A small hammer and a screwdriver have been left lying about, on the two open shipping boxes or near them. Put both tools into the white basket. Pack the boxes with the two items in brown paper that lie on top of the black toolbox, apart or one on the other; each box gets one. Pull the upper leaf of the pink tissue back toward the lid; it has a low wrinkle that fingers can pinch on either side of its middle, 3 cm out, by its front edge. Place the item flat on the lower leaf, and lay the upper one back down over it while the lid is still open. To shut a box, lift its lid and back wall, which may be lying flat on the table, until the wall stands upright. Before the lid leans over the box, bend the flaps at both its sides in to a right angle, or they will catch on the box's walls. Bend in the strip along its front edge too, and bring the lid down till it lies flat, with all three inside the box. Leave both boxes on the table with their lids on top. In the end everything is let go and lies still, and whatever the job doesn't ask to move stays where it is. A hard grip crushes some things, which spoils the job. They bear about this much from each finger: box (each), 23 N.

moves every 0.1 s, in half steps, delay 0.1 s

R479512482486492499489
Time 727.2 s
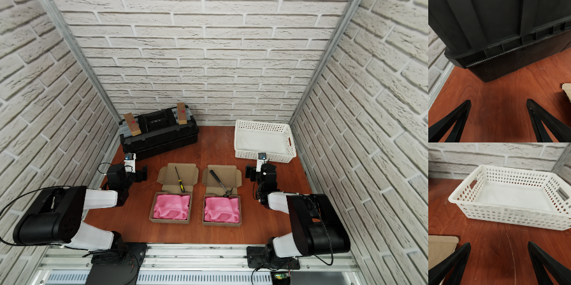C551 R555679360503547588600492500090 L397683360492549587599512502092

R459526464470482495489
R434522452464474495485
R418508451464466495491
R433498464472472496495
R432496468474472496491
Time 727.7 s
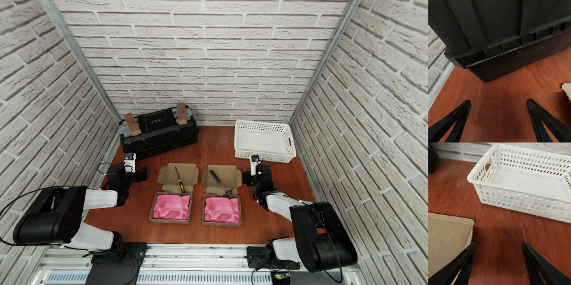C551 R544682353492562578599493515074 L397683360492549587599512502092

R427496466472470494491
R426492468476470494495
R420482469478468496491
R420480469478468496491
R436482476482474496495
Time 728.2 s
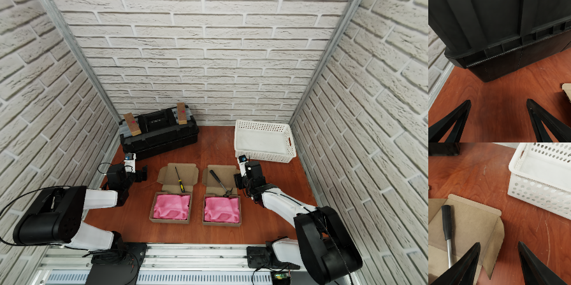C551 R530682348481573565594494534057 L397683360492549587599512502092

R438484477484474497491
R442492475482476496491
R440494475482474496495
R455496482486480497500
R465496485488484497492
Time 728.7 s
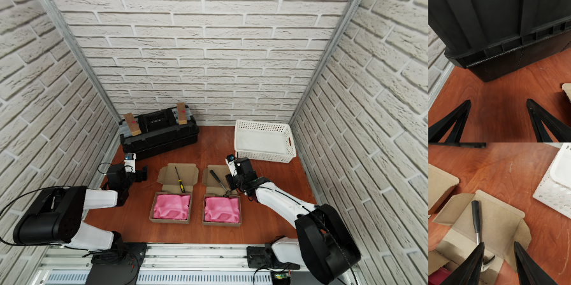C551 R518679344473579555588497547049 L397683360492549587599512502092

R469496485490486497492
R465494489490484497495
R467492491492486499500
R470492493494486499500
R473494492494488499500
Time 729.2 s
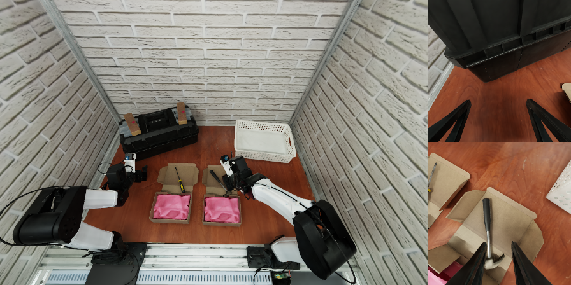C551 R514679342470582549585499553041 L397683360492549587599512502092

R472494494494488497500
R472492494496488498500
R476492496496490500500
R484492497498492500500
R488492499498494500500
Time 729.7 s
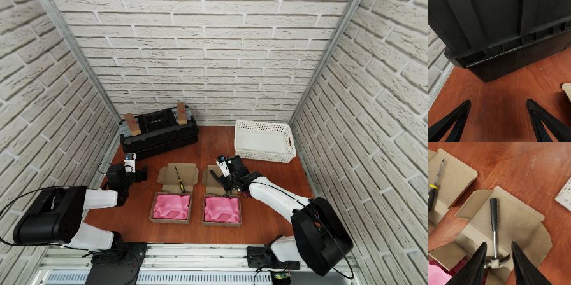C551 R511679341469583546583500556041 L397683360492549587599512502092

R490492501500494500500
R490492501500494500500
R490492503
R490492501
R494496499
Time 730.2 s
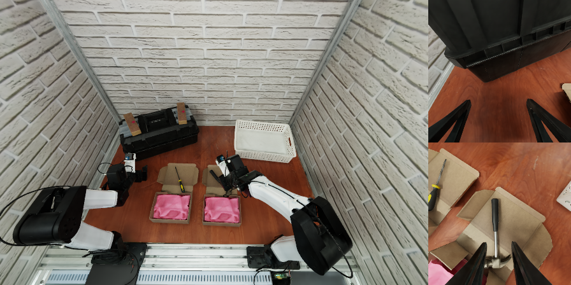C551 R510678341468583545582500557041 L397683360492549587599512502092

hold
hold
hold
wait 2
R487524515502500500500
R476542524504500502500
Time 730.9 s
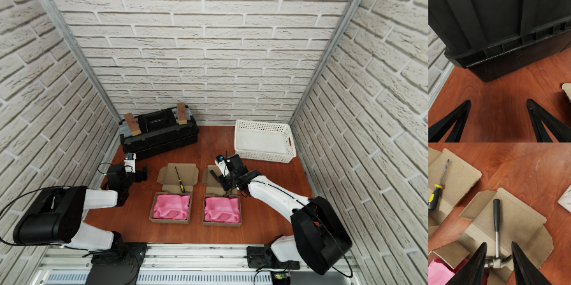C551 R509679341468584544581500558041 L397683360492549587599512502092

R467554533506500503500
R473534530508500505500
R482526527510502505500
R488520523508502505500
R490526517506504503500
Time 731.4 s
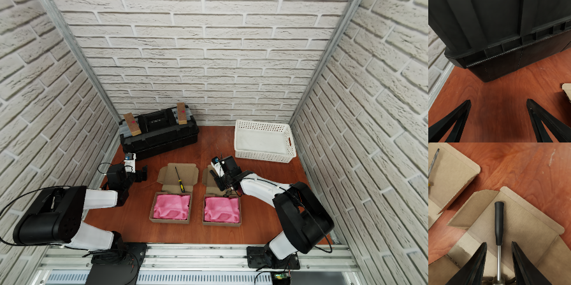C551 R505688345467584544580500560041 L397683360492549587599512502092

R493530509
R495524508
R497522506
R502520504
R504522500
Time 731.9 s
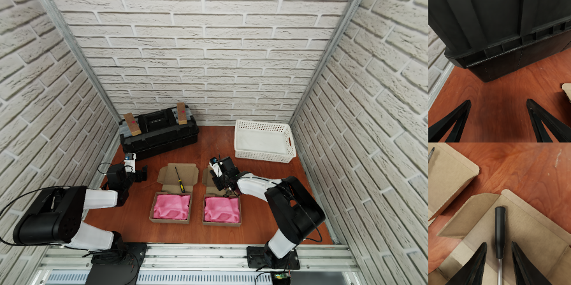C551 R503691347466583544580500561041 L397683360492549587599512502092

R506526497498504500500
R506528495
R509524493
R509518493
R509514493
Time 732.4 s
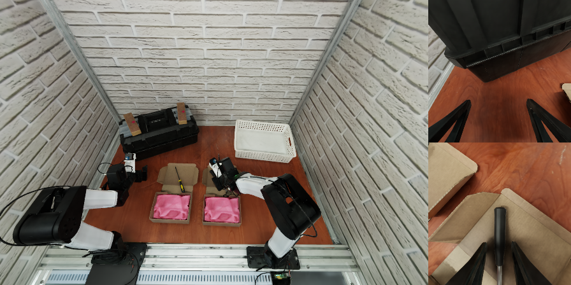C551 R502693347466583544580500561041 L397683360492549587599512502092

R509514493
R509514493498504498460
R509512493498504498460
R504506498498502500482
R504506496498502500484
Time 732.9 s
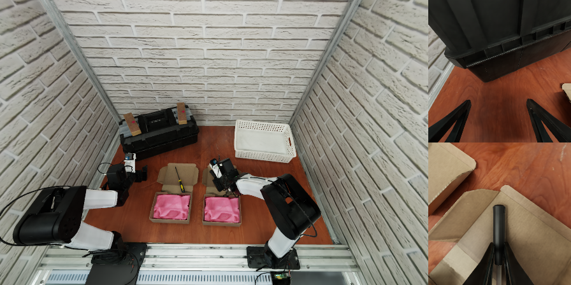C551 R503694347467583544580500560017 L397683360492549587599512502092

R502506496498502500484
R502506496498502500484
R502504496
R502504496
R502504496
R502504496
R502504496
R502504496
R502504496
R502504496
R511476487492502495490
R520450478487502493490
R528428496489508493490
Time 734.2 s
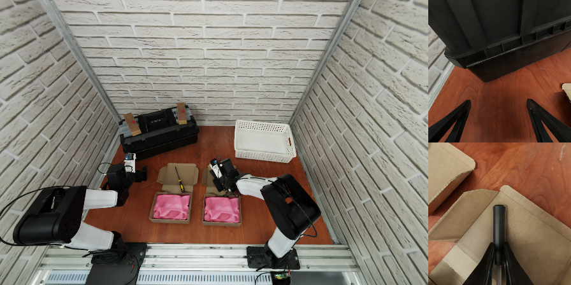C551 R504694346468584543581501559017 L397683360492549587599512502092

R534408523494512497490
R540404554504518500490
R550408569506522503490
R553416567506522503490
R551420567508522503490
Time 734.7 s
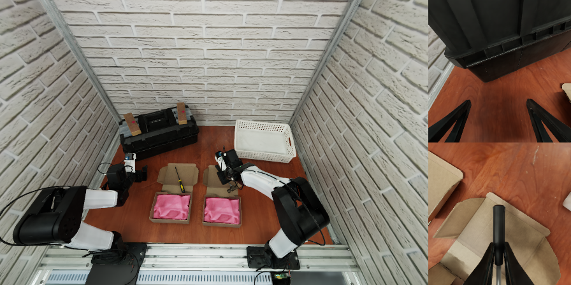C551 R512684352474587542587501550017 L397683360492549587599512502092

R550420569508522501490
R549424566508522501490
R552430571506522501490
R554438571504524500490
R554444567504522500490
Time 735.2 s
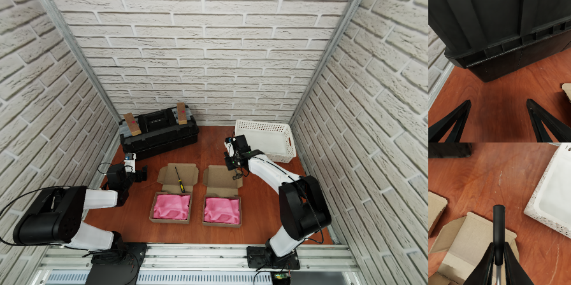C551 R522673367481585549594501535017 L397683360492549587599512502092

R556446569504522500490
R558446569506522501490
R556446571508522501490
R558450573508524499490
R558454575508522499490
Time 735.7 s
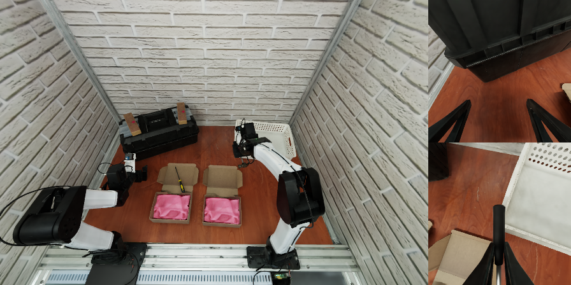C551 R532668378488585551598501522017 L397683360492549587599512502092

R558456575508522499490
R562462576508522499490
R566466576508524499490
R564468576508524499490
R562474574508524499490
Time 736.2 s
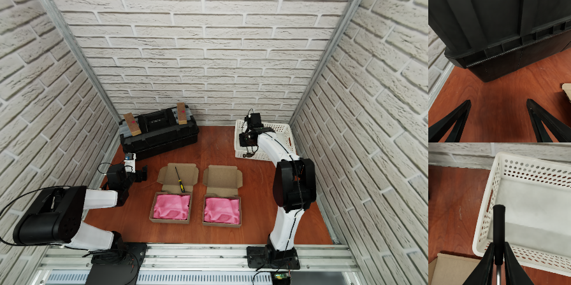C551 R544667394497584554600500506017 L397683360492549587599512502092

R558476567508522499490
R551476561508520499490
R544476552506516499490
R532478543508514499490
R523482534508512499490
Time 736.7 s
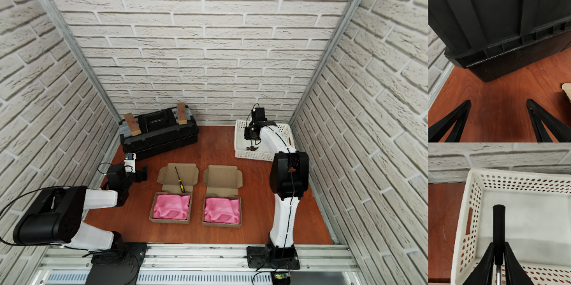C551 R551669403502584555600500495017 L397683360492549587599512502092

R518484528506510499490
R516482529508508499490
R515478531510508499490
R518476530510508499490
R517474532510506499490
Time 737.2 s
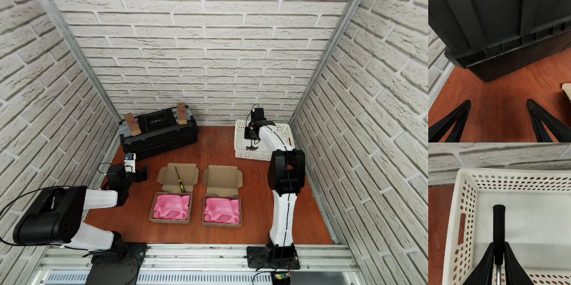C551 R552673405504585553600500491017 L397683360492549587599512502092

R517472534512506499490
R516468527510506497490
R514466523510504497490
R514462521510504497490
R512462519510502499490
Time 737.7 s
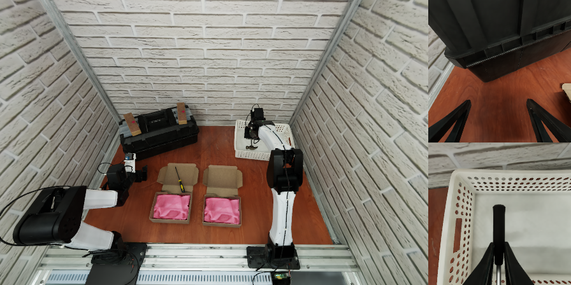C551 R553674407506584554599500489017 L397683360492549587599512502092

R511464517510502499490
R511464517510502499490
R511470513508502499490
R507478509506502499490
R506488504
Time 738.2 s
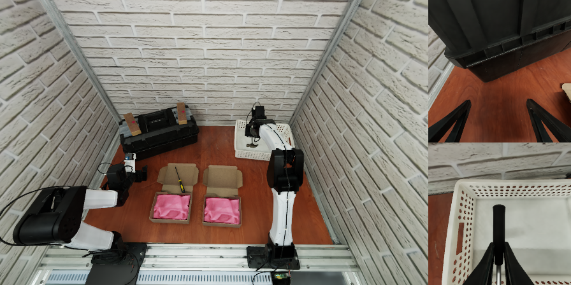C551 R554671409506582557599500488017 L397683360492549587599512502092

R502492502
R500494502
R498494500
hold
hold
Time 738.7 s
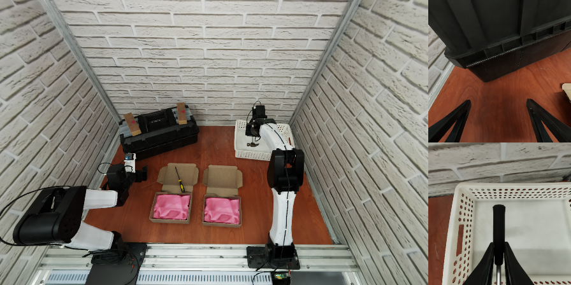C551 R554670410507582557599500488017 L397683360492549587599512502092

hold
R499526508502498500490
R500554518506498501490
R500566520
R501590514
R501596512
R501590508496498500490
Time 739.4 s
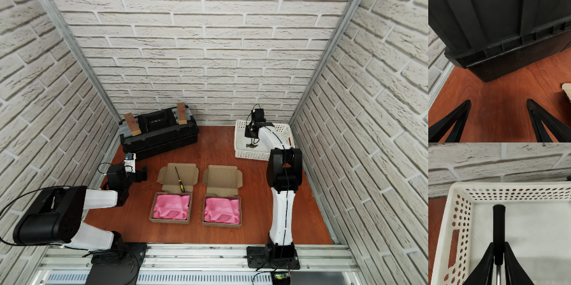C551 R554679412507580559599500488017 L397683360492549587599512502092

R499572506
R500560504
R500554502
R500554500
R500556498
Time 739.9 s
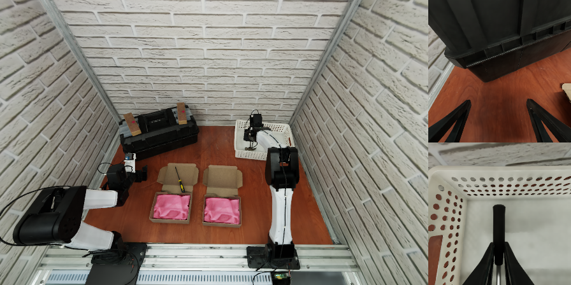C551 R554685414507580560599501488017 L397683360492549587599512502092

R501556494492498499490
R501554494492498499490
R501552494494498499490
R500550496
R500542496
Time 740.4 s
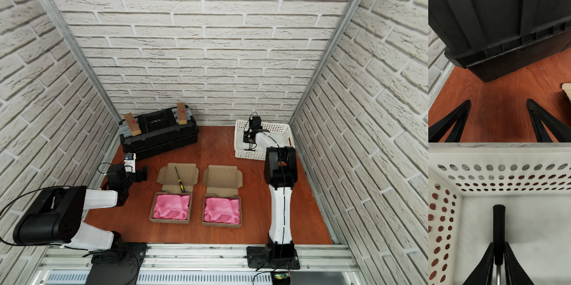C551 R554690414507580559599500488017 L397683360492549587599512502092

R501540494
R501538490494498499490
R501538490492498499518
R501534490492498499518
R501522492494498499516
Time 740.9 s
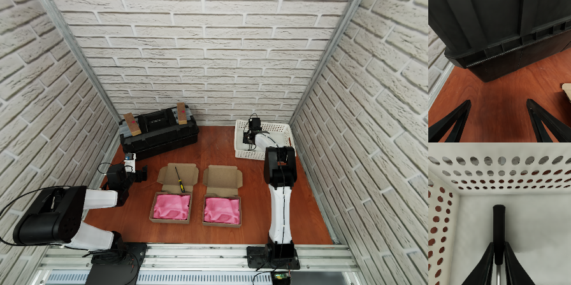C551 R555693414507581559599500488033 L397683360492549587599512502092

R501512494
R499508494
R499508494
R499508494
R498506496
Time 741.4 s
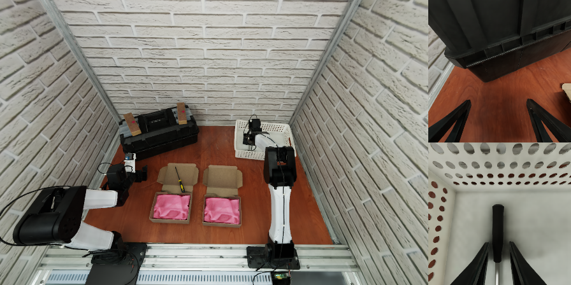C551 R555694414507581558599499488034 L397683360492549587599512502092

R498504498
hold
hold
hold
hold
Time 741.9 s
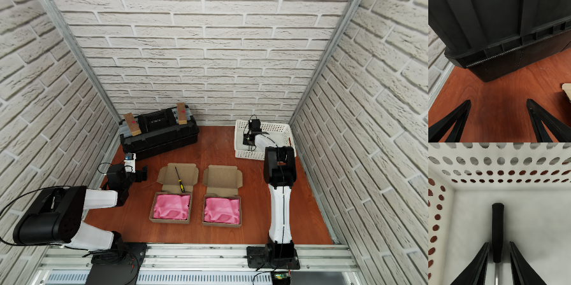C551 R555694413507581558599499488034 L397683360492549587599512502092

hold
hold
hold
hold
R500496502
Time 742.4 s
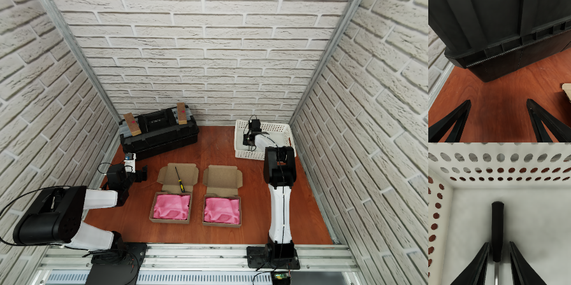C551 R555695413507582557599499488034 L397683360492549587599512502092

R499460484496500500500
R497422466490500501500
R488392455492498499500
R478364450
R466358451504494500500
R453376444504492500500
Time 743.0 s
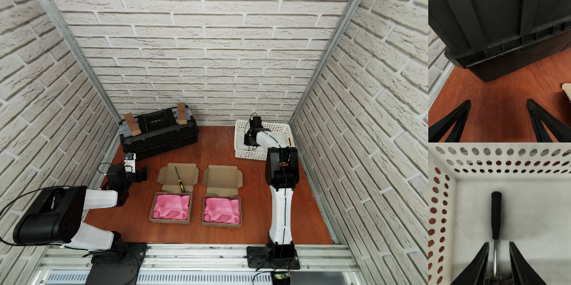C551 R554684406507586551599499489034 L397683360492549587599512502092

R445410435500490500500
R442438423494490499500
R445450419492492499500
R447444419494492497500
R465444443
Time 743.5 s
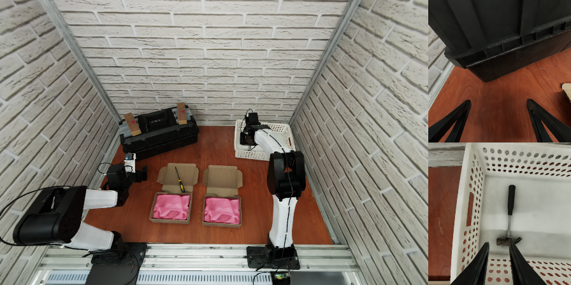C551 R543675394503588547600498498034 L397683360492549587599512502092

R462442447502496500500
R459448444500498500500
R451454434498498498500
R438456430498494498500
R434458430498494500500
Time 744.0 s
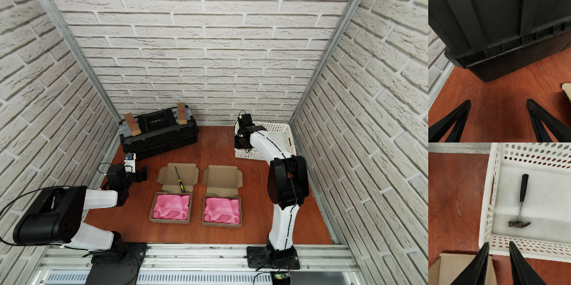C551 R533670384500590544600497505034 L397683360492549587599512502092

R441462435498496500500
R443470437498498500500
R441474435496498498500
R439478437496498498500
R437478438498496500505
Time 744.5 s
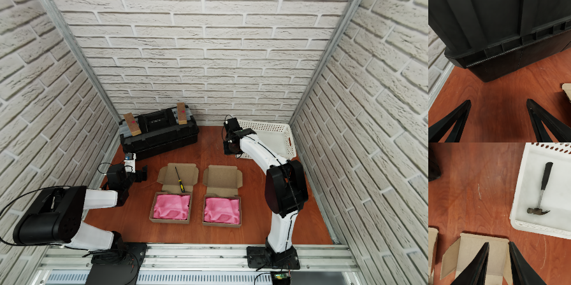C551 R518669373498592540599497512034 L397683360492549587599512502092

R437480438498496500505
R439482441498498500500
R437482442498498500500
R437486444498496500500
R436490446498496500500
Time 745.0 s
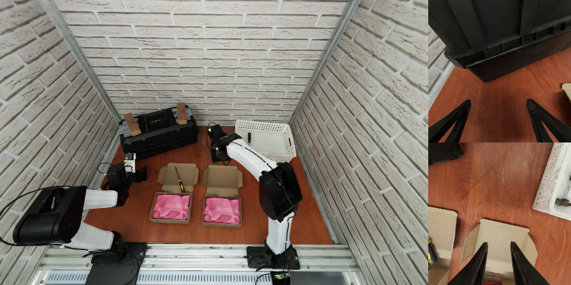C551 R503670362495594535598498520038 L397683360492549587599512502092

R459488462
R457494466498500498500
R451498466496498498500
R435504460496496498500
R449502467
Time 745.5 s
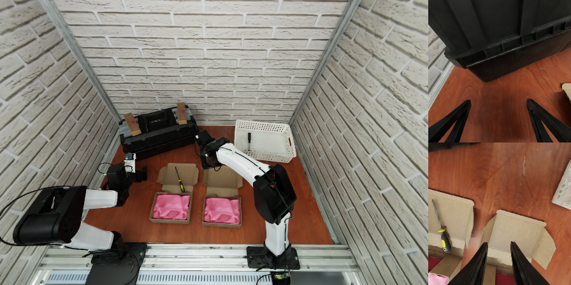C551 R492672355493595531597498526038 L397683360492549587599512502092

R449502466498498498500
R447502467496498498500
R433504464496494498500
R448502469
R449504464496496498500
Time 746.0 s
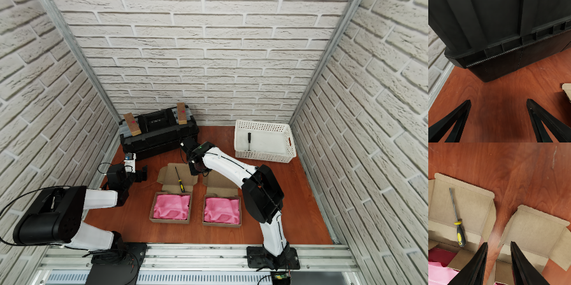C551 R478675347492596527594498533038 L397683360492549587599512502092

R447502463496496498500
R437504462496496500500
R447502465
R457502466496498498500
R466500475496498500500
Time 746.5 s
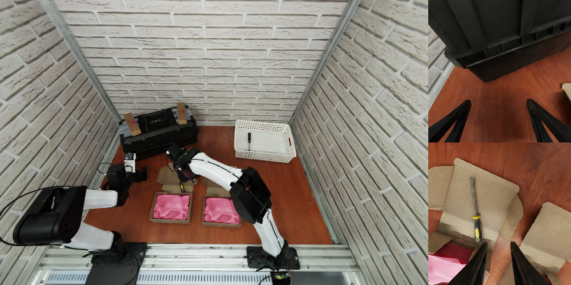C551 R468678341492597524593498538038 L397683360492549587599512502092

R466498479
R470498477496498500500
R472498478
R478496480
R481496482498500500500
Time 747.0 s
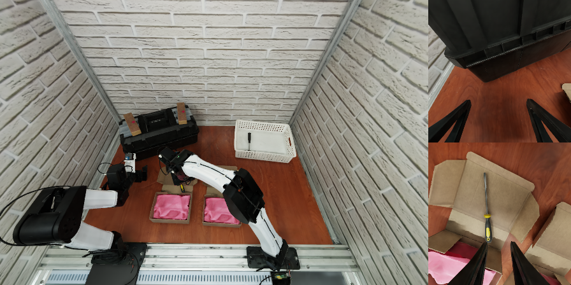C551 R462679339491597523592499540038 L397683360492549587599512502092

R483496483
R483496485
R481496484498500500500
R485494487
R491492489
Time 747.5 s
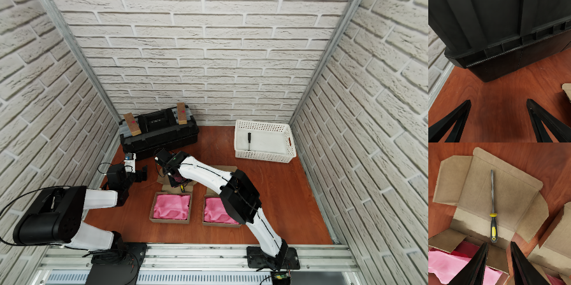C551 R459680337491597522591499541038 L397683360492549587599512502092

R497492490
R499492492
R499492492
R497492492
R497492494
R496492496
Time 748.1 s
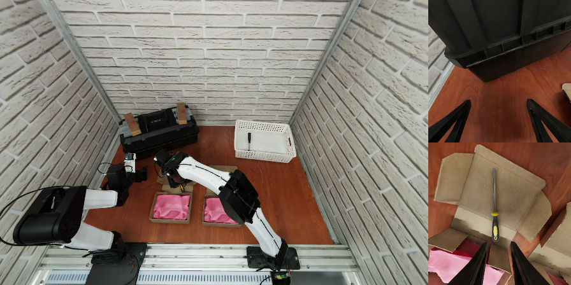C551 R459679336492597521591499541038 L397683360492549587599512502092

R500494500
R502496500
R502496502
R502496502
hold
R500496502
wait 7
R494524505
R489544509502498502500
R485560511
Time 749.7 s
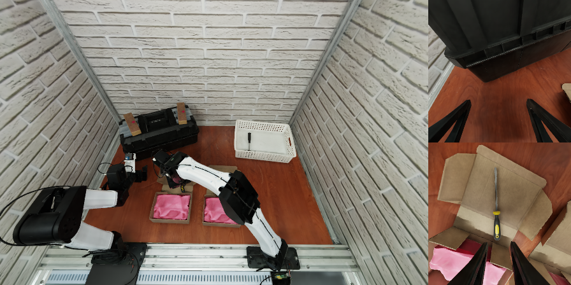C551 R458679336490597522591500540038 L397683360492549587599512502092

R489566507
R496572504
R500568502
R502564500
R504558500
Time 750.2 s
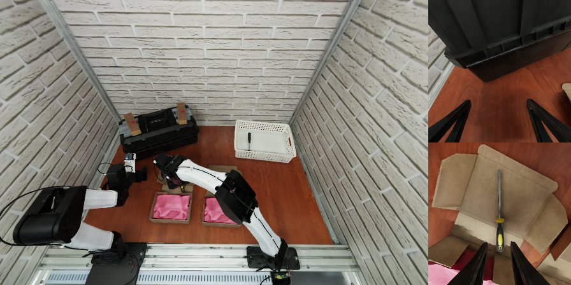C551 R456685337489597523592501540038 L397683360492549587599512502092

R504556500
R506554499
R508548499
R510550497497498494500
R512550497497498494500
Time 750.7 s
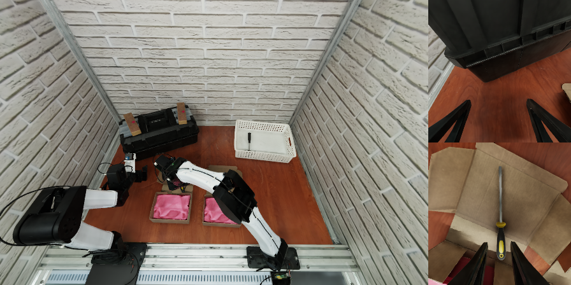C551 R455689338488597523592501540038 L397683360492549587599512502092

R512550495495498492500
R512546495495498492500
R512540497497498494500
R510534497497498494500
R510532497497498494500
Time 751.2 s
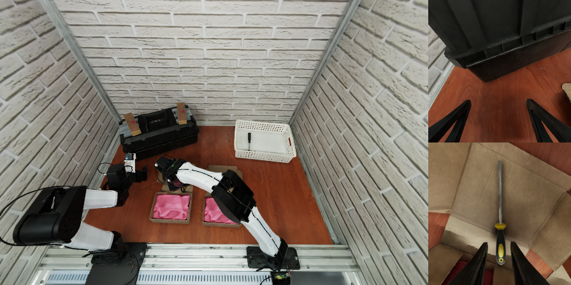C551 R456691338489597523592501540038 L397683360492549587599512502092

R510532497497498494462
R510530497497498494462
R508524497498498496483
R507522491494498496500
R509520491494498496500
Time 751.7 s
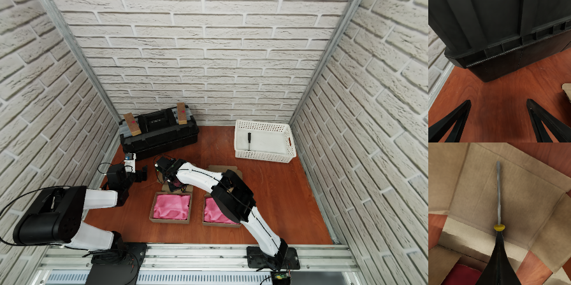C551 R456691338490597524591500541000 L397683360492549587599512502092

R507520491494498496500
R507520491494498496500
R507520491494500496500
R509520491494500496500
R509520491494500496500
R509520491494500497500
R507520491494500497500
R507520491494500497500
R507518491494498497500
R509512489494498496517
R511504487493498493517
R509496489494500496531
R510488495496500496518
R506494497498500498509
R496492506
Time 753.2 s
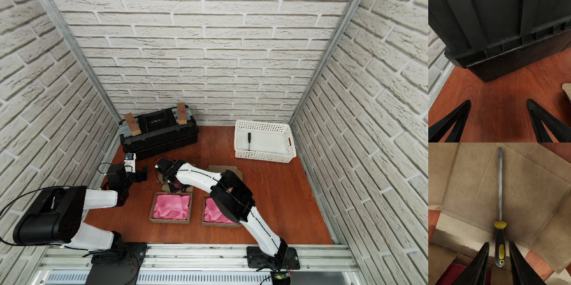C551 R457693336493598521591498541034 L397683360492549587599512502092

R491492507503500506500
R491498507503500506500
R493500507
R491496507503500506500
R491494507504500504500
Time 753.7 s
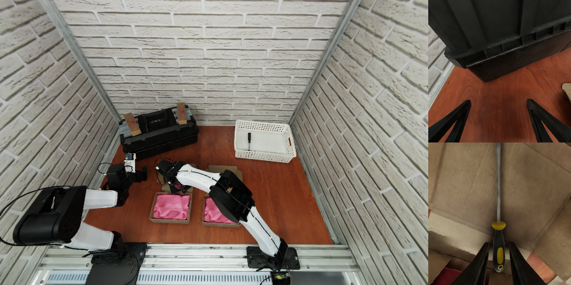C551 R458695336493598520591498541034 L397683360492549587599512502092

R491498507
R491496507
R493496507
R493496507
R491496507
R491496507502500504467
R493496507502500504467
R495496508502502502484
R494496505502500504484
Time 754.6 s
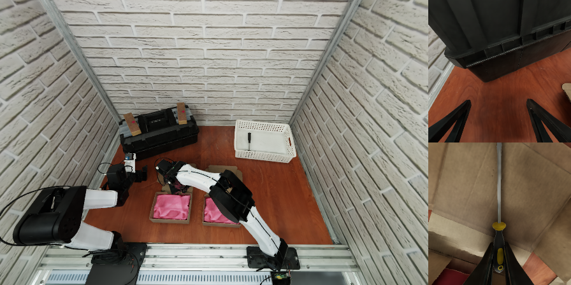C551 R458695336492598520591498542017 L397683360492549587599512502092

R494496505502500504484
R494496505
R496496506
R494496505
R494498505
R496498506
R496496506
R494496505
R496498506
R504462500500502500490
R512428497498504498490
R519410512502510502490
R520398528507516511490
R539404541511526517490
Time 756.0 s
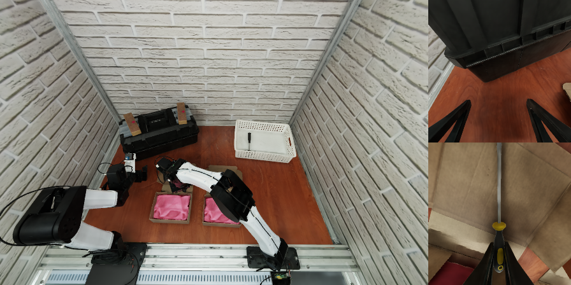C551 R460693337495598519592497540017 L397683360492549587599512502092

R556402549512532519490
R562400549514534521490
R562404549514536521490
R560414547514534521490
R565420544512534519490
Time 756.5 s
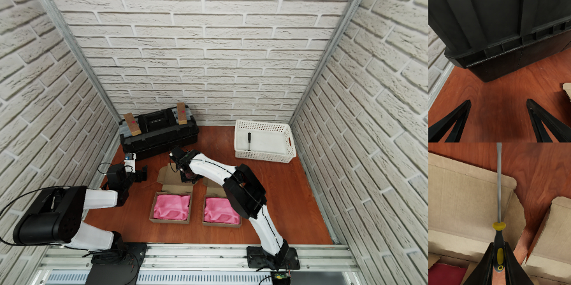C551 R474686347495597522598501520017 L397683360492549587599512502092

R567420542512534519490
R568418544514534519490
R566416546514534519490
R565418544515534517490
R565420544515534517490
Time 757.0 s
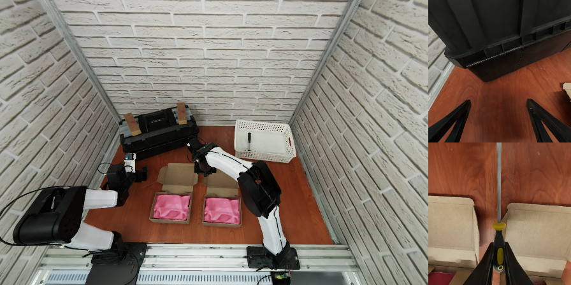C551 R490682355495597524600505499017 L397683360492549587599512502092

R567422542515532517490
R569422540515532517490
R569422542515534517490
R567420542517534515490
R567422542517534515490
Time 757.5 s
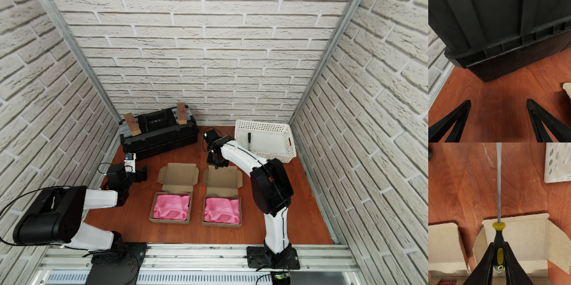C551 R506679364496596527597510478017 L397683360492549587599512502092

R569422542517532515490
R568420544517532515490
R568418546517534515490
R566416548519534516490
R564412550519534516490
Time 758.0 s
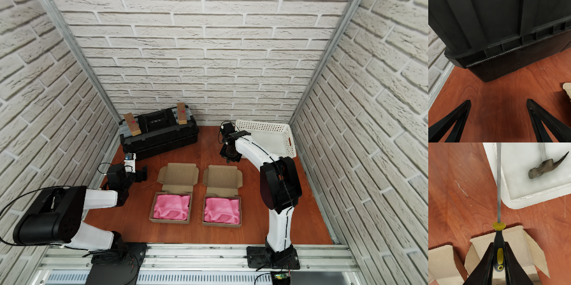C551 R522676371498596529590514458017 L397683360492549587599512502092

R564416550519534514490
R566422550519534514490
R566430548517534511490
R568442546513532511490
R568448548511532511490
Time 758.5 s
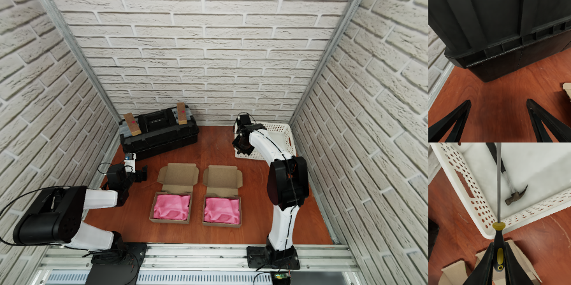C551 R539670382500594535576523440017 L397683360492549587599512502092

R568456548511532511490
R568460546511532511490
R568462546511532509490
R568460548511532509490
R570462548511532509490
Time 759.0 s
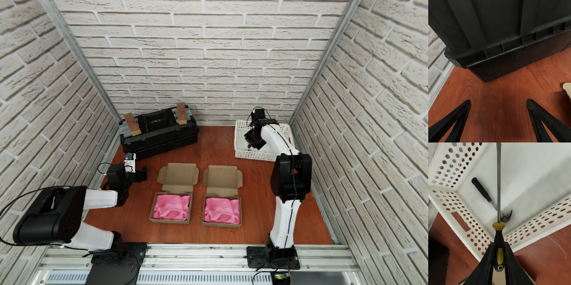C551 R553670390502593536563527427017 L397683360492549587599512502092

R570466548511534509490
R567468542511532509490
R543466532509524507490
R534464527510520505490
R528460524510516505490
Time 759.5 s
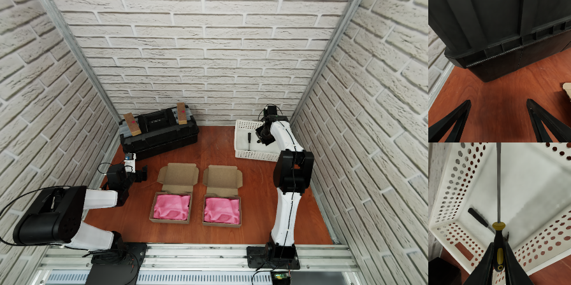C551 R568672397506593537548530417017 L397683360492549587599512502092

R526460526512516503490
R524462522512514503490
R522462520510514503490
R521460518510512503490
R516458519510510503490
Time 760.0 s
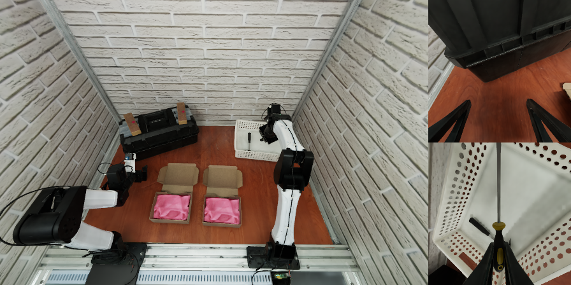C551 R572673401507593537542531415017 L397683360492549587599512502092

R513458515510510501490
R513458515510510501490
R513460513510510501490
R509460511510508501490
R505460508508506501490
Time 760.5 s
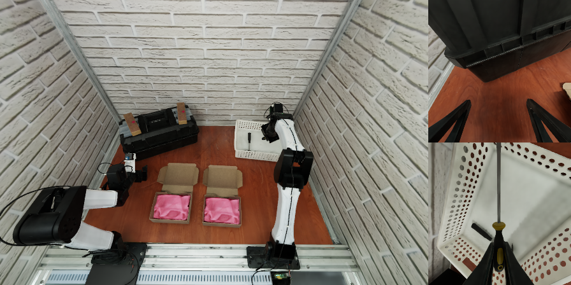C551 R575673402507592538538532413017 L397683360492549587599512502092

R501458508508504499490
R499458508510504499490
R499458506510502499490
R499458506510502499490
R499458506508502499490
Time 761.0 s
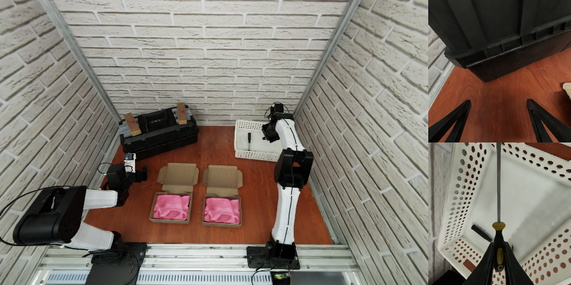C551 R575673402507592537537532413017 L397683360492549587599512502092

R499460506508502499490
R499462506508502499490
R500476502
R502482498
R502482498
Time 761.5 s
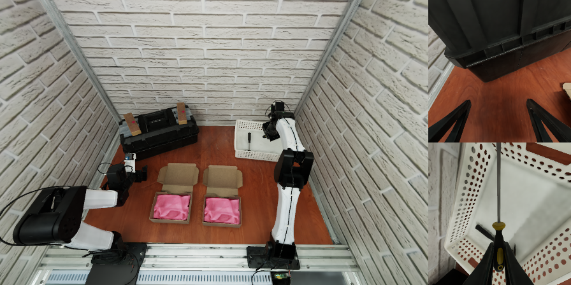C551 R575670403507592540536535413017 L397683360492549587599512502092

R502484498
R500488498
R502496498
hold
R500506498
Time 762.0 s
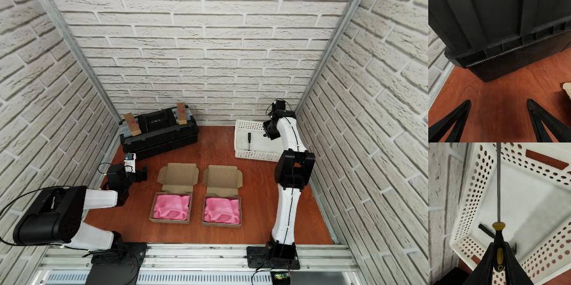C551 R576667403508591541536536414017 L397683360492549587599512502092

R500508500
R500508500
R500506500
R500506500
R500506500
R500506500
R500506500
R500506500
R501534508502500500490
R502562518
R502576520504500500490
R502578522
R502580522
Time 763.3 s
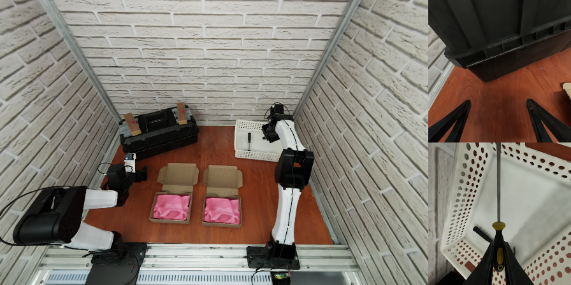C551 R576676404508591541536535414017 L397683360492549587599512502092

R500578518504500500490
R500560518
R500556518502500500490
R501562512
R499570506
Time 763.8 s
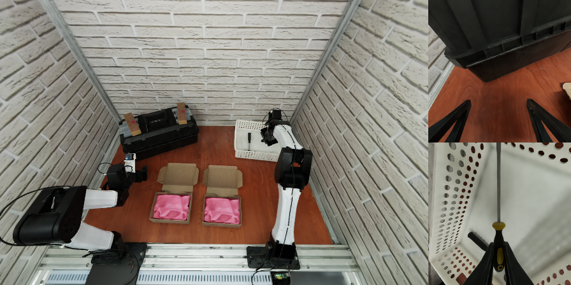C551 R576682406509589544536538415017 L397683360492549587599512502092

R500572500492500501490
R498568500492500501490
R498562500494500501490
R500558500
R500556500
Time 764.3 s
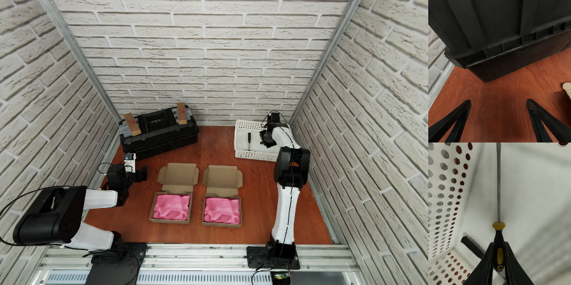C551 R576687406509590542536537414017 L397683360492549587599512502092

R500554498
R498550498
R498548498494498501490
R498546498494498501518
R498544498494500501518
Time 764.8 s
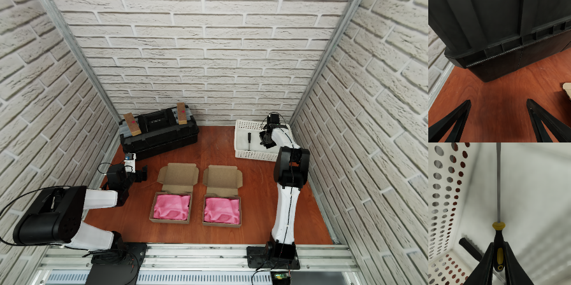C551 R576689406509590543536537414025 L397683360492549587599512502092

R498542498494500501516
R499542494494500501500
R499534492492500501500
R497520492
R496508496
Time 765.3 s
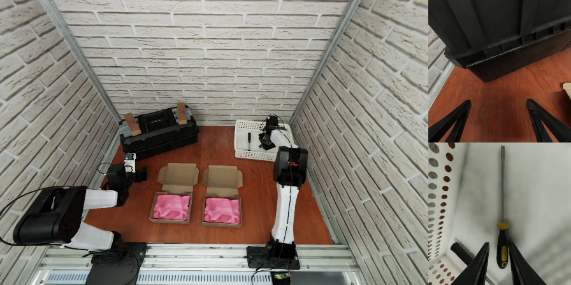C551 R576694406509591541536536414033 L397683360492549587599512502092

R498504496
R500504496
R500504496
R500504496
R498502496
R498502496
R498502496
R500504496
R500502496
R500502496
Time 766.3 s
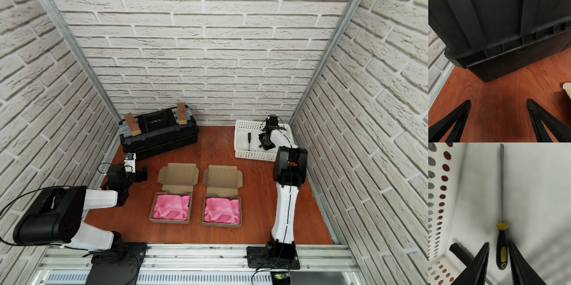C551 R576694406509591541536536414033 L397683360492549587599512502092

R498502496
R498502496
R500502496
R500502496
R498502496
R498502496
R498502496
R500502496
R500502496
R500502496
R498502496
R498502496
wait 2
R499474486496498502500 L512496497499510508493
R496446474492498501500 L527492492501520514493
R495426467490498501500 L533488489500526518500
R490398473498494498500 L544484484502532520493
R489370487510490495500 L550482482502536522493
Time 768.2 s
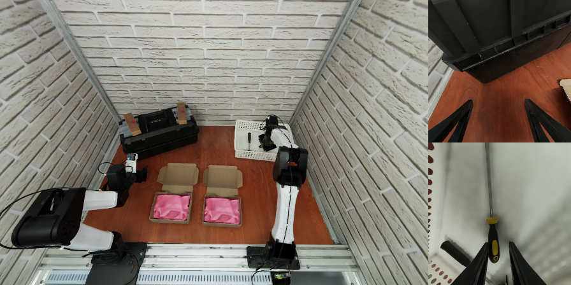C551 R575693400507595531535526410034 L399681360495547588598519495083

R490350501523488492500 L552486480500536522500
R484342503531480487500 L560484477500540524492
R474350494536474481500 L566484474500544528492
R474384496530478482500 L552492474498536522500
R469406489530476482500 L548494474498536522493
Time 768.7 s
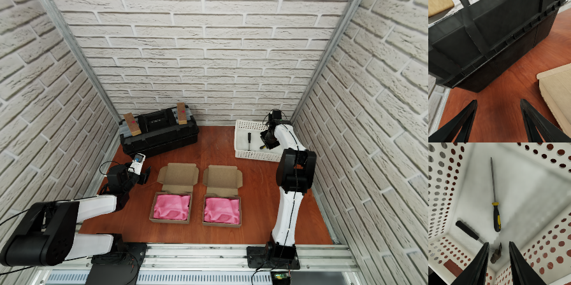C551 R572676392508594535544528415034 L410676358508544589591534475071

R469420483532476481500 L548496474498536522493
R470432471528478482500 L550496474498536520500
R466424473532476481500 L552492474500536520494
R465420481536476481500 L551494472500536520494
R465430467532476483500 L551494472500536520500
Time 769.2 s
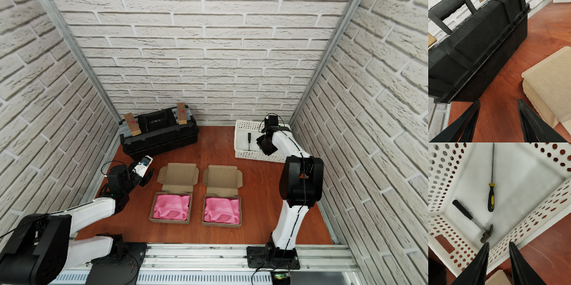C551 R565674380509592538556527422034 L417673355519545587580545459059

R463436465530476482500 L549492470502536520494
R463440467530478482500 L549494470502536520494
R463442465530478482500 L549494470502536520500
R461446463528478482500 L549496470502536520495
R463448461527478484500 L547498470500536520495
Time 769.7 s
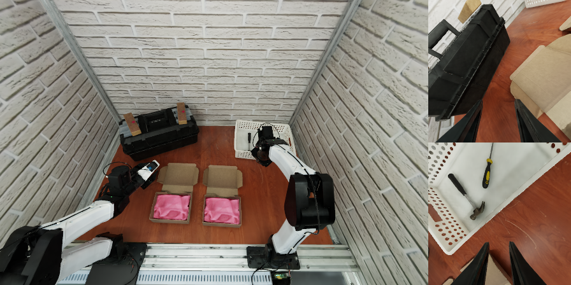C551 R556673364510591540569523431034 L425671351531545584564555447052

R463450461527478484500 L545496470502536520500
R477452484527484488500 L534496477501526514500
R477454484527486488500 L536490479503526514495
R474458480527486488500 L538488477503528514495
R463462459525482486500 L542486476505532516500
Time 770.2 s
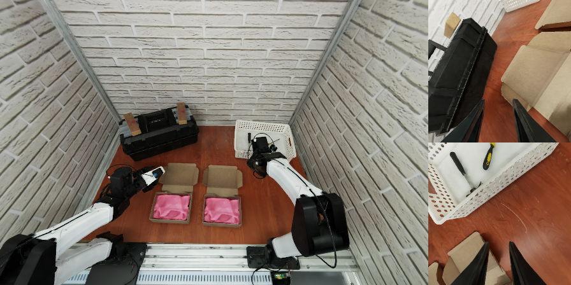C551 R550673351512590543577519439034 L431671346538549578548562438045

R472458478525486490500 L534484483505526512500
R476458480525488490500 L534486481505526512500
R476464472523488490500 L536488477505528514500
R466472451521484488500 L543486472505532514500
R463470445521484490500 L545484470507534517492
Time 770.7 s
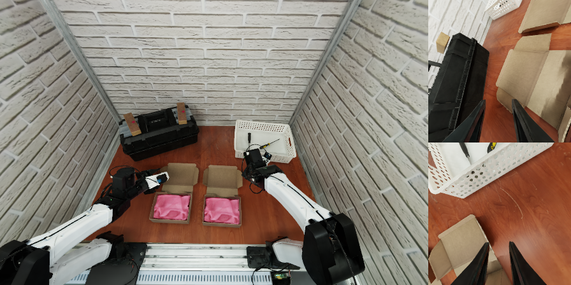C551 R543673337512587547587514452034 L438670341546551573530568433043

R465468445523488490500 L545486470507534517492
R468472447521490490500 L543488470505534516500
R469476445521490492500 L543488470505534516500
R469476445521490492500 L543486468505534516500
R467476445521492494500 L543486468507534517500
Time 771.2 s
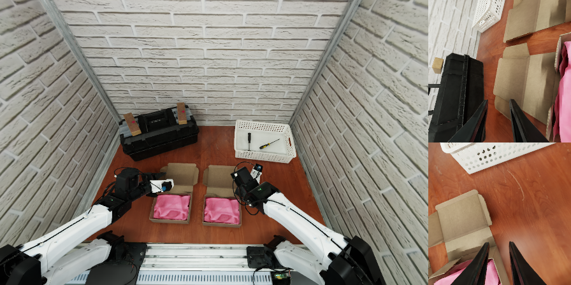C551 R535673323512585551593508465034 L444669337552554566512572431037

R464476447520490496500 L541488465507532517493
R462478447520490498500 L541488467505532516493
R462482447520490498500 L539488467505530516500
R461482444518490500500 L537488469505530516500
R459482444518490500500 L537492467505530516500
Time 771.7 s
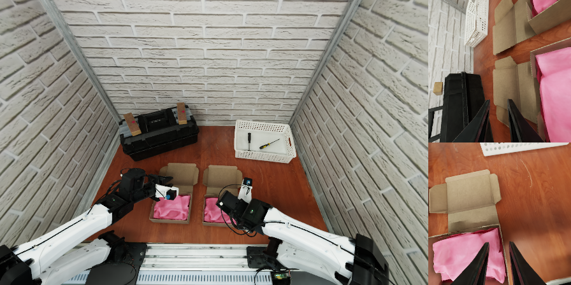C551 R526673308509582557598503481034 L452668331559558557491574434030

R459486442516490499500 L535494467505530516500
R471484467514498503500 L524494476505520512500
R467478469513498507505 L522498478505520514493
R457474464513494507505 L522502474502522518493
R438476447514484505500 L529502470504526522500
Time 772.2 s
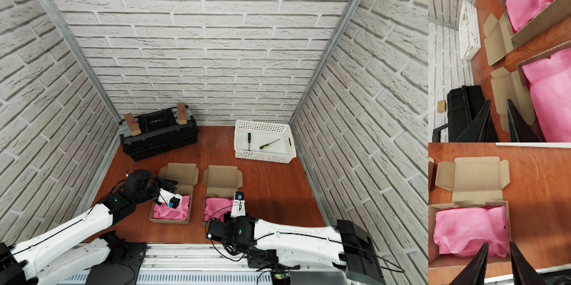C551 R520675296509580559600495492038 L458668326562561549474575439024

R449476464513490509500 L520500478503520516500
R469476487511500513500 L523506470502526522500
R482474504511506515500 L527510460504532528500
R483472511509506515500 L540508449505540533494
R481474510509504515500 L543508447505542533494
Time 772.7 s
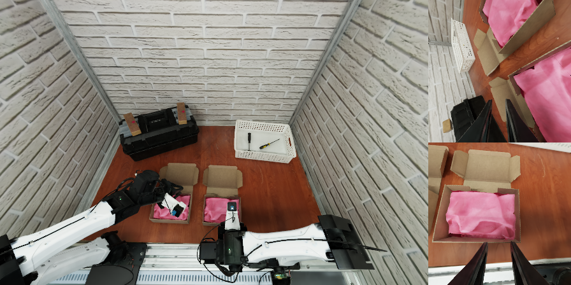C551 R516676290507579561600493497038 L465668319562568539453572449021

R479474510509502515500 L538510449505542533493
R479476508507500515500 L538510449505542533500
R481478508507500513500 L538510449505542533495
R487484507505500510500 L538510449505542533500
R492490503503500506500 L540508449505542533500
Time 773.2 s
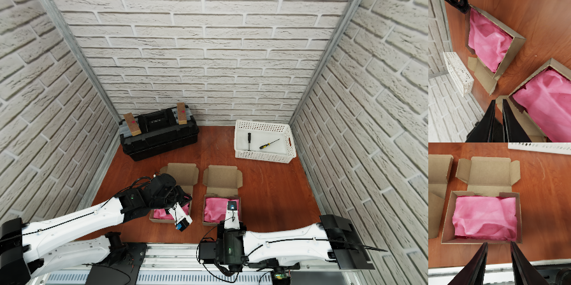C551 R515673291504577564600498497038 L477669308557578525427562472012

R494496501 L538508449505542533500
R496500500 L536508451505540531500
L528508456504534528500
L519510462504528524500
L506508474500518518500
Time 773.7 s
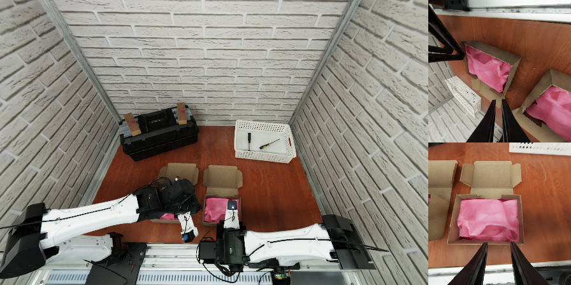C551 R514672292503576564600499496038 L486670301551584516416553491012

L504508478501514516494
L504506482501514516494
L510504479501514514500
L508504481499514514500
L506504480499512512500
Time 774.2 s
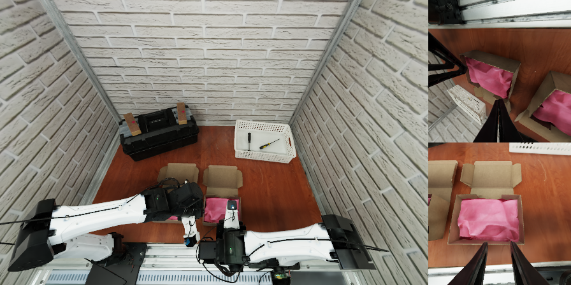C551 R514672292503576564600499496038 L489670298547587514412548500003

L506504482499512512500
L506506480499512512500
L501506484497508512500
L497506488497506510500
L493504491497504508500
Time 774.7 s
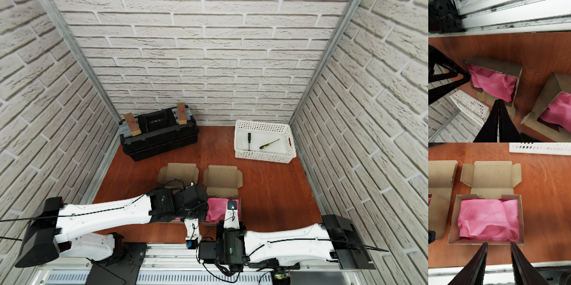C551 R514672292503576564600499496038 L491670296545588512411545505003

L493504491497504508500
L493504491497502508500
L493504493497502508500
L495504494497502506500
L494504496
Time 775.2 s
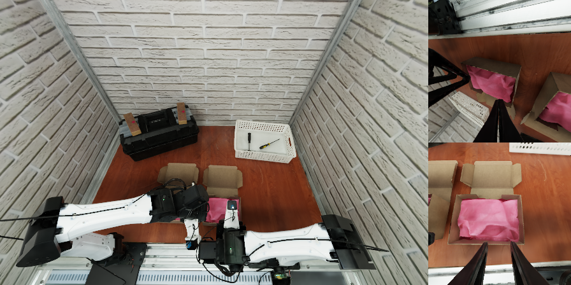C551 R514672292503576564600499496038 L490670296543590511410543505003

L496502496
hold
hold
hold
hold
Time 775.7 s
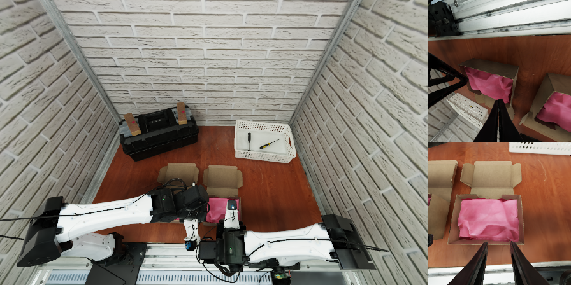C551 R514672292503576564600499496038 L490671295542590511409542506003

hold
R498502496498502500500 L500500500492484497500
R495502494 L500498498484470495500
R495502494 L498498498478462494500
R494500496 L498496500478460494500
R494498496 L498496498482470494500
R494496496 L498496498488480495500
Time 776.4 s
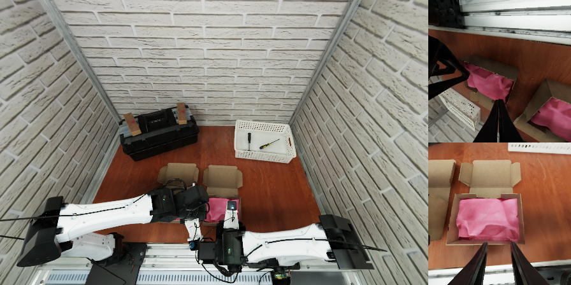C551 R514673292504576564600499495038 L490671295542590510411543487003

R494496496 L498496500492488497500
R494496496 L498496500494492497500
R496496496 L498496500494494497500
R498498498 L498496498496496498500
L500496498
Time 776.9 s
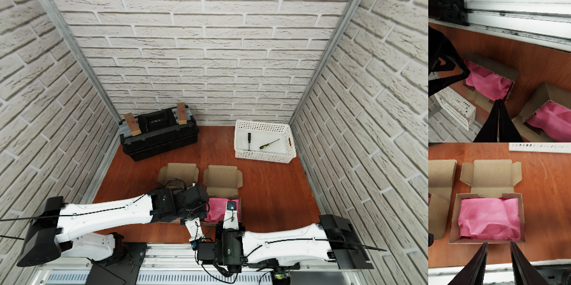C551 R513673291503577564600499495038 L490671295542590510412543482003

L500496498
L498496500
L498496500
L500496500
L500496500
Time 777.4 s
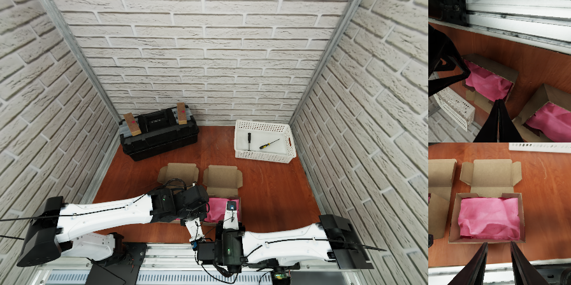C551 R513673291504577564600499495038 L490671295542590509412543481003

L500496500
hold
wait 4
R496522518 L510528503500500498500
R493542538502500502500 L520558506
R490552543 L524570506500500496500
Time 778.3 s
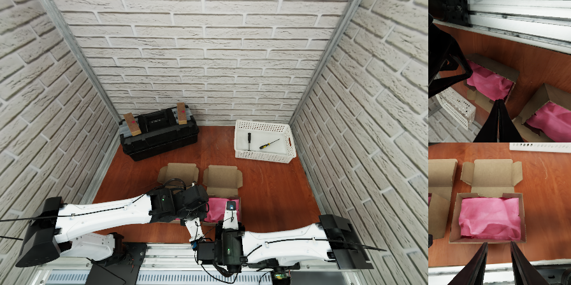C551 R513674293503577564600500494038 L490671295544589510413545482003

R496556542 L518576504500500500500
R493552540502494502500 L514566503500500500500
R495542530502494502500 L512544503
R500532522500496500500 L510532503
R497518510 L504524502
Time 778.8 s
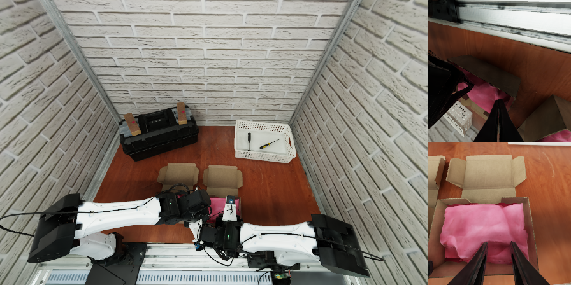C551 R514682300506577564600499493038 L492680296544589510413545482003

R500512504 L502522500
R502512502 L498524500
R506512503 L496526500
R508512501500498498471 L496522498
R508512501500498498471 L496514500
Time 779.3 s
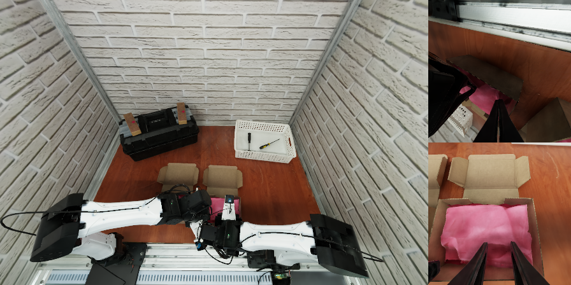C551 R513683300504577564600499495025 L492682296544589510412545482003

R506510501500500498485 L500504500
R502504500
hold
hold
R504500494484496497500
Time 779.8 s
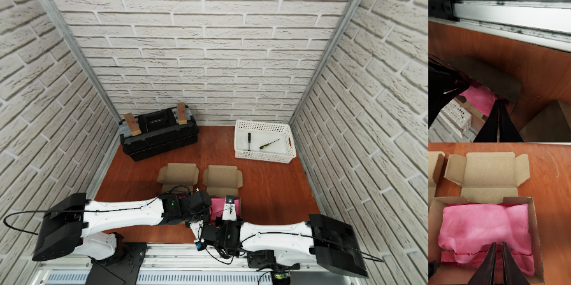C551 R514684300504577564600498495012 L493682296544589510413545481003

R507498489468492493500
R505496488470490495500
R495490488480490498500
R493490487490492499500
R493490491494494499500
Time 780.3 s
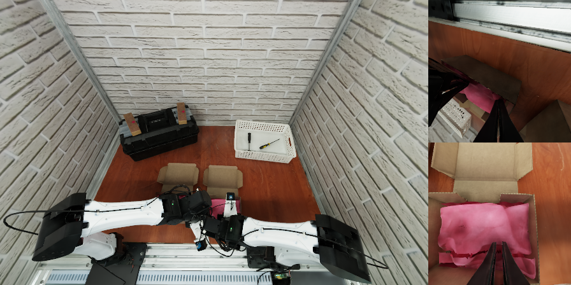C551 R515685300505584554600496497012 L493682296544589510413545481003

R493488493
R492488495
R492488497
R492490497
R494494499
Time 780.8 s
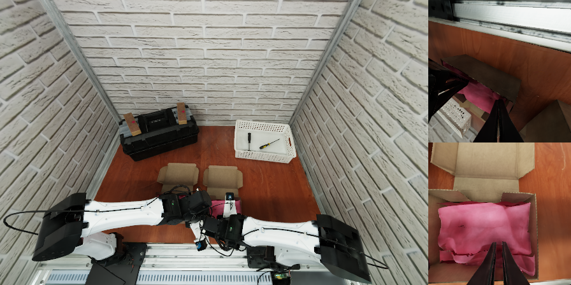C551 R515684299505585552600494499012 L493683296544589510413545481003

R496496502
hold
hold
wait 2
L508494501505510488500
L518488500508520477500
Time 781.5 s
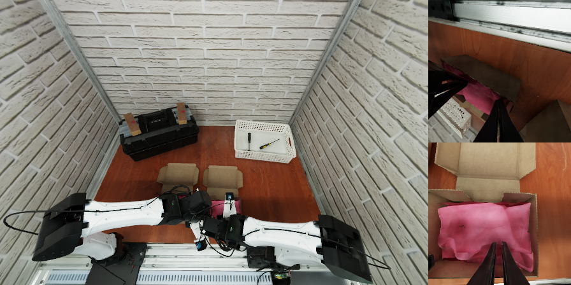C551 R515684299505585552600495499012 L492683296544589510413545482003

R502490500484500501500 L520482500513530467500
R502480498468500499500 L524466500516534457500
R498468504456500502500 L508472503511530463500
R498466504453498504500 L498482504509524471500
R502476498452494502500 L500482502506516480500
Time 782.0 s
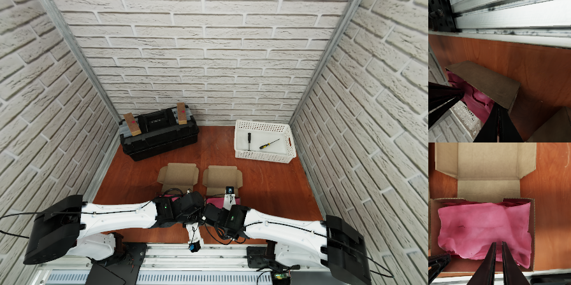C551 R514678302503592539600499496012 L491685295557582506418557496002

R504484494450492500500 L504482502505510486500
R506488499452492498500 L506484503505508490500
R504490502456494498500 L504484502503506492500
R503490508466496497500 L499486510503502510500
R501490512476498498500 L492490519502500526500
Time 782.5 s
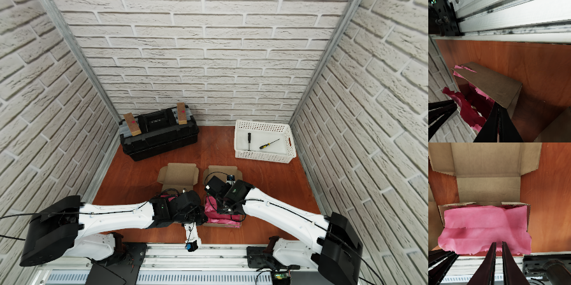C551 R514673306501599516600500495012 L491684295560580506420560500002

R501492512480498498500 L511488535504498524500
R503494512480496498500 L530492549507498517500
R501496514480498498500 L530512543505498508500
R501498516480498498500 L529524537506496503500
R500498518482498500500 L530532525
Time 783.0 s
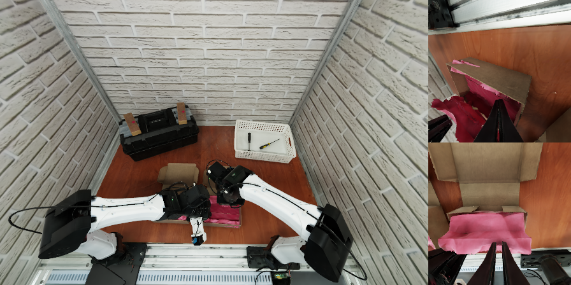C551 R514669311500600508600500494012 L495686299550586506414550500002

R500498522484500501500 L536532521506498497500
R501502512488500501500 L541532518506498497500
R500506502490498499500 L539532513
R499510494490498499500 L529526511
R500510504484496499500 L517516508
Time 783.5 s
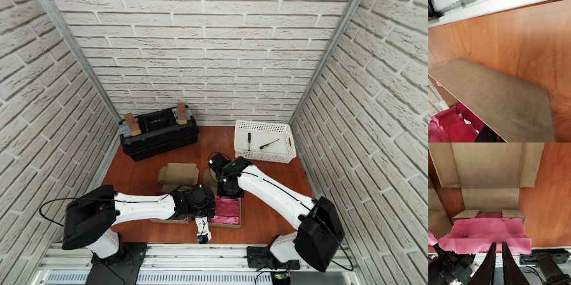C551 R514668315500600504600501494012 L500693302551585507414551501002

R501508514478496500500 L508508505
R501508516478496500500 L504506504
R499508510482496500500 L504506504
R500508504484496501500 L504506504
R500508504484498501500 L504506504
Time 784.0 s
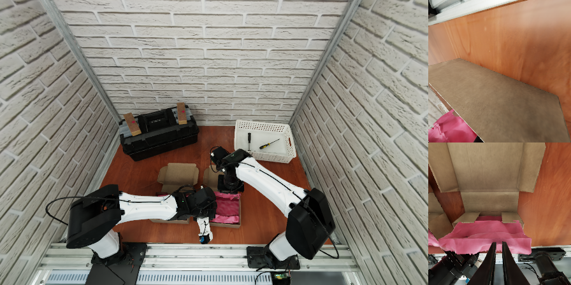C551 R514668319499600497600500494012 L501693302552585508414552500002

R499510508486500501500 L502504502
R499510510486500501500
R499510508486500499500
R498510502488500499500
R498510496490500499500
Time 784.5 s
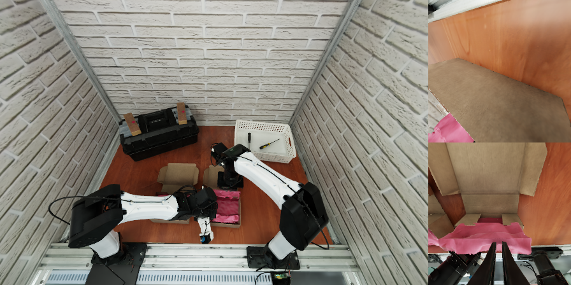C551 R514668322499600494600500494012 L501694302551586509414551500002

R499510492492500499517
R499510492492500499517
R499510492492500499511
R501510492492500499500
R501508494492500499500
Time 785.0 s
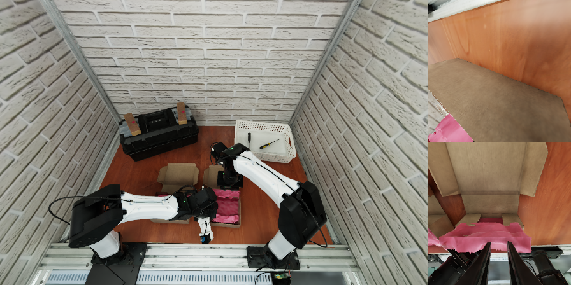C551 R514668322499600493600500494028 L501694302551586509414551500002

R500506496494500499500
R500504498
hold
hold
hold
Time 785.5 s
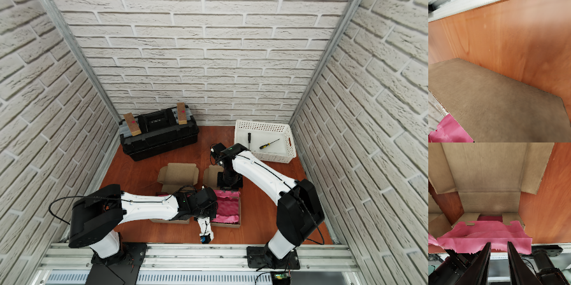C551 R514669321500599490600500494028 L501694302551586509414551500002

R504466496498492500500 L471466491495502510500
R507432491496482500500 L441432483490502519500
R503434494502474502500 L441404487491500513500
R501458494506468504500 L456382494496498502500
R503484488506466504500 L473386506501494492500
R501486490509460507493 L473414508499480490505
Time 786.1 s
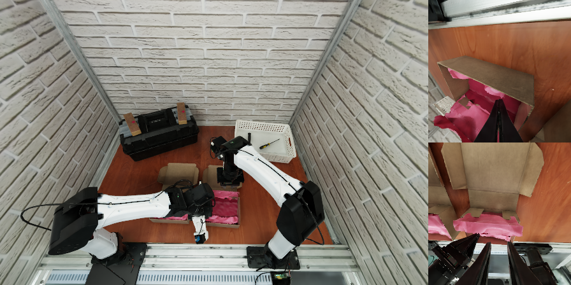C551 R513661322498600491600502507028 L495681301545589507411546497002

R499482490513452509493 L469436509495466488505
R497484488515448511492 L455454508493454489506
R495488488517446511500 L445470505491448489505
R493492487517444511495 L436482503489446493505
R491492489517442511500 L434484500489444493500
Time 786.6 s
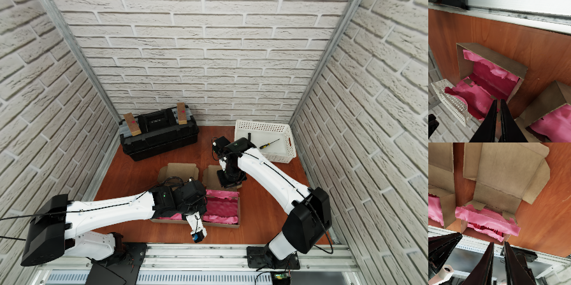C551 R514658321495600496593506535017 L487674301545588514416548473009

R491492489519442512495 L436484501489444493505
R489492489519442512500 L436484501489444493500
R487494489519444512500 L436486501489444493505
R487492489519444514500 L436488499491446493500
R487494489519444512500 L434488498491446493505
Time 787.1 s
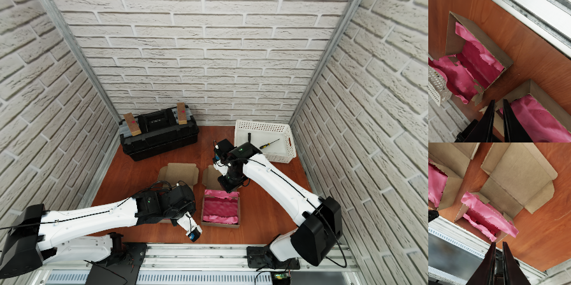C551 R514657319490600502577506564013 L475674300540589523431545443017

R487494489519442512500 L434488496491446493500
R485494489519442512495 L438488497489446493505
R483496489521442512495 L438492497489444493500
R483496487521444512500 L440494497491446491505
R483496487521444514500 L440494497491446491500
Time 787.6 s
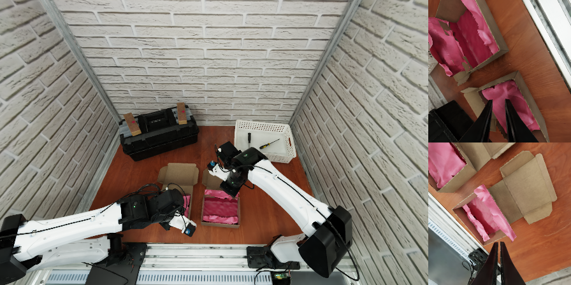C551 R513657316485599507552502586006 L464673300533590529455541421024

R483496489521444514500 L444492497493446489500
R481496488523444512500 L448492498493446489500
R481496488523444512500 L450494500493446487505
R481496488523444512500 L450496498493446487505
R481496488523444512500 L454496498495446486505
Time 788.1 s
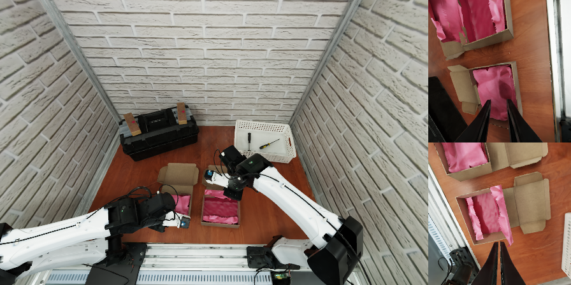C551 R512656314478597511522494597006 L455672299527590533486538409030

R479498486525444512500 L456494500495446484500
R477498486525444512500 L460496501498446482500
R475498486525444512500 L462496501498446482500
R473498488525444512500 L466496499500446482500
R471500487527446512500 L468496501500446480500
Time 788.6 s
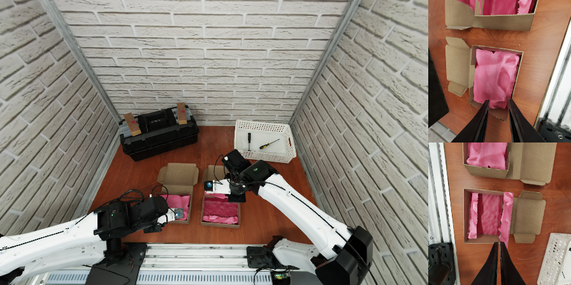C551 R510657312470594514488482598006 L448672298522590539523534409032

R465500487527446512500 L470496499502446478500
R463500487527446514500 L472496502504446478500
R457500488529448515500 L476494502504446476500
R455502486529448515500 L478496504506446476500
R449504486529448515500 L479496506508446475505
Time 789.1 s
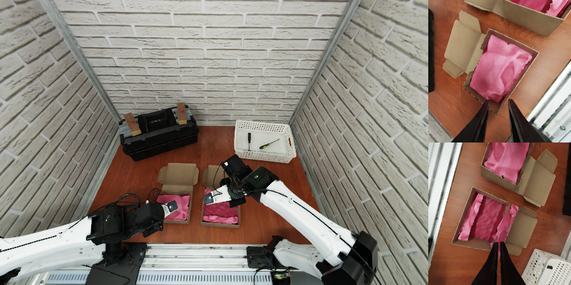C551 R506658310463591516463470588006 L444672298519588544552529420032

R445502487531450515500 L481496506508446475505
R441504487531450515500 L483494507510444473500
R437504487533452515500 L485494507510444473500
R431504486533452515500 L485496507510444473500
R427506486533454515500 L483498509512444473500
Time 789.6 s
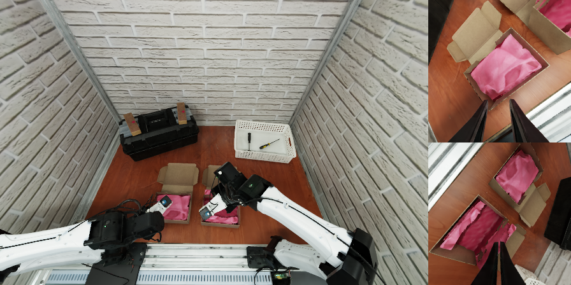C551 R497661306454587516440456567006 L443672297516584552578522441037

R423510485533454515500 L485498507512446475500
R423518485533456513500 L485498507512448475500
R423524481531456511500 L485498507512450477500
R423526481529458511500 L485498507512452477500
R445514491523472510500 L487496507510466483500
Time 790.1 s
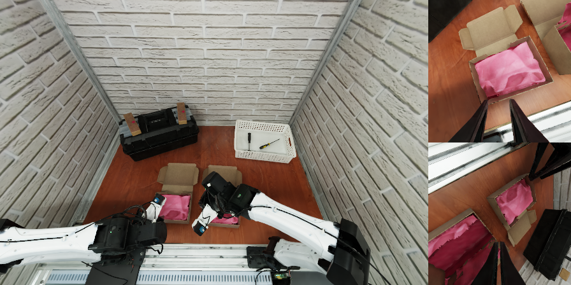C551 R484665301446583514426445538006 L442673296509581559594513468037

R449514492521474510500 L487494507509468485500
R453512492521476510500 L489492507509472485500
R451516488519474508500 L490494505511474489500
R465514491515482507500 L491490507509482491500
R470510493513484507500 L493488507509484491500
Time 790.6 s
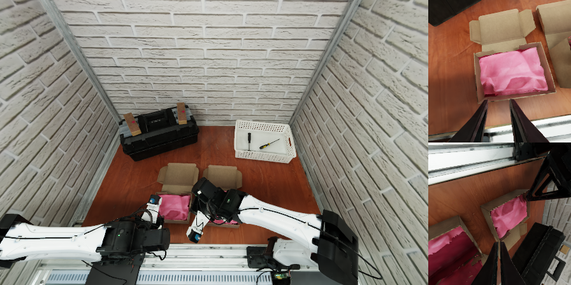C551 R476668299442580513422441521006 L441674295505579561599506485037

R475508492511486507500 L493486507509486491500
R475512490512486505500 L495486508509488493500
R475512490510488505500 L495486508508490495500
R477512490510488505500 L495484508508490495500
R479512492508490505500 L497484506508492495500
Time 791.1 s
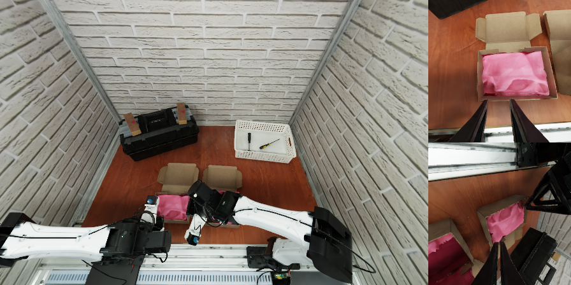C551 R473669298440579512421439512006 L441675295502578562600502494037

R479510490508490505500 L497484506508492495500
R483508492508492505500 L497484508508494497500
R486504495506494504500 L495484508508498497500
R490502497503496506500 L497482508508500499500
R492502497503498506500 L495484508506502499500
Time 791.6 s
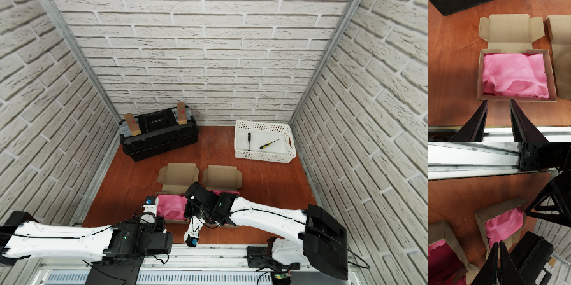C551 R471671297440579511421439507006 L441675295501578563600500498037

R492500497503500506500 L495484508506502499500
R494502497 L497486506506502499500
R496502496 L497488506
L500494502
hold
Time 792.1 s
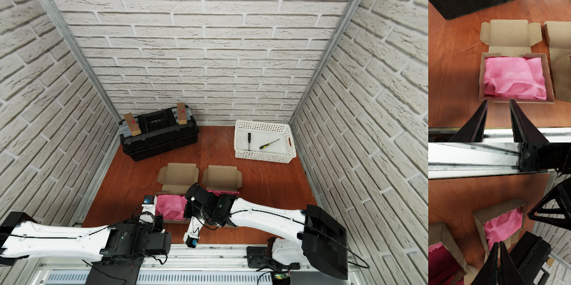C551 R470671297439578512422438505006 L440673296501576565600499498037

R498496500
hold
hold
hold
hold
R490522499 L507524517498504498500
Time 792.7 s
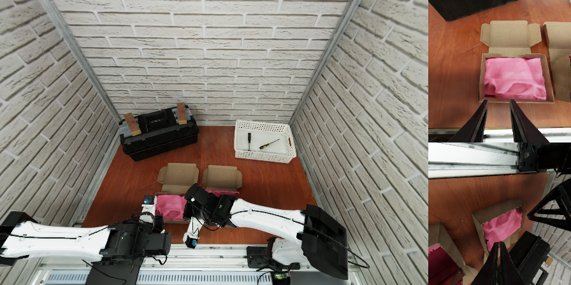C551 R470671297438578512422437505006 L441673296502575566600500498037

R478548500 L513548533498506498500
R476554500500500502500 L513556535498506496500
R480560502498502500500 L513560533498508498500
R484548505498502500500 L519556532498508496500
R483528507 L512548525496504498500
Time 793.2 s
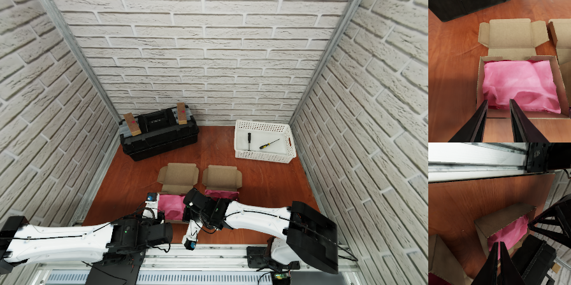C551 R468680296438578512422438506006 L440680303501574567600501496037

R488516505 L507540517
R494510501 L507526507494502497500
R496510502 L506520501494500496500
R498512500 L504518498
R500512500 L500518496
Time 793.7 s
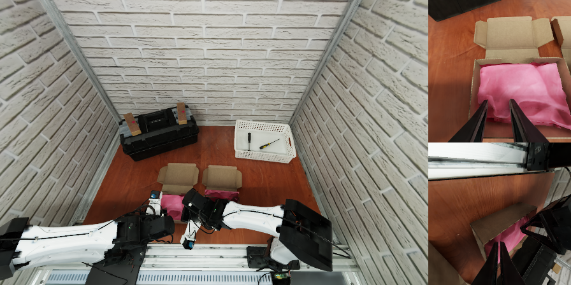C551 R466680297437577512423436506006 L441682305502574567600502495037

R500512500 L500518496494500497471
R500508500 L498518496494500499471
R500504500 L498516498496500500485
L498512498
L498506498
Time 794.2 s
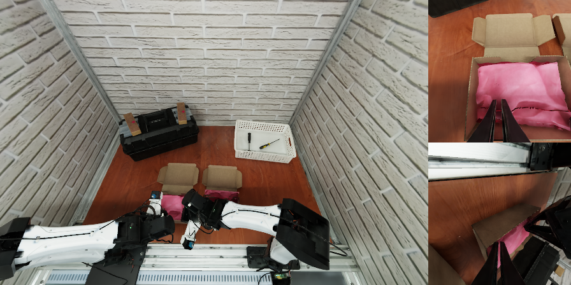C551 R466682297438578512422437506006 L441684305503576565600501495011

hold
L497500492484504505500
L495498486469508509500
L497486488455510508500
L505470488447512506500
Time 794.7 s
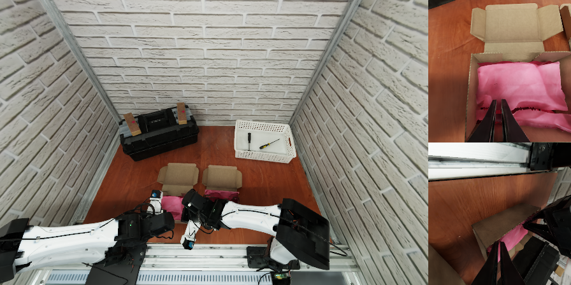C551 R466682297438578512422437506006 L440684305501584554600502496011

L505466490447512506500
L507466491448512504500
L503472490449512504500
L501472492451510504500
L501478490466510503500
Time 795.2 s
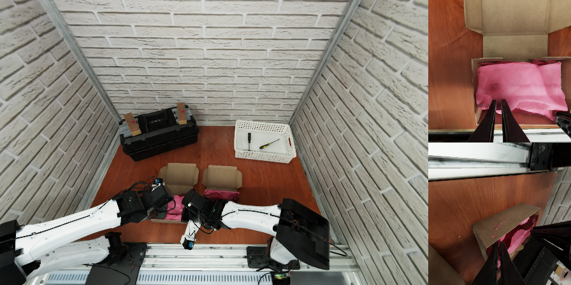C551 R466682297438578512422437506006 L440679307500596530600501495011

L503482494476508502500
L502484496484504501500
L502482504488500501500
L505480510492498499500
L505478512494498497500
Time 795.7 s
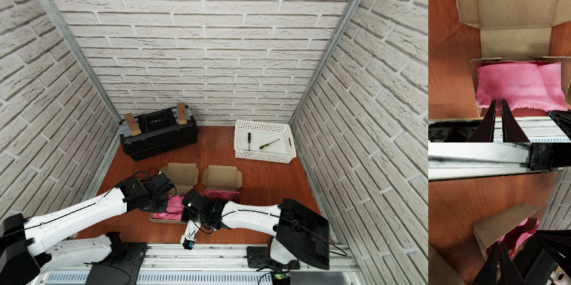C551 R466682297438578512422437506006 L441677308500598519600501494011

L505480514494498499500
L505480514
L505484510
L504486504
L504486502
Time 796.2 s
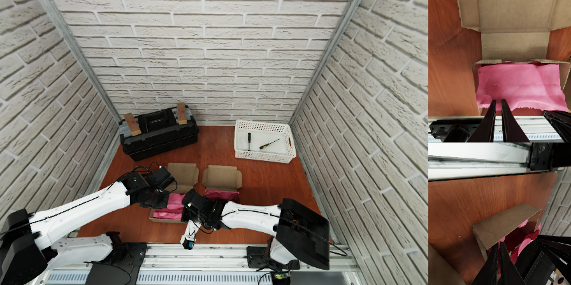C551 R466682297438578512422437506006 L441676310500599516600501495011

L504488502
L504486504
L504486504
L504490502
L500496500
hold
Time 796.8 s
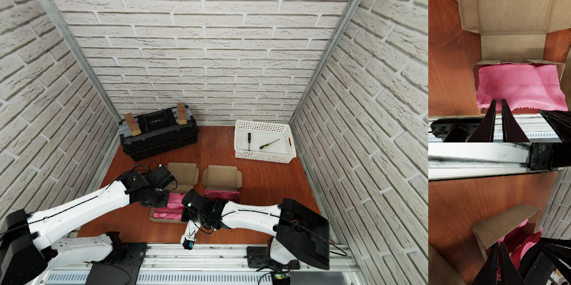C551 R466682297438578512422437506006 L442675310500599517600500495011

hold
hold
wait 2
R503502516497504484500 L500494504492502499500
R505506531495508469500 L499488508482504500500
R488510543496510472500 L500482518480502500500
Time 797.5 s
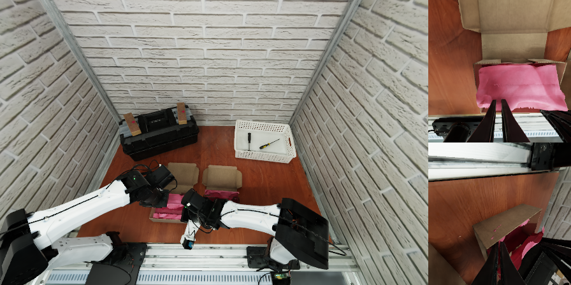C551 R465682298442581511420441508006 L441674311500599513600501495011

R482520547500510478500 L502482524482502500500
R483544531501506486500 L502484528484500501500
R480556518501504490500 L503486534486500501500
R479556508 L502492522490500499500
R473546510502502498500 L499498508494502499500
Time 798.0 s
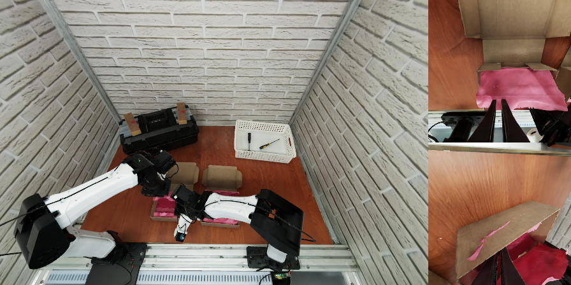C551 R460691304451586512414450511006 L442671319500600504600501497011

R473526510 L497500494
R484518505 L498500504490502501500
R494512497 L499500514484502501500
R498508496 L499500516484502501500
R499508494 L499502512486502501500
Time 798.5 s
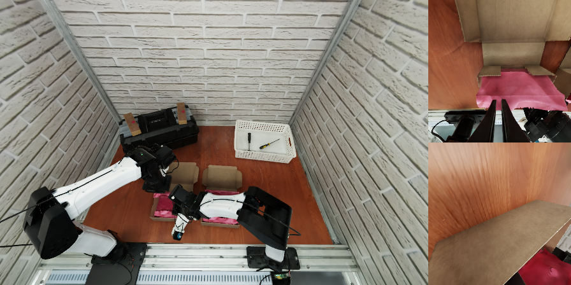C551 R458692305450585514415448511006 L442671322499600499600500496011

R499508494 L497500506488502501500
R499508494 L497500508490502501500
R501508494 L499502512492500501500
R501508494 L499502512492500501500
R501508494 L499502510492500501500
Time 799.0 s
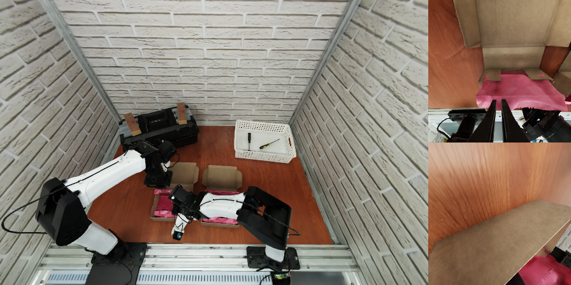C551 R457692306450585514415448511006 L442670325499600494600501496011

R501506494 L498502504494500501500
R501506492 L498502498
R503506492 L499504494494500501517
R503506492 L499504494496500502517
R503506494 L499504494496500502511
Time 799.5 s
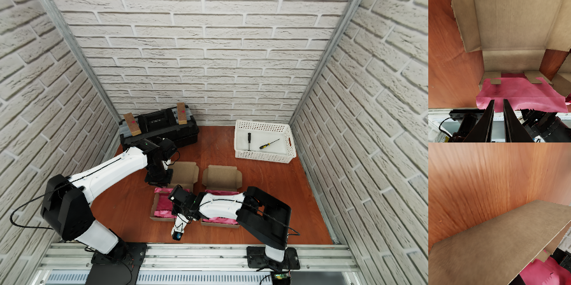C551 R457693305450585515415448511006 L442671326499600493600501496027

R502506496 L499502494
R502506496 L499502494
R502504496 L498502496
R504504496
R504504496
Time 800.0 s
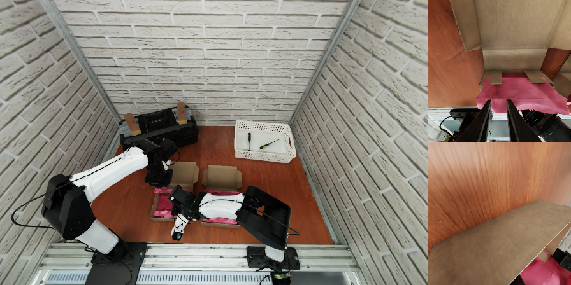C551 R457693305450585515415448511006 L442671325498600492600501496027

R502504496
R502504496
R502504496
R502504496
R504504496
R502504496
R531470487493498491500 L492464495498500502500
R560438477489498483500 L485428493496498506500
R560408479489500487500 L481424512503496506500
R547380490496502498500 L473442530511492507500
R524374504501504508500 L469468535513490509500
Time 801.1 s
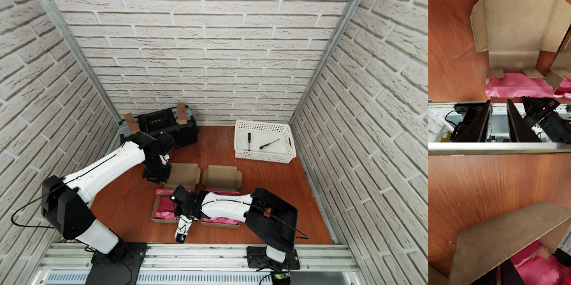C551 R464686301457590509411456513006 L441661328499600494600501497027

R525396516499512514500 L460474551519486512509
R532418521497520516500 L454468568527482512509
R534432523494526518500 L451466576531480511505
R546440526492532517500 L449466582533478511507
R558450523489534517500 L450464586535478511506
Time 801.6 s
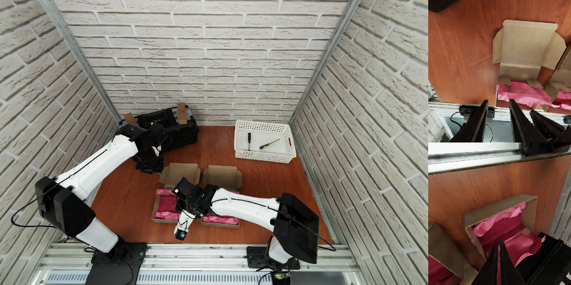C551 R467673302451586511416450522006 L433655338495600505600505508039

R560458521489534515500 L455466584533478511500
R562458521487534515500 L452464586535478511506
R561456519489534515500 L452464588535476511506
R561458519489532515500 L453464584535478509500
R563458517489534515500 L452460588535476509506
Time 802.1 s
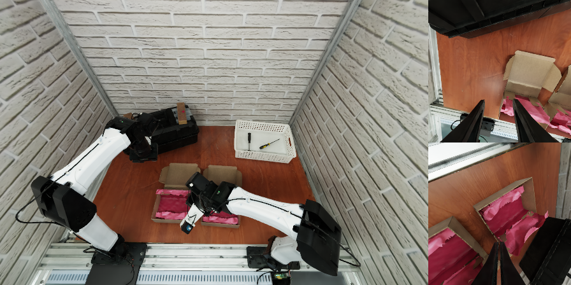C551 R477669305449585513426448543006 L424650351488597519597508521047

R565458518489534515500 L450458588537476509506
R561462517491532513500 L454460586535476509500
R563462517491532515500 L452460586535476509507
R563462517491532515500 L450456588537476511507
R561466515491530513500 L453458584535478509500
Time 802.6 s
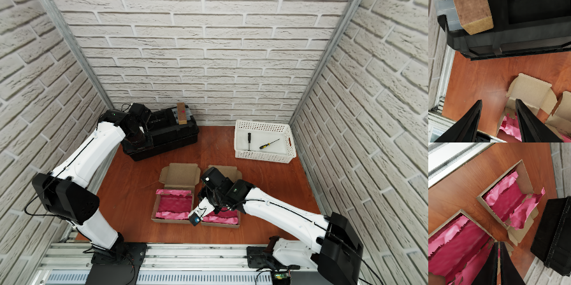C551 R488664308446583517440448561006 L416644363481593532594508534060

R561464515491530515500 L450456586537476509506
R563466515491532515500 L448454588537474509506
R559470513491530513500 L453456584537476509500
R561470509489530515500 L450454586537476509506
R562472507487532515500 L448452588537474511506
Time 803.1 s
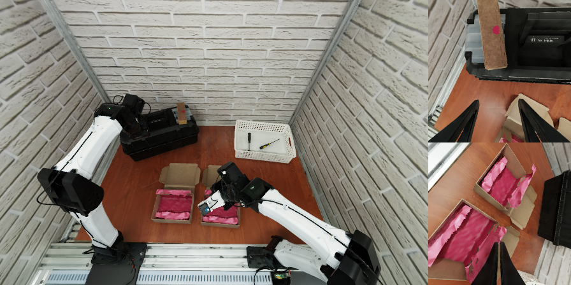C551 R497660312445581522456450575006 L408639376473586542589506546068

R560476505487530515500 L451452584537476509500
R564476501485532515500 L465462561529482509500
R570478500480536518500 L479472536522488506500
R580478505480540518500 L488474525518492504500
R582478507480542518500 L492476523516492503500
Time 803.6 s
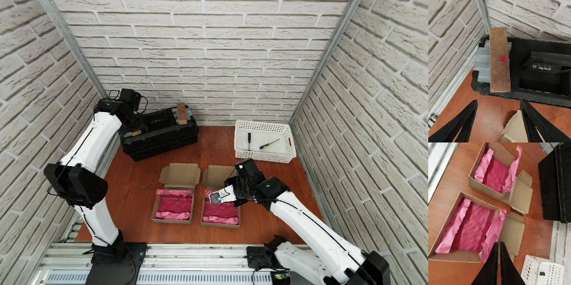C551 R510657315445579526480457588006 L402636384466581548585504553071

R580480507482540519500 L492478521516494503500
R578480505484540519500 L492478521516494503500
R578480507484540519500 L494484518512494501500
R578480507486540519500 L495488512508496501500
R578482509486540519500 L497492506
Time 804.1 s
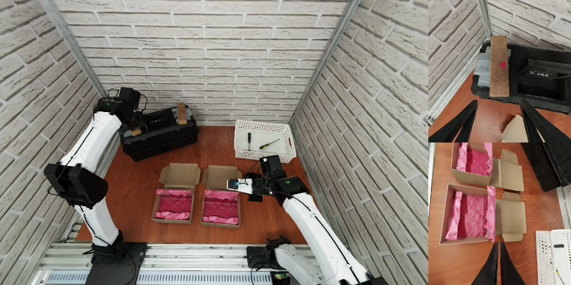C551 R527656319446578531512470595006 L402634386464578552583502555071

R577482513488540519500
R577484517489540517500
R577482519490540517500
R579482521491540515500
R579482521493540513500
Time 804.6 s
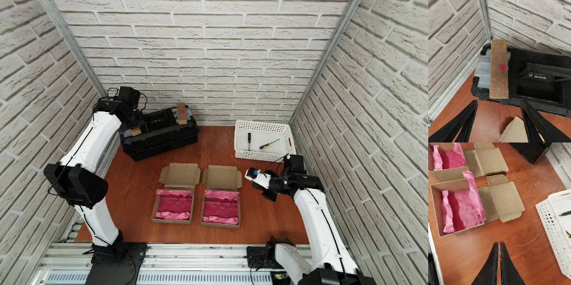C551 R544658323449578537543486589006 L401633387464577552583501556071

R553480513497526510500
R547480510497524510500
R545478510497524508500
R549480512497526508500
R538480507501520506500
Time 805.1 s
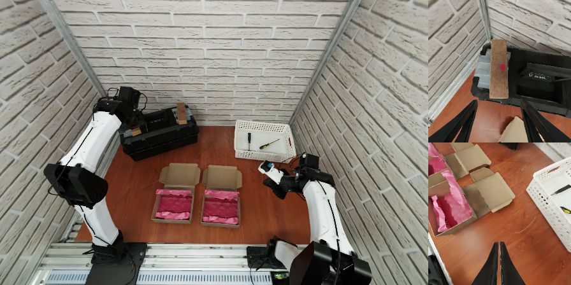C551 R555659327452578540560496580006 L401633387464577552583501556071

R530480505502516504500
R528478504502514504500
R530478507502514504500
R528480506504514502500
R524480504504512502500
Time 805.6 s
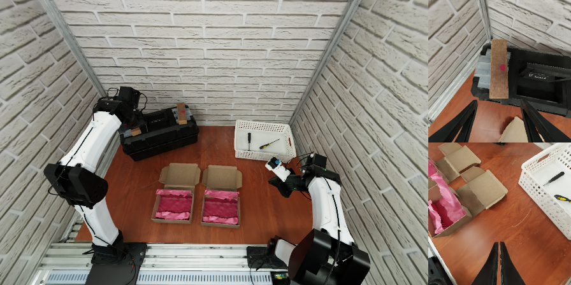C551 R560659328453578541567501574006 L401633387464577552583501556071

R524478506504512500500
R526478506504512502500
R524478506504512500500
R518480502506508501500
R512478501506506499500
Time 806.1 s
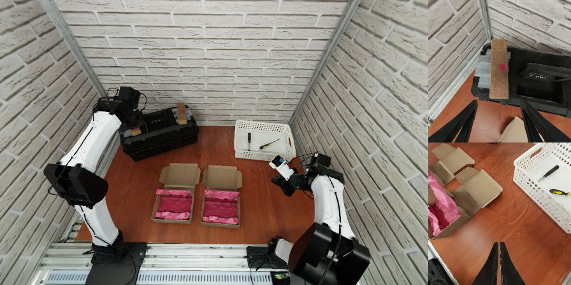C551 R563659329454578542571504570006 L401633386464577552583501556071

R510478501508504499500
R508478501508504499500
R508478501508504499500
R508478501508504499500
R508480501508502499500
R504482500506500499500
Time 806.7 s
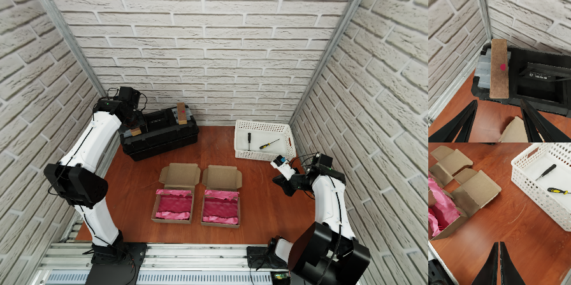C551 R564658329455578544572503569006 L401633386464577552583501556071

R500486498
R498494498
hold
hold
hold
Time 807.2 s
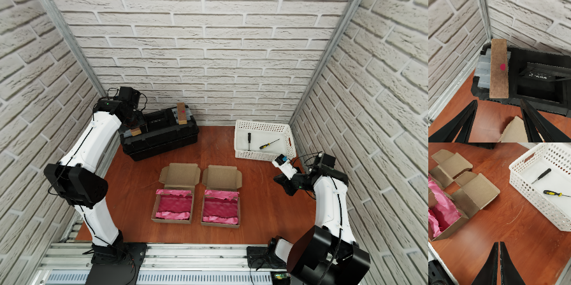C551 R564656329455577545573502569006 L401633386464577552583501556071

L486512525
L472522548502502500500
L465528561
L464534563
L473526560504504500500
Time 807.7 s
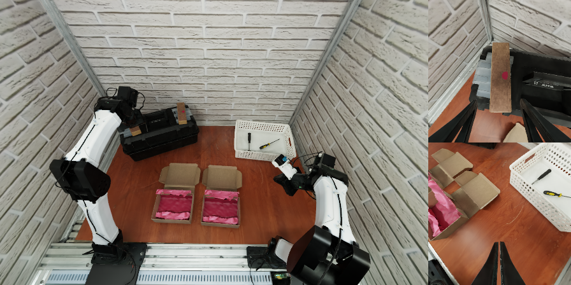C551 R564656329455577545572501569006 L396639393463578550582502557071

L479518552506504501500
L482510543506504501500
L487510535506504501500
L490510527506504501500
L494512524
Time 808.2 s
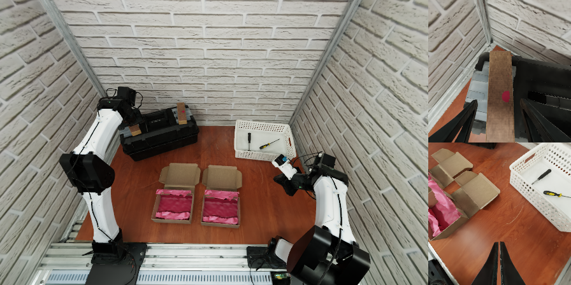C551 R564656329455577545572501569006 L391643400464578551583502556071

L494514522
L494520520
L494526518
L493528515
L495526514
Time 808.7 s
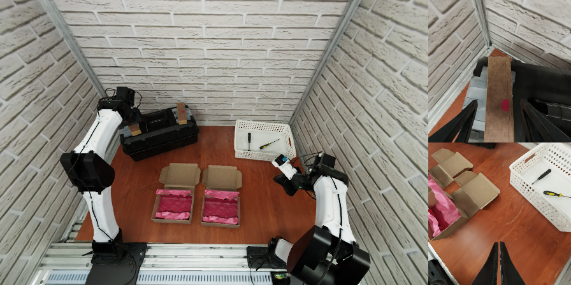C551 R564656329455577545572501569006 L390644403464577553583500556071

L497522512
L499518508
L501514506
L499512506
L502512504498500502460
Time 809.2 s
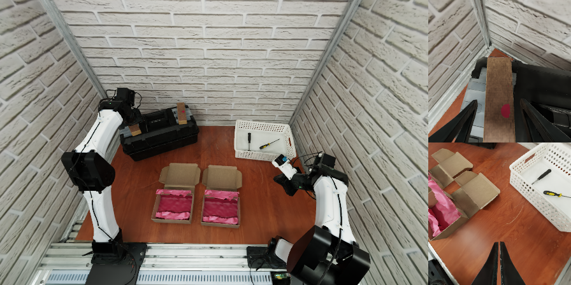C551 R564656329455577545572501569006 L390645403464577553583500556071

L500512504498500502460
L500512504498500500460
L500510502498500500460
L500510502498500500460
L500510502498500500460
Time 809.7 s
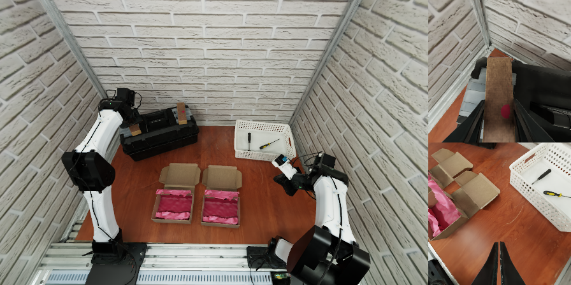C551 R564656329455577545572501569006 L390645404464577553583500556045

L500510502
L500510502
L502510502
L500508502
L500508502
L500508500
L500510500
L500508500
L511484485496506500490
L522458472496512502490
L538448449498528502490
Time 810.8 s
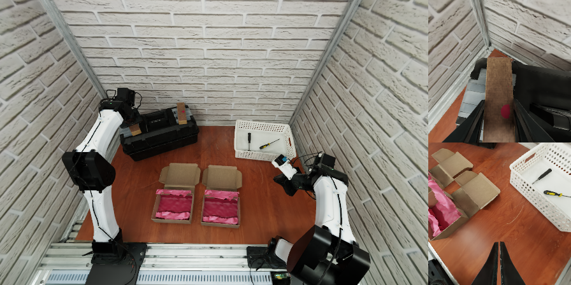C551 R564657329455577545572502569006 L390645404464577553583501555045

L552440428500542502490
L556440404498550502490
L561438395498552502490
L558440413502548502490
L557440417506546501490
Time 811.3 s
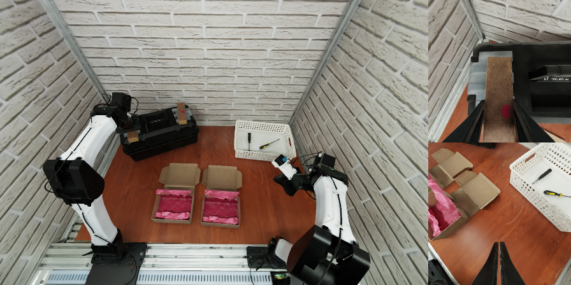C551 R564657329455577545572502569006 L396644389476581553594505535045

L555440416506546501490
L551440420508542501490
L553440416508542501490
L556440412508544499490
L551442418508540499490
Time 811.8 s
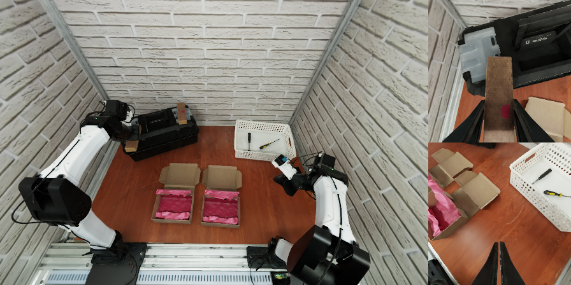C551 R564657329455577545572502569006 L403643375489583554599506511045

L552442414508542499490
L554446412508542499490
L551454416506540499490
L554454412506540499490
L554456410506542499490
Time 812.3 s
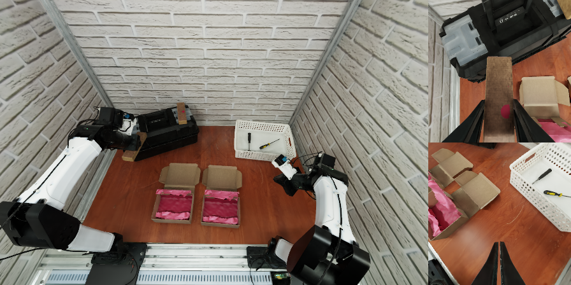C551 R564657329455577545572502569006 L410640362500585553599506489045

L552460414506538499490
L552460410506540499490
L554462408506542499490
L550466414506538499490
L552466410504540496490
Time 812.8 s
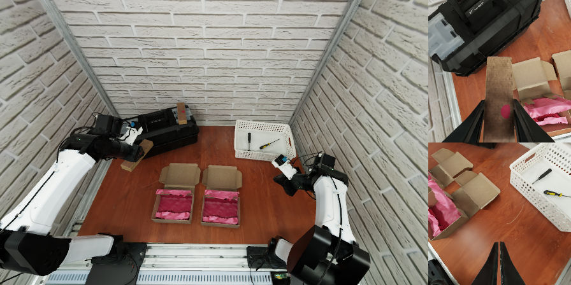C551 R564657329455577545572502569006 L419639348512586550594506467045

L552468408504540496490
L547470416504536496490
L550472412504538496490
L552474408504540496490
L545476418504536496490
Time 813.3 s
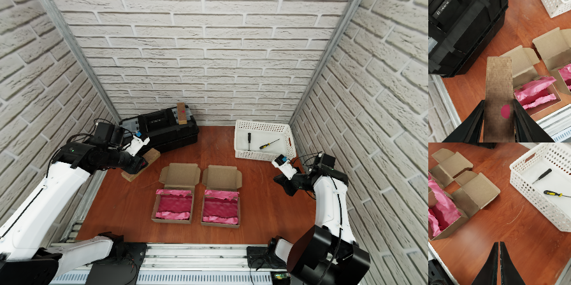C551 R564657329455577545572502569006 L428638336521587544585506447045

L548478414504540494490
L550480414504542494490
L543482425504536494490
L545484422504540494490
L549486420505544492490
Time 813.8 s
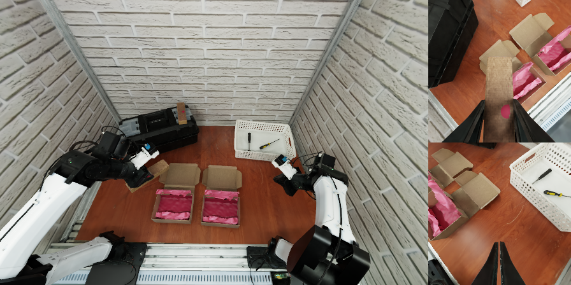C551 R564657329455577545572502569006 L437638324530588537571505429045

L538486431507536493490
L540490433507540493490
L542496433507544491490
L550508432507554491490
L554514434507558489490
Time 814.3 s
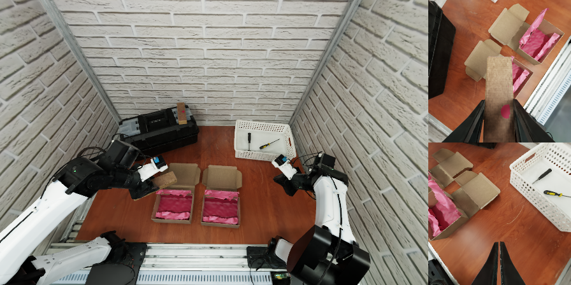C551 R564657329455577545572502569006 L445642313538589525549504413045

L548526454507558489490
L545536468507558487490
L537550485507554489490
L533552495505548488490
L526542500507542489490
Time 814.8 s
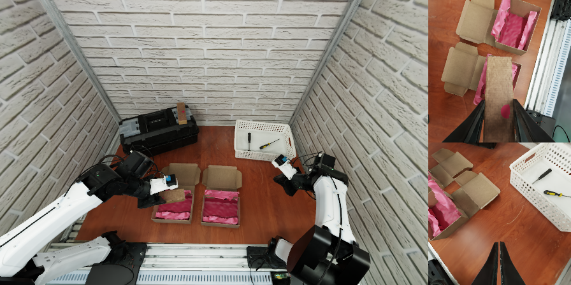C551 R564657329455577545572502569006 L451656308541591508520499402045

L522514502509530485490
L518504502509524485490
L516502499507522485490
L514508497503520488490
L512508495503516490490
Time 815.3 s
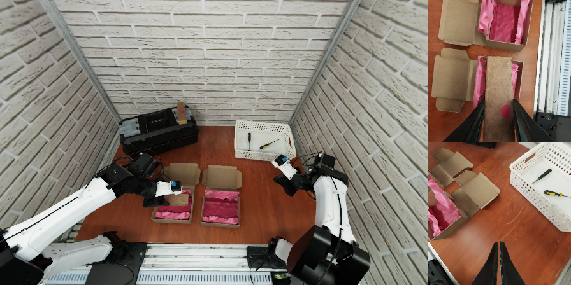C551 R564657329455577545572502569006 L453664310542591502506499400045

L513502493503514490490
L511496493503512488490
L511496493503512488490
L509496493501510490490
L509498491501510490490
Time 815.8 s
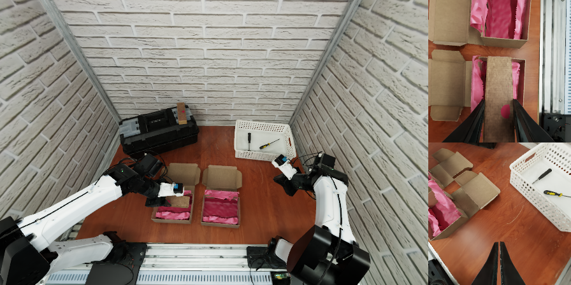C551 R564657329455577545572502569006 L453669310542591498500498400045

L509492491501508490490
L509486491501506488490
L509480491503506488490
L507478489503504488490
L507480489501504490490
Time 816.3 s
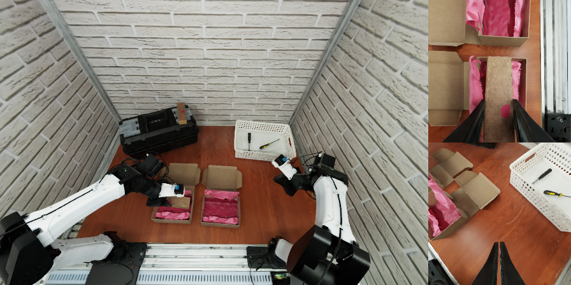C551 R564657329455577545572502569006 L454670311542591498498498400045

L507480487501502490490
L505480488501502490490
L503482490503502492490
L501488494
L498498496
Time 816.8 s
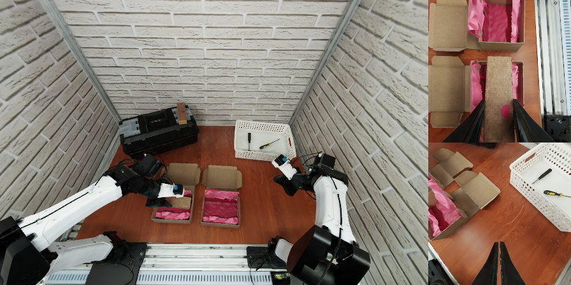C551 R564657329455577545572502569006 L455667310547588498496500400045

L498504498
L498504498
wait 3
L490516505502500504490
L481530508504502504490
L483540511504500502490
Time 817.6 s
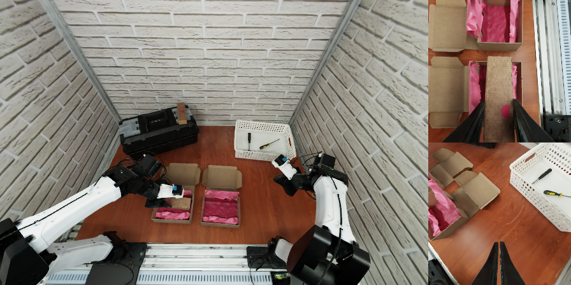C551 R564657329455577545572502569006 L453669309546589497496498400045

L493542515506500501490
L503538516508498499490
L509536517506498499490
L517528515506496501490
L525522514
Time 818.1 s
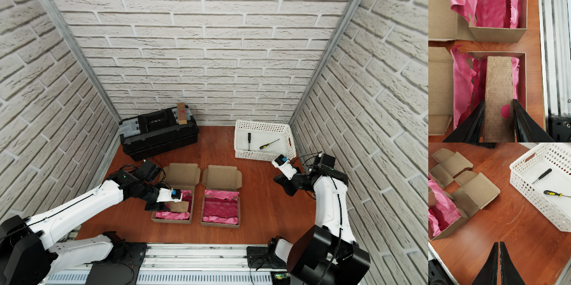C551 R564657329455577545572502569006 L452677308545589496497498400045

L527514514506498501490
L527512510
L521514512504500496490
L517518511507502493490
L509528511506502482490
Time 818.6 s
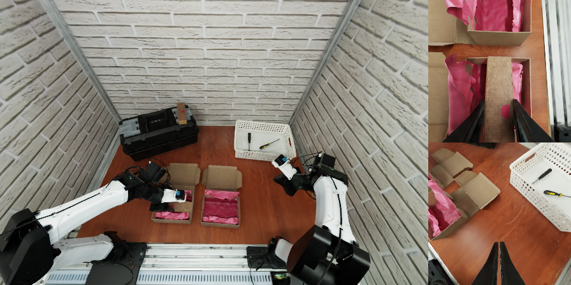C551 R564657329455577545572502569006 L455680309546589497496499400045

L507530509504502474490
L509520511504502476490
L511510513506502478490
L513504513506504482490
L507510511503502486490
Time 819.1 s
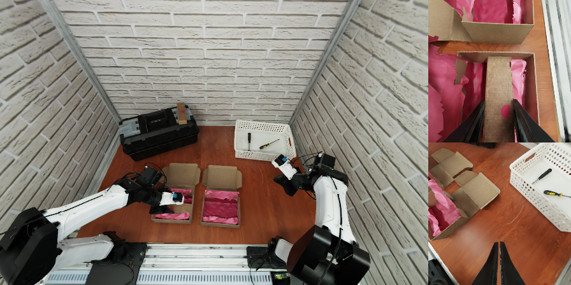C551 R564657329455577545572502569006 L454685308555584497496499400045

L505512506501502488490
L503512506501502488490
L501512506501500490490
L503510506503500490490
L503508506503500494490
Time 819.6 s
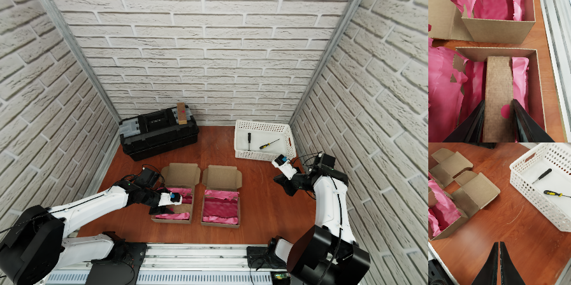C551 R564657329455577545572502569006 L454688308560580496497498400045

L504506504
L504504504
L502504504
L502504504
L502504504
L502504504
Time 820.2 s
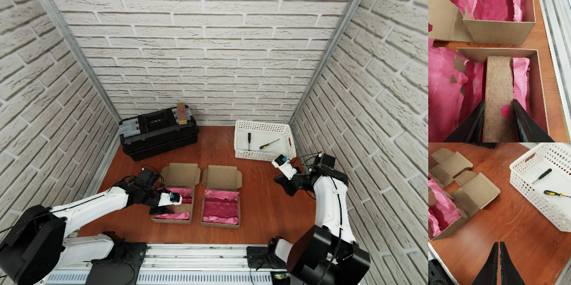C551 R564657329455577545572502569006 L454688309560580497497498400045

hold
hold
hold
hold
hold
L498502500500500500514
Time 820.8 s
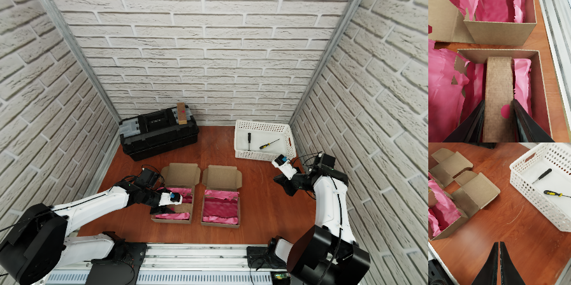C551 R564657329455577545572502569006 L454688309561579497496499400045

L498502500500500500508
L498502500500500500508
hold
hold
hold
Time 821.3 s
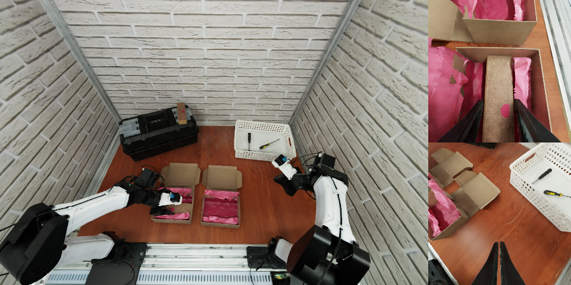C551 R564657329455577545572502569006 L454689309561579496496498400053

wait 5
L485464483489498513500
L469428465480498526500
L477388490489500535500
L489372513499502538500
L501402530501504530500
L505436539498504522500
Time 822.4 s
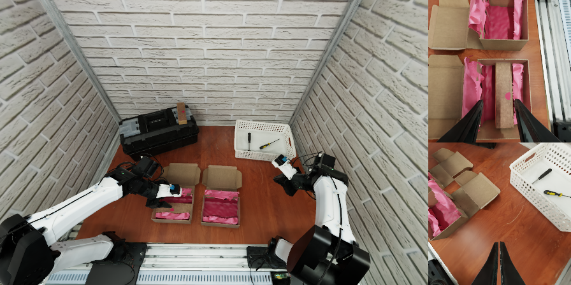C551 R564657329455577545572502569006 L454668314551586499495502400053

L502478550495502516500
L505492563497502508500
L503494556
L504508549506500501500
L507520539508500499500
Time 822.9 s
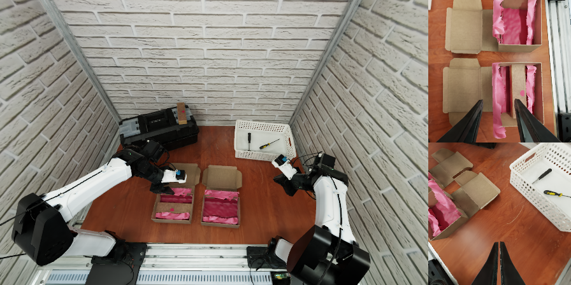C551 R564657329455577545572502569006 L456666325547588497495499400053

L506548523506498499500
L501574510502498500500
L498564502
L497538484496498504500
L497516468494496503500
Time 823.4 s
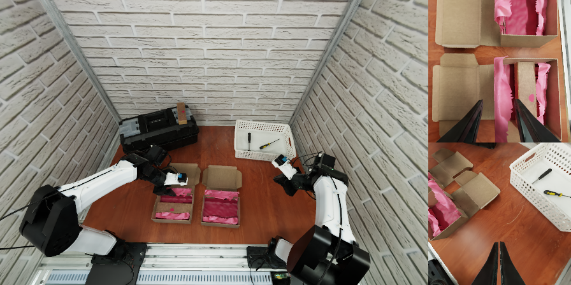C551 R564657329455577545572502569006 L456677325547588497495499400053

L495506437490496503509
L493496417486498503509
L499486424488498501505
L500494428478500500508
L500508428466500501508
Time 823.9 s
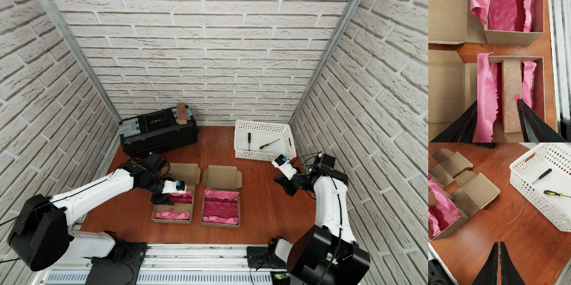C551 R564657329455577545572502569006 L454677314546589493496494400065

L503512442468500499500
L502518448468500501500
L502524452466500501500
L500522448468500503500
L501516446474500502500
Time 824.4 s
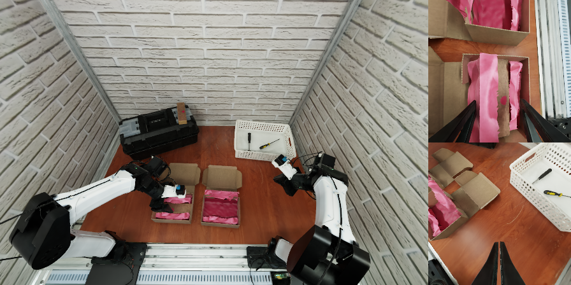C551 R564657329455577545572502569006 L454681308546587480496480402069

L500508450480500502500
L502502456484500501500
L503498462486498499500
L501498460486498501500
L500500456486500501500
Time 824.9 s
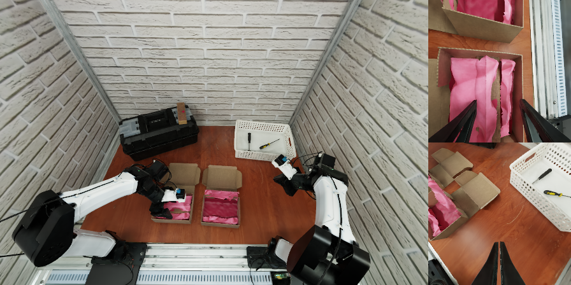C551 R564657329455577545572502569005 L454683304546586476497475403069

L500500456486500503500
L499500460486500503500
L499500462484502503500
L497502464484502503500
L497502464484502503500
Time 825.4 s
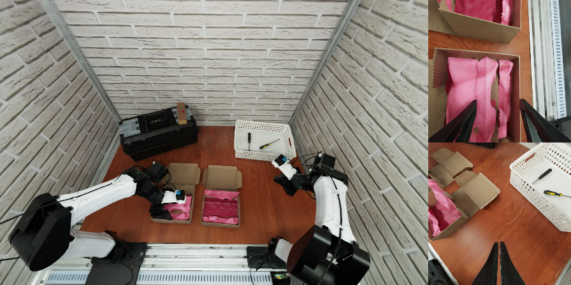C551 R564657329455577545572502569005 L454683303546586477497475403069

L497502464484502503500
L497502464486502503500
L497502466486502503500
L495502467486502503500
L494502471486500503500
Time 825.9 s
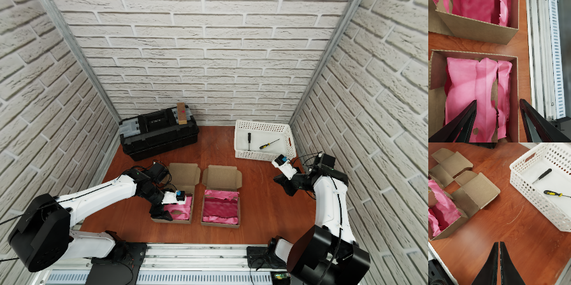C551 R564657329455577545572502569005 L455683302546585476496475403069

L494502471486500503500
L494502471486500505500
L492504471488500505500
L492504473488500505500
L492504475488500505500
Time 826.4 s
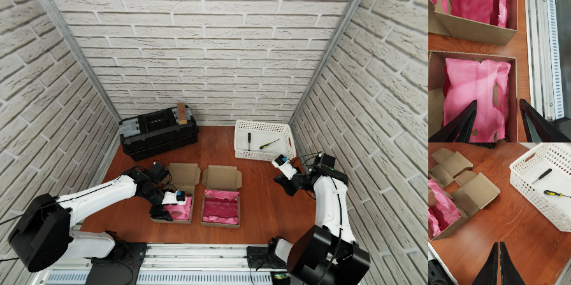C551 R564657329455577545572502569005 L455683301547585475496473404069

L492504477490500505500
L492504481492500505500
L493502493
L494502499
L494504501
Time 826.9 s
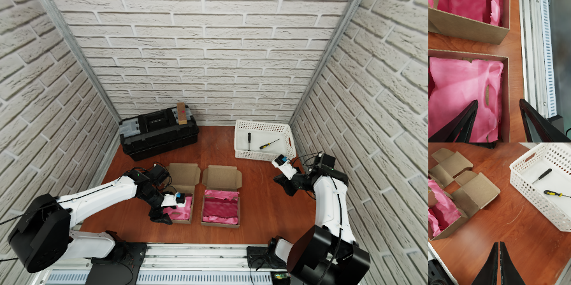C551 R564657329455577545572502569005 L455683298546584471496469405069

L496504502
L496504504
L496504504
L493464507497498506500
L489426513491496509500
L498416544502486504500
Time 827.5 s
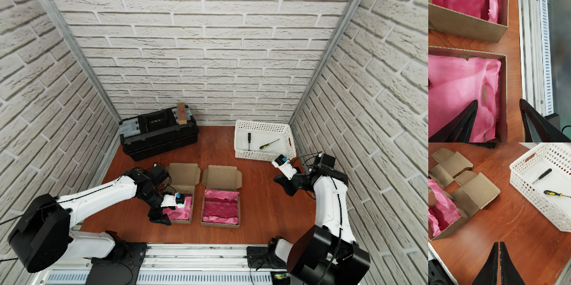C551 R564657329455577545572502569005 L453680297542584467498464407069

L516422576514478495500
L513448577519474494500
L515456588521468492500
L517454604527462490500
L518458598527466488500
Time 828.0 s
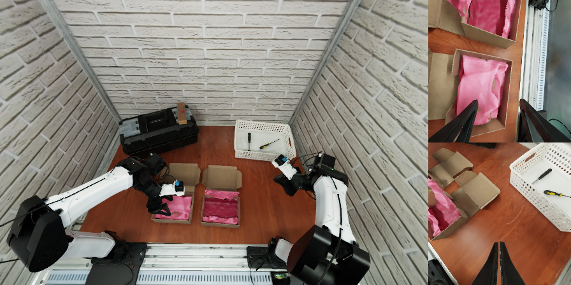C551 R564657329455577545572502569005 L453671307545586476513467406069

L521454608531464489500
L518448616535460487500
L519450610533466487500
L518444618537462487500
L517440624537460487500
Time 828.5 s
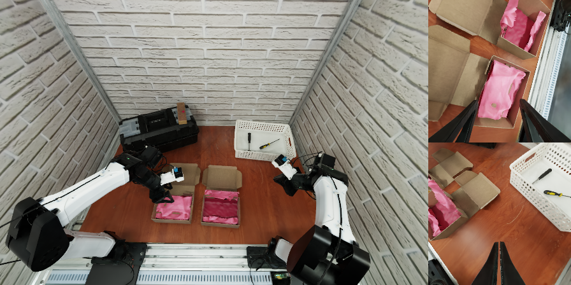C551 R564657329455577545572502569005 L453668318548587493533474409069

L517442612535464487500
L514438620537462487500
L513438626537458489500
L512442613535466489500
L512436621537462489500
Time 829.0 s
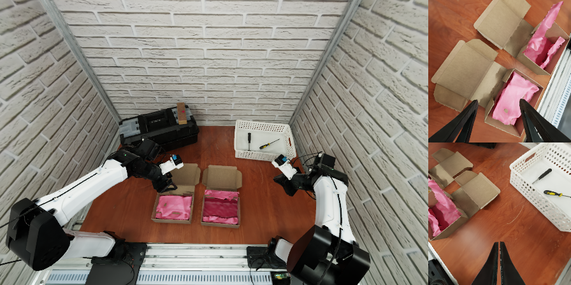C551 R564657329455577545572502569005 L454664332547587512552483416069

L509434625539458489500
L510436613537464489500
L510430621539462487500
L507426627541458487500
L508430613537466487500
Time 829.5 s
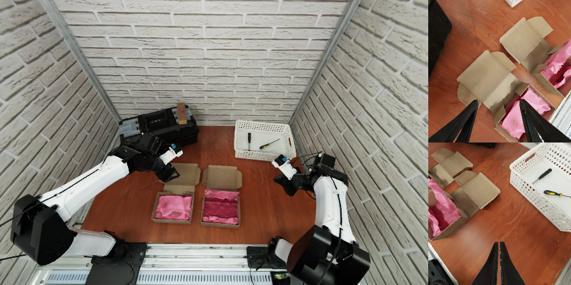C551 R564657329455577545572502569005 L453660344542586529569490428069

L508424619539462487500
L507418625541458487500
L509422611539464489500
L510420617541462489500
L508416621543458490500
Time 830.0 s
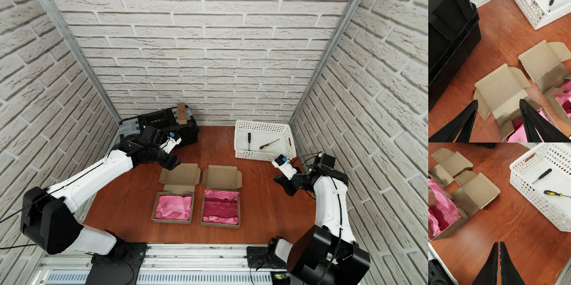C551 R564657329455577545572502569005 L452657357533583545583497444069

L511420605539466489500
L511416609541464487500
L508412615541460487500
L511406629545454488500
L513406634547452490500
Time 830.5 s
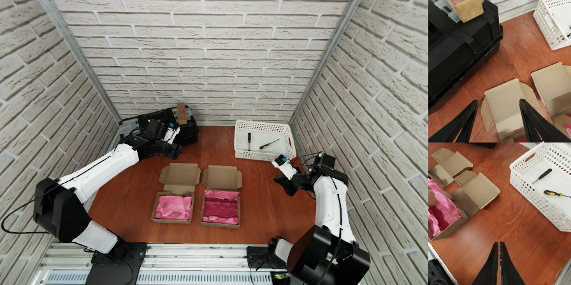C551 R564657329455577545572502569005 L452652371521578559593502464069

L513406630545452490500
L511404629545452490500
L508404623545454488500
L505410611541458489500
L504418593537464489500
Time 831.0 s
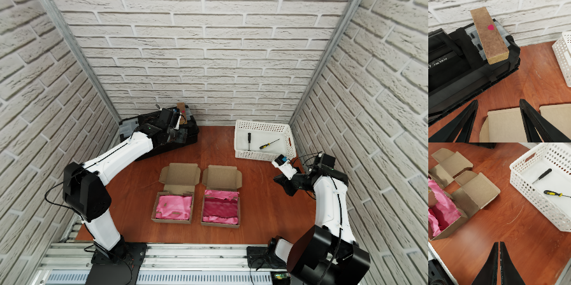C551 R564657329455577545572502569005 L454646389504569572599506489069

L505424581535470491500
L505432565531474493500
L503436556529478492500
L504440551527482492500
L504442547525486492500
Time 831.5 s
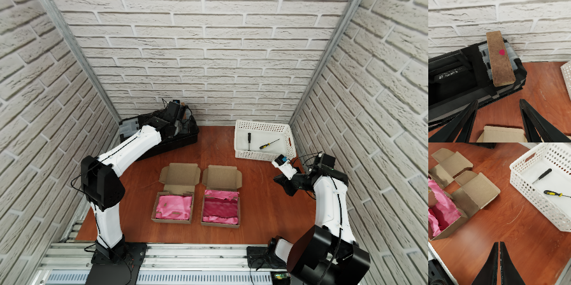C551 R564657329455577545572502569005 L454642398494563577600506503069

L506442545525488492500
L508442545525488492500
L508444543523488492500
L507446539523490492500
L505450533521492494500
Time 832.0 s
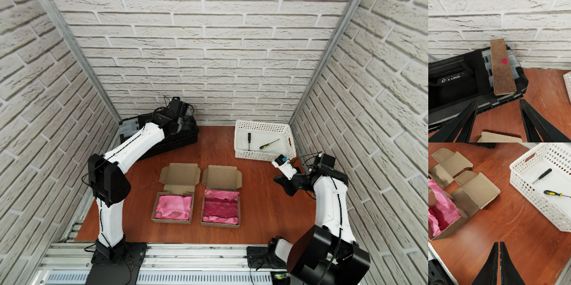C551 R564657329455577545572502569005 L454640402490561578599505509069

L504452526521494494500
L506452527521496494500
L508452527521496494500
L508452527521498494500
L508456525519498494500
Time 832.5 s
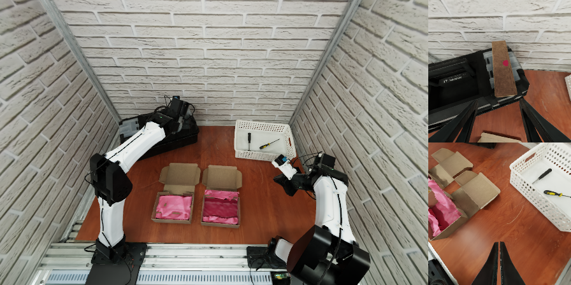C551 R564657329455577545572502569005 L454639403488560579599505511069

L508466519517498493500
L507476515512500495500
L505488508506500497500
L502494504
hold
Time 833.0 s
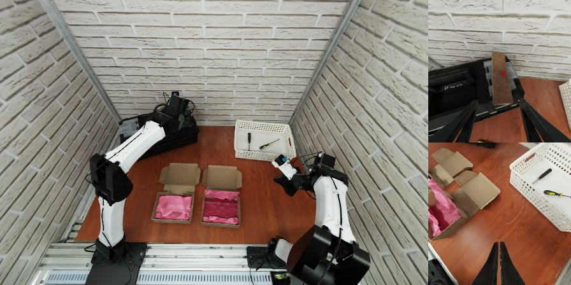C551 R564657329455577545572502569005 L455634405489554583599501512069

hold
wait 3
L500514526500506500500
L497526554500510500500
L498534568498512500500
L490540571498510500500
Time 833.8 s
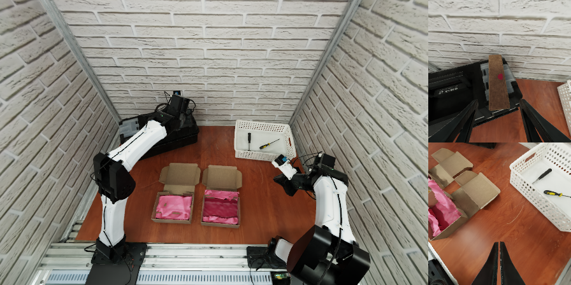C551 R564657329455577545572502569005 L456637411492554584600501509069

L485534561498508500500
L490524547500508500500
L495514540500508500500
L495512532500506500500
L494514524
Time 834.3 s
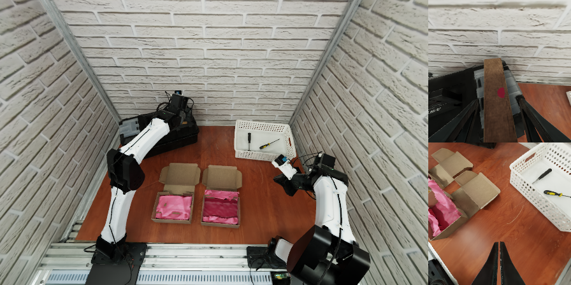C551 R564657329455577545572502569005 L455642422494554584600501507069

L491520515
L491522515
L491520515
L489518515
L489518515
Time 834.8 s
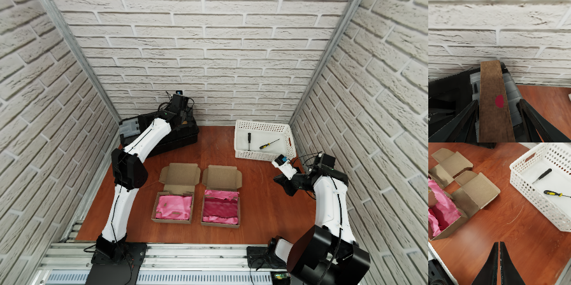C551 R564657329455577545572502569005 L455646424494554584600501506069

L489512513
L491508509
L492504505
L492502503
L492504503500502500460
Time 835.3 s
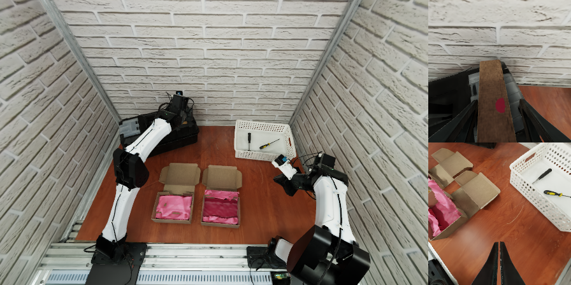C551 R564657329455577545572502569005 L455646425494554584600501506069

L492506503498502500460
L494506501498502500460
L494504501498500500460
L496504500500500500460
L496504500500500500460
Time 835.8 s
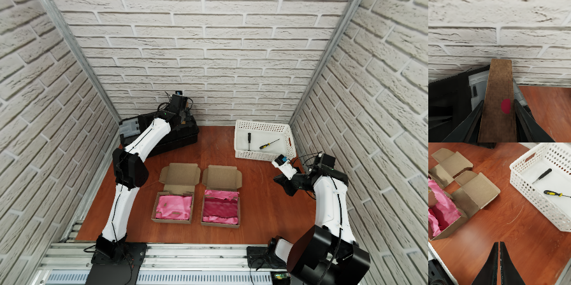C551 R564657329455577545572502569005 L454647425495554584600500505045

L496504500
L496504496
L494506496
L495506494
L496506496
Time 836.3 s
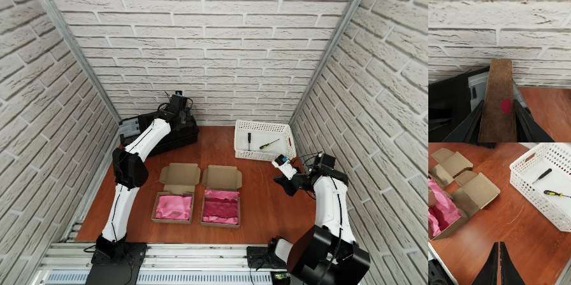C551 R564657329455577545572502569005 L454646426496553585600500505045

L496504496
L496504496
L496504496
L496504496
L496504496
L496504496
L496504496
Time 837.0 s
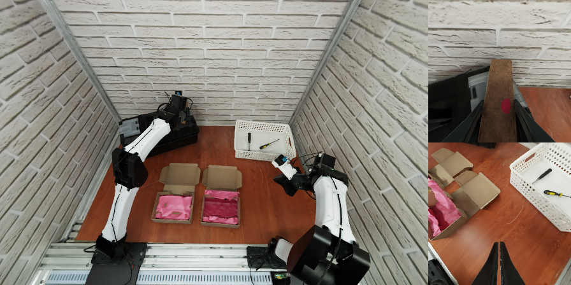C551 R564657329455577545572502569005 L454647426496553584600500505045

L498504496
L498504498
L498504498
L498504498
hold
L498504498
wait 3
L504474478500502502490
L512446459502506500490
L524440434504516500490
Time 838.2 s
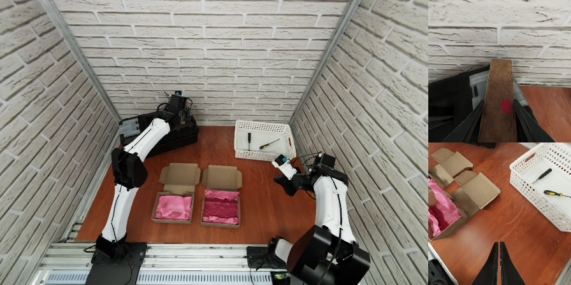C551 R564657329455577545572502569005 L453647424495556583600501505045

L541436421508528499490
L548434436514530497490
L561436441518536496490
L569438444521538492490
L572440432519542492490
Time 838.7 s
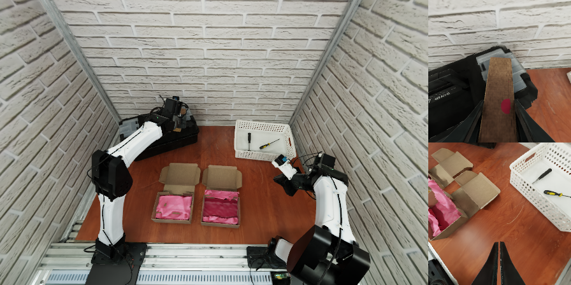C551 R564657329455577545572502569005 L452646406502562579600506493045

L569438448519536492490
L569440448519538492490
L567442444519538492490
L564444429517540491490
L563442445517534489490
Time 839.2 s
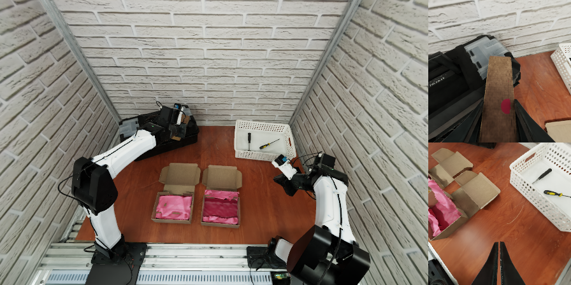C551 R564657329455577545572502569005 L456647392513565575597507478045

L565440445517534489490
L561436443519534488490
L560434429519538488490
L556422453523532486490
L558416455525532484490
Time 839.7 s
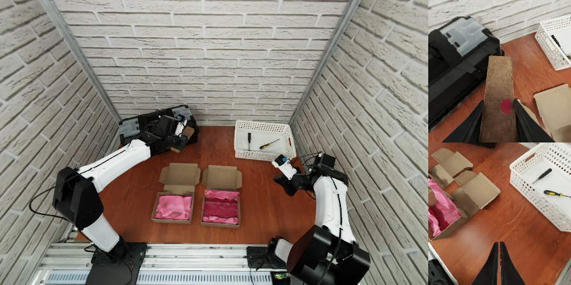C551 R564657329455577545572502569005 L460650377524570567592506461045

L560424451525532484490
L560436433521536486490
L558432453523530484490
L558428455523532484490
L559432449523532484490
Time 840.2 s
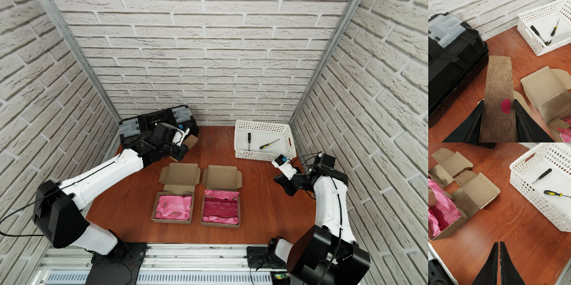C551 R564657329455577545572502569005 L464649364533571562586505449045

L560440433521536484490
L556438453521530484490
L556436453522530482490
L557438449522532482490
L560446429517536483490
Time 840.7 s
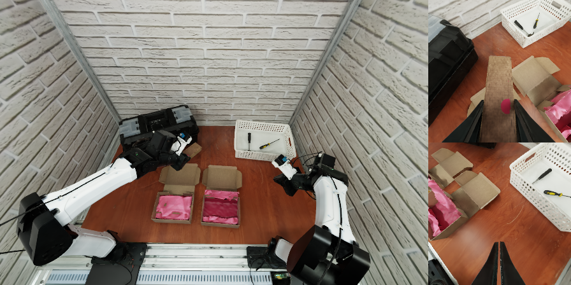C551 R564657329455577545572502569005 L467650349542573554576505435045

L563444421518540481490
L563444423518540481490
L561450425518538481490
L561454423516540481490
L563456421516540481490
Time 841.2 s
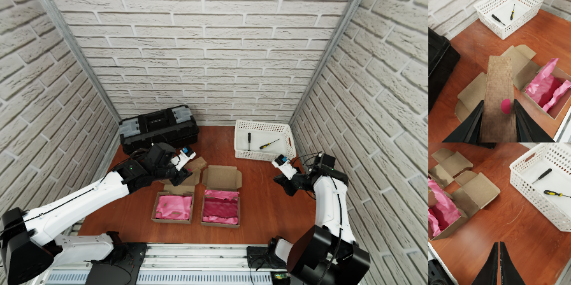C551 R564657329455577545572502569005 L472650333550574544563504422045

L563456423516538479490
L565456423516540479490
L567458423514540477490
L566458429514538477490
L572464430512542475490
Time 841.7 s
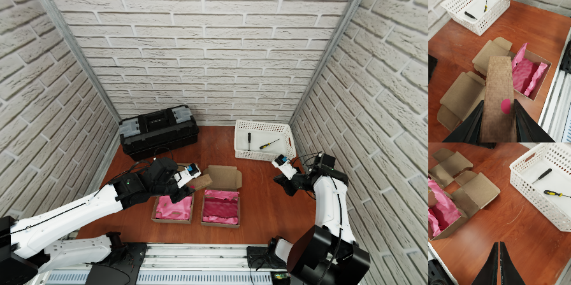C551 R564657329455577545572502569005 L477653316557576532546502411045

L578466430512546475490
L577462442512542473490
L589468449513544471490
L598478456511548471490
L591476470511540471490
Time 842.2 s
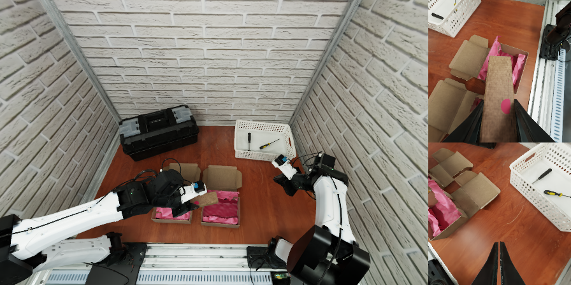C551 R564657329455577545572502569005 L483658304562577516525500403045

L595488488510538473490
L600492503510538473490
L602490509510536473490
L599482516511534471490
L598460522513530465490
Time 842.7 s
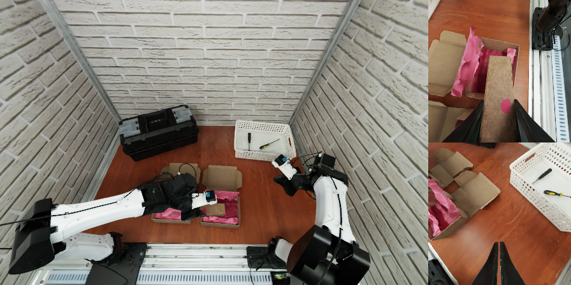C551 R564657329455577545572502569005 L490671301558581501508495400045

L598448528513526461490
L590450528513522463490
L582452523513520467490
L577450521513518467490
L575450520513516467490
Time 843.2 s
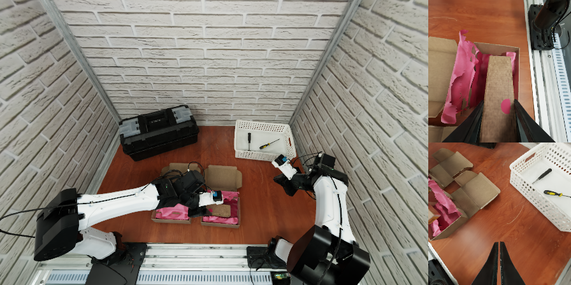C551 R564657329455577545572502569005 L496673303560580495500494400045

L573450520513514469490
L571452520511514469490
L572454522511514469490
L567452520511512469490
L563448517513512469490
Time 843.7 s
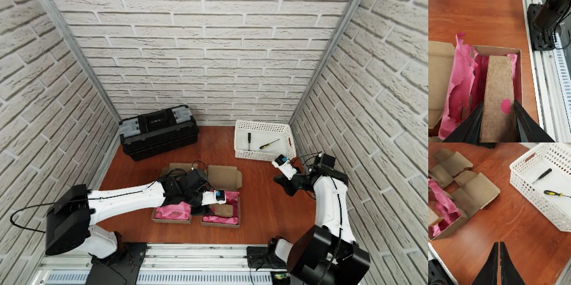C551 R564657329455577545572502569005 L498675304560580492497493400045

L561444515513510469490
L561442515513510469490
L561442515513510469490
L559444515513510469490
L553450513511508471490
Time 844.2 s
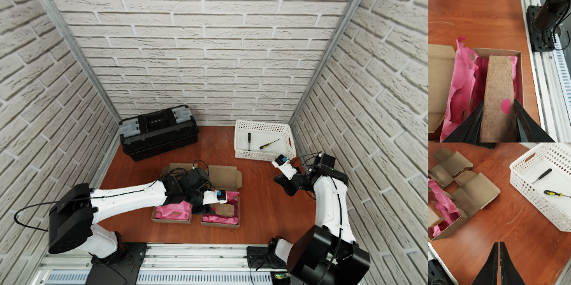C551 R564657329455577545572502569005 L501673305563577492495494400045

L541462510510506477490
L530476507507504485490
L520484506507502491490
L514490505504500494490
L506494504
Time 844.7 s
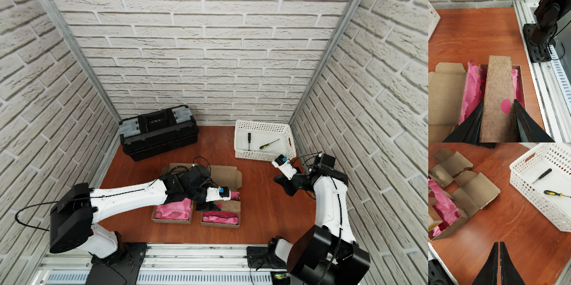C551 R564657329455577545572502569005 L506669307569572493492498400045

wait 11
L498504500
hold
hold
L484520497500496518490
L470536493503494534490
L480542494504494526490
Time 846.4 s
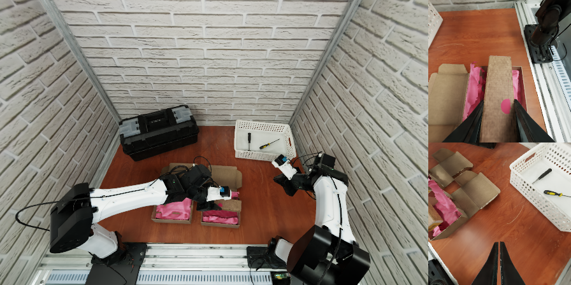C551 R564657329455577545572502569005 L505669307566575495493499400045

L490544497505496514490
L494546499501498508490
L494552499499498506490
L500548496
L506540495
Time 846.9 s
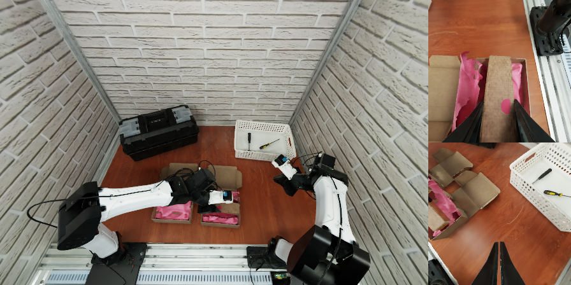C551 R564657329455577545572502569005 L505677306560580496494500400045

L516526495
L520516498
L516516501501498494490
L516512505501498488490
L509516507502498482490
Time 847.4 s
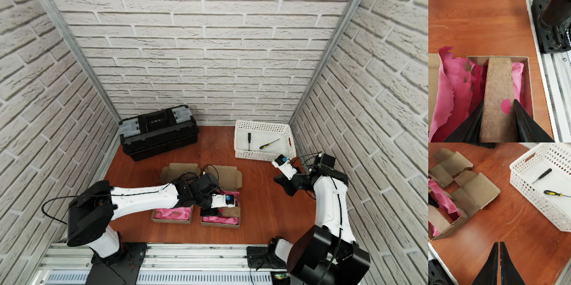C551 R564657329455577545572502569005 L508680305561579496493500400045

L502528504500498482490
L496528500497500488490
L498522500497500490490
L498516502497500490490
L492518501495498492490
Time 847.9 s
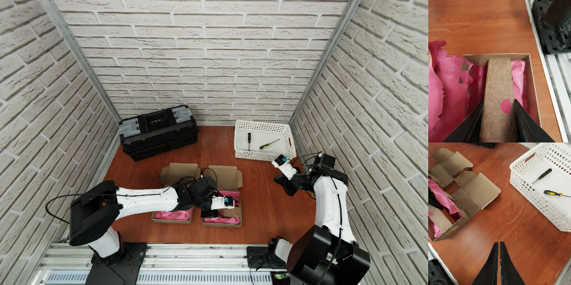C551 R564657329455577545572502569005 L508684305565576497493502400045

L488522499495498494490
L488524501494498496490
L488524501494498496490
L488518501494498496490
L490514501494498496490
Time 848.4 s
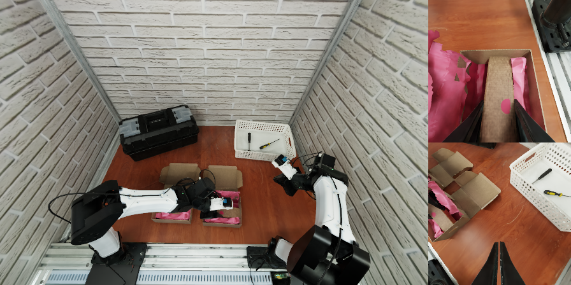C551 R564657329455577545572502569005 L507687305566575497493502400045

L490510499494498497490
L490510499494498497490
L490510499
L490510499
L492508499
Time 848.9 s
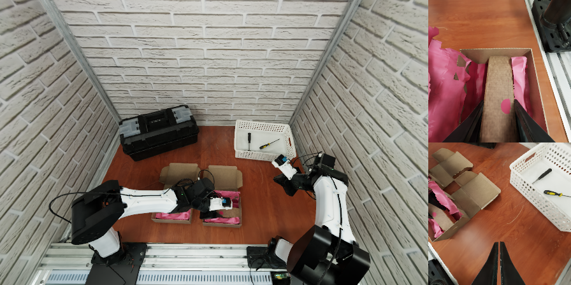C551 R564657329455577545572502569005 L507687305568573496493500400045

L492508499
L494506499
L494506499
L496506500
L496504500
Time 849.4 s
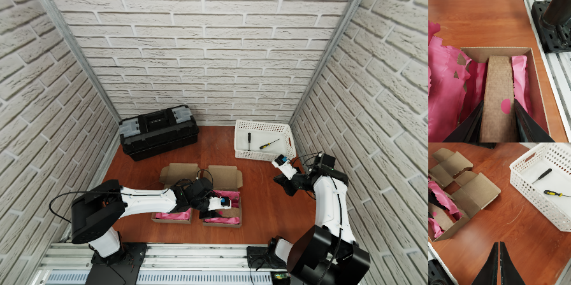C551 R564657329455577545572502569005 L507688305569573495494499400045

L496504500
L496504500
L496504500
L496504500
L496504500
L496504500
L496504500
L496504500
L496504500
L496504498
L496504500
L496504500
L496504500
L500508500500500500490
L504512502500500496490
L504512502
L504512502
L504510502
L502510502500500500514
L502510502500500500508
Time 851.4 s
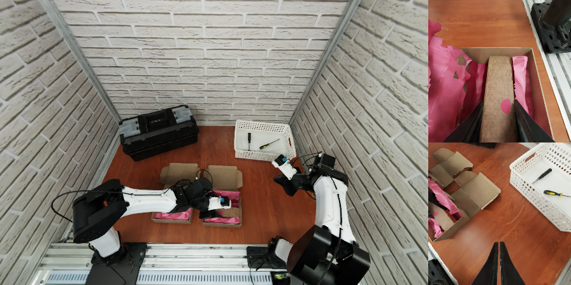C551 R564657329455577545572502569005 L507688305570571495493499400045

L502508500500500500507
L506498503
L508494505
L508494505
L506494504
L506494504
L506494504
L506494504
L506494504
L506494504
L506494504
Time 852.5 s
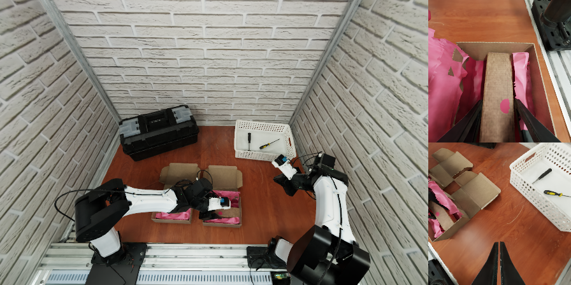C551 R564657329455577545572502569005 L507690305569572494494498400053

L506496503
L504494500
L502494498
L502496498
L502496498
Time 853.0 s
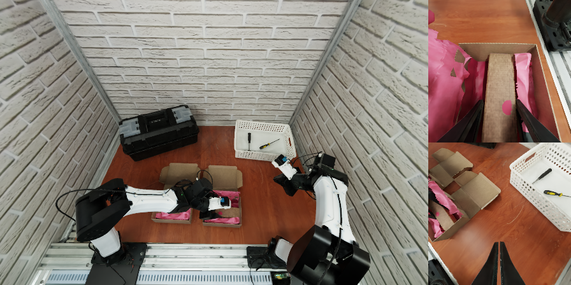C551 R564657329455577545572502569005 L507690305569572495494498400053

L502496498
L502496498
L502496498
L502496498
L502496498
L502496498
L502496498
L502496498
L502496498
L502496498
hold
L502496498
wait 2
L481478492495500516500
L459460484491498533500
L457432490492498547500
L462414501499498556500
L479412510501500554500
L483424511503502554500
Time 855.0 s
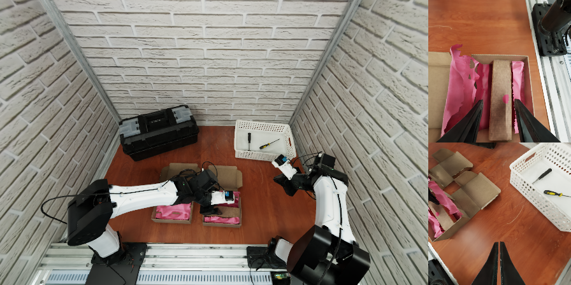C551 R564657329455577545572502569005 L508672307558581495495498400053

L484462527500502544500
L485498539499502536500
L477524532495502530500
L484526549498500518500
L496518568503498508500
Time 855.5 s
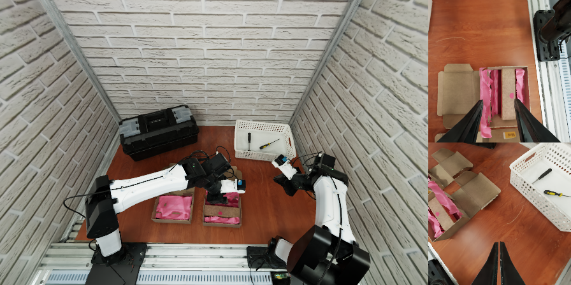C551 R564657329455577545572502569005 L512664315548588495493499400053

L499512558
L504532543504496500500
L504554526502496500500
L501578512
L496594506497496506500
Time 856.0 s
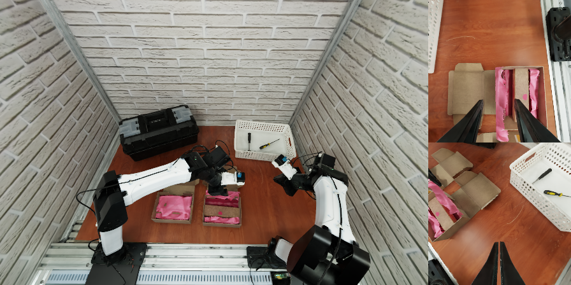C551 R564657329455577545572502569005 L513667321550587498494502400053

L489580483493494507505
L489556463489494509505
L489530439485496507509
L493510419482498504506
L494498425484498501500
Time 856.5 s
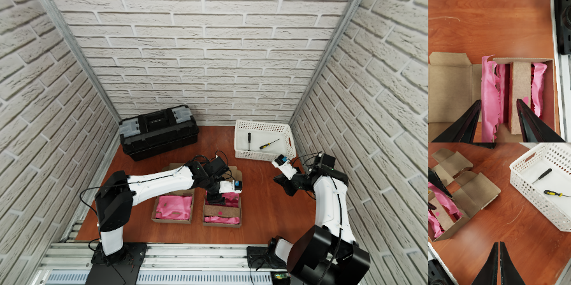C551 R564657329455577545572502569005 L511679314545589493495495400063

L494496429476498500507
L494506435468498499507
L494510453472496502500
L491518459472496504500
L493524461472498504500
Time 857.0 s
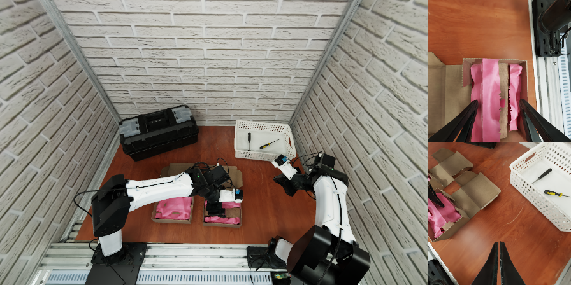C551 R564657329455577545572502569005 L511679305547587482495482402069

L489528459475498506500
L487530459479498508500
L489530461485498509500
L491526465487500507500
L493524469489500507500
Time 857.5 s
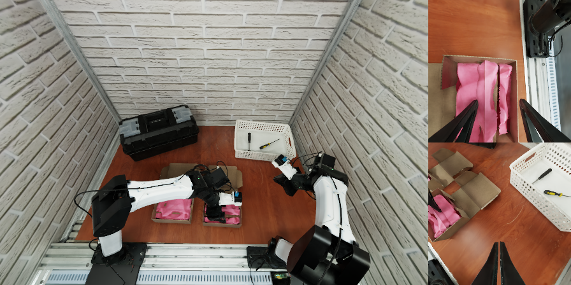C551 R564657329455577545572502569005 L510681299546585474495473404069

L490520471491498507500
L490520471491498507500
L489520469491498507500
L488516475491500507500
L488514477491500507500
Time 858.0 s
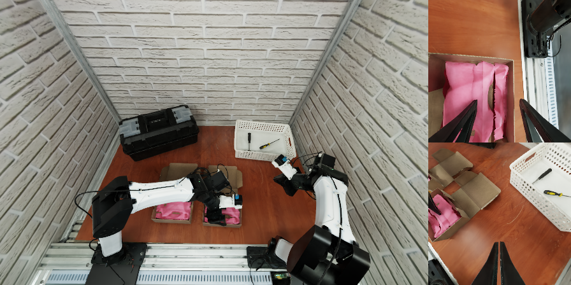C551 R564657329455577545572502569005 L510682297547584473496472404069

L488512477493500507500
L488512479493500507500
L488512481493500507500
L487510483494500505500
L489508487496500506500
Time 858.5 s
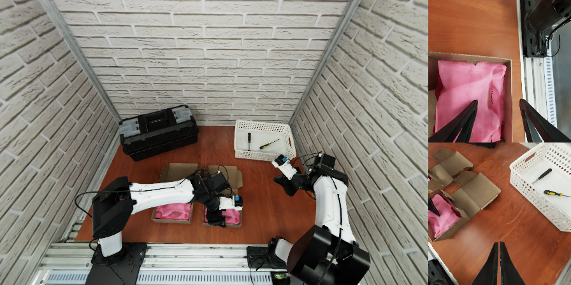C551 R564657329455577545572502569005 L510683295546584471496470405069

L491506491496500506500
L490506495
L492506495
L494504497
L494504497
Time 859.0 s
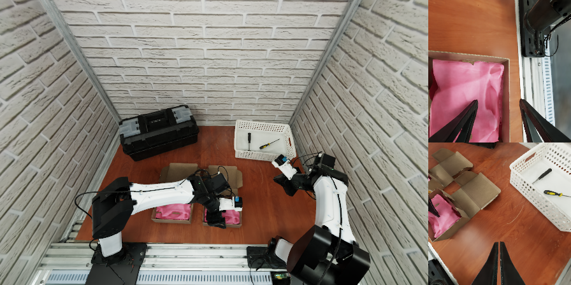C551 R564657329455577545572502569005 L510683294546584470496469405069

L494504497
L494504499
L494504499
L494504499
L494504499
L496504500
L496504500
L496504500
L496504502
L498504502
L494470503502498502500
L491436507504494502500
L490424519515488489489
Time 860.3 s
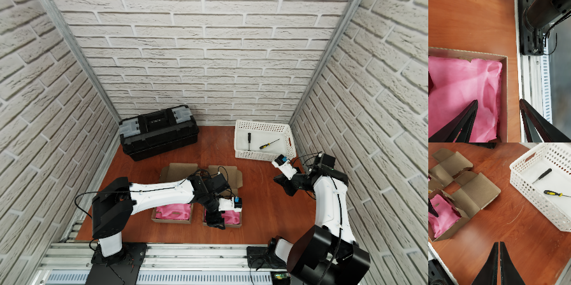C551 R564657329455577545572502569005 L506682293539586468499466406067

L499416536531480469489
L488424541542474455479
L478438544546470450485
L482450547546470450478
L494452550544472452485
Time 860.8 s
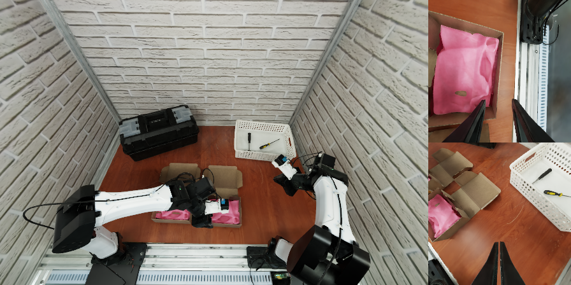C551 R564657329455577545572502569005 L493678291547587484507478403038

L508450551540476453492
L526446550534482457500
L528446547531484461485
L528446543529486462485
L523448538527488464492
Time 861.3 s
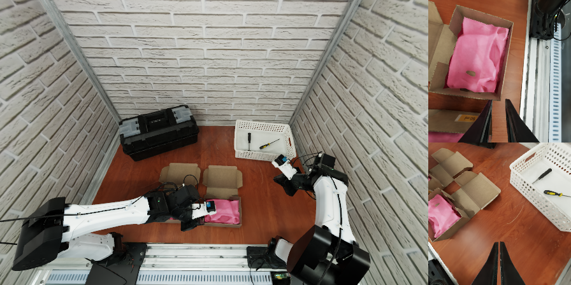C551 R564657329455577545572502569005 L486679293555584499515489402016

L523446538525488464500
L527446538525490466500
L527446536523490466500
L525448534523490468500
L525448534523490468500
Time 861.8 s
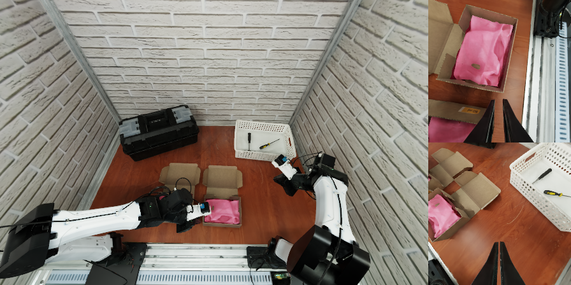C551 R564657329455577545572502569005 L483680293558582505518493402015

L529446533521492468500
L535444535519492469500
L539444533519494469500
L541444534518494471500
L539446531517496471500
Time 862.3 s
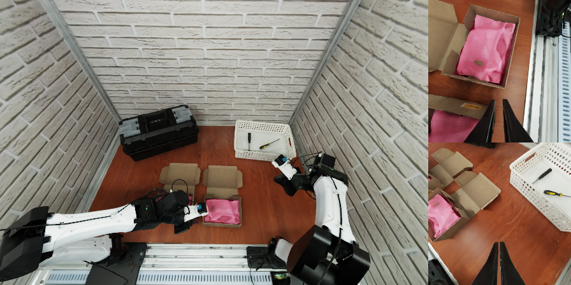C551 R564657329455577545572502569005 L481680294559581507519495402015

L539446531517496471500
L538448527514496473500
L534458523512498477500
L527470518510498483500
L521478514507498487500
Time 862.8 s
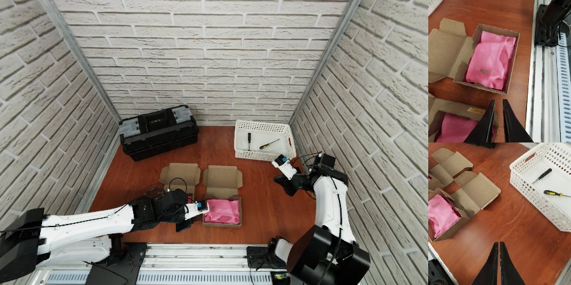C551 R564657329455577545572502569005 L485675296565575512520498402015

L513484509505498490500
L507492507
L502496502
hold
L498504500
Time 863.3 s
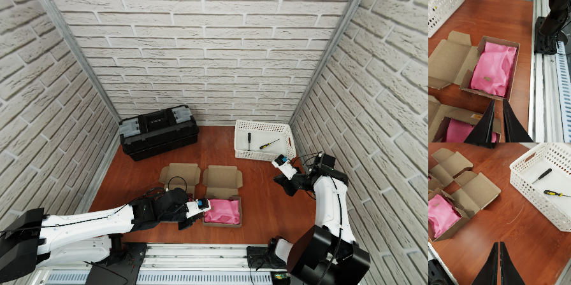C551 R564657329455577545572502569005 L487672297569571514521500402015

L496504500
L496504500
L496504500
L498504500
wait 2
L508518503
L515532507
L521540510500502500500
L521540510
L519526508
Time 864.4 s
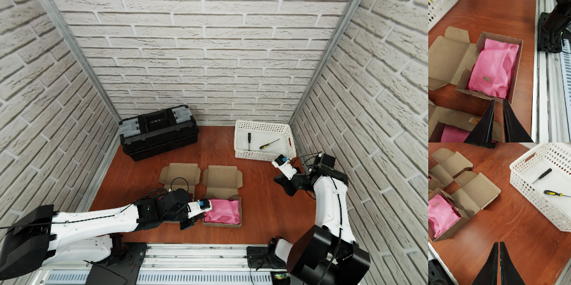C551 R564657329455577545572502569005 L488678298567573514521499402015

L518516506503502494500
L512516503
L506520501500502498500
L504524498
L504522500500502502500
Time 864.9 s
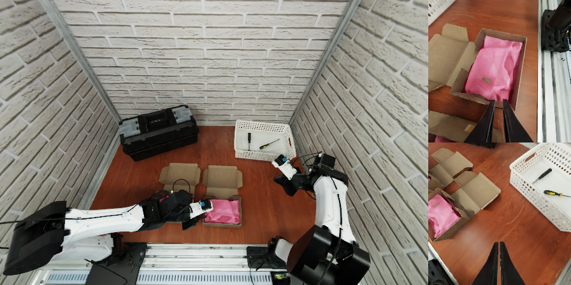C551 R564657329455577545572502569005 L489681299569571515521500402015

L504522498
L502520498
L500520496
L498520496497502506500
L498520496497502506500
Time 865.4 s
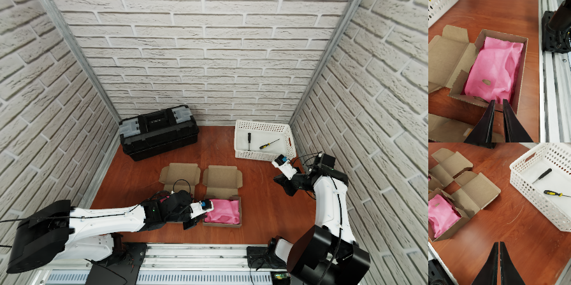C551 R564657329455577545572502569005 L490681299570570515521500402015

L496520496497502506500
L496520496497502506500
L495518494497502506500
L493516493497502508500
L493516493497502508500
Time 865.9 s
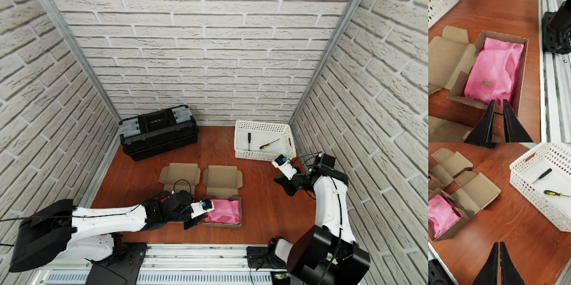C551 R564657329455577545572502569005 L491682300570569515521500402015

L493516493497502508500
R497508508494516499500 L493516493497502508500
R497516516486532499500 L493516493497502508500
R488528521478544500505 L491514493497500508500
R484532525474550500505 L491514493495500508500
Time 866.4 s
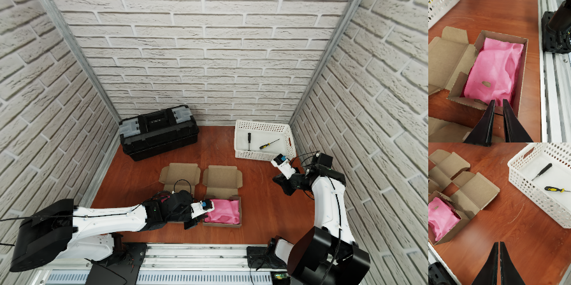C551 R561660330459581543579508561008 L491682300570569515521501402015

R480538526472556498506 L491514493495500508500
R478540528472560498500 L490514495495500508500
R472542528470560497506 L491514493495500508500
R471542530470562497500 L491514493495500508500
R467548531468560497506 L491514493495500508500
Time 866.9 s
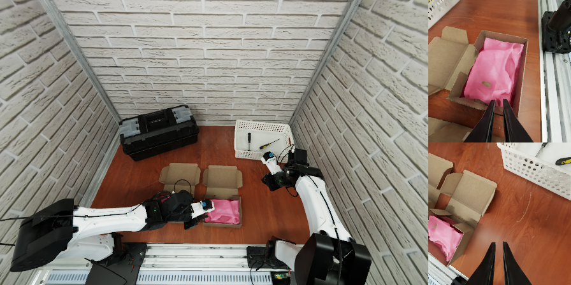C551 R553666333469588535591517538016 L491682300570569515521501402015

R467550531468556497500 L491514493496500506500
R482534527480546496500 L491514493495500508500
R487520531486540495500 L491514493496500506500
R489510535492536495500 L491514493495500508500
R483510537492530495500 L491514493497500508500
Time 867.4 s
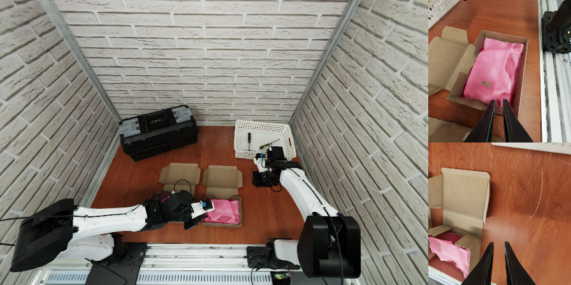C551 R546675334476595523597521512019 L491682300570569515521501402015

R489506531496522496500 L491514493497500506500
R494502528498518496507 L490514495496500506500
R494500528500516496507 L490514495495500508500
R492502527500514496500 L491514493495500508500
R490504527498512496500 L491514493496500506500
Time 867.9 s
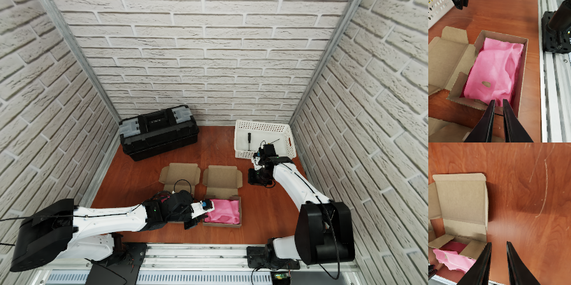C551 R543678336479596518598521501026 L491682300570569515521501402015

R490504525498512496500 L491514493497500508500
R490504527500512496500 L491514493497500506500
R492502521500510496500 L491514493496500506500
R498498520502508496500 L490514495495500508500
R500494520504506496500 L490514495495500508500
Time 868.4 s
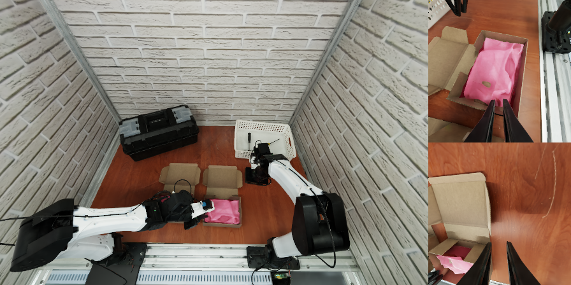C551 R540680337480597515598521495026 L491682300570569515521501402015

R502494520506504497500 L491514493497500506500
R502494518506502497500 L491514493497500506500
R503496516506502497500 L491514493497500508500
R503496516504502496500 L490514495497500508500
R501496514 L490514495497500506500
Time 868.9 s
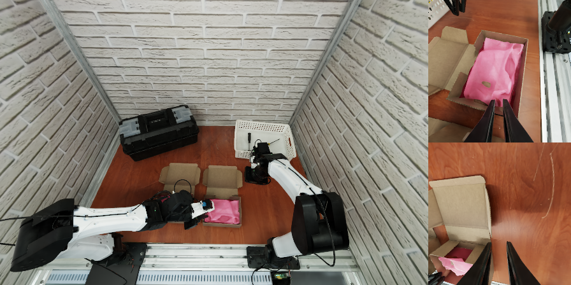C551 R540679339481597516598521493026 L491682300570569515521500402015

R499498508 L490512497497500506500
L490514495497500506500
L490512495497500506500
L491514493496500506500
L491514493497500506500
R487524511502498504500 L491514493497500506500
R474548524503498506500 L491514493497500506500
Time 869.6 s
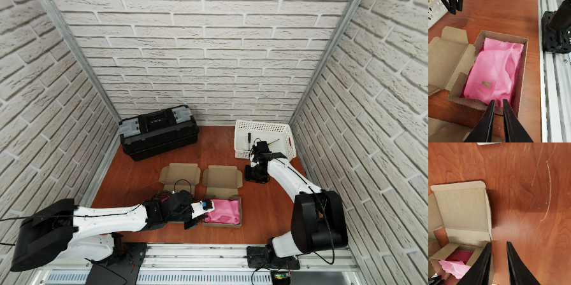C551 R540679340481597518598520493026 L491682300570569515520501402015

R467562529503498506500 L490512495497500506500
R466570519 L490514495496500506500
R469560511 L490512495497500506500
R475546508 L491514493497500506500
R488534501498502500500 L491514493496500506500
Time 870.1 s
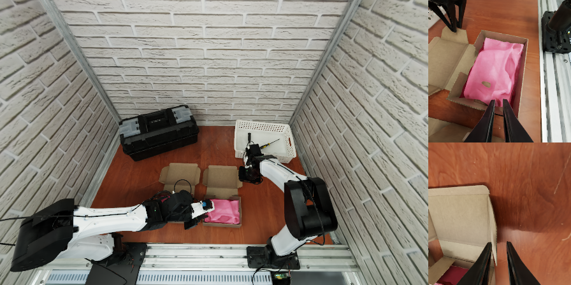C551 R534690345480596519598521495026 L491682300570569515520501402015

R501528494494504497500 L490514495496500506500
R503518488494506481500 L490514495497500506500
R501510486493506467500 L491512493497500506500
R495504490495502467493 L491512493496500506500
R496500496496502476493 L490514495496500506500
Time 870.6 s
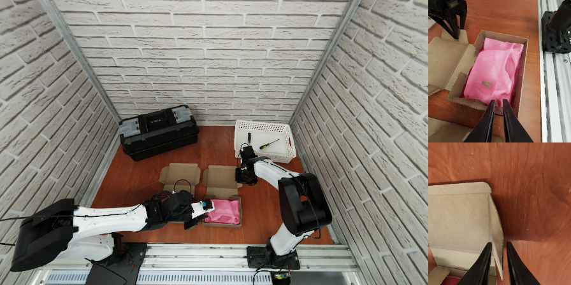C551 R531692344491598518599510495022 L491682300570569515520501402015

R502500498496504482495 L490514495497500506500
R500502496495502486500 L491514493497500506500
R494502496495500486500 L491514493497500506500
R494502496497500488500 L491514493496500506500
R500502496497500492500 L490514495496500506500
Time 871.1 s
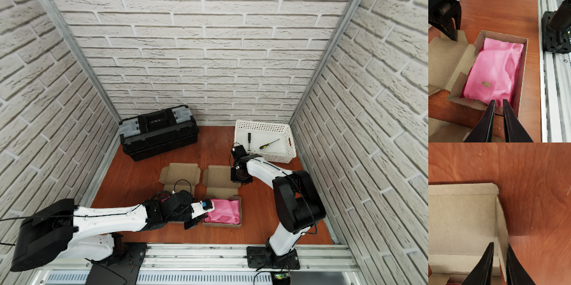C551 R529691345497598518600503496019 L491682300570569515520501402015

R504504494497500494500 L490512495497500506500
R508504495496502496500 L491512493497500506500
R508504495496502496500 L491514493497500506500
R506504495496502496487 L490514495496500506500
R506504495496502496487 L490514495497500506500
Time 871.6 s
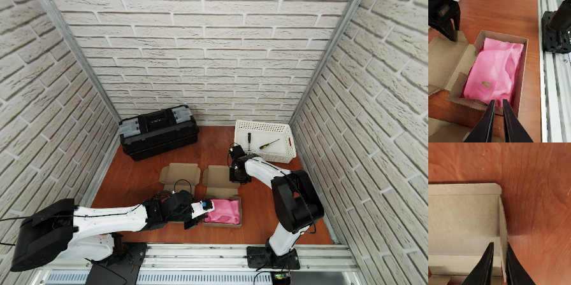C551 R529691345499598518600502496011 L491682300570569515520501402015

R504504494496500498495 L490512495497500506500
R504502496 L491514493496500506500
R504502496 L491514493496500506500
R504502496 L491514493497500506500
R504502496 L491514493497500506500
R504502496 L491512493496500506500
L490512495496500506500
L490514495497500506500
L491512493497500506500
L490512495497500506500
L490512495497500506500
L490512495497500506500
L490512495497500506500
R499488508516502497500 L490512495497500506500
R501476516532504497500 L490512495497500506500
R505462510547506494500 L490512495497500506500
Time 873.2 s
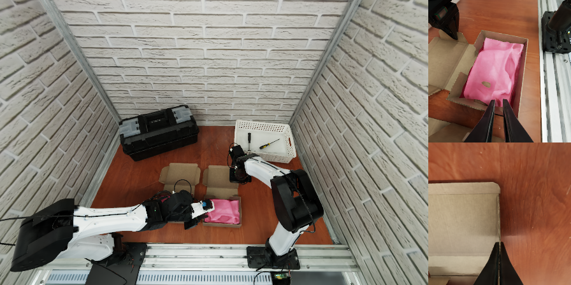C551 R529692345500598520600501496003 L491682300570569515520501402015

R505448506559506495500 L490512495497500506500
R504442504560508497500 L492510495
R502440504560508499500 L492510495
R500444504556508499500 L492510497
R500446500556508501500 L492510497
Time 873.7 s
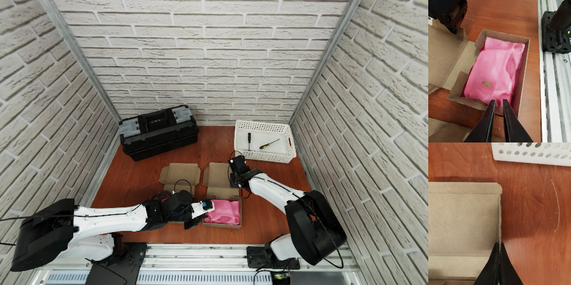C551 R530685341504587548600498496003 L491682300570569515520501402015

R500446498556508501500 L492510497
R501446494556508501500 L492510497
R501458494546506502500 L492510497
R499468494534506503500 L492508497
R498478496524504504500 L492508497
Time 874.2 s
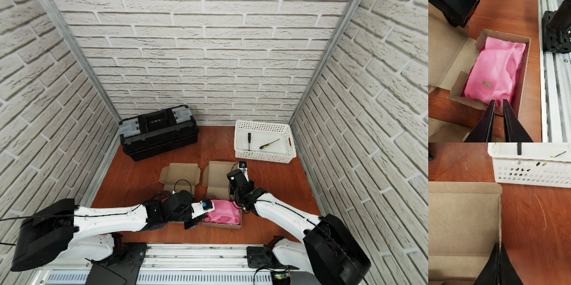C551 R530680337506572569600496495003 L491682300570569515520501402015

R497482494520502506500 L492510497
R497486490518500506500 L492508495
R495488486516500505500 L492508495
R495492490512500505500 L492508497
R497494492508500505500 L492508497
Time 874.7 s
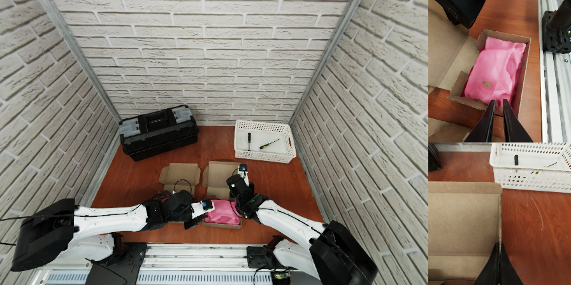C551 R530678336507566575600496495003 L491682300570569515520501402015

R497496494503500506500 L492508497
R497498494503500506518 L492508495
R497498494503500506518 L492508495
R494494496505500506510 L492508495
R494488501505500506500 L492508497
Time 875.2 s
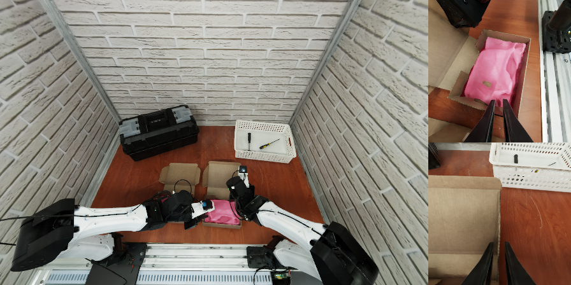C551 R530679334507567574600495495020 L491682300570569515520501402015

R494486505505500506500 L492508497
R496490506505502506500 L492508497
R496494506504500504500 L492508497
R496496506 L492508497
R498498504 L492508497
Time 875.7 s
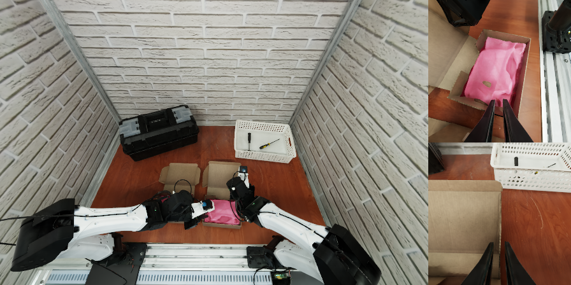C551 R529678335505565576600498495020 L491682300570569515520501402015

L492508497
L492508497
L492508495
L492508495
L492508495
L492508497
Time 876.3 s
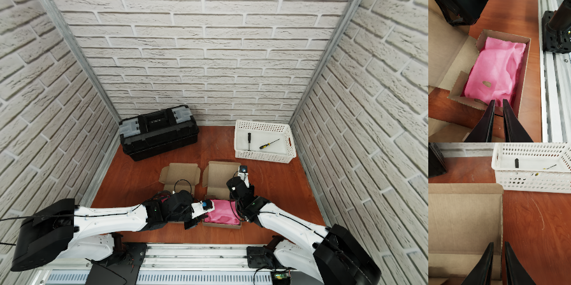C551 R529678335504565576600499495020 L491682300570569515520501402015

R504488472498502498508 L492508497
R509472447496502496508 L492508497
R516460425495506494500 L492508495
R523472438493508491500 L492508495
R520472454491510491500 L492508497
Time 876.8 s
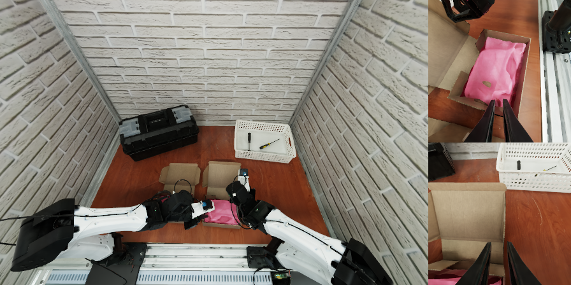C551 R528672327501565576600500498027 L491682300570569515520501402015

R509464469493508493500 L492508497
R487438509489508493500 L492508497
R474422546485512493500 L492508497
R464424567479516490500 L492508497
R458440565473518490500 L492508495
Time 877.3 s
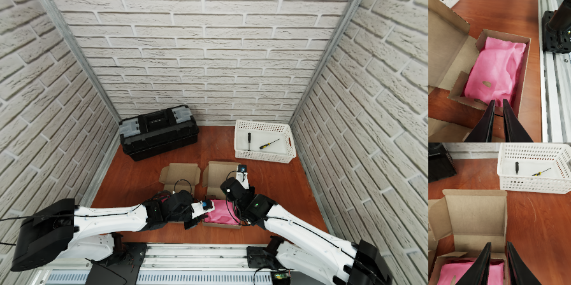C551 R523661331507570571600497494027 L491682300570569515520501402015

R450468540467516489500 L492508495
R442486525465518489500 L492508497
R457502506469516489500 L492508497
R455514492471514489500 L492508497
R447518483471514489500 L492508495
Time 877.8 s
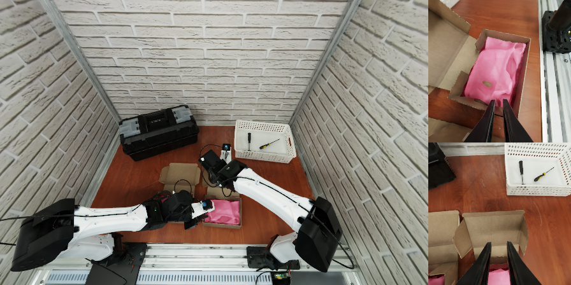C551 R510657340515580558599491486027 L491682300570569515520501402015

R435516488471514489500 L492508497
R429522488471514489500 L492508497
R435526482471514487500 L492508497
R440528477471514487500 L492508495
R460522476475512488500 L492508495
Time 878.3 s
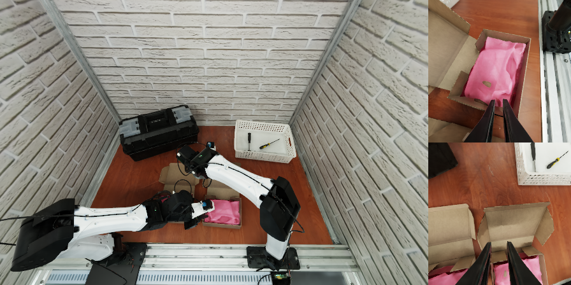C551 R493660342520587545597487482027 L491682300570569515520501402015

R470520475477510486500 L492508495
R478516478479510486500 L492508497
R477516482481508486500 L492508497
R482518480483508489500 L492508497
R490518479485506487500 L492508497
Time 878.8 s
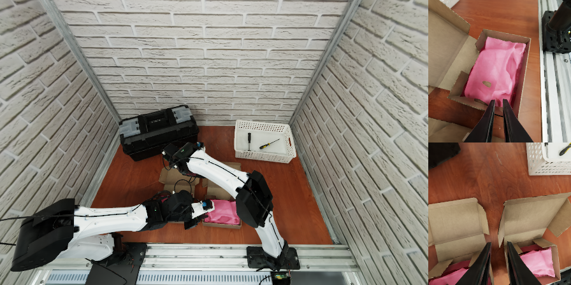C551 R483663342522590537597485479027 L491682300570569515520501402015

R494512479487506487500 L492508497
R496510482487504487500 L492508495
R495510484487504489500 L492508495
R497512484487504489500 L492508495
R497514484489504487500 L492508497
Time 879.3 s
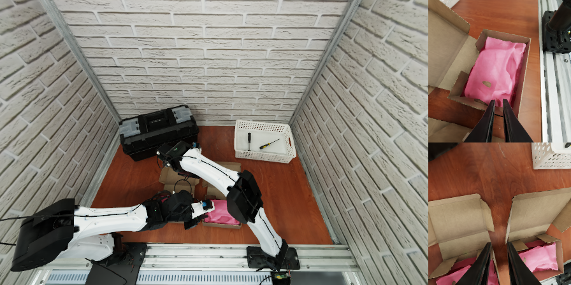C551 R479664342524592533596483477027 L491682300570569515520501402015

R502514482489502487500 L492508497
R508512483491500487500 L492508497
R511508483491500487500 L492508497
R513506485493500489500 L492508497
R511506487495500490500 L492508495
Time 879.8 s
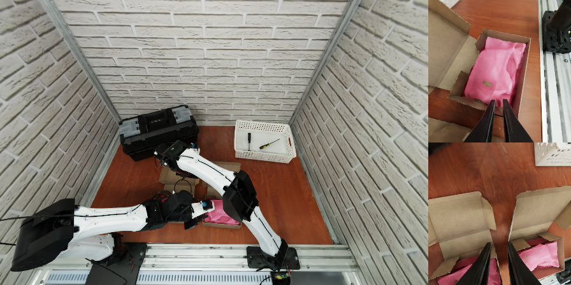C551 R478665341525592531596482477027 L491682300570569515520501402015

R511508487495502490500 L492508495
R511508489495502490500 L492508495
R507506493497500492500 L492508497
R506502497 L492508497
R504496500 L492508497
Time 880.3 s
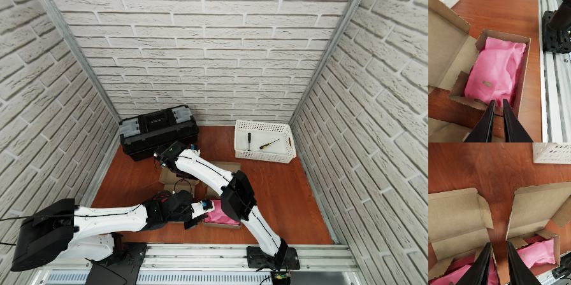C551 R479667339529592528595477477027 L491682300570569515520501402015

R502496502 L492508497
R502496502 L492508497
R500496504 L492508495
R500496504 L492508495
R500496504 L492508495
R500496502 L492508497
R500496502 L492508497
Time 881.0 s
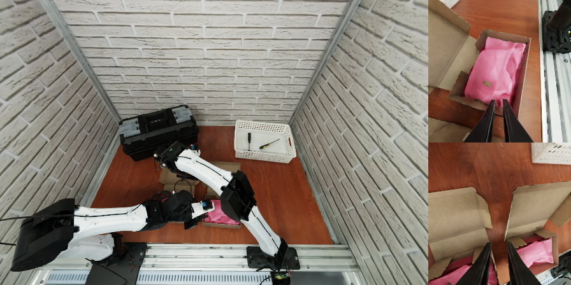C551 R479666339529591528595476477027 L491682300570569515520501402015

L492508497
L492508497
R509524509501500506500 L492508497
R521550518503498508500 L492508497
R525552518503498508500 L492508495
R522540524505498510500 L492508495
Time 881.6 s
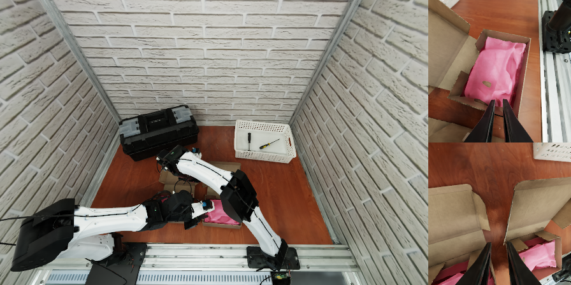C551 R484675339532591527594474478027 L491682300570569515520501402015

R518524528507498513500 L492508497
R514514519505498510500 L492508497
R503504516505496512500 L492508497
R489498515505492514500 L492508495
R491490511504482524500 L492508497
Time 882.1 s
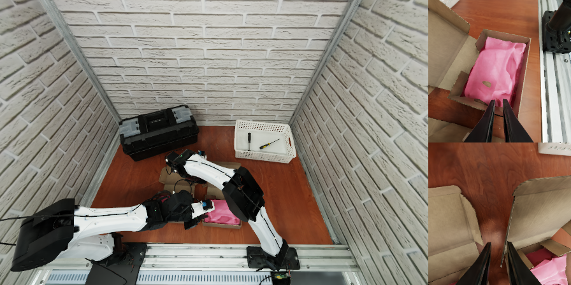C551 R486680342529591528595477477027 L491682300570569515520501402015

R493482507505472537500 L492508497
R502480502503474536491 L492508497
R501478506503480532491 L492508495
R496484506502486524494 L492508495
R498496500500488518500 L492508495
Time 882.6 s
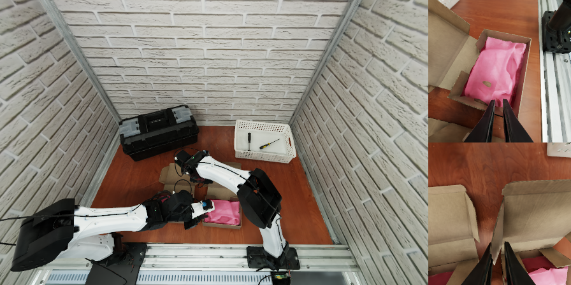C551 R489678341513594532599490487019 L491682300570569515520501402015

R503500494497490514500 L492508497
R507496493497490514500 L492508497
R508490497499492516500 L492508497
R506490497499492514500 L492508497
R500492498499494510500 L492508497
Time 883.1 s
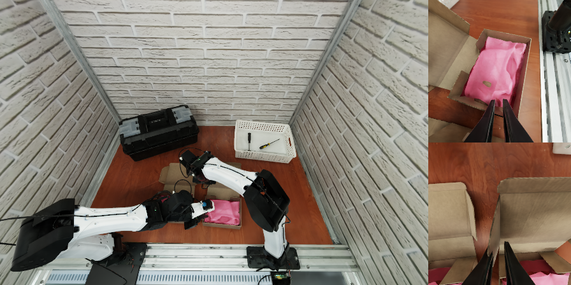C551 R491678340509594532599494490019 L491682300570569515520501402015

R494494499499494508500 L492508497
R494496499499496508500 L492508497
R496496500499496508487 L492508497
R496496500499496508487 L492508497
R498496498499496506495 L492508495
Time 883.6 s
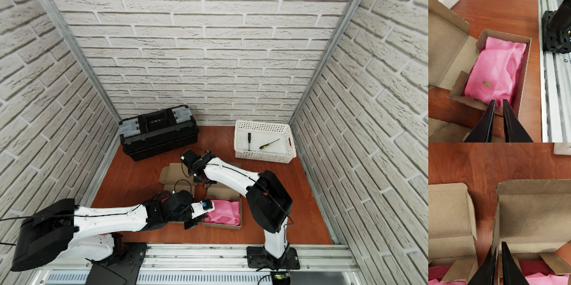C551 R491678340507595532600496491002 L491682300570569515520501402015

R496494498499498506500 L492508495
R496496498 L492508495
R496496500 L492508497
R498498500500500502518 L492508497
R498498502500500500518 L492508497
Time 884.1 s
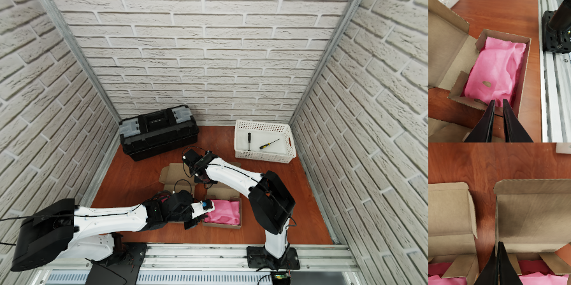C551 R491678340504595531600498492009 L491682300570570515520501402015

R500498502500500500511 L492508495
L492508497
L492508497
L492508497
L492508495
L492508497
L492508497
L492508497
L492508495
L492508497
L492508497
L492508497
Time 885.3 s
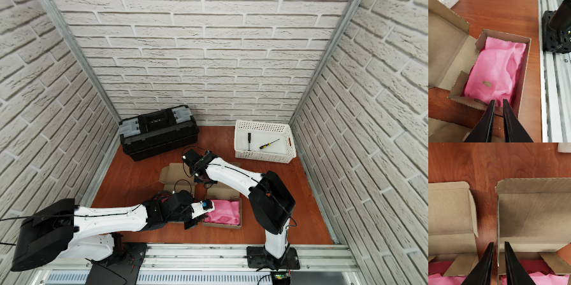C551 R491677340504595531600498492019 L491682300570570515520501402015

L492508495
L492508497
L492508497
R510466477496500496507 L492508497
R518428455493502491507 L492508495
R512410459496498496507 L492508495
R503406470502496500500 L492508495
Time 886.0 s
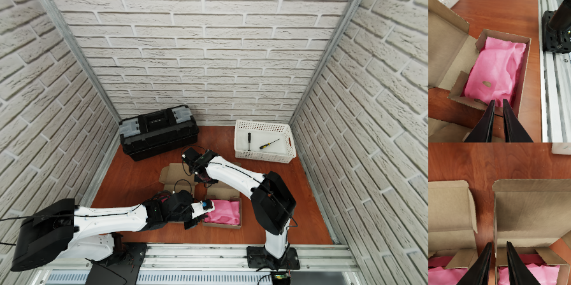C551 R491670338505595530600497493027 L491682300570570515520501402015

R522436502504496502496 L492508497
R546466530504498500495 L492508497
R542490528 L492508497
R551494538500498498493 L492508497
R549494538500496498493 L492508497
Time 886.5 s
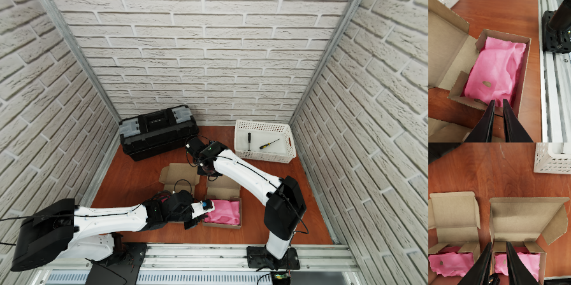C551 R498660342504594533600498493022 L491682300570570515520501402015

R549492540502496500495 L492508497
R533492531 L492508497
R526490526504496504492 L492508497
R518490522501496506493 L492508495
R516492521501496506500 L492508495
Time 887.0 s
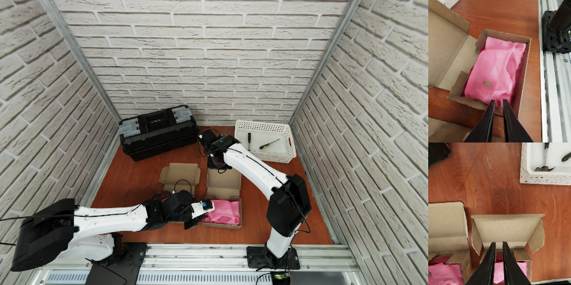C551 R506659349506594533600496493010 L491682300570570515520501402015

R514492521501498506500 L492508497
R510490521503498506500 L492508497
R504488518503498506500 L492508497
R501490516503498506500 L492508497
R503490516503498506500 L492508497
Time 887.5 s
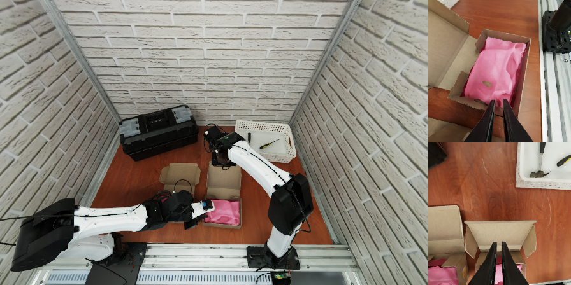C551 R510659352506594533600496492010 L491682300570570515520501402015

R503492516503498506500 L492508497
R503494514503498506500 L492508495
R497494512503498506500 L492508495
R491494507503498508500 L492508495
R490494505503498508500 L492508497
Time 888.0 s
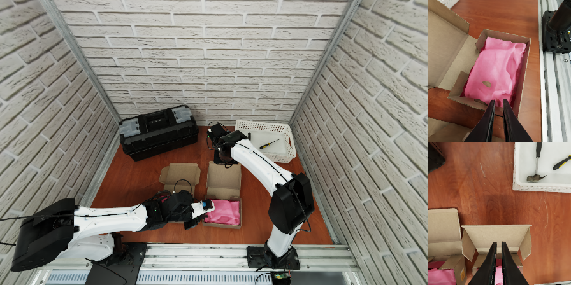C551 R513658353506594534600496492010 L491682300570570515520501402015

R490494505503498508500 L492508497
R490494505501498506500 L492508497
R492494503 L492508497
R496496502 L492508497
R498496502 L492508497
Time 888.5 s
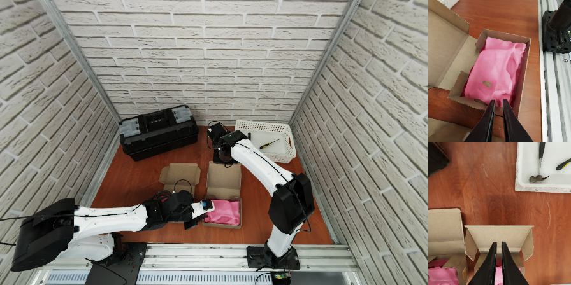C551 R511658354504594534600499493010 L491682300570570515520501402015

L492508497
L492508497
L492508495
R502518524 L492508495
R504536549504500500500 L492508495
R506552567 L492508497
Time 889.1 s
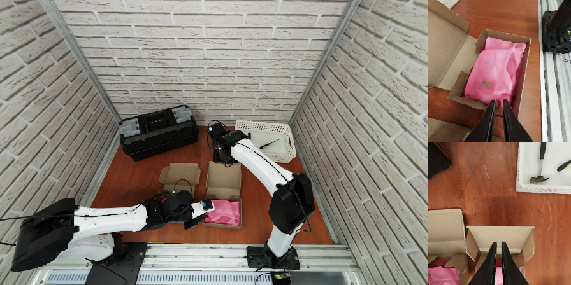C551 R512657356502593536600501493010 L491682300570570515520501402015

R506576575500500500500 L492508497
R502586570 L492508497
R499578558496500500500 L492508497
R495560532 L492508497
R491550509 L492508497
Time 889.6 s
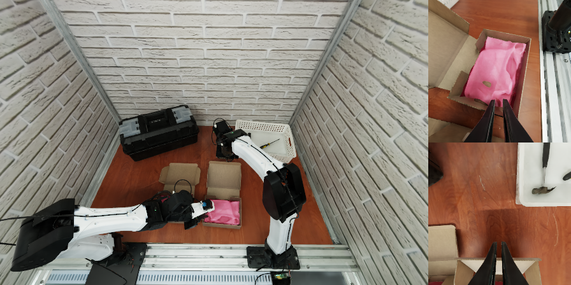C551 R514667368502593537600501491010 L491682300570570515520501402015

R493544485496500498500 L492508497
R497548470492500495500 L492508497
R499542466492500495500 L492508497
R495526469498502498500 L492508495
R496512476504502498500 L492508495
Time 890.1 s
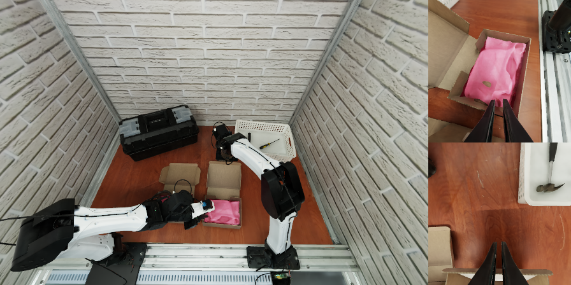C551 R514672365502593536600500492010 L491682300570570515520501402015

R496506482512504499500 L492508495
R497506488516504497500 L492508497
R501512488514504495500 L492508497
R503518486508504495500 L492508497
R504522482504504494500 L492508497
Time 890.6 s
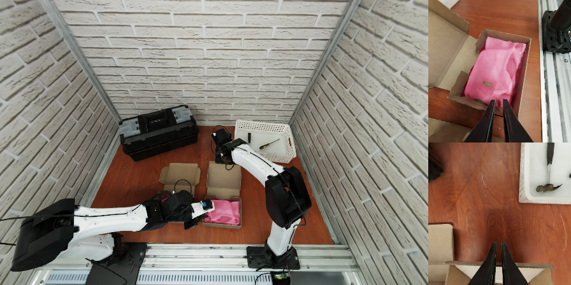C551 R513671364502590544600502493010 L491682300570570515520501402015

R504524478501504494500 L492508497
R504524478498504496500 L492508497
R504524480496504496500 L492508497
R506524482496504496500 L492508497
R505522484496504496500 L492508495
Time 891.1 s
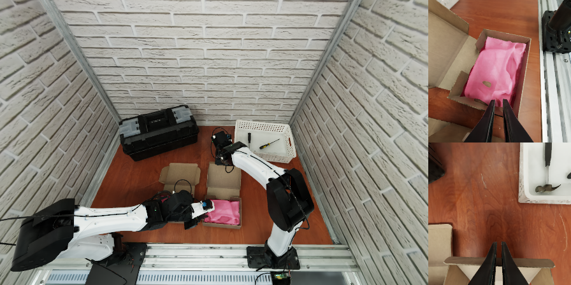C551 R513672363502589546600501493010 L491682300570570515520501402015

R505520484496504496500 L492508495
R505518484496504496500 L492508495
R505516486496502496500 L492508497
R505514488 L492508497
R504508494 L492508497
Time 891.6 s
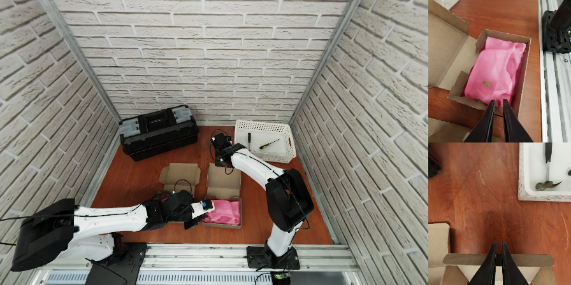C551 R513674361504589545600500492010 L491682300570570515520501402015

L492508497
L492508497
L492508495
R498482518500490500500 L492508495
R499466536500482502500 L492508495
R507452535505468506500 L492508497
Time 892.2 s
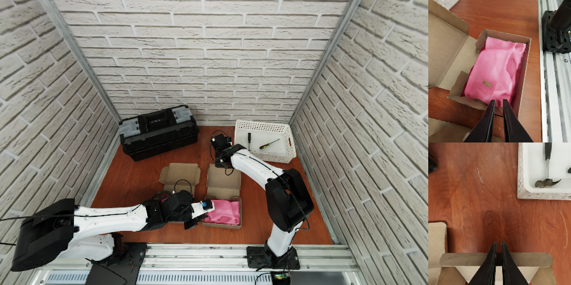C551 R513673361504590544600499494010 L491682300570570515520501402015

R514446529511456511500 L492508497
R530450505513446513500 L492508497
R533444491517438517500 L492508497
R531444489522436520500 L492508497
R529448492524434520500 L492508497
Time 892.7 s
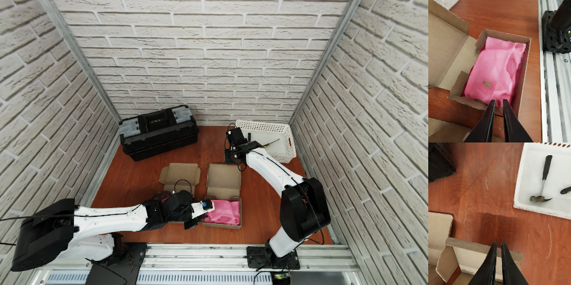C551 R523663362487586549598506516010 L491682300570570515520501402015

R523464494527432518500 L492508497
R520474496529430518500 L492508497
R519490494531428519500 L492508497
R519498492533428519500 L492508495
R517512491533428519500 L492508495
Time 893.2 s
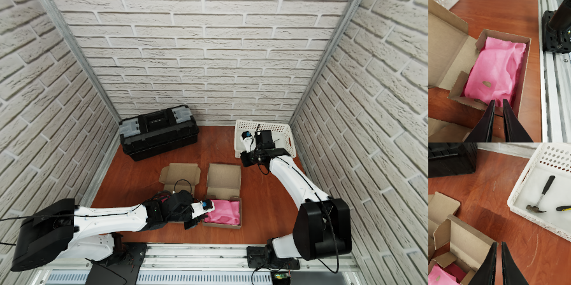C551 R535661359463579550588512546010 L491682300570570515520501402015

R517520491535428519500 L492508495
R515534491535428519500 L492508497
R513552489532430521500 L492508497
R508566483526432520500 L492508497
R504566476526434522500 L492508497
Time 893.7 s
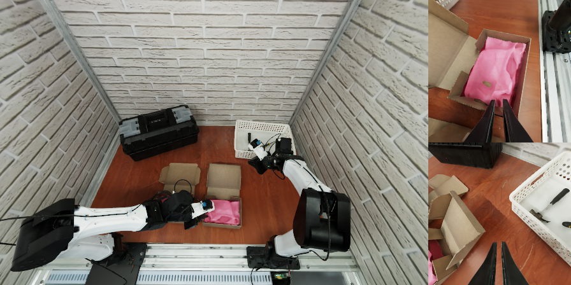C551 R544670356442569543567511573010 L491682300570570515520501402015

R496558474526436522500 L492508497
R493552469526440524500 L492508497
R482540472524444524500 L492508497
R478532478524448526500 L492508497
R464522477522452526500 L492508497
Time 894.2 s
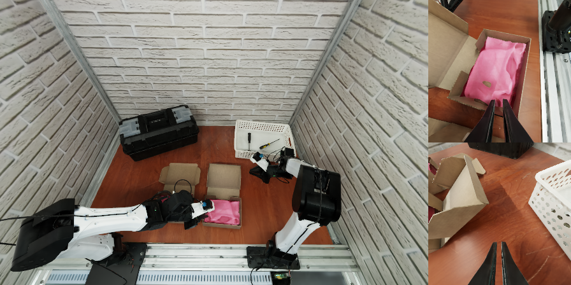C551 R545684352425561527539507592010 L491682300570570515520501402015

R458518474518458526500 L492508495
R456510472514466525500 L492508495
R460504478510474523500 L492508495
R461500483508478523500 L492508497
R465498487506482521500 L492508497
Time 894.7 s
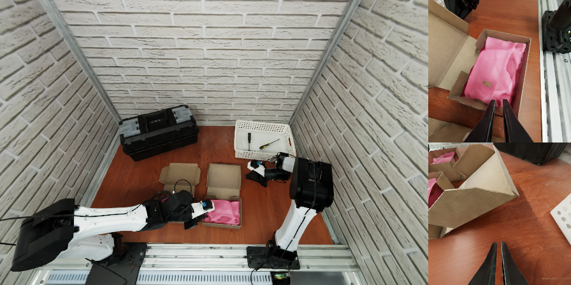C551 R540689347418555515519502598010 L491682300570570515520501402015

R471498489502486520500 L492508497
R473498490500488520500 L492508497
R473500490500490520500 L492508497
R473500490498490520500 L492508497
R475498490498492518500 L492508495
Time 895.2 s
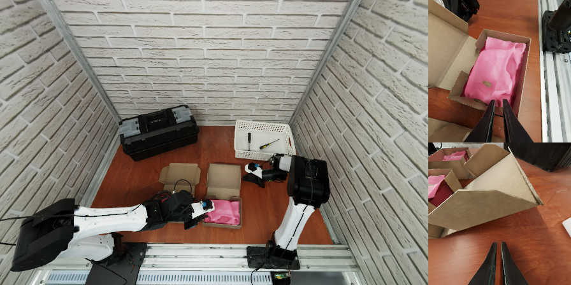C551 R537690346416553510511498599010 L491682300570570515520501402015

R481496492496496518500 L492508495
R484494495496498518500 L492508495
R486494495494500518500 L492508497
R486494495492500517500 L492508497
R488496495492500517500 L492508497
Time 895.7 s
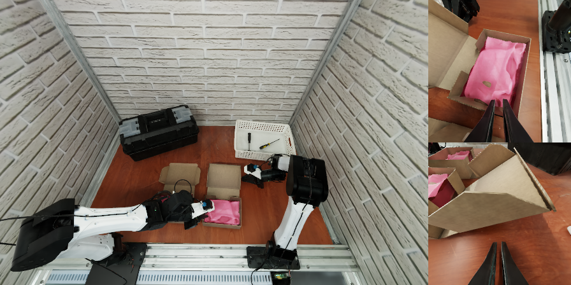C551 R536691345415552509509497600010 L491682300570570515520501402015

R488494495492500517500 L492508495
R490494497495502514500 L492508497
R492490499497502510500 L492508497
R496492502499502506500 L492508497
R498496502 L492508495
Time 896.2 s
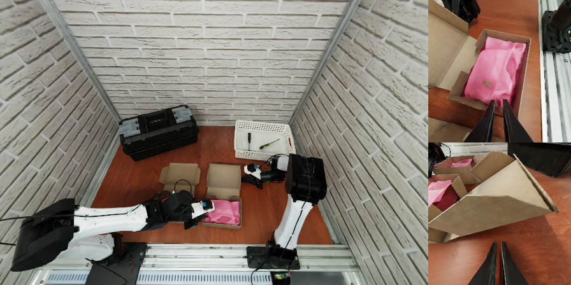C551 R534690344412546508509501600010 L491682300570570515520501402015

L492508497
L492508497
L492508497
L492508495
R480504500 L492508497
R460506501498502498500 L492508497
R461484483496500500500 L492508497
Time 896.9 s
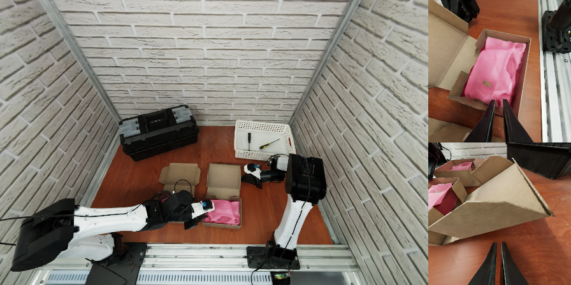C551 R532691345411546507509501600010 L491682300570570515520501402015

R475454466494500499500 L492508495
R495426467 L492508495
R501416462 L492508497
R500426450 L492508497
R499438440496502500500 L492508497
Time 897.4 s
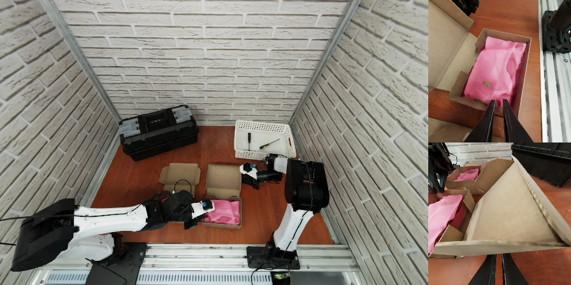C551 R528680339411546505507501600010 L491682300570570515520501402015

R499448436498502500500 L492508495
R499454438502502500500 L492508497
R502470456 L492508497
R502482472 L492508497
R503494486 L492508495
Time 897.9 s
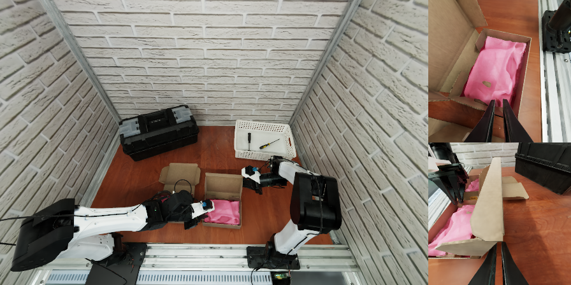C551 R527673330411546506507502600010 L491682300570570515520501402015

R503496488 L492508495
R503496490 L492508497
R503496490 L492508497
R501496492 L492508497
R500496496 L492508495
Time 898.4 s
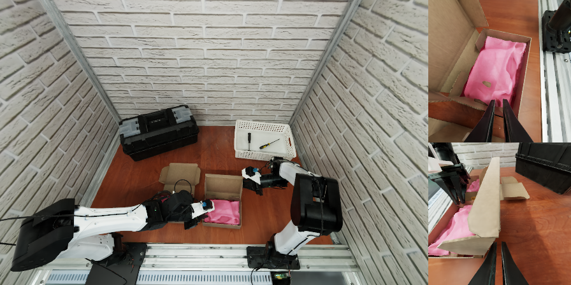C551 R528672329411546506508502600010 L491682300570570515520501402015

L492508495
L492508495
L492508497
L492508497
R503466510494504499500 L492508497
R506434519488506501500 L492508497
R510420529494506499500 L492508497
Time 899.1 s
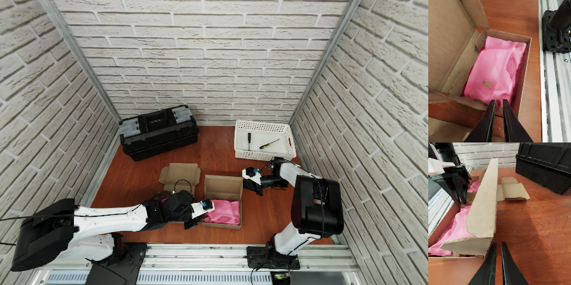C551 R528669329411546506508503600010 L491682300570570515520501402015

R511424535498506498500 L492508497
R500452496496504496500 L492508495
R493472469495504494500 L492508495
R491484463495502492500 L492508495
R491494463493502491500 L492508497
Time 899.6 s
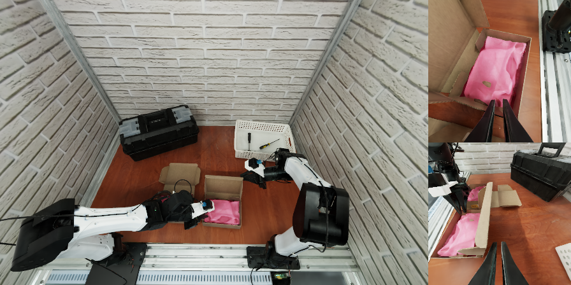C551 R528657330412547511511498599010 L491682300570570515520501402015

R493504469493502491500 L492508497
R491510469491500491500 L492508497
R492506475493500491500 L492508497
R493504483495500492500 L492508497
R495506484495500492500 L492508497
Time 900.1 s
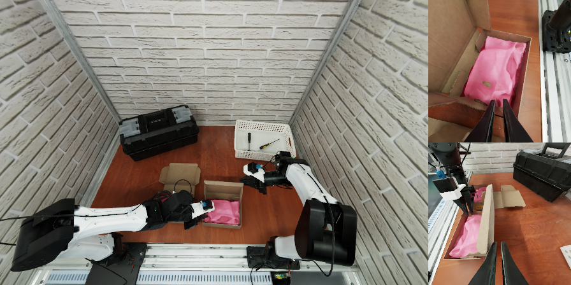C551 R527656325413548511511499599010 L491682300570570515520501402015

R496508482495500492500 L492508495
R496508482495500492500 L492508495
R497508486495500492500 L492508495
R499510492495500494500 L492508497
R500510496495500494500 L492508497
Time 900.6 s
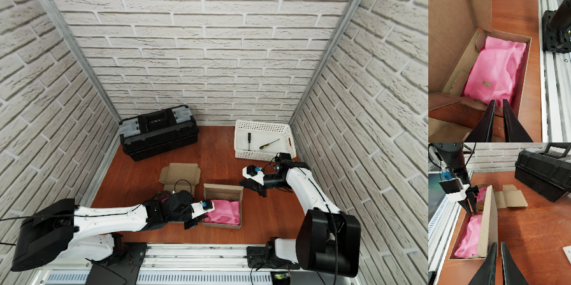C551 R526656322414549511511498599010 L491682300570570515520501402015

R500512498495500494500 L492508497
R500510498495500494500 L492508495
R500510498494500496500 L492508495
R500508498496500496500 L492508495
R500506500 L492508497
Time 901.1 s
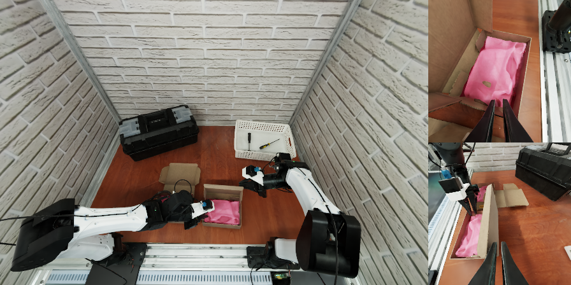C551 R526656322414551510511500599010 L491682300570570515520501402015

R500504500 L492508497
L492508497
L492508497
L492508497
L492508495
L469492487493500509500
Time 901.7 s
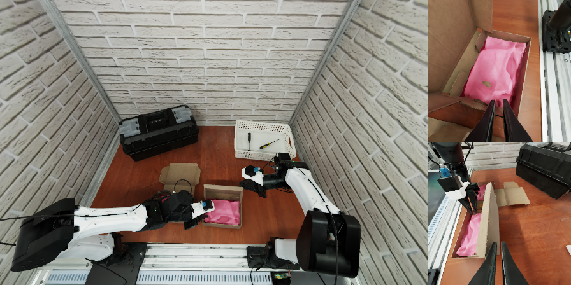C551 R526657321415552509511501599010 L491682300570570515520501402015

L444476477490500517500
L440474475489502517500
R492512479499504494500 L445456487491496507500
R486522457495506486500 L457442504494490496500
R478532434497504484500 L465428533496478482500
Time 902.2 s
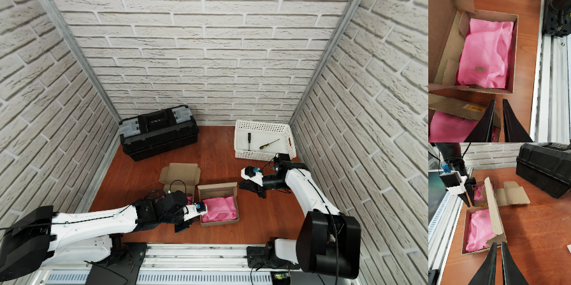C551 R525659318416554509512502599010 L478683295558581510523496403015

R478532434503504484500 L471418558498466474500
R483542438503504488500 L470426570496460472500
R487550443503502492500 L470434572496460474500
R495534469 L489438553502472474500
R496542476 L489438555504472474505
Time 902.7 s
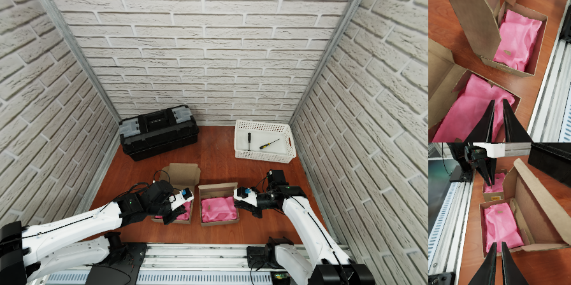C551 R520667302420559507510502599010 L465678305554582518547489412015

R496550476 L487434563504470472505
R496542480 L495434562508474473500
R496546478 L492434566510472473500
R496548482506502501500 L492434570510470473500
R497544484 L496432568512474473500
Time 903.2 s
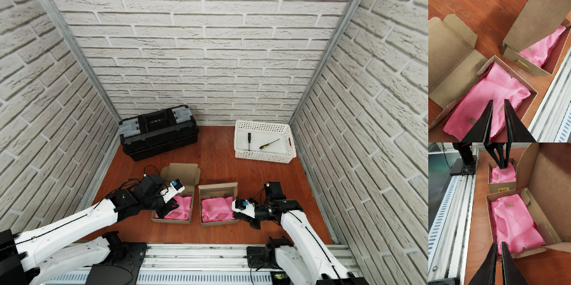C551 R519677295420560508511502599010 L456679311550584522563482424020

R498524496 L492432576512468473500
R499500514508500501500 L487432581512466473500
R499500512 L474436596512458475500
R499500508 L469442604512456477500
R499498506 L491444584516470477500
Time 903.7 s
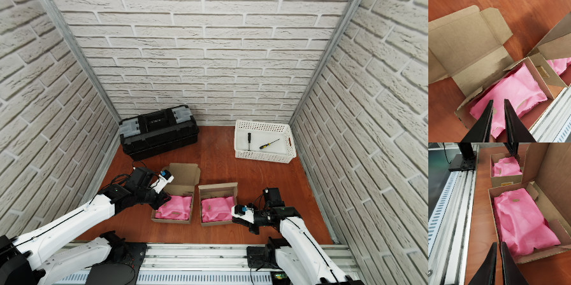C551 R519681294420560508511502599010 L445679319545585528580476445020

R499498506 L489448585518472479500
R500498504 L480450593520468480500
L486448589522472482500
L482452595521470484505
L475456602523468486505
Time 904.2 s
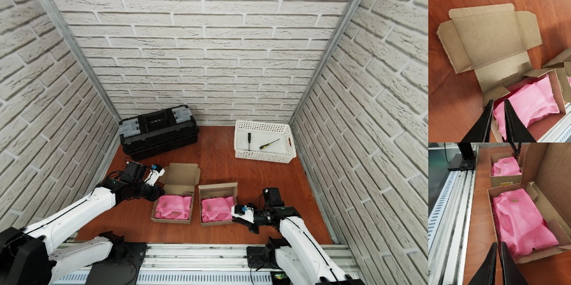C551 R519680294420559508511501599010 L439681324542587528588470463022

L475458600525470488500
L463468599525466494500
L460474591520468498500
L456478591518468500500
L465474579520474500500
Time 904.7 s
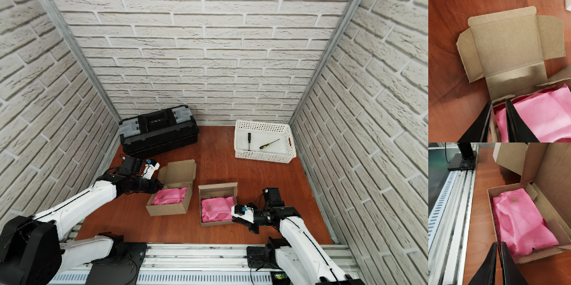C551 R519681294420560508511501599010 L432683333539587531592466480024

L472470572522478500500
L476466570522480500500
L478466572522482500500
L478466572524482500500
L480462571526484498500
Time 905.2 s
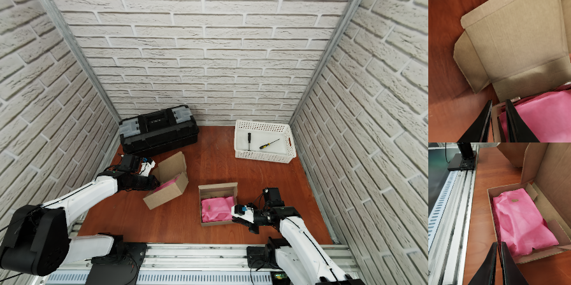C551 R519681294420560508511501599010 L427686336534589531594467492024

L484458573528486498500
L482460571526486498500
L484460573524486498500
L488458569526490498500
L492454566528492498500
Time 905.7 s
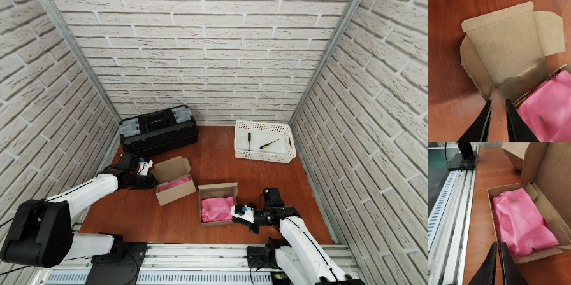C551 R519680294420560508511501599010 L424688337531590531595468498025

L499450564530494499500
L499448564532496497500
L499448564532496497500
L501448564532496497500
L501448562530498497500
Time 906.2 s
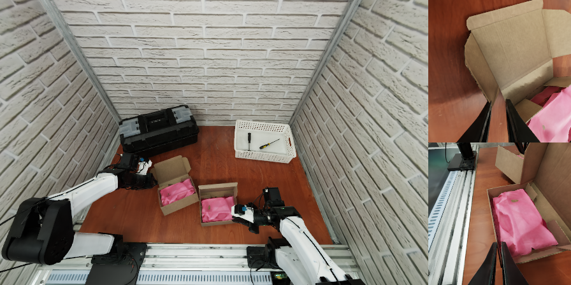C551 R519680294420560508511501599010 L424687339530590532595468499025

L501454554528498498500
L503466540522498498500
L502480524514500499500
L501492512508500499500
L502500504
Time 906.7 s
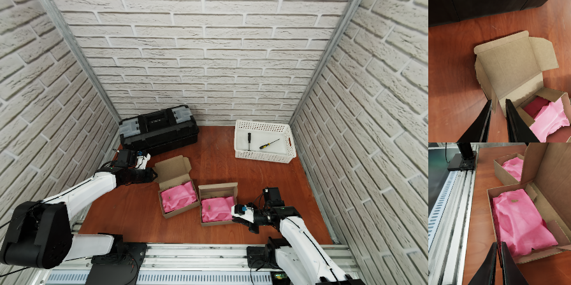C551 R519680294420560508511501599010 L424682346531585543594467496025

hold
L500504498
L500504496
L501506494
L501506494
L501506494
L501504494
L501504494
L501504494
L501504494
L501504494
L500504496
L500504496
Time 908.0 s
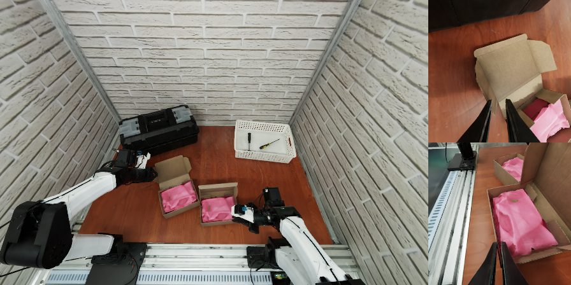C551 R519680294420560508511501599010 L424681346531584544594467496025

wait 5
R501462492490500499500
R500424482482502498500
R494394505488500499500
R490392525492498499500
R487402537488496499500
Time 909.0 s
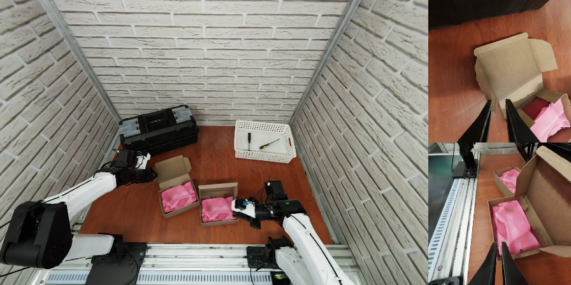C551 R518664298420559508509498600010 L424682346531585543594467496025

R486406545486496499500
R488410549488494499500
R487410553492494499500
R491422563496492500500
R492436570498492500500
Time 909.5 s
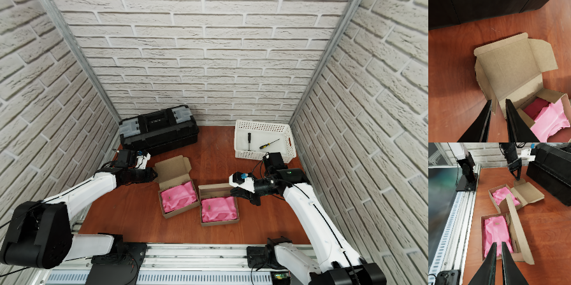C551 R515644313420560504505500600010 L424682346531585543594467496025

R500466574498492500500
R506486575498492500500
R509500555498494502500
R518512548
R521518536500496502500
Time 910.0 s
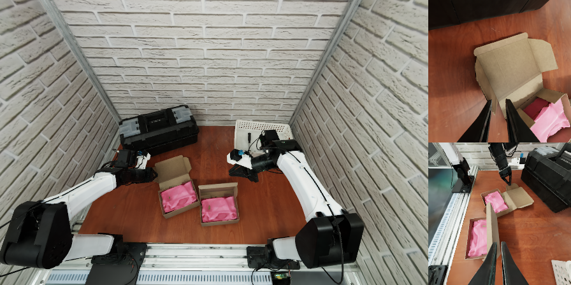C551 R515640328421561501500499600010 L424682346531585543594467496025

R518514528
R517520515
R518522504498496504500
R520524500496498504500
R518526498494498505500
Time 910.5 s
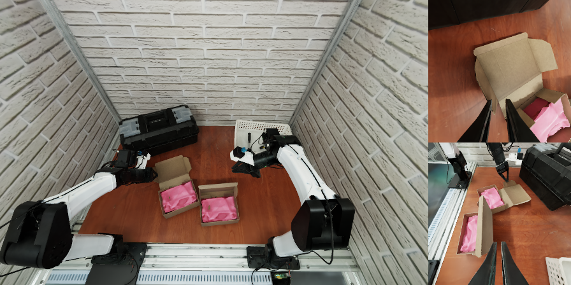C551 R519644332421561500498497600010 L424682346531585543594467496025

R514524495494500505500
R511524491492500505500
R509526489490500505500
R511526491490500505500
R511526491490502505500
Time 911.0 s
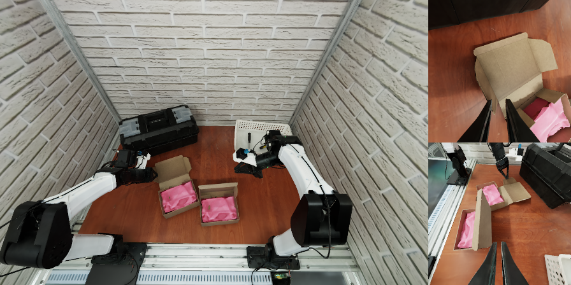C551 R521647333421561500497496600010 L424682346531585543594467496025

R507520491490502505500
R503516488490502505500
R501512490490502505500
R501512490490502505500
R501512490490502505500
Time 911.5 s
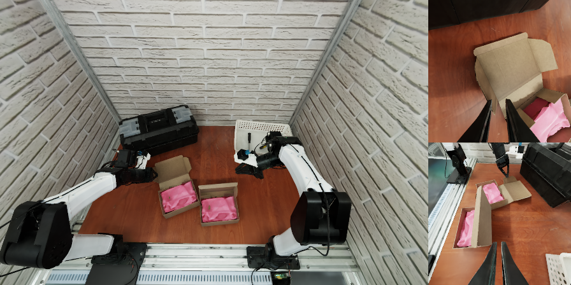C551 R522648333421561500497496600010 L424682346531585543594467496025

R501512490490502505500
R501508492492502505500
R499504494494500503500
R498498496
hold
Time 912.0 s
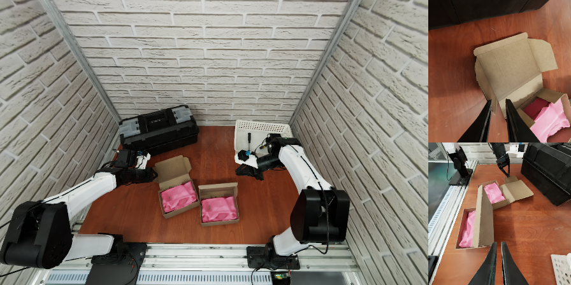C551 R522649332420560498498501600010 L424682346531585543594467496025

hold
hold
hold
hold
R483512511504504500500
R464526521508508501500
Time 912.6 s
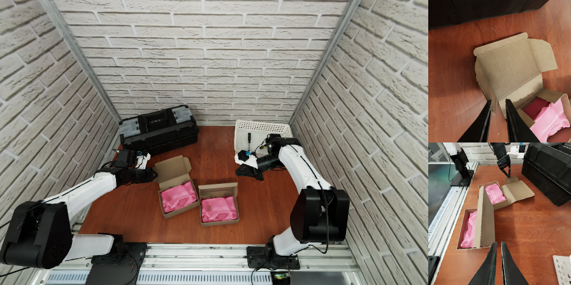C551 R522649332420559498498501600010 L424682345531585543594467496025

R453538510506508501500
R446532499506504501500
R465514483508504501500
R483502468510502501500
R496502448510504501500
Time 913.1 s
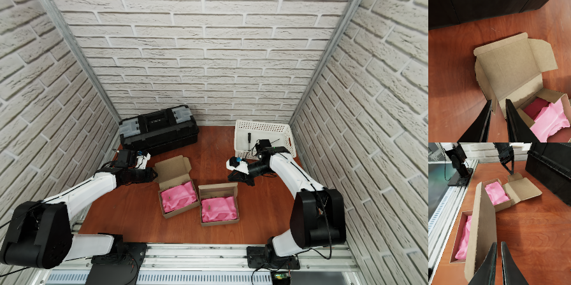C551 R515658328420559496498504600010 L424682345531585543594467496025

R502506434510502501500
R502520430510502501500
R502530434510502499500
R501544444510500499500
R500552450510500501500
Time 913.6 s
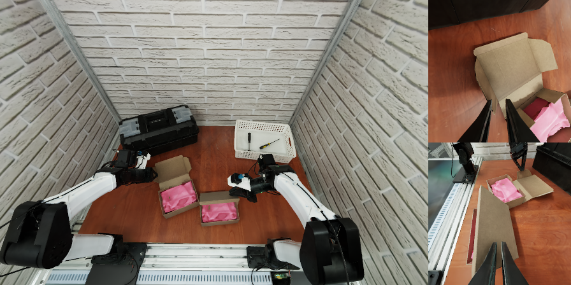C551 R516664312420559497498502600010 L424682345531585543594467496025

R501556462510502499500
R500554472510502499500
R499542484510502501500
R498522500512502501500
R498518502510502501500
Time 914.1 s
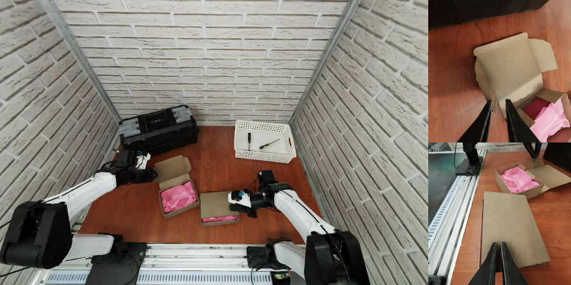C551 R517675303420559497498504600010 L424682345531585543594467496025

R498516500510502501500
R498520496506502499500
R501520494
R500516498506500499500
R500514500506500499500
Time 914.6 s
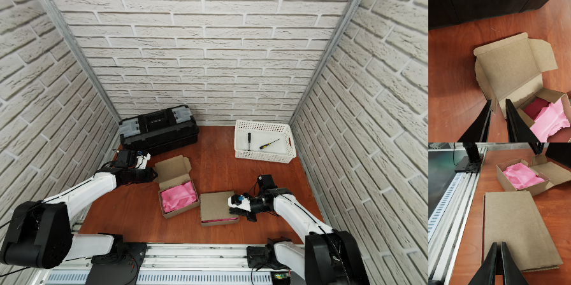C551 R517678301419559497499503600010 L424682345531585543594467496025

R500516498506500499500
R500516498506502499500
R500514498506502499500
R500508504506500499500
R500506504
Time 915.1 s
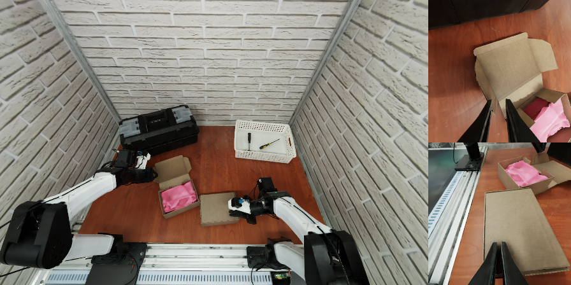C551 R516680300419558498499502600010 L424682345531585543594467496025

R502506504
R502506504
R502506504
R502506504
R502506502
R502506500
R502506500
R502506500
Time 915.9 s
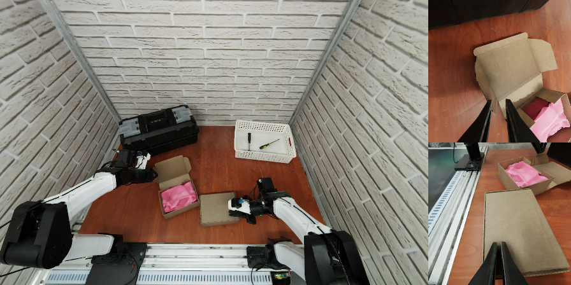C551 R516680300419558498498501600010 L424682345531585543594467496025

R502506500
R504506500
R504476498492508495500
R502446498485512493500
R493438530487522493500
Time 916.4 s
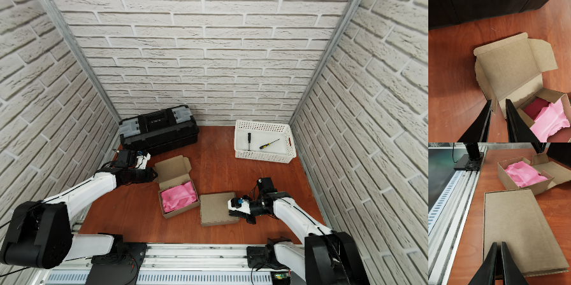C551 R517679299420560498500503600010 L424682345531585543594467496025

R483440561490530495500
R485462557492528497500
R476476568490534499500
R467478583490540499500
R465476583494538499500
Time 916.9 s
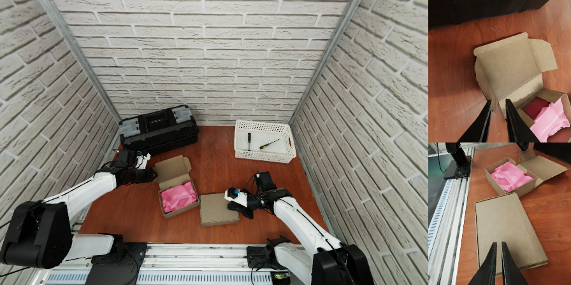C551 R513675307423564505515511598010 L424682345531585543594467496025

R460474593492542499506
R455476599490544499506
R447478606486546497506
R444480610486550497500
R446478610486552497500
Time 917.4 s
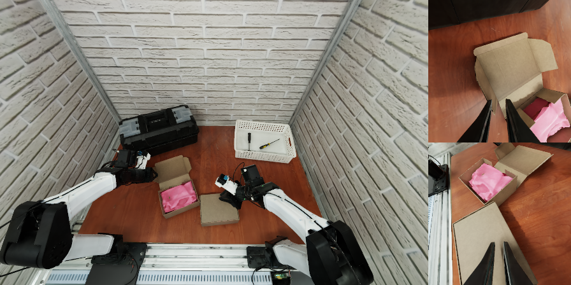C551 R504676319430570513537521590017 L424682345531585543594467496025

R448478610486552495500
R449480608486552495505
R447482608486552495505
R445484604486550495505
R445486602486548495500
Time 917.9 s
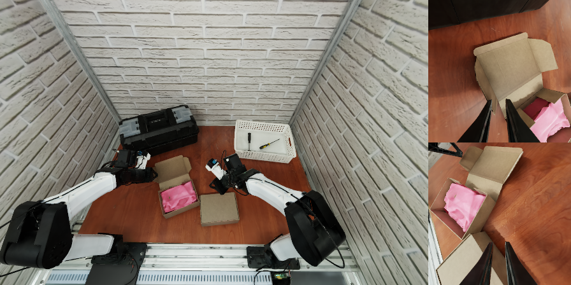C551 R493678335440577521562528573023 L424682345531585543594467496025

R445488598486546495500
R448490594486544495500
R464492567490534497500
R466494563490532497500
R467496557490530497500
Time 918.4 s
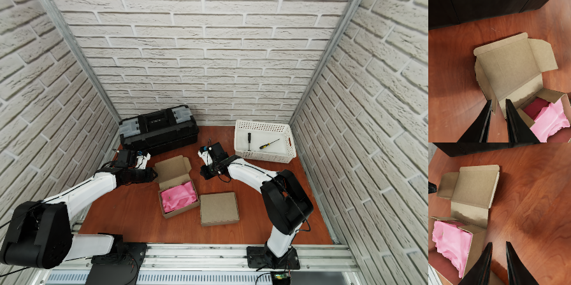C551 R484678349449582526578530555024 L424682345531585543594467496025

R460496563490528497500
R465496555494524497500
R474494546494520497500
R479494538496518498500
R479492536498514500500
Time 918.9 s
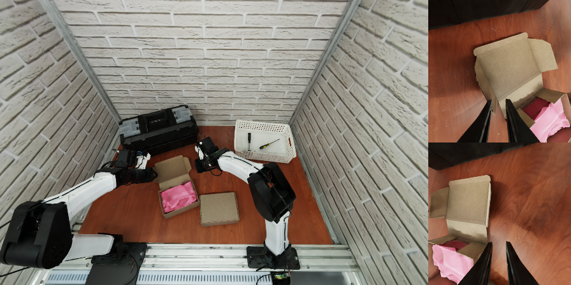C551 R478680357455585527585532542024 L424682345531585543594467496025

R481492531500512500500
R483492529500510500500
R483492529500510500500
R481490531502508500500
R483490531502508502500
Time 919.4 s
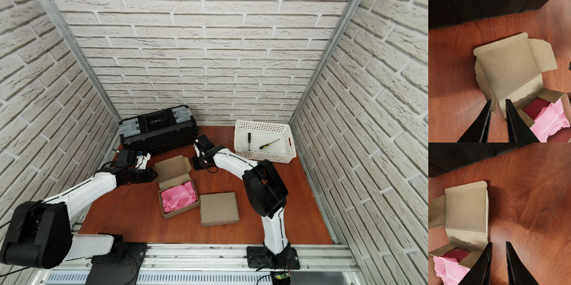C551 R475681360458587527588531536024 L424682345531585543594467496025

R486490525502506502500
R490490521
R492490517
R492488517
R492488517506500503500
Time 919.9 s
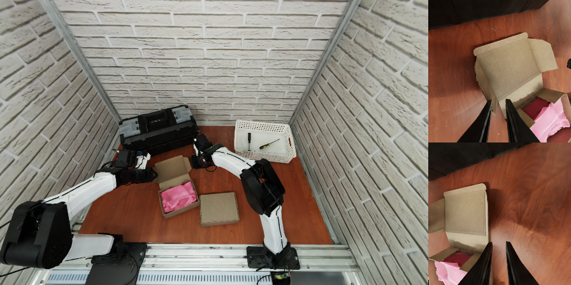C551 R474681361459587527589532534024 L424682345531585543594467496025

R493488515
R495492512
R497496508
R499500506
hold
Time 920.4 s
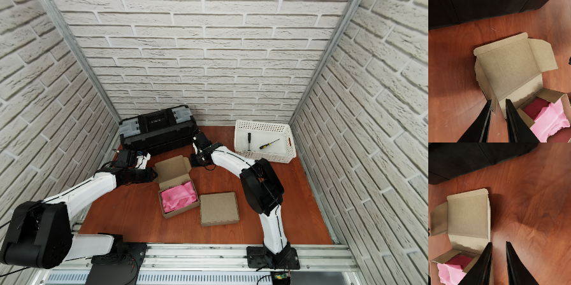C551 R473680363458586529588532534024 L424682345531585543594467496025

hold
hold
hold
hold
hold
hold
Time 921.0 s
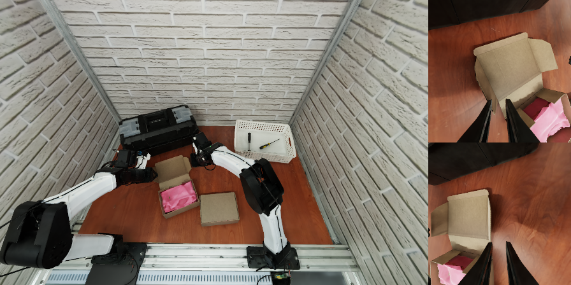C551 R473680363458586529588532534024 L424682345531585543594467496025

hold
R479518510502500496500
R458536522503500492500
R452540526503500492500
R448542518
R457534508
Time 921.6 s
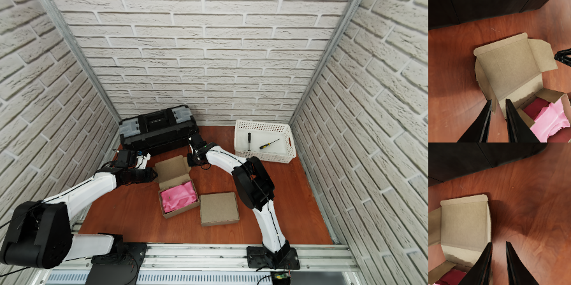C551 R467686367460587530589529535024 L424682345531585543594467496025

R467526507
R484518503500502498500
R498510502501504494500
R502500500506504482500
R502498496509504471500
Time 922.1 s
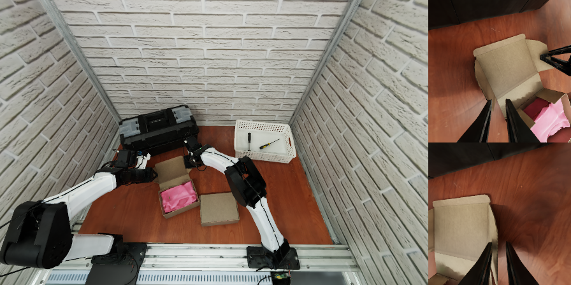C551 R464691369463588531590525536024 L424682345531585543594467496025

R499498490511502463500
R498500482509500461500
R500502482507500466495
R503504486504500474495
R503506488502500482500
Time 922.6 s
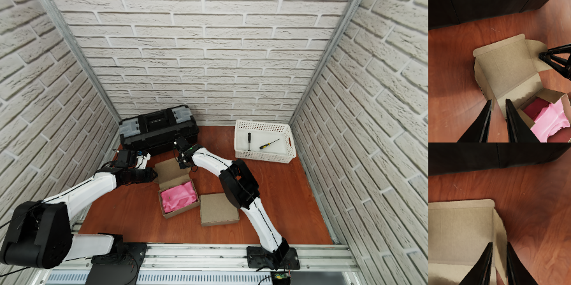C551 R461689368477590538592508538020 L424682345531585543594467496025

R499504490501500486500
R495502490503498488500
R493500489503498490500
R495500490501498492500
R497502490499498494500
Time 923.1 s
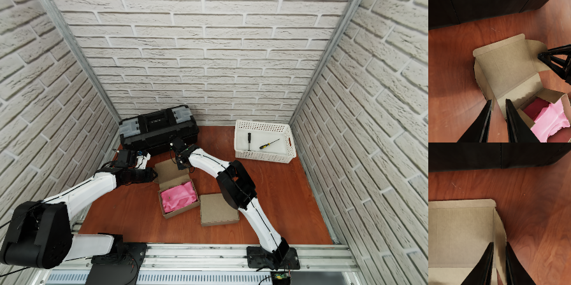C551 R459689368481590540592503538020 L424682345531585543594467496025

R501504492499500494500
R503504490499500494500
R503502492499500494486
R503502490499500494486
R501502492498500496495
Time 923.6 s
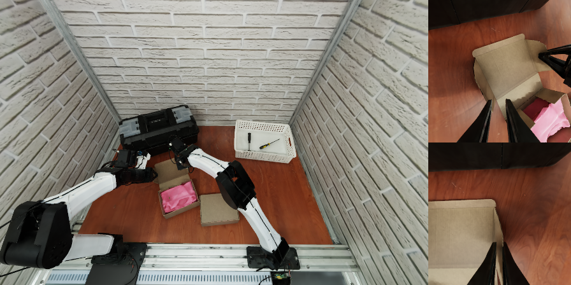C551 R459688368482590540592502538002 L424682345531585543594467496025

R505506492
R504508494
R504508494
R504506494496500498518
R503506494498500498518
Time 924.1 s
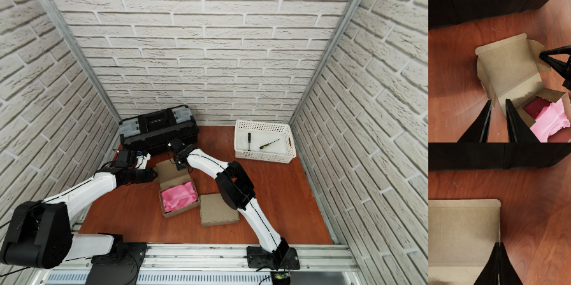C551 R459689367483590540592500538009 L424682345531585543594467496025

R500502498498500500511
R496496504
R496492506
R494492505
R496492506
R496494506
R496494506
R496494504
R496494504
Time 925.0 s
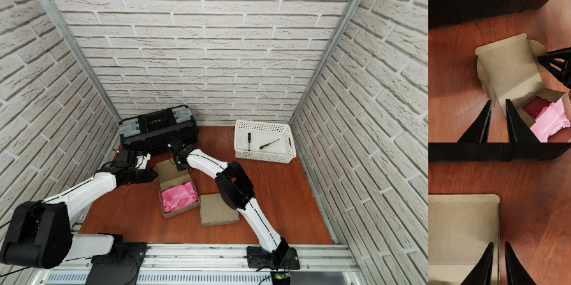C551 R460690367484591539592499539020 L424682345531585543594467496025

R498498502
hold
hold
hold
hold
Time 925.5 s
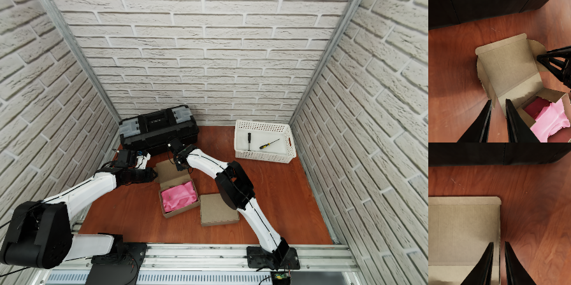C551 R459689367483591539592500539020 L424682345531585543594467496025

hold
R512462479500498498507
R522426458498498496507
R516404451502488502507
R504386452509476509500
R495406459513464515500
R495438465513452517500
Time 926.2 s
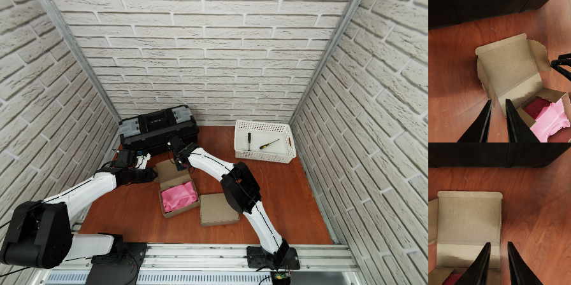C551 R461677361478589539589502545029 L424682345531585543594467496025

R499470464511446517500
R505480462511442517500
R509474467512444519500
R507462470514444521500
R503456470516444523496
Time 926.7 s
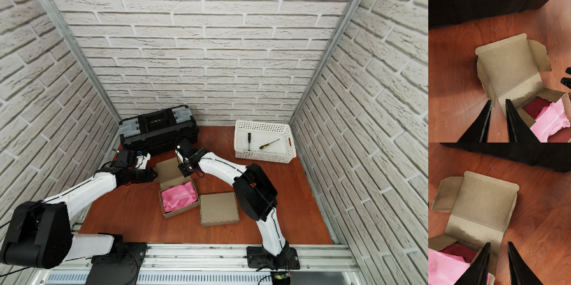C551 R464678352459586530569508572029 L424682345531585543594467496025

R501460466516442523500
R505466462514442521500
R507470460512442521500
R510470459512442521500
R510470457512442521500
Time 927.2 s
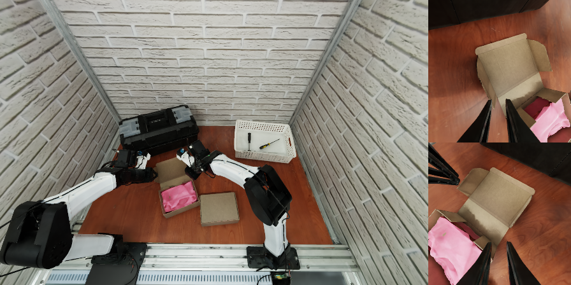C551 R468676347443581518543511589026 L424682345531585543594467496025

R510470453512442521500
R510472451512442521500
R512472449510442521495
R517474447510442523495
R519476443508442521500
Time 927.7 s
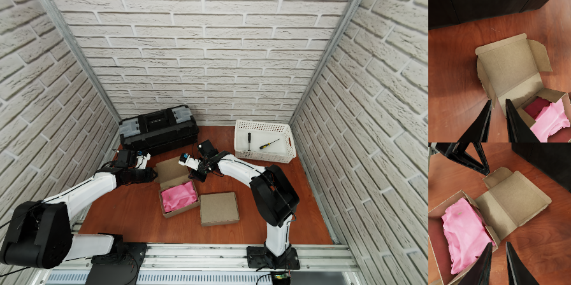C551 R470675342433574504516509598022 L424682345531585543594467496025

R523480440506442521500
R517480447503456516500
R516482449501458514500
R514484451501462514500
R514486455499464512500
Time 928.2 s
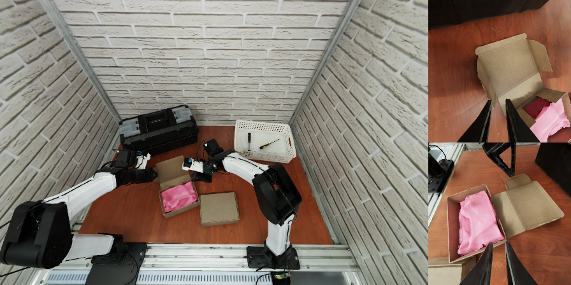C551 R473674336428569489491506599022 L424682345531585543594467496025

R515486461499466512500
R513486465499466512500
R513490465497466512500
R515496467495464512495
R515500467495464512495
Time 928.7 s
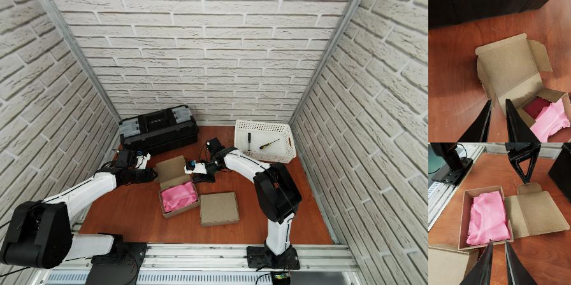C551 R475672334427565479473501596020 L424682345531585543594467496025

R513498471493472509500
R511496471493482507500
R506494472492488505500
R504492476492492505500
R504492480490496505500
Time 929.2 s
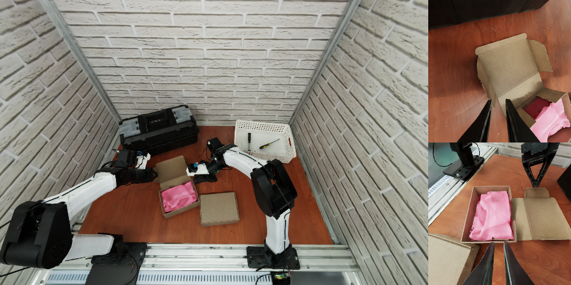C551 R476672333428564473463498593017 L424682345531585543594467496025

R504492482490496505500
R503494484492498503500
R503498490494498501500
R501500494
hold
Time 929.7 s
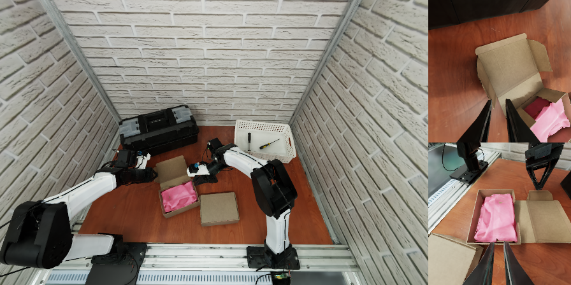C551 R476671330427561469461500592017 L424682345531585543594467496025

hold
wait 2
R492518499
R486532497502504500500
R482540496
R484544495
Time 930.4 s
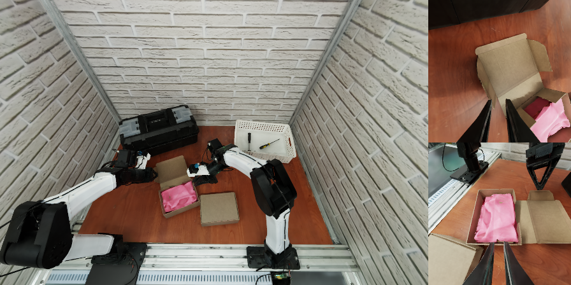C551 R476674330426561470462500592017 L424682345531585543594467496025

R480536494
R486526497
R492524495
R497526494
R499530490
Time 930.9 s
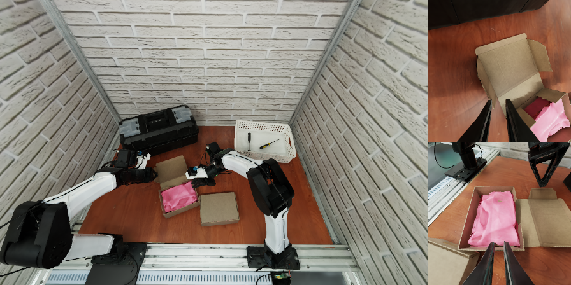C551 R474677330426560470462499593017 L424682345531585543594467496025

R499534488496502496500
R499532490496502496500
R497526492496502496500
R499518492
R499516492
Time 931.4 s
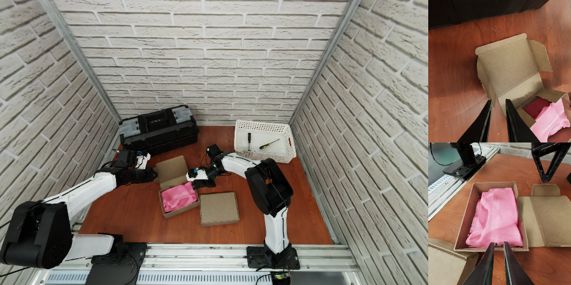C551 R474680330426560470463500593017 L424682345531585543594467496025

R499516490
R499516490
R499516490
R501514490
R501514490497500494500
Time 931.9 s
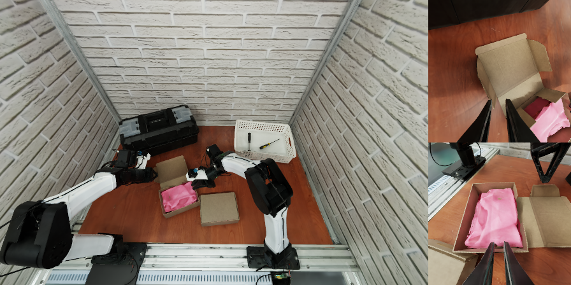C551 R474680330425559471463499593017 L424682345531585543594467496025

R503512494499500494500
R504512494499500494500
R504512496
R504512496
R504510496
R504510496
R504510496
R504510496 L487500493492486505500
R504510496 L475500486485472513500
R504510496 L465494481480460518500
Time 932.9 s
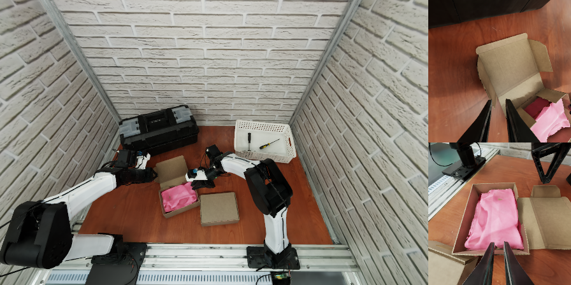C551 R473680329425560470463499593017 L423683344528587542595468502025

R504510496 L463484483480454520500
R504510496 L473480490489464517500
R504510496 L473476490489462517500
R504510496 L471474485488460519500
R504510496 L480466496490466517500
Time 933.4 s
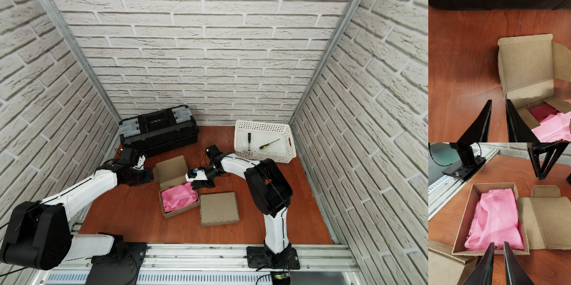C551 R473680329425560470463499593017 L418682341511593536594479526025

R504510496 L488462505495472516500
R504510496 L490474503497480512500
R504510496 L490488499497488510500
R504510496 L491500493495492508500
R504510496 L492500495496496506500
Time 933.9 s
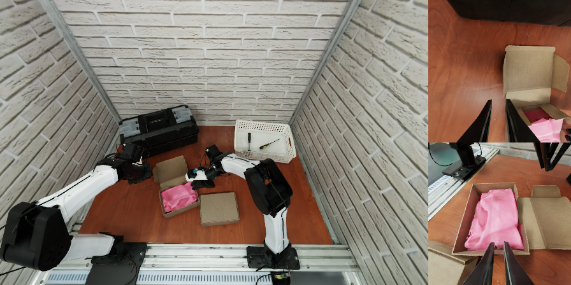C551 R473680329425560470463499593017 L417677342503593535591483537025

R504510496 L496498498497498506500
R504510496 L496496500
R504510496 L498494502
R506510497 L498494502
R506510497
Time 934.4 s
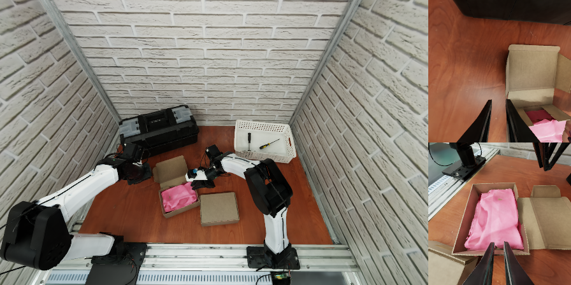C551 R473680329425560470463499593017 L417677342501594534591485538025

R504510496
R504510496
R506510497
R506510497
R506510497 L511524515502500498500
R504510496 L518550530506500497500
R506510497 L523564538506500495500
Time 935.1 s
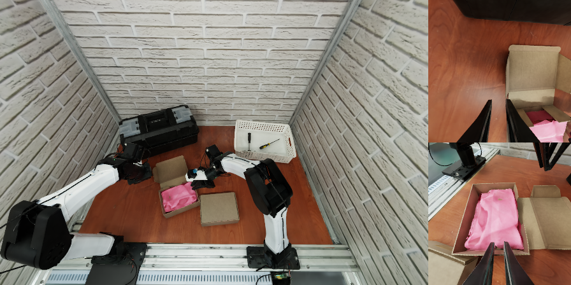C551 R473681329425560470463499593017 L418679343501594534592486537025

R506510497 L519570536506500497500
R506510497 L517558532506500497500
R506510497 L516548527506500497500
R506510497 L510530519
R506510497 L501524506502498500500
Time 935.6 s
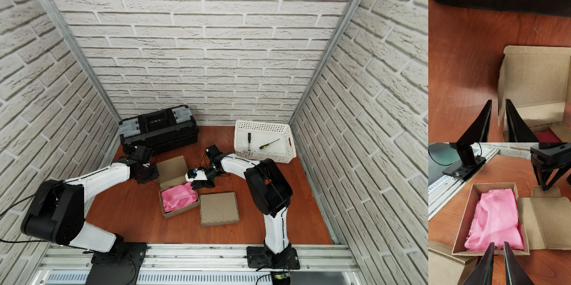C551 R473681329425560470463499593017 L421690349502594535592485537025

R506510497 L494520496498496504500
R506510497 L495516490493496513500
R506510497 L497514488488496523500
R506510497 L503508492488498521493
R506510497 L504500500492498517493
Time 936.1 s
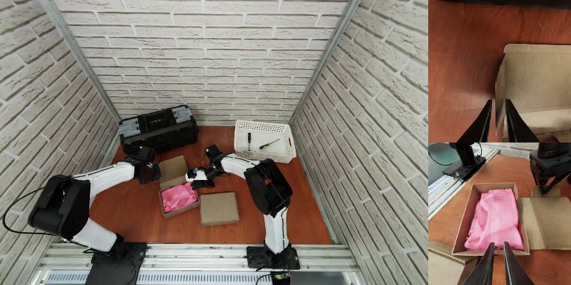C551 R473681329425560470463499593017 L422692349495595532593493537022

R506510497 L502500502495498512500
R506510497 L502502500495500510500
R506510497 L506504503495500508500
R506510497 L504504500497500508500
R506510497 L500504500
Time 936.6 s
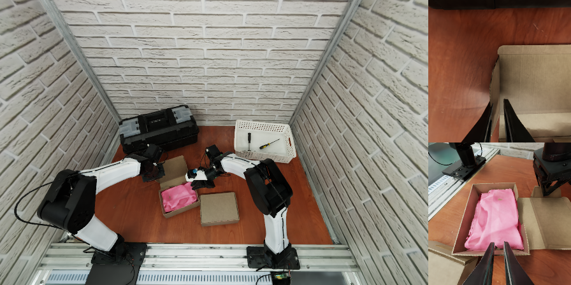C551 R473681329425560470463499593017 L424691350490595531593498537018

R506510499 L496504496
R506510497 L494504496
R504508496 L496504496
R504508496 L496504498498498502487
R504508496 L496504498498500502487
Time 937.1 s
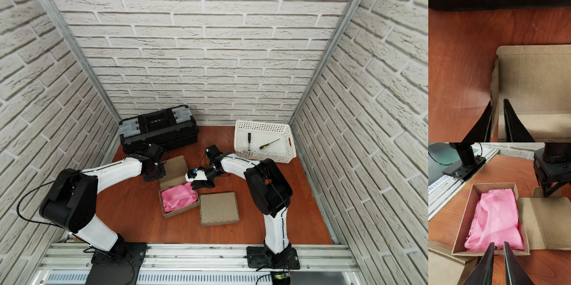C551 R473681329425560470463499593017 L424691350488595530593500537011

R506508497 L498504498498500500495
R504508496 L498502498
R504508496 L496502498
R504508496 L498502498
R504508496
R504508496
R504508496
R504508496
R504508496
R504508496
R504508496
R504508496
R504508496 L498488504516498505500
R504508496 L495476512531494513500
R504508496 L491462507545492518500
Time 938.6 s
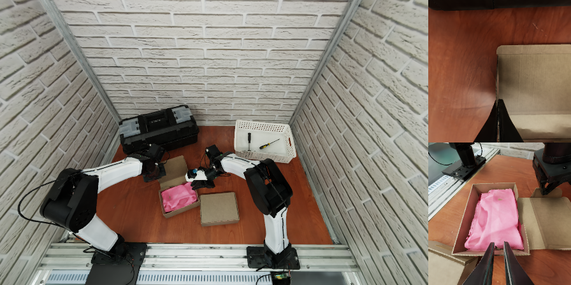C551 R473681329425560470463499593017 L424691350487594533593500537002

R504508496 L492448505554492521500
R504508496 L494440499558492521500
R504508496 L494438497558492521500
R504508496 L496440496559490519500
R506508497 L496442496557490519500
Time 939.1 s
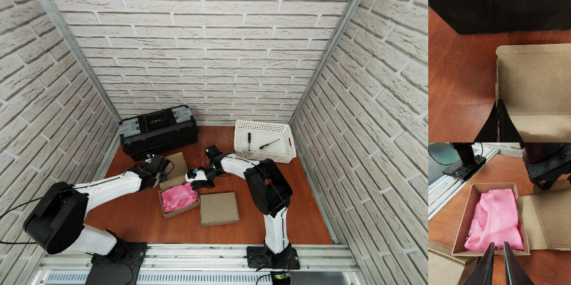C551 R473681329425560470463499593017 L425685347475578557593502537002

R506506499 L497444494557490517500
R506506499 L497444492557490515500
R506506499 L499444488559490513500
R504506498 L499442486559490513500
R504506498 L499454486547492510500
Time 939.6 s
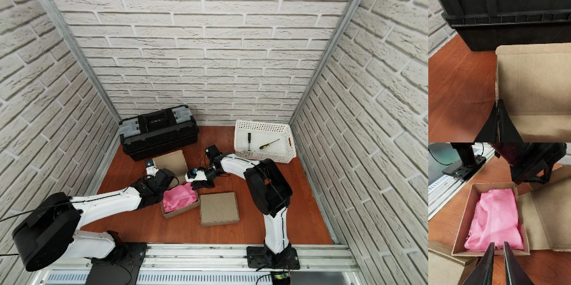C551 R473681329426560470463499593017 L427679343467556576593503538002

R506506499 L499464490536496505500
R506506499 L499472492526498502500
R504506498 L501478490520498502500
R504506498 L501482488516500503500
R506506499 L503486486514502503500
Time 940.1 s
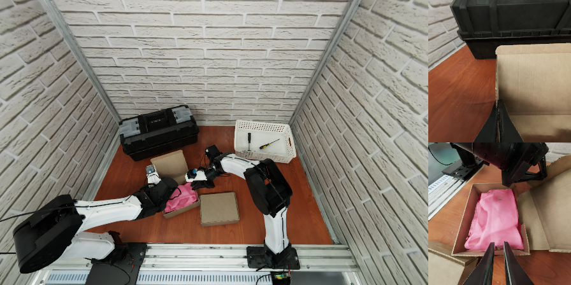C551 R473681329426560470463499593017 L428677341465544582592503538002

R506506499 L501490490512502501500
R506506499 L501492492508502501500
R504506498 L498494496506502499517
R506506499 L498494496504502498517
R506506499 L500494496506500499510
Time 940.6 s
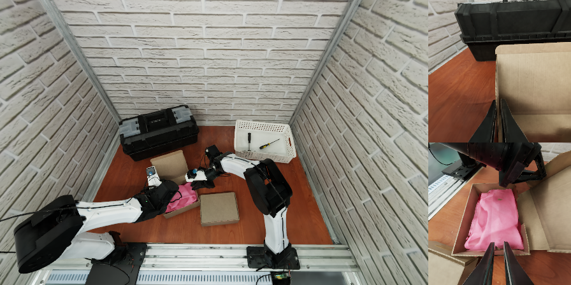C551 R473681329426560470463499593017 L428677340464542584593504537018

R506506499 L502490498506500497500
R506506499 L500490500506500497500
R506506499 L498490502506498497500
R506506499 L498490502504498498500
R506506499 L498494502
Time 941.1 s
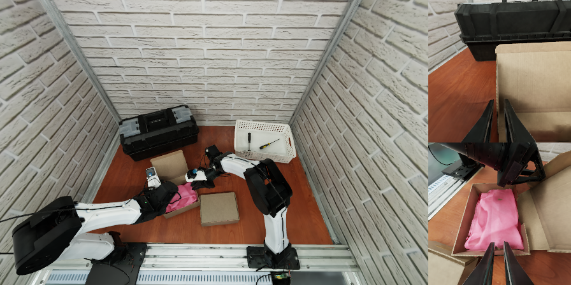C551 R473681329426560470463499593017 L428676339466541585593502537019

R504506498 L498496502
R506506499
R506506499
R504506498
R506506499
R506506499
R506506499 L496490472500496502507
R506506499 L493482443497492506507
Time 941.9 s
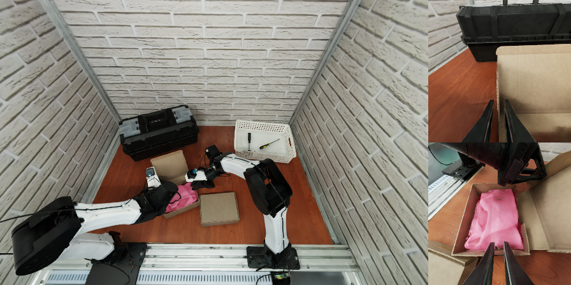C551 R473681329426560470463499593017 L428676339465540585593503538022

R506506499 L487474421497490508500
R506506499 L480478430497488508500
R506506499 L493486443491494509500
R504506498 L514490453483502507500
R504506498 L527482488472510502500
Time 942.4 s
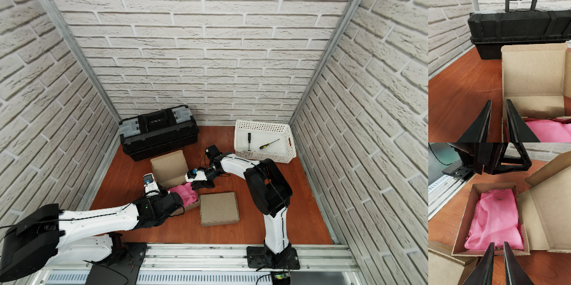C551 R473681329426560470463499593017 L432670328465541584593503537025

R506506499 L525480518458514496500
R506506499 L510474545449508492492
R504506498 L509464557443506485492
R506506499 L515466561447506485491
R506506499 L517480558447506487495
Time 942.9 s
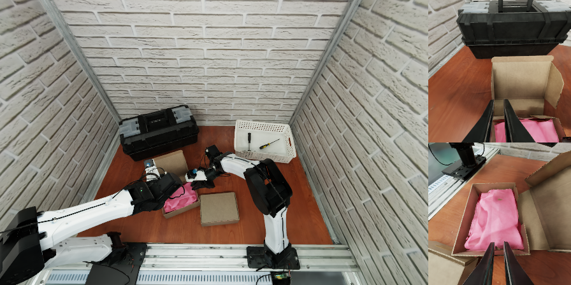C551 R473681329426560470463499593017 L435658339471559575593498538016

R504506498 L515508537452508494500
R504506498 L517514538453506492500
R506506499 L519512538457506490500
R506506499 L521506542461504491500
R506506499 L519508536465504491500
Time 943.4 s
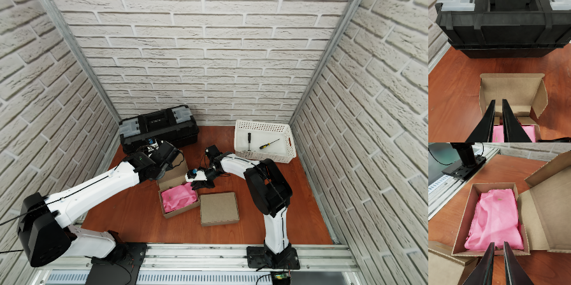C551 R473681329426560470463499593017 L437653352475575561592499539014

R506506499 L516516523468504493500
R504506498 L513518517472502494500
R506506499 L509518513476502494500
R506506499 L507516511478502496500
R506506499 L507516511480502496500
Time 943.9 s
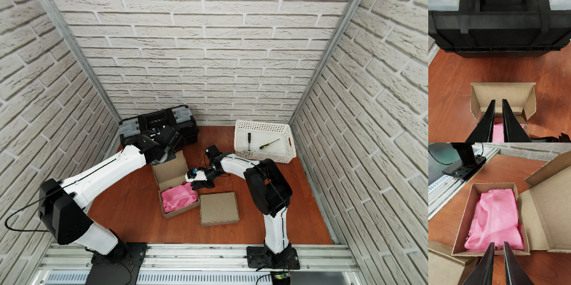C551 R473681329426560470463499593017 L440652358478582553592500538014

R506506499 L507516511482502496500
R504506498 L507516509482500496500
R506506499 L505516508482500496500
R506506499 L505516506484500497500
R506506499 L504520502486500497500
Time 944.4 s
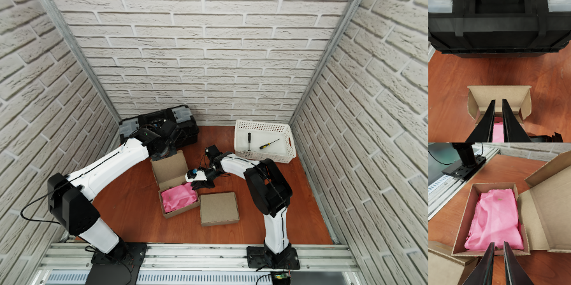C551 R473681329426560470463499593017 L441651361480584550592500539014

R506506499 L502522496488502499500
R504506498 L502520496488502499500
R504506498 L502520498490500499500
R504506498 L502520498490500499500
R506506499 L502516500492500499500
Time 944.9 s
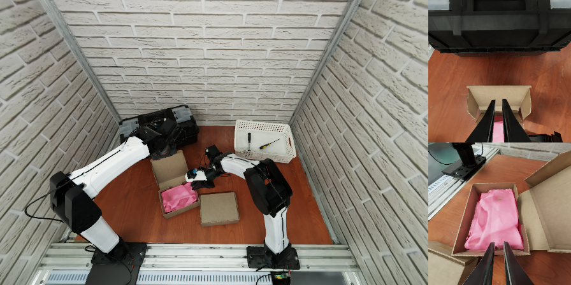C551 R473681329426560470463499593017 L441653361480586547592501538014

R506506499 L500510498
R506506499
R506506499
R506506499
R506506499
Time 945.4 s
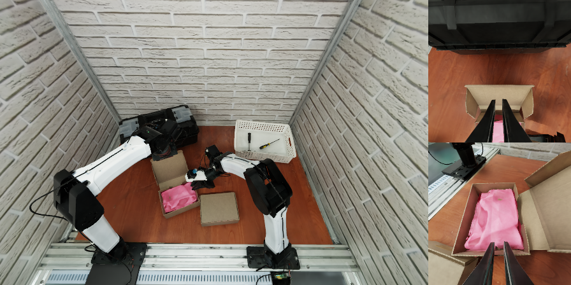C551 R473681329426560470463499593017 L441654360480587545592502538014

R506506499 L492512527502502498500
R504506498 L485526553
R504506498 L482538571504504498500
R506506499 L483546579504504498500
R506506499 L490542573506506497500
R506506499 L495530560508506497500
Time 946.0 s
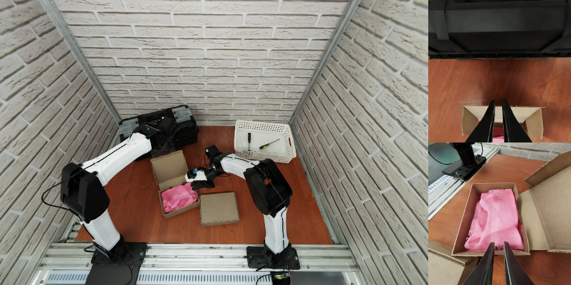C551 R473681329426560470463499593017 L435662370479588543592502539014

R504506498 L503522534508504497500
R506506499 L513520511508502497500
R506506499 L517522491
R506506499 L514526477
R506506499 L514512479502500500500
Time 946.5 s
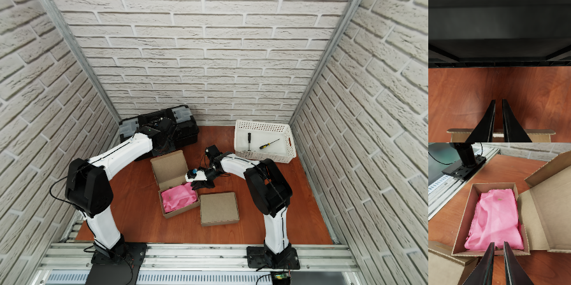C551 R473681329426560470463499593017 L434667373480588544592502539014

R504506498 L517496483508500499500
R506506499 L520490480510500499500
R506506499 L518490481516500501500
R506506499 L515488487522500504500
R506506499 L511490489520500504500
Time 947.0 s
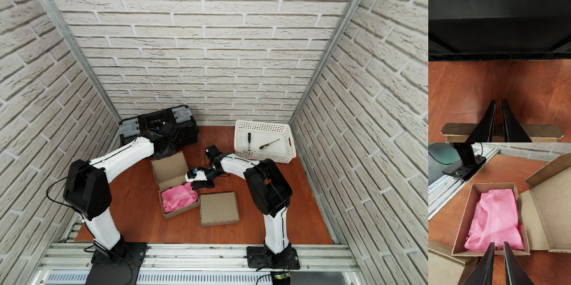C551 R473681329426560470463499593017 L436669370479586547592502538013

R506506499 L509492489518500504500
R506506499 L507490489516500503500
R504506498 L505488490514500501500
R506506499 L505488490510500501500
R506506499 L505490490508500501500
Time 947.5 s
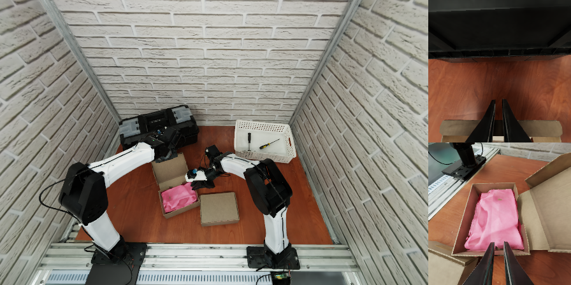C551 R473681329426560470463499593017 L437669369478583551593502538013

R506506499 L505490490506500501500
R506506499 L505490490
R506506499 L505490490
R506506499 L503492492
R506506499 L502496496
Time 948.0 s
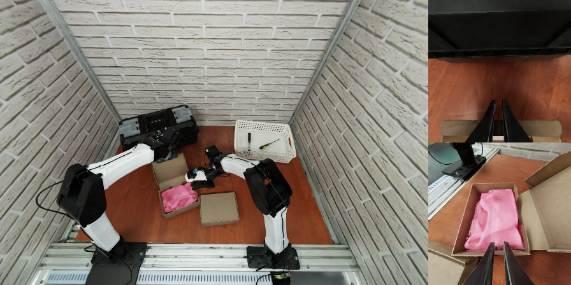C551 R473681329426560470463500593017 L437668368478582553593501537013

R506506499
R504506498
R504506498
R506506499 L493488507492510501500
R506506499 L487474513484520503500
R506506499 L480464502478536500500
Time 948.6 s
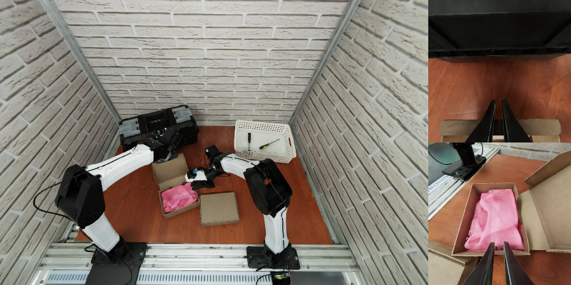C551 R473681329426560470463500593017 L437667368479582553594502535013

R506506499 L473462492472544496500
R506506499 L462472471466552495500
R506506499 L463464461466556493500
R504506498 L465454459469560491500
R506506499 L465452459469560489500
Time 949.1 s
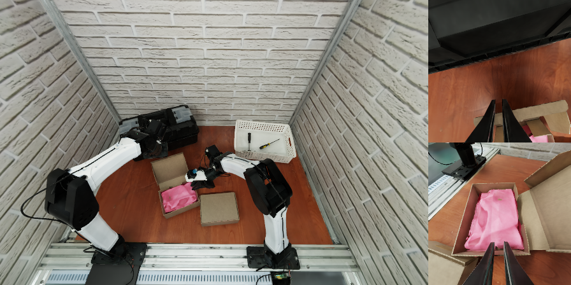C551 R473681329426560470463500593017 L428660364493591540600504508013

R506506499 L467456461473560488500
R506506499 L467462461475560488500
R506506499 L471470461479560486500
R506506499 L473470466483560483500
R506506499 L474476470488560479500
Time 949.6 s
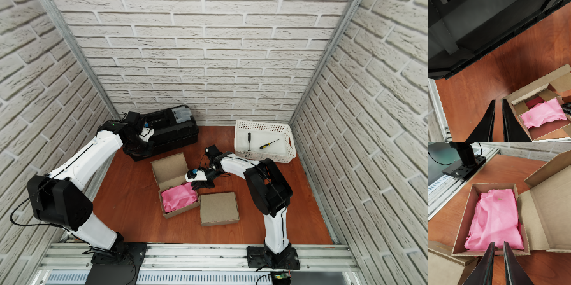C551 R473681329426560470463500593017 L420656360506596528598499481013

R506506499 L474480474492560477500
R506506499 L478490476496558476500
R506506499 L480498478500558474500
R504506498 L482508478503558470500
R506506499 L480520476505558468500
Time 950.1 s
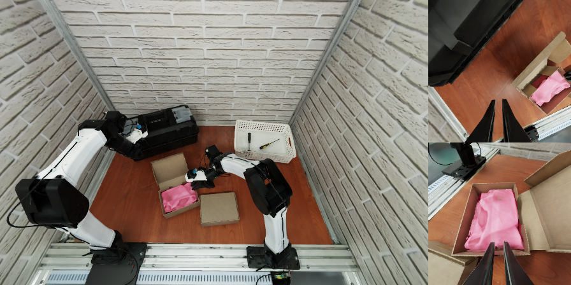C551 R473681329426560470463500593017 L411654356523595521588489454013

R506506499 L480536472503558464500
R506506499 L482546472505556462500
R506506499 L486552477508554458500
R506506499 L488556477510552457500
R506506499 L491554483514550457500
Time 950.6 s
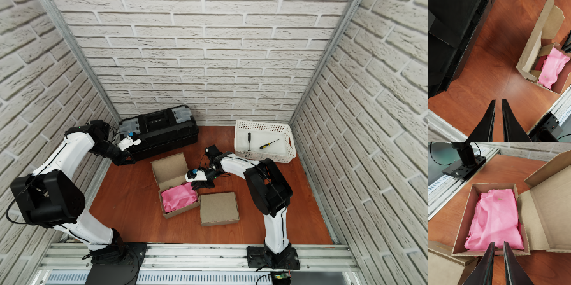C551 R473681329426560470463500593017 L403663351542590514569478431013

R506506499 L495550486518546455500
R504506498 L505546488520542456500
R506506499 L511542491522538454500
R506506499 L518536496526534454500
R506506499 L524534502530530452500
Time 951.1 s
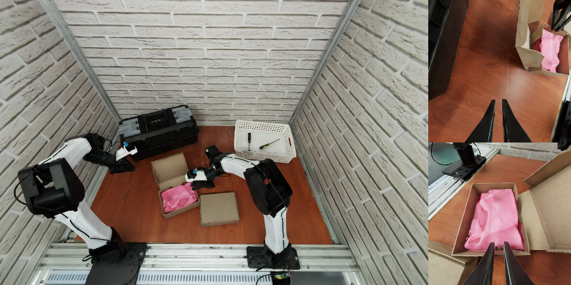C551 R473681329426560470463500593017 L401674349561579508545474415013

R506506499 L532528507534524453500
R506506499 L539526513536518451500
R506506499 L549520518538512451500
R506506499 L556516521540508451500
R506506499 L560512521538506455500
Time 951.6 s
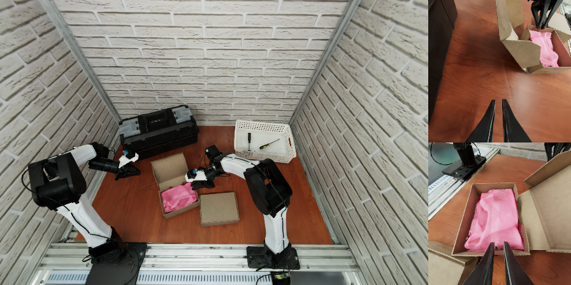C551 R473681329426560470463500593017 L407681349577563512528483406013

R504506498 L559508519534504457500
R506506499 L552504521529504462500
R506506499 L537498517521500468500
R506506499 L529496515517500471500
R506506499 L527496510512500473500
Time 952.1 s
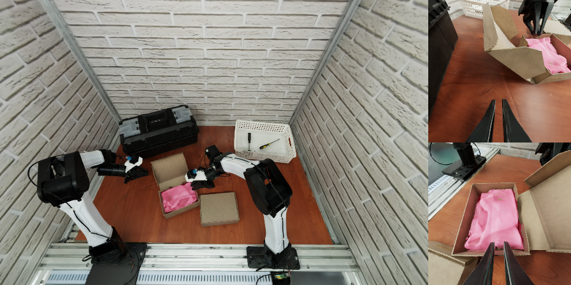C551 R473681329426560470463500593017 L414684351585550517523495403013

R504506498 L530500505508500473500
R506506499 L530502501506500472500
R506506499 L528502502506500474500
R506506499 L526500504506500474500
R506506499 L524500504506498474500
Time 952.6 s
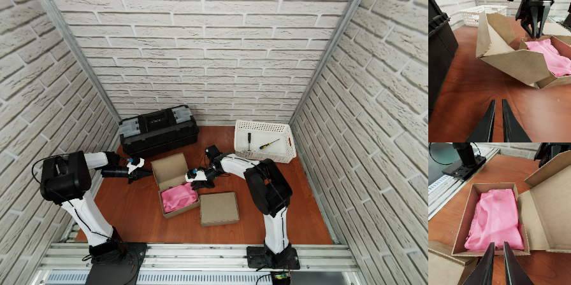C551 R473681329426560470463500593017 L418685351588544518520500402013

R506506499 L520498502502498476500
R506506499 L514496501500498480500
R506506499 L510494501500498482500
R506506499 L508492501498496482500
R506506499 L508492501498496482500
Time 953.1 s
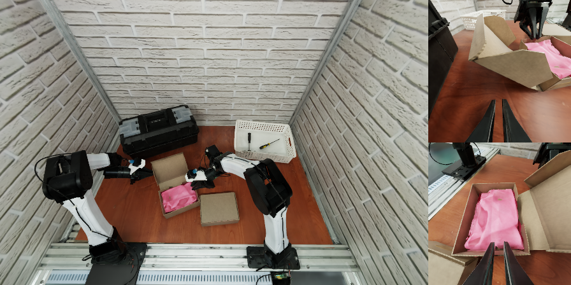C551 R473681329426560470463500593017 L420686351589542518519502402013

R506506499 L508494501498496482500
R506506499 L508494499497498484500
R506506499 L504494498497498488500
R506506499 L502492498497498494500
R506506499 L500492500
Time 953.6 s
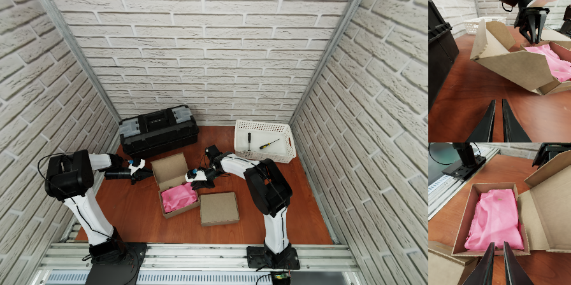C551 R473681329426560470463500593017 L421685351592535519520500402013

R506506499 L500496500
R506506499
R506506499
R506506499
R506506499 L509502509502498502500
R506506499 L521504518504496502500
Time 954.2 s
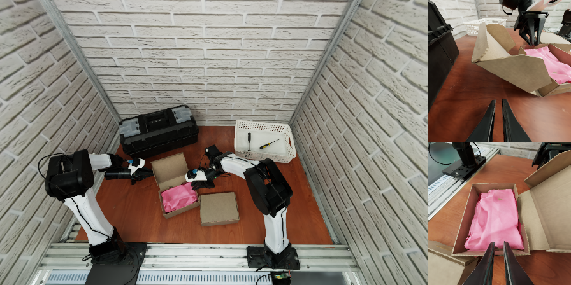C551 R473681329426560470463500593017 L421685351592535519521498402013

R506506499 L533504511504496502500
R506506499 L542498506504500500500
R506506499 L533474493506500501500
R506506499 L524454482506500501500
R506506499 L517442471508498501500
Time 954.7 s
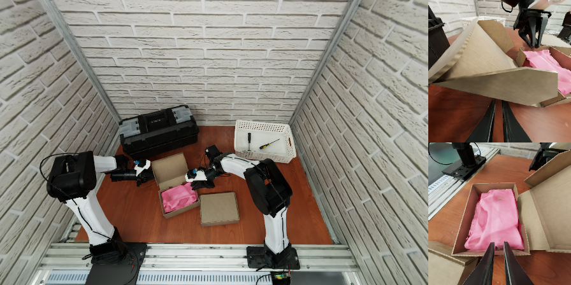C551 R473681329426560470463500593017 L428686348592535517521494402013

R506506499 L517440469508500501500
R506506499 L519446464508500501500
R506506499 L522454460
R504506498 L519466462
R506506499 L514474473
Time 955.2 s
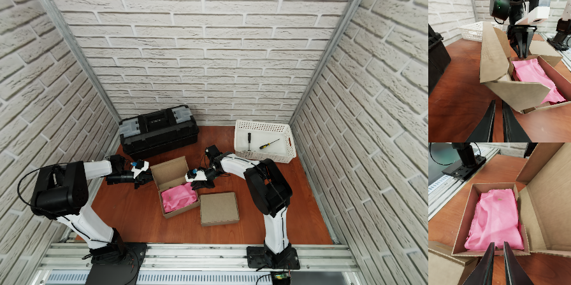C551 R473681329426560470463500593017 L431676341592535519522497402013

R506506499 L511482483
R506506499 L509488485504502500500
R506506499 L511486485506502501500
R506506499 L510486483506502501500
R506506499 L509486485506502501500
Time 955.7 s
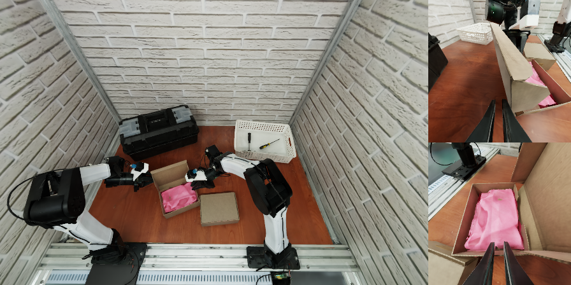C551 R473681329426560470463500593017 L433674337592535519521497402013

R506506499 L507488493506500501500
R506506499 L504492496506500501500
R506506499 L504494498506500501500
R506506499 L504494502508502501500
R504504498 L504494502508502501500
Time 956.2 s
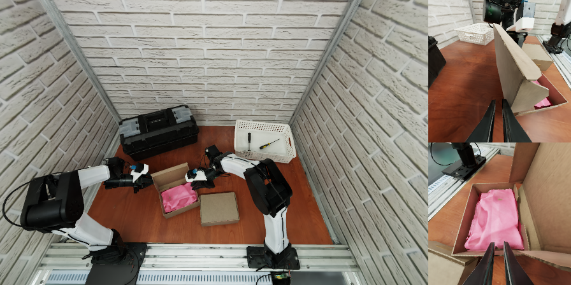C551 R473681329426560470463500593017 L433673336592535519522496402013

R506506499 L502494504508502501500
R506506499 L500496504508500501500
R506506499 L500498502
R506506499
R506506499
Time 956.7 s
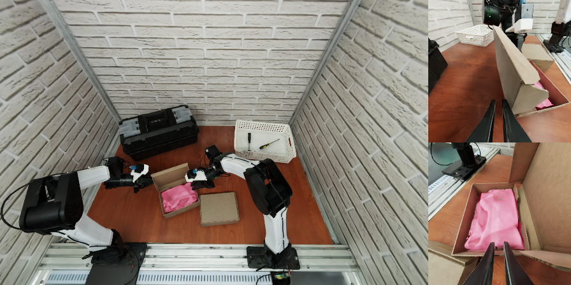C551 R473681329426560470463500593017 L433672336592535520521500402013

R506506499
R506506499
R506506499
R509488489494500496500 L502486500489498507500
R514468479493498493500 L504470502481496514500
R532448479491496493500 L505452506482498519500
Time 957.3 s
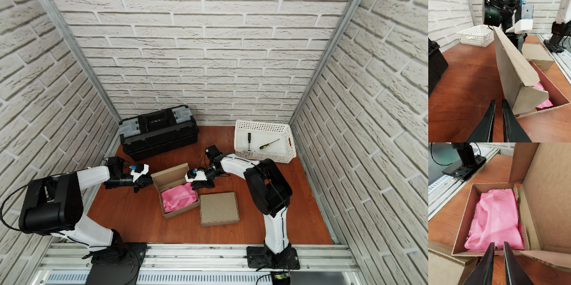C551 R473681329426560470463500593017 L434671336591536519521498402013

R548430480492496495500 L503444514486498523500
R572408502496502502513 L502442518492498521500
R584386527503510510513 L504444520498498522500
R582378551512518521539 L501464514498498518500
R567378558520520528532 L497484508497498514500
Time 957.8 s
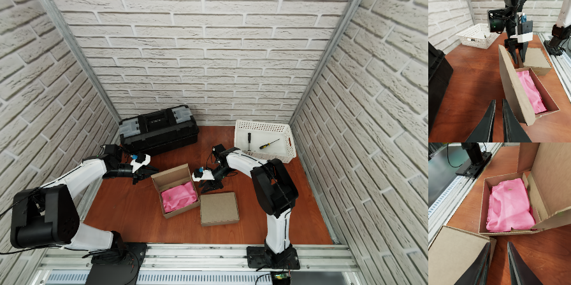C551 R488676328430564467468514594044 L436657340588543519520502402013

R552388551522518528517 L492504503493496509500
R529404537520512528500 L492508503493498507500
R520412530518508528532 L494506505495498508500
R516414527518508528532 L494506505497498508500
R518414528518508528517 L494506505497498506500
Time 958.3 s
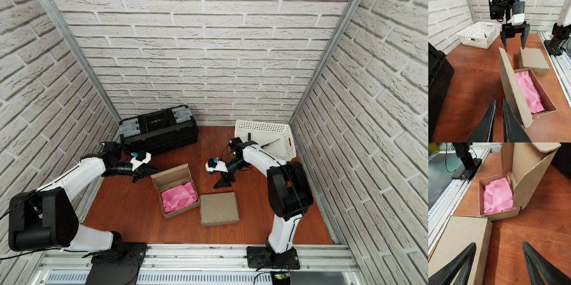C551 R497670333426562475477512597091 L436657340587546519521500402013

R518412530520510528500 L496506506
R512414525520508526500 L498504504
R506418523520506526500 L498502504
R504422520520504524500
R506424523520504524500
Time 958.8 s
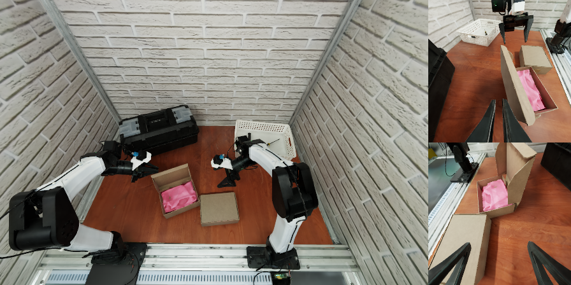C551 R502667336423561479483512598092 L436658340586548519522499402013

R506422523520504524500
R504422522522504524500
R498422522522502524500
R494422522524502524500
R490424519522500522500
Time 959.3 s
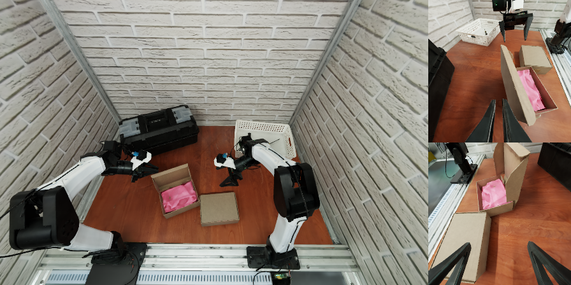C551 R504666336423560480485513598092 L436658340586548518522499402013

R490426521524502522500
R490426521524502522500
R490426521524502522500
R492434519520500520500
R492452517515500515500
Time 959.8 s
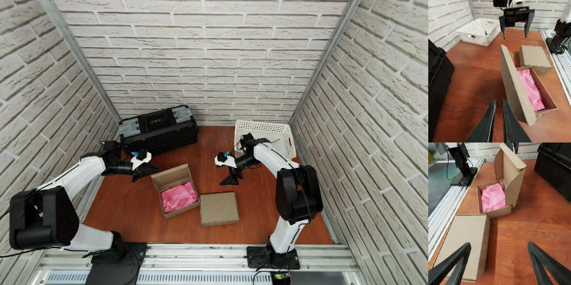C551 R504660337419557485485505599092 L436658340586548518522499402013

R493476509507500511500
R496496500
hold
R500504498
R500506496
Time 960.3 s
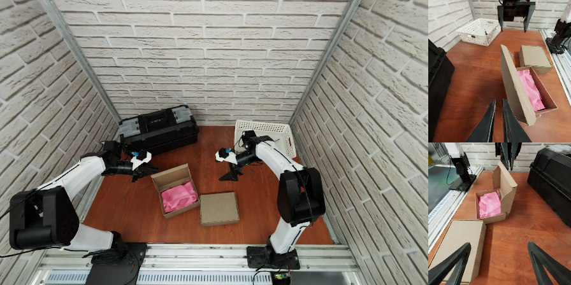C551 R503656339417553487485500599092 L436658340586548518522499402013

R502506496
R502506496
R502504496
R502504498
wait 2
L512504477498498504500
L522506454497496508500
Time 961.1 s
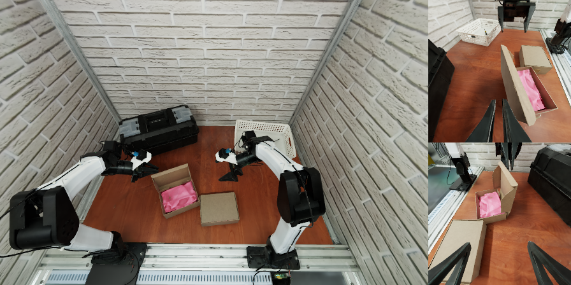C551 R503657339417553487485501599092 L436658340586548518522498402013

L530514430497494514500
L533516423500494518500
L530530432502494520500
L527544438500492520500
L525560444500494518500
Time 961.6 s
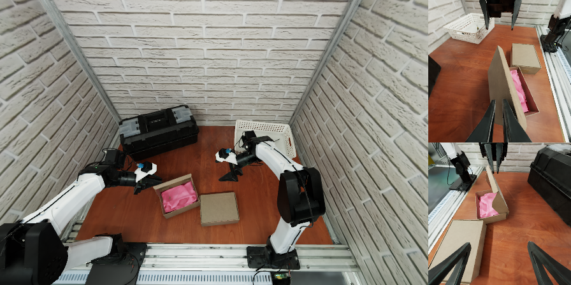C551 R503657339417554487485501599092 L444660324583554516520498402013

L523566448503494514500
L510548475505492510500
L508548483505492508500
L507544491509494507500
L510550483508496505500
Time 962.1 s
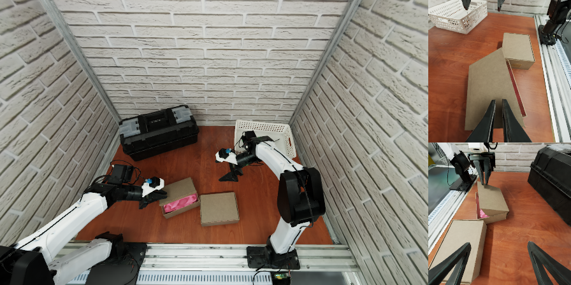C551 R503657339417554487485501599092 L448671313580558514520496402013

L505546486508496505500
L503536494510494505500
L502530498510494505500
L500524500510496503500
L500522502510496503500
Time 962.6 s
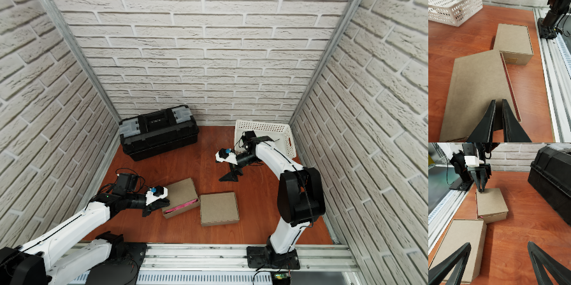C551 R503657339417554487485501599092 L450677310580559514520496402013

L500522502508496503500
L500522500508496503500
L500522498508496503500
L498520500508496505500
L498514504508496505500
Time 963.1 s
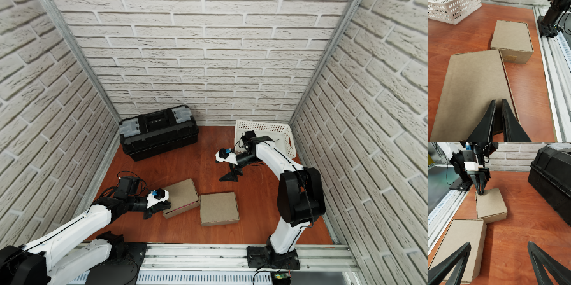C551 R503657339417554487485501599092 L450681308580559513520495402013

L497508508508496503500
L495508508508496503500
L496508506508496503500
L496508504506496503500
L496506504506498503500
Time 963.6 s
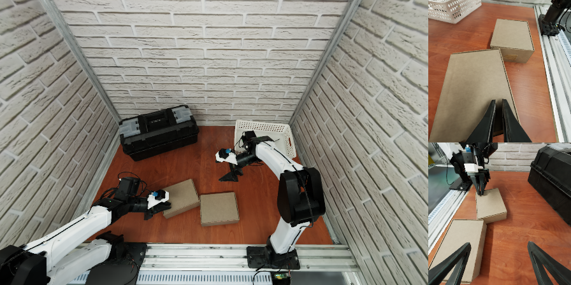C551 R503657339417554487485501599092 L450681308580559515520497402013

L496506504
L498506504
L498506502
L498506502
L498506500
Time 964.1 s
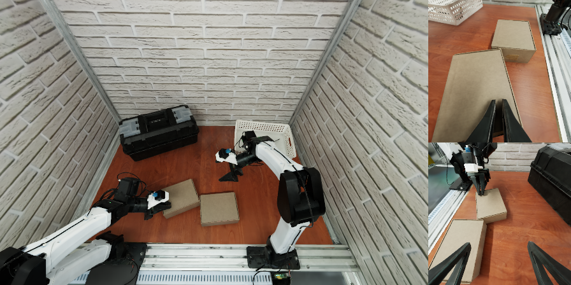C551 R503657339417554487485501599092 L450681309580558516521499402013

L498504500
L496504500
L498504500
L498504500
L498504498
L498504498
L493476483492502503500
L487450467483504507500
L469432483487502507511
L457424506498500502511
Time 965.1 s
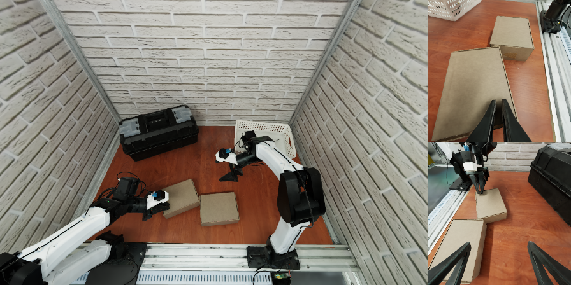C551 R503657339417554487485501599092 L448677307576563515521497402018

L442438523500494500529
L440448525498494498523
L444450525499494494512
L464452517503500490500
L466450519505500490523
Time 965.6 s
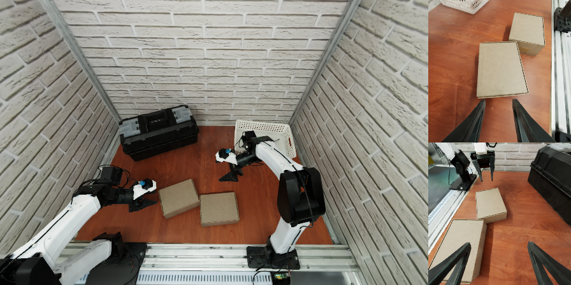C551 R503657339417554487485501599092 L433671316569568523533498406046

L462448525505496490523
L451444538505490490512
L461448533505492490500
L470452526505496490523
L476456520505496490523
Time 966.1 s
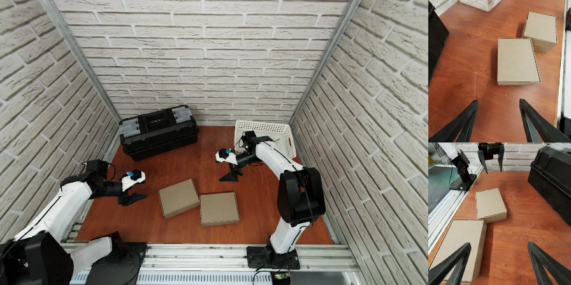C551 R503657339417554487485501599092 L422666322566570527539499408079

L476458520505496490513
L480460518505496490500
L485464515505496490500
L489466513505496492500
L493466511505496492500
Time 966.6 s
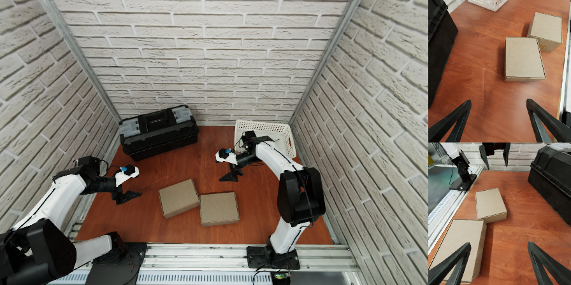C551 R503657339417554487485501599092 L416664325565570530542499409091

L493466513505496492500
L491468513505496492500
L491470513503496492500
L493472511503498492500
L499472508505498492500
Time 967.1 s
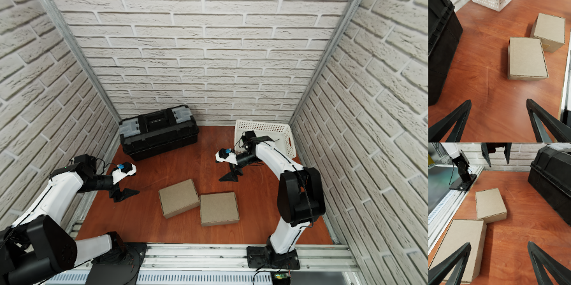C551 R503657339417554487485501599092 L414663327564570531544499410091

L504474504505498492500
L506474504505498492500
L506474504505498492500
L506474504505498492500
L506476504505498492500
L506478503505500492500
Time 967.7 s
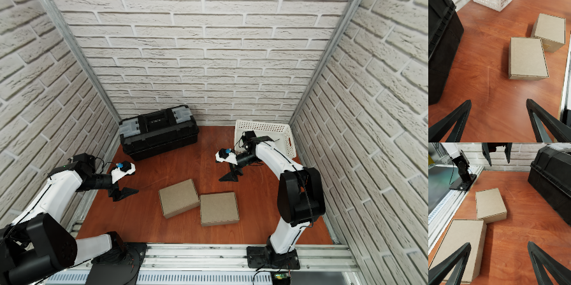C551 R503657339417554487485501599092 L413661328564570532545500411091

L506484501505500492500
L504488500503500494500
L504494500
hold
hold
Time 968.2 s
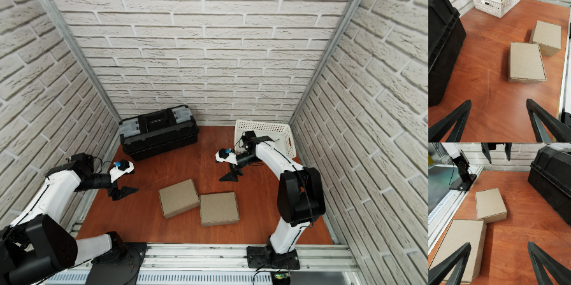C551 R503657339417554487485501599092 L414659328566567533545499411091

hold
hold
hold
hold
hold
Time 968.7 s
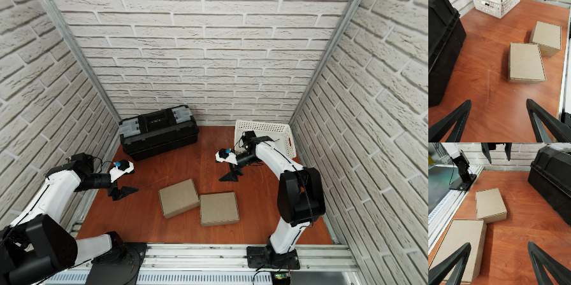C551 R503657339417554487485501599092 L414659328566567533545499411091

hold
hold
hold
hold
hold
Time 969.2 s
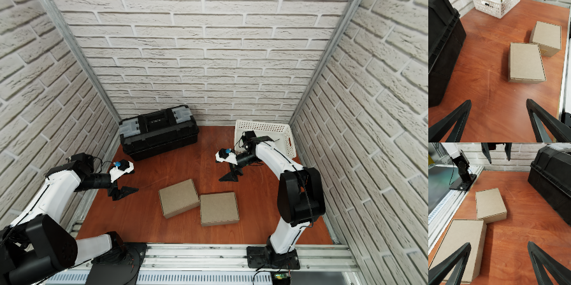C551 R503657339417554487485501599092 L414659328566567533545499411091

hold
hold
hold
hold
hold
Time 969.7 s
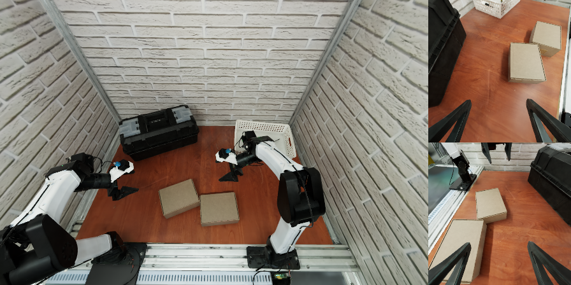C551 R503657339417554487485501599092 L414659328566567533545499411091

done
